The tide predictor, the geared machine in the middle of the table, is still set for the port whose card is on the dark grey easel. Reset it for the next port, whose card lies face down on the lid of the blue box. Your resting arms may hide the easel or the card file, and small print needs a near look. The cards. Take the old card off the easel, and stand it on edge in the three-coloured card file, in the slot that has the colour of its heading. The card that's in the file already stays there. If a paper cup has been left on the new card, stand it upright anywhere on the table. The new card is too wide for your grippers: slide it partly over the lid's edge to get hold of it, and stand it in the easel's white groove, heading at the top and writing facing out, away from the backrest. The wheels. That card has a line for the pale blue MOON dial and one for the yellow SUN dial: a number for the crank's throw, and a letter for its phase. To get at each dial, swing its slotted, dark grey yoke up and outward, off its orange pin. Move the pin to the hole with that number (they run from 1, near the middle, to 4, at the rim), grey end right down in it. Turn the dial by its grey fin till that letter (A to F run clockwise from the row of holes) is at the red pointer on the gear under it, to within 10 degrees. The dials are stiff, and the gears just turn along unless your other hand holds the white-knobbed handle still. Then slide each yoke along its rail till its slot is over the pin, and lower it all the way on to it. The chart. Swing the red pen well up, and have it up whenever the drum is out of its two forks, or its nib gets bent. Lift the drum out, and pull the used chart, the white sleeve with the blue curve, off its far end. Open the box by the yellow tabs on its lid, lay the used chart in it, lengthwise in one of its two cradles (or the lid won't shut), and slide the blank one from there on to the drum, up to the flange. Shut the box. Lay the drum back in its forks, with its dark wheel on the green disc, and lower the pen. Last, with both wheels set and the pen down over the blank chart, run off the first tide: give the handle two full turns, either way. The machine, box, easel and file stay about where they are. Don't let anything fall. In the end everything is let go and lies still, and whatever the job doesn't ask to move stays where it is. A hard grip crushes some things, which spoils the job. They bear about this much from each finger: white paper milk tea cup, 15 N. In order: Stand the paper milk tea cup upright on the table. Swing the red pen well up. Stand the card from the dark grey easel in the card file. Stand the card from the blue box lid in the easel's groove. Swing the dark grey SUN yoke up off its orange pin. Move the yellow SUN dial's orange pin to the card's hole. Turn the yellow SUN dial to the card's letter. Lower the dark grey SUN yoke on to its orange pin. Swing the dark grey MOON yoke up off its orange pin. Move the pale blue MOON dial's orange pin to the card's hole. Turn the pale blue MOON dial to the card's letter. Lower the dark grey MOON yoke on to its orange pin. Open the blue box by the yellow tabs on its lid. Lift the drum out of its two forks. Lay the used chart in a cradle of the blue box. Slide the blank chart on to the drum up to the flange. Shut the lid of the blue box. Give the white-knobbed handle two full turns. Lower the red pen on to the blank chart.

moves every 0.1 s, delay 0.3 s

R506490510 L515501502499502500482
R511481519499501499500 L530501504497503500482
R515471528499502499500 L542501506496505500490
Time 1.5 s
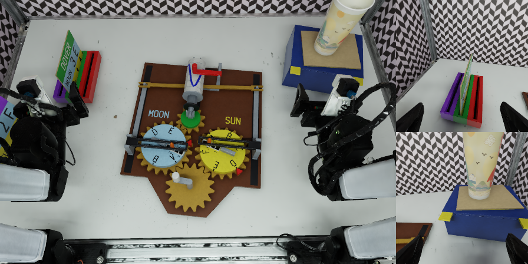C565 R579644350504511599600503496094 L419642348478508597598499522095

R512473524 L530499506497502500500
R511479523497500499500 L526495507498500500490
R511485523494500499500 L528494507498499500490
R514477528495500498500 L537494508498501499494
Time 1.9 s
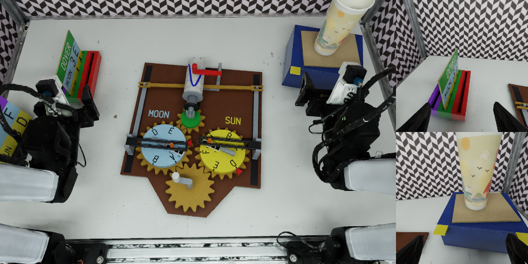C565 R582640355505510599600503494094 L428645348485512598599500515078

R510478522497500499500 L527493506
R511477521497500499500 L525496506498499499487
R512478522496500499500 L528499506496499500488
R515471528497501498500 L537499508496501500493
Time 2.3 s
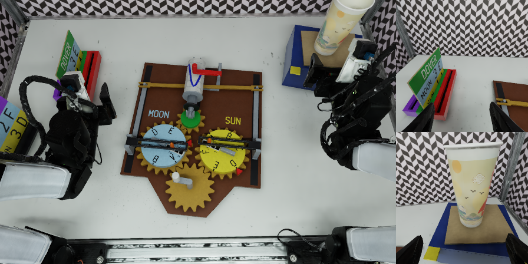C565 R586632364507512599600502492094 L442644350491515598600501509068

R512476522 L529500507496500500500
R506492513497500499500 L527505506495500500484
R502508504495499500500 L529506506494500500484
R501509502495499500500 L539504507494501500491
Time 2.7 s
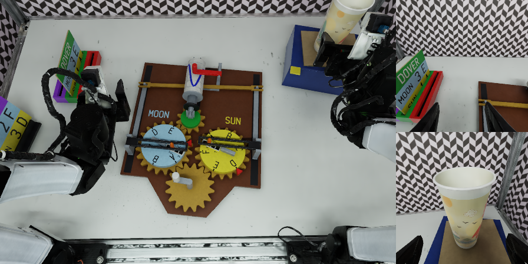C565 R590622372509512599600501491094 L453643352494517598600501505056

R501504502 L530502506496501500500
R501500502 L529503506496500500500
R501498503 L530505506495500501500
R502497503 L538504508494501501500
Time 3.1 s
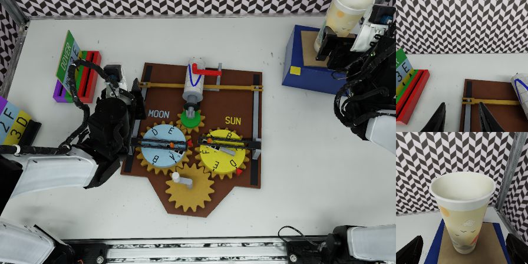C565 R591622373509515598600500491094 L464644354498521598600501501041

R501496503 L531502506496501500500
R501498501 L529503505495501500500
R500499501 L531506505495501501500
L538505506494502501500
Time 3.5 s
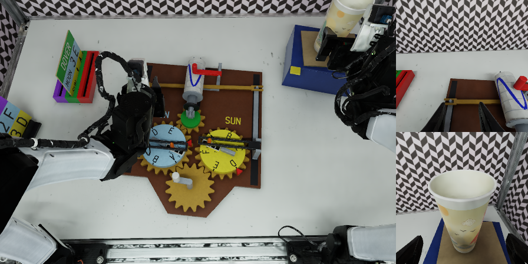C565 R591622374508516598600500491094 L476644356502525597600501497041

L533503505496502501500
L525503504496501501500
L520504504496500501500
L520504504496500501500
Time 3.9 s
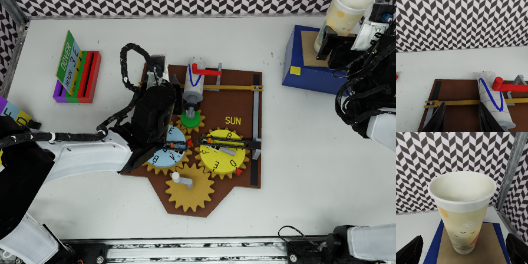C565 R591622374508516598600500492094 L486645357506528596600501494041

L519503504497500501500
L515502503
L511502503
L510501503498499501500
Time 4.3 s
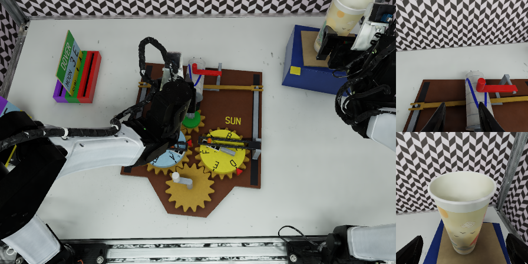C565 R591622374508516598600500492094 L494645359509532594600501490041

L510501503
L510500503
L511500503499499500500
L508501502
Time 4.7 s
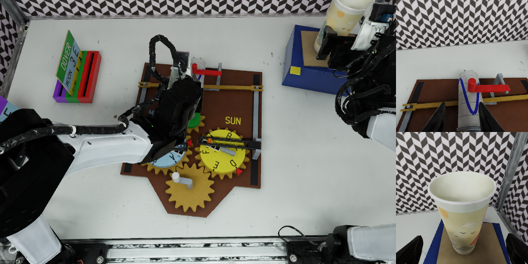C565 R591622374508516598600500492094 L498646359510533594599501489041

L505500502
L502500502
L501499502
L502499502
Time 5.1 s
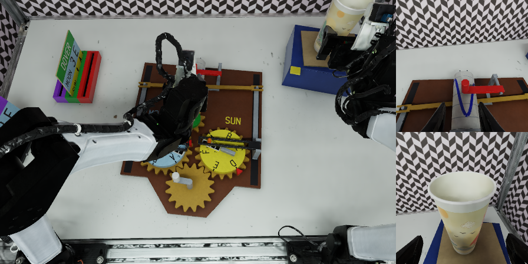C565 R591622374508516598600500492094 L501646359510534593599501489041

L501499502
hold
hold
hold
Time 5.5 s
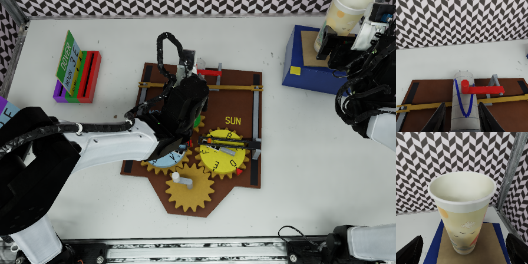C565 R591622374508516598600500492094 L501646360510534593599501489041

hold
hold
R499502512 L502504511
R498504524 L504508521
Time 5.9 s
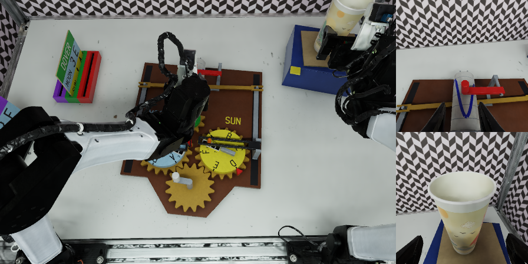C565 R591622374508516598600500492094 L501646360509534593600501490041

R499505532500499500495 L505511527500500500495
R499504532501499500495 L503510527500500499495
R501501530502499500495 L502506526500501499495
R500499530 L504504524
R499498520502500500495 L504501517501503499500
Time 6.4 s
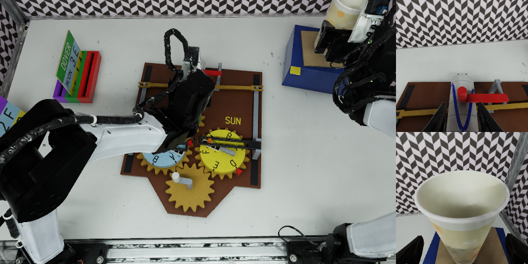C565 R592625382508518598600500492091 L503650365507535593600502492038

R497497510502500500495 L502501509500503500500
R497497502502500500495 L502500503500503500500
R497497500502500500495 L502498502501503500500
R497497500502499500495 L502498502501503500500
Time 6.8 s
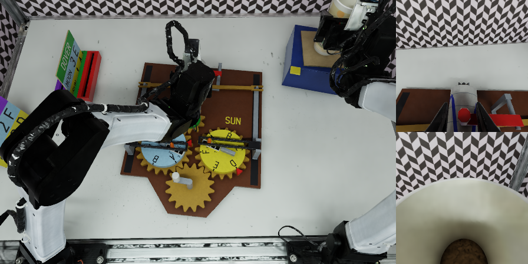C565 R593626390508517598600500492086 L503652372506535593600500493034

R497498500501499500495 L502498502501503500500
R498499500501500500495 L501498502
L500498502
hold
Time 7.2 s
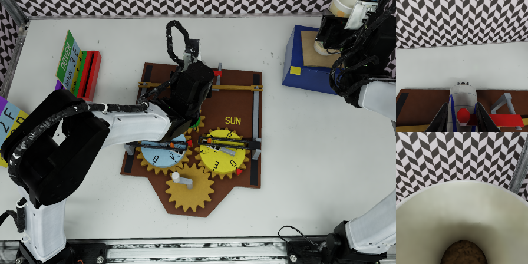C565 R593625391508517598600500492080 L503652372507536593600500492034

R498500500
R498500500
L499501499500500500495
L499502499500500500495
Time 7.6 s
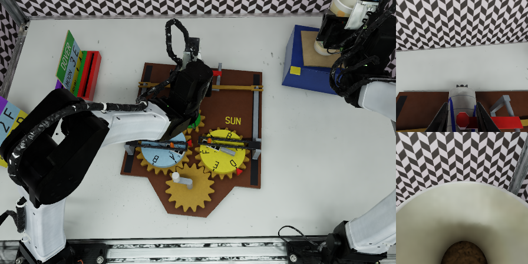C565 R593625391508516598600500492076 L503651372509535593600500490034

L499502499499500500495
L499502499499500501495
L498503499499500501495
L498503499499500501495
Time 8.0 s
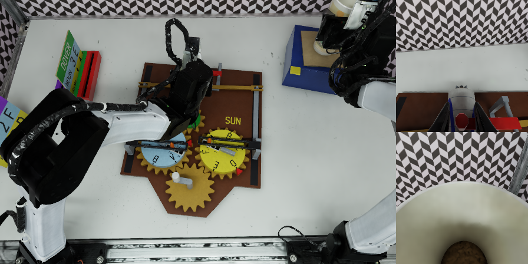C565 R592625391508516598600500492076 L504651373509534594600500490030

L498503499499500501495
L499503499499500501495
L499503498499500501495
L499502498499500501495
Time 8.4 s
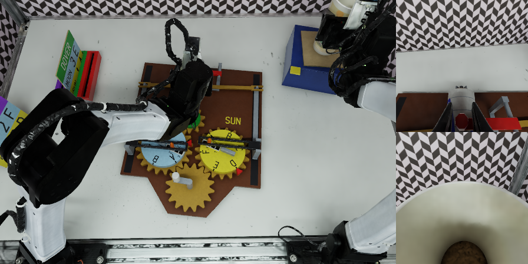C565 R592625391508516598600500492076 L504651373510534594599500490023

L499502499499500501495
L500501499500500500495
L500500499500500500495
L500499500500499500495
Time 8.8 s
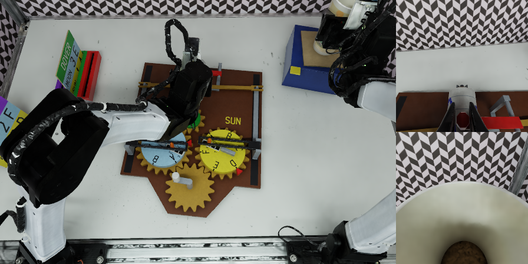C565 R592625391508516598600500492076 L503652372509535593600500490016

L499499500500499500495
L499499500500499500495
L499499500500499500495
L500499500500499500508
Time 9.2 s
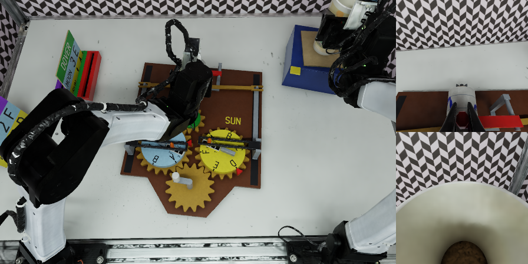C565 R592625391508516598600500492076 L503652372510535593599500490013

hold
hold
hold
L498499501501501505500
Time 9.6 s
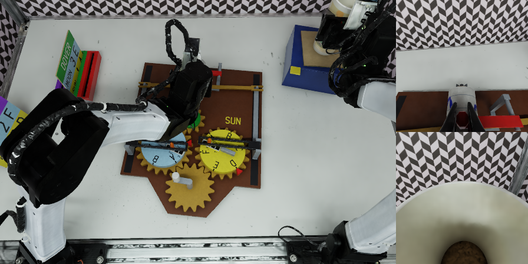C565 R592625391508516598600500492076 L503652372510535593599500490013

L499499500501502509500
L502495499502505516500
L505491498503508523500
R500487500 L505488499503510528500
R500473500 L506487498502511531500
R505461497 L507488498502512532500
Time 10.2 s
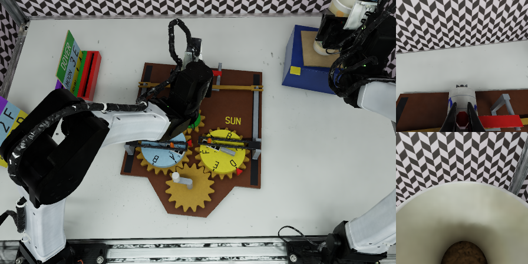C565 R592625391508516598600500492076 L504651372509534594599505488013

R509450494501501500500 L508488497501512532500
R519447484506503499500 L507489497501512530500
R528448477509505498500 L507490497501512529500
R532457474510506498500 L506492497500510525500
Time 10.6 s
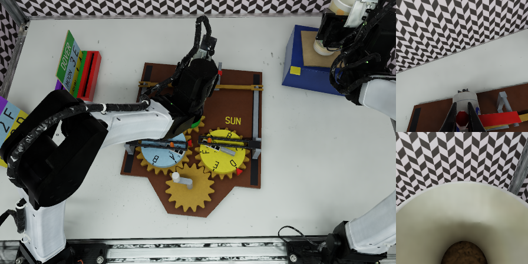C565 R592624391508519598600500492076 L506647373508533594594528482013

R534468470509506498500 L507493497500510525500
R531473469509505497500 L507493497500510525500
R526471471509504497500 L506494497500509523500
R525465468510506497500 L507494497500509523500
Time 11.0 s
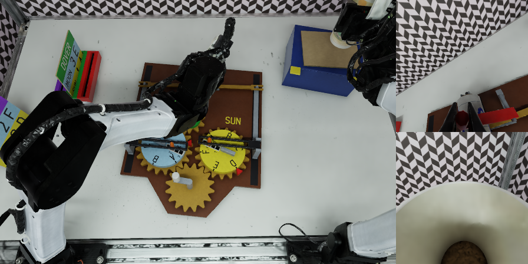C565 R600613385513514598599500487076 L508645372509533594584548475014

R523460465512507497500 L508494497501509523500
R520462466511506497500 L507495497501508522508
R521467462510508497500 L508495498501508522500
R521473460509509498500 L508495499501507523500
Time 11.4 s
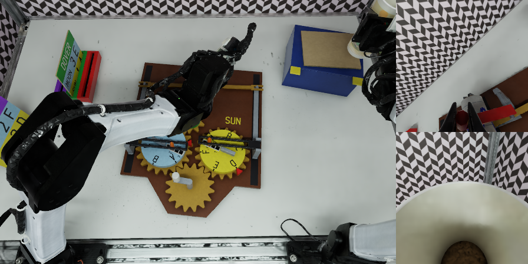C565 R608613378519513597598500481076 L511643372510534594574561470014

R517478464508509498500 L507496500501506520500
R519487466506509499500 L507496501502506521500
R520496467505509499500 L509496502503507522500
R518497473504508499500 L507496502503505519500
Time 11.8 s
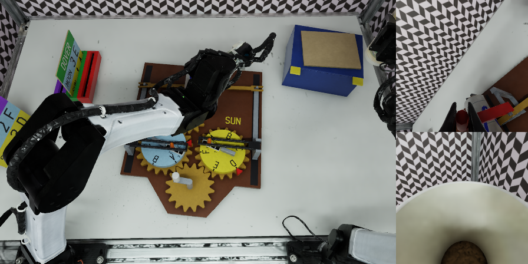C565 R615609366527507596596500473076 L514641371511536593557574465014

R517505476502508499500 L507497503503505519500
R515508479502507499500 L508497503504505519500
R514508480503507499500 L508497503504505518500
R516512480502507499500 L508497503504505519500
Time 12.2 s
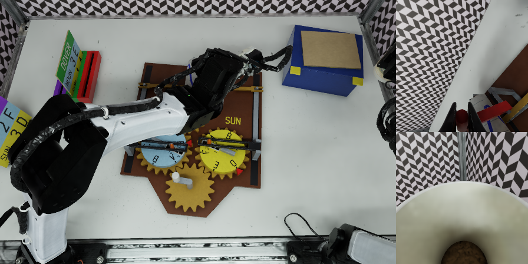C565 R619613357534509594594501466076 L517641370512537592541583462014

R517512481503507498500 L509498503504505520500
R517509483503507498500 L508498503504505519500
R518515483502507499500 L508498503504505519500
R518519483501507499500 L508499503504506519500
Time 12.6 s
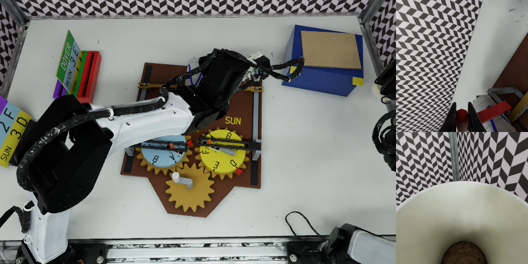C565 R623623352539513591592501461076 L520640370512537592526588461014

R517518484501507499500 L508499503503505518500
R516520485501506498500 L509499503504506520500
R514516488502506498500 L510500503504506521500
R513509491503505497500 L508500503504505519500
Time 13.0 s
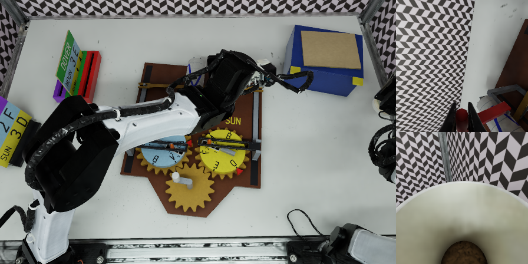C565 R627633346544517588589501455076 L523641369512537592510592462014

R510506495504503496500 L508500503503504516500
R508502498506503495500 L508500503503503513500
R507501499506502495500 L508501504503503511500
R506499499505502496500 L506499504503502507500
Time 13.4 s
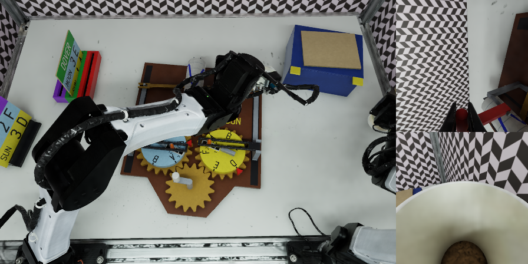C565 R629643342547522585587501451076 L525642369512537592494593463014

R506494500506502495500 L504499504502501505500
R506492501506502495500 L503498504502501503500
R506493500505502496500 L503498504
R505494500504501497500 L502498504
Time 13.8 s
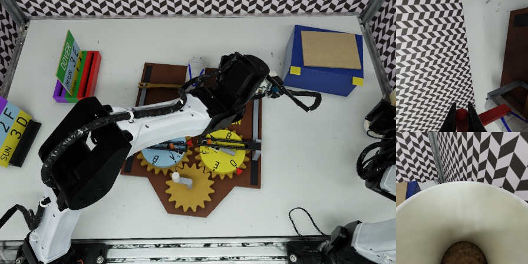C565 R630649342548522585587501451076 L527642369511537592485592464014

R505497499503501497500 L502498504
R505500499503501497500 L502498504
R505500499502502498500 L502498503
R505499498 L501498502
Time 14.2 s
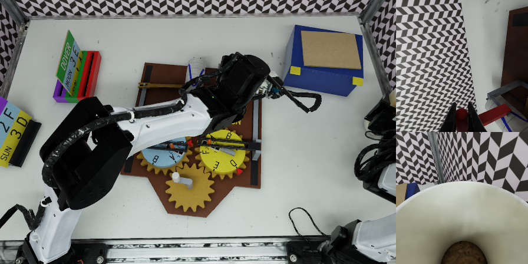C565 R630650342548519585587501451076 L527642369510537592483592465014

R504500497 L501497502
R504500497 L500497501
R504500497 L500497501
R504500498 L500497501
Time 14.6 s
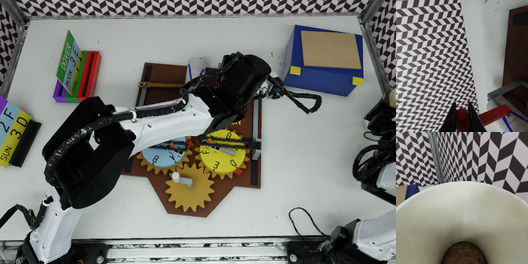C565 R630650343549516586587501451076 L528642369510537592481592465014

R504500498 L500497501
R504500498 L500498501
R503500499 L500498501
L500498501
L500498501
L500498501
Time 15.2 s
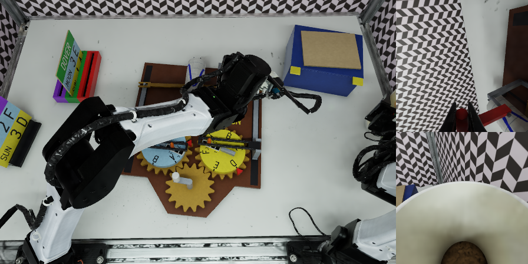C565 R631650342550516585586500449076 L528642369510537592481592465014

L500498501
L500498501
L500498500
L500498500
R500500500500499500518 L500498500500500499522
R500500500500499500518 L500498500500500499522
R499500500500499500511 L500500499499500500513
R499502501 L502502497
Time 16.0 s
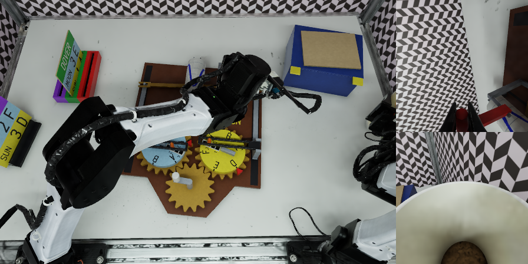C565 R631650342550516585586500449080 L528642370510536593482592466018

R498502501 L503503496
R498502501 L502503496
R499501501 L502503497
R499501501 L501502498
R499501500 L500496484
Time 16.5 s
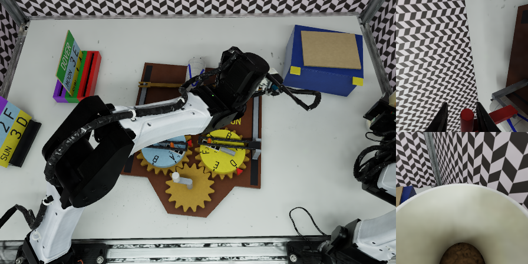C565 R632649342551515585586500449094 L527641371509535593483593467035

L498490471
L498489470
R492498488 L490483465500499497500
R485494476 L483479465500497495500
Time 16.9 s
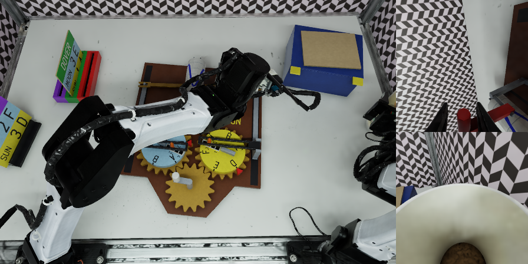C565 R632649342550515585586500449094 L527642369509537593482592465035

R485494476 L480484473500496496500
R485491477496500502500 L472487478498493493500
R487495479491500506500 L464491482496490490500
R483498473485500509500 L453496481494488489500
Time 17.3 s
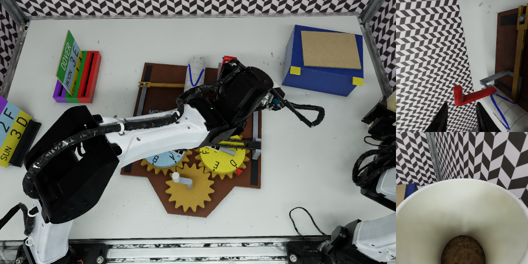C565 R629649338550516585586500449094 L526639359510538592482592464035

R486510478485500509500 L463496486496490491500
R487519479482500511482 L462495485496490490500
R487518481482500512482 L459498484495489489500
R486505479484500511490 L451500480493488488500
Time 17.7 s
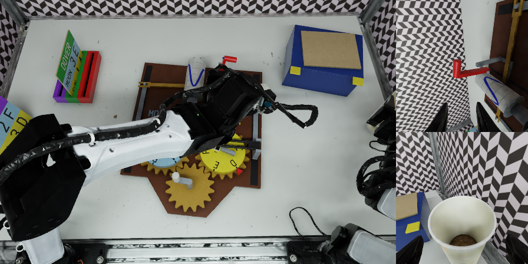C565 R626637332550513585586500449094 L517636353507541591493591460035

R489495485490500507500 L462498486495491490500
R492491491493500505471 L463498485495491490500
R492489495496499504471 L461501483494491489500
R492477497500499502484 L454505478492490489500
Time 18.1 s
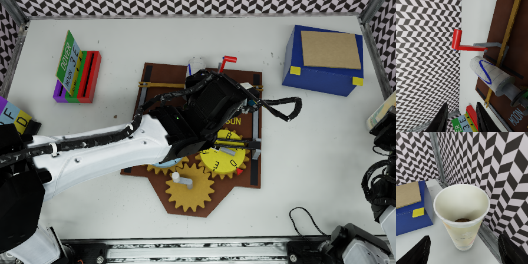C565 R622636326549526583586500449076 L507634348503544590506589456035

R493475499 L465503483493492491500
R494477512499497501484 L466502484493492490500
R495486522494496503484 L464505482493492489500
R495486531491494504491 L455508478491491489500
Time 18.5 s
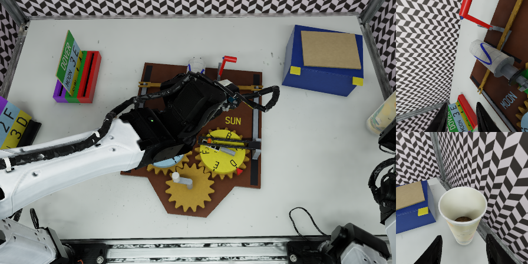C565 R621632325548529583586500450048 L496632344499548588520586454035

R497492522493496503500 L466507482493493492500
R497495524492496503482 L467506485493493491500
R496496529492495502482 L465509485491493491500
R496495541490493503490 L456512483490492490500
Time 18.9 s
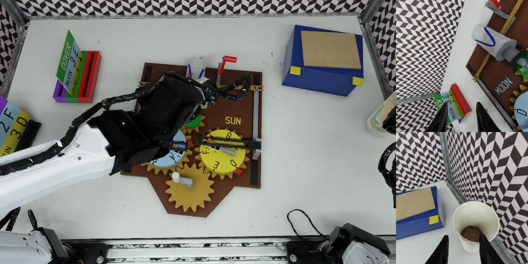C565 R619626332542534584589500455032 L485631340497552585534581452035

R497495532492495502500 L464509484492494492500
R497494530492495502485 L465509485491494491500
R496494532491494502485 L464513486489494491500
R496496540489493502500 L456515486488493490500
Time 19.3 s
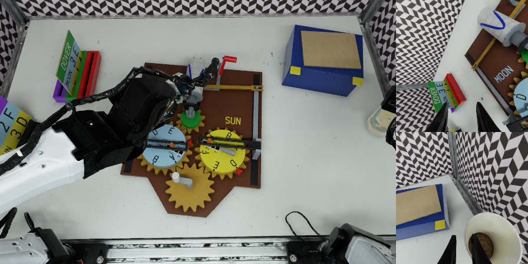C565 R618626343536544583592499461015 L474629337495556582547574452035

R495498531491494502500 L465514486490495492500
R493503529490493503500 L467513485490496492500
R493505529489493503500 L467514486489497491500
R493505537488492504500 L460516486487495490500
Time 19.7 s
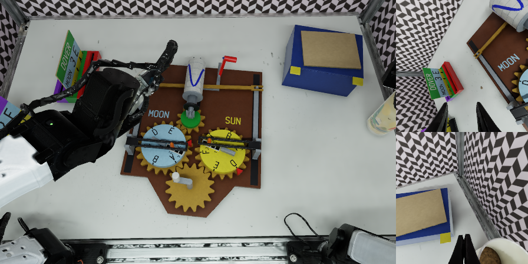C565 R618624355531551580594498466000 L462629335493562578559566453035

R493505528490493503500 L469515486489497491500
R493513523490493504500 L473515485489499491500
R494521521489494504500 L471515485489499490500
R495526527487493505500 L464515485488498489500
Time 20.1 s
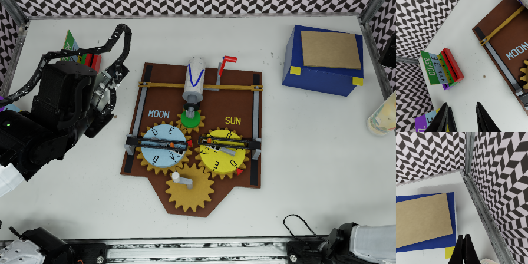C565 R618624365525558578596497471000 L450629333493567574568558455035

R494522522489494504500 L473514486490500492500
R493525518489494504500 L478513487490502491505
R494529516489494504500 L477510487490502490505
R495534520489493504500 L468507488490499488500
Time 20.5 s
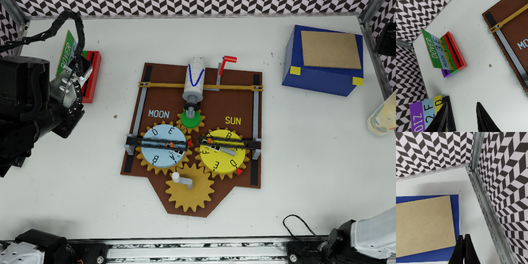C565 R618630376518567572597498477000 L435630331492573568580545460035

R495531516490494504500 L478503491493501490500
R494528508492496503500 L482503493493503489500
R493523503496497502500 L480506492492503488500
R494521503498498501500 L470505492491501487500
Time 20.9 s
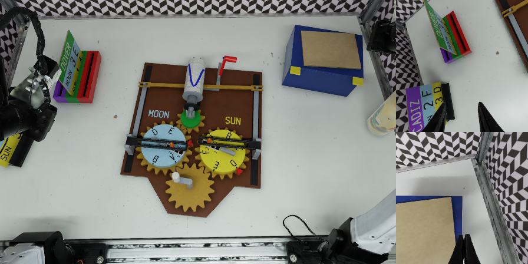C565 R618639382512574566598499482000 L422632328494579561587534465039

R494519503 L479504493493502489500
R494519502 L482504493493503489500
R494515500498498501500 L481504492493503488500
R495510500 L472503492493500486500
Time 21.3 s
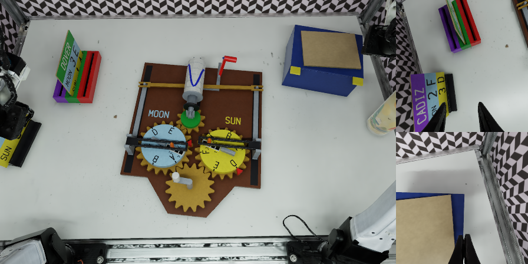C565 R618644384510576564599500484000 L410632326498584555593522470039

R495509500 L480504493494501488500
R495509499 L482504493494501488500
R495509499 L481504492494501487500
R495509499 L474503492493499486500
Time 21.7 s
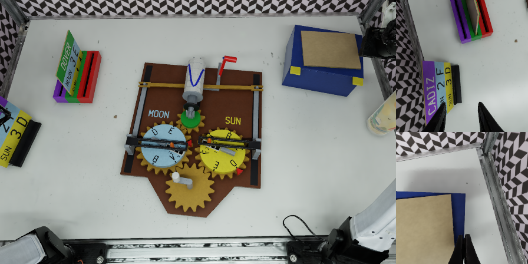C565 R618646384510577563599500485000 L398632324502587549596511475039

R496507499 L480504492494500487500
R497504500 L490509490494502489500
R499501500 L497512489494503491500
L497513489494503493500
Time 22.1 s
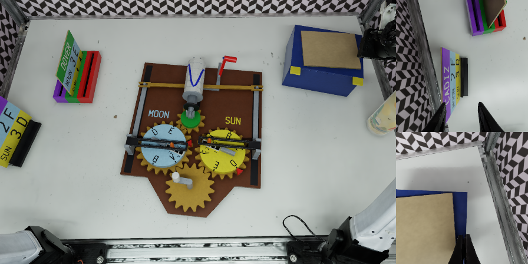C565 R617648384509577563599500486000 L387632323507590544598501481039

L496512491495503494500
L497510492495503495500
L498509492496502496500
L499508492496502496500
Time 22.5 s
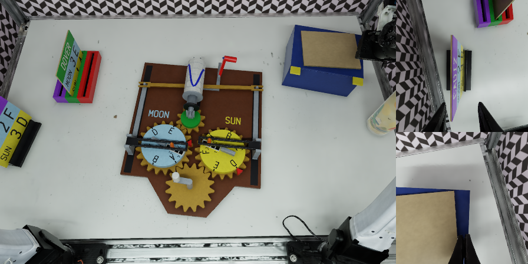C565 R617649384508578562599500486000 L382635320512591539598495483039

L499509492496502496500
L498509492495502496500
L498510492495502496500
L501508493496502497500
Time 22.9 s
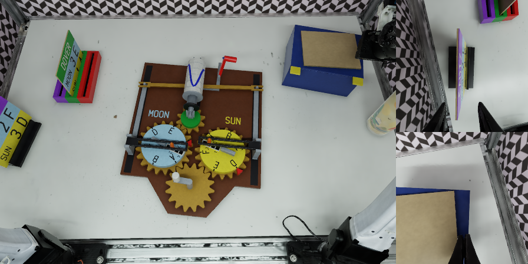C565 R617649384508578562599500486000 L379637319513592537598493484039

L502508494497502497500
L502508495498502497500
L502508496498502497500
L502508496498502497500
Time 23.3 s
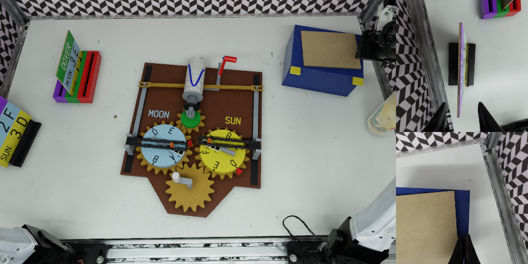C565 R617649384508578562599500486000 L378637318513593534598492484039

L502508496498502496500
L502508496498502497500
L501507497498501497500
L500506498
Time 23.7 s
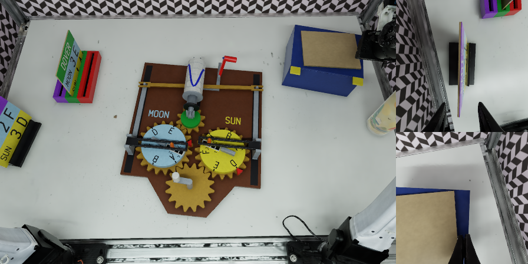C565 R617649384508578562599500486000 L378637318513593534598492483039

L499504499
L498503500
L498503500
L498503500
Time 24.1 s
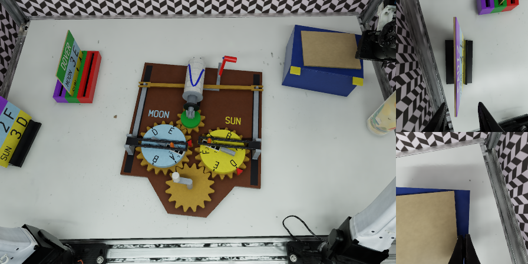C565 R617649384508578562599500486000 L379638317516594531598490481039

L498503500
L498503500
L498503500
L498503500
L498503500
L498503500
R503502500 L498513503500500500495
R506504500500501500500 L499524507501500500495
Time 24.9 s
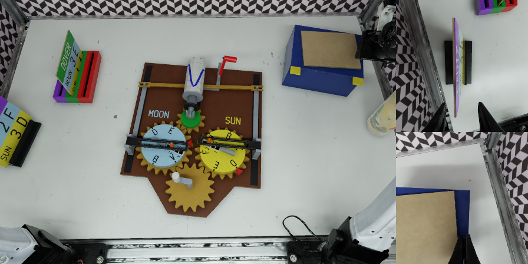C565 R617649384508578562599500486000 L380638317516593532598489481039

R506507500 L499531509501500500491
R505510500 L498531511501500502493
R500500500 L500500500500500500500
R500500500500500500500 L500500500
L497492500
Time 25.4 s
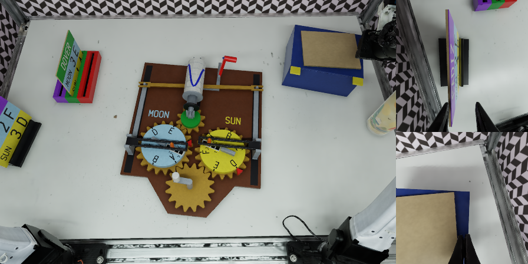C565 R617648384509577563599500486000 L381643317520593530597485481031

R502499499 L496493501502500503500
R502499499 L496493501502500503500
R505501498 L492492502503499504510
R506502497499501501500 L489492504504499506510
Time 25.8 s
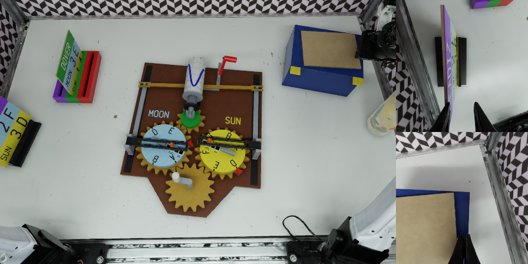C565 R617649385509577563599500486000 L382643316522593528597483481029

R505505497 L486491505506498508521
R505507497 L484491507507498510516
R505510498 L485496509507498510509
R504512498 L487501511506499509500
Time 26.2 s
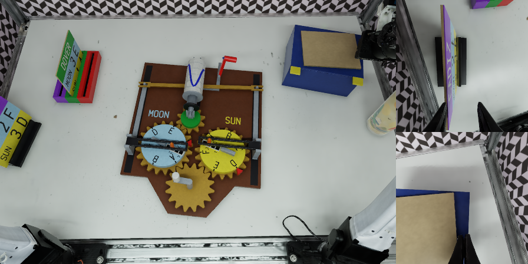C565 R617649385509577563599500486000 L382643316522593528597483481042

R503512498 L489505512505499508500
R503511498 L492510512504499507500
R503508498 L495514512503499506500
R500500500 L500500500500500500500
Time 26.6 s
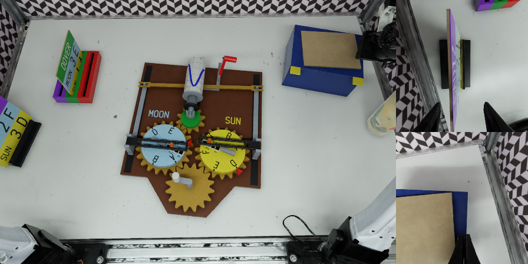C565 R617650384509577563599500486000 L381645318519593531597486480053

R500500500500500500500 L500500500
L500488498
L499484497
L499484497
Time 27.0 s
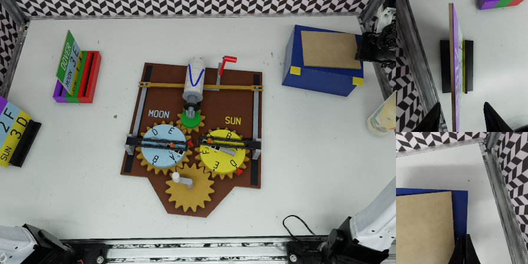C565 R617650384509577563599500486000 L381648319519593531597486481053

L498485498
L496486499
L496486500502500502500
L495487500502500503500
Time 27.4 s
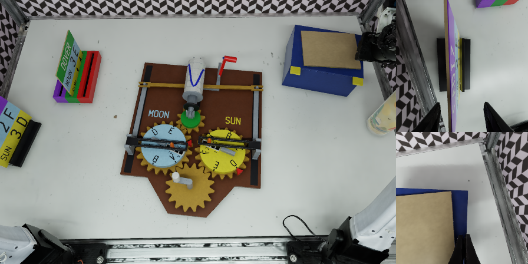C565 R617650384509577563599500486000 L382648318521593529597484481053

L494488501503500503500
L493489503504499504500
L492490504504499505500
L492491505504499505500
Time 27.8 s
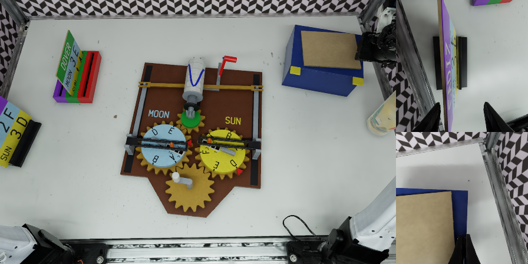C565 R617650384509577563599500486000 L383647317523593528596482480053

L492491505504499505500
R501500499 L493492506505499506505
R501499499499500500500 L494494508505500507505
R500500500500500500500 L500500500500500500500
L500500500
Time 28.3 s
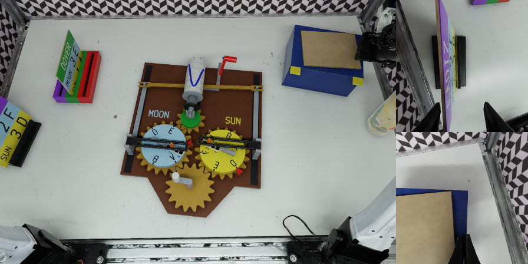C565 R617650384509577563599500486000 L383647316524593527596481480054

hold
hold
L508500505500503500512
L514500509500506500512
L515500510500507500507
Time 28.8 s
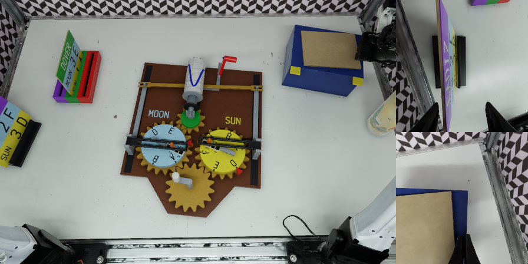C565 R617650384509577563599500486000 L383646316524593527596481480058

L514500509500506500507
L514500509500506500507
L514501509500506500500
L514501509500506500500
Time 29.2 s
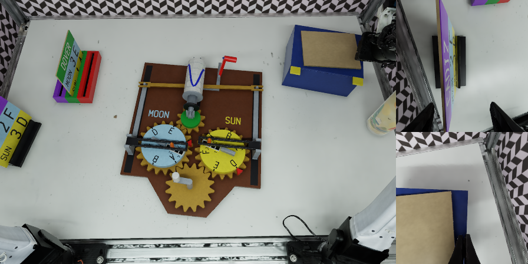C565 R617650384509577563599500486000 L383646316524593527596481480071

L514501509500506500500
L515502506499506499500
L515505501497504498500
L516509496496502497500
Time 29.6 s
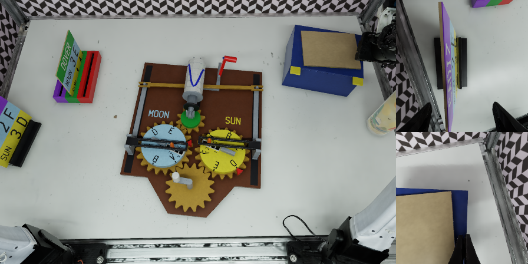C565 R617650384509577563599501486000 L382646318522593529596484479075

L512510494496500498500
L509512492496499499500
L510513491496498499500
L509514491496498500500
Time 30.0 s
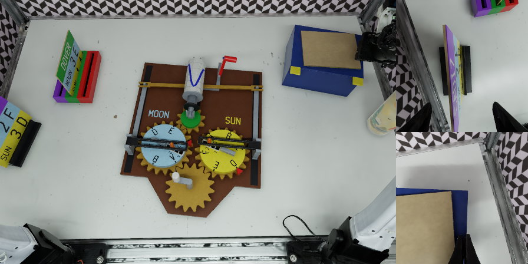C565 R617650384509577563599501486000 L382645321519593532596489476075

L509515491495497500500
L507515491495497501500
L507515491495497501500
L506515490495497501500
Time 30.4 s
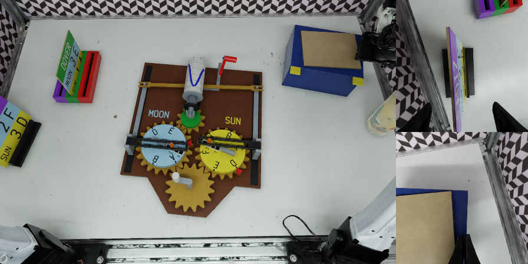C565 R617650384509577563599501486000 L381646322516592535597492476075

L506515491495496501500
L506515491495496501500
L506516491495496501500
L506516491495496501500
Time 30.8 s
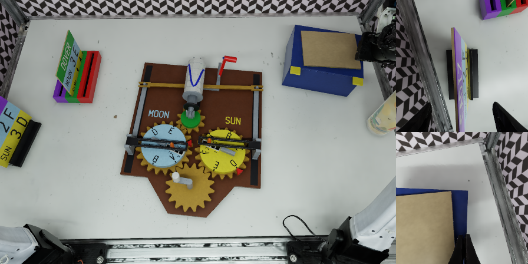C565 R617650384509577563599501486000 L380647323512592536597496477075

L507515490495497500500
L508513489495498499500
L509512489494498498500
L509511488494498497500
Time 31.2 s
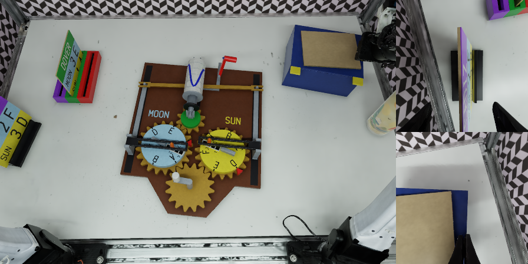C565 R617650384509577563599501486000 L379649324507592538598500480075

L510512488493498497500
L510512487493498497500
L510510489494499497500
L507507491495499497500
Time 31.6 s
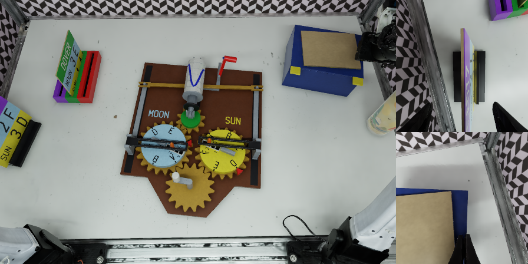C565 R617650384509577563599501486000 L379649324506592539598502480075

L505503495497500498500
L503501497
L502501499
hold
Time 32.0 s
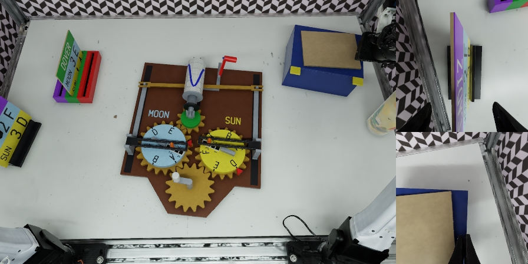C565 R617650384509577563599501486000 L381651321507593535598499481075

hold
hold
L503500500500500500466
R500499499499500500500 L506500499500500500466
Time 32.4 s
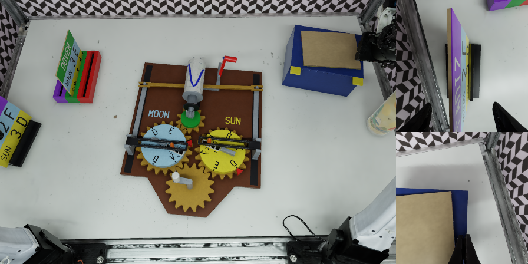C565 R617650384509577563599501486000 L381652321508594534598498481075

R500501499 L508500498500500499470
R500503499 L508498497501500500487
R500506499 L505498498501500500478
R500508499 L503499499501500500484
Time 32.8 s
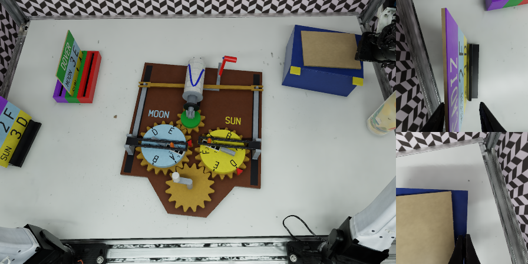C565 R617650384509577563599501486000 L382652321508594533598498481040

R500508499 L501500501501500500486
R500508499 L501501501500499499494
R500507499
R500506499
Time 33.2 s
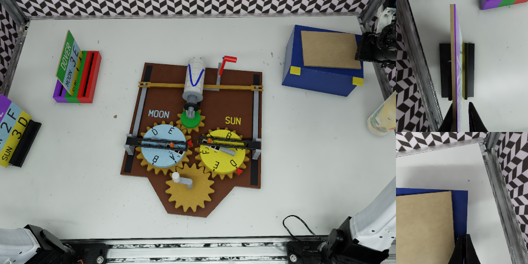C565 R617650384509577563599501486000 L384651320509594534598498481015

R501505499
R500503500
L499500501501500500490
L500500501501500500490
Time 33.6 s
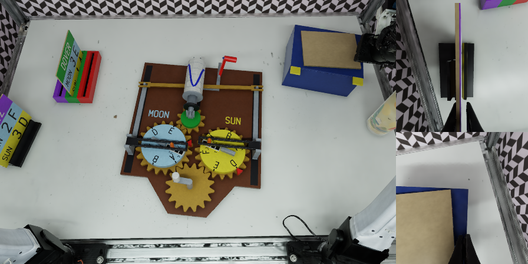C565 R617652384509578563599501486000 L384651320509594533598497481010

hold
hold
hold
R490501503499498500500
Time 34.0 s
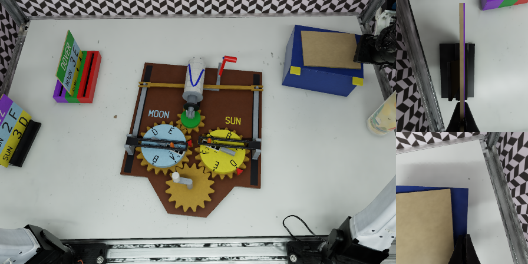C565 R617652384509578562599501486000 L384651320508594534598498482004

R479500506499495500500
R472500508499494500500
R465501509499492501500
R462500509499492501500 L501490498503500502497
R463500507499492501500 L501480495506500505497
R464500506499492501500 L504471494508500507497
R464501505499492501500 L506465495510500508497
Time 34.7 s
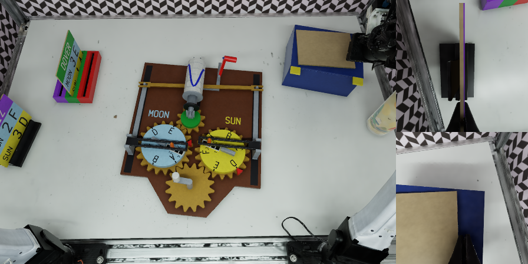C565 R611652386506577563600500490000 L384651320508594534598498482004

R474501503499494502500 L514465501507500506497
R484501501499496502500 L522467506504499503497
R492500499 L525471509
R494500499 L522472518501497500497
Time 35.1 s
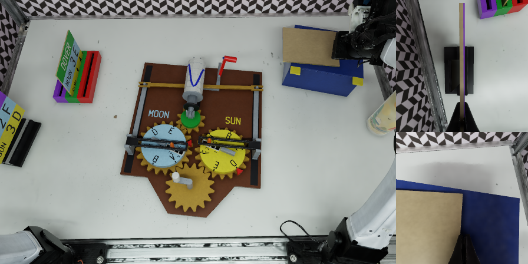C565 R601652388502577564600499498000 L386643319501591542598507482004

R494500499 L516473526501494502497
R494500499 L510478525501493502497
R494500499 L504489531500492502497
R495500499 L498499536498491501497
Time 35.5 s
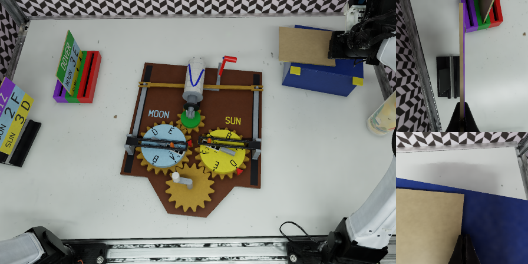C565 R600652389501577564600499499000 L396636322504590544598506480004

R495500499 L495504543497491501497
R496500499 L495503550499491502497
R497500499 L494499552501491503497
R498500499 L494498553502491503497
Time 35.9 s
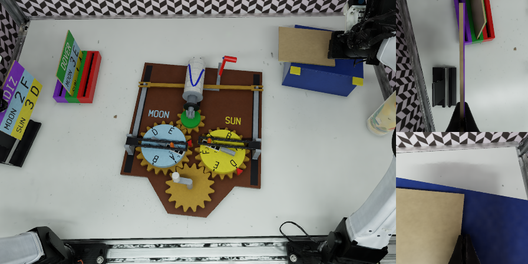C565 R600652389501577564600500499000 L401633330504590544598505482004

L494499554503492503497
L494501554502492502497
L495502553502492502497
L494500539502493503497
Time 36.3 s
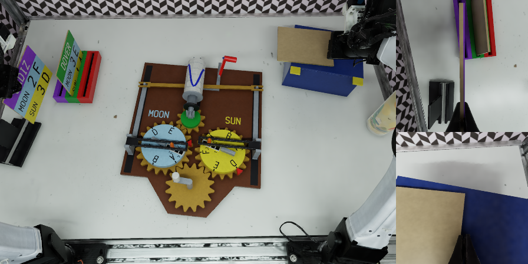C565 R599652388499578563600501500000 L403637345504592540599501487004

L497498534503493503497
L498496531503493503497
L499495534504493503497
L499497531503494503497
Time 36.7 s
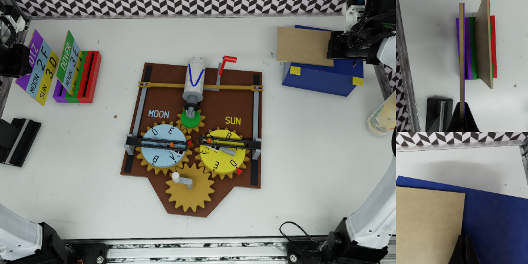C565 R599652388499578563600501500000 L404639358504592540600499492004

L498499526503494504497
L495498521503495504497
L495499518502496504497
L495501517502497504497
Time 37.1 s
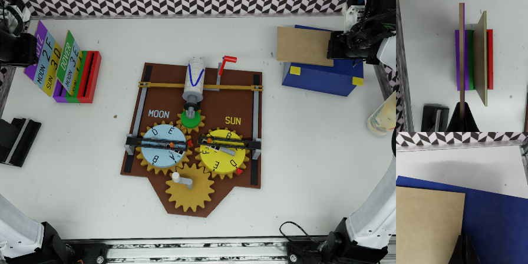C565 R599652388499578563600501500000 L407638365503591541600498496004

L496502516501498504497
L498504515501498504497
L498504516501498504497
L497503515501498504497
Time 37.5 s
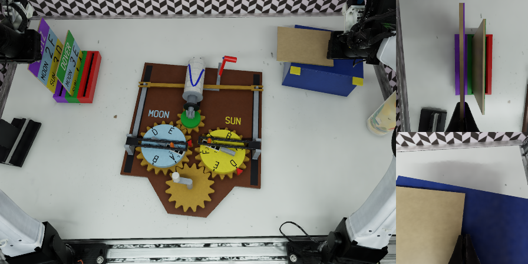C565 R599652388499578563600501500000 L408639367503591541600498498004

L495501515502498504497
L493499513502498504497
L492498512503498504497
L492498512503499505497
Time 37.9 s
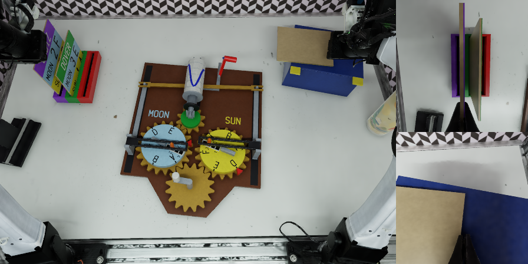C565 R599652388499578563600501500000 L410641368503592540600497498004

L492498512503499505497
L492498512502499505497
L494498511502499504497
L496498508502499503497
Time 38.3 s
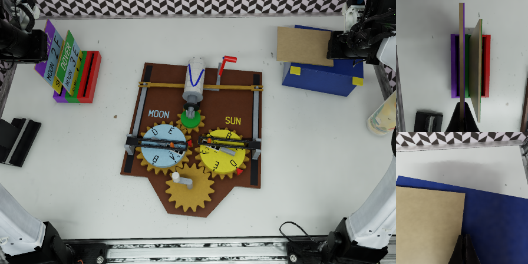C565 R599652388499578563600501500000 L410641369503592540600497499004

L498499503
hold
hold
hold
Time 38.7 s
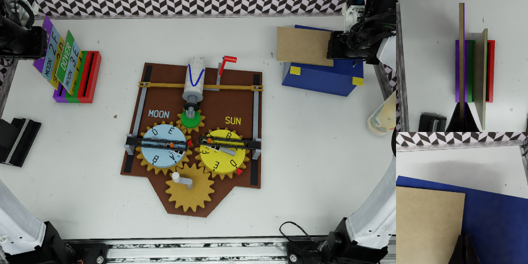C565 R599652388499578563600501500000 L408641371500591541600501499004

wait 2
R505500499500501500507 L499503499499501499507
R511500498500503500500 L498506499
R511488498 L497508499
R510475498 L498511500498502499500
R507463499 L499511499497502499500
R505451502 L499510498497502499500
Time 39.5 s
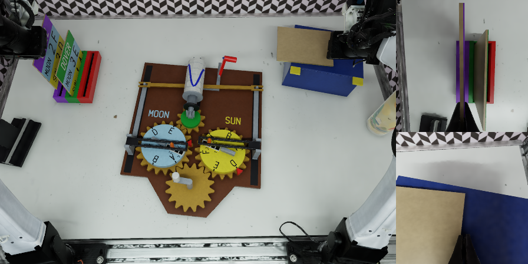C565 R598652388499578563600501500000 L408641372499591542600502500004

R502454502508506503514 L499512499497502499500
R498463499512510507511 L499514499496502499500
R494472496516515511515 L499519500495502499500
R490477498519517513508 L498521501495502499500
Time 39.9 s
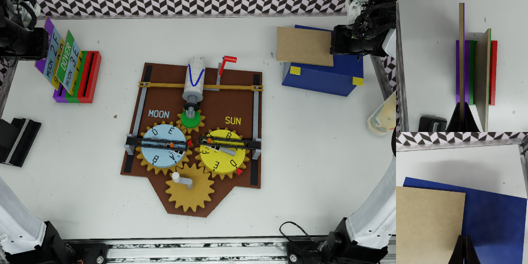C565 R598647388498580560600502500002 L408643372499591541600501499004

R489474504522519514507 L498520501495502499500
R490468509525520514500 L498518502496502499500
R491461511527522514506 L498524502495501499500
R491457510527523514505 L498529501494501498500
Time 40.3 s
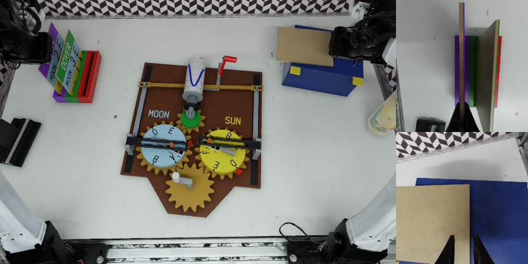C565 R594646383498577563599512489019 L408648372500593537600501499004

R491455509527523515507 L499529499493501498500
R491455508527523515505 L499527497493501498500
R492456507527524516507 L499526494493501498500
R492457506526524516505 L499525492493501498500
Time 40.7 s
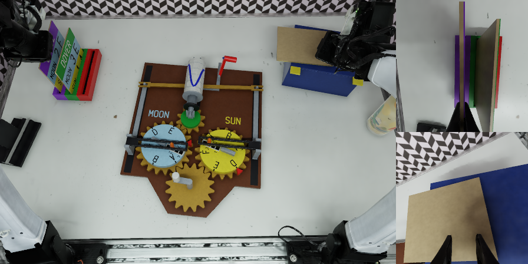C565 R587645381499569573593528475026 L407648374500593538600501499004

R492457505526524516507 L499525492493501499500
R493456503526525517505 L499525492493501499500
R494457502527525517500 L499524492493501499500
R494457501527525517500 L499524492493500499500
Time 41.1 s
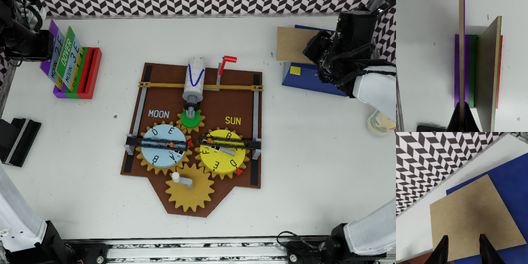C565 R580641380505558581582544464034 L407649375500593538600500499004

R495460500526525518500 L500524491493500499500
R496462499526526518500 L500523491493500499500
R497465498526526518500 L499523491493500499500
R497469496526526518500 L500523491493500499500
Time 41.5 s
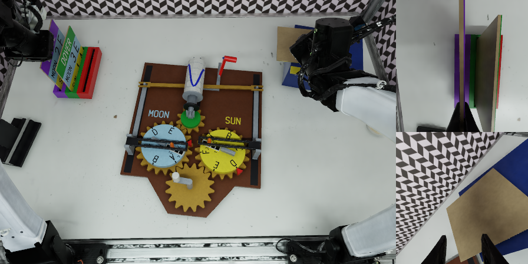C565 R573638379513548587567560457038 L407649375500593538600500498004

R498476495525526519500 L500523492493500499500
R498483495524526519500 L500522491493500499500
R498493495523526519500 L500519491493500499500
R498500494522526518500 L500517491494500499500
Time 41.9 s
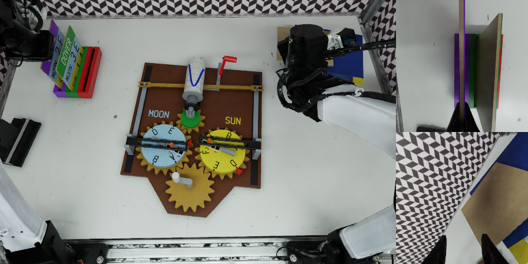C565 R566634377523536590549576457038 L407650376500593538600500498004

R498503493522526519500 L500514491495500499500
R498503493522526519500 L500514491495500499500
R498503493523526519500 L500514491495500499500
R497501493524526519500 L500514491495500499500
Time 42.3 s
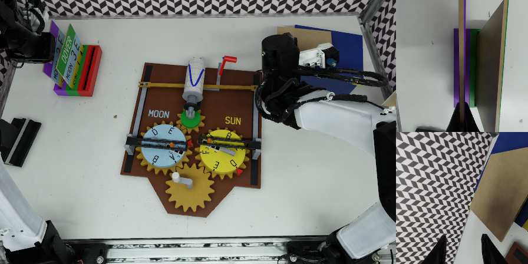C565 R560635375535527590529588462038 L407651376501593536600500498004

R498500496523524519500 L500514491495500499500
R499501496522522518500 L500514491495500499500
R507506499518518513500 L500514491495500499500
R512511501513513508500 L500514491495500499500
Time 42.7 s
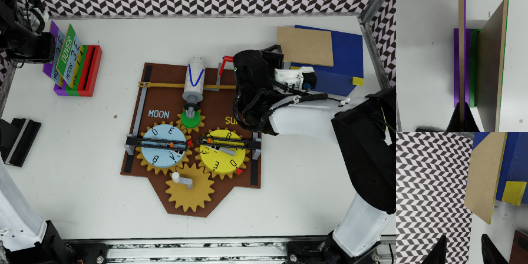C565 R555642373548522585510595470038 L407651376501593536600500498004

R515512503509510505500 L500514491495500499500
R513504503508507504500 L500514491495500499500
R512502502507506503500 L500514491495500499500
R512502502506506502500 L500514491495500499500
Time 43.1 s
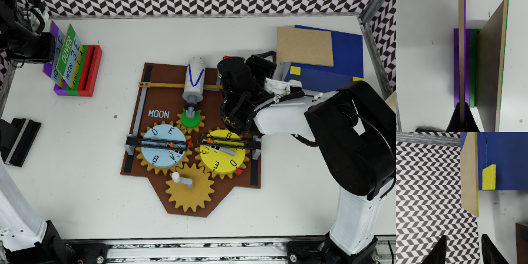C565 R553647372556519581496598480038 L407651376501593536600500498004

R513506502505506502500 L500514491495500499500
R514508502504506501500 L500514491495500499500
R514507502504506501500 L500514491495500499500
R514506502504505501500 L500514491495500499500
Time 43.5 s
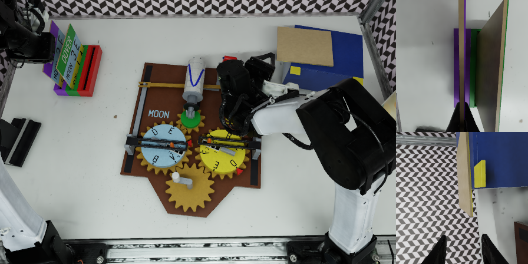C565 R553649373556518581494598483038 L407651376501593536600500498004

R514505501504505501500 L500514491495500499500
R513503501504505501500 L500514491495500499500
R513501500503505500500 L500514491495500499500
R513500500503505500500 L500514491495500499500
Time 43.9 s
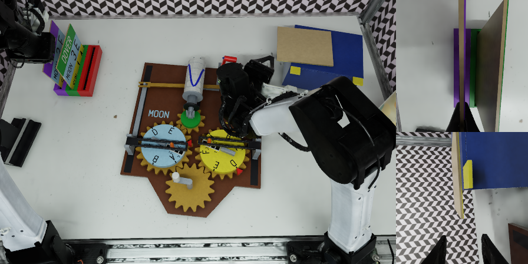C565 R553653373556518581494598483038 L407651376501593536600500498004

R513499500503505500500 L500514491495500499500
R513500499503505500500 L500514491495500499500
R513500499502505500500 L500514491495500499500
R511500499501504499500 L500514491495500499500
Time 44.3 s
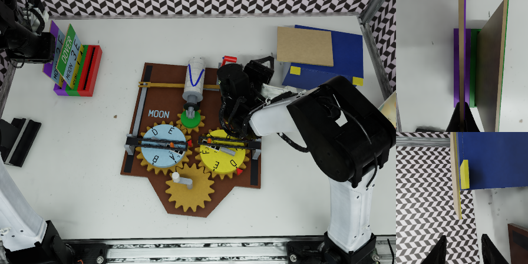C565 R553653374556517581493598484038 L407651376501593536600500498004

R507499499501503499500 L500514491495500499500
R503499499 L500514491495500499500
L500514491495500499500
L500514491495500499500
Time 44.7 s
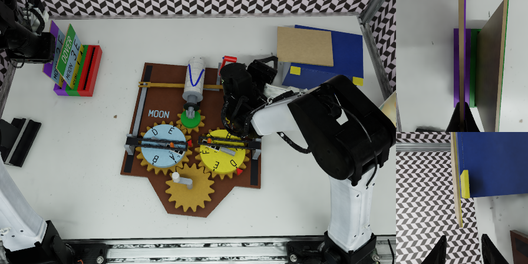C565 R556653374559516579492599486038 L407651376501593536600500498004

L500514491495500499500
L500514491495500499500
L501510493496500499490
L503505495497500499496
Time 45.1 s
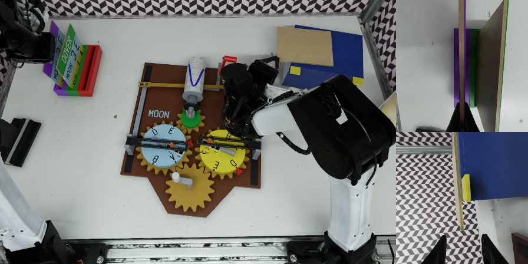C565 R556653373560515579492599487038 L407651376501593536600500498004

L503501496499500500497
L502497498500500500497
L500497494
L497497490
L498498487499499500497
L498498484
L499499481495499499497
L499501477493499499497
L501502478492500499497
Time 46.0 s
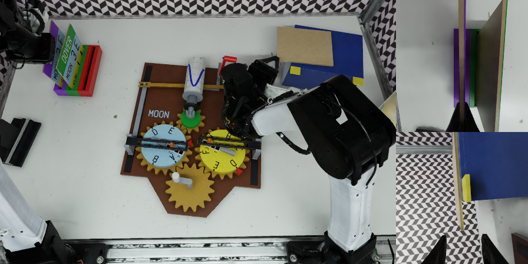C565 R556653373560515579493599487038 L407651375501593538600500498004

L502502480491500499497
L502503480490500499497
L502503480489500499497
L502504480488500499497
L503504480488501499497
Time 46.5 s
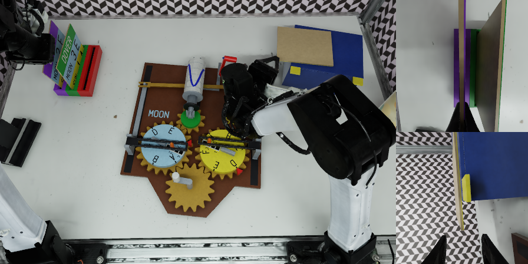C565 R556653373560515579493599487038 L407651375501592538600500498004

L503505479488501499497
L503505479487501499497
L503507479487501499497
L503508478486501499497
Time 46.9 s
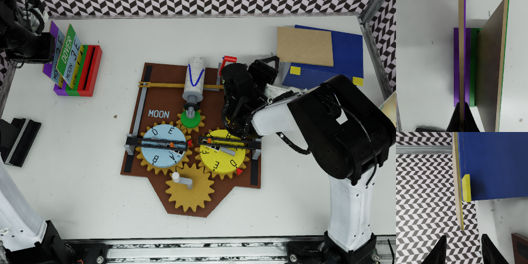C565 R556653373560515579493599487038 L407651375501593536600500498004

L503509479486501500497
L503510479486501500497
L503511482488501500497
L502512484489501500497
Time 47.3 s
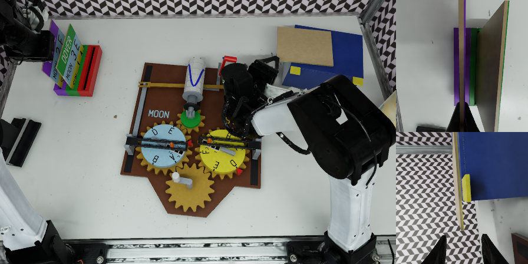C565 R556653373560515579493599487038 L407651376501594534600499498004

L501512485490501500497
L501512485490501500497
L501512484490501500497
L502513484490501500497
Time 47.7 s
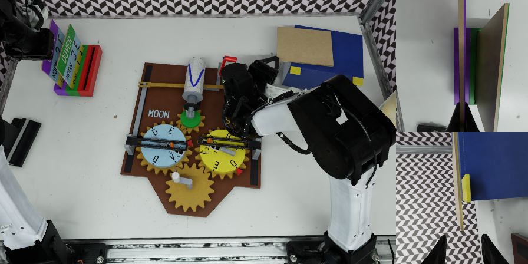C565 R556653373560515579493599487038 L407650376502595532600499498004

L502513484491501500497
L502513484491501500497
L501513484491501500497
L501513484491501500497
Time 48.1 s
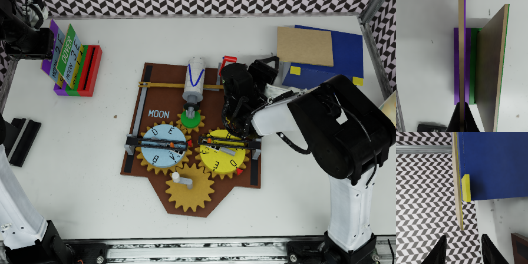C565 R556653373560515579493599487038 L407650376502595532600499498004

L502513484491501500497
L502512484491500500497
L502512484491500500497
L502512484491500500497
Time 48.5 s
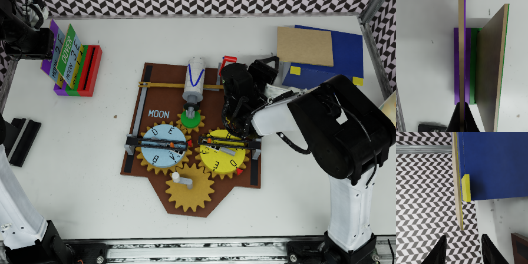C565 R556653373560515579493599487038 L407650376502595531600499497004

L502512484491500500497
L502512484491500500497
L500511486493500500497
L499509487495500500497
L499507488497500500497
L500506490499500500497
L501504492500501500497
L501501494502501499497
L501499496503501499497
L500496497504501499497
L500496498503501499497
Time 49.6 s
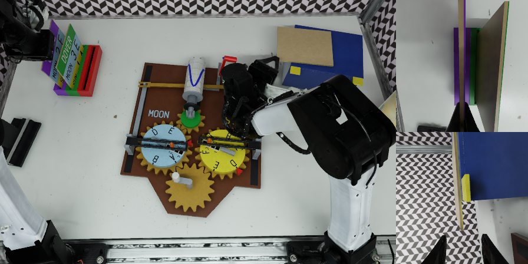C565 R556653373560515579493599487038 L407651376501594533600500497004

L500495498
L500495494
L500496489
L499495487500500499497
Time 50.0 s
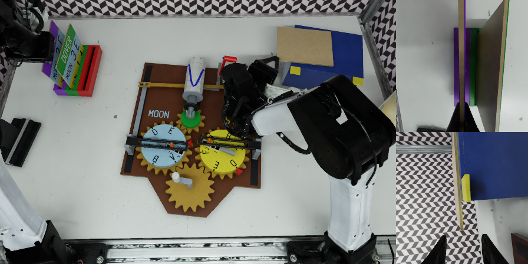C565 R556653373560515579493599487038 L407651376502594535600500497004

L499494486
L499495485
L498495482498499499497
L498495480497499499497
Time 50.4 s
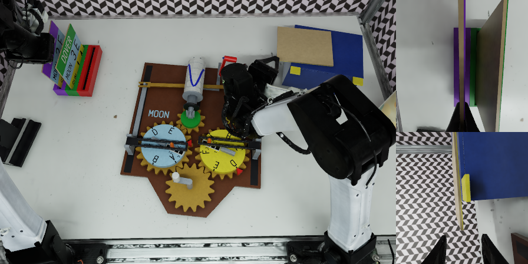C565 R556653373560515579493599487038 L407651375502593537600500497004

L498495479496499499497
L499495480496499499497
L499496480495499499497
L499495480495499499497
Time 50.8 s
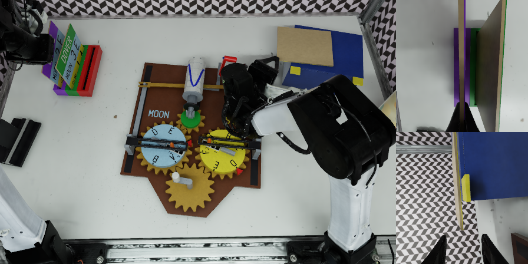C565 R556653373560515579493599487038 L407651375502592538600500496004

L499495480495499499497
L499495480495499499497
L499496480495499499497
L499496482496499499497
L500495487496499499497
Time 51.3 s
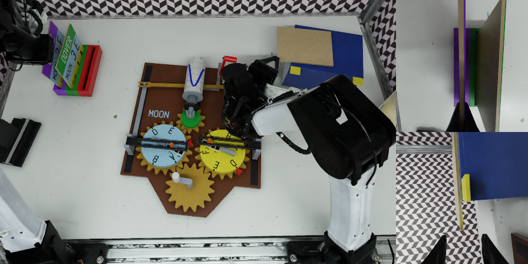C565 R556653373560515579493599487038 L407651375502592539600500497004

L500495491
L501494495
L501495497
L501494499
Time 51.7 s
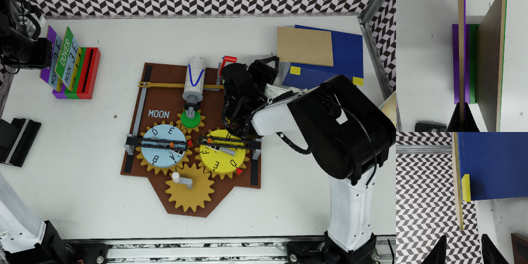C565 R556653373560515579493599487038 L406651371502593536600498498004

L501494502
L500494504
L500493506504500501497
L500493508505500501497
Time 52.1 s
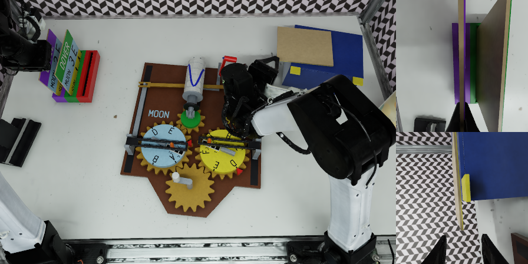C565 R556653373560515579493599487038 L407652369503595532600498498004

L499493508505500501497
L500493508505500501497
R504500506502500499500 L500494508505500501515
R509499511504500497500 L500494508504501501515
R512499515505500496500 L500494507504501501512
R515498518506500496500 L499494508504500501500
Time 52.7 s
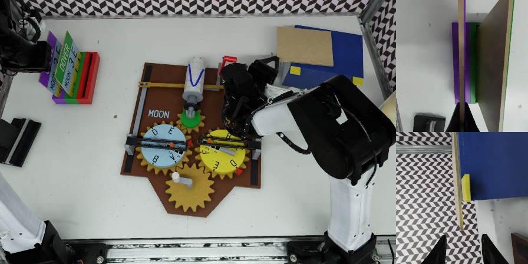C565 R556653373560515579493599487038 L407652368503595531600498498005

R513495519505499498500 L499494508504500501500
R510492519505499499500 L499495507504500501500
R508491520505499500500 L499486505506500501506
R508493521504499501500 L499477502507500501506
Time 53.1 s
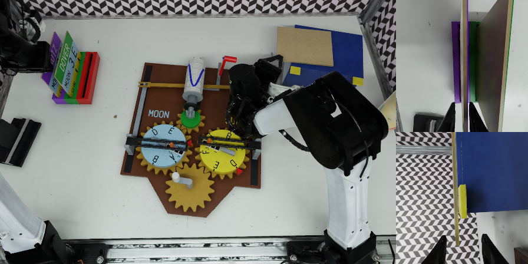C565 R561655377561511579497599488038 L407652368503595531600498498017

R505497515 L499470498508500501508
R503497510 L500469496508500501506
R499498506 L501472495507500501500
R498498505 L500476494506500501500
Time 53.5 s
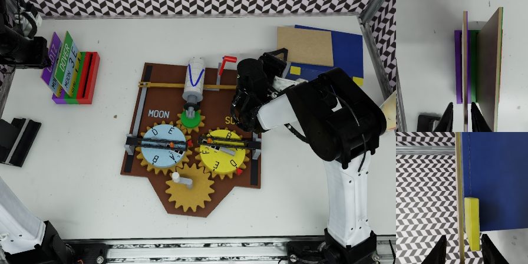C565 R564654382561509579497600491038 L406647369501593536600500498023

R498498505501499500462 L500488496
R499498505501499500462 L500498497
R499498504501499500483 L499506499
R501508500497499498500 L499509499
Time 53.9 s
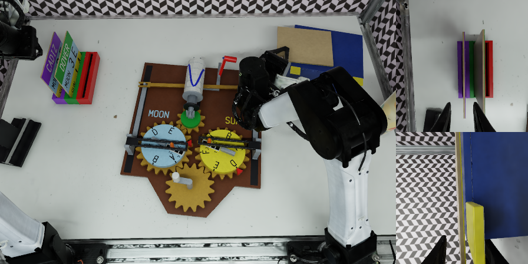C565 R564654382561509579497600491038 L406636368499589545600502498027

R501509499497499499500 L499509499
R501508499 L499509499
R501508499 L499508500
R501507499 L499506501
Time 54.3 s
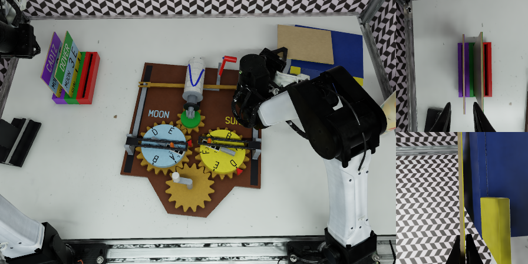C565 R564651384561506579496600495004 L407633367499588547600503498027

R501507499 L499504502
R501507499 L500505501
R500507499 L500504501
R500506500 L501505501
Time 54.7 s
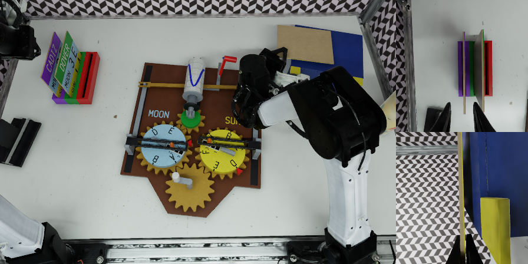C565 R564651384561506579496600495004 L406634367499589546600502499027

R500493500 L501505501
R500480500 L501504501
R498468500 L501504500
R496457500499499501497 L501502500
R495449502499493505497
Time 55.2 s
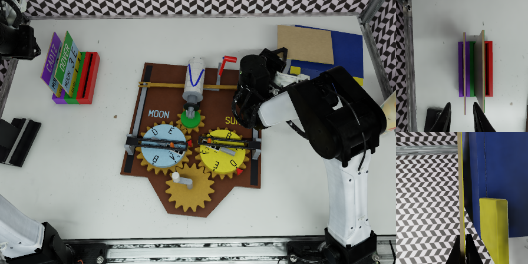C565 R564651384561507579497600494003 L406634367499589546600502499027

R494442503499487509497
R491437504500482513497
R489435504500481515497
R487438504500480516497
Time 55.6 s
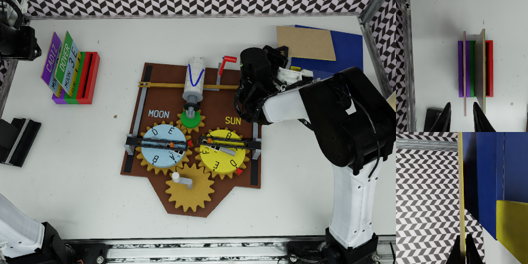C565 R564649384557515581497599484003 L406635367499589545600502498027

R484439504500479516497
R482436504501479516497 L510499493505506498500
R480429504503479516497 L520499486510512496500
R477426501504478516497 L528494479515517494507
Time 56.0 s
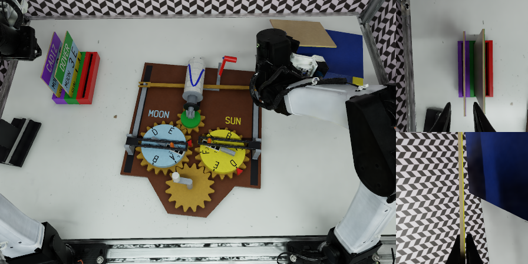C565 R562641384537531588487595471004 L406635367499589546600502498027

R475426497504478516497 L530478483522519493507
R474427493504478515497 L530467490527520493506
R472428490503477514497 L530469491528521493500
R470431485503477513497 L532474490527522493500
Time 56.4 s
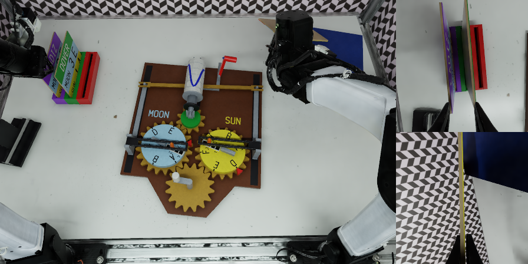C565 R558635384512547588479587456004 L412642360509589546599496488032

R469432482503477513497 L533477488526522493500
R468432478504477513497 L533476488526522493500
R467432476504477513497 L533474487526522493500
R466431475505477513497 L533474486527523493507
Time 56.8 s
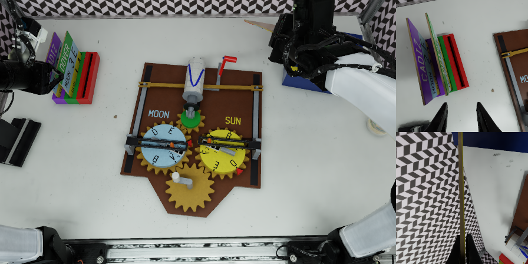C565 R553630380489556582476578443003 L420640354524578558596492471036

R467432474506477512497 L534474485526523492507
R467432474506477512497 L535475483526523492506
R468433473507477512497 L536475482526523492500
R466434473507476512497 L536475481526523492500
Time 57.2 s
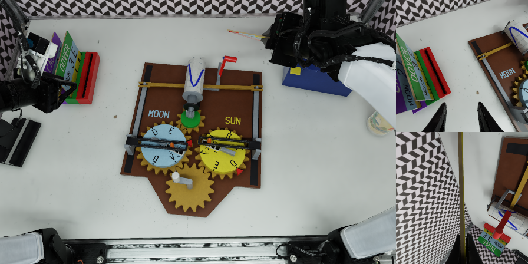C565 R544626372465564568479565427004 L430639348541564565587492452038

R466437471507475512497 L536475480527523492500
R466440471507475512497 L536476479527524492500
R465445471506475513497 L536476478527524492500
R465452472505475513497 L536475477527524492500
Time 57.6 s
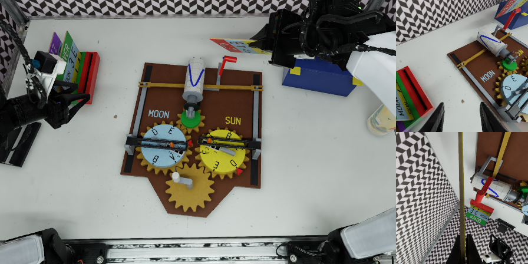C565 R534619362441564548487551415004 L440638341561546564574496433044

R465456472504474512497 L535475476527524492500
R463460467502473513497 L535475475527523492500
R460463460499472514497 L535476474526523492500
R456475454496471515497 L534478474525523492500
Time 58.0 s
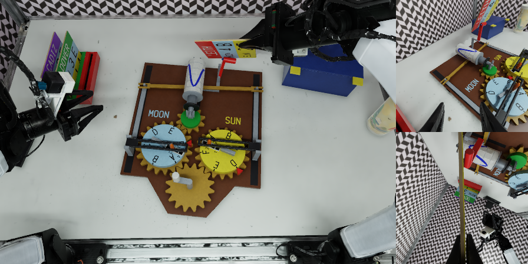C565 R527611355425558531497545411004 L450637334577528557559504419044

R454486452493471515497 L532481474524522492500
R458494464498476513497 L522482482518516494500
R463496473502480512497 L512481489514510496500
R467496478505483512497 L504480496511505498500
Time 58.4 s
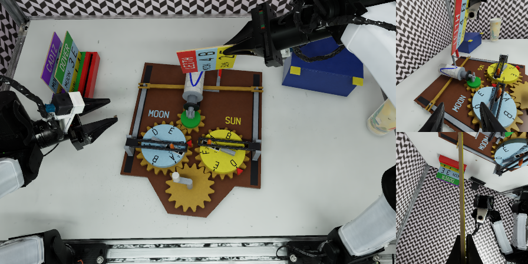C565 R517609345414551506513533407003 L461635327590511543541518411044

R477491485508488510497 L503486497506503499500
R480492490509490509497 L502492498
R481490493511491508497 L502495498
R480491493512491508497 L502495499
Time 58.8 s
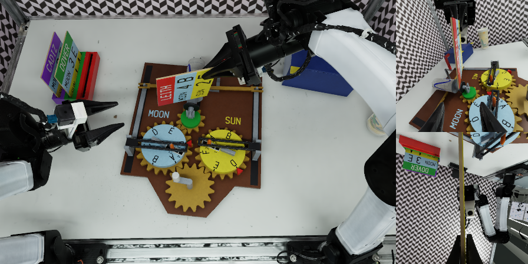C565 R508615337411542483527520406004 L464632324594503535533528410044

R480493493512491508497 L501496499
R483492494512492508497 L501496500
R485489496512493508497 L500497500
R486487497513494508497 L500498501
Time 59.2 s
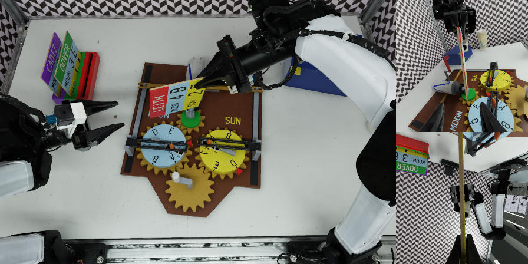C565 R504619334411539476532516406004 L465631323594502533532528409044

R486487496513494507497
R485488496513494507497
R486488497512494507497
R488487498513495507497
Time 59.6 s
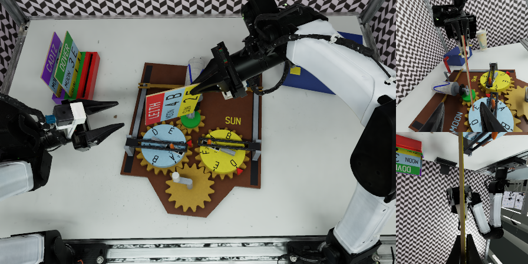C565 R502621332411536473534514407004 L465630323594502533531529409044

R490485499513495507497
R491482499514496506497
R491481499514496506497
R491481500514496506497
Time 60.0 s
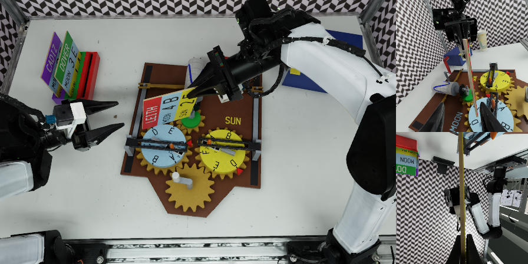C565 R500623332411535470536513408004 L465630323594502533531529409044

R491481500514496506497
R492481500513497505497
R495482501511498505497
R498484502508499504497
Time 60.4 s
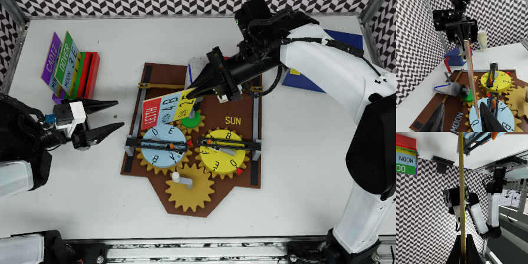C565 R500623331411534470537515408004 L465630323594502533531529410044

R500487501505500502497
R501489500503500501497
R501492499
R501497499
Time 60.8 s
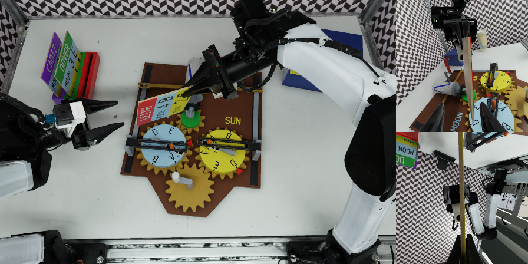C565 R498621332411533470539523411004 L465630323594502533531529410044

R501501499
R501503499
R501503499
R501503499
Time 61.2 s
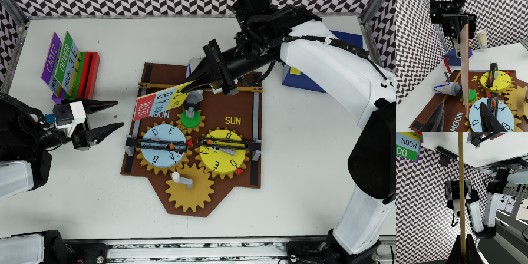C565 R498618332410533471538528412004 L465630323594502533531529409044

R501503500
R501502500
R500502500
R500502501
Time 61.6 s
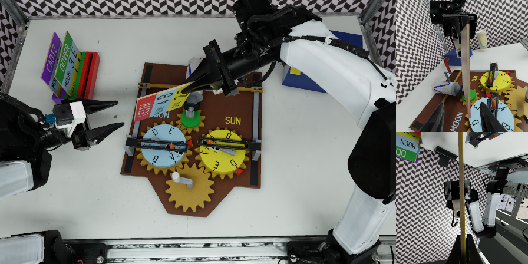C565 R498618331410533471539526412004 L465630323594502533531529409044

R500502501
R500502501
R500502500 L512502499499496498492
R500502500 L521503499498493496492
R500502500 L522505498498492495495
R500502501 L517503503498492496495
R500502501 L512499508500493497495
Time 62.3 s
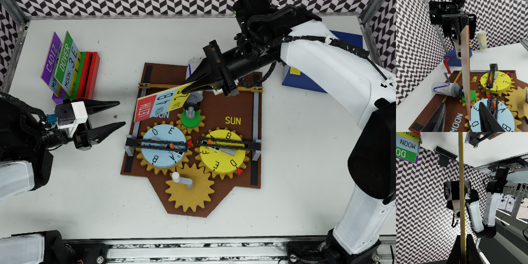C565 R498618331410533471539526412004 L467630323594501533531529409039

R500502500 L511497509501495498500
L506497507501496498500
L504496507501496498500
L504495507502497499500
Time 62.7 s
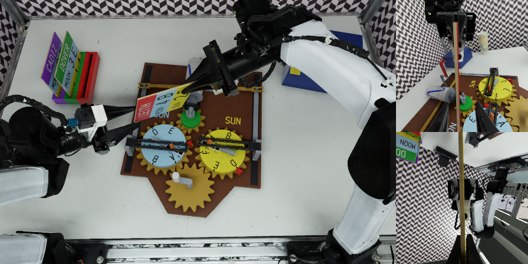C565 R498618331410533471539526412004 L475632323593500536534526410033

R500502500 L506495506502498499500
L507496506
R500502500 L507497506
L506498506
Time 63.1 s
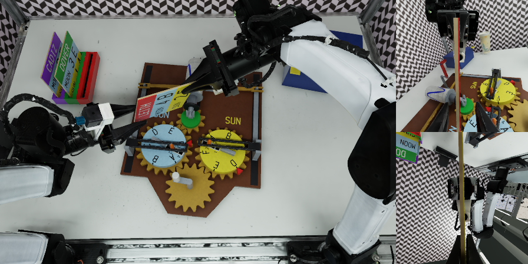C565 R498618331410533471539526412004 L477632324593499537536525410033

L502497505
L500497503
L499497502501498499467
L499497501501498499467
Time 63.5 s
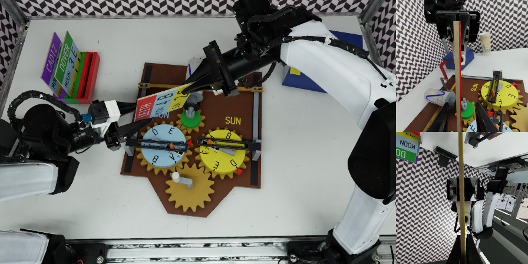C565 R498619331410533471539526411004 L480632325593499537536526410033

L499497501501499499487
L500498500
L500498499
L500498499
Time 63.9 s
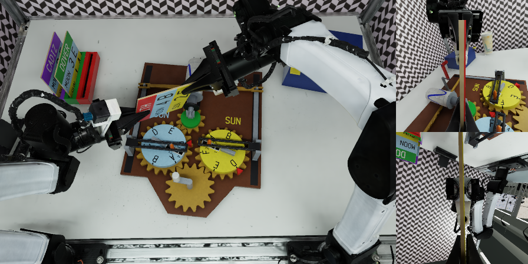C565 R498619331410533471538526411004 L479632326592499539538526411004

L500498499
L500498499
L500498499
L500498499
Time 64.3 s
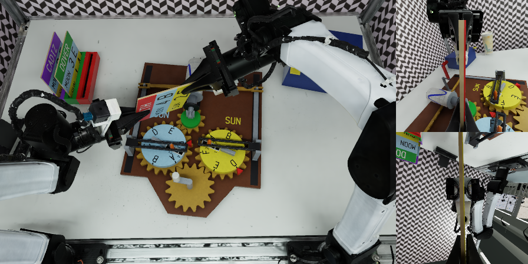C565 R498619331410533471538526411004 L479632326592499539538526411004

L500498499
L500498499
L500498499
L500498499
L499498500
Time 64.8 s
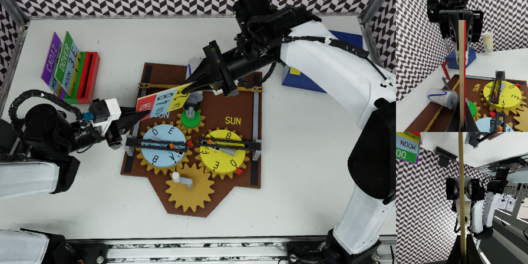C565 R498619331410533471538526411004 L479632326592499539538525411004

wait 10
R500500501501500500527
R500500501501500500527
R500500501500500500520
L500504501
L500506501498499502497
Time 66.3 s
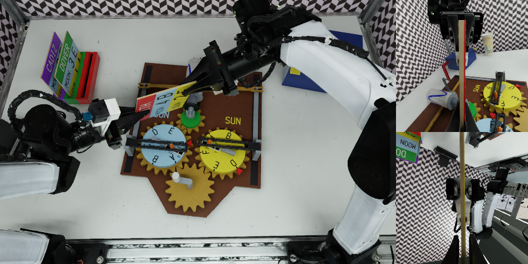C565 R498619331410533471539527412019 L479631326592498539538526411004

L500506501498499502497
L500506501498499502497
L500506502
L500504502
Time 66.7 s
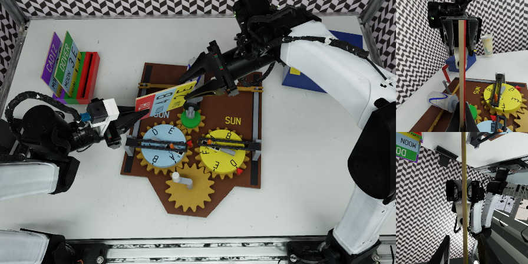C565 R498619331410533471539528412029 L480630326592497538538527411004

R510497504 L499502502
R520493508
R526491509 L488502499500498500497
R531491510 L477505496499498500497
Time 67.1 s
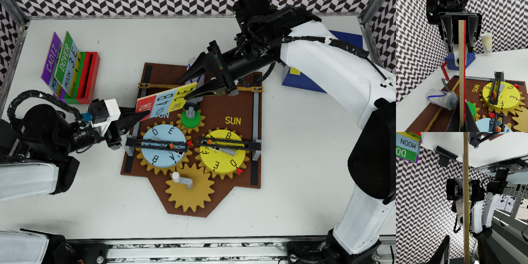C565 R498619331410533471539527412029 L480631326592499538537526411004

R522496503 L465505495494493504497
R511499497498499501500 L462504491489491507497
R503500494498498502500 L462503489485490510497
R500500495498499502500 L462512489479489511497
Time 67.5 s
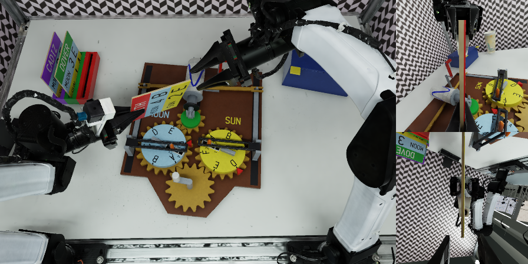C565 R504616335410535473538528412029 L477632327591499541540526412004

R500500496498499502500 L462522492473488510497
R499500496498499502500 L462524492471487510497
R499500497 L462524490471487509497
R500500498 L461521489472486510497
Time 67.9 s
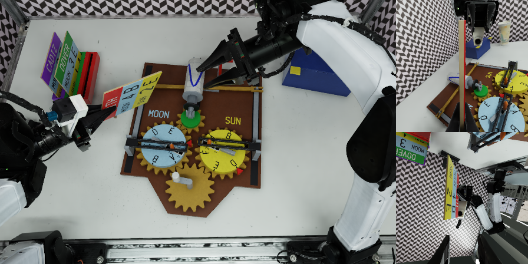C565 R507615336410535473538527411029 L461627326582510556552526419004

L462519488473486510497
L463517487474486510497
L463515487475487509497
L462515487475486509497
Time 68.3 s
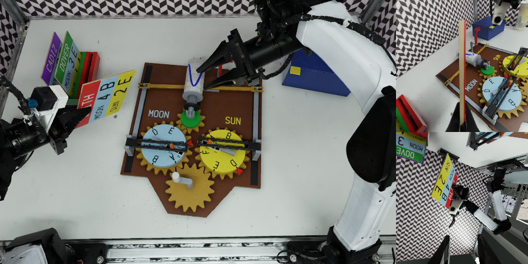C565 R507615335410533472538527411029 L447629326569531565564515425004

R500502500 L462515488476486509497
R500502500 L463514487476486509497
L462513488477486509497
L461512489477485509497
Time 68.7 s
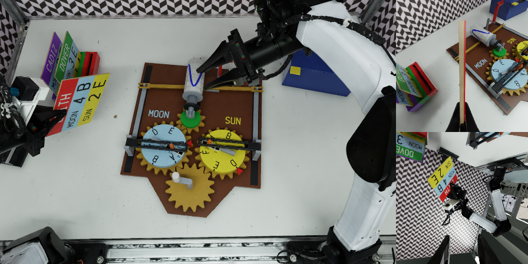C565 R507615335410533471538527411029 L434631324553552567575508434004

L460511490478485509497
L460510490478484509497
L459509490479484509497
L458509490479483509497
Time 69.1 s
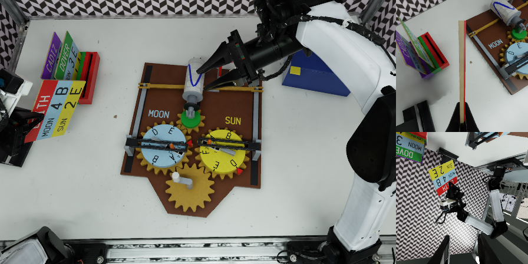C565 R507615335410533471538526411029 L421632322536569562584505445004

L458509490479483509497
L457509490478482509497
L459509491479482508497
L463510491481482507497
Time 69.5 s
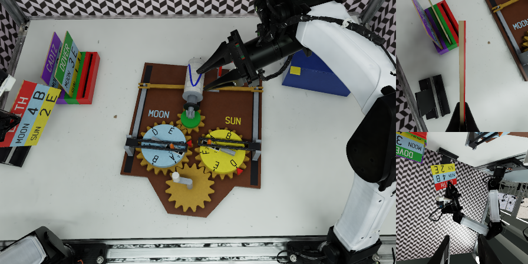C565 R507615335410533471538526411029 L408633321519583552590507457004

L474509492486486504497
L480511494489489500497
L483511497492491498497
L484511500493492496497
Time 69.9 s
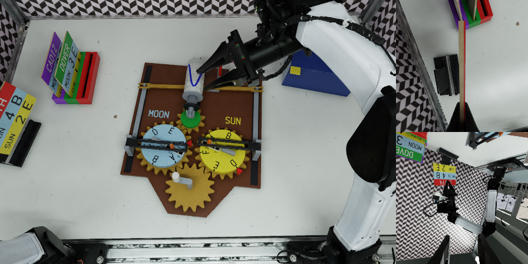C565 R507615335410533471538527411029 L396635320503592539595510469004

L489509501495494496497
L492507502496495496497
L494506502497496496497
L493507502496496496497
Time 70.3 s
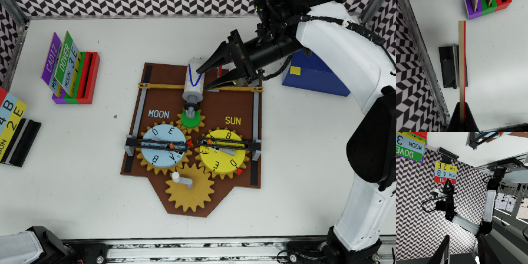C565 R507615335410533471538527411029 L391638319500595532596509475004

L492508501496495496497
L493508501496495496497
L494508501496495496497
L496506501497496496497
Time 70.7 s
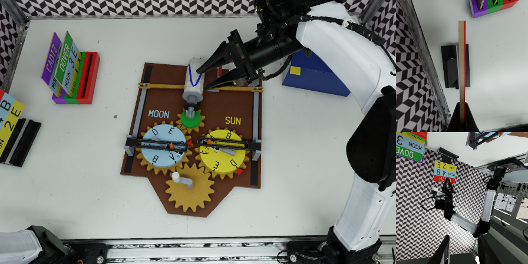C565 R507615335410533471538527411029 L389639320500595530597507476004

L498505500498497496497
L499504498498497497497
L500503499498497497497
L501503499498497497497
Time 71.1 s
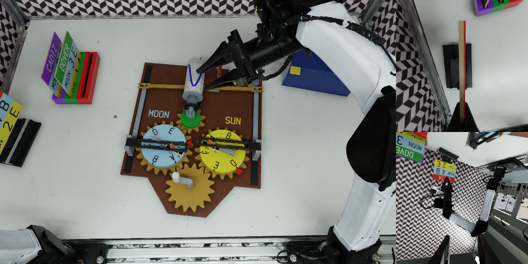C565 R507615335410533471538527411029 L387640321501596528597506477004

L501503499498497497497
L501503499498498497497
L501503499499498498497
hold
hold
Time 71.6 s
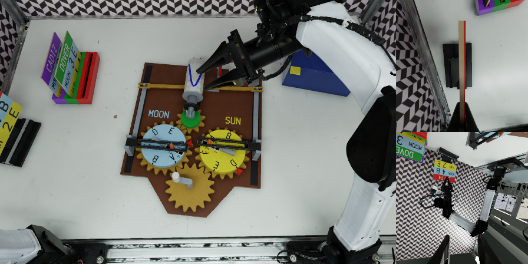C565 R507615335410533471538527411029 L387640321501596528598505479004

hold
R501505499507496501500 L498503502499499498507
R503509497514491501500 L495505503
R504513495520487501500 L493507505498498497500
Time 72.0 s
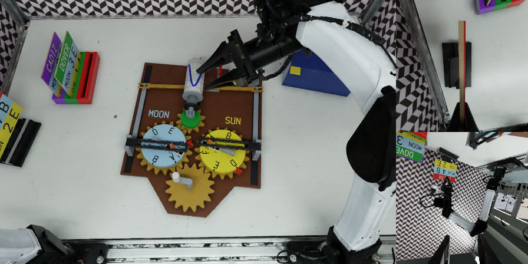C565 R507615335410533471538527411029 L387641320502596527598504480004

R505513494524484500500 L492507506498498498500
R506511492527483501505 L495503506
R506509491528483501505 L498501504
R506510491528482501505 L500503503500501499500
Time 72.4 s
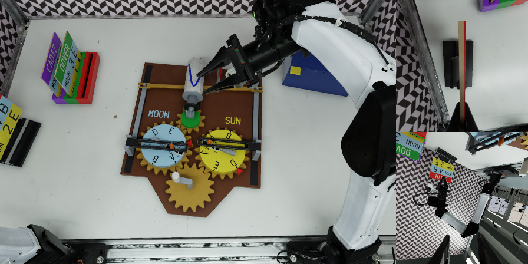C565 R508619335412535468544536417029 L385643321503597524598501482004

R506511492528482501500 L501507504499501498500
R506512493528482501500 L501511505497502497500
R507513493528482501500 L501513506497502497500
R507513493527482501500 L501513506497502497500
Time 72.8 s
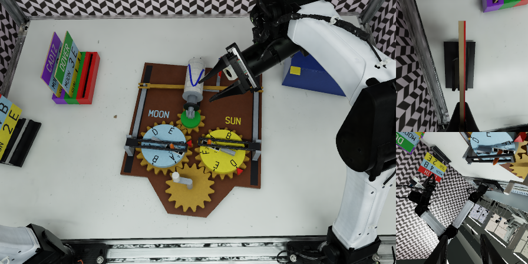C565 R509623333416542465554555436035 L384644322504597523599500483004

R507515492526482500500 L501512506497502497500
R507514492527482500500 L501512507498502497500
R507513493528482501500 L501512507498502497500
R507510494530482502500 L501509505
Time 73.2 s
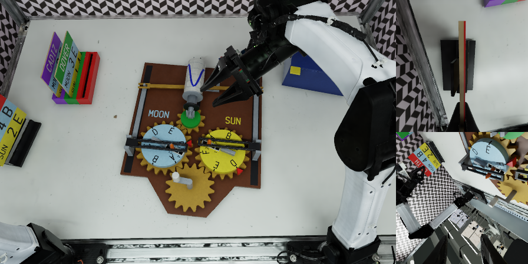C565 R511627332421549463561569460036 L384648322507598519598496483004

R507506495531482502500 L501504505
R507502496533482503505 L501501505
R506500497533482503505 L501500505
R506502497533482503505 L501500505
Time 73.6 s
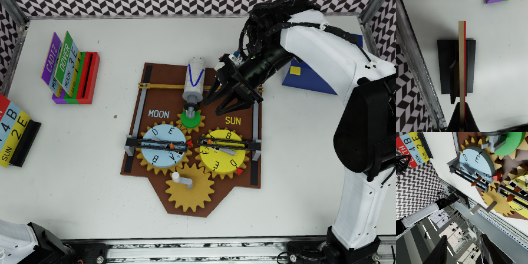C565 R513635329427557461566574484036 L383652323511598516598492483004

R506503498533482503500 L501500505
R506504499532482503500 L501500504
R506503500533482503500 L501500503
R505503501533482503500
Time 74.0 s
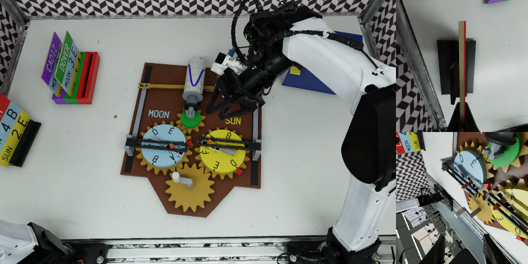C565 R514638327432564465564576513042 L383652323511598516598492483004

R505502501533482503500
R504502502533482504500
R504502503533482504500
R504503504533482503500
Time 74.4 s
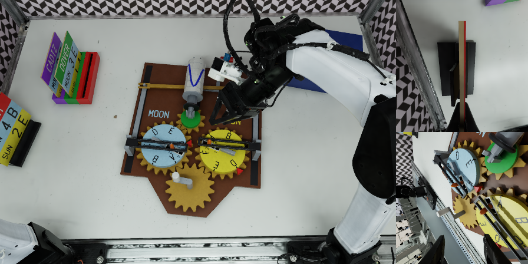C565 R516643325436571471558570541042 L384652324510598517598493482004

R503502505533482503500
R503502505533482503500
R503501505533482503500
R503501505533482503500
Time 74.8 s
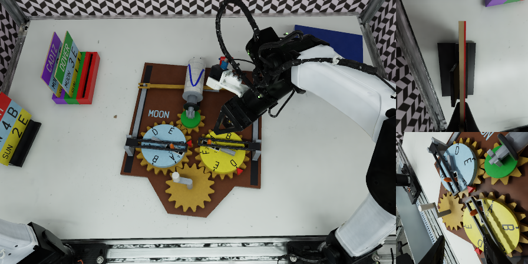C565 R518647323438575478548559565042 L384652324510598517598493482004

R502501506534482504500
R500497508527486503500
R500495509525487503500
R499494510524488503500
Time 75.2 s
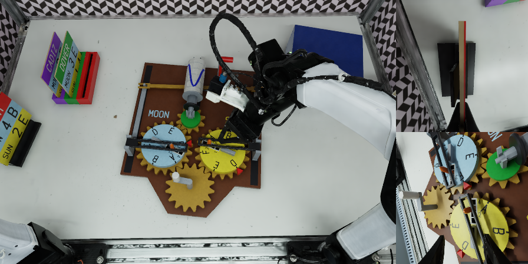C565 R520652321439578486535542584042 L384652324511598517598493482004

R501496506523489503500
R501496505523489503500
R500495506523489503500
R499495507523488503500
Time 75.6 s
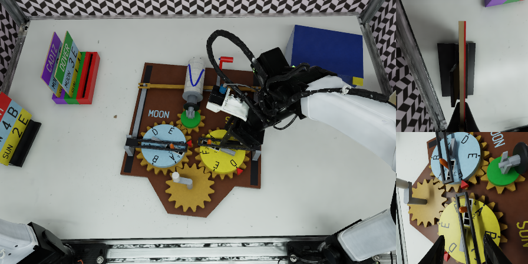C565 R521655321439579493524527593042 L384652324511598517598493482004

R498493508520491503500
R497490508516494502500
R497488508512496502500
R497487508509497502500
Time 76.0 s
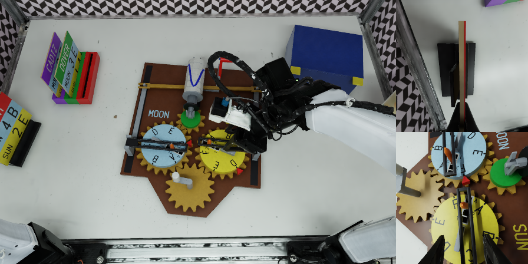C565 R523657320438579498514513598042 L384652324511598517598493482004

R498488506508498502500
R498489506507499502500
R498490505506499501500
R499493503503500501500
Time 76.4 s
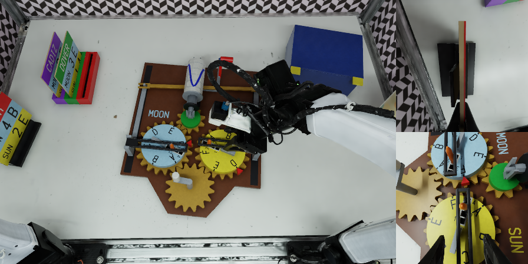C565 R522657320438578501510507599042 L384652324511598517598493482004

R500498501
hold
hold
R495506499 L500500499500500500514
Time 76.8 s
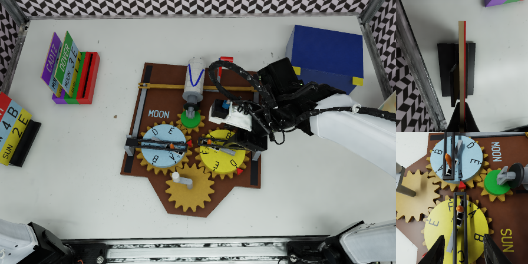C565 R522655322436577504509502600042 L384652324511598517598493482004

R490512497501500501500 L500500499500500500508
R487518496 L500500499500500500520
R487522496 L500500499500500500514
R488521501 L500500499500500500531
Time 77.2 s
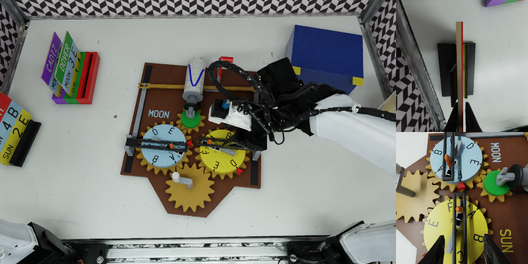C565 R521655322436577505509501600042 L384652324511598517598493482011

R488522504498503500500 L500500499499500500523
R488523503498503500500 L498488497503499503520
R489523503497503500500 L497475494507498506509
R492518502497503500500 L500463491510497508506
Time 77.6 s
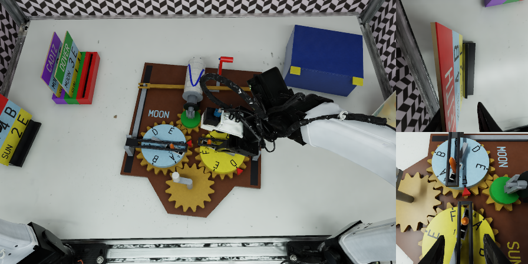C565 R517659320435576506507498600042 L384652324511598517598493482043

R496514502497502499500 L503454490513498510500
R499510500497502499495 L517461489510500505496
R501510499497502499495 L530473488506502500500
R501510499497502499494 L540483489503505496500
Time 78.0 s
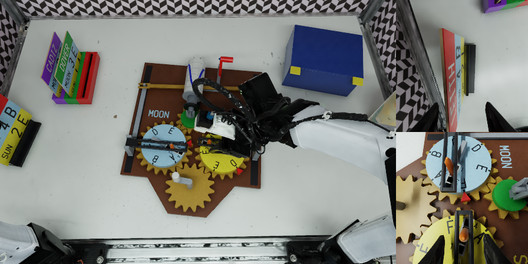C565 R514663321435576506508499600042 L383647324507597521598497482058

R501510498497502499494 L533492491501504495500
R501510497497501499494 L534489491502503495495
R501507497497501499494 L536487490502502496495
R500503499499500499494 L542484489503503495500
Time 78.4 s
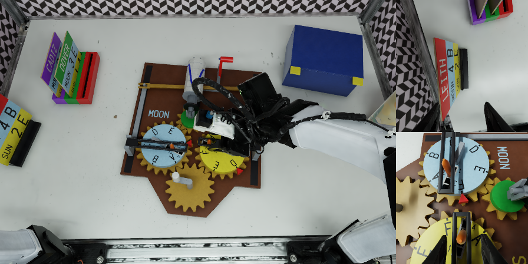C565 R513663321435575507509498600036 L391634322504595532597504477055

R500500500500500500494 L547485487504505495500
R500500500500500500494 L546489484505505494500
R500500500500500500494 L544495483504504494500
R501497501500500500494 L543500482505506493495
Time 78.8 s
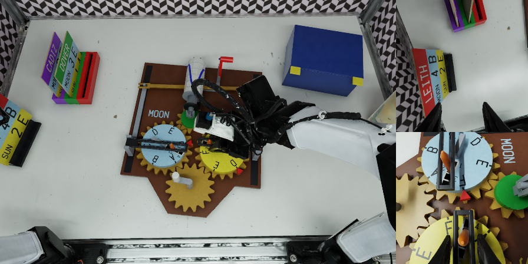C565 R514665321435576506510501600027 L402629321508593535595502470050

R501494501500500500494 L543503483507507492495
R502492501500500500495 L542506483508508492500
R503486501500500500495 L541506484509508493495
R503481500500500500507 L541507486511509493495
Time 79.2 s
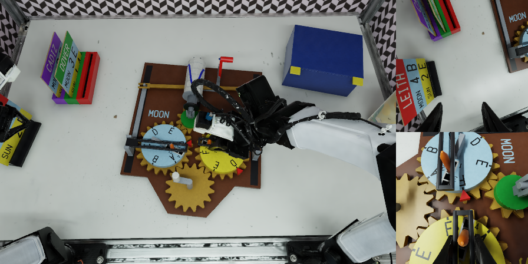C565 R514665321436576506510500600022 L416627317516591538592500461047

R504475501 L541509486511509493500
R503475501 L527506493509505494500
R506470500 L527505494509505494500
R509467498 L530506494509505494500
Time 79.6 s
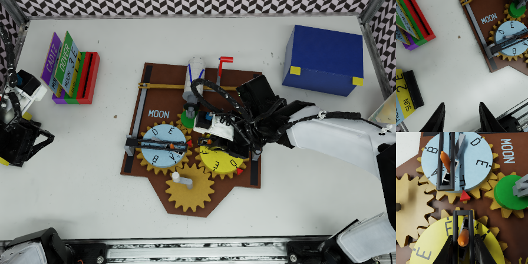C565 R514665321436576506510501600022 L430630310527587542587497450042

R511463499 L538510489510508493500
R510468500 L527506493508504494500
R514469498 L526505497508503494500
R518468497 L530507498508504494500
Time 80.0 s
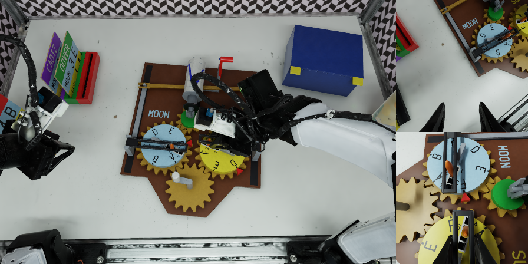C565 R514661321436577506509501600022 L439632306534583545582497443042

R522463497 L538511494509507493500
R528463495 L537512494509506494500
R531466494 L535509499509504494500
R533469493 L536509502509502493500
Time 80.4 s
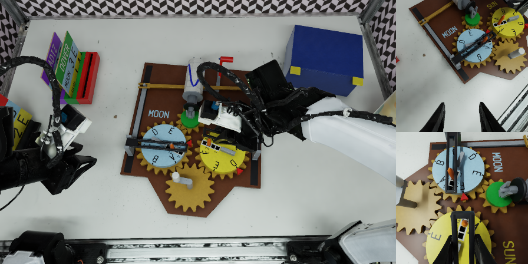C565 R517653321435576506510500600022 L452635301546577544572496431042

R535473492 L536510505508502493500
R538476491 L537509506509501492500
R539479490 L538506507510501492500
R540483489 L541506507510502491500
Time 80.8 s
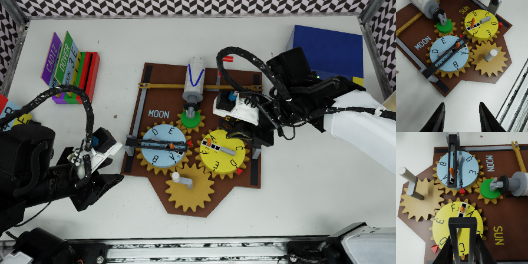C565 R524644321434575506510500600022 L466640295556573539560496420042

R539487489499499497500 L540506508509502491500
R536490489499499497500 L537503510509501490500
R530492489499499497500 L530498511509499490500
R528495489499499496500 L520493512508497491500
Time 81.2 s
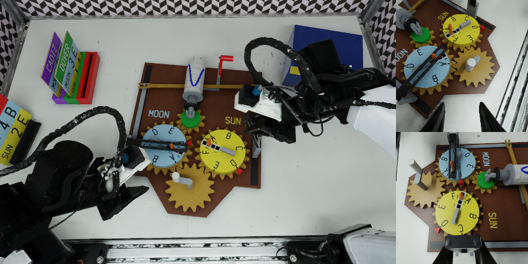C565 R534640321433574507510500600022 L478646291563569534550497414042

R526496489499500496500 L511489513507495492500
R526497489499500496500 L505490512506494493500
R523498489499500496500 L502494510504495495500
R519498490499500496500 L501496508504495496500
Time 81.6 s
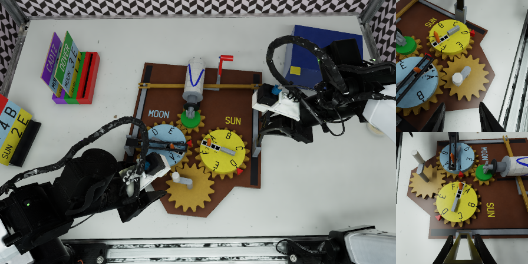C565 R541639320432573506510500600022 L486649291567566533546498411042

R517498490499500497500 L501497507503496497500
R516499491499500497500 L500497506503496497500
R516499491 L501496505502498497500
R516499491 L500497503
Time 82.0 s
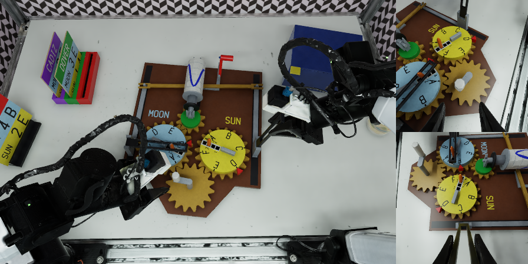C565 R546639320433574507510500600022 L487648292568564535547498412042

R515499491 L500499502
R512499492 L500500500
R509498493
R507497494
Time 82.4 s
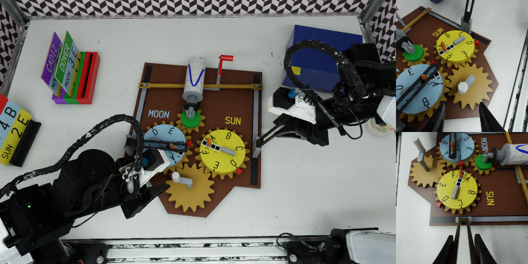C565 R549640319434574507510500600022 L487647293569561538549499413042

R506497494
R506497494
R505497494
R504496495
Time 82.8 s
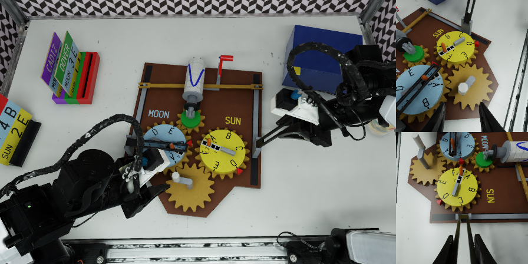C565 R550640319434575507510500600022 L487647293569561539549499413042

R502496496
R500495497
R500495498
R500495499
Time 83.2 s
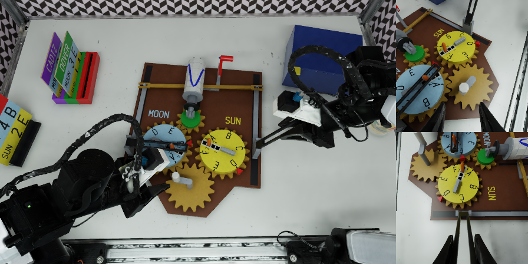C565 R551641318435576506509500600022 L487647294569561539549499413042

R500495499
R500495499
R500495499
R500495499
R500495500
R500495500
R500495500
R500495500501501500522 L507508502
R500495500500501500522 L514516505501500499500
R499496501501500501514 L518518508502500499495
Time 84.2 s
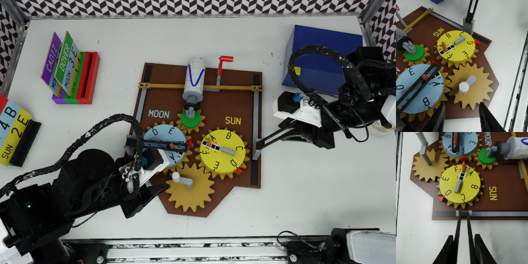C565 R551641318435576505508501600022 L487647293569561539549499413042

R497499504 L520515510503499498495
R510497502 L521505513505498495492
R523493501 L523499516506498493494
R534488503502499502500 L517497513505498494500
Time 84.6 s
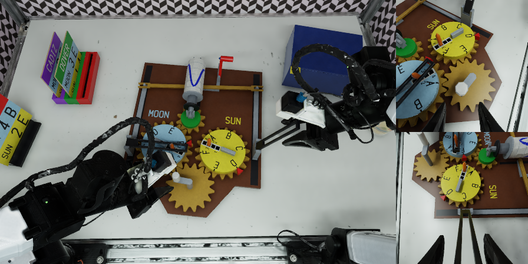C565 R552639317435576506510501600043 L489655293567565535548498412039

R536485503503498503500 L511494509504498495500
R528487501503496504500 L507491506504498496500
R525484503505494506495 L505493504503498497495
R524482506506494508495 L504495504503498498495
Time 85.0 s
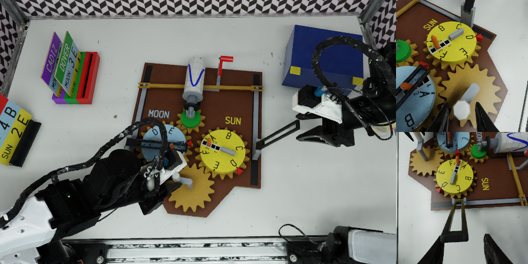C565 R561636319436576510514498599043 L494658296568564536548498412033

R523482508506495508495 L503495504503498498492
R510484512505496506500 L502496503502499498492
R495486515503496504500 L501498502501499499492
R477491518499498500500 L500500500500500500492
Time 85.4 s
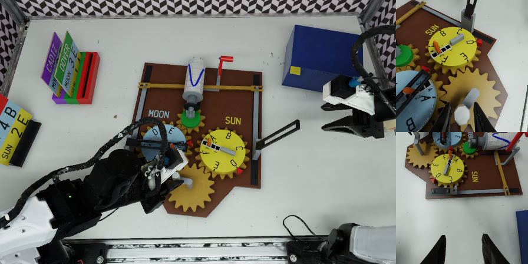C565 R573630322435575515514492599039 L495656297569561538548499413027

R464496521496501497500 L500501500500500500492
R461502521494503496500 L499501500500500500492
R464504523495506493495 L499501500500500500493
R467504526496509491495 L499501500500500500495
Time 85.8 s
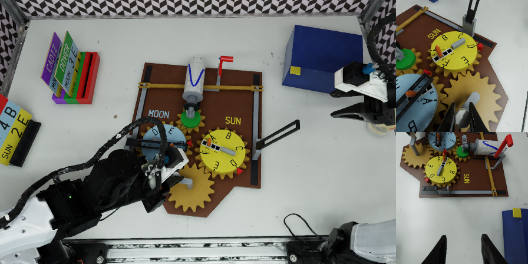C565 R573625327434574516511488599037 L496655297570560539549500413017

R465504528496509490500 L499501500500500501495
R476504523498508493500 L500501500500500501506
R477506525498508493500
R473509526496509492500
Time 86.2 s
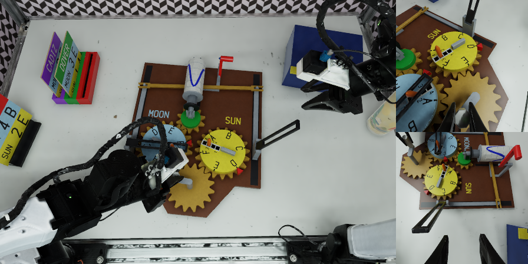C565 R559625331439579511510494599033 L496655297570560539549500413016

R466509530496508491500
R471508524497506493500
R474508524498507493500
R472509524497507492500
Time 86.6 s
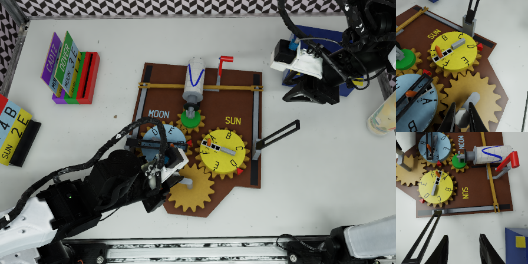C565 R549625335446584511515496599033 L496655297570560539549500413016

R465508528497507491500
R471509520497505493500
R472512518496506492500
R471512517495507490500
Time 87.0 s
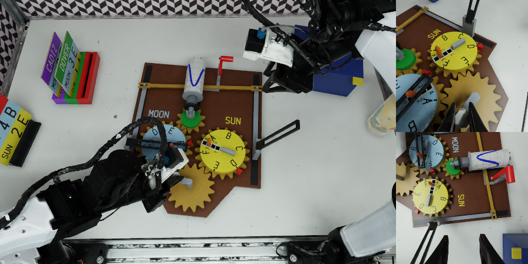C565 R539625341453587512519497598033 L496655297570560539549500413016

R467512520496507490500
R462519510494506488500
R464526501493507486500
R473532488493508485500
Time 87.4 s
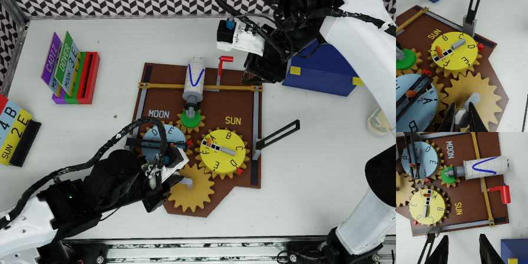C565 R529626346460591511522498598033 L496655298570560540549500413016

R479537479493509485500
R489533481495508487500
R494533479496508488500
R495532477498507489500
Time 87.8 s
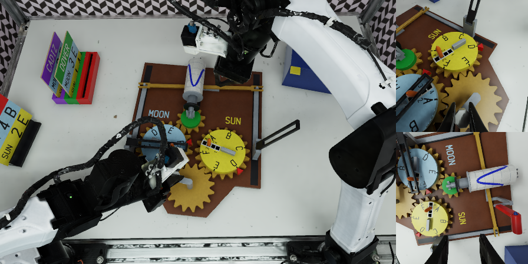C565 R517631345471595507525501597033 L496655298570560540550500413016

R494532474498506489500
R491526474501505491500
R490518479503505493500
R492515482504505495500
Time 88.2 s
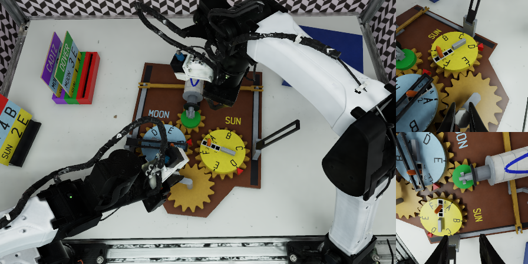C565 R515642336485599500531505595033 L496655298570560540550500413016

R493513487503505496500
R495511492503504497500
R495510495504503498500
R496511496503502498500
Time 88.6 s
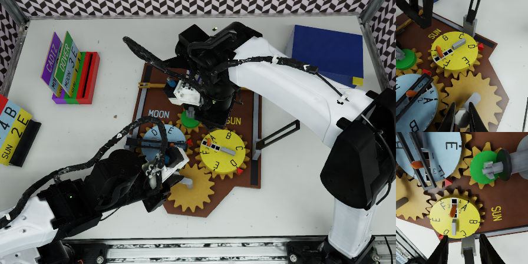C565 R513648326494600497535504594033 L496655298570560540550500413016

R496511496503501499500
R496510497503500499500
R496510498503500499500
R496510498503500500500
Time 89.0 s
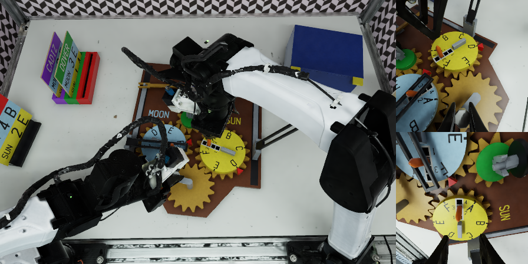C565 R513651324498600497538503592033 L496655298570560540550500413016

R495510497503499500500
R496509498
R495505500503499500500
R496503501503499500500
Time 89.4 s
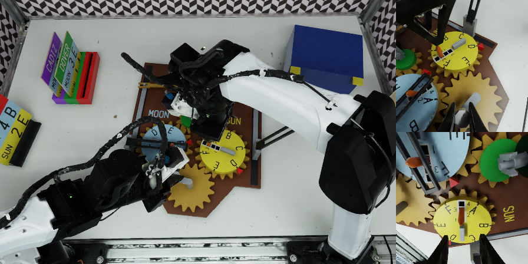C565 R513654322499600497539503592033 L496655298570560540550500413016

R497503501503499500500
R496503501503499500500
R496503501503499500500
R497502500
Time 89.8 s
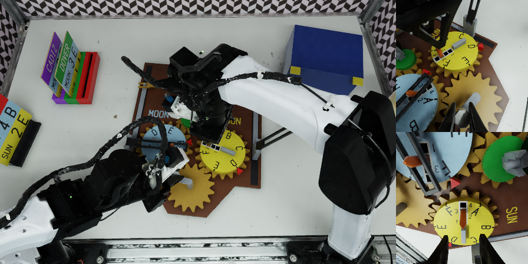C565 R513655322499600497539503592033 L496655298570560540550500413016

R499502500
hold
hold
R500498501
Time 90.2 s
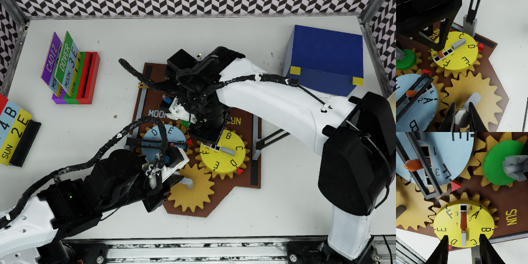C565 R512656322500600499538501592033 L496655298570560540550500413016

hold
hold
hold
hold
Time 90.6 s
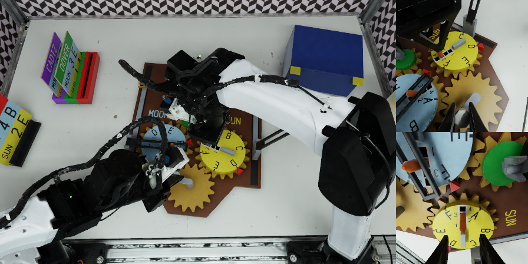C565 R512656322500600500538500592033 L496655298570560540550500413016

hold
R501506499500501501500
R502513498
R502518498500502501495
R499518501500502501495
R497515503500501502493
R496510504
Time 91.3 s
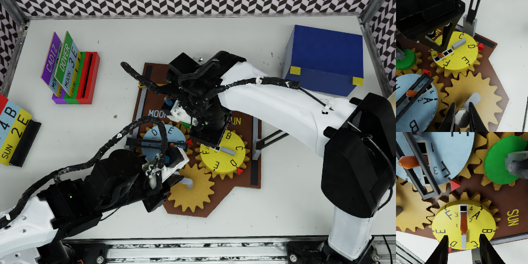C565 R513658321500600500539500592032 L496655298570560540550500413016

R497511503500501501495
R498512501
R499515501
R500516500
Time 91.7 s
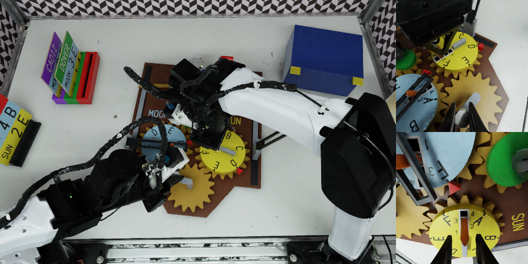C565 R513661321499600501539500592024 L496655298570560540550500413016

R499515501
R499513501
R499511501
R500510500
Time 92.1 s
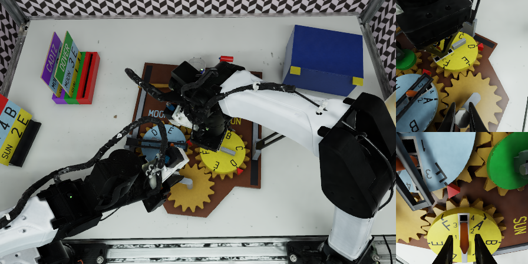C565 R512663321498600501539499592022 L496655298570560540550500413016

R500511499
R501510499
R501509499
R501507499
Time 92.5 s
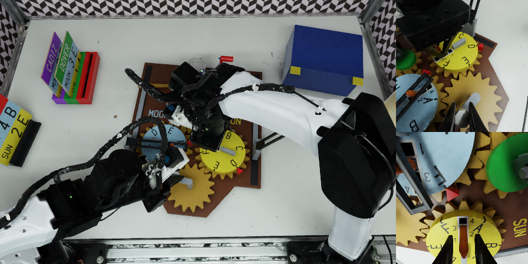C565 R512663322497600502540499592022 L496655298570560540549500413016

R500503499
hold
hold
hold
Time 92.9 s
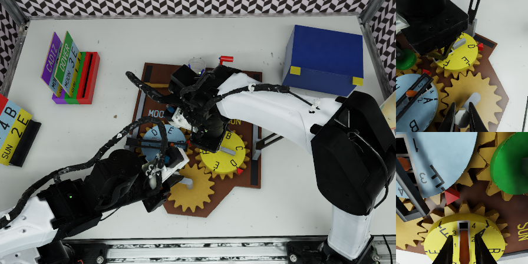C565 R512666322499600501540500592022 L496655298570560540549500413016

R500500500500500500495
R500500500500500500495
R500500500500500500492
R500500500500500500492
R500500500500500500493
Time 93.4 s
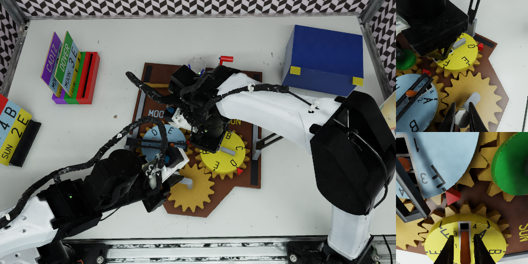C565 R512666321499600500540500592019 L496655298570560540549500413016

R500500500500500500495
hold
hold
hold
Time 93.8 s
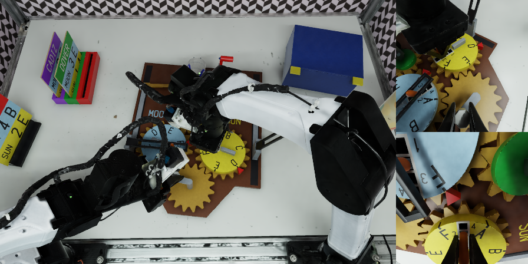C565 R512666321499600500540500592010 L496655298570560540549500413016

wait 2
R500492500
R500484500
R500477500
R501470500
R506474498
R510479496502500502500
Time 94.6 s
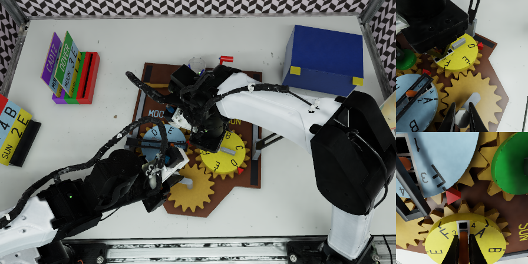C565 R512665321499600500540500592009 L496655298570560540549500413016

R510483496502500502500
R509487497503500503500
R505491500503500503500
R504494500502499503500
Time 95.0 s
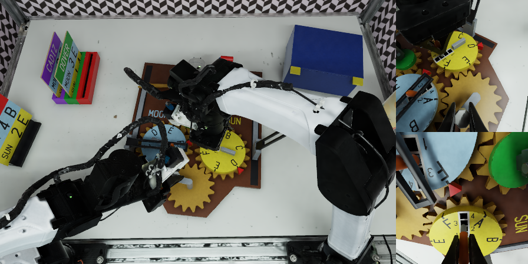C565 R513662321500600499540501592009 L496655298570560540549500413016

R501495502503499503500
R499495504503499503500
R499497504504499503500
R499496504503499503500
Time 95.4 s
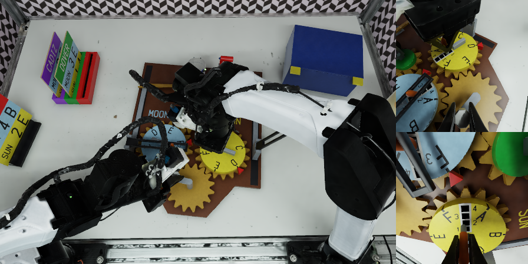C565 R515662319500600498540501591009 L496655298570560540549500413016

R499496503503499503500
R499496503503499503500
R499496503503499502500
R500496503502499502500
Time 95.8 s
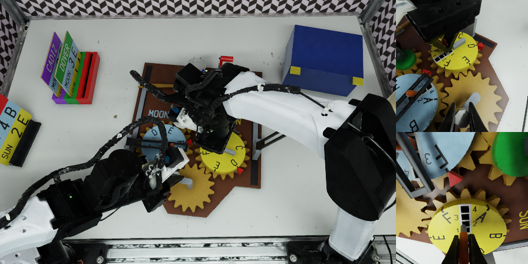C565 R515663319500600499541501591009 L496655298570560540549500413016

R500496503502499502500
R500496502
R500496502
R499496503
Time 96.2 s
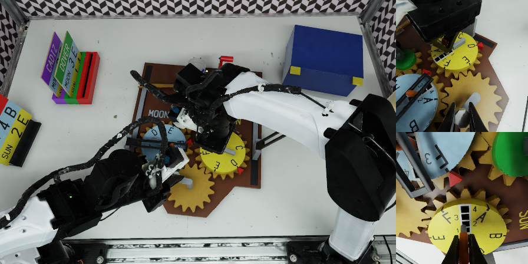C565 R515663319499600499540501591009 L496655298570560540549500413016

R499496502
R500496501
R501496500
R501496500
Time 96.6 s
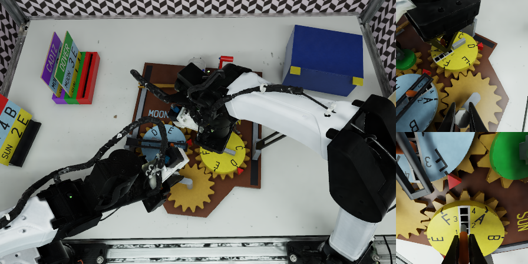C565 R515663320497600500540501592009 L496655298570560540549500413016

R501497500
R501497500
R501498499
hold
hold
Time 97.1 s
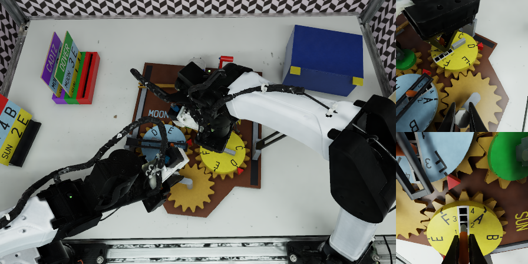C565 R515662320497600501540500592009 L496655298570560540549500413016

hold
hold
hold
hold
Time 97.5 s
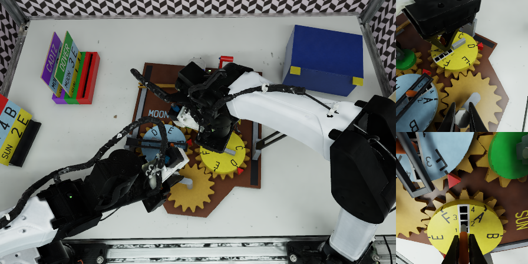C565 R515662320497600501540500592009 L496655298570560540549500413016

R499502501
R500505500499500499500
R500507500
R500510500498500498500
R501513499498500497500
R501514499497500497500
R501514499497500497500
R501514499497500497500
R501514499497500497500
R501514499497500497500
R501512499498500497500
R502508498
R502504498
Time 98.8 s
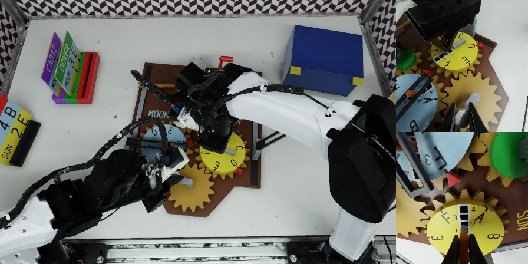C565 R515663320498600500540501592009 L496655298570560540549500413016

R502501498
R502501498
R502501498
R502501497
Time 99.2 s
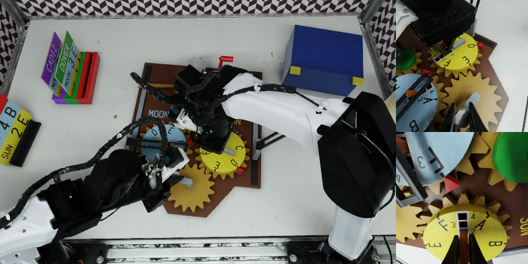C565 R515665320499600499540501592009 L496655298570560540549500413016

R502501497
R502501498
R502501498
R502501498
R501501498
R502501498
R502501498499500500515
R502501498499500500515
R500501499499500500510
R497499502
R495499504
R495498504502500502500
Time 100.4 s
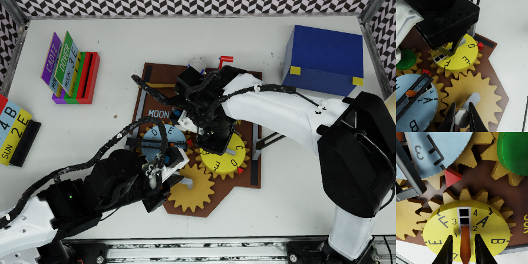C565 R516665319502600497540502592023 L496655298570560540549500413016

R495498504502500502500
R495498504
R505497500503498503500
R516496496504497504500
R523499491503497503500
R523495494503498504500
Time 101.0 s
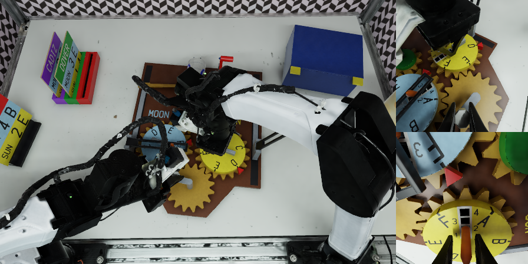C565 R516666319502600497540502592023 L496655298570560540549500413016

R500500500500500500500
R500500500500500500500
R492501505
R496500502
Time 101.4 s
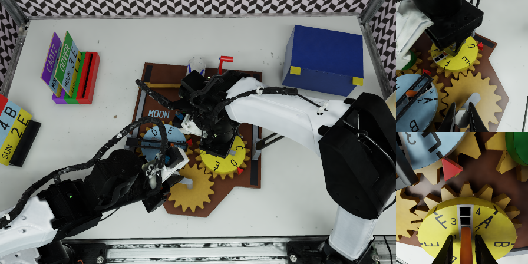C565 R520667318501600497539502592023 L496655298570560540549500413016

hold
hold
R499496499
R499492499
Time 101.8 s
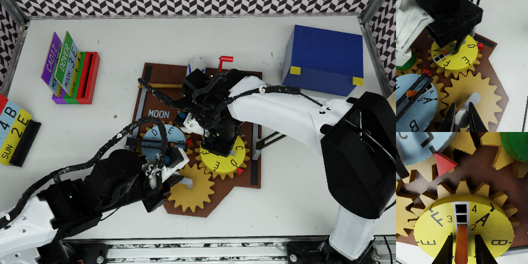C565 R519667319501600497539502592023 L496655298570560540549500413016

R504492497501500500500
R507492496501499501500
R510493494
R511493494502499502500
R511492494503498502500
R510492496504498503500
R510492497504498503500
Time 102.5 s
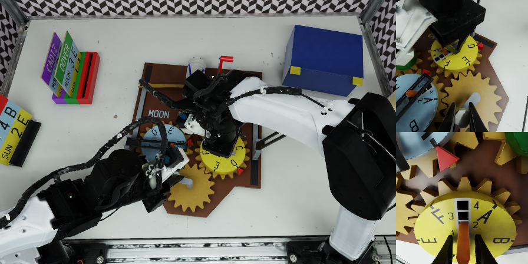C565 R520667318502600497539502592023 L496655298570560540549500413016

R508492500504499503500
R505492502503499503500
R502492503503499503500
R502492502503499502500
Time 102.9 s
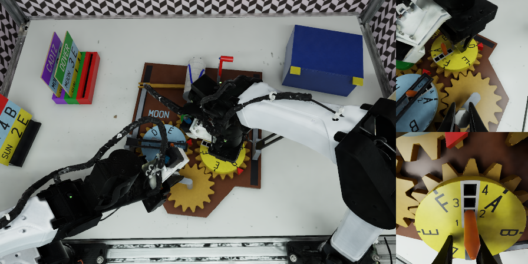C565 R523667315501600497538502593023 L496655298570560540549500413016

R502492501503499502500
R502492501502499502500
R501493501
R501496501
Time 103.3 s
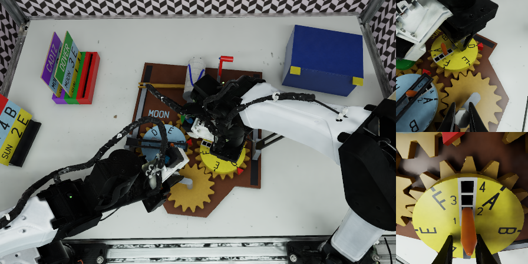C565 R524667316501600498537502593023 L496655298570560540549500413016

hold
hold
hold
hold
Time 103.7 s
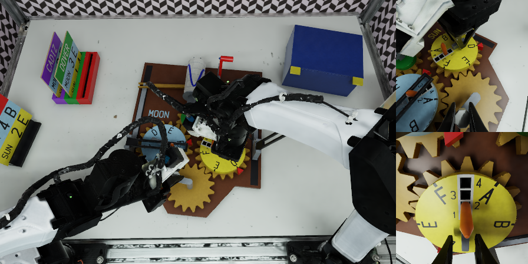C565 R524665316499600500537501593023 L496655298570560540549500413016

hold
R501502501500502500500
R502504501
R502504501
R500503500
R499501500500501500477
R499501500500501500477
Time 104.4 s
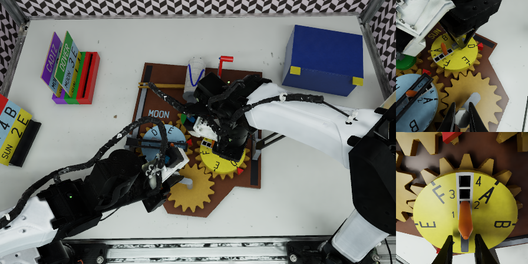C565 R525666316499600500537501593023 L496655298570560540549500413016

R499501500500501500491
R499501499500501500492
R499501499500501500492
hold
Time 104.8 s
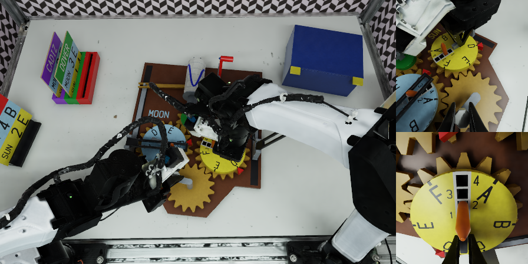C565 R525666316499600500537500593009 L496655298570560540549500413016

hold
R500504502500493500492
R501508504500485500492
R501508503500486500492
R501507504500481500492
R502507505499477499492
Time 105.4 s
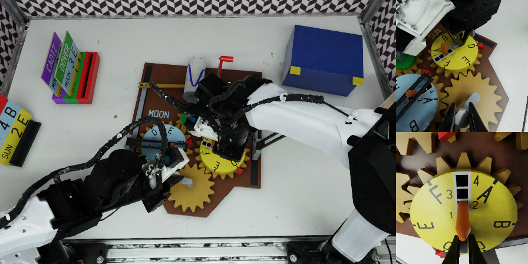C565 R525666316499600500536500593009 L496655298570560540549500413016

R502507505499472499492
R502507506500470499492
R501507507500469499492
R500507507500468499492
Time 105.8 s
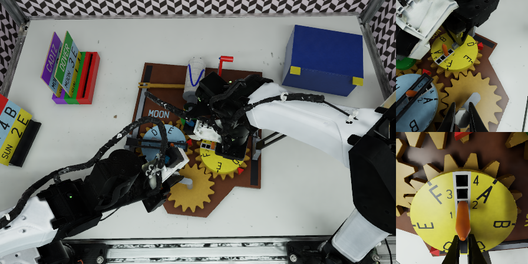C565 R525666317499600500522500598009 L496655298570560540549500413016

R500507507500468499492
R500507507500467498492
R499507507500467498492
R499507507500467498492
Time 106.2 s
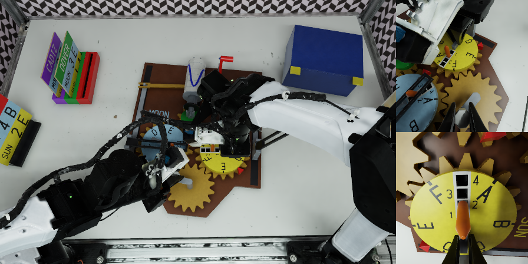C565 R525666318497600501497499600009 L496655298570560540549500413016

R499507506500467498492
R499507506500466497492
R498507506500466497492
R498507506500466497492
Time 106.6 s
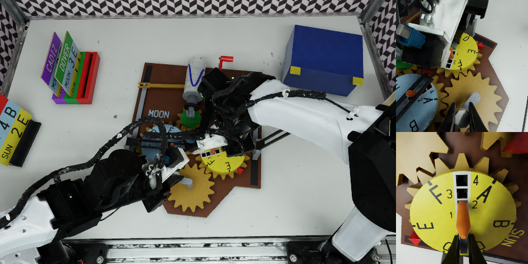C565 R525666319497600501471499596009 L496655298570560540549500413016

R499507505500474497492
R500507504500482497492
R500507504500488497492
R500507503499492497492
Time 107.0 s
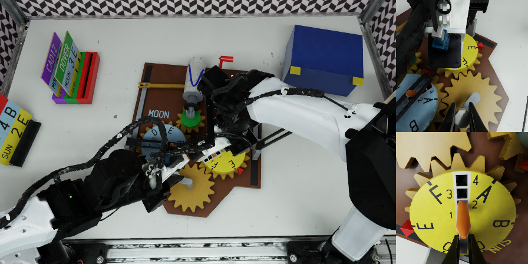C565 R524666320497600500447498584009 L496655298570560540549500413016

R501507503499493497492
R501507503499494497492
R501507503499496498492
R501507502
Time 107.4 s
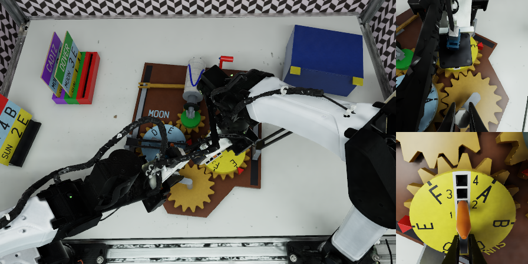C565 R524666320497600500439498580009 L496655298570560540549500413016

R500507501
R500507501
R500507501
R500507501
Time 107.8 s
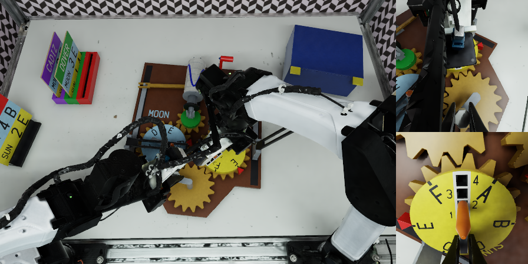C565 R524666320498600499436499577009 L496655298570560540549500413016

R500507501
R500507501
R500507501
R500507501
R500504501 L500500500500500500524
R500502501 L500500500500500500524
R500502501500501499518 L501497501501500499515
R500502501500502499518 L506489504503500496500
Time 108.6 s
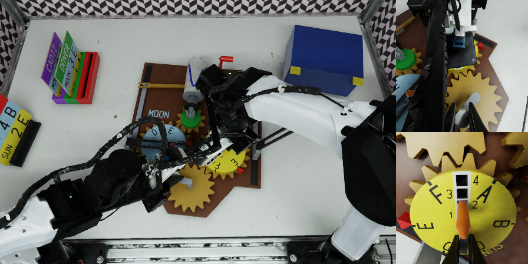C565 R524666320498600499435499576009 L495656297569561539549500413021

R500502501500502499515 L507488505503500495500
L507488505503500495500
R500497499 L507488505503500495500
R500497500 L505490504502500496500
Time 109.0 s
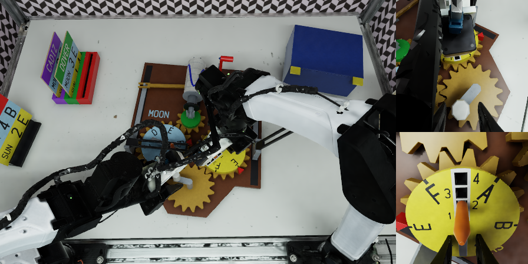C565 R525667321499600500434500575025 L494659296567564538549499413039

R500497500 L493483498502499497500
R500497500 L481476492
R499497499 L475474488
R499485499 L472482491498503504500
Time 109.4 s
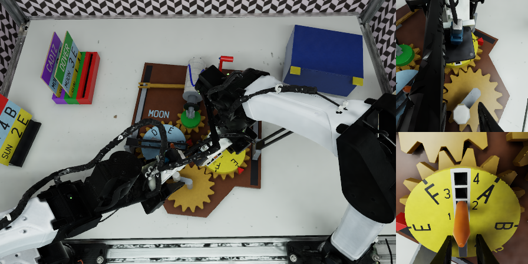C565 R525668321499600500434500575025 L495657297569561539549500413039

R500473499 L471493494495508509500
R501461498 L479502507494516512500
R504456496 L488506514494524512500
R511452490498504503505 L497510514494528511500
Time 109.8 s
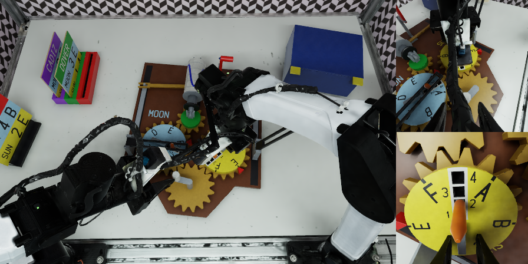C565 R524666322499600500436499576025 L489646297571555543551502414039

R517450485497508507505 L502514509494530509500
R519452482495510509500 L503511503497529505500
R519452482494511511500 L504507505498528503500
R516452482494511512500 L502509509498526504500
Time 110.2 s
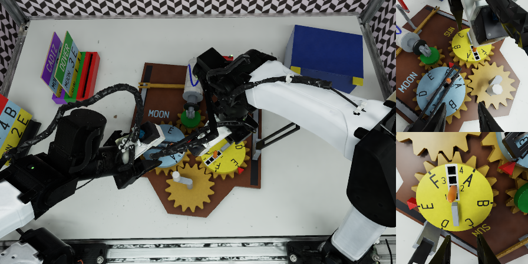C565 R524655323498600501437498577028 L483648307567567532540503409039

R515454481494511512500 L502510509497524504500
R517455480494511513505 L500512511496525504500
R519455480494512514505 L499514511495525505500
R517462481494510512500 L498513508494522504500
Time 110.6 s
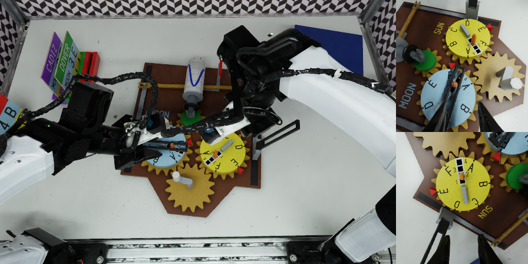C565 R530641321489599500447494584030 L483651314568571516518505402039

R520465483495511516500 L498508496494516502500
R524468484497511519500 L498503485494510500500
R531473486498513523505 L499500482493506499500
R533478486500512524505 L500499485493504498500
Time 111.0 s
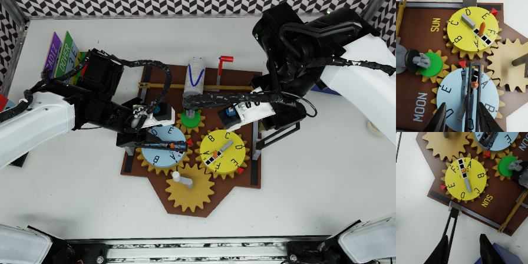C565 R537629319478598499459492591034 L483656323565576504498506400039

R531485487500510525505 L500498486493502498500
R529488490501508526500 L501498487493502498500
R528489492502507527500 L500499489493501498500
R526488493504507527500 L500499493495500499500
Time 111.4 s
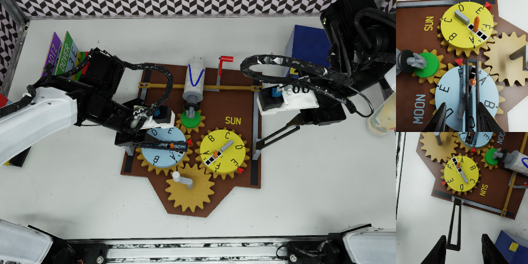C565 R550621318461592506480486597039 L482656322564577500492506400039

R520491492505507528500 L500499497497500499500
R515493492506507528500
R500509492499504519500
R487520493494501511500
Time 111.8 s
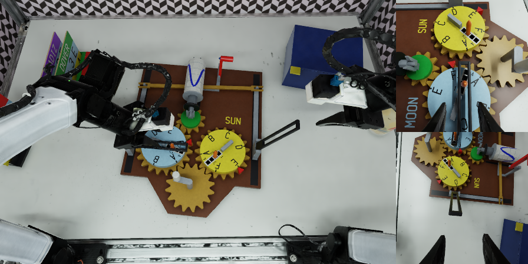C565 R565619319444582514500483599040 L483656319565575495491502400039

R482519495493498506500
R483520498493500503500
R487520501494502502500
R487522499493502501500
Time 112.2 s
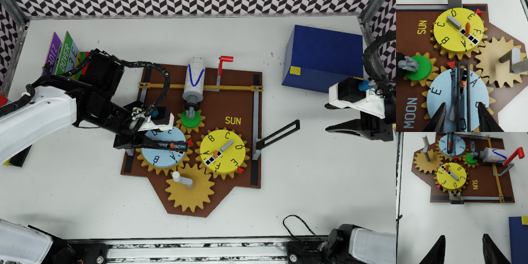C565 R568623317434573516509487599040 L483655319566575495491501400039

R490520499494502500500
R492517500495502499500
R493515500496501499500
R494514499496501500500
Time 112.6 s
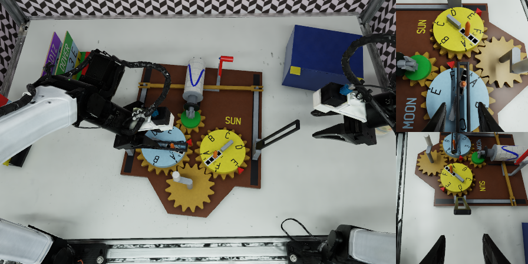C565 R564629316433574511509493599040 L483656319566575494491500400039

R494513498496501500500
R494513497495501500500
R493513497495501500500
R494511497496500500500
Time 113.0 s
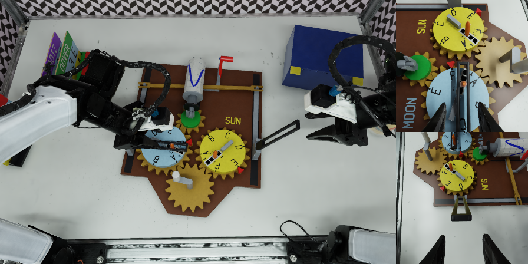C565 R563632317435575510510496599040 L483656319566575494491500400039

R496509497
R497506497
R497505497
R497505496
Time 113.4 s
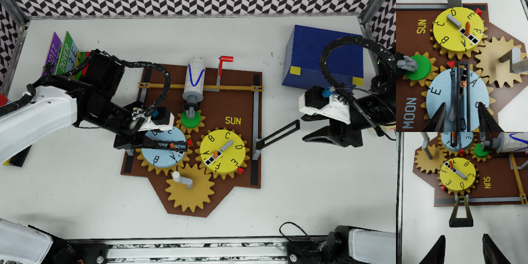C565 R562635317436577508511499599040 L483656319566575494491500400039

R496504496
R497503496
R497501498
hold
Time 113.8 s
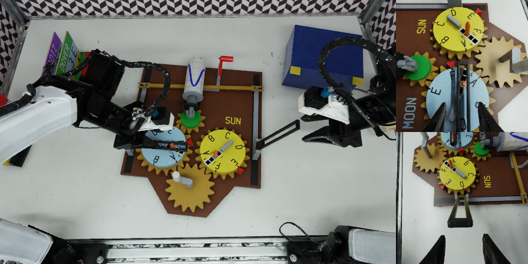C565 R562636317436577507511500599040 L483656319566575494491500400039

hold
hold
hold
R491501501 L506506498
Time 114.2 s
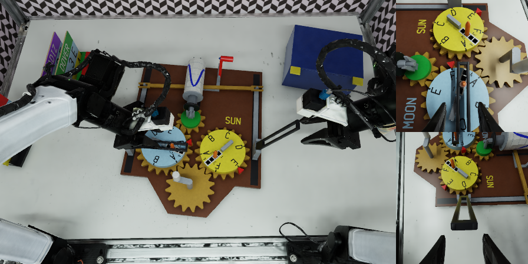C565 R561636316436577506511501599040 L483656319566575494491500400039

R484503501 L511511497500501500500
R479504502 L515516496
R480502504 L515520494
R482500506503502501500 L513521494
R483499507504502501500 L512520496
R489498507504502501500 L512519497
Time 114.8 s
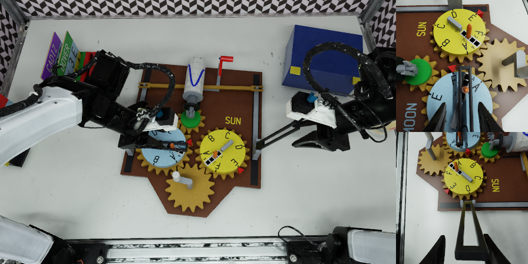C565 R556639315436577502508504600040 L486657319566575494490501401039

R495496506504502501500 L512518496
R499494505504502501495 L508514496
R500494503503502501495 L504510497
R500494502503501501494 L501507497
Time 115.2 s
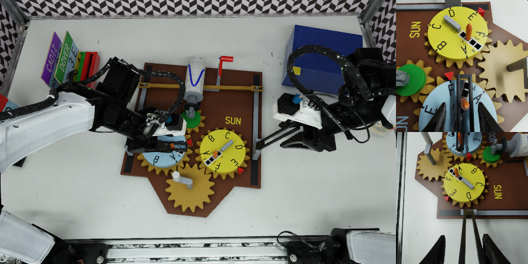C565 R551641316436577503508504600040 L489662318566575494490501401039

R500494502503501501494 L500507496
R500495502503501501494 L499507495
R500497501502500500494 L499507494
R500499501501500500494 L499506495
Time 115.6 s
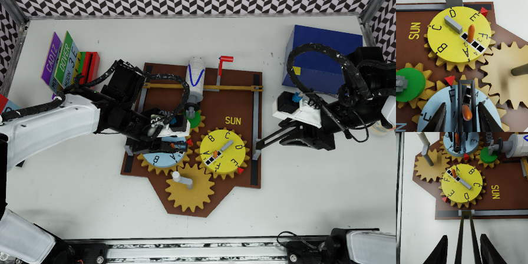C565 R551640317436576504510503599034 L491663319566575495490502401039

R500500500500500500494 L500503497
R501500500499500500494
R500500499499500500494
R500500499499500500494
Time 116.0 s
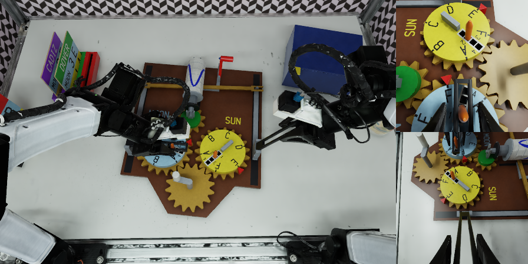C565 R551639317435576506510500599025 L491665318566575494491501400039

R500500499499500500495
R500500499499500500495
R500500499499500500507 L500500499499500500495
L500500499499500500495
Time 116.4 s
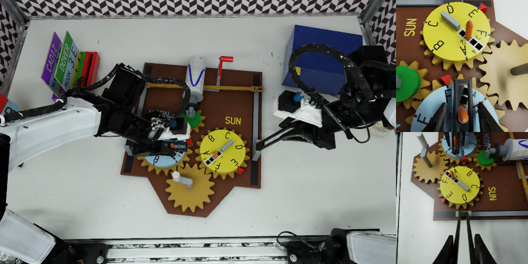C565 R551639317435576506510500600022 L491665318566575494491501400039

L500500499499500500494
L500500499499500500494
L500500499499500500494
L500500499499500500494
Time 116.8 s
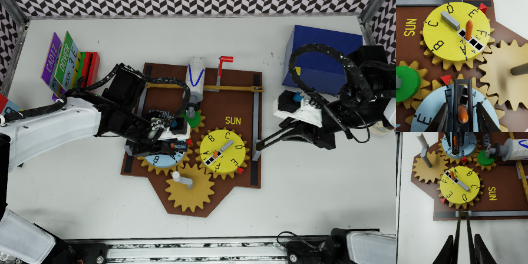C565 R551639317435576506510500600022 L491665318566575494491501400035

L500500499500500500494
L500500500500500500494
L500500500500500500494
L500500500500500500494
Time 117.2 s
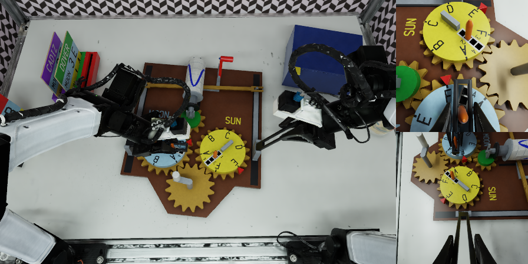C565 R551639317435576506510500600022 L491665318566575494491500400028

L500500500500500500494
L500500500500500500495
L500500500500500500495
L500500500500500500507
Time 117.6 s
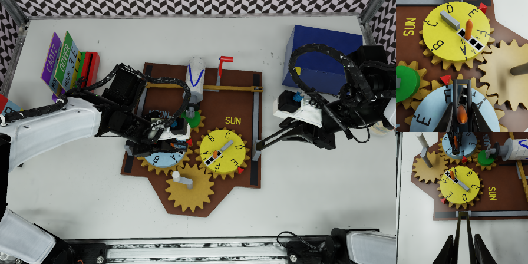C565 R551639317435576506510500600022 L491665318566575494491500400022

hold
R493498499
R486496499
R473494498 L499496501
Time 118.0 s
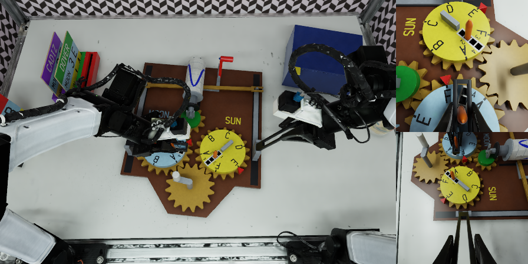C565 R551639317435576506510500600022 L491665318566575494491500400022

R461494497 L498492501
R453498497 L497485501
R451503500 L496477502
R461505503502502503500 L497475502
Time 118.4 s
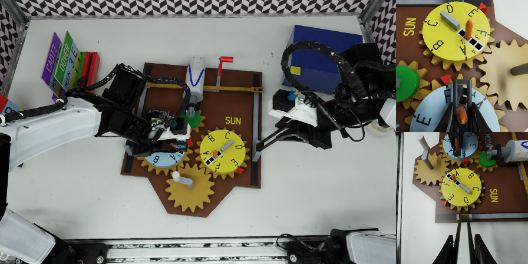C565 R547638316437577505510502600022 L491665318566575494491500400022

R463512504502503503500 L493466502
R462517504503503503500 L489458502
R466517504503503503500 L488459503
R467523503502503502500 L482457504
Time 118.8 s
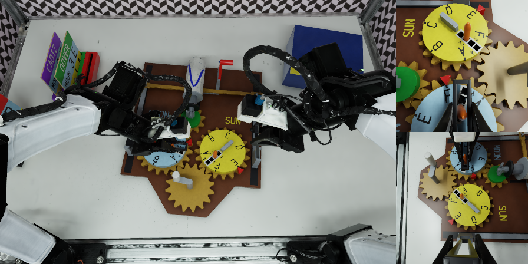C565 R534638314437578503508503600022 L491664317565576493490499401022

R467528506503503502500 L476456504
R473526505502503502500 L478462504
R477528506502503501500 L470463503
R482528509503504501500 L464465502
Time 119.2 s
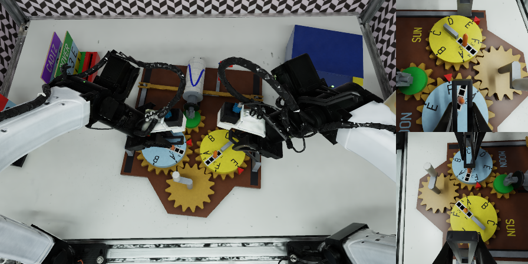C565 R524643312437577503508502600022 L488655318566575492490498401022

R486525508503504501500 L468470502
R489524508503503501500 L461473501502499503500
R492521509504503500500 L457477500501500503500
R494518508504503500500 L461481499501499504500
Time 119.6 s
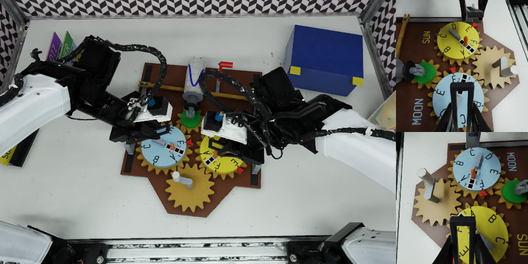C565 R517650311436577502507504600022 L482646319568573493490499401022

R496514508504503500500 L458486499501500505500
R498510507504503500500 L460491497501500505500
R499508507504503500500 L460493498501500505500
R499507507504503500500 L464497499501501505500
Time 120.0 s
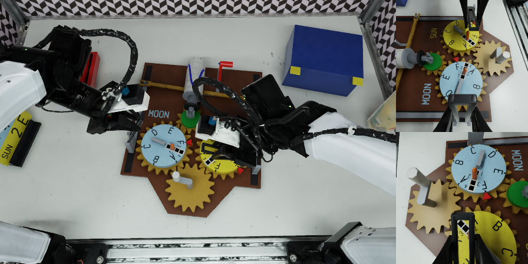C565 R515654311436577501508505600022 L473640321569572494491500400022

R500507507504502499500 L469499499501501505500
R500507507504502499500 L472501500501502505500
R500506507504502499500 L475501500501501505500
R500504506503502499500 L479501500501501505500
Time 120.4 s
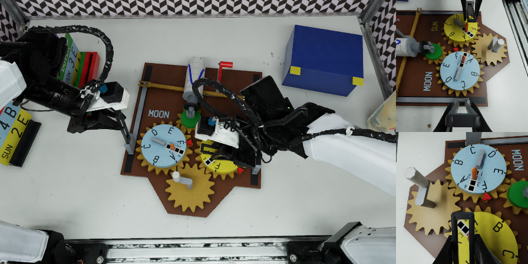C565 R515655311435576502508505600022 L464638321569572494492500400022

R501502505 L481502501501501505500
R501501504 L481503501502501506500
R501500502 L480504502502501506500
R501499502 L479504502502501506500
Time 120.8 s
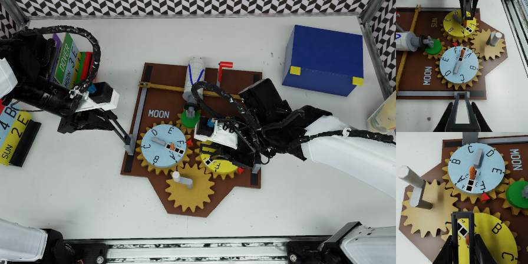C565 R514656312436576504509503600022 L459639321570571494491500400022

R501499501 L481504502501501505500
L484503502502501505500
L486503502502501506500
L488503502502501506500
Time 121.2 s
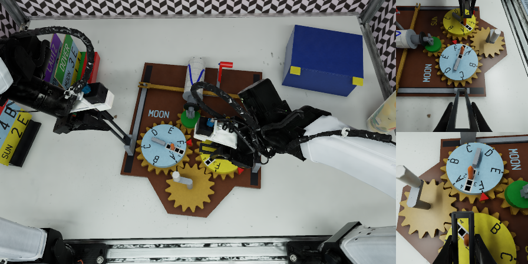C565 R514657313436577505510502600022 L457639321570571494491500400022

L488503502502501506500
L489502502502501506500
L489502502502501505500
L490502502502501505500
L491502502501500504500
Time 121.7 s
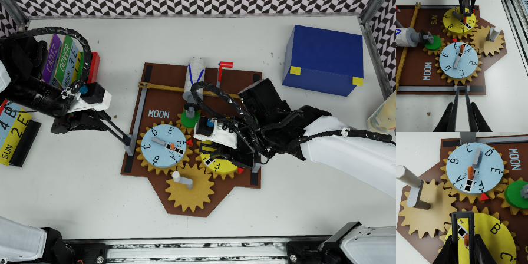C565 R514657313436577505510502600022 L456639321570571494491500400022

L494501502501500503500
L497500502
hold
L502498501
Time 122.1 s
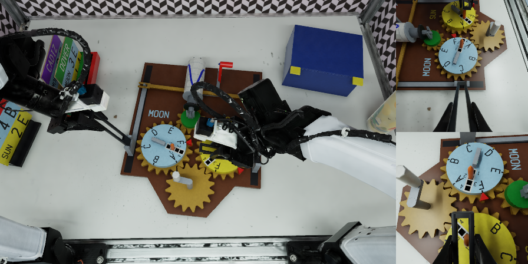C565 R514657313436577505510502600022 L454640321568573494491500400022

L503498501
L503498501
L504498501
L503498501
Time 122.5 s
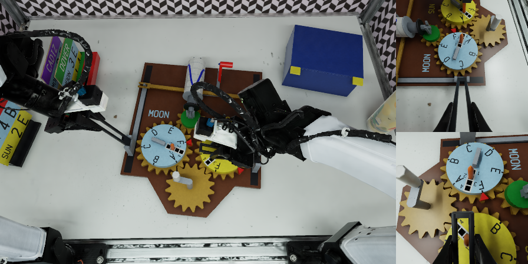C565 R514657313436577505510502600022 L452640321565576494491500400022

L503498501
L503498501
L503498501
R502499503 L503498501
R503498506 L503498501
R502499505 L503498501
R502499505 L503498501
R500505505 L503498501
R497512505 L503498501
R498512504 L503498501
R498517504 L503499501
R497520502 L502499500
R497522501 L502499500
R497520499 L502499500
R498519497 L502499500
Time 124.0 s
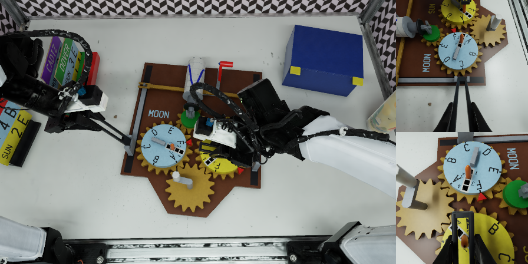C565 R514658314436577506510500599022 L452640321565576494491500400022

R499519496 L502499500
R499520497
R500521496
R500520496
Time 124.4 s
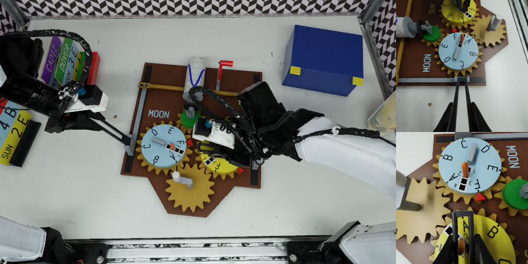C565 R513660315436577508510499599022 L452640321565576494491500400022

R500517496
R500514496
R500513495
R500512496
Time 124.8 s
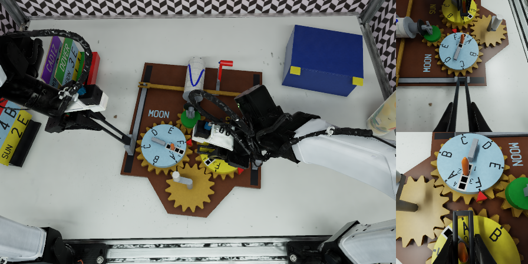C565 R513663315436576508510499599022 L452640321565576494491500400022

R500512496
R500512496
R500510495
R500506496
R501505496
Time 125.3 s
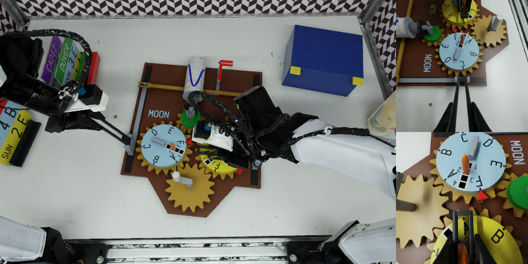C565 R513664315436577507510499599022 L452640322565576494491501400022

R501505496
R501505496
R500505496
R500505496
R500505496
R501505496
R501505496
R501505496
R501505496
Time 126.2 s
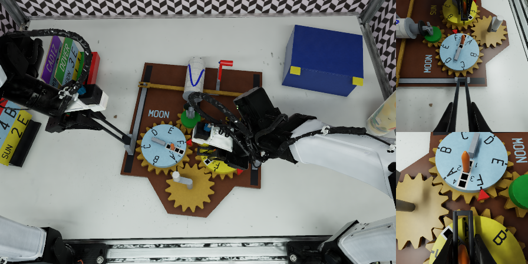C565 R513665315436577507510500599022 L453640322566575495491501400022

R501505496498499500514
R500505496498499500514
R500503497499499501510
hold
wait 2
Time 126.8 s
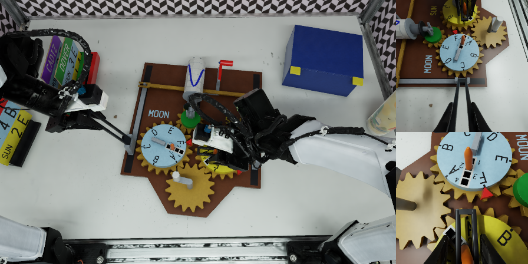C565 R513666314436577506510501599035 L453640322566575495491501400022

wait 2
R513486498
R525472497
R528462494501503501500
R525457490502504502500
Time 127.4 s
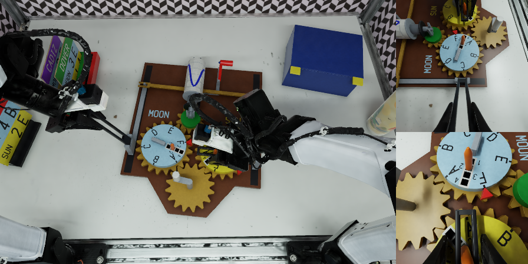C565 R513666314436576506510501599036 L453640322566575495491501400022

R505464483505508507500
R492473479506513509500
R483480480507518511500
R476476489511522514500
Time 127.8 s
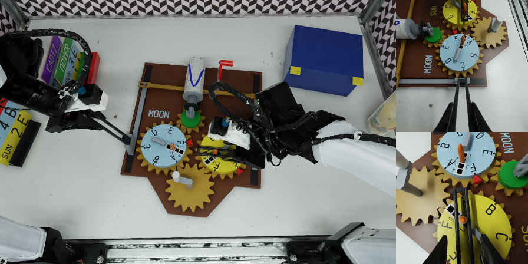C565 R522658313436576509516501599036 L453640322566575495491501400022

R472472499514526516500
R470470503515528518500
R467468505515530520500
R467468507515532521500
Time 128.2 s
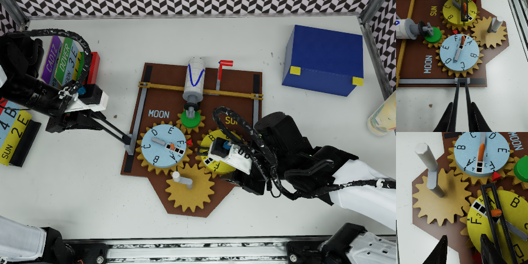C565 R520658300435574518527501596036 L453640322566575495491501400022

R467466507515533523500
R468465508515533524500
R477466513512527521500
R480465512511526522500
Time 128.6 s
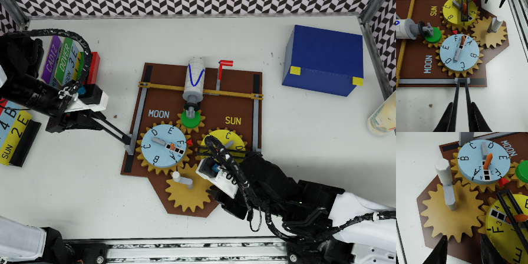C565 R512659293436568536544494590036 L453640322566575495491501400022

R482465509511524522500
R480467503510522521500
R482468504508517519500
R483465507507516520500
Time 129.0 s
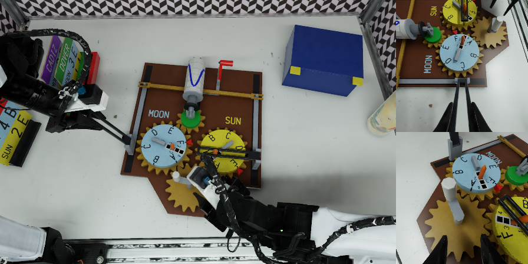C565 R507659292440559555562490578036 L453640322566575495491501400022

R481463507507515520500
R479464503507513519500
R479466501506512518500
R480467500506512518500
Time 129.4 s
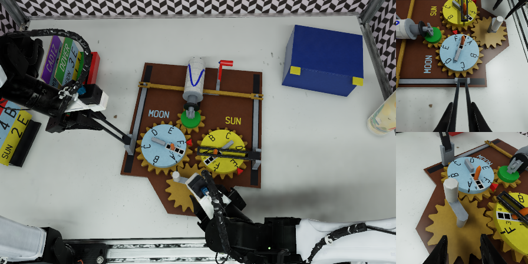C565 R505660290445553565572489569036 L453640322566575495491501400022

R481469499505512518500
R483470501504510517500
R486471503504508515500
R488471504503506514500
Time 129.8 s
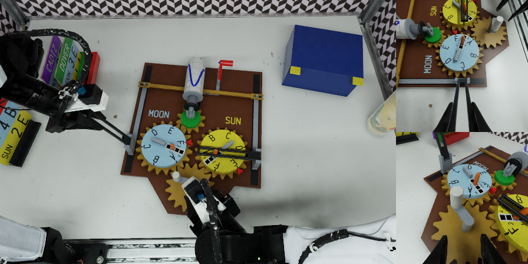C565 R502658289448547571577490563036 L453640322566575495491501400022

R487472502503504513500
R486473501502503513500
R486473501502503512500
R488477501502502511500
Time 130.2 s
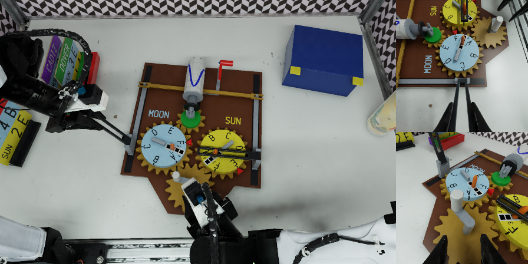C565 R502658289450544575580491559036 L453640322566575495491501400022

R493484501501502508500
R498491500501501504500
R499495500
R499497500
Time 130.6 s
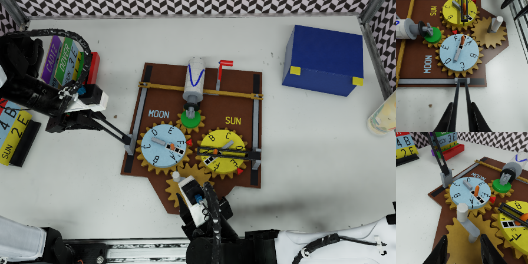C565 R499653289449539576582497557036 L453640322566575494491500400022

hold
hold
hold
hold
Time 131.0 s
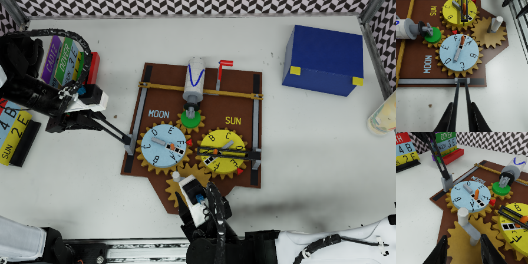C565 R498651289448537577583499556036 L453640321566575494491500400022

R494503508500500500500 L499500500500500500522
R489507517500500501500 L499500500500500500522
R484510520 L499501502501501501514
R484514521 L498503504
R484513516499497499500 L484499506502501502500
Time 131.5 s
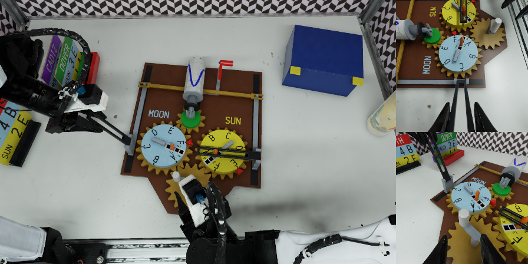C565 R498650290448536577583500556036 L453640321567574494491499400036

R484512515499496500500 L469494507
R488510510499496500500 L467484508502496502500
R492509505499497499500 L473479506500494502500
R495507500499497499495 L489472501498490502500
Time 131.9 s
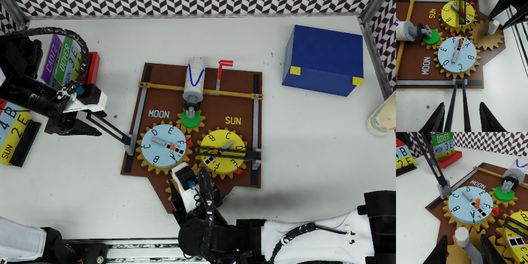C565 R494653296449536578584501554036 L452638321567574494492500400043

R496507500499497498495 L499464501498486502500
R498509500499498497492 L502471500499487502500
R499510500499498497492 L511471501499489506500
R499508500499499498492 L521473504497492510500
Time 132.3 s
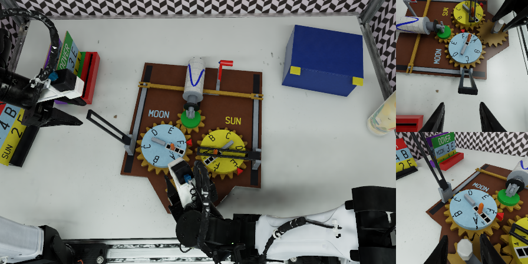C565 R492653298448535578583502555033 L444631323567574502501501400043

R500506500499499498492 L519481506497494511500
R500503500500500499492 L520486508497494516495
R500502500500500500492 L521492509496494521495
R499501498500499500492 L516495510498495519495
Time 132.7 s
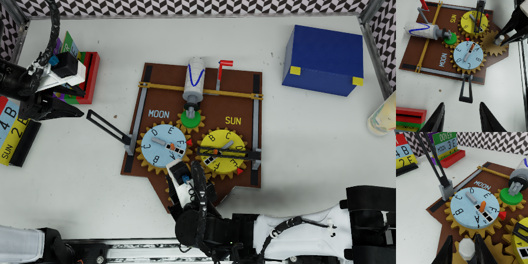C565 R491655298447536577583501556022 L450620323564576507509502400043

R500501501499499500493 L518509515495495514492
R500501503499499500495 L516526520489493510495
R501501503499499500495 L514528521489494508500
R503501505500499500506 L520531520493496509500
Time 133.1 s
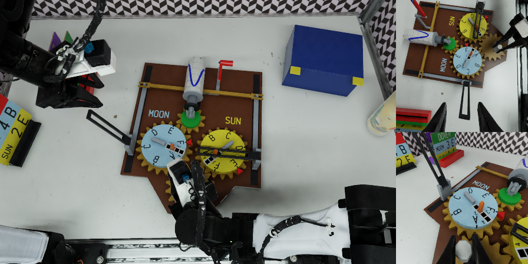C565 R492655299448536577583500556016 L460614323554584507508502400037

R505501507 L521531518497497510500
R506501508 L521529517500498510500
R506501507 L522536514502498514500
R506501506 L522542512503498518500
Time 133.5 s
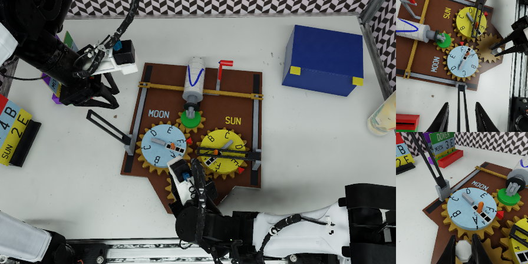C565 R492655300448536578583500555016 L466621325549587496512489401033

R506501504 L521541510504499519500
R505501503 L521541511506499520500
R504501503 L520543511507498522500
R504501502 L518541511507497521500
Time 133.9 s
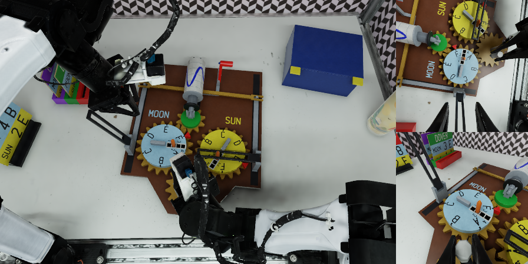C565 R493655302448536578583500555016 L475628324540591493511488401033

R504501502 L520541510507498521500
R504501502 L517539511507497520500
R504501502 L515536511508498519500
R504501502 L511528513508498515500
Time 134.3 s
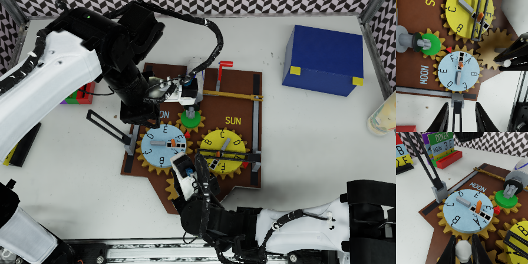C565 R493655302448536577583500556016 L484638322524597494509491401033

R504501502 L507524514508497511500
R504501502 L505520515508497507500
R504501502 L504520514507498505500
R504501502 L504520511506499505500
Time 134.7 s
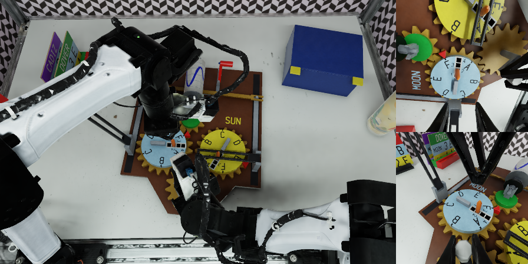C565 R493655302448536577583500556016 L489647320508599494509493401033

R504501502 L502522509504500505500
R504501502 L501522509504500504500
R504501502 L500523508504500504500
R504501503 L500523508504500504500
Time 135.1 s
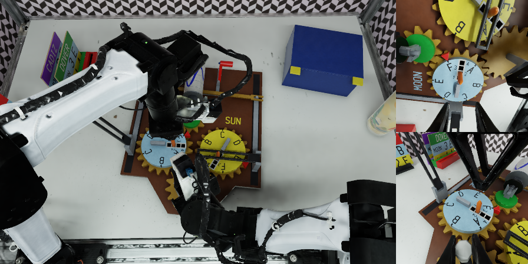C565 R493655302448536577583500556016 L490649320506600497511496401033

R504501502 L501520509505500503500
R504501502 L502516510505500503500
R504501502 L502513510505500503500
R504501502 L502510510505500503500
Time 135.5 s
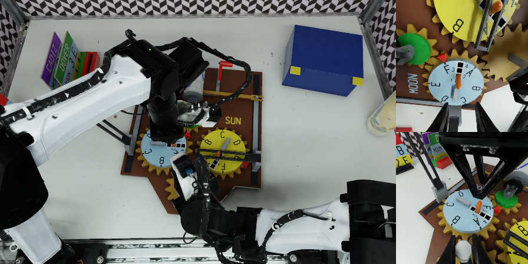C565 R493655302448536577583500556016 L490652319505600496512496401033

R504501502 L501511510504500503500
R504501502 L500510510504500503500
R504501502 L500510510504500503500
R504501502 L500510508504500503500
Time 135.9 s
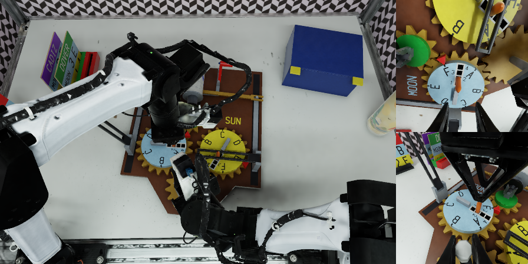C565 R493655302448536577583500556016 L490653319505600497512496401033

R504501502 L500508505502500503500
R504501502 L499505503
R504501502 L500502501
R504501502
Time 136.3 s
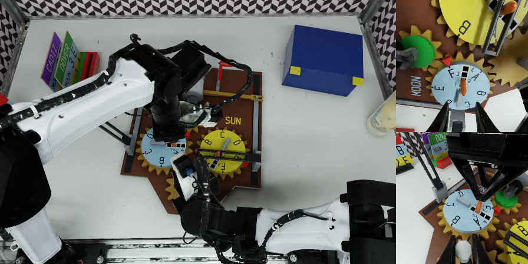C565 R493655302448536577583500556016 L490655321503600500512499401033

R504501502
R504501502
R504501502
R504501502
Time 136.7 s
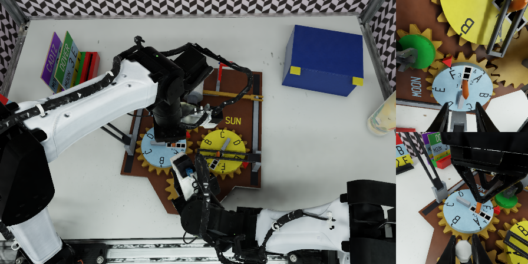C565 R493655302448536577583500556016 L490656322502600500512500401033

R504501502
R504501502
R504501502
R504501502
R504501502 L501505498500508499500
R504501502 L501512496500516499500
R504502502 L501518495500517499495
R504501502 L501520495500514499495
R504501502 L503516498501510498494
R504502502 L503510501501507498500
R504501502 L503509501501505498495
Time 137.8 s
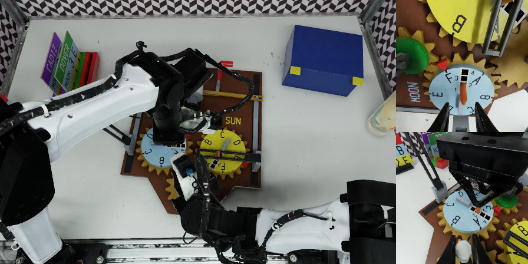C565 R493655302448536577583500556016 L490659321501600500504500400031

R504501502 L502510500500504498500
R504501502 L501513499500504499500
R504501502 L500514498499503500500
R504501502 L501514499
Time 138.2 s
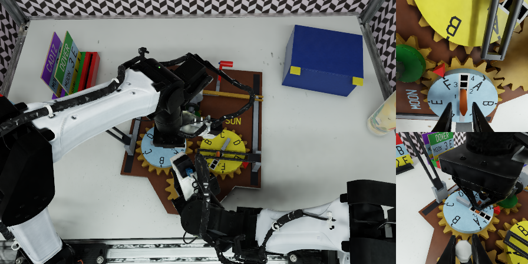C565 R493655302448536577583500556016 L490662321502600501498501400024

R504501502 L501512499
R504501502 L500510498
R504501502 L499507497
R504501502 L499506497
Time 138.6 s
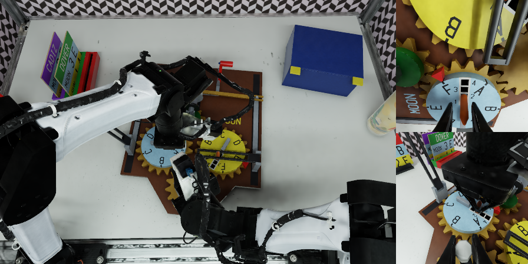C565 R493655302448536577583500556016 L490665321503600501497501400023

R504501502 L499506497
R504501502 L499505497
R504501502 L499505497
R504502502 L500503498
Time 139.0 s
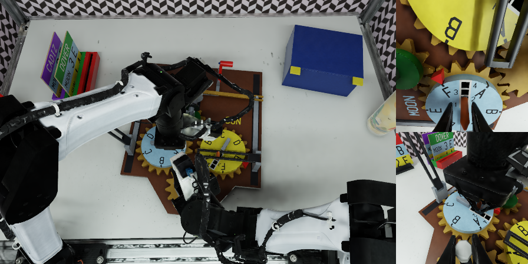C565 R493655302448536577583500556016 L490665321503600501497501400023

R504501502 L501502499
R504501502
R504501502
R504501502
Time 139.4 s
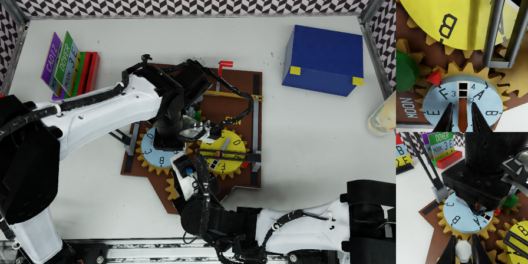C565 R493655302448536577583500556016 L490666321502600501496501400023

R504501502
R504501502
R504501502 L500499500500500500495
R504501502 L500499500500500500495
R504501502 L500499500500500500492
R504501502 L500500500500500500492
R504501502 L500499500500500500493
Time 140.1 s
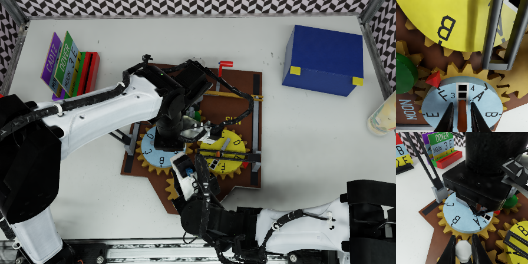C565 R493655302448536577583500556016 L490667320503600500495500400020

R504501502 L500499500500500500495
R504501502
R504501502
R504501502
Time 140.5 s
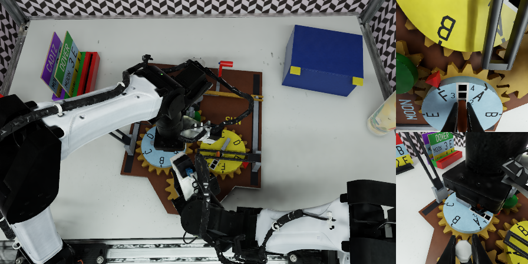C565 R493655302448536577583500556016 L490667320503600500495500400010

R504501502
R504501502
R504501502
R504501502 L500491500
R504502502 L500482500
R504501502 L501474500
R504501502 L502470500
R504501502 L508475499502500499500
R504501502 L512482498
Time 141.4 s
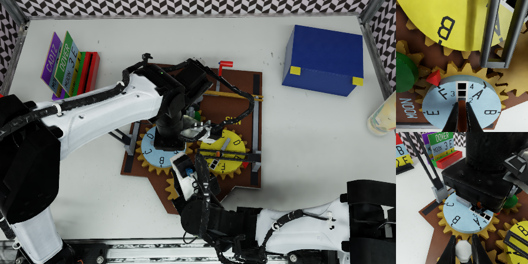C565 R493655302448536577583500556016 L490665320502600499495500400009

R504501502 L512488497502499498500
R504501502 L510494499502498498500
R504501502 L508498501502497498500
R504501502 L507500502502497499500
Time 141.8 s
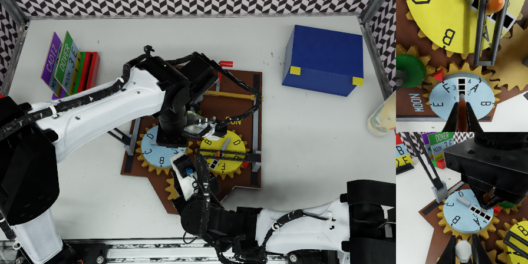C565 R493655302448536577583500556016 L493660320503600500493500400009

R504501502 L506503503502497499500
R504501502 L505506504502497499500
R504501502 L503508505502497499500
R504501502 L502508504501497499500
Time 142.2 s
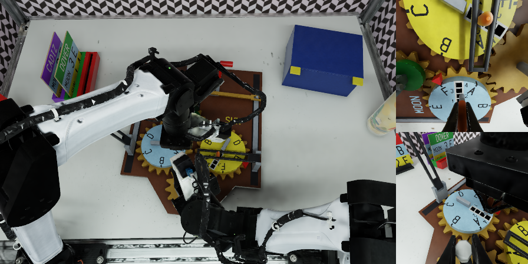C565 R493655302448536577583500556016 L495660319503600500492500400009

R504501502 L501507503
R504501502 L500506502
R504501502 L499505502
R504501502 L499504502
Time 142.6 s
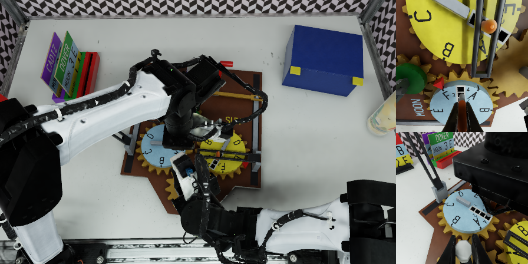C565 R493655302448536577583500556016 L496661319504600501493501400009

R504501502 L499504501
R504501502 L499503501
R504501502 L499502501
R504501502
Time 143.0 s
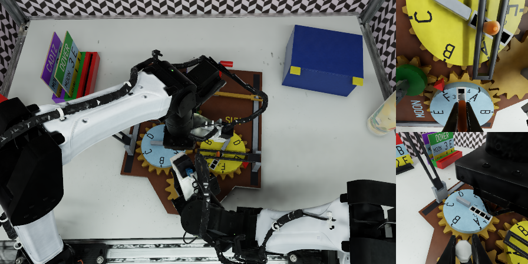C565 R493655302448536577583500556016 L497662320504600501493502400009

R504501502
R504501502
R504501502
R504501502
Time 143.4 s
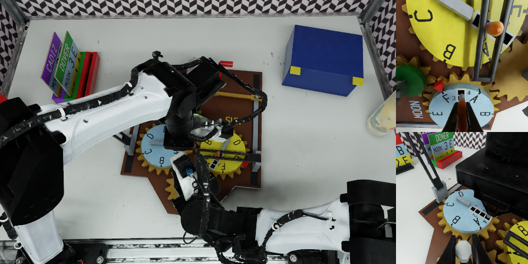C565 R493655302448536577583500556016 L497662320504600501495502400009

R504501502
R504501502 L498500501
R504501502 L497500502
R504501502 L497500502
R504501502 L497500502
R504501502 L498500502
R504501502
R504501502
R504501502 L499499501
R504501502 L499502501
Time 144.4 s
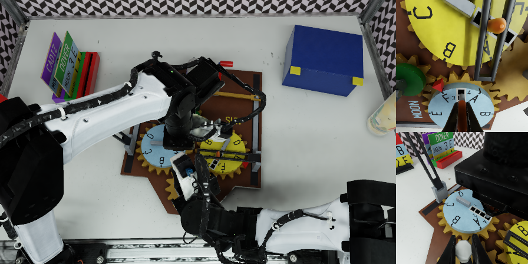C565 R493655302448536577583500556016 L496663320504600501495501400009

R504501502 L499505500499501501500
R504501502 L499507499499501502500
R504501502 L499509499498501502500
R504501502 L499506500
R504501502 L497508499498501503500
R504501502 L496509498498501504500
R504501502 L496506498498501503500
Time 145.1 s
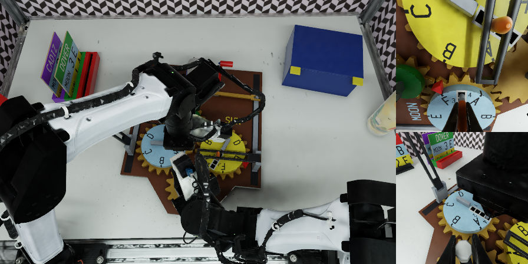C565 R493655302448536577583500556016 L496664320504600500496501400009

R504501503 L496503498499501503500
R504501502 L496501498
R504501502 L496500498
R504501502 L496500498
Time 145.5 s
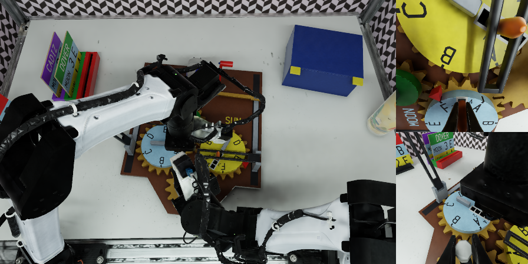C565 R493655302448536577583500556016 L496667320503600499496499400009

R504501502 L496500498
R504501502 L496500498
R504501502 L496500498
R505501502 L496500498
R504501502 L497500497
R504501502 L497500497
R504501502 L496500498
R504501502 L496500498
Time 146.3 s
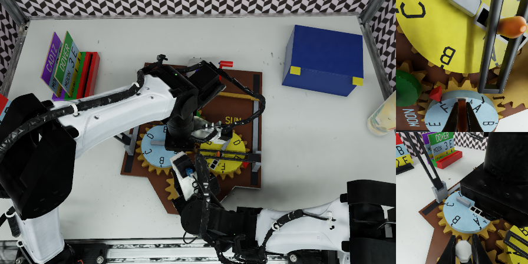C565 R493655302448536577583500556016 L496667320503600499495499400009

R504501502 L496500498
R504501502 L497500498
R504501502 L497500498499499502515
R505501503 L497500498499499501515
R505502503 L500500500499499500510
R505501503 L508498505502499496500
R505501502 L509498505502500495500
R505501503 L509498505502500495500
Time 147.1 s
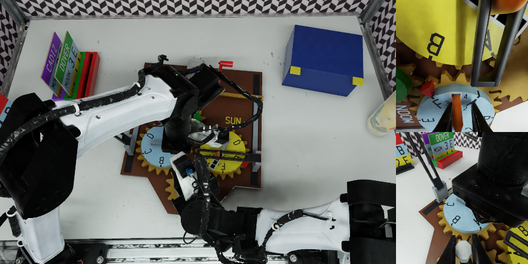C565 R493655302447536577583500556016 L493667318497600497495496400023

R505501503 L509498505502500495500
R505501502 L508498504502500496500
R504501502 L504495504501500496500
R504501502 L500491503501500497500
R504501502 L491492503
R504501502 L484492504
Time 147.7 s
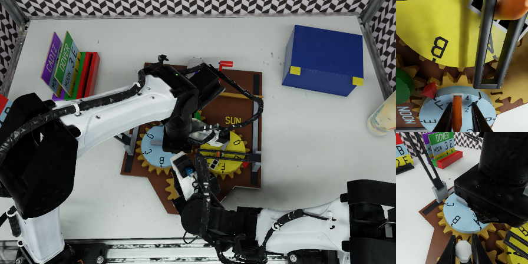C565 R493655302447536577583500556016 L494667319498600497495497400023

R504501502 L478492503502501497500
R505501502 L476492502503501497500
R504501502 L477491502503502497500
R505501502 L479492503503502497500
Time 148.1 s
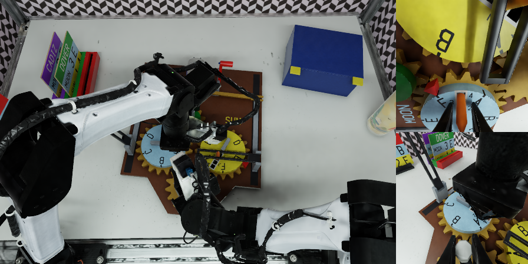C565 R493655302447536577583500556016 L492667320499600497496497400023

R504501502 L480494503503503497500
R504501502 L481496502503503497500
R505501502 L488499501503503497500
R504501502 L495501500502503497500
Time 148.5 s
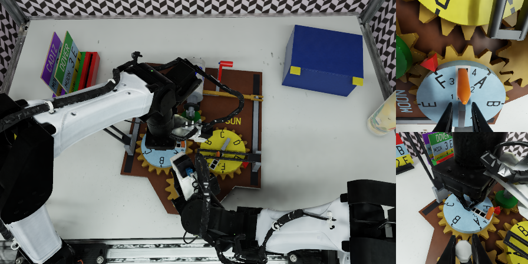C565 R493655302447536577583500556016 L484667321500600498497498400023

R505501502 L499500500502502498500
R504501502 L500498500502502498500
R504501502 L499497499501501498476
R504501502 L499497498501501499476
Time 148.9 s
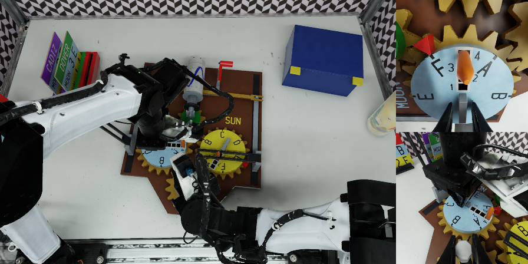C565 R493655302447536577583500556016 L480668321501600499496499400023

R505501502 L498497499501501499491
R505501502 L498497500502501499492
R504501502 L499497500502501499492
R504502502 L499497500
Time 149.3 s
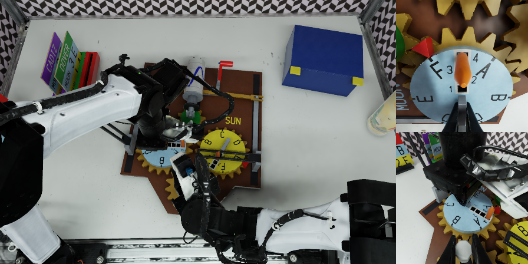C565 R493655302447536577583500556016 L480668321502600498495499400009

R504502501 L499497500
R504502501 L500500499500493500492
R503502501 L501504498500485500492
R503502501 L502504498500477500492
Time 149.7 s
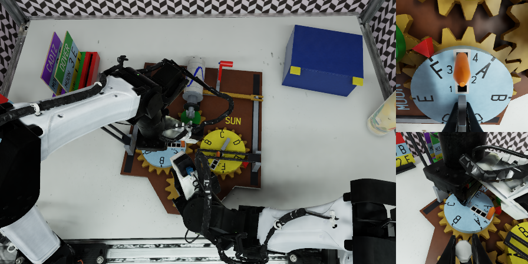C565 R493655302446536576581500558016 L480668321503600500495500400009

R503502501 L503504498500472500492
R502502500 L503504498499469500492
R501501499 L502504498499468500492
R499501497 L502504497499467500492
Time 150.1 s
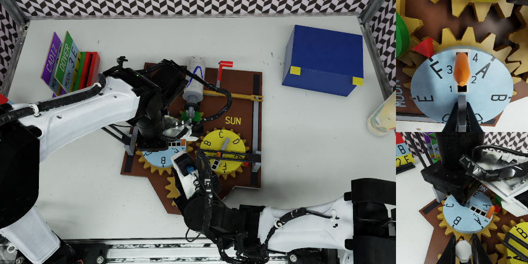C565 R494655303446536576582500558016 L480668321503600500506500400009

R498501497 L503504497499467500492
R496501496 L504504496498466500492
R495501496 L504504496498465500492
R496501496 L504503496498465500492
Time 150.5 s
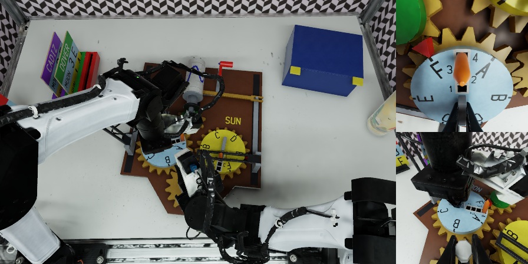C565 R495655304449536579584500554016 L480668320503600501531500405009

R496501497 L504503497498465500492
R496501497 L505504497498465500492
R496501497 L505504497498465500492
R496501497 L506503497498465499492
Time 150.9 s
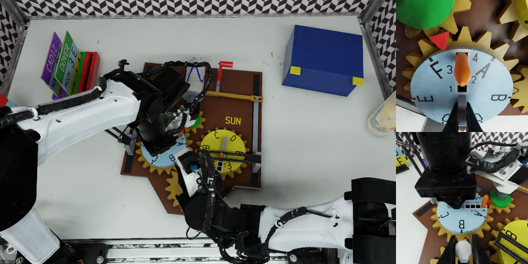C565 R495655304450536579584500554016 L481668319503600501553500415009

R496501497 L506503497499465499492
R497501498 L506503497498465499492
R497501498 L506503497498465499492
R497501498 L506503497498465499492
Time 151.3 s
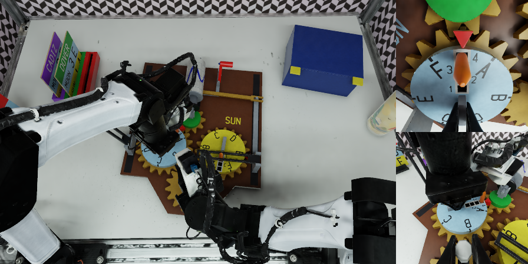C565 R495655304450536579584500554016 L482668319502600502577500436009

R497501498 L507503497498465499492
R497501498 L508503498498465499492
R497501498 L508503498498465499492
R497501498 L508503498498465499492
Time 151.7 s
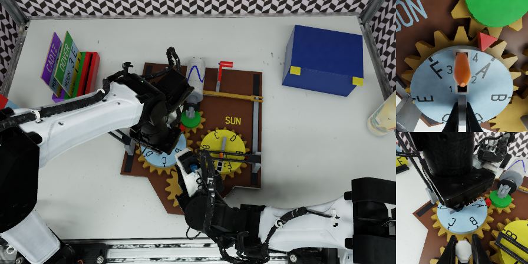C565 R495655304449536579584500554016 L482668318502600503592500461009

R497501498 L508503499498465499492
R497501498 L508503499497465499492
R497501498 L508503499497465499492
R497501498 L509503500497465499492
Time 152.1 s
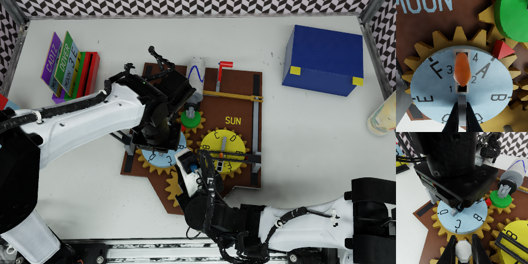C565 R495655304449536579584500554016 L483668318501600503599499488009

R497501498 L509503500497465499492
R497501498 L509503500497464498492
R498501498 L510503500497464498492
R497501498 L509503500497473498492
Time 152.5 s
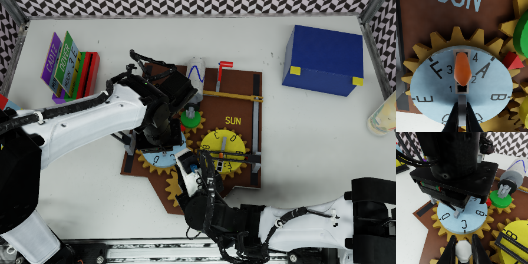C565 R495655304449536579584500554016 L484668318501600504599499516009

R497501498 L508503500497481499492
R497501498 L507503499497488499492
R498501498 L507503499497491499492
R497501498 L507503499497493499492
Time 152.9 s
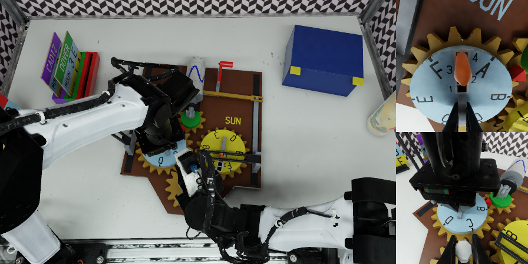C565 R495655304449536579584500554016 L485668319501600504591498541009

R497501498 L507503499497494499492
R497501498 L507503499497496499492
R497501498 L506503499497497499492
R497501498 L505503499
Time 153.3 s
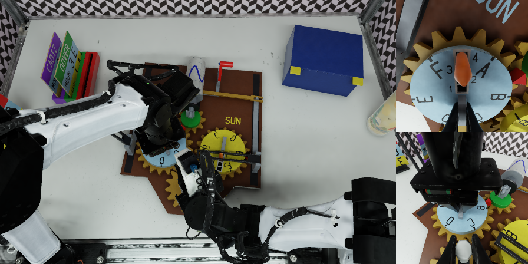C565 R495655304449536579584500554016 L485668319500600504589498546009

R497501498 L505503499
R497501498 L504503499
R497501498 L504503499
R497501498 L504503499
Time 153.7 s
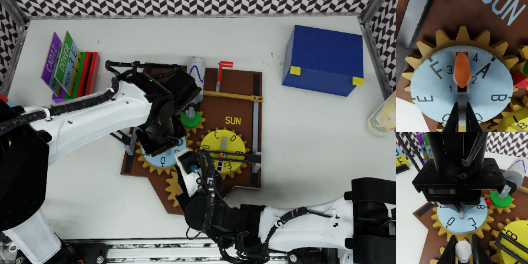C565 R495655304449536579584500554016 L485668319499600502587500550009

R498501498 L504503499
R497501498 L504502499
R497501498 L504503499
R497501498 L504503499
R497501498 L504502499
R497501498 L504502499
R497501498 L504503498500496498492
R498501498 L504502497500490499492
R497501498 L505503498499485499492
R497501498 L507502499499482499492
R498501498 L507502499499481499492
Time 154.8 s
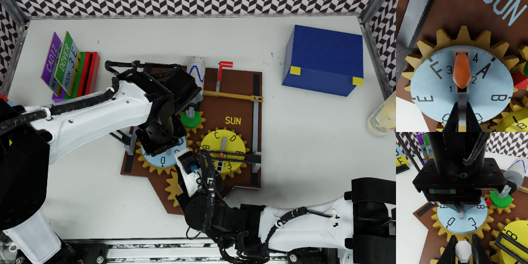C565 R495655304449536578584500554016 L485668319499600502586500552009

R498501498 L507502500500481499492
R498501498 L506502499500486499492
R497501498 L506502499500492499492
R497501498 L505502499500496499492
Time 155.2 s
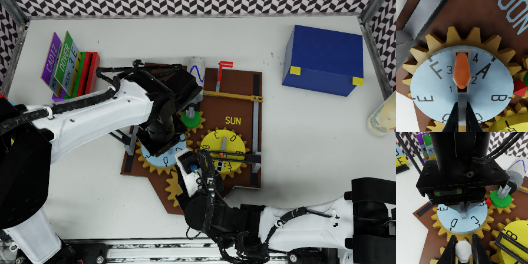C565 R495655304449536578584500554016 L485668319499600501576500566009

R497501498 L505502499
R497501498 L505502498
R497501498 L505502498
R497501498 L505502498
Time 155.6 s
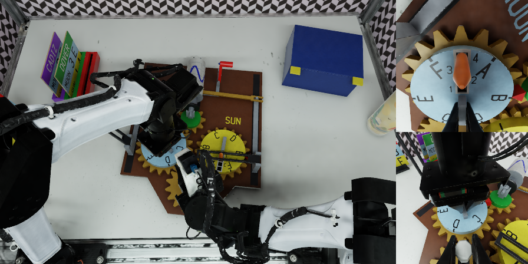C565 R495655304449536578584500554016 L485668319499600501569500572009

R498501498 L505502498
R497501498 L505502498
R497501498 L505502498
R497501498 L505502498
R497501498 L505502498
R498501498 L505502498
R497501498 L505502498
R497501498 L505502498
R497501498499499500524 L505500498
R497501498499499500524 L505497498
R500499501500501500515 L505497498500501499518
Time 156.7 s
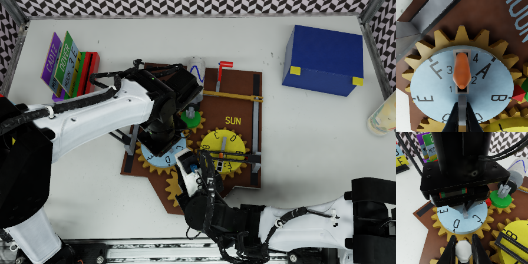C565 R495655304449536578584500554016 L485668320499600501568500573009

R504494507503505501500 L505498498500502499518
R505493507504505501500 L504498499501502499515
R505493507504505501500 L494497501503501504500
R504494506503505501500 L492497502504501505500
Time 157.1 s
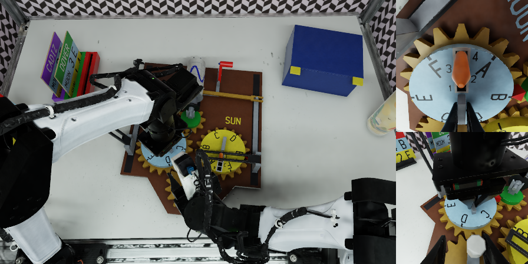C565 R493657302445540573580502560039 L487668319501600500568499574018

R504494506503505501500 L491497502504501506500
R511489493503504501500 L490497503504501506500
R517486479 L490497503504501505500
R522484471 L490497504504500505500
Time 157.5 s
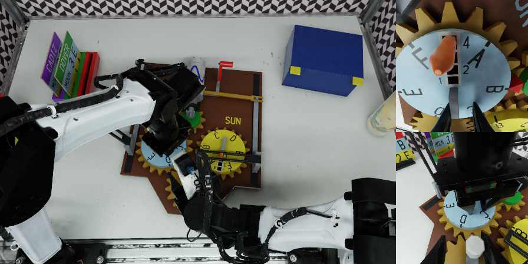C565 R494656302446539575581501558039 L490668318505600498568498573026

R532478468501502504500 L490485504503500505500
R539474467502504506500 L492472503503500504500
R548472477504509510500 L493460502
R551471487506513513500 L493453501
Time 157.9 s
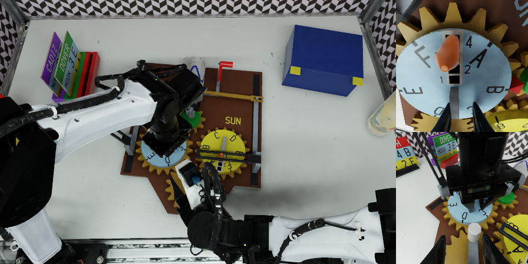C565 R496650295445535576581502558039 L489668319503600499569498573026

R550483512504516513500 L491454498504506500500
R547494529501517513500 L487460494505512500500
R538501533499515511500 L485469493505514500500
R532501535498513513500 L486472494506516500500
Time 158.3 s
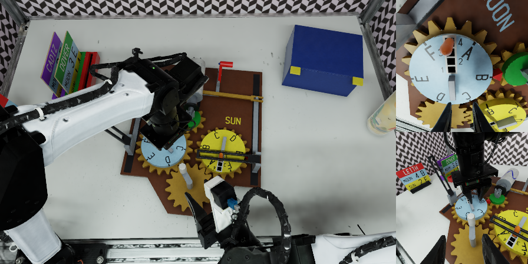C565 R505639286442524578581513557039 L489661321502600502569497573026

R528500533498510515500 L485474495507518500500
R526501532498508516500 L485477495507517500500
R524500531497506517500 L484477495508518500505
R521498531497505519500 L485477495508519500505
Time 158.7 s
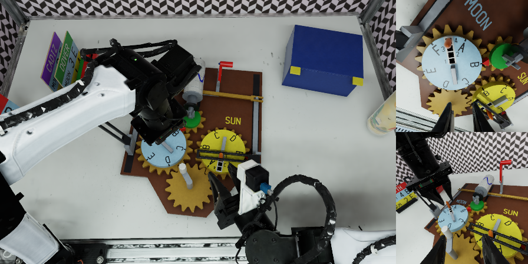C565 R518637297455517588588524541039 L487649320506599509576490564026

R519498529498504518500 L486479495508518500500
R519500528498504518500 L486478497508518500500
R519502529497503518500 L485477497508518500500
R518502528497503517500 L486478498508517500500
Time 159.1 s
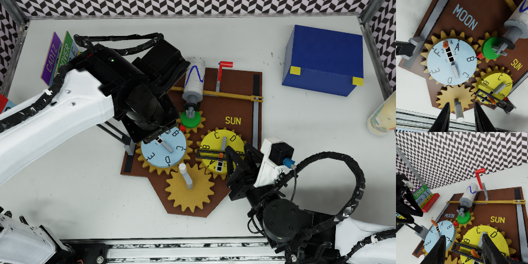C565 R527636309465512593588539528039 L485641319510598517585483549030

R518501528498503518500 L486478497508518500500
R518502528498503518500 L486477497509519500500
R517501527498502517500 L487479497508518499500
R517499528498503519500 L488477497509519499500
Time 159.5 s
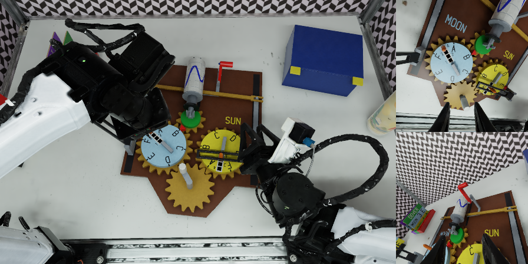C565 R535636321474509596582554517039 L483634318515596523592478533030

R517497530499504521500 L488477496509521498500
R512495526500503519500 L491480496507519498500
R514496526501504521500 L488480495508521497500
R516497527501506523500 L486479495510524497500
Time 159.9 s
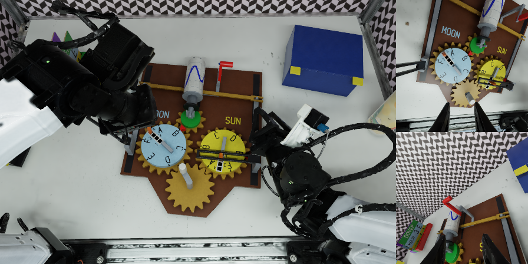C565 R543638331483510598575566507039 L479627318520593530595475516030

R520501528501509525500 L480480495511526497506
R520503525502510525500 L476482494512528497506
R518505520502510526500 L473488493512530498505
R519506518503511526500 L471494493512532498500
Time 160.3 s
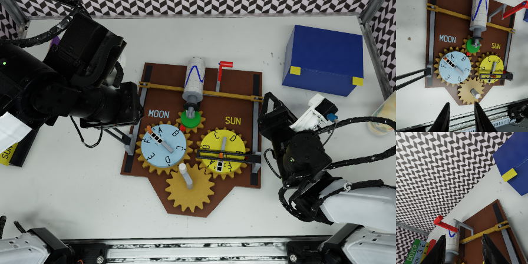C565 R550640340491510599562579498039 L474620318527590534596472497031

R521506517503512526500 L469499492513534498500
R523507517503513526500 L467501492514535498500
R518503511502510519500 L483500492511529498500
R518505511502510519500 L484499492511530497506
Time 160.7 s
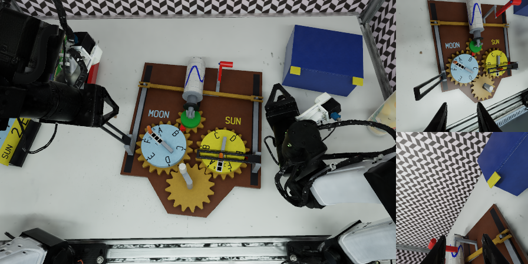C565 R555644347501511599542590490039 L462616318535586538593473475037

R519508512501511519500 L482500492512531496506
R517510510500509515500 L483501494510524496500
R519512511499510516500 L483503493511527496500
R521515511498511518500 L484504493512531495500
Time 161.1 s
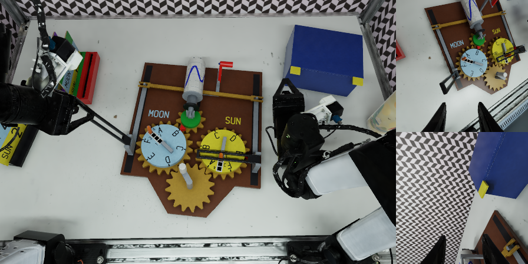C565 R560645352510510599521597488039 L451617317542583537585478453040

R517514509498509514500 L478506496513532495500
R512513504497506508500 L481506497515533495500
R506512499496502503500 L493504498515536495500
R505510498496501501500 L498502501515535495500
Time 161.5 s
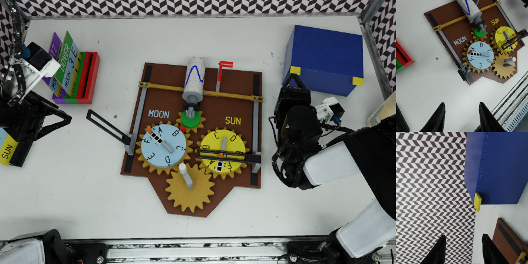C565 R564647356517511598505599488039 L442618316547581535577481439042

R504509499496501500500 L506504504514534495500
R504508499497501499500 L511507505512533495500
R504507499497500499500 L518510506511532495500
R503505499 L522511509510530495500
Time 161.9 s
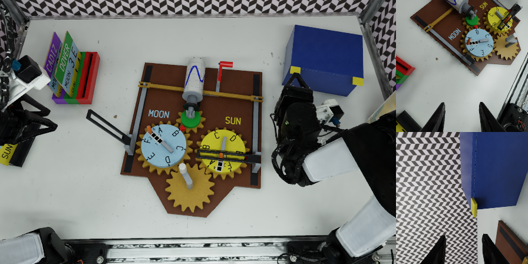C565 R566648357521513597497599487039 L433625316557578524553487416042

R501503499 L523510509509528495500
R499502499 L520509510508523496500
R498501499 L515507510508519496500
R498500499 L511502507507513496500
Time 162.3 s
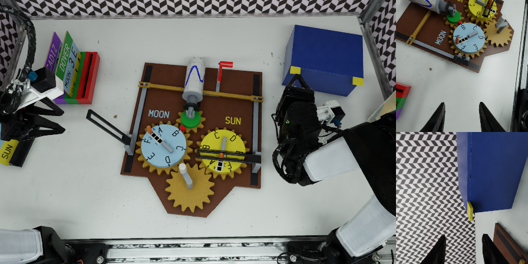C565 R567650357522515596497599485039 L437631318563577509525491404042

L508501506506510497500
L508501506505509497500
L508503506504509497500
L508504506503509497500
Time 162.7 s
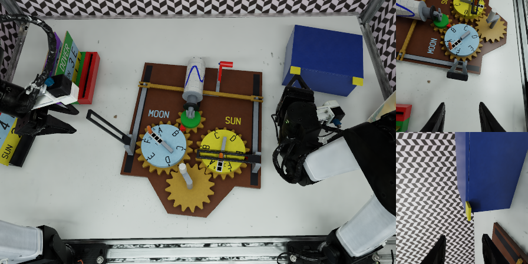C565 R567650357521516596498599485039 L440634320564576501507495400042

L508504505502509497500
L508503505503509498500
L506502504502507497500
L504500503502504497500
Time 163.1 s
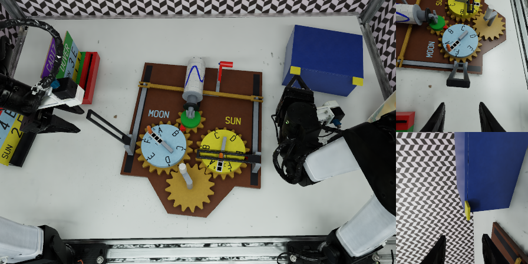C565 R567650357521516596498599484039 L442636321564576497498498400042

L503498502501502497500
L503497502501502497500
L503497502501501497500
L503497501501501497500
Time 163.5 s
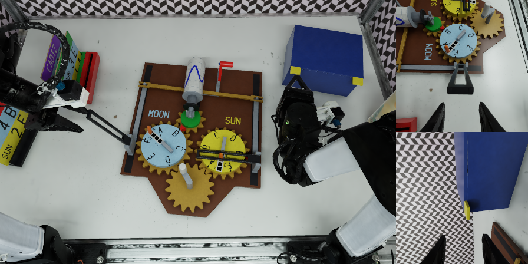C565 R567651357521516596498599484039 L443638322564577494492499400042

L504497500500501497500
L504497500500500497500
L503497500499500497500
L503497499
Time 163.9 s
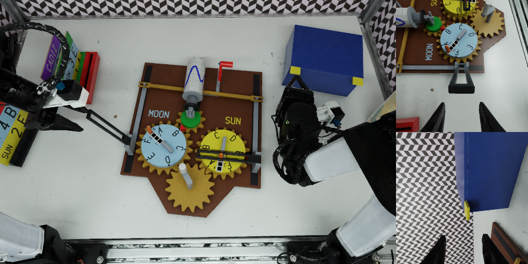C565 R567651357521516596498599484039 L443638322564577494491500400042

L503498499
L502498498
L501499499
hold
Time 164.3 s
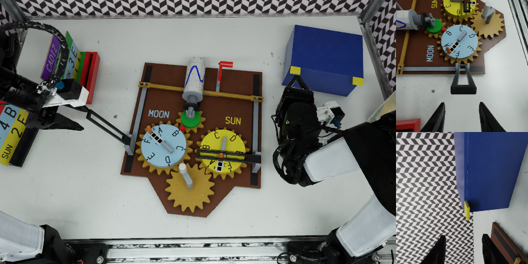C565 R567651357521516596498599484039 L444638323565576494491501400042

hold
hold
hold
hold
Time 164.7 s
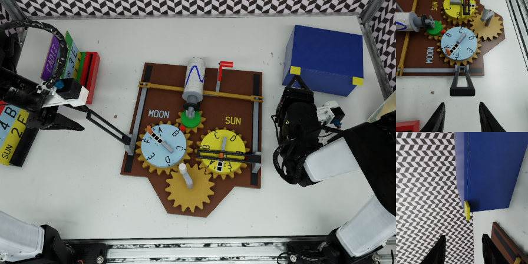C565 R567650357521516596498599484039 L444637322566575494491500400042

R502503515501501500500 L507501499
R504505529501503500500 L514501497
R503506530 L514502497
R503507530 L514503497
R503508526 L514503498
R504507526 L517503498502498500500
R504507525 L518503498503498500500
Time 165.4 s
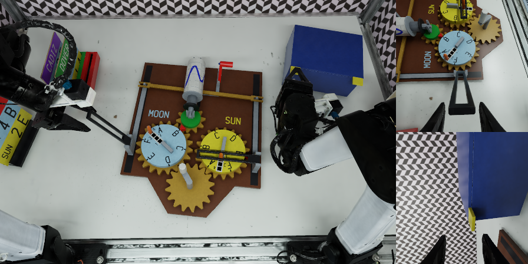C565 R568650363524514596497599486039 L448638322566575491488498401042

R502506516497499499500 L511502500503497500500
R502502511 L505501501503497500500
R503497508497501500500 L501499503503497500495
R504491508497501500500 L500499501503497500495
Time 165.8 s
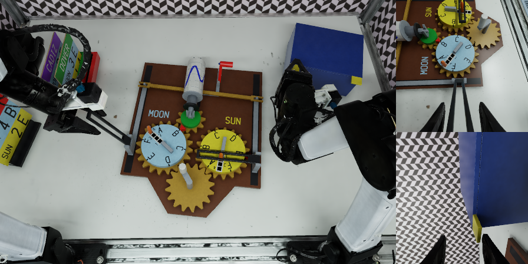C565 R568650370523513596497599487039 L453639321566575490488497401042

R505484510496501500500 L500499500503498500494
R506476512497501501500 L500499500503498500494
R508467516497501502500 L500498500502499500494
R509461518497502502500 L500499501502499500494
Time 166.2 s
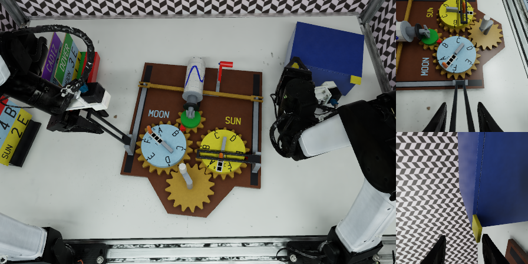C565 R568649371523516596498599484039 L454640321566575491489498401037

R511459521496502503505 L505498502501499500494
R512460523494502503505 L510497502500500500494
R511473518494502502500 L510496502500500500494
R511478520492501502500 L517495504500500500494
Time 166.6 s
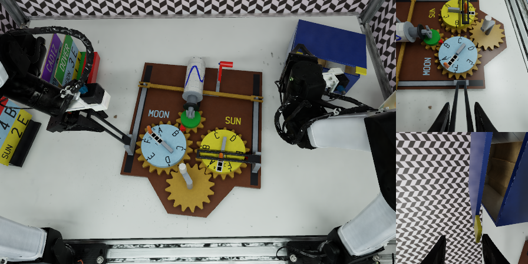C565 R569639374522518596497598482040 L454639321566575493490500400029

R512482523491501502500 L522494507501499500494
R511483523492501502500 L522493508501499500494
R513482527492501502505 L528496510501500500495
R512487529491501502505 L533498513501500500495
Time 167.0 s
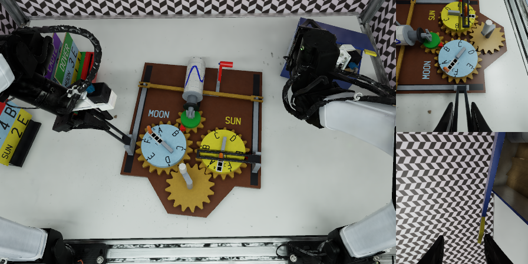C565 R571628381522521595496598479044 L458639321566575493490499400022

R509495527490500502500 L530500513501499500507
R508501530489500502500 L531504514
R507506533487499503500 L533508517
R506508530488499503500 L530508516
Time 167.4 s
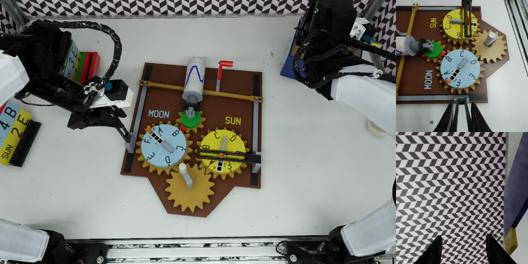C565 R575616389524523594494597478048 L466638322565576493490499401022

R508508532489499503505 L531513517
R509510532489499503505 L529515517
R508511532490500502500 L526516516
R508515529490500502500 L522517514
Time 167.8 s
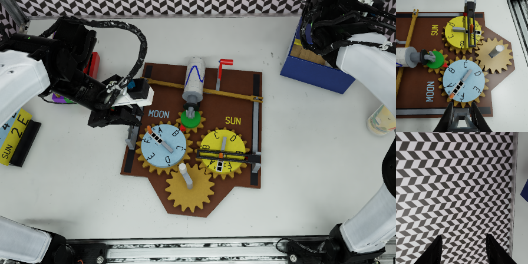C565 R577611399523528593493596473049 L475639324565576493490499401022

R506518524490500502500 L518517511
R505517523491500503500 L516517509
R505517520492500502500 L514516507
R505518516493500502500 L512515506
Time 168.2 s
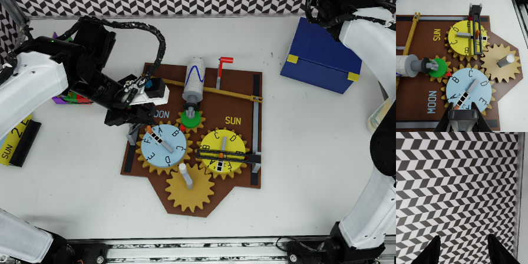C565 R579609408523533592493594468052 L481642326565576493491499400022

R505518514493500502500 L509514506
R505518513494500502500 L508513505
R505517513495500502500 L508513505
R505517513495500502500 L508514504
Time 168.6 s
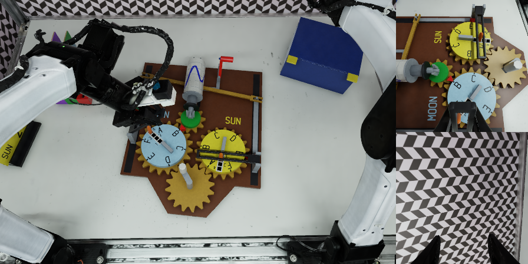C565 R580609414522536590492593464052 L484645327566575494491500400022

R504516513495500502500 L508514504
R503515511496500502500 L506513504
R502515507496501502500 L505512504
R502515505496501502500 L504511503
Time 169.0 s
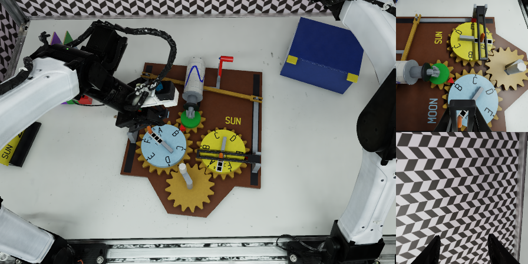C565 R581610416522538590492592463053 L486646327566575495491500400022

R502514505496501502500 L504511503
R502514506497501502500 L504511503
R502514506497501502500 L503510502
R502514504497501501500 L501507501
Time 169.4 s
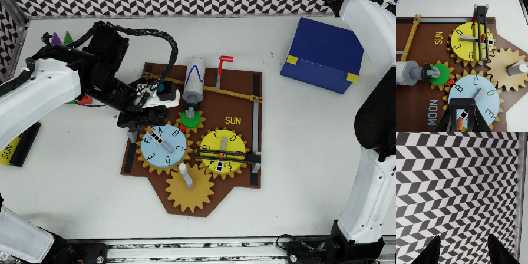C565 R581610417522540589492592461053 L486646327566575495491501400022

R502510502 L499505500
R502503501 L497503500
R501497500 L496501500
R501495501 L496501500
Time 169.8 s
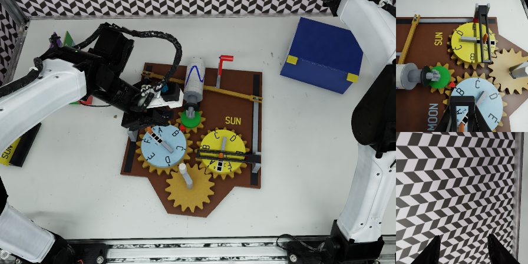C565 R581614418522542588491591459053 L488648328566575494491500400022

R500497500 L497501499
R500497500 L498501500
R500499500 L498501500
L498501500
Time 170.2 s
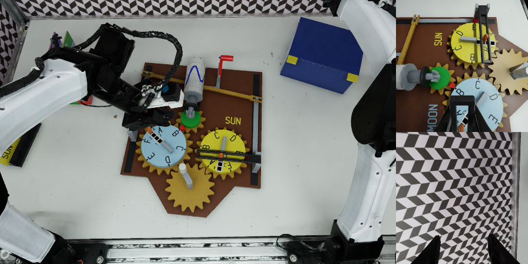C565 R582614419522543588490590458053 L488648328566575494490500400022

L498501500
L498501500
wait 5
R493502487505499500500 L501509500
R487505474509499500500 L503517500
R487503474508499500500 L503516500
R486483473515500500500 L505521500
R482467472522500501500 L506523501
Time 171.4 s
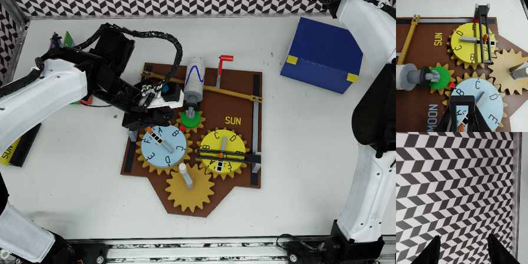C565 R582617417522543588490590458053 L488649328566575494490500400022

R482470461524501501495 L506527501
R482473460524502501495 L505528501
R483475462525502502494 L503529502
R484477461524502502494 L501529503
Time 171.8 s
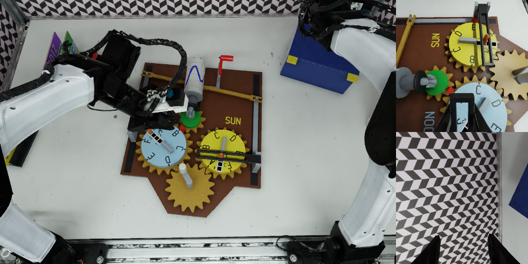C565 R579625406521539590491592462052 L491653327567574493489500401022

R485479460524502502494 L499529504
R485478459525502502495 L496529504
R485477458525502502500 L495522504500498502500
R485478457524502502500 L493514504500498503500
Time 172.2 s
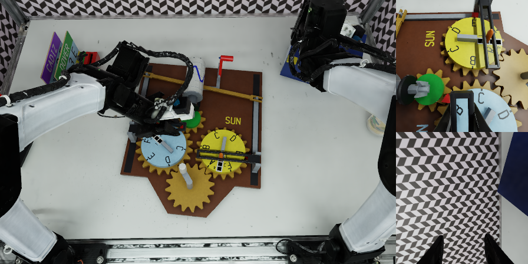C565 R574626394521525594491597476044 L494660327567573492488500401022

R487480458524502502500 L492508504500498503500
R489483460524502502500 L492505503501497503500
R492492466518502501500 L492505503500497503500
R493502471511502500500 L492505503500497503500
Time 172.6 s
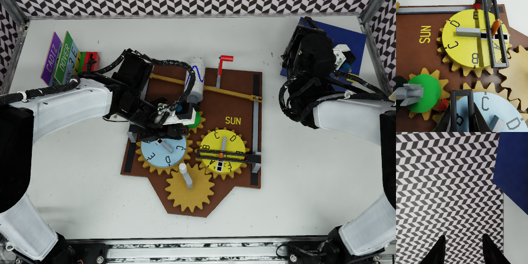C565 R569629381521510597490599492040 L494665327568573491488500401022

R496519480502502498500 L492504503500498503500
R497534486494501496500 L492504503500498503500
R499541491491501495500 L492504503500498503500
R499541492490500495500 L493504503500498503500
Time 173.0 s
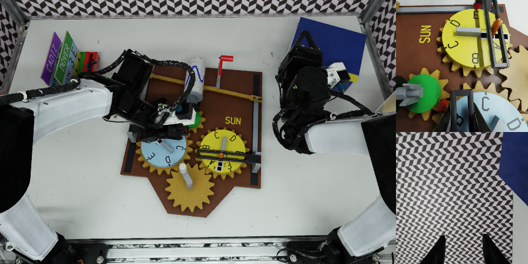C565 R566629372521496598489599506040 L494665327568573492488500401022

R498536493491500495500 L493504503500498503500
R497524494493499497500 L493504503500498503500
R497520494494499497500 L493504503500498503500
R497519494495499497500 L493504503500498503500
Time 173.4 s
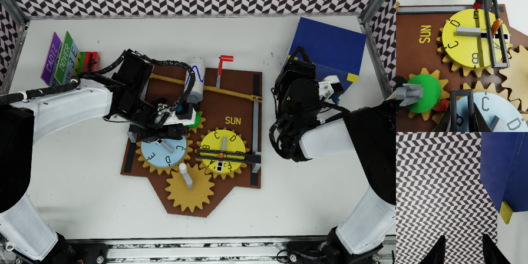C565 R566640370523503597492600499040 L494665327568573492488500401022

R497522494494499497500 L493504503500498503500
R497523493493499497500 L493504503500498503500
R497519493494499497500 L493504503500498503500
R497517494495499497500 L492504503500498503500
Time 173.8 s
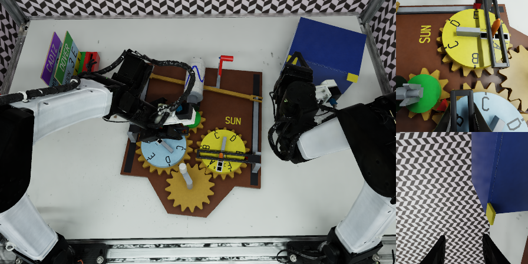C565 R566644370523506597494600495040 L494665327568573492488500401022

R497520494494499497500 L493504503500498503500
R497520494494499497500 L493504503500498503500
R497515494495499498500 L493504503500498503500
R497512494496499498500 L493504503500498503500
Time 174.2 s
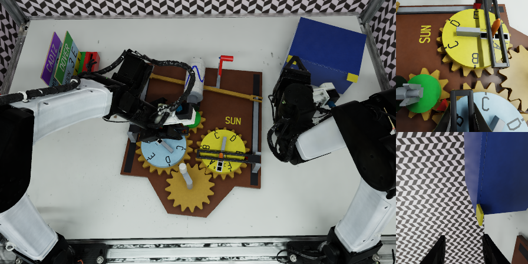C565 R566648369523509597495600492040 L494665327568573492488500401022

R497510494496499498500 L493504503500498503500
R497510494496499498500 L493504503500498503500
R497510494496499498500 L493504503500498503500
R497510494496499498500 L493504503500498503500
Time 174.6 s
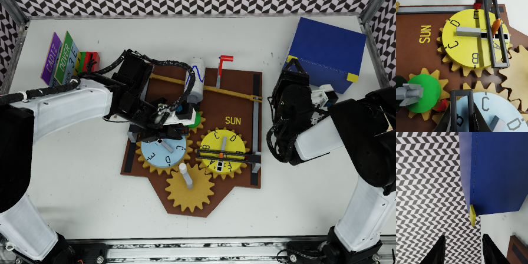C565 R566650369523511597496599490040 L494665327568573492488500401022

R497509494497499498500 L493504503500498503500
R499507496498500498500 L493504503500498503500
R500504498 L493504503500498503500
L493504503500498503500
L493504503500498503500
L493504503500498503500
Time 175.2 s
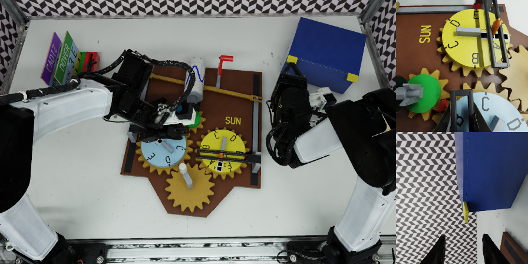C565 R566652368522513597498599487040 L494665327568573492488500401022

L493504503500498503500
L493504503500498503500
R504500512 L496502501500498503514
R507502524 L500499499500498503506
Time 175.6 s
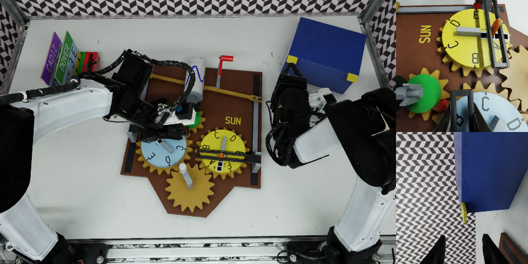C565 R566652368522513597498599487040 L494665327568573492488500401022

R508501531501500501495 L504496499500499501510
R508498532501499501495 L511491498501501497500
R507499527500499501492 L501480499501501497505
R505501524499498501494 L490469501501501497500
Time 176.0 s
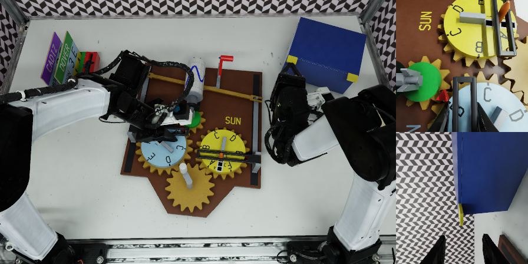C565 R566654369523514596499599486040 L491668327564576493491499400032

R503503518 L490467500501502497500
R502502512 L488460501502502496500
R501501507 L492454501503503494500
R501499506500499500495 L505455505504496493512
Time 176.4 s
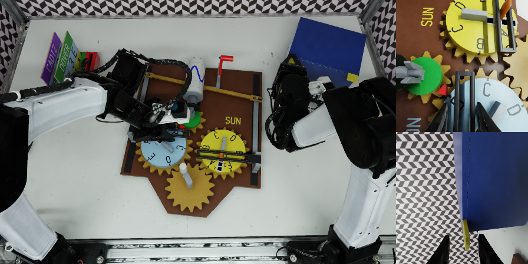C565 R568654378524513596497599488031 L488666328563578494494497400035

R502498506500499500495 L517459509504489493512
R502498506500500500492 L527466511503483493512
R502498505501500500492 L530472512501479493506
R501499503500500500492 L530475513501476493506
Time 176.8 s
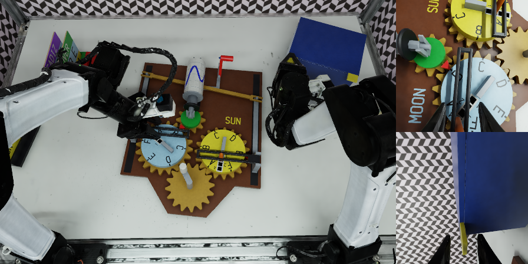C565 R568654379522514596498599487027 L480661328560580495501493400043

R500501501500500500492 L529474515502475493500
R500499497500498500492 L528471516503474492507
R501498493500496500494 L527469517503474492506
R501497489500495500495 L526468516503474492508
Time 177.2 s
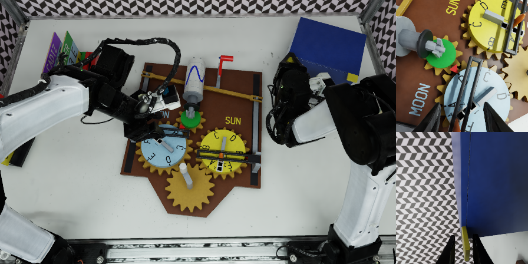C565 R568654381522514597498599487016 L483659329557582505523490403054

R501495486501494500495 L525468516503474492505
R501494484500494500495 L525468514503474492508
R500495483499494499495 L524468514503474492506
R499501482497493499495 L525468514504474492500
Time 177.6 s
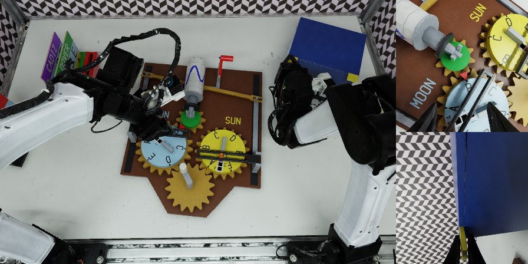C565 R568654380519513597497599487007 L486658332550585517549488414063

R499504482496493499500 L525467515504474491500
R498504482496493499500 L527466517505474491500
R498504481496493498506 L529465519506473490500
R498505485497495498500 L531468519505473490500
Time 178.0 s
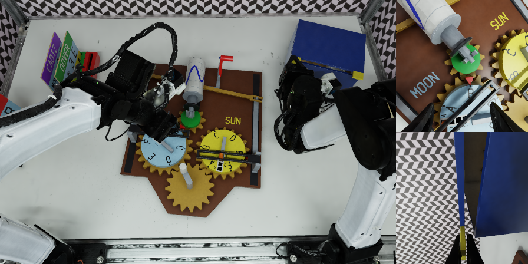C565 R569651377513510599497599490005 L487658333540588526571488431069

R498505488497496498500 L530475516504473491500
R497506491496498498500 L529483514502475492500
R498505492496498498500 L527488511501478493500
R498506492496498498500 L526488510501481493500
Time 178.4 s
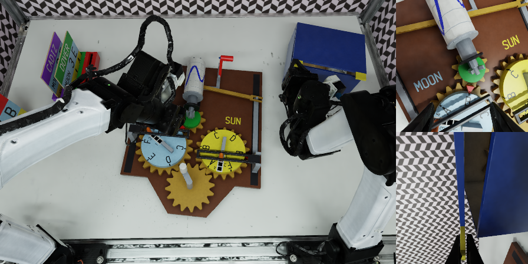C565 R570651374508510599497599490005 L490655336531588537587490453069

R498505492496499498500 L526487510502484492500
R498506493496499499500 L527486509503485492500
R499506495497500499500 L527487508503486492500
R501507497497500499500 L528487507502488492500
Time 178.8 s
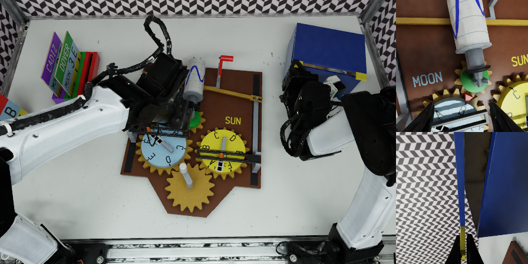C565 R570650373508510599498599490005 L492657338519589541596491475069

R501507498 L526486506503493492500
R501507499 L524484505503497492500
R501507499 L523483504504500492500
R501506499 L524483504504501492500
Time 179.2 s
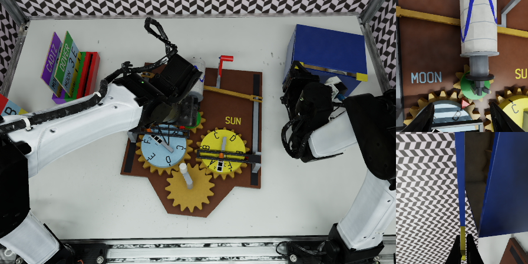C565 R570650372507511599498599489004 L493658339512590543599492490069

R500506499 L525483504504502492500
R500506499 L525483504504503492500
R500505499 L522485503504503493500
R501504499 L515491502502502494500
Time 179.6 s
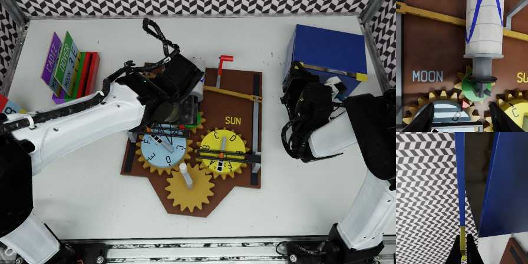C565 R570650372507511599498599489004 L493658339510590543599492494069

R500504499 L509495501501502496500
R500504499 L506497501501501497500
R500504499 L504497501
R500504499 L502498501
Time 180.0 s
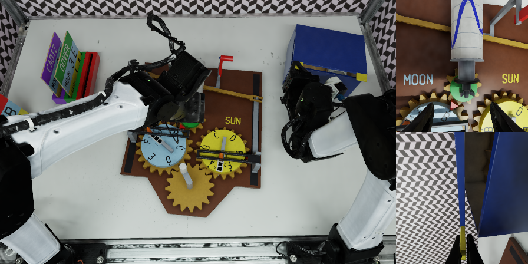C565 R570650372507511599498599489004 L498655340515588545599488492069

R500504499
R500503500
R501503500
R500503500
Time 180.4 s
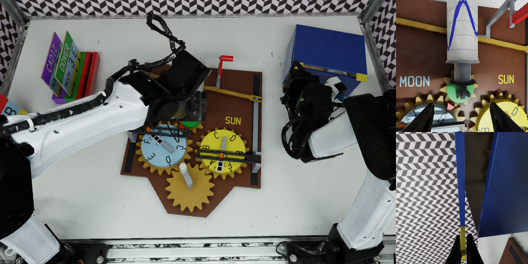C565 R570650372507511599498599489005 L499655341517587546599486491069

R500503500
R500503500
R500503500
R500503500
R500502500
R500502500
R500502500
R500502500
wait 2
R500493501502500499520 L501507506
R500484502504500499520 L502514514
R500467504509500502529 L503521517
R499450507515500504516 L505527518
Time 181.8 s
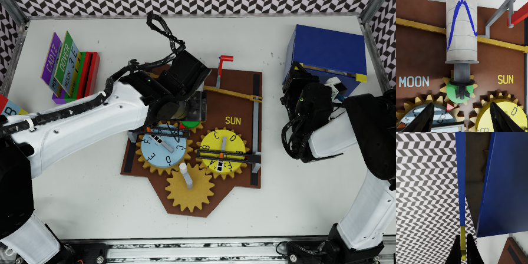C565 R570652372507514599500599486008 L499655341517587546599485491069

R499441510518500506509 L505528518499500501495
R499430513523501507500 L506526517500500500495
R500420517527501508500 L505517514
R500423517527501508500 L503510510
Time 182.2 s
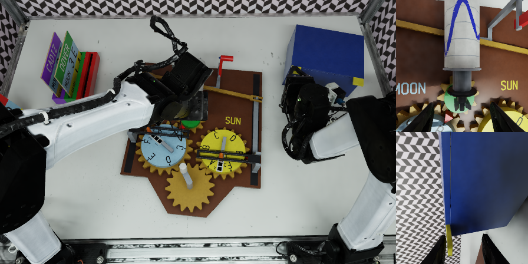C565 R570658369507525596507596474039 L500660344517587546599486492068

R499425517527501509500 L502505508
R501418520528500509500 L501505506
R501421519528501509500 L500506505
R501422518528501509500 L500506505
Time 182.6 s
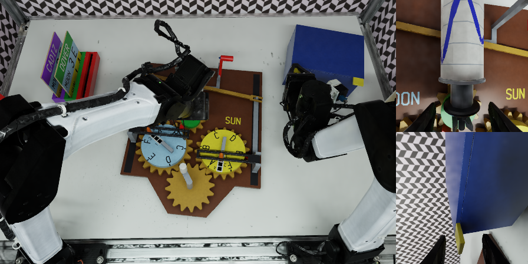C565 R570656370507525597508596474040 L501664346517587546599485492065

R500428515527501509500 L500506504
R502420519528500509500 L500505502
R502420519528500509500 L500502501
R502421518528501509500
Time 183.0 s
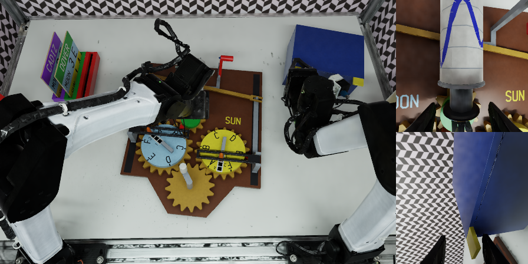C565 R570652371507523597508597477040 L501664347517587547599485492065

R500425513527501509500
R500426513528501509500
R500425513528501509500
R500425513528501509500
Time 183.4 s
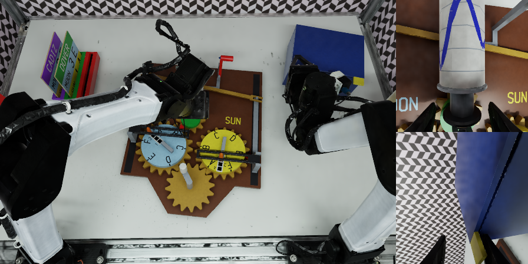C565 R571651373506522597508597477040 L501665348517587546599485492065

R500428512527501509500
R503424515527501507500
R506429518525500505500
R507436521522500503500
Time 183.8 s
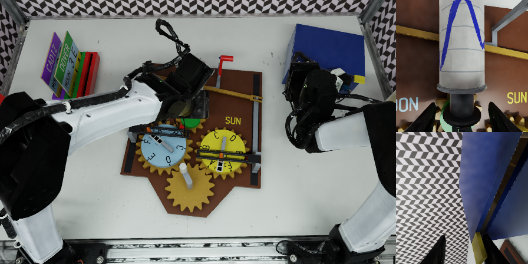C565 R570647374506519598506598481040 L501665348517587546599485492065

R508442524520500502505
R508448524518499501505
R508457526515499500500
R508466529513499500500
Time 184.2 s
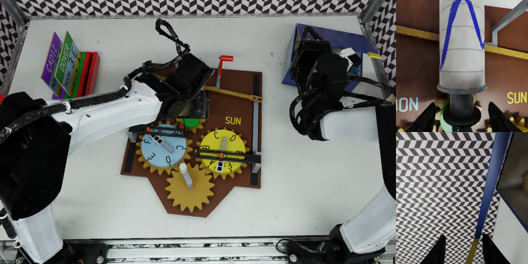C565 R572633380507505600502600494040 L501665348517587546599485492065

R507476532511499499500
R506484534509498499500
R506490535507498499500
R506494534506498499500
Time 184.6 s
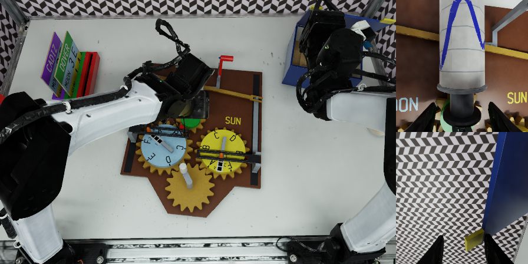C565 R575617390509491599500600509044 L501665348517587546599485492065

R503500525504498499500
R502505522503498499505
R502509520503498499505
R502510521503498499500
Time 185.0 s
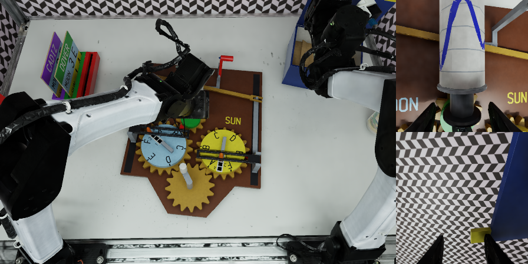C565 R578610401509485598501599515044 L501665348517587546599485492065

R501513518502498499500
R500514515
R500513513
R500514513
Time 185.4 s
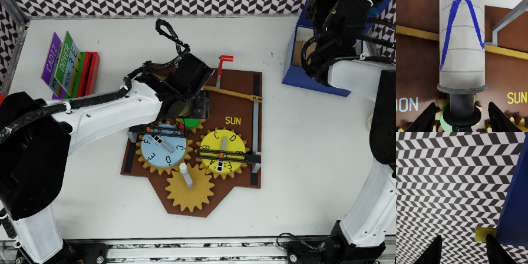C565 R580609407509483598501599517049 L501665348517587546599485492065

R500514513
R500514513502498499500
R500514512503498499500
R499514509503498499500
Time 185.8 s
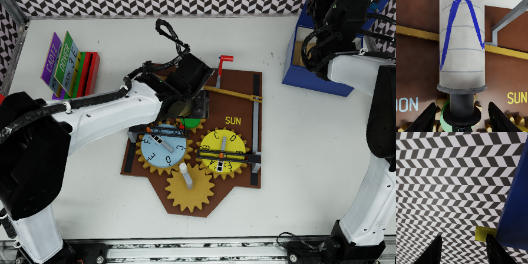C565 R581609410508483598501599517049 L501665348517587546599485492065

R498514506
R498513503
R497511503
R498511503
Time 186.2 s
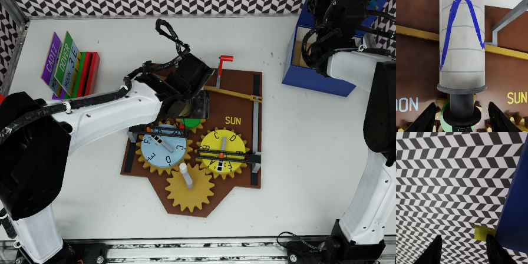C565 R581609413508483598501599517049 L501665348517587546599485492065

R498509502
R499502500503499500500
R500494498504500500500
R500491497504500500500
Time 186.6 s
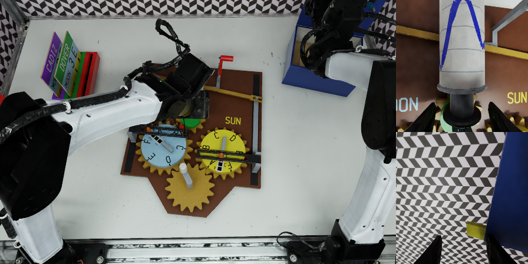C565 R581613414507484598501599516049 L501665348517587546599485492065

R500494498
R500498499
hold
R500502500
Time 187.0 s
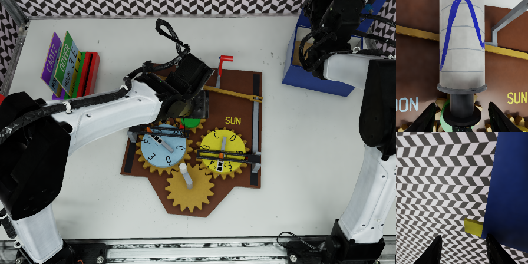C565 R580613414507481598501598519049 L501665348517587546599485492065

R500502500
R500502500
R500502500
R497505485 L500501500500500500485
R495509471 L500502500500500500485
R495506473 L500502500500500500492
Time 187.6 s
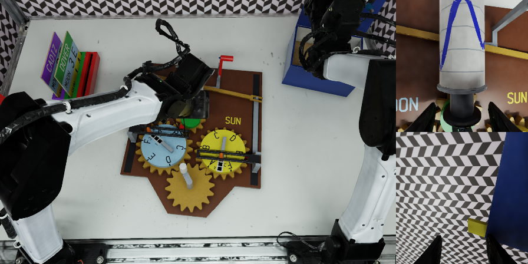C565 R580612413507480598501598520049 L501665348517587546599485492065

R496487469503499498500 L500502500500500500479
R498472465507499497500 L500501500500500500479
R497468460505496492500 L500501500500500500487
R495466462504492488500 L500501500500500500488
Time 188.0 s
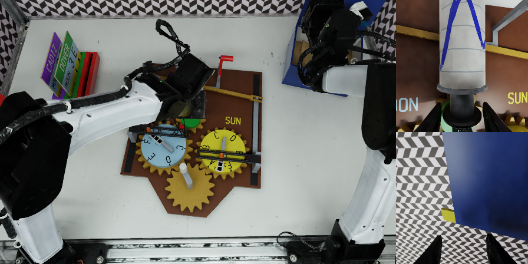C565 R581622408507488599501599512049 L501665348517587546599485492047

R493467466502490484506 L501490501502500498488
R494473468500489482506 L502480502504500497490
R491480469497488481506 L503469503506500495490
R489486470495487481500 L503459504508500493490
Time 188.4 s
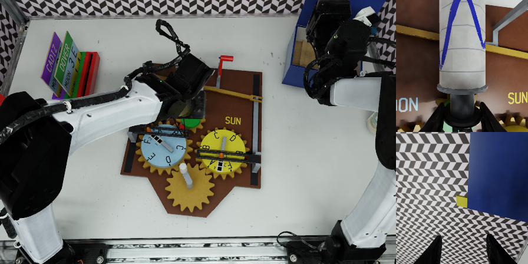C565 R580617397502486599507599514050 L501665348517587546599485492043

R487490471494487481500 L502446506512505494490
R487492471494487481500 L501436509517509496490
R486494472493487481505 L500434511520514499490
R485496472492488481505 L499434514523517501490
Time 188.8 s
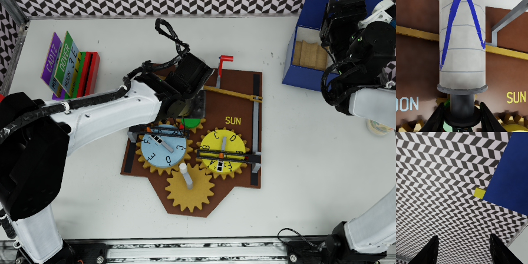C565 R580610388490487599522596515057 L501663348518587547598485491043

R485497473492488481505 L499440515524518503490
R485498473492488481500 L499443515525519504490
R486500473491488481500 L500447514525519505490
R486501474491488481500 L500449514526519504490
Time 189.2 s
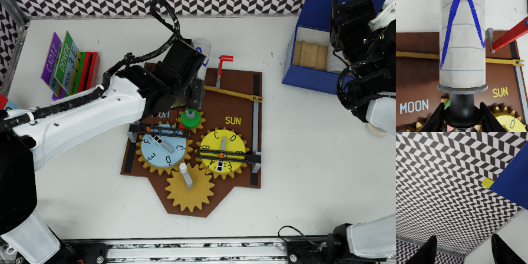C565 R578605380477494597537592515061 L501649350524580555596486477043

R485498474492488481505 L502449515526520504490
R484493476493488481505 L503449515526520503490
R483490476494487481505 L506449515527521502490
R482488476495487481500 L508450514527521501490
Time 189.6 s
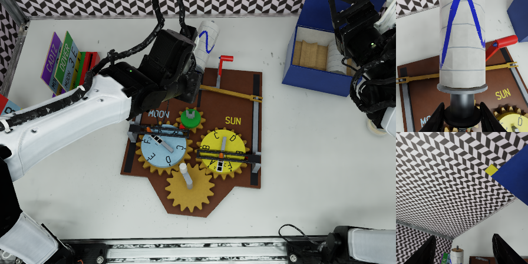C565 R575604373468504595549586513063 L500641353529573562592496462043

R483491476494487482500 L509452513527522501490
R483493476494488482500 L510452513528522501490
R483494476494488482506 L511453513528522501490
R482494476494488481506 L512453512529523500490
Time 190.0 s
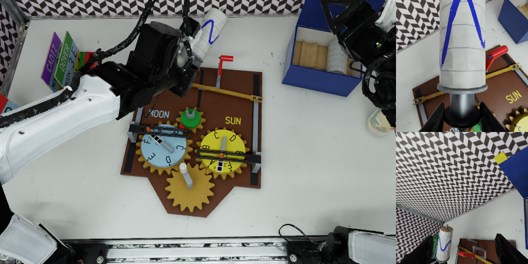C565 R571602366458517589564575516069 L499635358536563569583512445043

R482493476494488481505 L513454511529523500490
R479493476494487481500 L514457511529523500490
R479494476494487482500 L515461510528523501490
R480496476493487482500 L516465510528523501490
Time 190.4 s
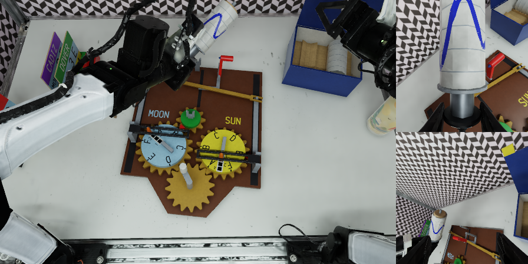C565 R568600362454529584574564519075 L500631363546553571570527434043

R482499478493488481500 L516473509527523502490
R483502480492489481500 L516478509527523503490
R483507483491489481500 L517479508527524503490
R485509484491490481500 L517477507527524502490
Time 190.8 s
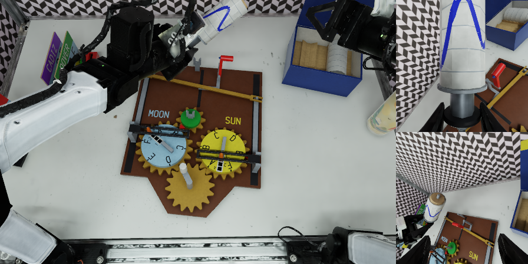C565 R563596357450540577582551527076 L501625367558541570556542429043

R485509484491490481500 L518475506528524502490
R486508484491490480500 L519471506529524501490
R486508485492490480500 L520467506530524500490
R487508485492490480500 L519466506530524500490
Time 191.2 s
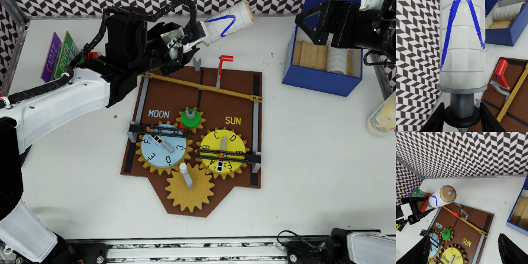C565 R557595353450552569586538534076 L503628370568536564539556427043

R487510485491490480500 L518468504530524500490
R487510487491491480500 L518471503530524501490
R488510488492491480500 L518475501529524501490
R489511488492491480500 L518477500529524502490
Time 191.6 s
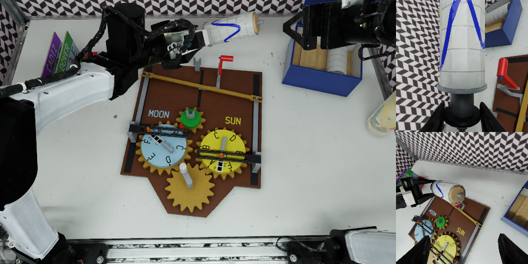C565 R552595351453564561587524543076 L506629374578528555522571433043

R490512489492491480500 L517479498528523502490
R490512489492491480500 L516480497528523502490
R490513490491490480500 L516482495527523502490
R490513491491490480500 L515484495527523503490
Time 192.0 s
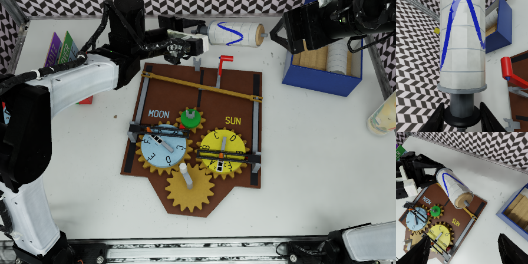C565 R547597350459574554586512550076 L509628377586523546508582443043

R491514492492491482500 L514487493525523504490
R491516491492492483500 L514490491524523504490
R492516491494495487500 L510492490517518503490
R491515494495498491500 L506493489511513501490
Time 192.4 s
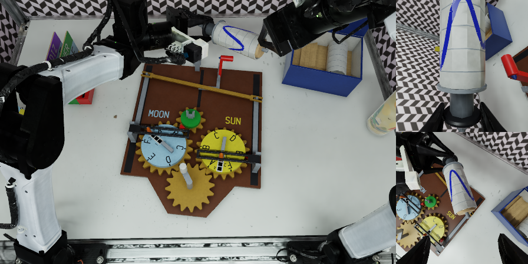C565 R541599351468583545580498560076 L513627379593518532494593465043

R491514496497500495500 L503493490506508500490
R491514499497500497500 L502491492504506499490
R491515500497501498500 L502490494503505498490
R492514501498501498500 L502490495503505498490
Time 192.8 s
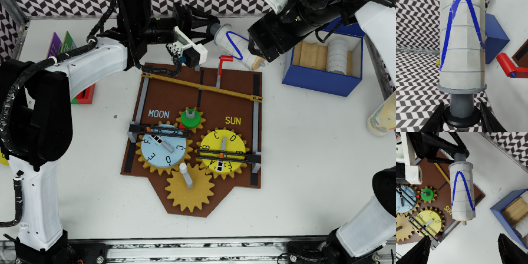C565 R538603350475588541576492564076 L516627378596518521486597480043

R492514501498501499500 L502490496503504498490
R492513502 L501492498502502499490
R492512502 L501496498
R491512502 L500498499
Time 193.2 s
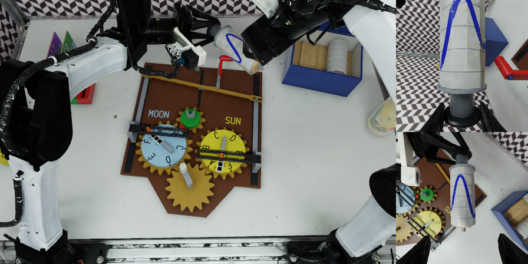C565 R536606351476588540575491565076 L516627377597517518486597482043

R493511500497501499500
R495509499497501499500
R497507498497502499500
R498505497
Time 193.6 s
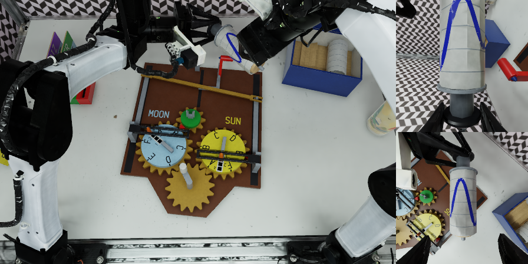C565 R534608352476588540575491565076 L516626377597517517486598483043

R498504497
R497504497
R498504497
R499503497
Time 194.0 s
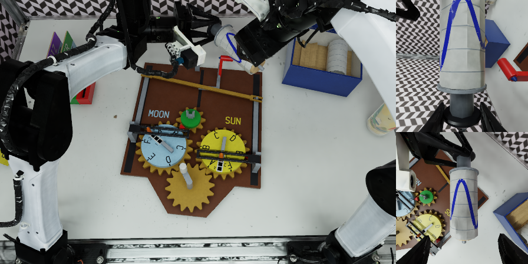C565 R533609352476589540576491565076 L516626377597517517486598483043

R501502498
R501501498
R501501498
hold
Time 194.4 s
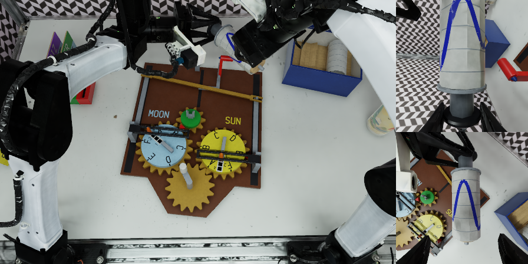C565 R533609352477589539576491564076 L516626377597517517486598483043

hold
hold
hold
hold
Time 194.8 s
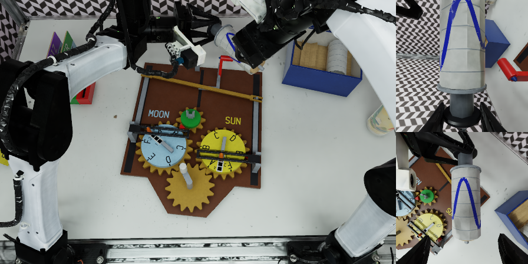C565 R533610352477589539576492564076 L516626377597517517486598483043

R496505512504500502500
R493511524508502503500
R492519526507502503500
R494521523505502502500
R493517520505501502500
R492517518504500502500
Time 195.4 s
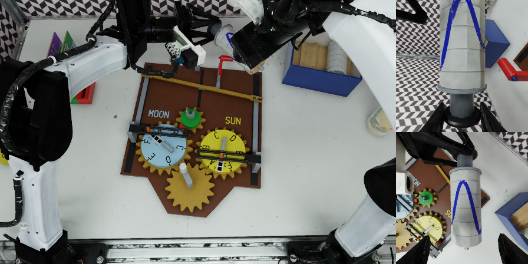C565 R532613353477589539577491564076 L516626377597517517486598483043

R495521512501500501500 L500498500
R497525507498500499500 L500498500
R498519504498500499493 L500498500
R498511503499500500493
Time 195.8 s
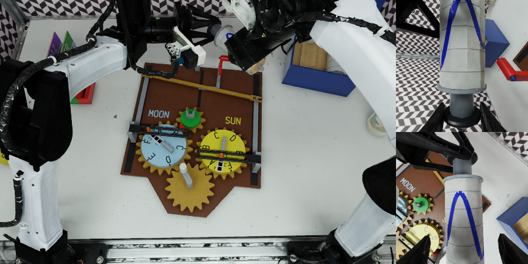C565 R530619357477588541577491563076 L516626377597517517486598483043

R498504503
R499501503
R499502502
R499502502
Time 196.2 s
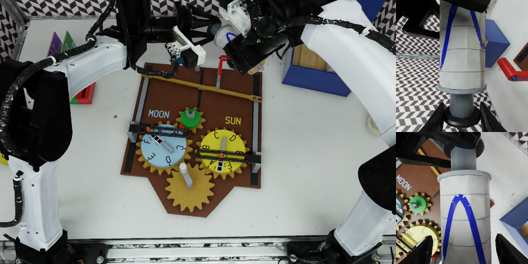C565 R530624358478590539577491563070 L516626377597517517486598483043

R499501502501500501460
R499499501501500501460
R499498501501500501478
R498498500500500501481
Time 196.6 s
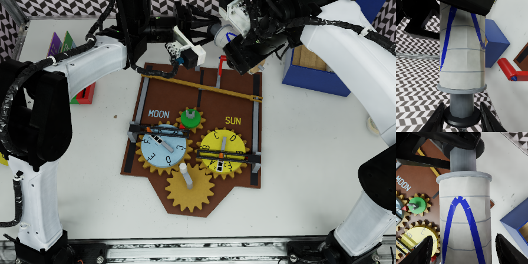C565 R530625358478590539577491563070 L516626377597517517486598483043

R499498500500500501481
R499498500500500501481
R499498500
R499498500
R499498500
R499498500
R505498495
R510498489
R517498480
R521497471
R526496465 L499499502
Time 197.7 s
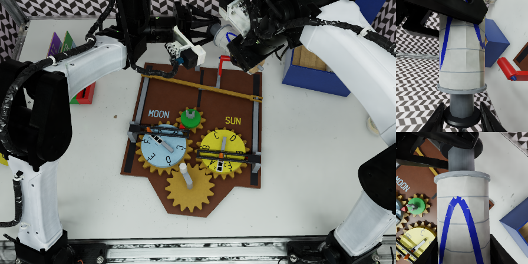C565 R530625359478589540577491563050 L516626377597517517486597483043

R528495461 L494499506
R530495458498498499490 L491499509499497499490
R530496459 L493500508499497500490
R531497460499499498490 L496501506
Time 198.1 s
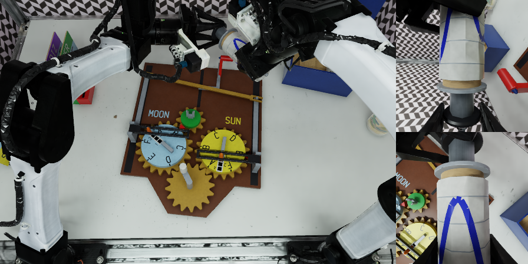C565 R535625353477588541578492562050 L519626374598517514485598485043

R532498460498499497490 L497501506500497501490
R532499459498499496490 L497502505
R531500459498498497490 L500502502
R531500465498500497490 L508501495
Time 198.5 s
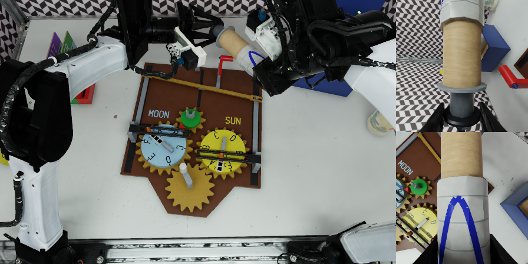C565 R542624343475587542578493562050 L517625375598516514487598483043

R533500470498503498490 L511500490501505500490
R537499484498509498490 L512500489501505500490
R539499493497514499490 L509500490501505500490
R539500506497517500490 L504501493501504500490
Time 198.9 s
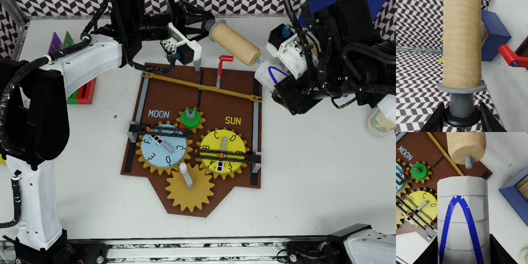C565 R551622333476587542579492561050 L513625380596517522487597481043

R538500513498520500490 L500500496
R534499523498521501490
R532499531499521501490
R524498525500516500490
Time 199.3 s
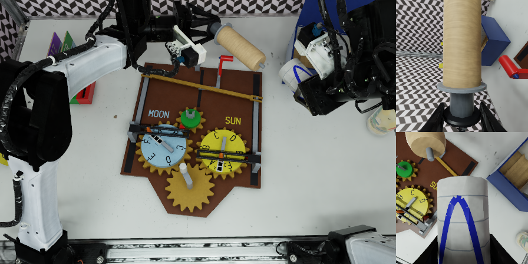C565 R562622333481588544587494549050 L516625377597517519486597483043

R523499528501516499490
R523499532501517499490
R522498531502516499490
R524501535502517499490
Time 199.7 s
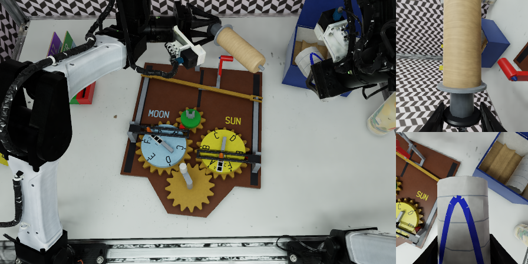C565 R569623341487589544594498533050 L516625377597517517486598483043

R524503536502518499490
R522501534502517498490
R522504537502518498490
R522506538501519498490
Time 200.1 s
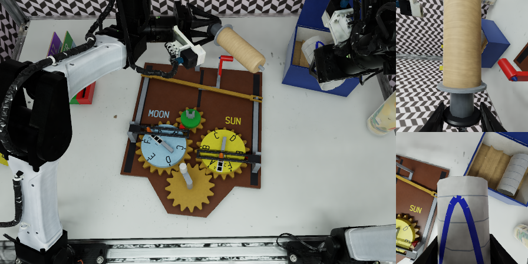C565 R573624350491589545598500519050 L516625376597517517486598483043

R521505535502517498490
R522508536502519498490
R522511536501520499490
R520508532501518498490
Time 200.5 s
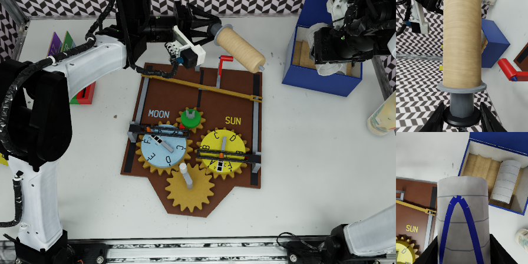C565 R576627362497589546600501505050 L516625376597517517486598483043

R519512533501517498490
R519516532501516498490
R518512526501513497490
R517515524501510497490
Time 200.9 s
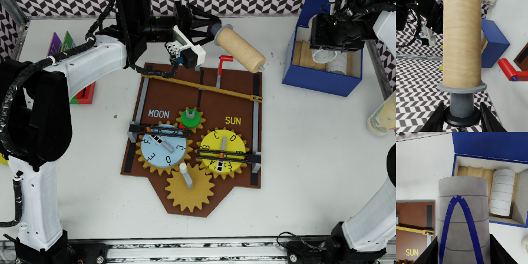C565 R579631373502589546599503490050 L516625376597517517486598483043

R517515520501507496490
R516514520501505496490
R515511516501504496490
R514510512501503496490
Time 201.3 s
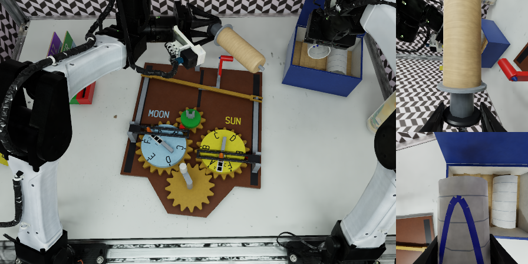C565 R580637380505589545598504481050 L516625376597517517486598483043

R513509510501503496490
R513509509501503496490
R513512508500503496490
R512513506500503496490
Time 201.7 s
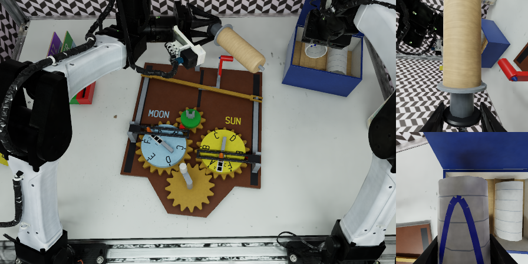C565 R581641384506589546598504479050 L516625376597517517486598483043

R513513505500503496490
R513514504499503496490
R513516502498503496490
R512515500497503496490
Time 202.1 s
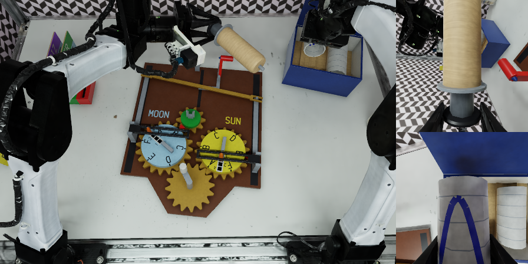C565 R581642386506588547598504479050 L516625376597517517486598483043

R512513499497503496490
R512511498497503496490
R512511498497503496490
R512511498497503496490
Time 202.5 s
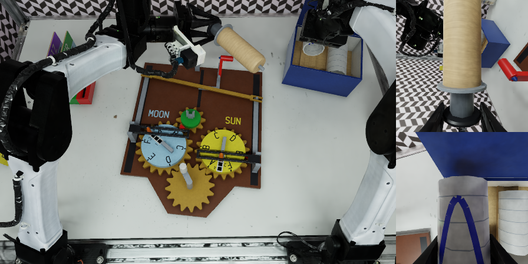C565 R581643388506587548598505479050 L516625376597517517486598483043

R511510498498502497490
R508506498498502497490
R504502499
hold
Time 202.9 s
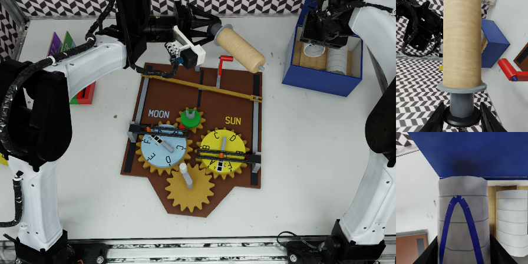C565 R582645388508588547598503478050 L516625376597517517486598483043

hold
R498497500
R498497500
R498497500
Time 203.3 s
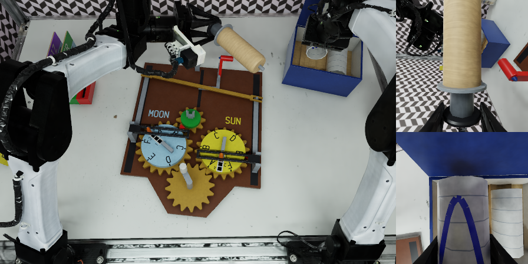C565 R584647388511588546597500476050 L516625376597517517486598483043

R498498500
R499497500
R499497500
R499498501
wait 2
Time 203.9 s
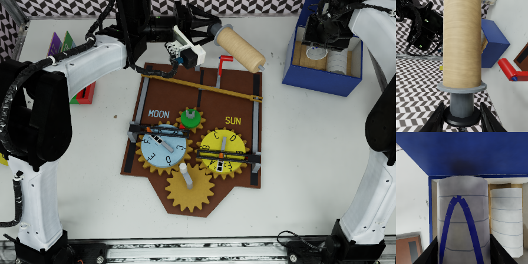C565 R585647387511588545597500476050 L516625376597517517486598483043

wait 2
R501502506504500501490
R502505511506501501490
R502511510506500501490
R501518506504500501490
R501522503
R501521502
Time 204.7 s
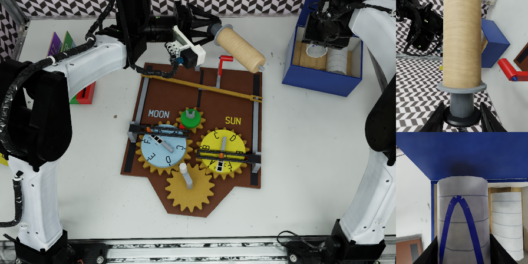C565 R584646389511587548597501476050 L516625376597517517486598483043

R501520503
R500522502
R500524501
R500525501499500501490
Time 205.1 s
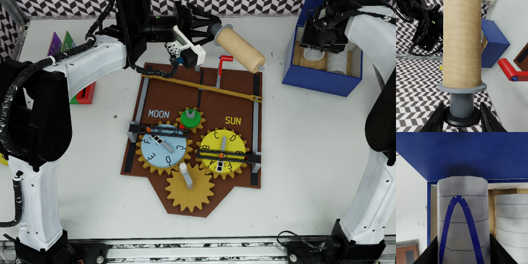C565 R584651390511586550597501476050 L516625376597517517486598483043

R500527499
R500528497498500501490
R500527493497500501490
R499525491496500501490
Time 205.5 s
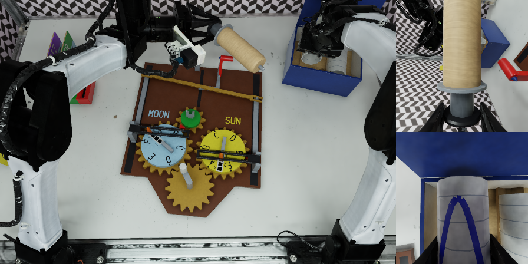C565 R585655390511586550597501476050 L516625376597517517486598483043

R499519493497500501490
R499514495
R499511497499500501516
R499511497499500501516
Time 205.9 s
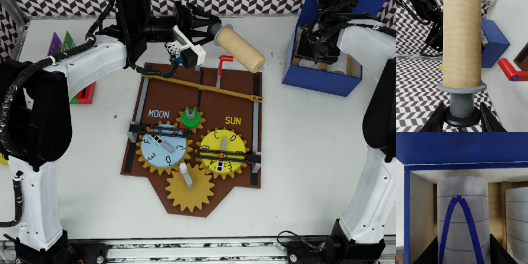C565 R585661388511587547597501476050 L516625376597517517486598483043

R499511497499500501514
R499511497
R499510497
R499508497
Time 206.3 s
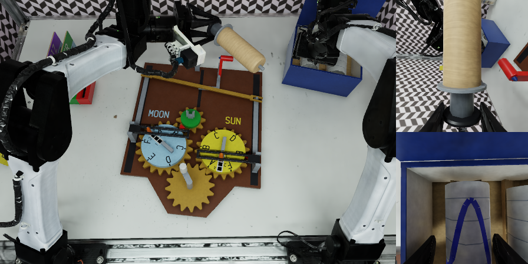C565 R585661388511587547597501476064 L516625376597517517486598483043

R499506498
R499504498
R499497491495500500500
R499490482491500500500
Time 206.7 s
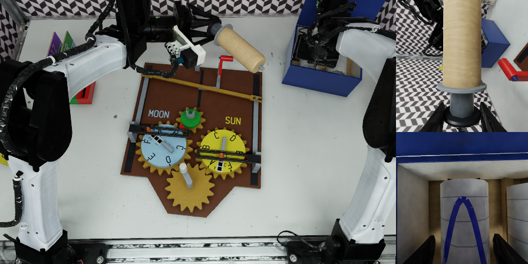C565 R585663388512587547597500476065 L516625376597517517486598483043

R499479484492500500500
R500465492496499500500
R501453506503497500500
R501446516509495499500
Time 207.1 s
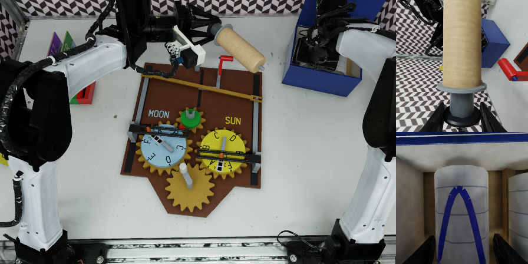C565 R585664386511589544597500475065 L516625376597517517486598483043

R511454511509495499500
R522463504507495499500
R532470496505497498505
R536471493505498498505
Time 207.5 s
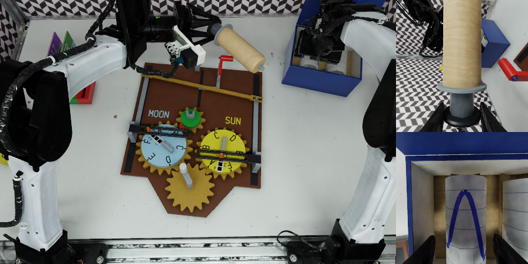C565 R584657387509590542597501478065 L516625376597517517486598483043

R528471493505498498500
R524474492504499497500
R522479493503501497500
R520482492503502497500
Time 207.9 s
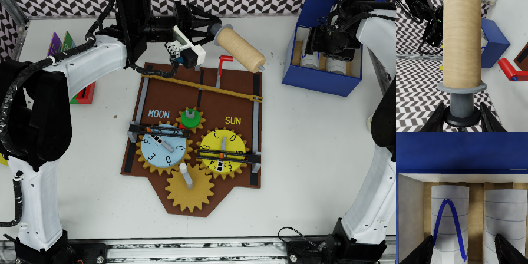C565 R592655387506590544598503480069 L516625376597517517486598483043

R519483492502502496500
R519484492502502496500
R518485492501502496500
R518485491501502496500
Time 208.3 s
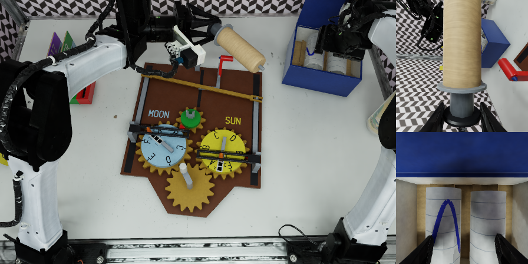C565 R596654386506589545598504479069 L516625376597517517486598483043

R517486491501502496500
R514486492501502497500
R510486493501501497500
R507485494501501497500
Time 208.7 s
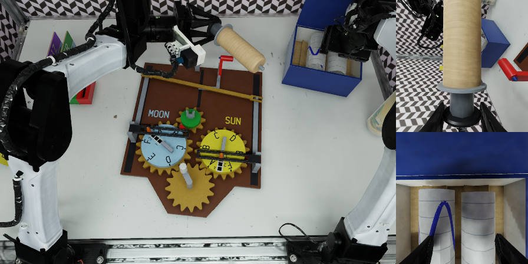C565 R600653385507589546597504477069 L516625376597517517486598483043

R505485494501500497500
R505485494501500497500
R505485494501500497500
R505485495501500497500
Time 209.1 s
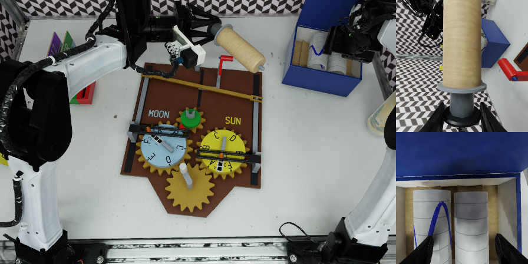C565 R602653385508589546597504476069 L516625376597517517486598483043

R504485497
R503487500
R502492501
R500497502
hold
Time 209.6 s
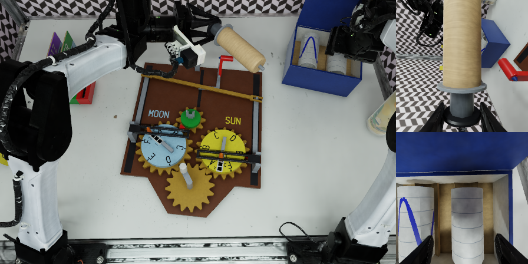C565 R603651383510589545597502476069 L516625376597517517486598483043

R499501502
R500501502
hold
hold
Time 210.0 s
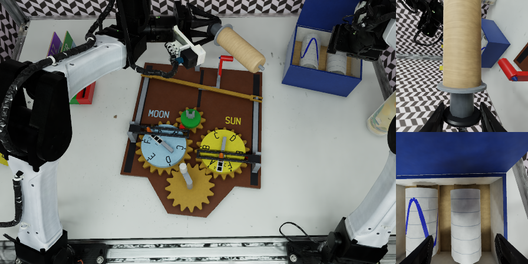C565 R603650383510588546597501476069 L516625376597517517486598483043

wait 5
R501506507503500500500
R503511513506501499500
R503518511505501499500
R502526505
R501530501
R501531499
R500532498497500501500
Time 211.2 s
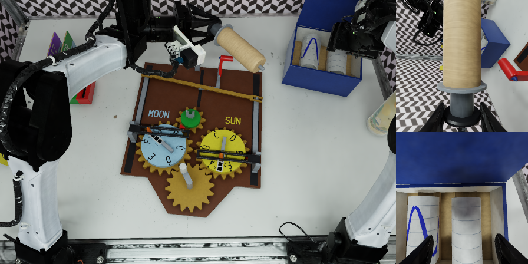C565 R603650386511585551597502476069 L516625376597517517486598483043

R500534496496500501500
R499534494494500501500
R499534490493501501500
R499528491494501501500
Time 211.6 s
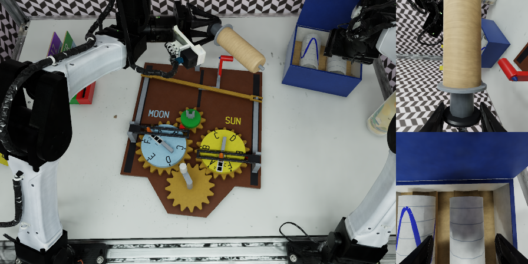C565 R603655386511585551597502476069 L516625376597517517486598483043

R499523493495500501500
R499519495496500501461
R499518495497500501461
R499517496497500501478
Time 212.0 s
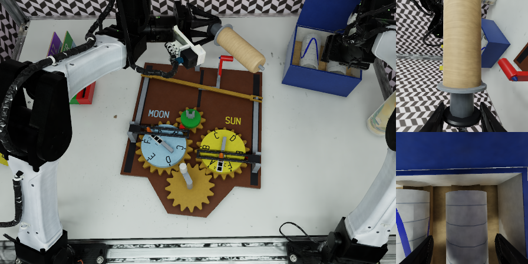C565 R603659384511587549597501476069 L516625376597517517486598483043

R499518495497500501482
R499517495496500501482
R498516495496500501482
R497515495496500501490
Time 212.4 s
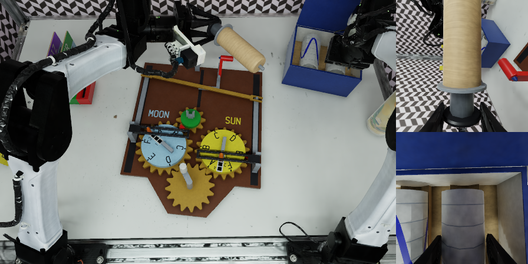C565 R604660385512586549597501476049 L516625376597517517486598483043

R496514494496500501490
R497514494496500501490
R498514494496500501490
R497510487493500502490
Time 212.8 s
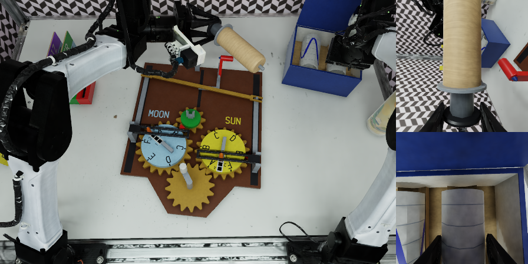C565 R604660385512586550597500475049 L516625376597517517486598483043

R495506481489500503490
R494499481489500503490
R494492483490500503490
R496485484491500502490
R496479487493501501490
R497474490495501501490
R498468494
R500460502503501500490
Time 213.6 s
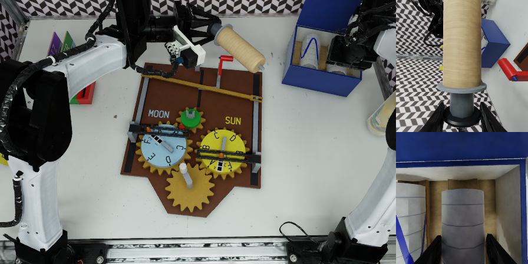C565 R604659382511589544597501476049 L516625376597517517486598483043

R501455509506500499490
R498447499507497499490
R495438489507493498490
R489435473505487498490
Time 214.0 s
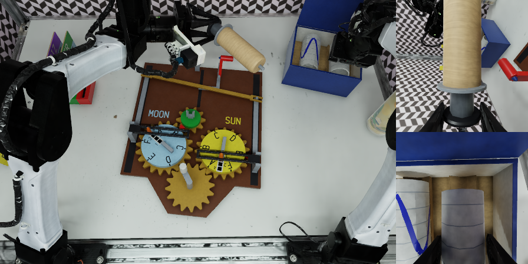C565 R603655381510591541597501475049 L516625376597517517486598483043

R485428464506481497490
R479434455504479497490
R477445454503478497490
R479458462503481498490
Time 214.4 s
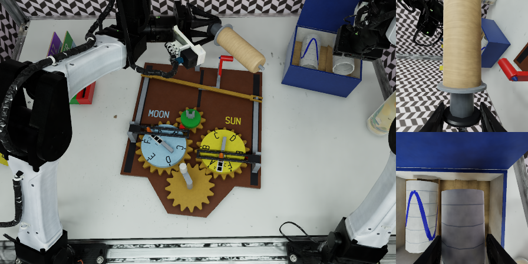C565 R603649381509590543598500479049 L516625376597517517486598483043

R477466462502481498490
R475467461503481498490
R475466462504482498490
R473463462505481498490
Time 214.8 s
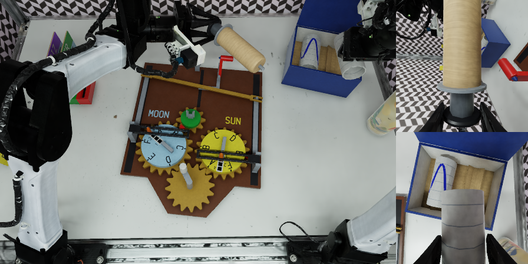C565 R597635367502589545600498500049 L516625376597517517486598483043

R469464462506480498490
R470469464505481499490
R468472462504481499490
R467474462504480499490
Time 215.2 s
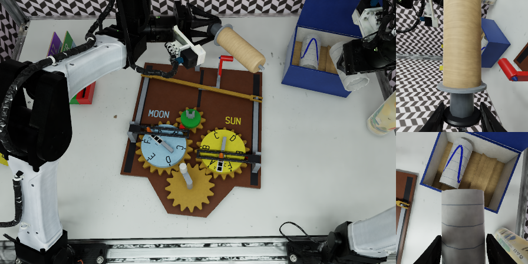C565 R592631357496590544599497515049 L516625376597517517486598483043

R468477464504482499490
R465478464504481499490
R463479465504480499490
R468481469504483499490
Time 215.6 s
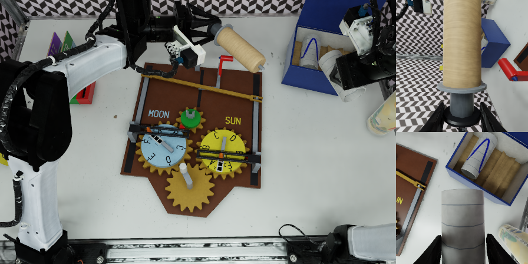C565 R584628347489590543595496532049 L516625376597517517486598483043

R466482470504482499490
R464483471504481499490
R469484476504484499490
R470485481504488500490
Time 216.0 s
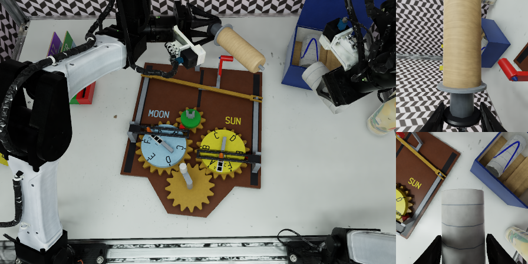C565 R574626338484590541588494548049 L516625376597517517486598483043

R473486485504493501490
R473486486504495501490
R482485489504498501490
R487484494505501501490
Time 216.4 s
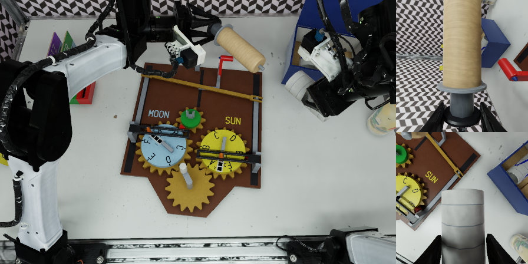C565 R565626333479590537579493561049 L516625376597517517486598483043

R490484497505502501490
R488484499506502501490
R489484501506502501490
R490484502506502501490
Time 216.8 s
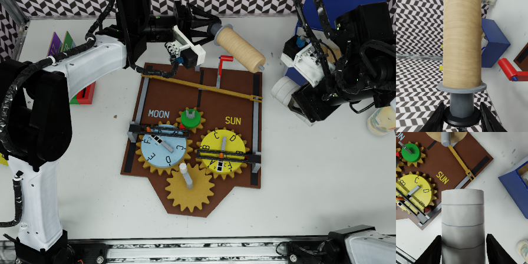C565 R558627331477591535576494565049 L516625376597517517486598483043

R491485502505502501490
R491485503505502501490
R491485504505501501490
R494483504506501502490
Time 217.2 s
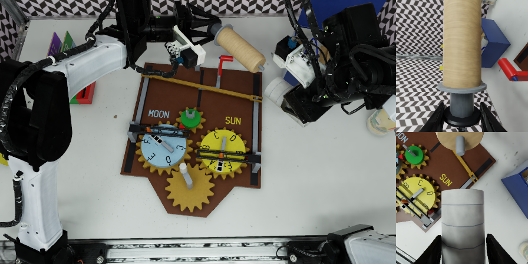C565 R555627330478591535576494564049 L516625376597517517486598483043

R496481504507501502490
R498480503507501502490
R498480502507501502490
R498480502507501502490
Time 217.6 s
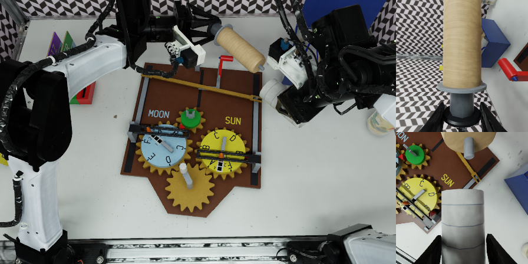C565 R553628330478592534576494564049 L516625376597517517486598483043

R498480502506500502490
R498481501506500502490
R499483501506500502490
R499489499504500501490
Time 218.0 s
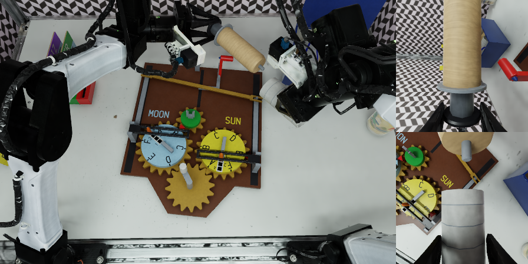C565 R552628331479591535577494564049 L516625376597517517486598483043

R500495499
hold
hold
hold
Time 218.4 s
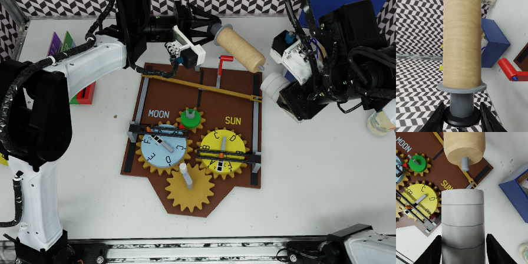C565 R552624331477589540577492563049 L516625376597517517486598483043

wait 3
R497499504
R495496508
R493495511
R494497509
R495500506
R496500504497499499490
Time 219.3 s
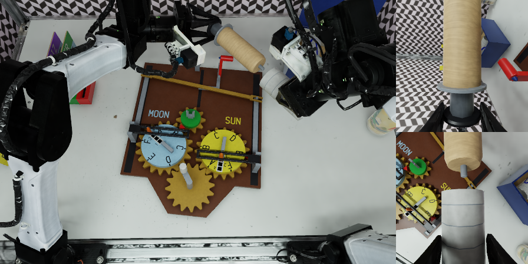C565 R551621333477588541577491563049 L516625377597517517486598483043

R496500504497499499490
R496500504497499499490
R497502502497499499490
R498503500497499499490
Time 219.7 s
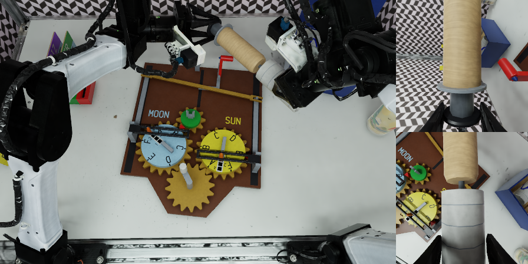C565 R549620336476588542577490563049 L516625377597517517486598483043

R499504498497500499490
R500505497497500499490
R500505498497500499490
R500505498497500499490
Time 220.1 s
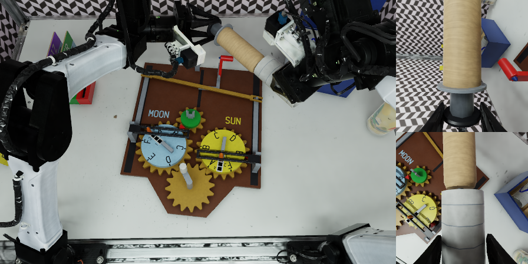C565 R548618337476588542577490563049 L516625377597517517486598483043

R500504498
R500503499
hold
hold
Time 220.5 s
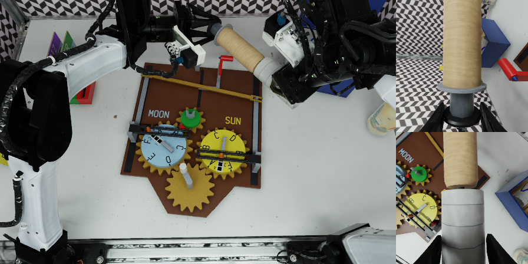C565 R548619337477589540577491564049 L516625377597517517486598483043

hold
L505500497
L508500495500502500490
L508500495
L509500494
L510500493500502500490
L509500493
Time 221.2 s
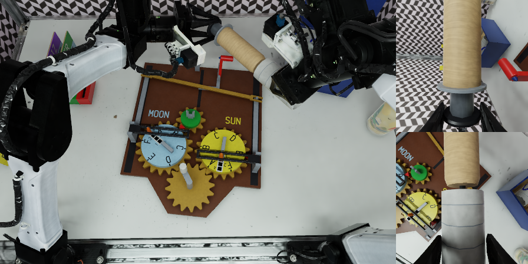C565 R548620337477589539577491564049 L516625376597517517486598483043

L509500493500502500490
L509500493
L508500494
L507500495
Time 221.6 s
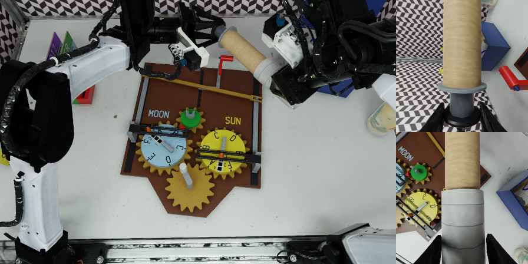C565 R548620337477589539577491564049 L518625375597517515486598484043

L505500496
L503500498
L502500498
L502500498
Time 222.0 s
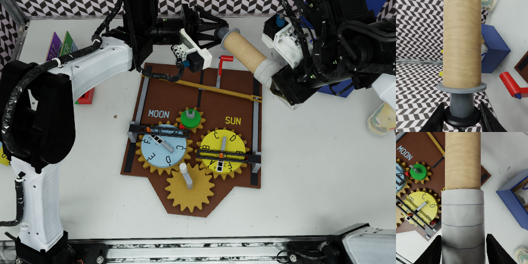C565 R548620337478589539577491564049 L520625374598517514485598484043

L502500499
L502501499
L502500499
hold
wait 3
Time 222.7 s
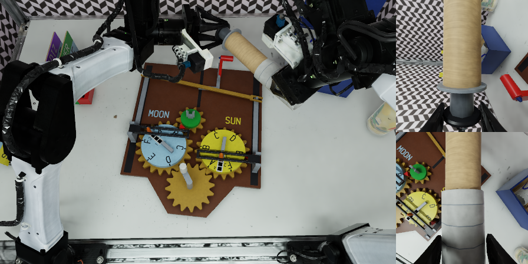C565 R549620337478589539577491563049 L521625373598517513485598484043

hold
R497499505500501501509
R494498510501503501500
R491499514
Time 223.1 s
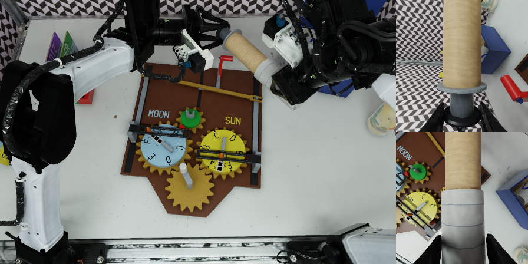C565 R549620337478589539577491563049 L521625373598517513486598484043

R489499514
R487499517
R486498518
R484499521501501500500
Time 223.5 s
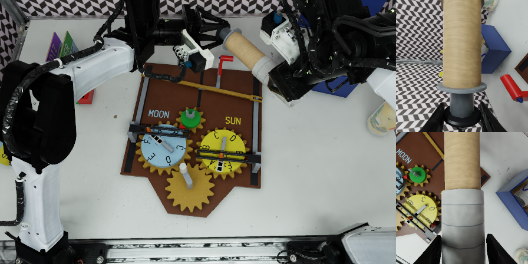C565 R547620339478589539578492562049 L521625373598517514486598483043

R482498522 L501500497
R479498525501500501500 L503500495500503499490
R476498527502500502500 L506499492500504499490
R474496529504500504500 L509498490501505499490
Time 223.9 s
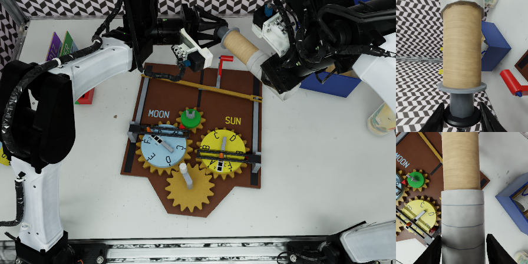C565 R544621343480590538578491562049 L520626375597517517486597483043

R472495530506500505500 L510497488500506499490
R475495528507500506500 L511497487500506499490
R484496519504500504500 L500498498
R487497514503499502500 L491499507
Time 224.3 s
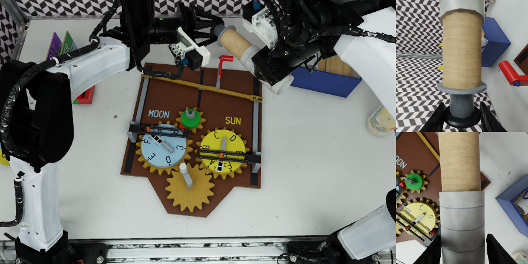C565 R540622348483592535578491562049 L519626375597518517485597483043

R489497512502499501500 L490499508
R491497511 L493499506
R493497511503499501500 L496499504
R494497510 L498499502
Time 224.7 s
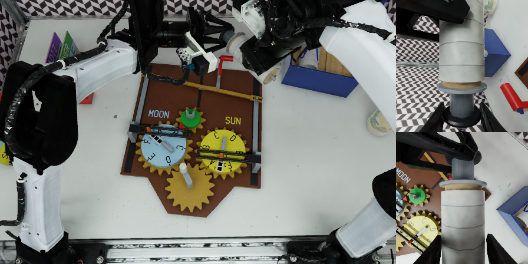C565 R535621354480590538578492561049 L523626372598517512485598484043

R495497509
R495497509
R497497507
R498498506
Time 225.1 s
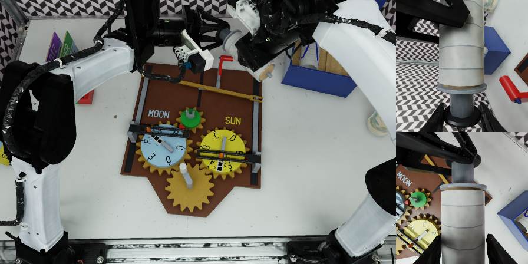C565 R533621356479590538578492562049 L521625373598517513486598484043

R498497505
R498497505
R498498505
R499498505
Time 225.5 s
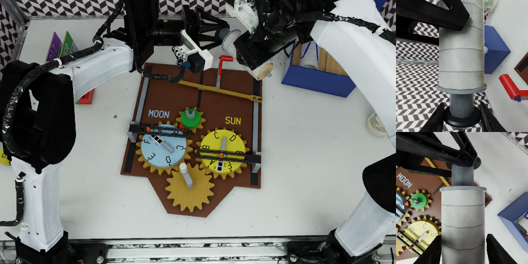C565 R533621356479590538578492562049 L521625373598517514486598484043

R499499504 L502501499
R499499504
R499499504 L502501499
R499498504
R499498503
R499498503
R499498503
R499498503
R499498503
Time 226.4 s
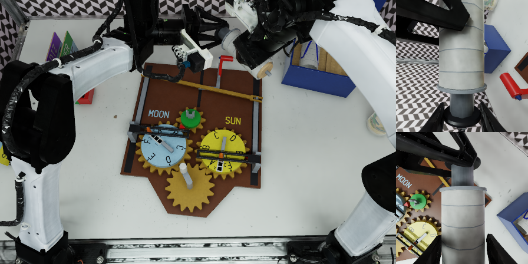C565 R533621357479590538578492562049 L520625374598517514486598484043

R499498502
R499498502 L501500498
R499499502
R499499502
R499499502
R499499502
R499499502
R499499501501500501514
R500500500501500501511
R501502496499500500524
R507509485493500497517 L494500506
R509513479490500496510 L490499510501497499490
R510515476488500495500 L489500511501496500490
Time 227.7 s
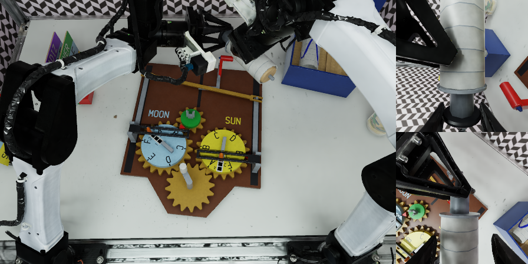C565 R530618362476585546578489561064 L524625371598517511485598484043

R511516476488500495500 L492500509500497500490
R511516476488500495500 L497499505
R510515477489500495500
R509513479490500496500
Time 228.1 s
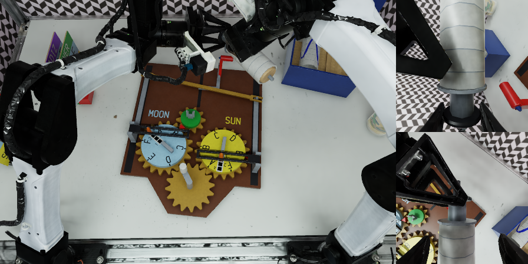C565 R530617363475584549578488561077 L522625372598517512485598484043

R512498476491500496500
R514480475494500498500
R512474480497500499500
R511462479
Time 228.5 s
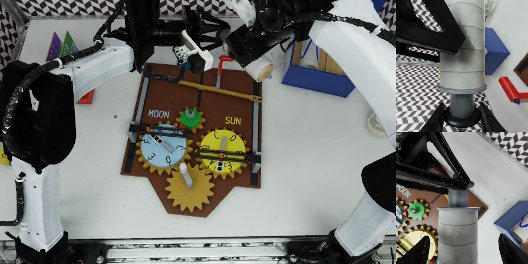C565 R531620360477587543578490562077 L521625372598517512485598484043

R511459475
R510470479
R512476472502505498500 L493497504495494498490
R513482464505509497500 L487494506489489496490
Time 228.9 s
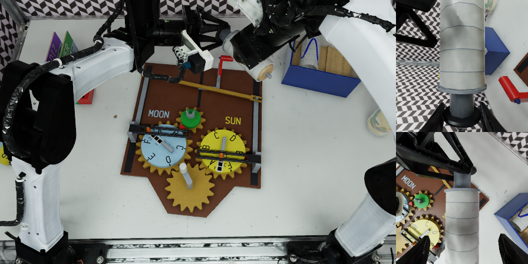C565 R533614355478589540578491562077 L521626373598517513485597484043

R511488470504508497500 L488495504489490496490
R513486473507511497500 L486493503487488496490
R515486479509514497500 L484490504485485495490
R518491479509516496500 L482490502482483494490
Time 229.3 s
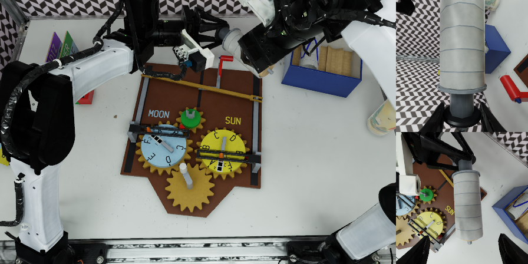C565 R535606346479588543579489561077 L520625373597517517487597477043

R517487480511517496500 L483489501481482494490
R519485487512518497500 L483489501480481493490
R519486491513519497500 L483491501480480493490
R519489497513519496500 L484493499479480493490
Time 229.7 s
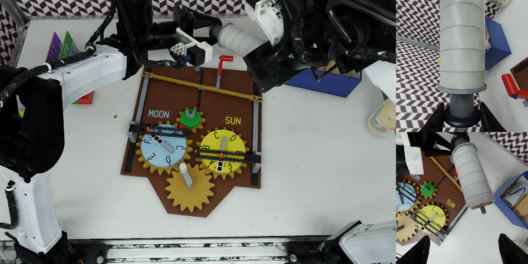C565 R538603336485585550583484553077 L516624373595516527495592462043

R519490500513519496500 L484494499479480494490
R520490504513519496500 L485495498479480494490
R520489506514519496500 L487497495478480494490
R520490510514519497505 L488501492477481494490
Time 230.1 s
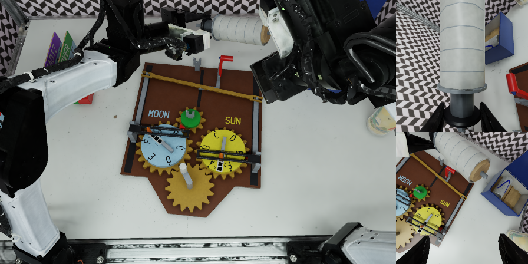C565 R542599330494580560589477540077 L511620374589517542510583445043

R520490512514519497505 L487504492476481494490
R521491516515519497500 L487507492476480495490
R521491518515519496500 L487508491476480495490
R520492521515519496500 L487509490476480495490
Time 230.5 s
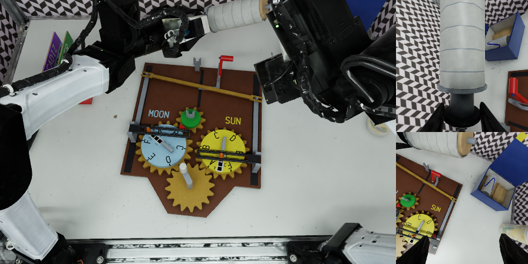C565 R545598331505573568593471524081 L508616372581520554526571434043

R520492524515519496500 L487510489476480495490
R520494528515519496500 L487512489476480496490
R519498530514518496500 L488514488477480496490
R519501534514519495500 L489514487477480496490
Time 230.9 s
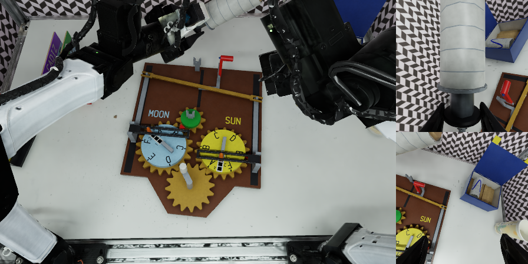C565 R549597335517565574594467508082 L505614370572528564543554428043

R519501536514518495500 L489512487477479495490
R518501538514518495500 L489510487478479495490
R519501539515518496500 L490507488479479495490
R519502540515518496500 L491503489480479494490
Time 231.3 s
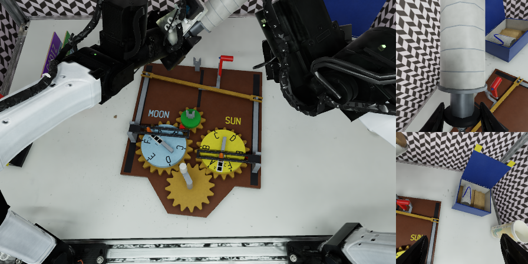C565 R553597342529556578593465491082 L503617366561539568559535427043

R519503541515518495500 L492503488481479494490
R519503543514518495500 L492505487481480494490
R519504543514518495500 L492508486481480495490
R519504544514518495500 L493510486480480495490
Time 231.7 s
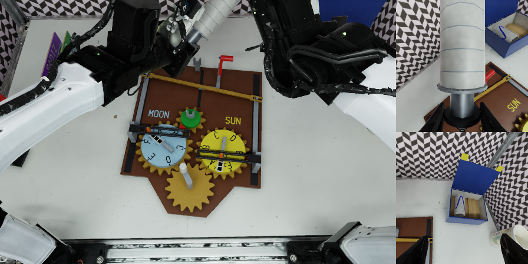C565 R557600353541547578590465474082 L501620362551552569574515434043

R519502544515518495500 L494512487480479495490
R519499545516518495500 L496517487480479496490
R520497545517518496500 L497525487479480497490
R520497545517518496500 L498534488477480498490
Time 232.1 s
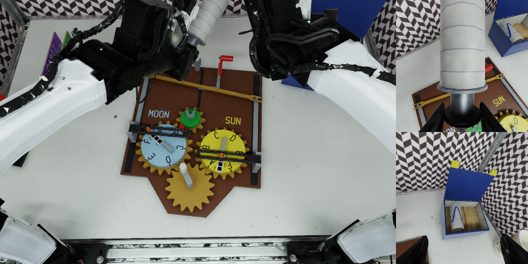C565 R560605366553538576584464459082 L500622358542562566585499448043

R520498544516518496500 L498540488476480498490
R520501543516518495500 L498543488476480498490
R520503542515518495500 L499542487476480498490
R520506541514518495500 L501542488483486500490
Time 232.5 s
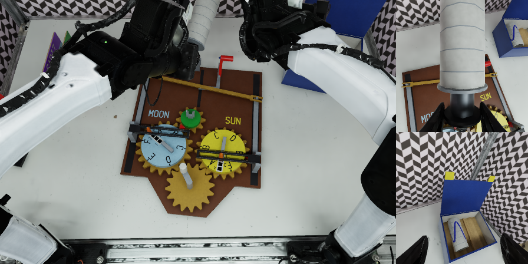C565 R564609380564528572577468444082 L501624354535571561593483466043

R520507541514518496500 L503542488489491501490
R521508539514519496500 L504546488494496503490
R521510537513519496500 L504551489496498504490
R518508523509515496500 L502540494498499504490
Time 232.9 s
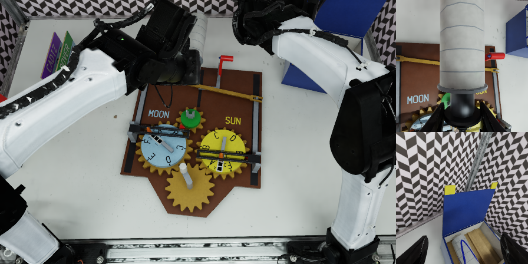C565 R567612394574518565567474431082 L501632351529580552596474486043

R517509519506511497500 L501533500499499504490
R516509517504509497500 L500530504499500505490
R514507520504508498500 L499532503497500506490
R513510515502507498500 L497533501497500507490
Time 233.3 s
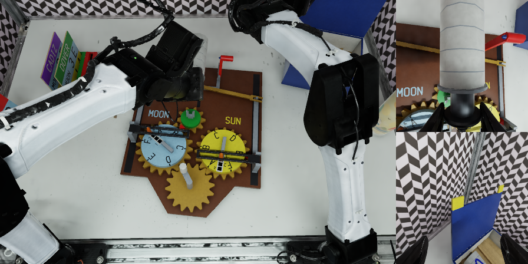C565 R570616406581510558559480421082 L502641347528583549596473490043

R513514511500506498500 L496531499496500507490
R512514510499505498500 L496526499497500507490
R511513510499504499500 L495525499497500507490
R511513510499504499500 L495525499497500507490
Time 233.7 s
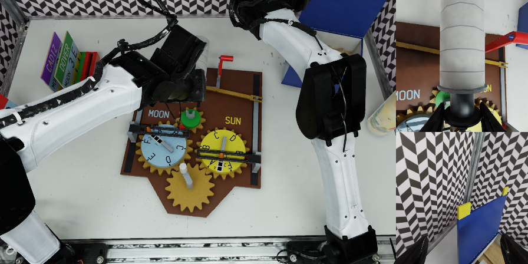C565 R572617411583506555555483418082 L503645348528583548596473490043

R511514509498504499500 L495524499498501506490
R511516509498504499500 L495523499498501506490
R511518509497503498500 L495524499498500506490
R510519508496503498500 L495525498497500507490
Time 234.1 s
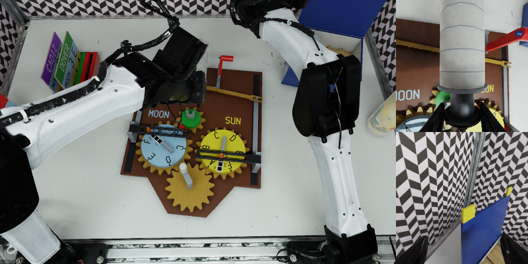C565 R573617414584506554554485417082 L503647348527584547596474491043

R509518507496503498500 L495525498497500507490
R508514505498503499500 L495524498497501507490
R508513503497502499500 L494521498498501506490
R508512502497502499500 L495520498498501506490
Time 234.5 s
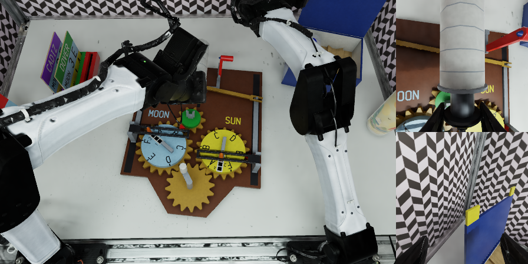C565 R574619416584505553553485417082 L503648348527584547596474491043

R508512502497502499500 L495520498498500506490
R508512501497503499500 L495518498498500506490
R507512501497503499500 L495514498499501504490
R505510501498502499500 L498507498
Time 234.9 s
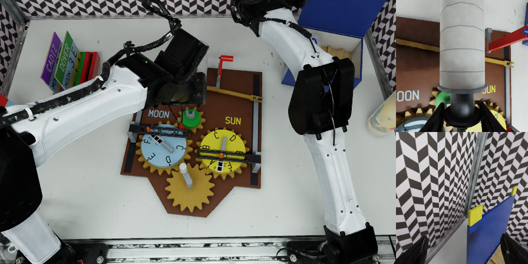C565 R574619417584505553554485417082 L503649348526585546597475491043

R502506499
L501497501
R499499498 L502496501
R499498499 L501497500
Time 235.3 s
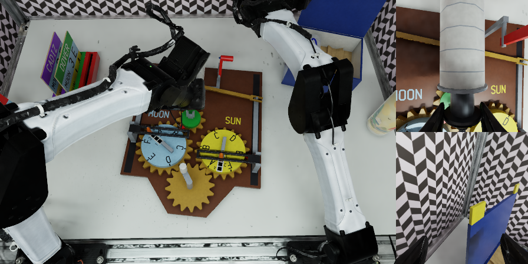C565 R576622418585506552552482417082 L502654347522587544598480492043

L501497500
L500497500
L500497500
L500497500
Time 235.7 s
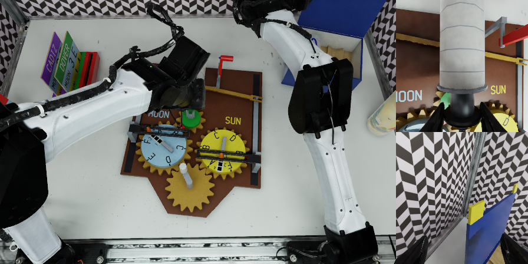C565 R576622417586506551551482416082 L502654348522587545598480491043

L500498500
L500498500
R509498504502498500500 L498499501499499500490
R519495508504496501500 L497500502
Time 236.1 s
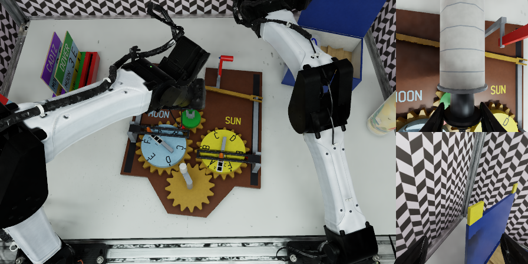C565 R576622417586506551551482416082 L502654348522587545598480491043

R527493507504497501500 L497501502
R535483504506498502500 L496502502498499501490
R536477497505500502500 L497504501
R533476490503501501500 L497506500
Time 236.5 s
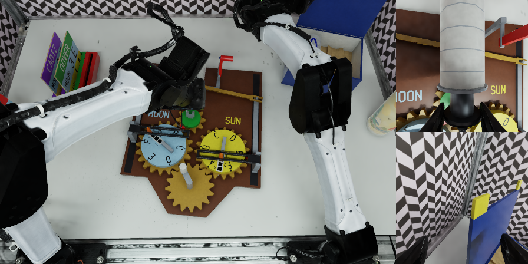C565 R578626418585506552552480417082 L502654348522587545598480491043

R520471490506501502500 L498508500497499502490
R510467493510500503500 L498510500497500502490
R499468491516499507500 L498512500497499502490
R493472485519499510500 L497513501496499503490
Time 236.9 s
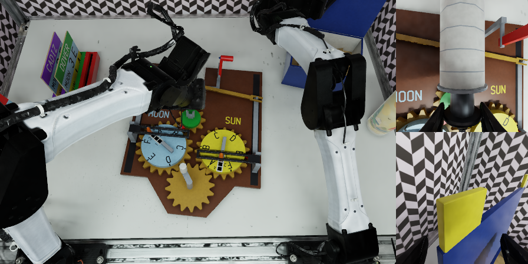C565 R590631418587507549549477416082 L502654348522587545598480491043

R490472483523499513494 L497513502496499503490
R489469483526499515494 L497513503496499503490
R487468484528498516493 L498509504497499502490
R487470484528498517500 L499507506
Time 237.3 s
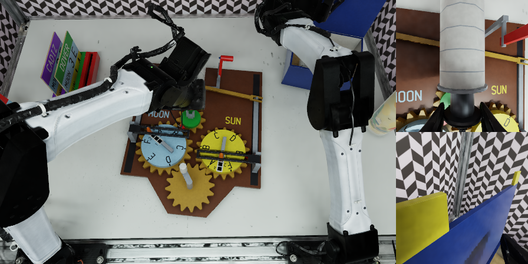C565 R592630415587508548549485414081 L502655347522587544598480491043

R489472484529498518494 L499506506
R491471485529498518500 L499506505
R492472483529498519492 L498507505497499502490
R493472483529498519494 L499508504497499502490
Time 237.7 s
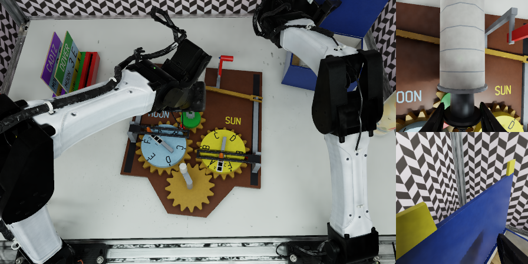C565 R589628410586510550550509414073 L502657347520588543598482492043

R493474482528498520494 L499509503497500502490
R493475482528499520500 L499511501498500502490
R492477482527499521493 L499511501
R492479482526499521495 L499513500
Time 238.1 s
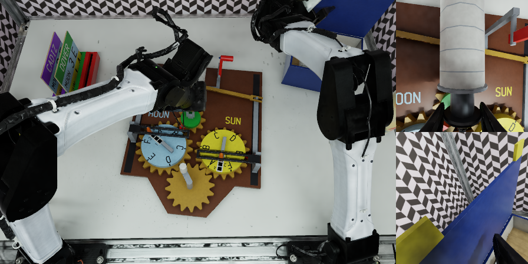C565 R585627406583512555548535419064 L502658348520588542598482492043

R492479483526499521494 L498515500498499502490
R491478484527498521500 L498517500498499503490
R490476485527498521495 L497518500498499503490
R489475486528497521500 L497518500499499503490
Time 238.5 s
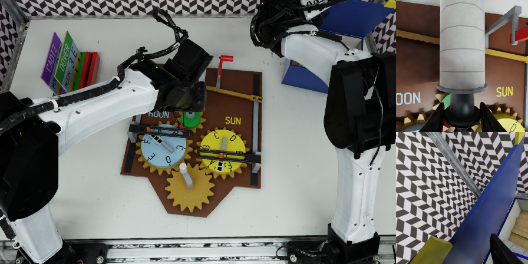C565 R582626401579516559540559430057 L502659348520589542598482491043

R488475487528495521494 L497517500499499503490
R484477488528493521495 L498517500499499503490
R481481486527491520493 L498516499498499502490
R480484484526491520500 L498516499498499502490
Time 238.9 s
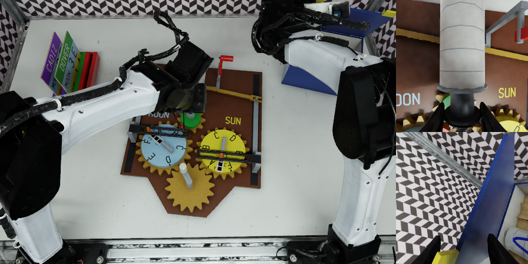C565 R581624397576517562528579445051 L502660348519589542598483492043

R481488481525490520494 L498516499498499502490
R481489480524489520500 L498516499497499502490
R482490480523488518500 L498516499497499502490
R482490481522488517500 L498516499497499502490
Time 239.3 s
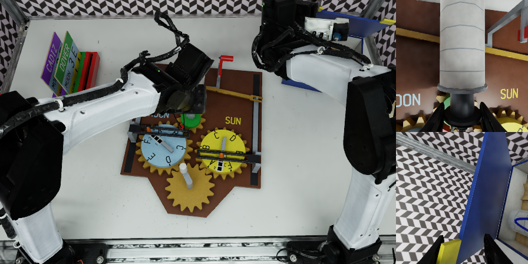C565 R577625391570516570516591463043 L502661348518589543598484492043

R482492483521487516500 L498516499497500502490
R483494483520487515500 L499514499497500502490
R485500483517488512500 L499511499
R487505484514489511500 L500503499
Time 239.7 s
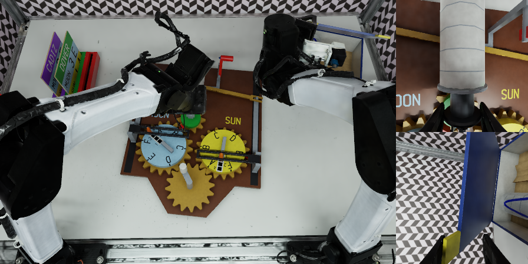C565 R574630383561515578505597478040 L501662348517589543598485492043

R490511486510491508500
R493514488507493506500 L501501498
R494508493505495504500 L501501498
R494512496503496503500
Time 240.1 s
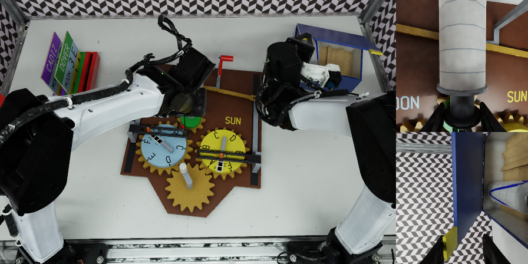C565 R572637376553513584497599486040 L501665348516590541599486492043

R494516498501497501500
R494515498500497501500
R494515499499497501500
R494512500500497501500
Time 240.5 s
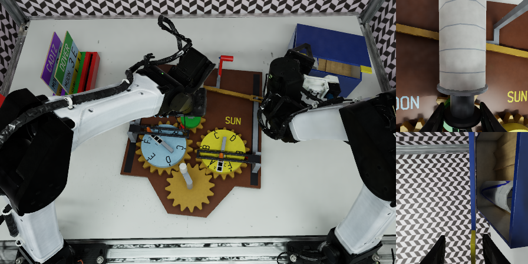C565 R572641373550512586495599490040 L501665348516590541599486492043

R494509501501497501500
R494511500500497501500
R494509500499497500500
R494508500499497500500
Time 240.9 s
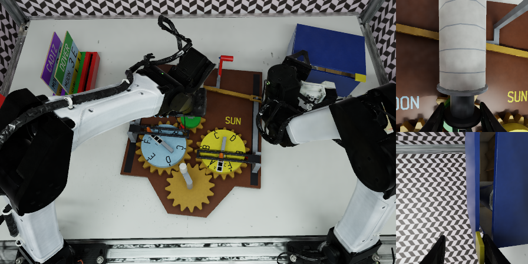C565 R572646372550513586495599488040 L501665348516590541599486492043

R494509500498497500500
R494510499497497500500
R494511499497497500500
R495509499497498500500
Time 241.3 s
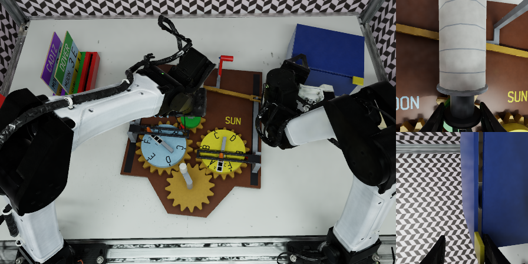C565 R572649372550513586495599487040 L501665348516590541599486492043

R495508500498498500500
R495506500
R495505500
R495504500
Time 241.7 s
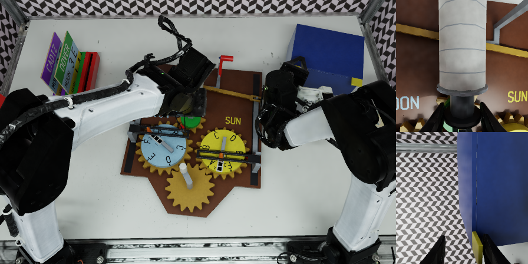C565 R572651372550515585496599486040 L501665348516590541599486492043

R495503500
R496503500
R497503500
R498502500
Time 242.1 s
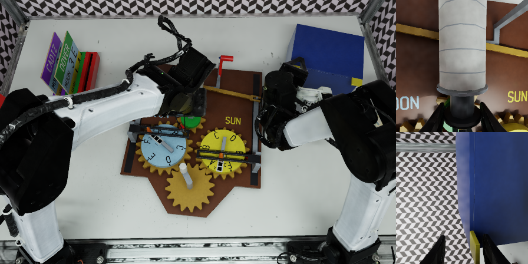C565 R572652371550515586496599485040 L501665348516590541599486492043

hold
hold
hold
hold
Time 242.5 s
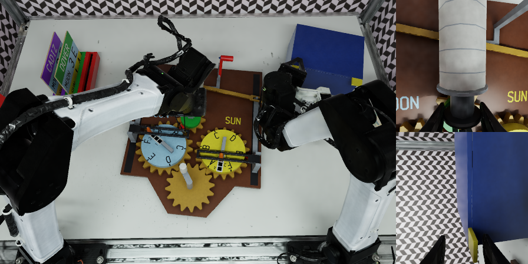C565 R571652371549515586496599485040 L501665348516590541599486492043

hold
R493499488 L499500500500500500528
R486496476 L499500500500500500528
R481493466 L499499501501499500519
R482482464502502500500 L499496503503499500500
R483474475503498504500 L499496504503499500500
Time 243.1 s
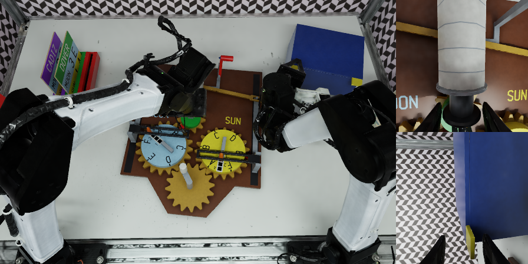C565 R569654370547517587497598483040 L501665347517590539599485492060

R483475484502493507500 L499496505503499500500
R482478493500488509500 L496482498503499500500
R477482497497483510500 L494469492503499500500
R480488499497485508500 L493469491503499500500
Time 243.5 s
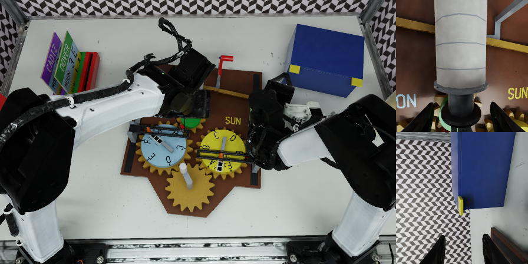C565 R561652360542519589497598481040 L502666346517591538599485491069

R478489500497484508500 L493458486503499500500
R477491500496482508500 L492455481503499500500
R481491500497485507500 L493463482
R481487500498485507500 L493464477504498501489
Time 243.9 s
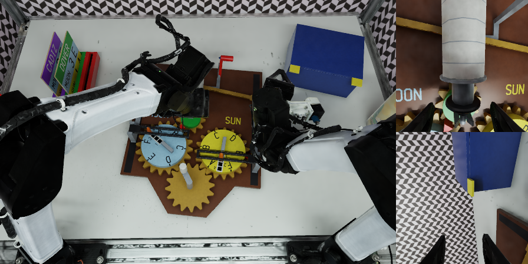C565 R555647358528523593491597479040 L500662345516591539599485492069

R481487500498485507500 L493466471507497503489
R480486499498485508500 L492465464508497504494
R479483500498484509500 L489468459509496504490
R478481501499483509500 L487472459510494505490
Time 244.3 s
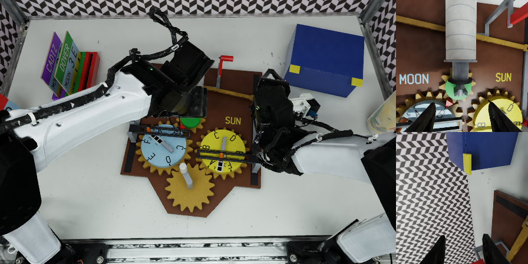C565 R549647358511529595489595472040 L500652340516590541599486492062

R480480502499484509500 L485478463509493505494
R478477503499483510500 L485482462510493506490
R475473504500482511500 L484485462510492506490
R477471505501484510500 L484488467510492505494
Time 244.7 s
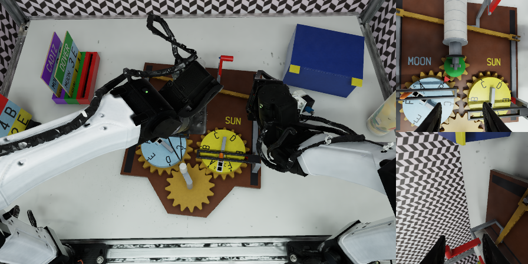C565 R542646356494535594488593465040 L501643327514586549599489491050

R475470504501483511500 L485491466511492505500
R474470503501482512500 L484495467512491506500
R479471504502485510500 L484496473510492505500
R486472504503490508500 L484500477510492504500
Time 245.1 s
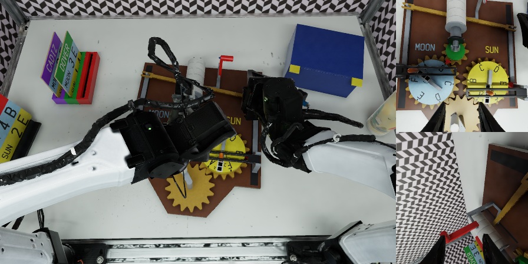C565 R536645356476539589488590458040 L501639314509583556600494493041

R493473504504495506500 L484501482509492503500
R497474505505498504500 L484503483509493503500
R500474507506500504500 L487500487507495503500
R501472508507500504500 L487503492505496502500
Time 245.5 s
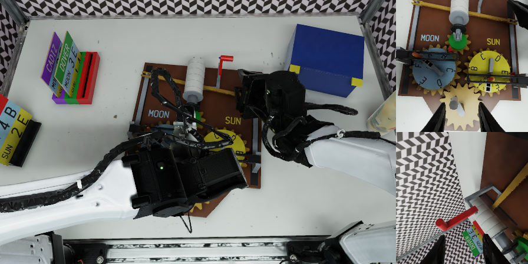C565 R530644355461540583488587452040 L501641304504578562600498497040

R501472508507501504500 L488504496504496502500
R501474507507501503500 L489507495503498503500
R500483505505501502500 L491506495503499502500
R501493502 L492506495503499503500
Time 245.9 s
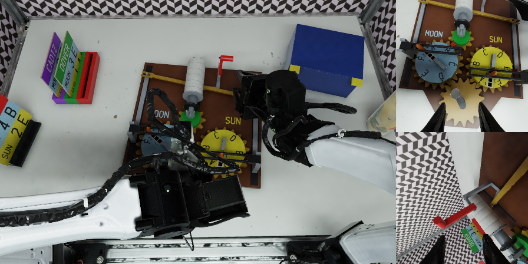C565 R530644355460541582488586451040 L500642299502576565600498500040

R501499502 L493506496503499502500
L494505496503499502500
L493506497503499503500
L493504499503499503500
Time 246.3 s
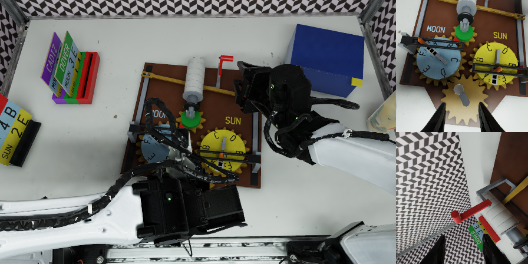C565 R529638356459535584485588456040 L499644297501576565600499501040

L494502501503499503500
R501502500 L494502501503500503500
R501502500 L494502501503500503500
R501503500 L493502501503500504500
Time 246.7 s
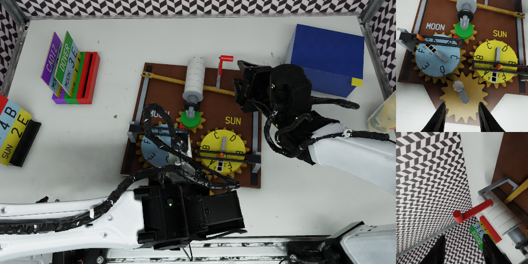C565 R529637357459534584485589457040 L499645296501576565600498501040

R501503500 L494501501502500503500
R500503499 L496500501
R500503499 L496500501
R500502499 L497500500
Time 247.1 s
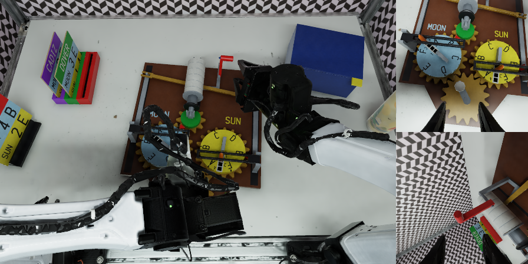C565 R530637357459534585485589457040 L498646296500575567600499502040

R500502499 L498500500
R500503499
R500503499
R500502499
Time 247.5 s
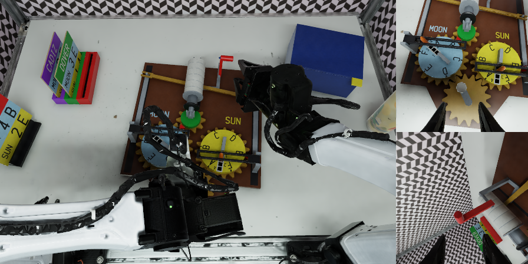C565 R530637357459534585484589457040 L497646296499574567600500502040

R500502499
R500502499
R493502507502497494500 L500509506
R487501514504494488500 L499517513
R483500522507492483500 L500522516500500500495
R481495526509492481500 L503521518500500499495
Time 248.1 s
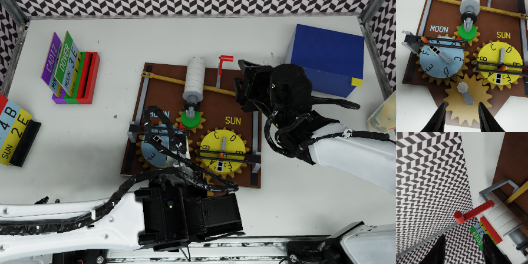C565 R530637357459534585485589457040 L497646296498574567600500502040

R484497524507494485495 L508517516500501497494
R487501522504496490495 L509515516500502496500
R489506520502498494494 L507511512500502497500
R489508520501499497500 L507507506
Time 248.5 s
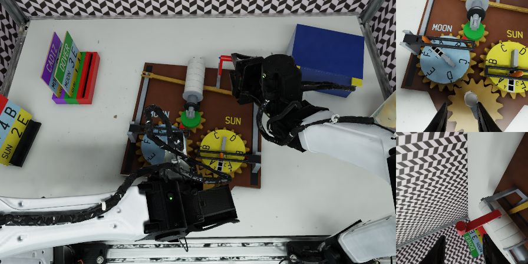C565 R526638364460534585499592462039 L495652300496574567600503503036

R492504514 L507504502499502498495
R494498509 L506502501499501498495
R496493505 L505502501499501499494
R496491504 L504502500498501499494
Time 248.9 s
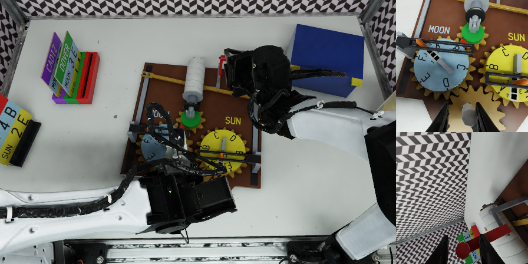C565 R523641370460536584506593463033 L495655304497573568600502503032

R496492504 L503502500498501499494
R496493504 L502501500499501499494
R497493504 L502501500499500499494
R498497502 L501501500499500500494
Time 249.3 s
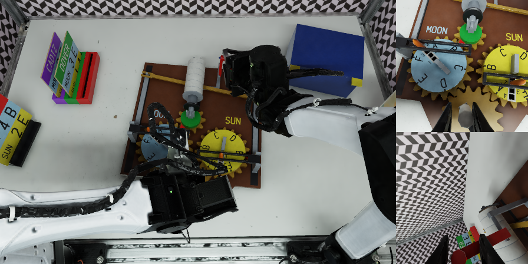C565 R523642370460536584506593463033 L496655304498573568600501502024

L500500500499500500494
R499502500 L499500500499500500494
L499500500500500501495
L499500499500500501495
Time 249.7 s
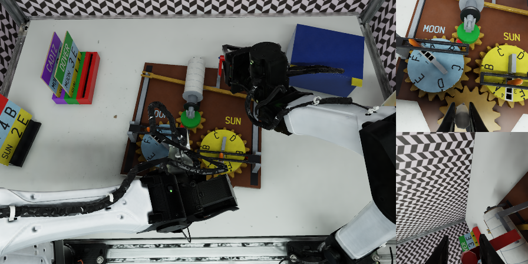C565 R522639372460534585506593465033 L497656304499574568600500502017

R499500499499499500495 L499500499499500501507
R499500499499499500495
R499500499500499500494
R499501499499499500494
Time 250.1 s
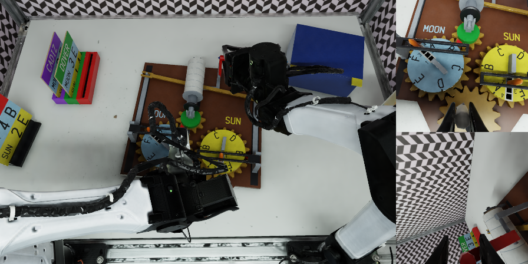C565 R522640372460534585506593465032 L497656304499574568600500502017

R500501499499500500494
R500501499499500500494
R500501499499500499494
R500500499500500500494
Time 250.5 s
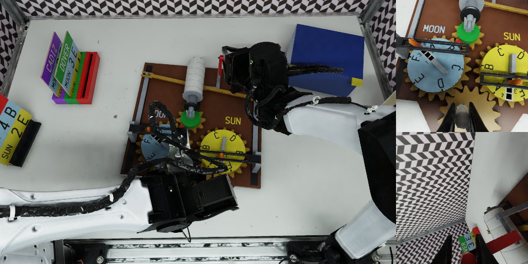C565 R522640372460534585506594465023 L497656304499574567600500502017

R500499500500500500494
R500498500501500500494
R500497500501500500495
R500497500501500500495
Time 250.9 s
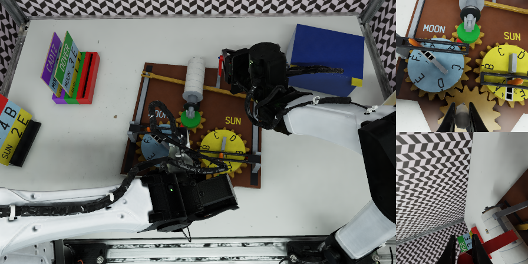C565 R522641371460536584507593464016 L497656304499574567600500502017

R500497500501500500495
R500498500501500500507
R500498500
R500498500
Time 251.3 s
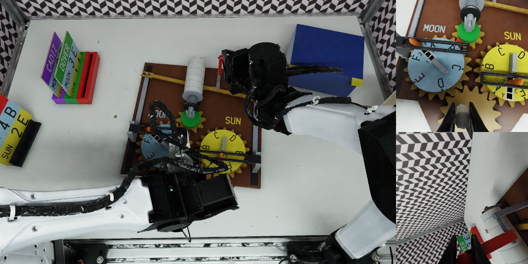C565 R522641371460536584507593464014 L497656304499574567600500502017

R500498500
R497498500504497493500
R494498500507495485500
R493498501510492479500
R493498502512491474500
R492498503512490473500
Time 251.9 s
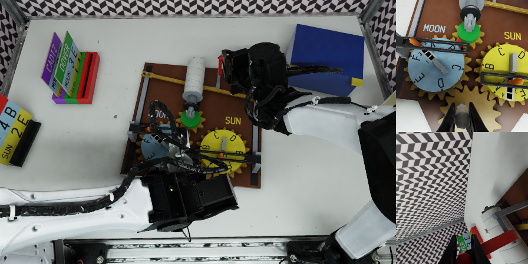C565 R522640371460536584508593465014 L497656304499574567600500502017

R491499503513490471500
R490499503513491471500
R491500503513491471500
R491500503513491472500
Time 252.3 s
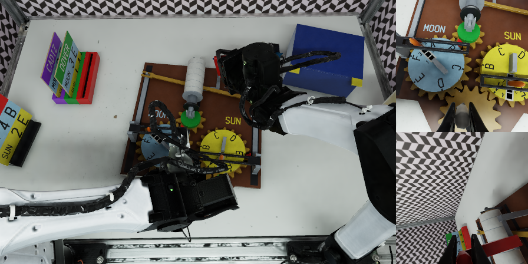C565 R518640371459535584529593476014 L497656304499574567600500502017

R491501504513491472500
R491502504513492472500
R491502504513492472500
R491502504513492473500
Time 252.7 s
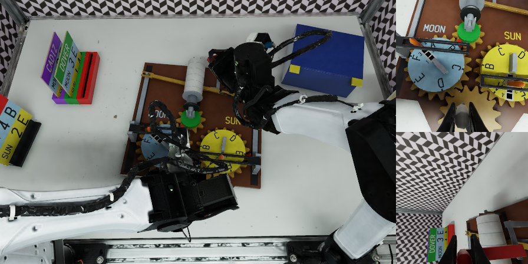C565 R514640371458535584552585491014 L497656304499574567600500502017

R491502504514492472500
R491503504514491472500
R492503504515491472500
R492504504515491472500
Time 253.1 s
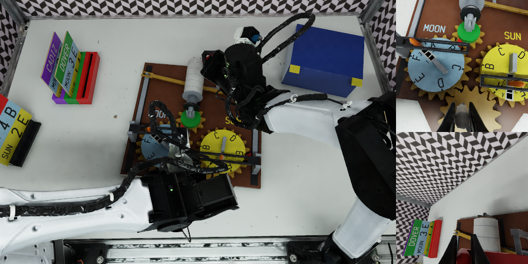C565 R510641372458535584570571506014 L497656304499574567600500502017

R492504504515492472500
R492505505515492473500
R492505505515492473500
R493505504515493474500
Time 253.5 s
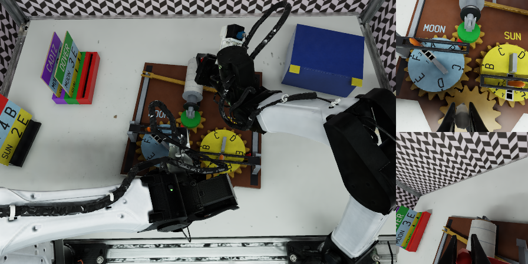C565 R507643372458535584582554519014 L497656304499574567600500502017

R493506504514493475500
R494507504513494478500
R495507504511495481500
R497504504509497486500
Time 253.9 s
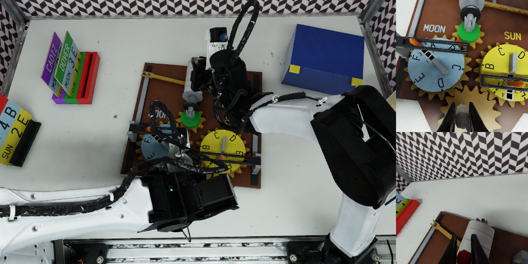C565 R504646372457535583590527535014 L497656304499574567600500502017

R497504503508498488500
R497505503507498489500
R498504503506499492500
R499505503504500494500
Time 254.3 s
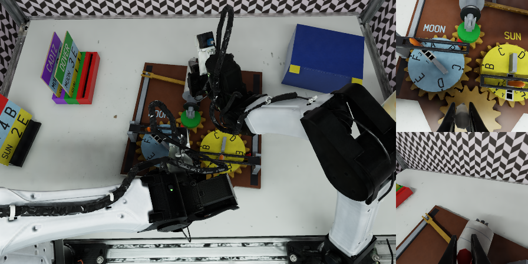C565 R502649372457535583590509543014 L497656304499574567600500502017

R499506503503501496500
R499506502502501497500
R499505502
R500504502
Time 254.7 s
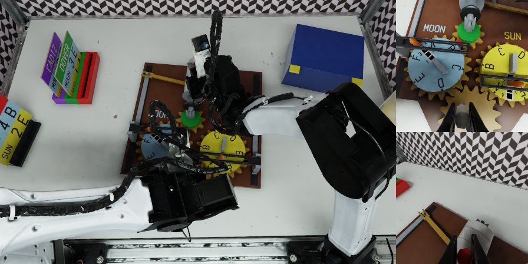C565 R501651372457535583589500546014 L497656304499574567600500502017

R500504502
R500504502
R500503502
R500502502
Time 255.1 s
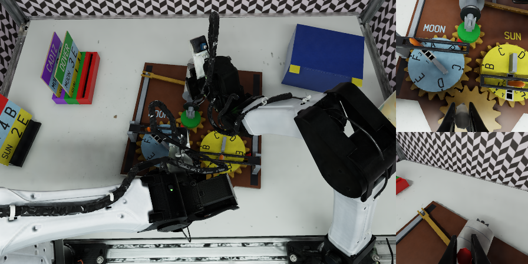C565 R501651372457535583589498546014 L497656304499574567600500502017

R500502501
hold
hold
hold
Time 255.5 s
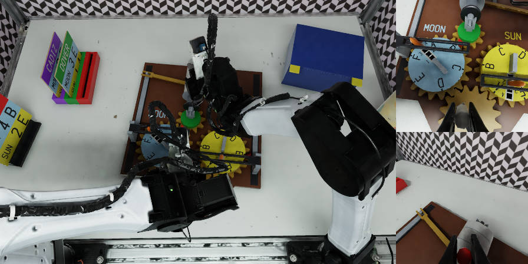C565 R501652373459535584589497545014 L497656304498574567600500502017

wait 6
R500502499499500500522
R500502499499500500522
R500501499499500500514
hold
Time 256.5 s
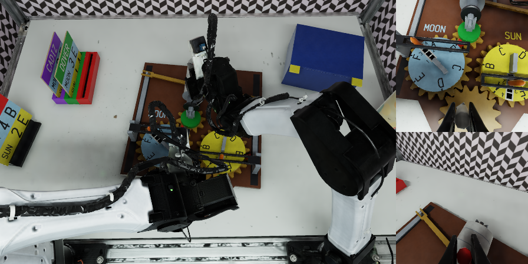C565 R501652373459534584589497545018 L497656304498574567600500502017

hold
hold
hold
hold
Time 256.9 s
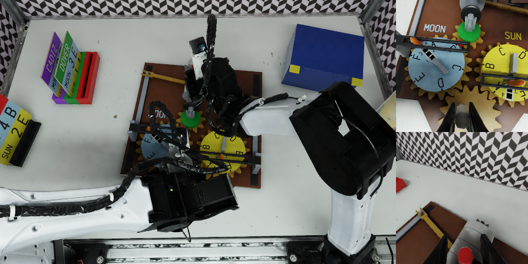C565 R501652373459535584589497545035 L497656304498574567600500502017

R506495487
R512489475
R519484463
R523478459
R517479472
R521478478500500500508
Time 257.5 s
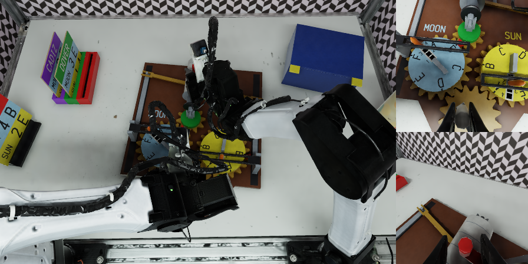C565 R503652369459536584589497545035 L497656304498574567600500502017

R527481478497500499508
R535482473494500497505
R527486479496499498500
R528487479495499498505 L498500499
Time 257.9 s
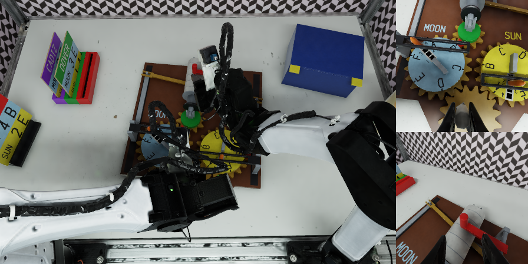C565 R508645360458535584589498545041 L497656304498574567600500502017

R529494475493498496500 L497500498
R534494469491498495500 L495500497501499500500
R537489467492498496505 L492500495
R537490466492497495505 L490501494
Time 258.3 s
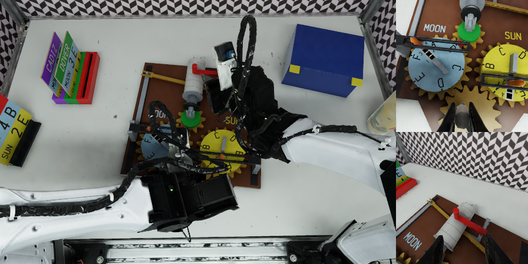C565 R515637354459537583589498545046 L497656304498574567600500502017

R537497465490496494500 L489501493
R537503463489496493508 L489501492
R537507462489496493508 L489501492499497499500
R537509461489496493505 L489501491499497499500
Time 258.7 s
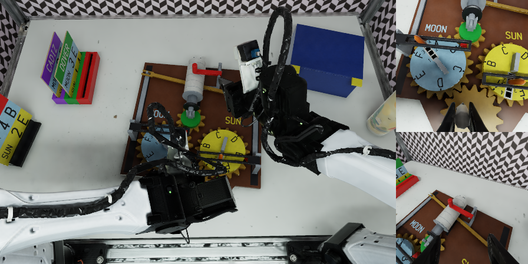C565 R525629347459540582589500545052 L496656303498574568600501502017

R537511460488495493500 L489501490499497499500
R536511460488495493500 L490501490
R535512459488494494500 L490501489
R533513459488494494500 L491501489
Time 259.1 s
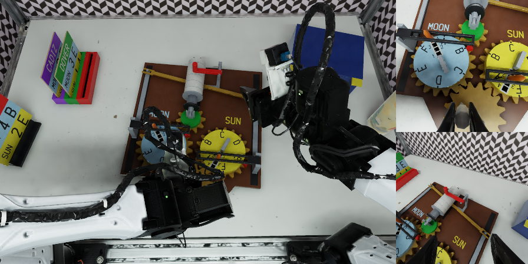C565 R537624338460546579589499546059 L494656302498573568600501502017

R532512459489493495500 L492501489
R531511459489493495500 L492501489
R528509460490492496500 L493500489
R523506463491492496500 L494501490
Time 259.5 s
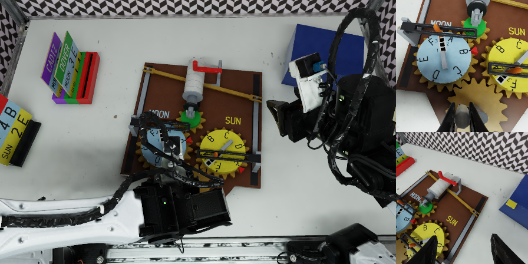C565 R550623329462554575589499546059 L493655299498573568600501502017

R517504466493491497500 L494501491
R511504470494491498500 L495500492
R507504474495491499500 L495500492
R501503480496492500500 L495500494
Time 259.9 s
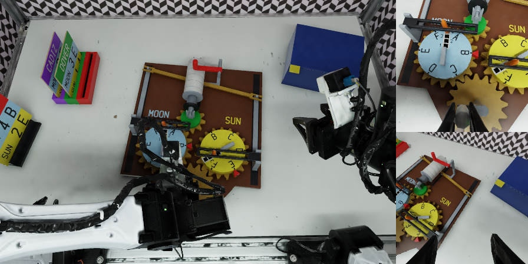C565 R562625320464561570589499546060 L493655297498573568600501502017

R496500486498493501500 L496501492
R494499491500494501500 L498500489
R495499493500495501500 L497500490
R496498495501496501500 L499500491
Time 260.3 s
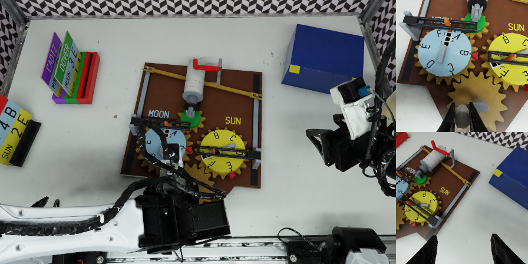C565 R566625314464565567588500548060 L493655296498573568600501502017

R497498496501497501500 L500500492499498500500
R497497497 L502500491
R498498498 L504500491
L505500491498500500500
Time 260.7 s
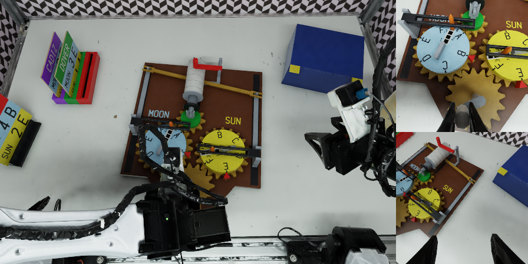C565 R565625313461566565586500551060 L494655294499573568600500501017

L504500493
L504500494
L503500494
L503500494
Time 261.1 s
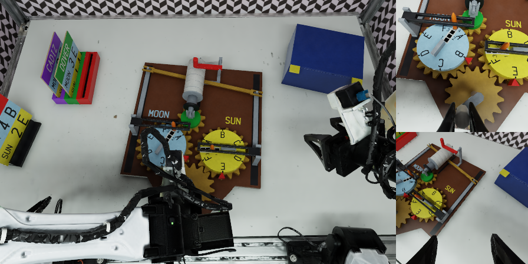C565 R565625312460565565585500553060 L495655293498573569600501502017

L503500494
L503500494
L503500495
L502500496
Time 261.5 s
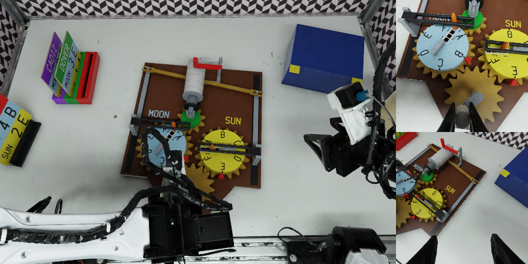C565 R565625312460565565585500553060 L495655293498573569600501502017

L501500497
L501500497
L500500498
hold
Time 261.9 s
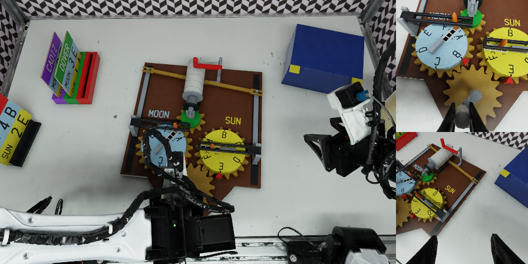C565 R565625312460565565585500553060 L495655292498573568600501502017

hold
hold
hold
L499500498500499500500
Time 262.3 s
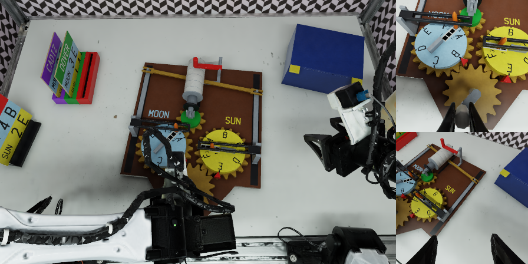C565 R565625312460565565585500553060 L496656292498574568600501502017

L499500497500498500500
L503500496
L506500495
L510500495500500500500
L513500495
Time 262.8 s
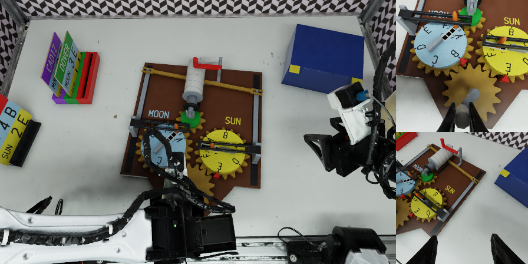C565 R565625312460565565585500553060 L496656291498574567600500502017

L515500497501502500500
L517500498
L519500501
L520500504
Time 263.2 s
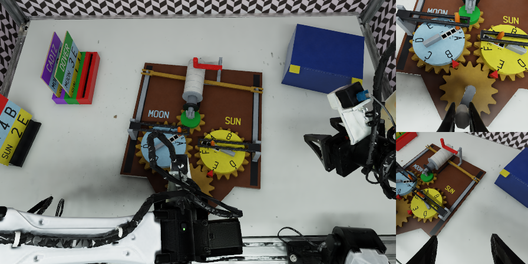C565 R565625312460565565585500553060 L498656290497574567600501504017

L521500506501503499500
L522500508501503498500
L522500511501503498500
L522500514502503498500
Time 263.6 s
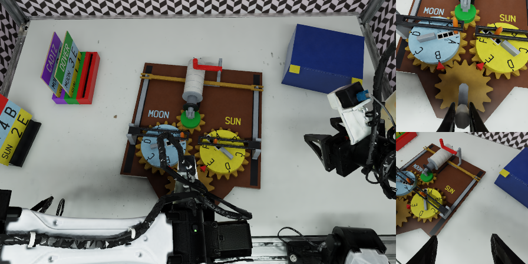C565 R565625312460565565585500553060 L501656290496574567600502504017

L522500516502503497500
L521500519503503497500
L520500520503503497500
L519500523503503496500
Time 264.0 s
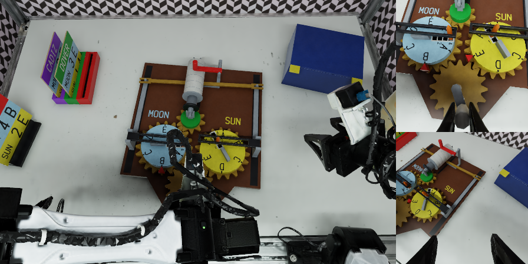C565 R565625312460565565585500552060 L503656290496575566600503503017

L517500525504502496500
L515500527505501496500
L511500528505500496500
L508500530506499496500
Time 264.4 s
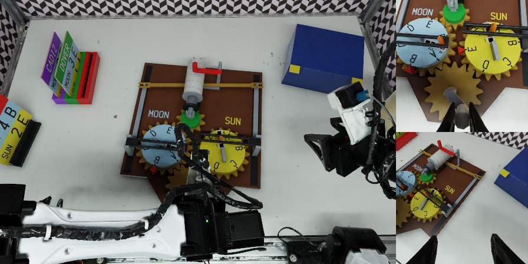C565 R565625312460565565585500552060 L506656292497576564600503500017

L504500531506498496500
L500500530506497497500
L496500529506497497500
L492500527506497498500
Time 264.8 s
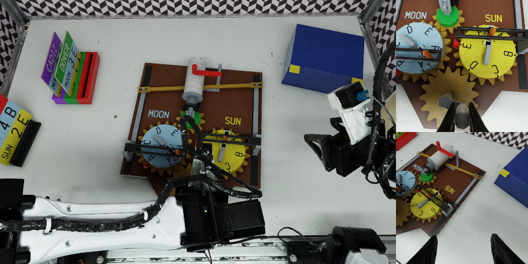C565 R565625312460565565585500552060 L508656295500577563600502497017

L488500525506496498500
L485500523506496499500
L485500521506496499500
L483500519506495500500
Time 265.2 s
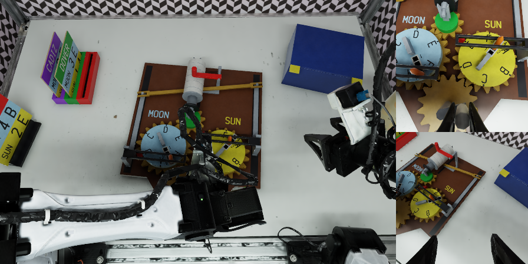C565 R565625312460565565585500552060 L508656299501577563600501497017

L481500518505494500500
L479500516505494500500
L479500515505494501500
L477500514505494501500
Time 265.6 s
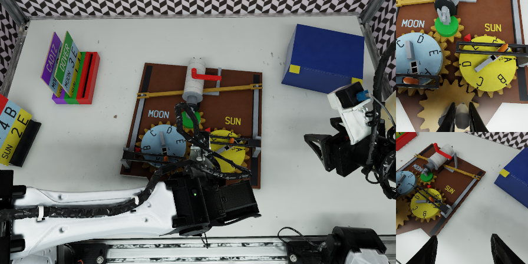C565 R565625312460565565585500552060 L507656301503577564600499496017

L477500512505494502500
L478500511505494502500
L480500510504495502500
L482500510504495502500
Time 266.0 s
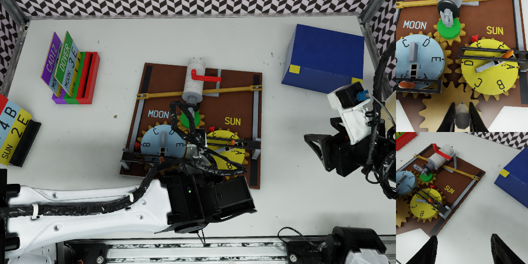C565 R565625312460565565585500552060 L506656302503576564600498497017

L482500509504495503500
L484500509504495503500
L484500508504495502500
L485500508504496502500
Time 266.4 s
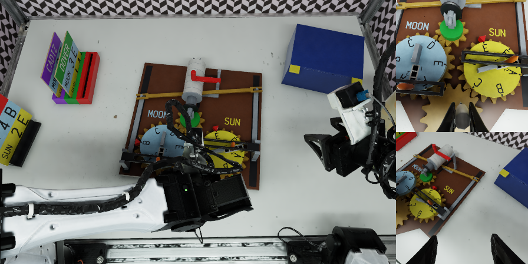C565 R565625312460565565585500552060 L504656303503576565600498498017

L488500506503497502500
L493500504502498502500
L498500503
L501500502
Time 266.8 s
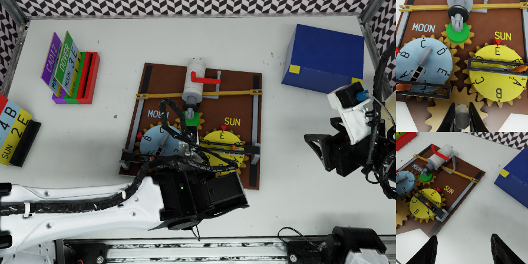C565 R565625312460565565585500552060 L501656304500575566600499501017

L502500502
L503500502
L503500502
L503500502
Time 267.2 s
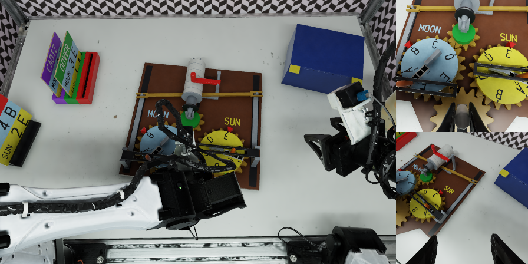C565 R565625312460565565585500552060 L500656304498575567600500503017

L502500502
L502500502
L503500501
L502500501
L500500501
L497500501
L492500500
L488500499
L485501496
L485501494
L485501492500498500500
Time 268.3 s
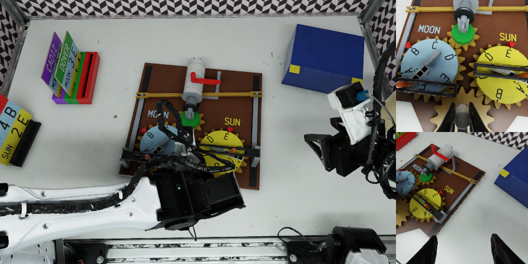C565 R565625312460565565585500552060 L499656304499574567600501501017

L485501490
L485501489500497500500
L484501488500496500500
L485501486499496500500
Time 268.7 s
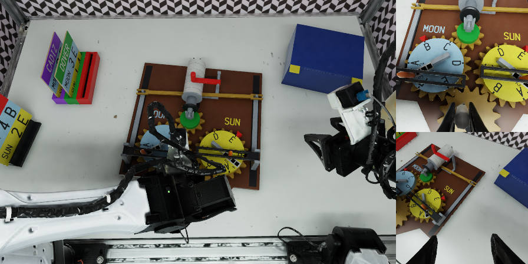C565 R565625312460565565585500552060 L496656303499574568600500501017

L486501485499496500500
L488501483498497500500
L490501482498497500500
L492501482
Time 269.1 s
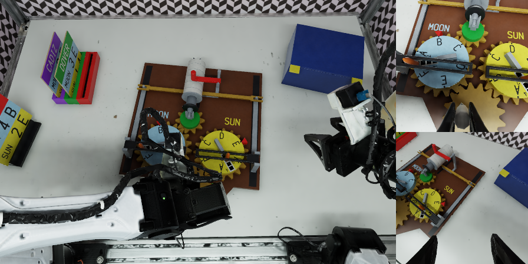C565 R565625312460565565585500552060 L494656301498573569600500502017

L494501482
L497501482
L500501482497500499500
L503500482
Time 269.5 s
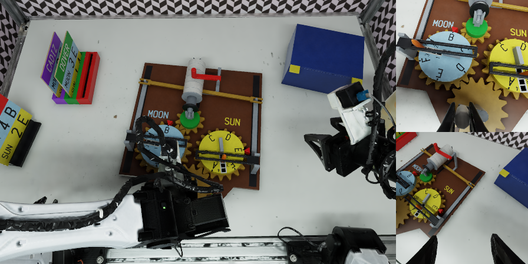C565 R565625312460565565585500552060 L492656298497572569600501504017

L505500483
L508500484
L510500485497500500500
L513500487
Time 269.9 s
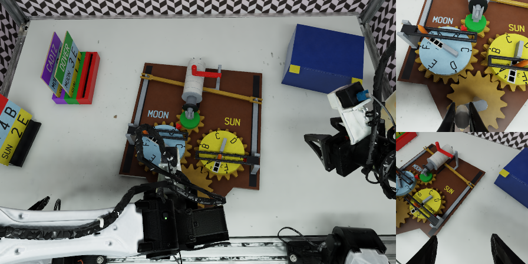C565 R565625312460565565585500552060 L493656294498572569600501503017

L516500487497501499500
L518500489497502499500
L521500490497502498500
L523500493497502497500
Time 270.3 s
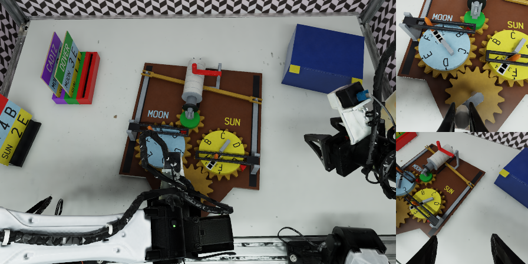C565 R565625312460565565585500552060 L494656292496572569600502504017

L525500495497502496500
L524500496497502495500
L526500498498502494500
L527500499498501493500
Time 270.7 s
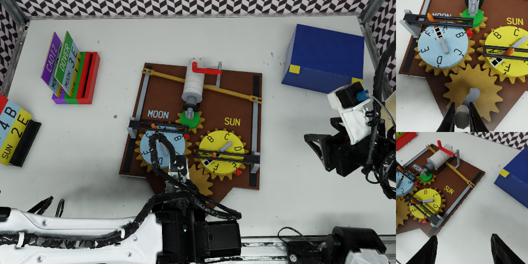C565 R565625312460565565585500552060 L495656291494572569600506503017

L526500501498501493500
L525500502498501493500
L524500504499500493500
L521500505499500493500
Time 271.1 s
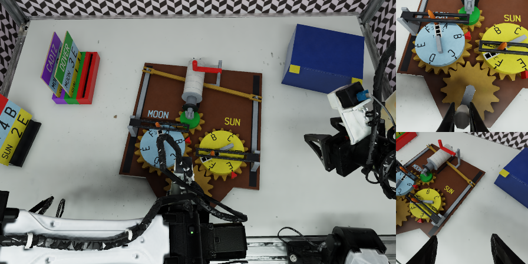C565 R565625312460565565585500552060 L497656290493573568600507502018

L519500505500499493500
L516500505500499493500
L515500505500498493500
L513500505500498494500
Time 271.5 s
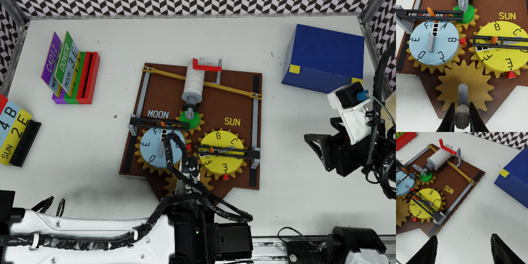C565 R565625312460565565585500552060 L500656289495574567600507500018

L513500505500497494500
L511500504500497494500
L506500503500498496500
L502500501
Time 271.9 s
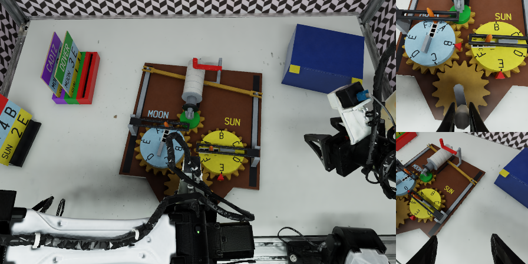C565 R565625312460565565585500552060 L502656290497574567600505500017

hold
L498500498
L498500498
L498500498
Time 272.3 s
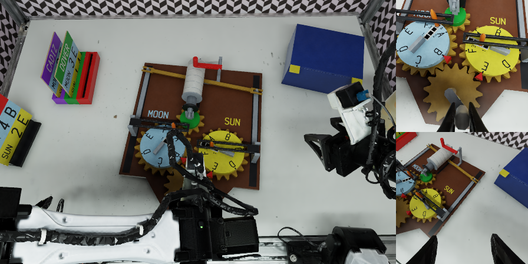C565 R565625312460565565585500552060 L504656291499574567600500501017

L498500498
L498500498
L498500498
L498500498
L498500498
L502500500
L505500502500502501500
L508500505
L511500508
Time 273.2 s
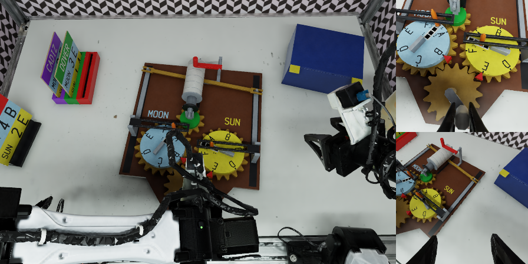C565 R565625312460565565585500552060 L504656291499574567600500502017

L512500511
L512500513500503500500
L511500515500503500500
L510500516500503500500
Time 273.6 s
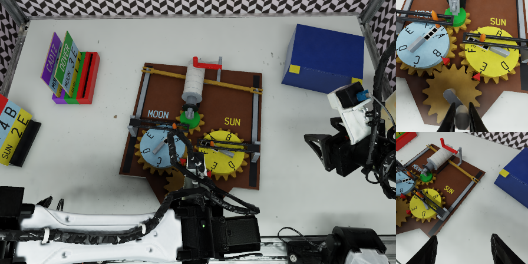C565 R565625312460565565585500552060 L505656292498574568600500502017

L508500517
L506500517
L503499517
L501500516
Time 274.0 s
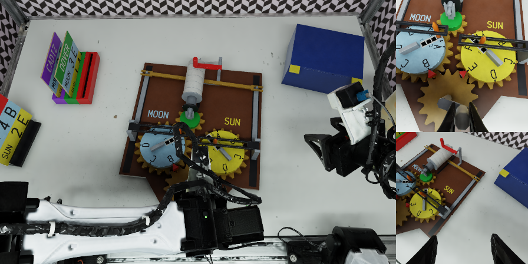C565 R565625312460565565585500552060 L507656295499574568600500501017

L499500515
L498500514
L495500512
L493500510500503500500
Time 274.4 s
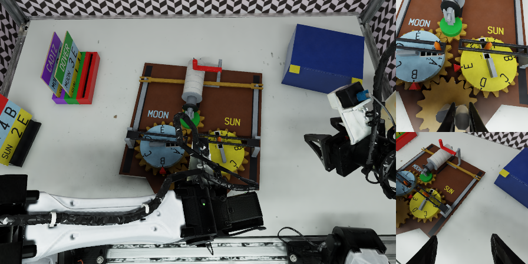C565 R565625312460565565585500552060 L507656299499574567600500502017

L492500509
L491500508
L489500506
L487500505499501500500
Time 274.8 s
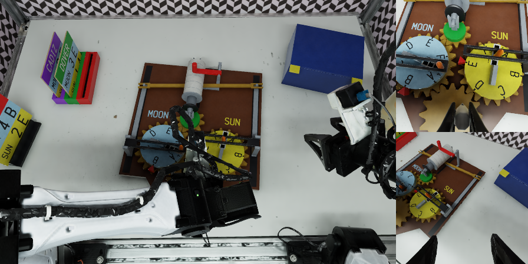C565 R565625312460565565585500552060 L505656303498573568600500502017

L486500503
L485500501
L485500498
L484500496
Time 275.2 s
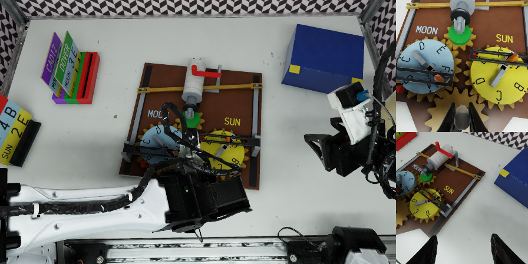C565 R565625312460565565585500552060 L501656304498573568600500502017

L485500494498501500500
L487500493
L489500493
L490500492
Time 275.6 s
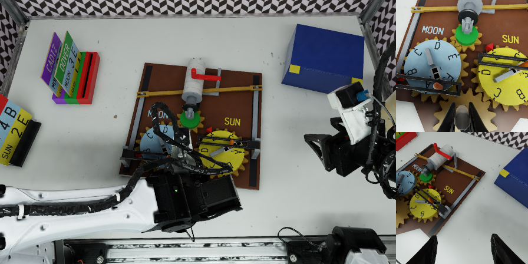C565 R565625312460565565585500552060 L498656304498573568600500503017

L490500490
L490500491
L491500491
L493500491499502501500
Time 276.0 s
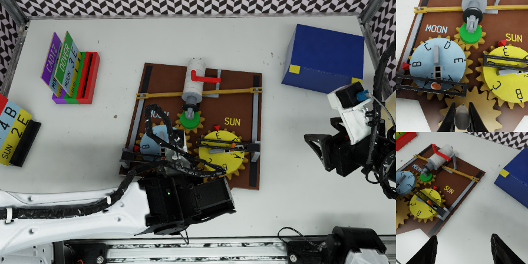C565 R565625312460565565585500552060 L495656303498573568600500503017

L495500493
L496500494
L496500495
L497500495
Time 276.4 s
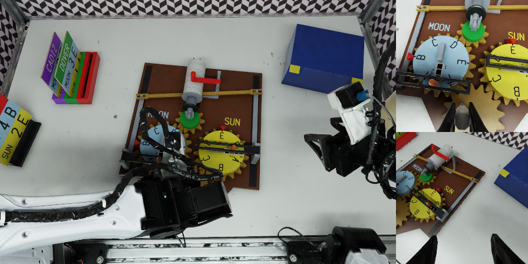C565 R565625312460565565585500552060 L494656302498573568600500503017

L497500495
L497500496
L498500497
L499500498
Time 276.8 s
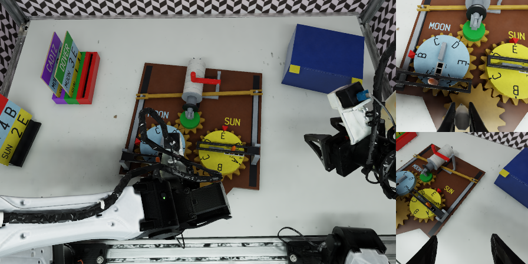C565 R565625312460565565585500552060 L494656301498573568600500503016

hold
hold
hold
hold
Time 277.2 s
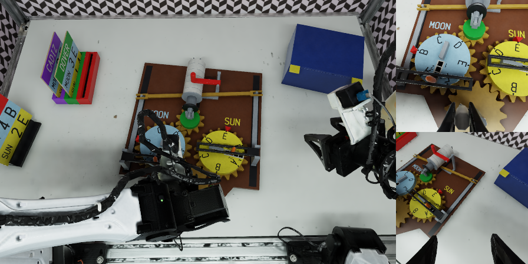C565 R565625312460565565585500552060 L493656301499573568600500502016

hold
hold
L500500500500500500524
L500499500500500500524
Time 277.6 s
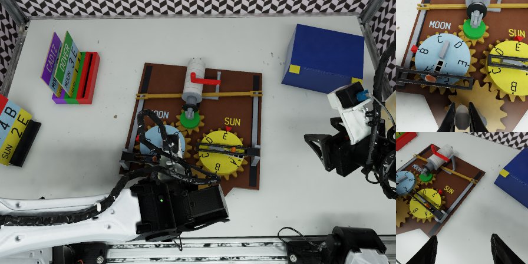C565 R565625312460565565585500552060 L493656300499574568600500502016

L502499501500500499514
L505498502
L505498502501499497500
L506498502501499497500
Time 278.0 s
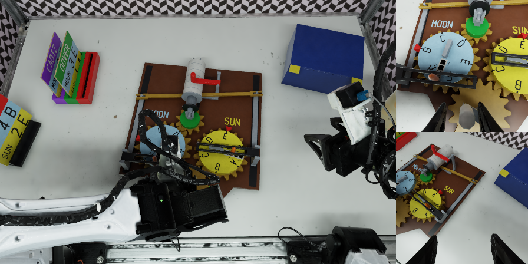C565 R565625312460565565585500552060 L492656300497574567600503501039

L505498502501499497500
L505498502501499497500
L504484489
L503470476
L499460471501501498500
L492457474502501499500
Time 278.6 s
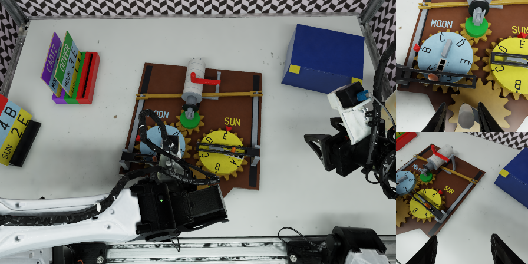C565 R565625312460565565585500552060 L492656300497574567600502501039

L477464488503503501509
L470471499504506504509
L465475507506509504511
L462480510506512506506
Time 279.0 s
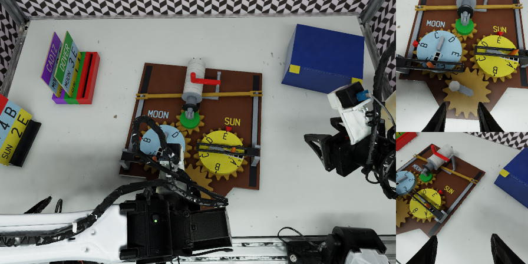C565 R565625312460565565585500552060 L495645291505574567600496497041

L459484514507513507508
L460485515507514507505
L460487516506515507505
L463489516505516506500
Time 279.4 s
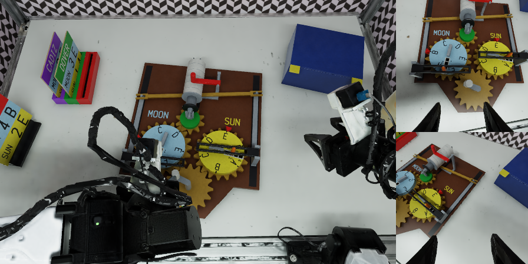C565 R565625312460565565585500552060 L486636291513572568599493489054

L476495511503514506500
L478498510502515505500
L478499511502516505500
L478500512502515504500
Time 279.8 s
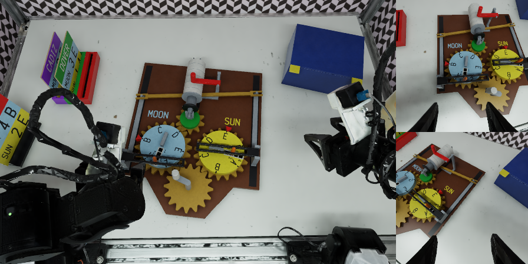C565 R565625312460565565585500552060 L471630297518567572598495480059

L478496511502517503500
L481496512502519502500
L481498514502520502500
L496499507502520501500
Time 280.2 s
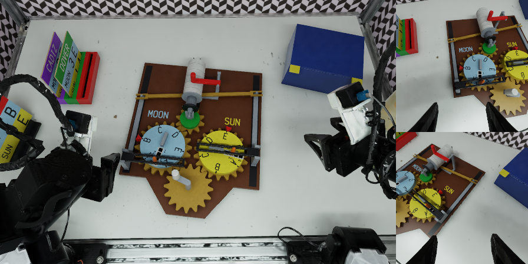C565 R565625312460565565585500552060 L459628301521566572597497475059

L505498505503523500500
L509497505503522499500
L499496509503516499500
L500496509503515498500
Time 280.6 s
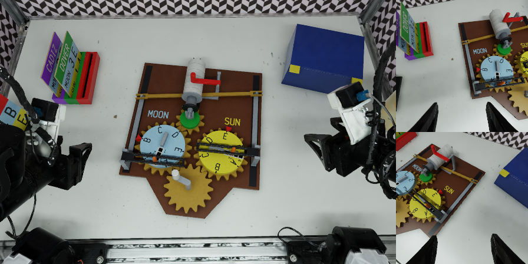C565 R565625312460565565585500552060 L447628305522566571596500471059

L504495508504515498500
L505493507504514498500
L506491507505512498500
L504491507504510498500
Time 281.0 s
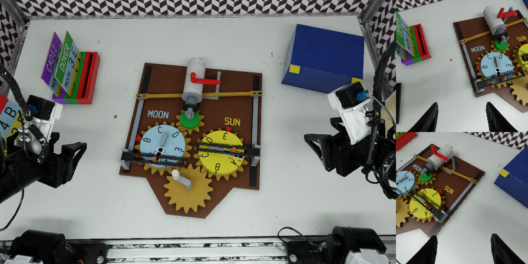C565 R565625312460565565585500552060 L443628307527567569593500464059

L502490507505509498500
L501489508505508498500
L503488506505508498500
L506488505504507498500
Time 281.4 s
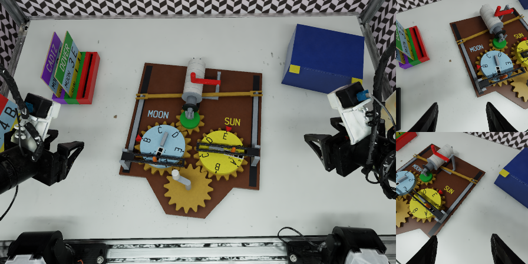C565 R565625312460565565585500552060 L442629308532567567591499458059

L507489504504506498500
L506490503504505498500
L506490503503504498500
L505491503503504498500
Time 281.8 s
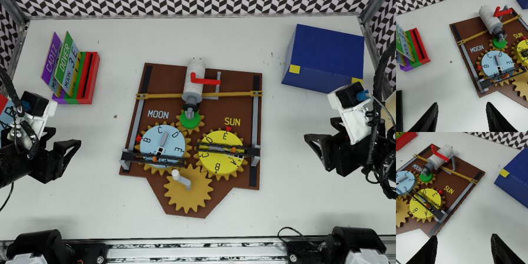C565 R565625312460565565585500552060 L441629309534566567590500456059

L504492503503503499500
L503495503502502499500
L501497502
L500497502
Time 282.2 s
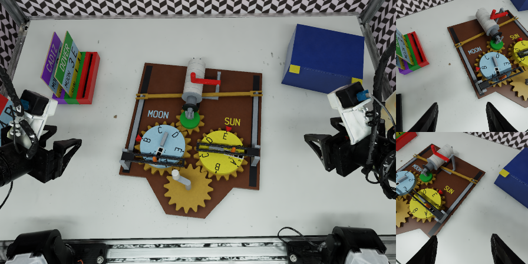C565 R565625312460565565585500552060 L442627309536565567588499453059

L500497502
L499498502
L499499502
hold
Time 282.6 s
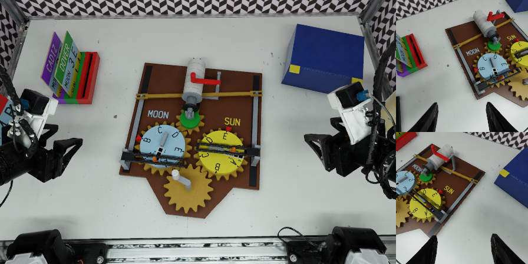C565 R565625312460565565585500552060 L442626309538564567588499452059

hold
hold
hold
hold
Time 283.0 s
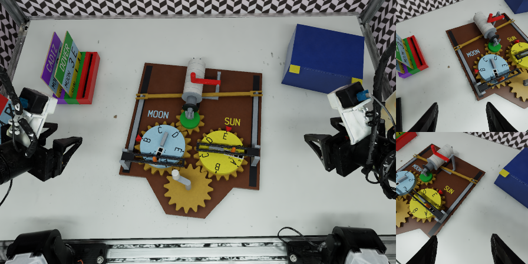C565 R565625312460565565585500552060 L442626310538563568588500452059

hold
hold
hold
hold
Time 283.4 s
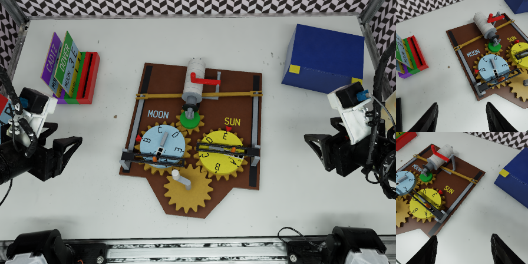C565 R565625312460565565585500552060 L442626310538563568588500452059

hold
hold
hold
hold
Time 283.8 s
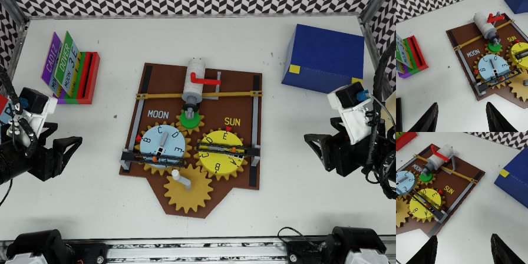C565 R565625312460565565585500552060 L442626310538563568588500452059

hold
hold
hold
hold
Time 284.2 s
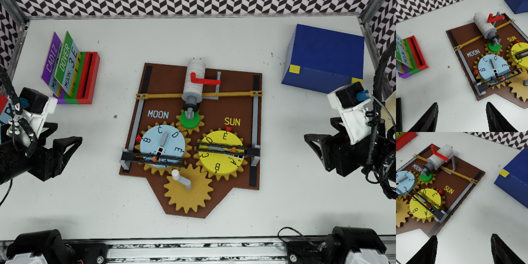C565 R565625312460565565585500552060 L442626310538563568588500452059

done
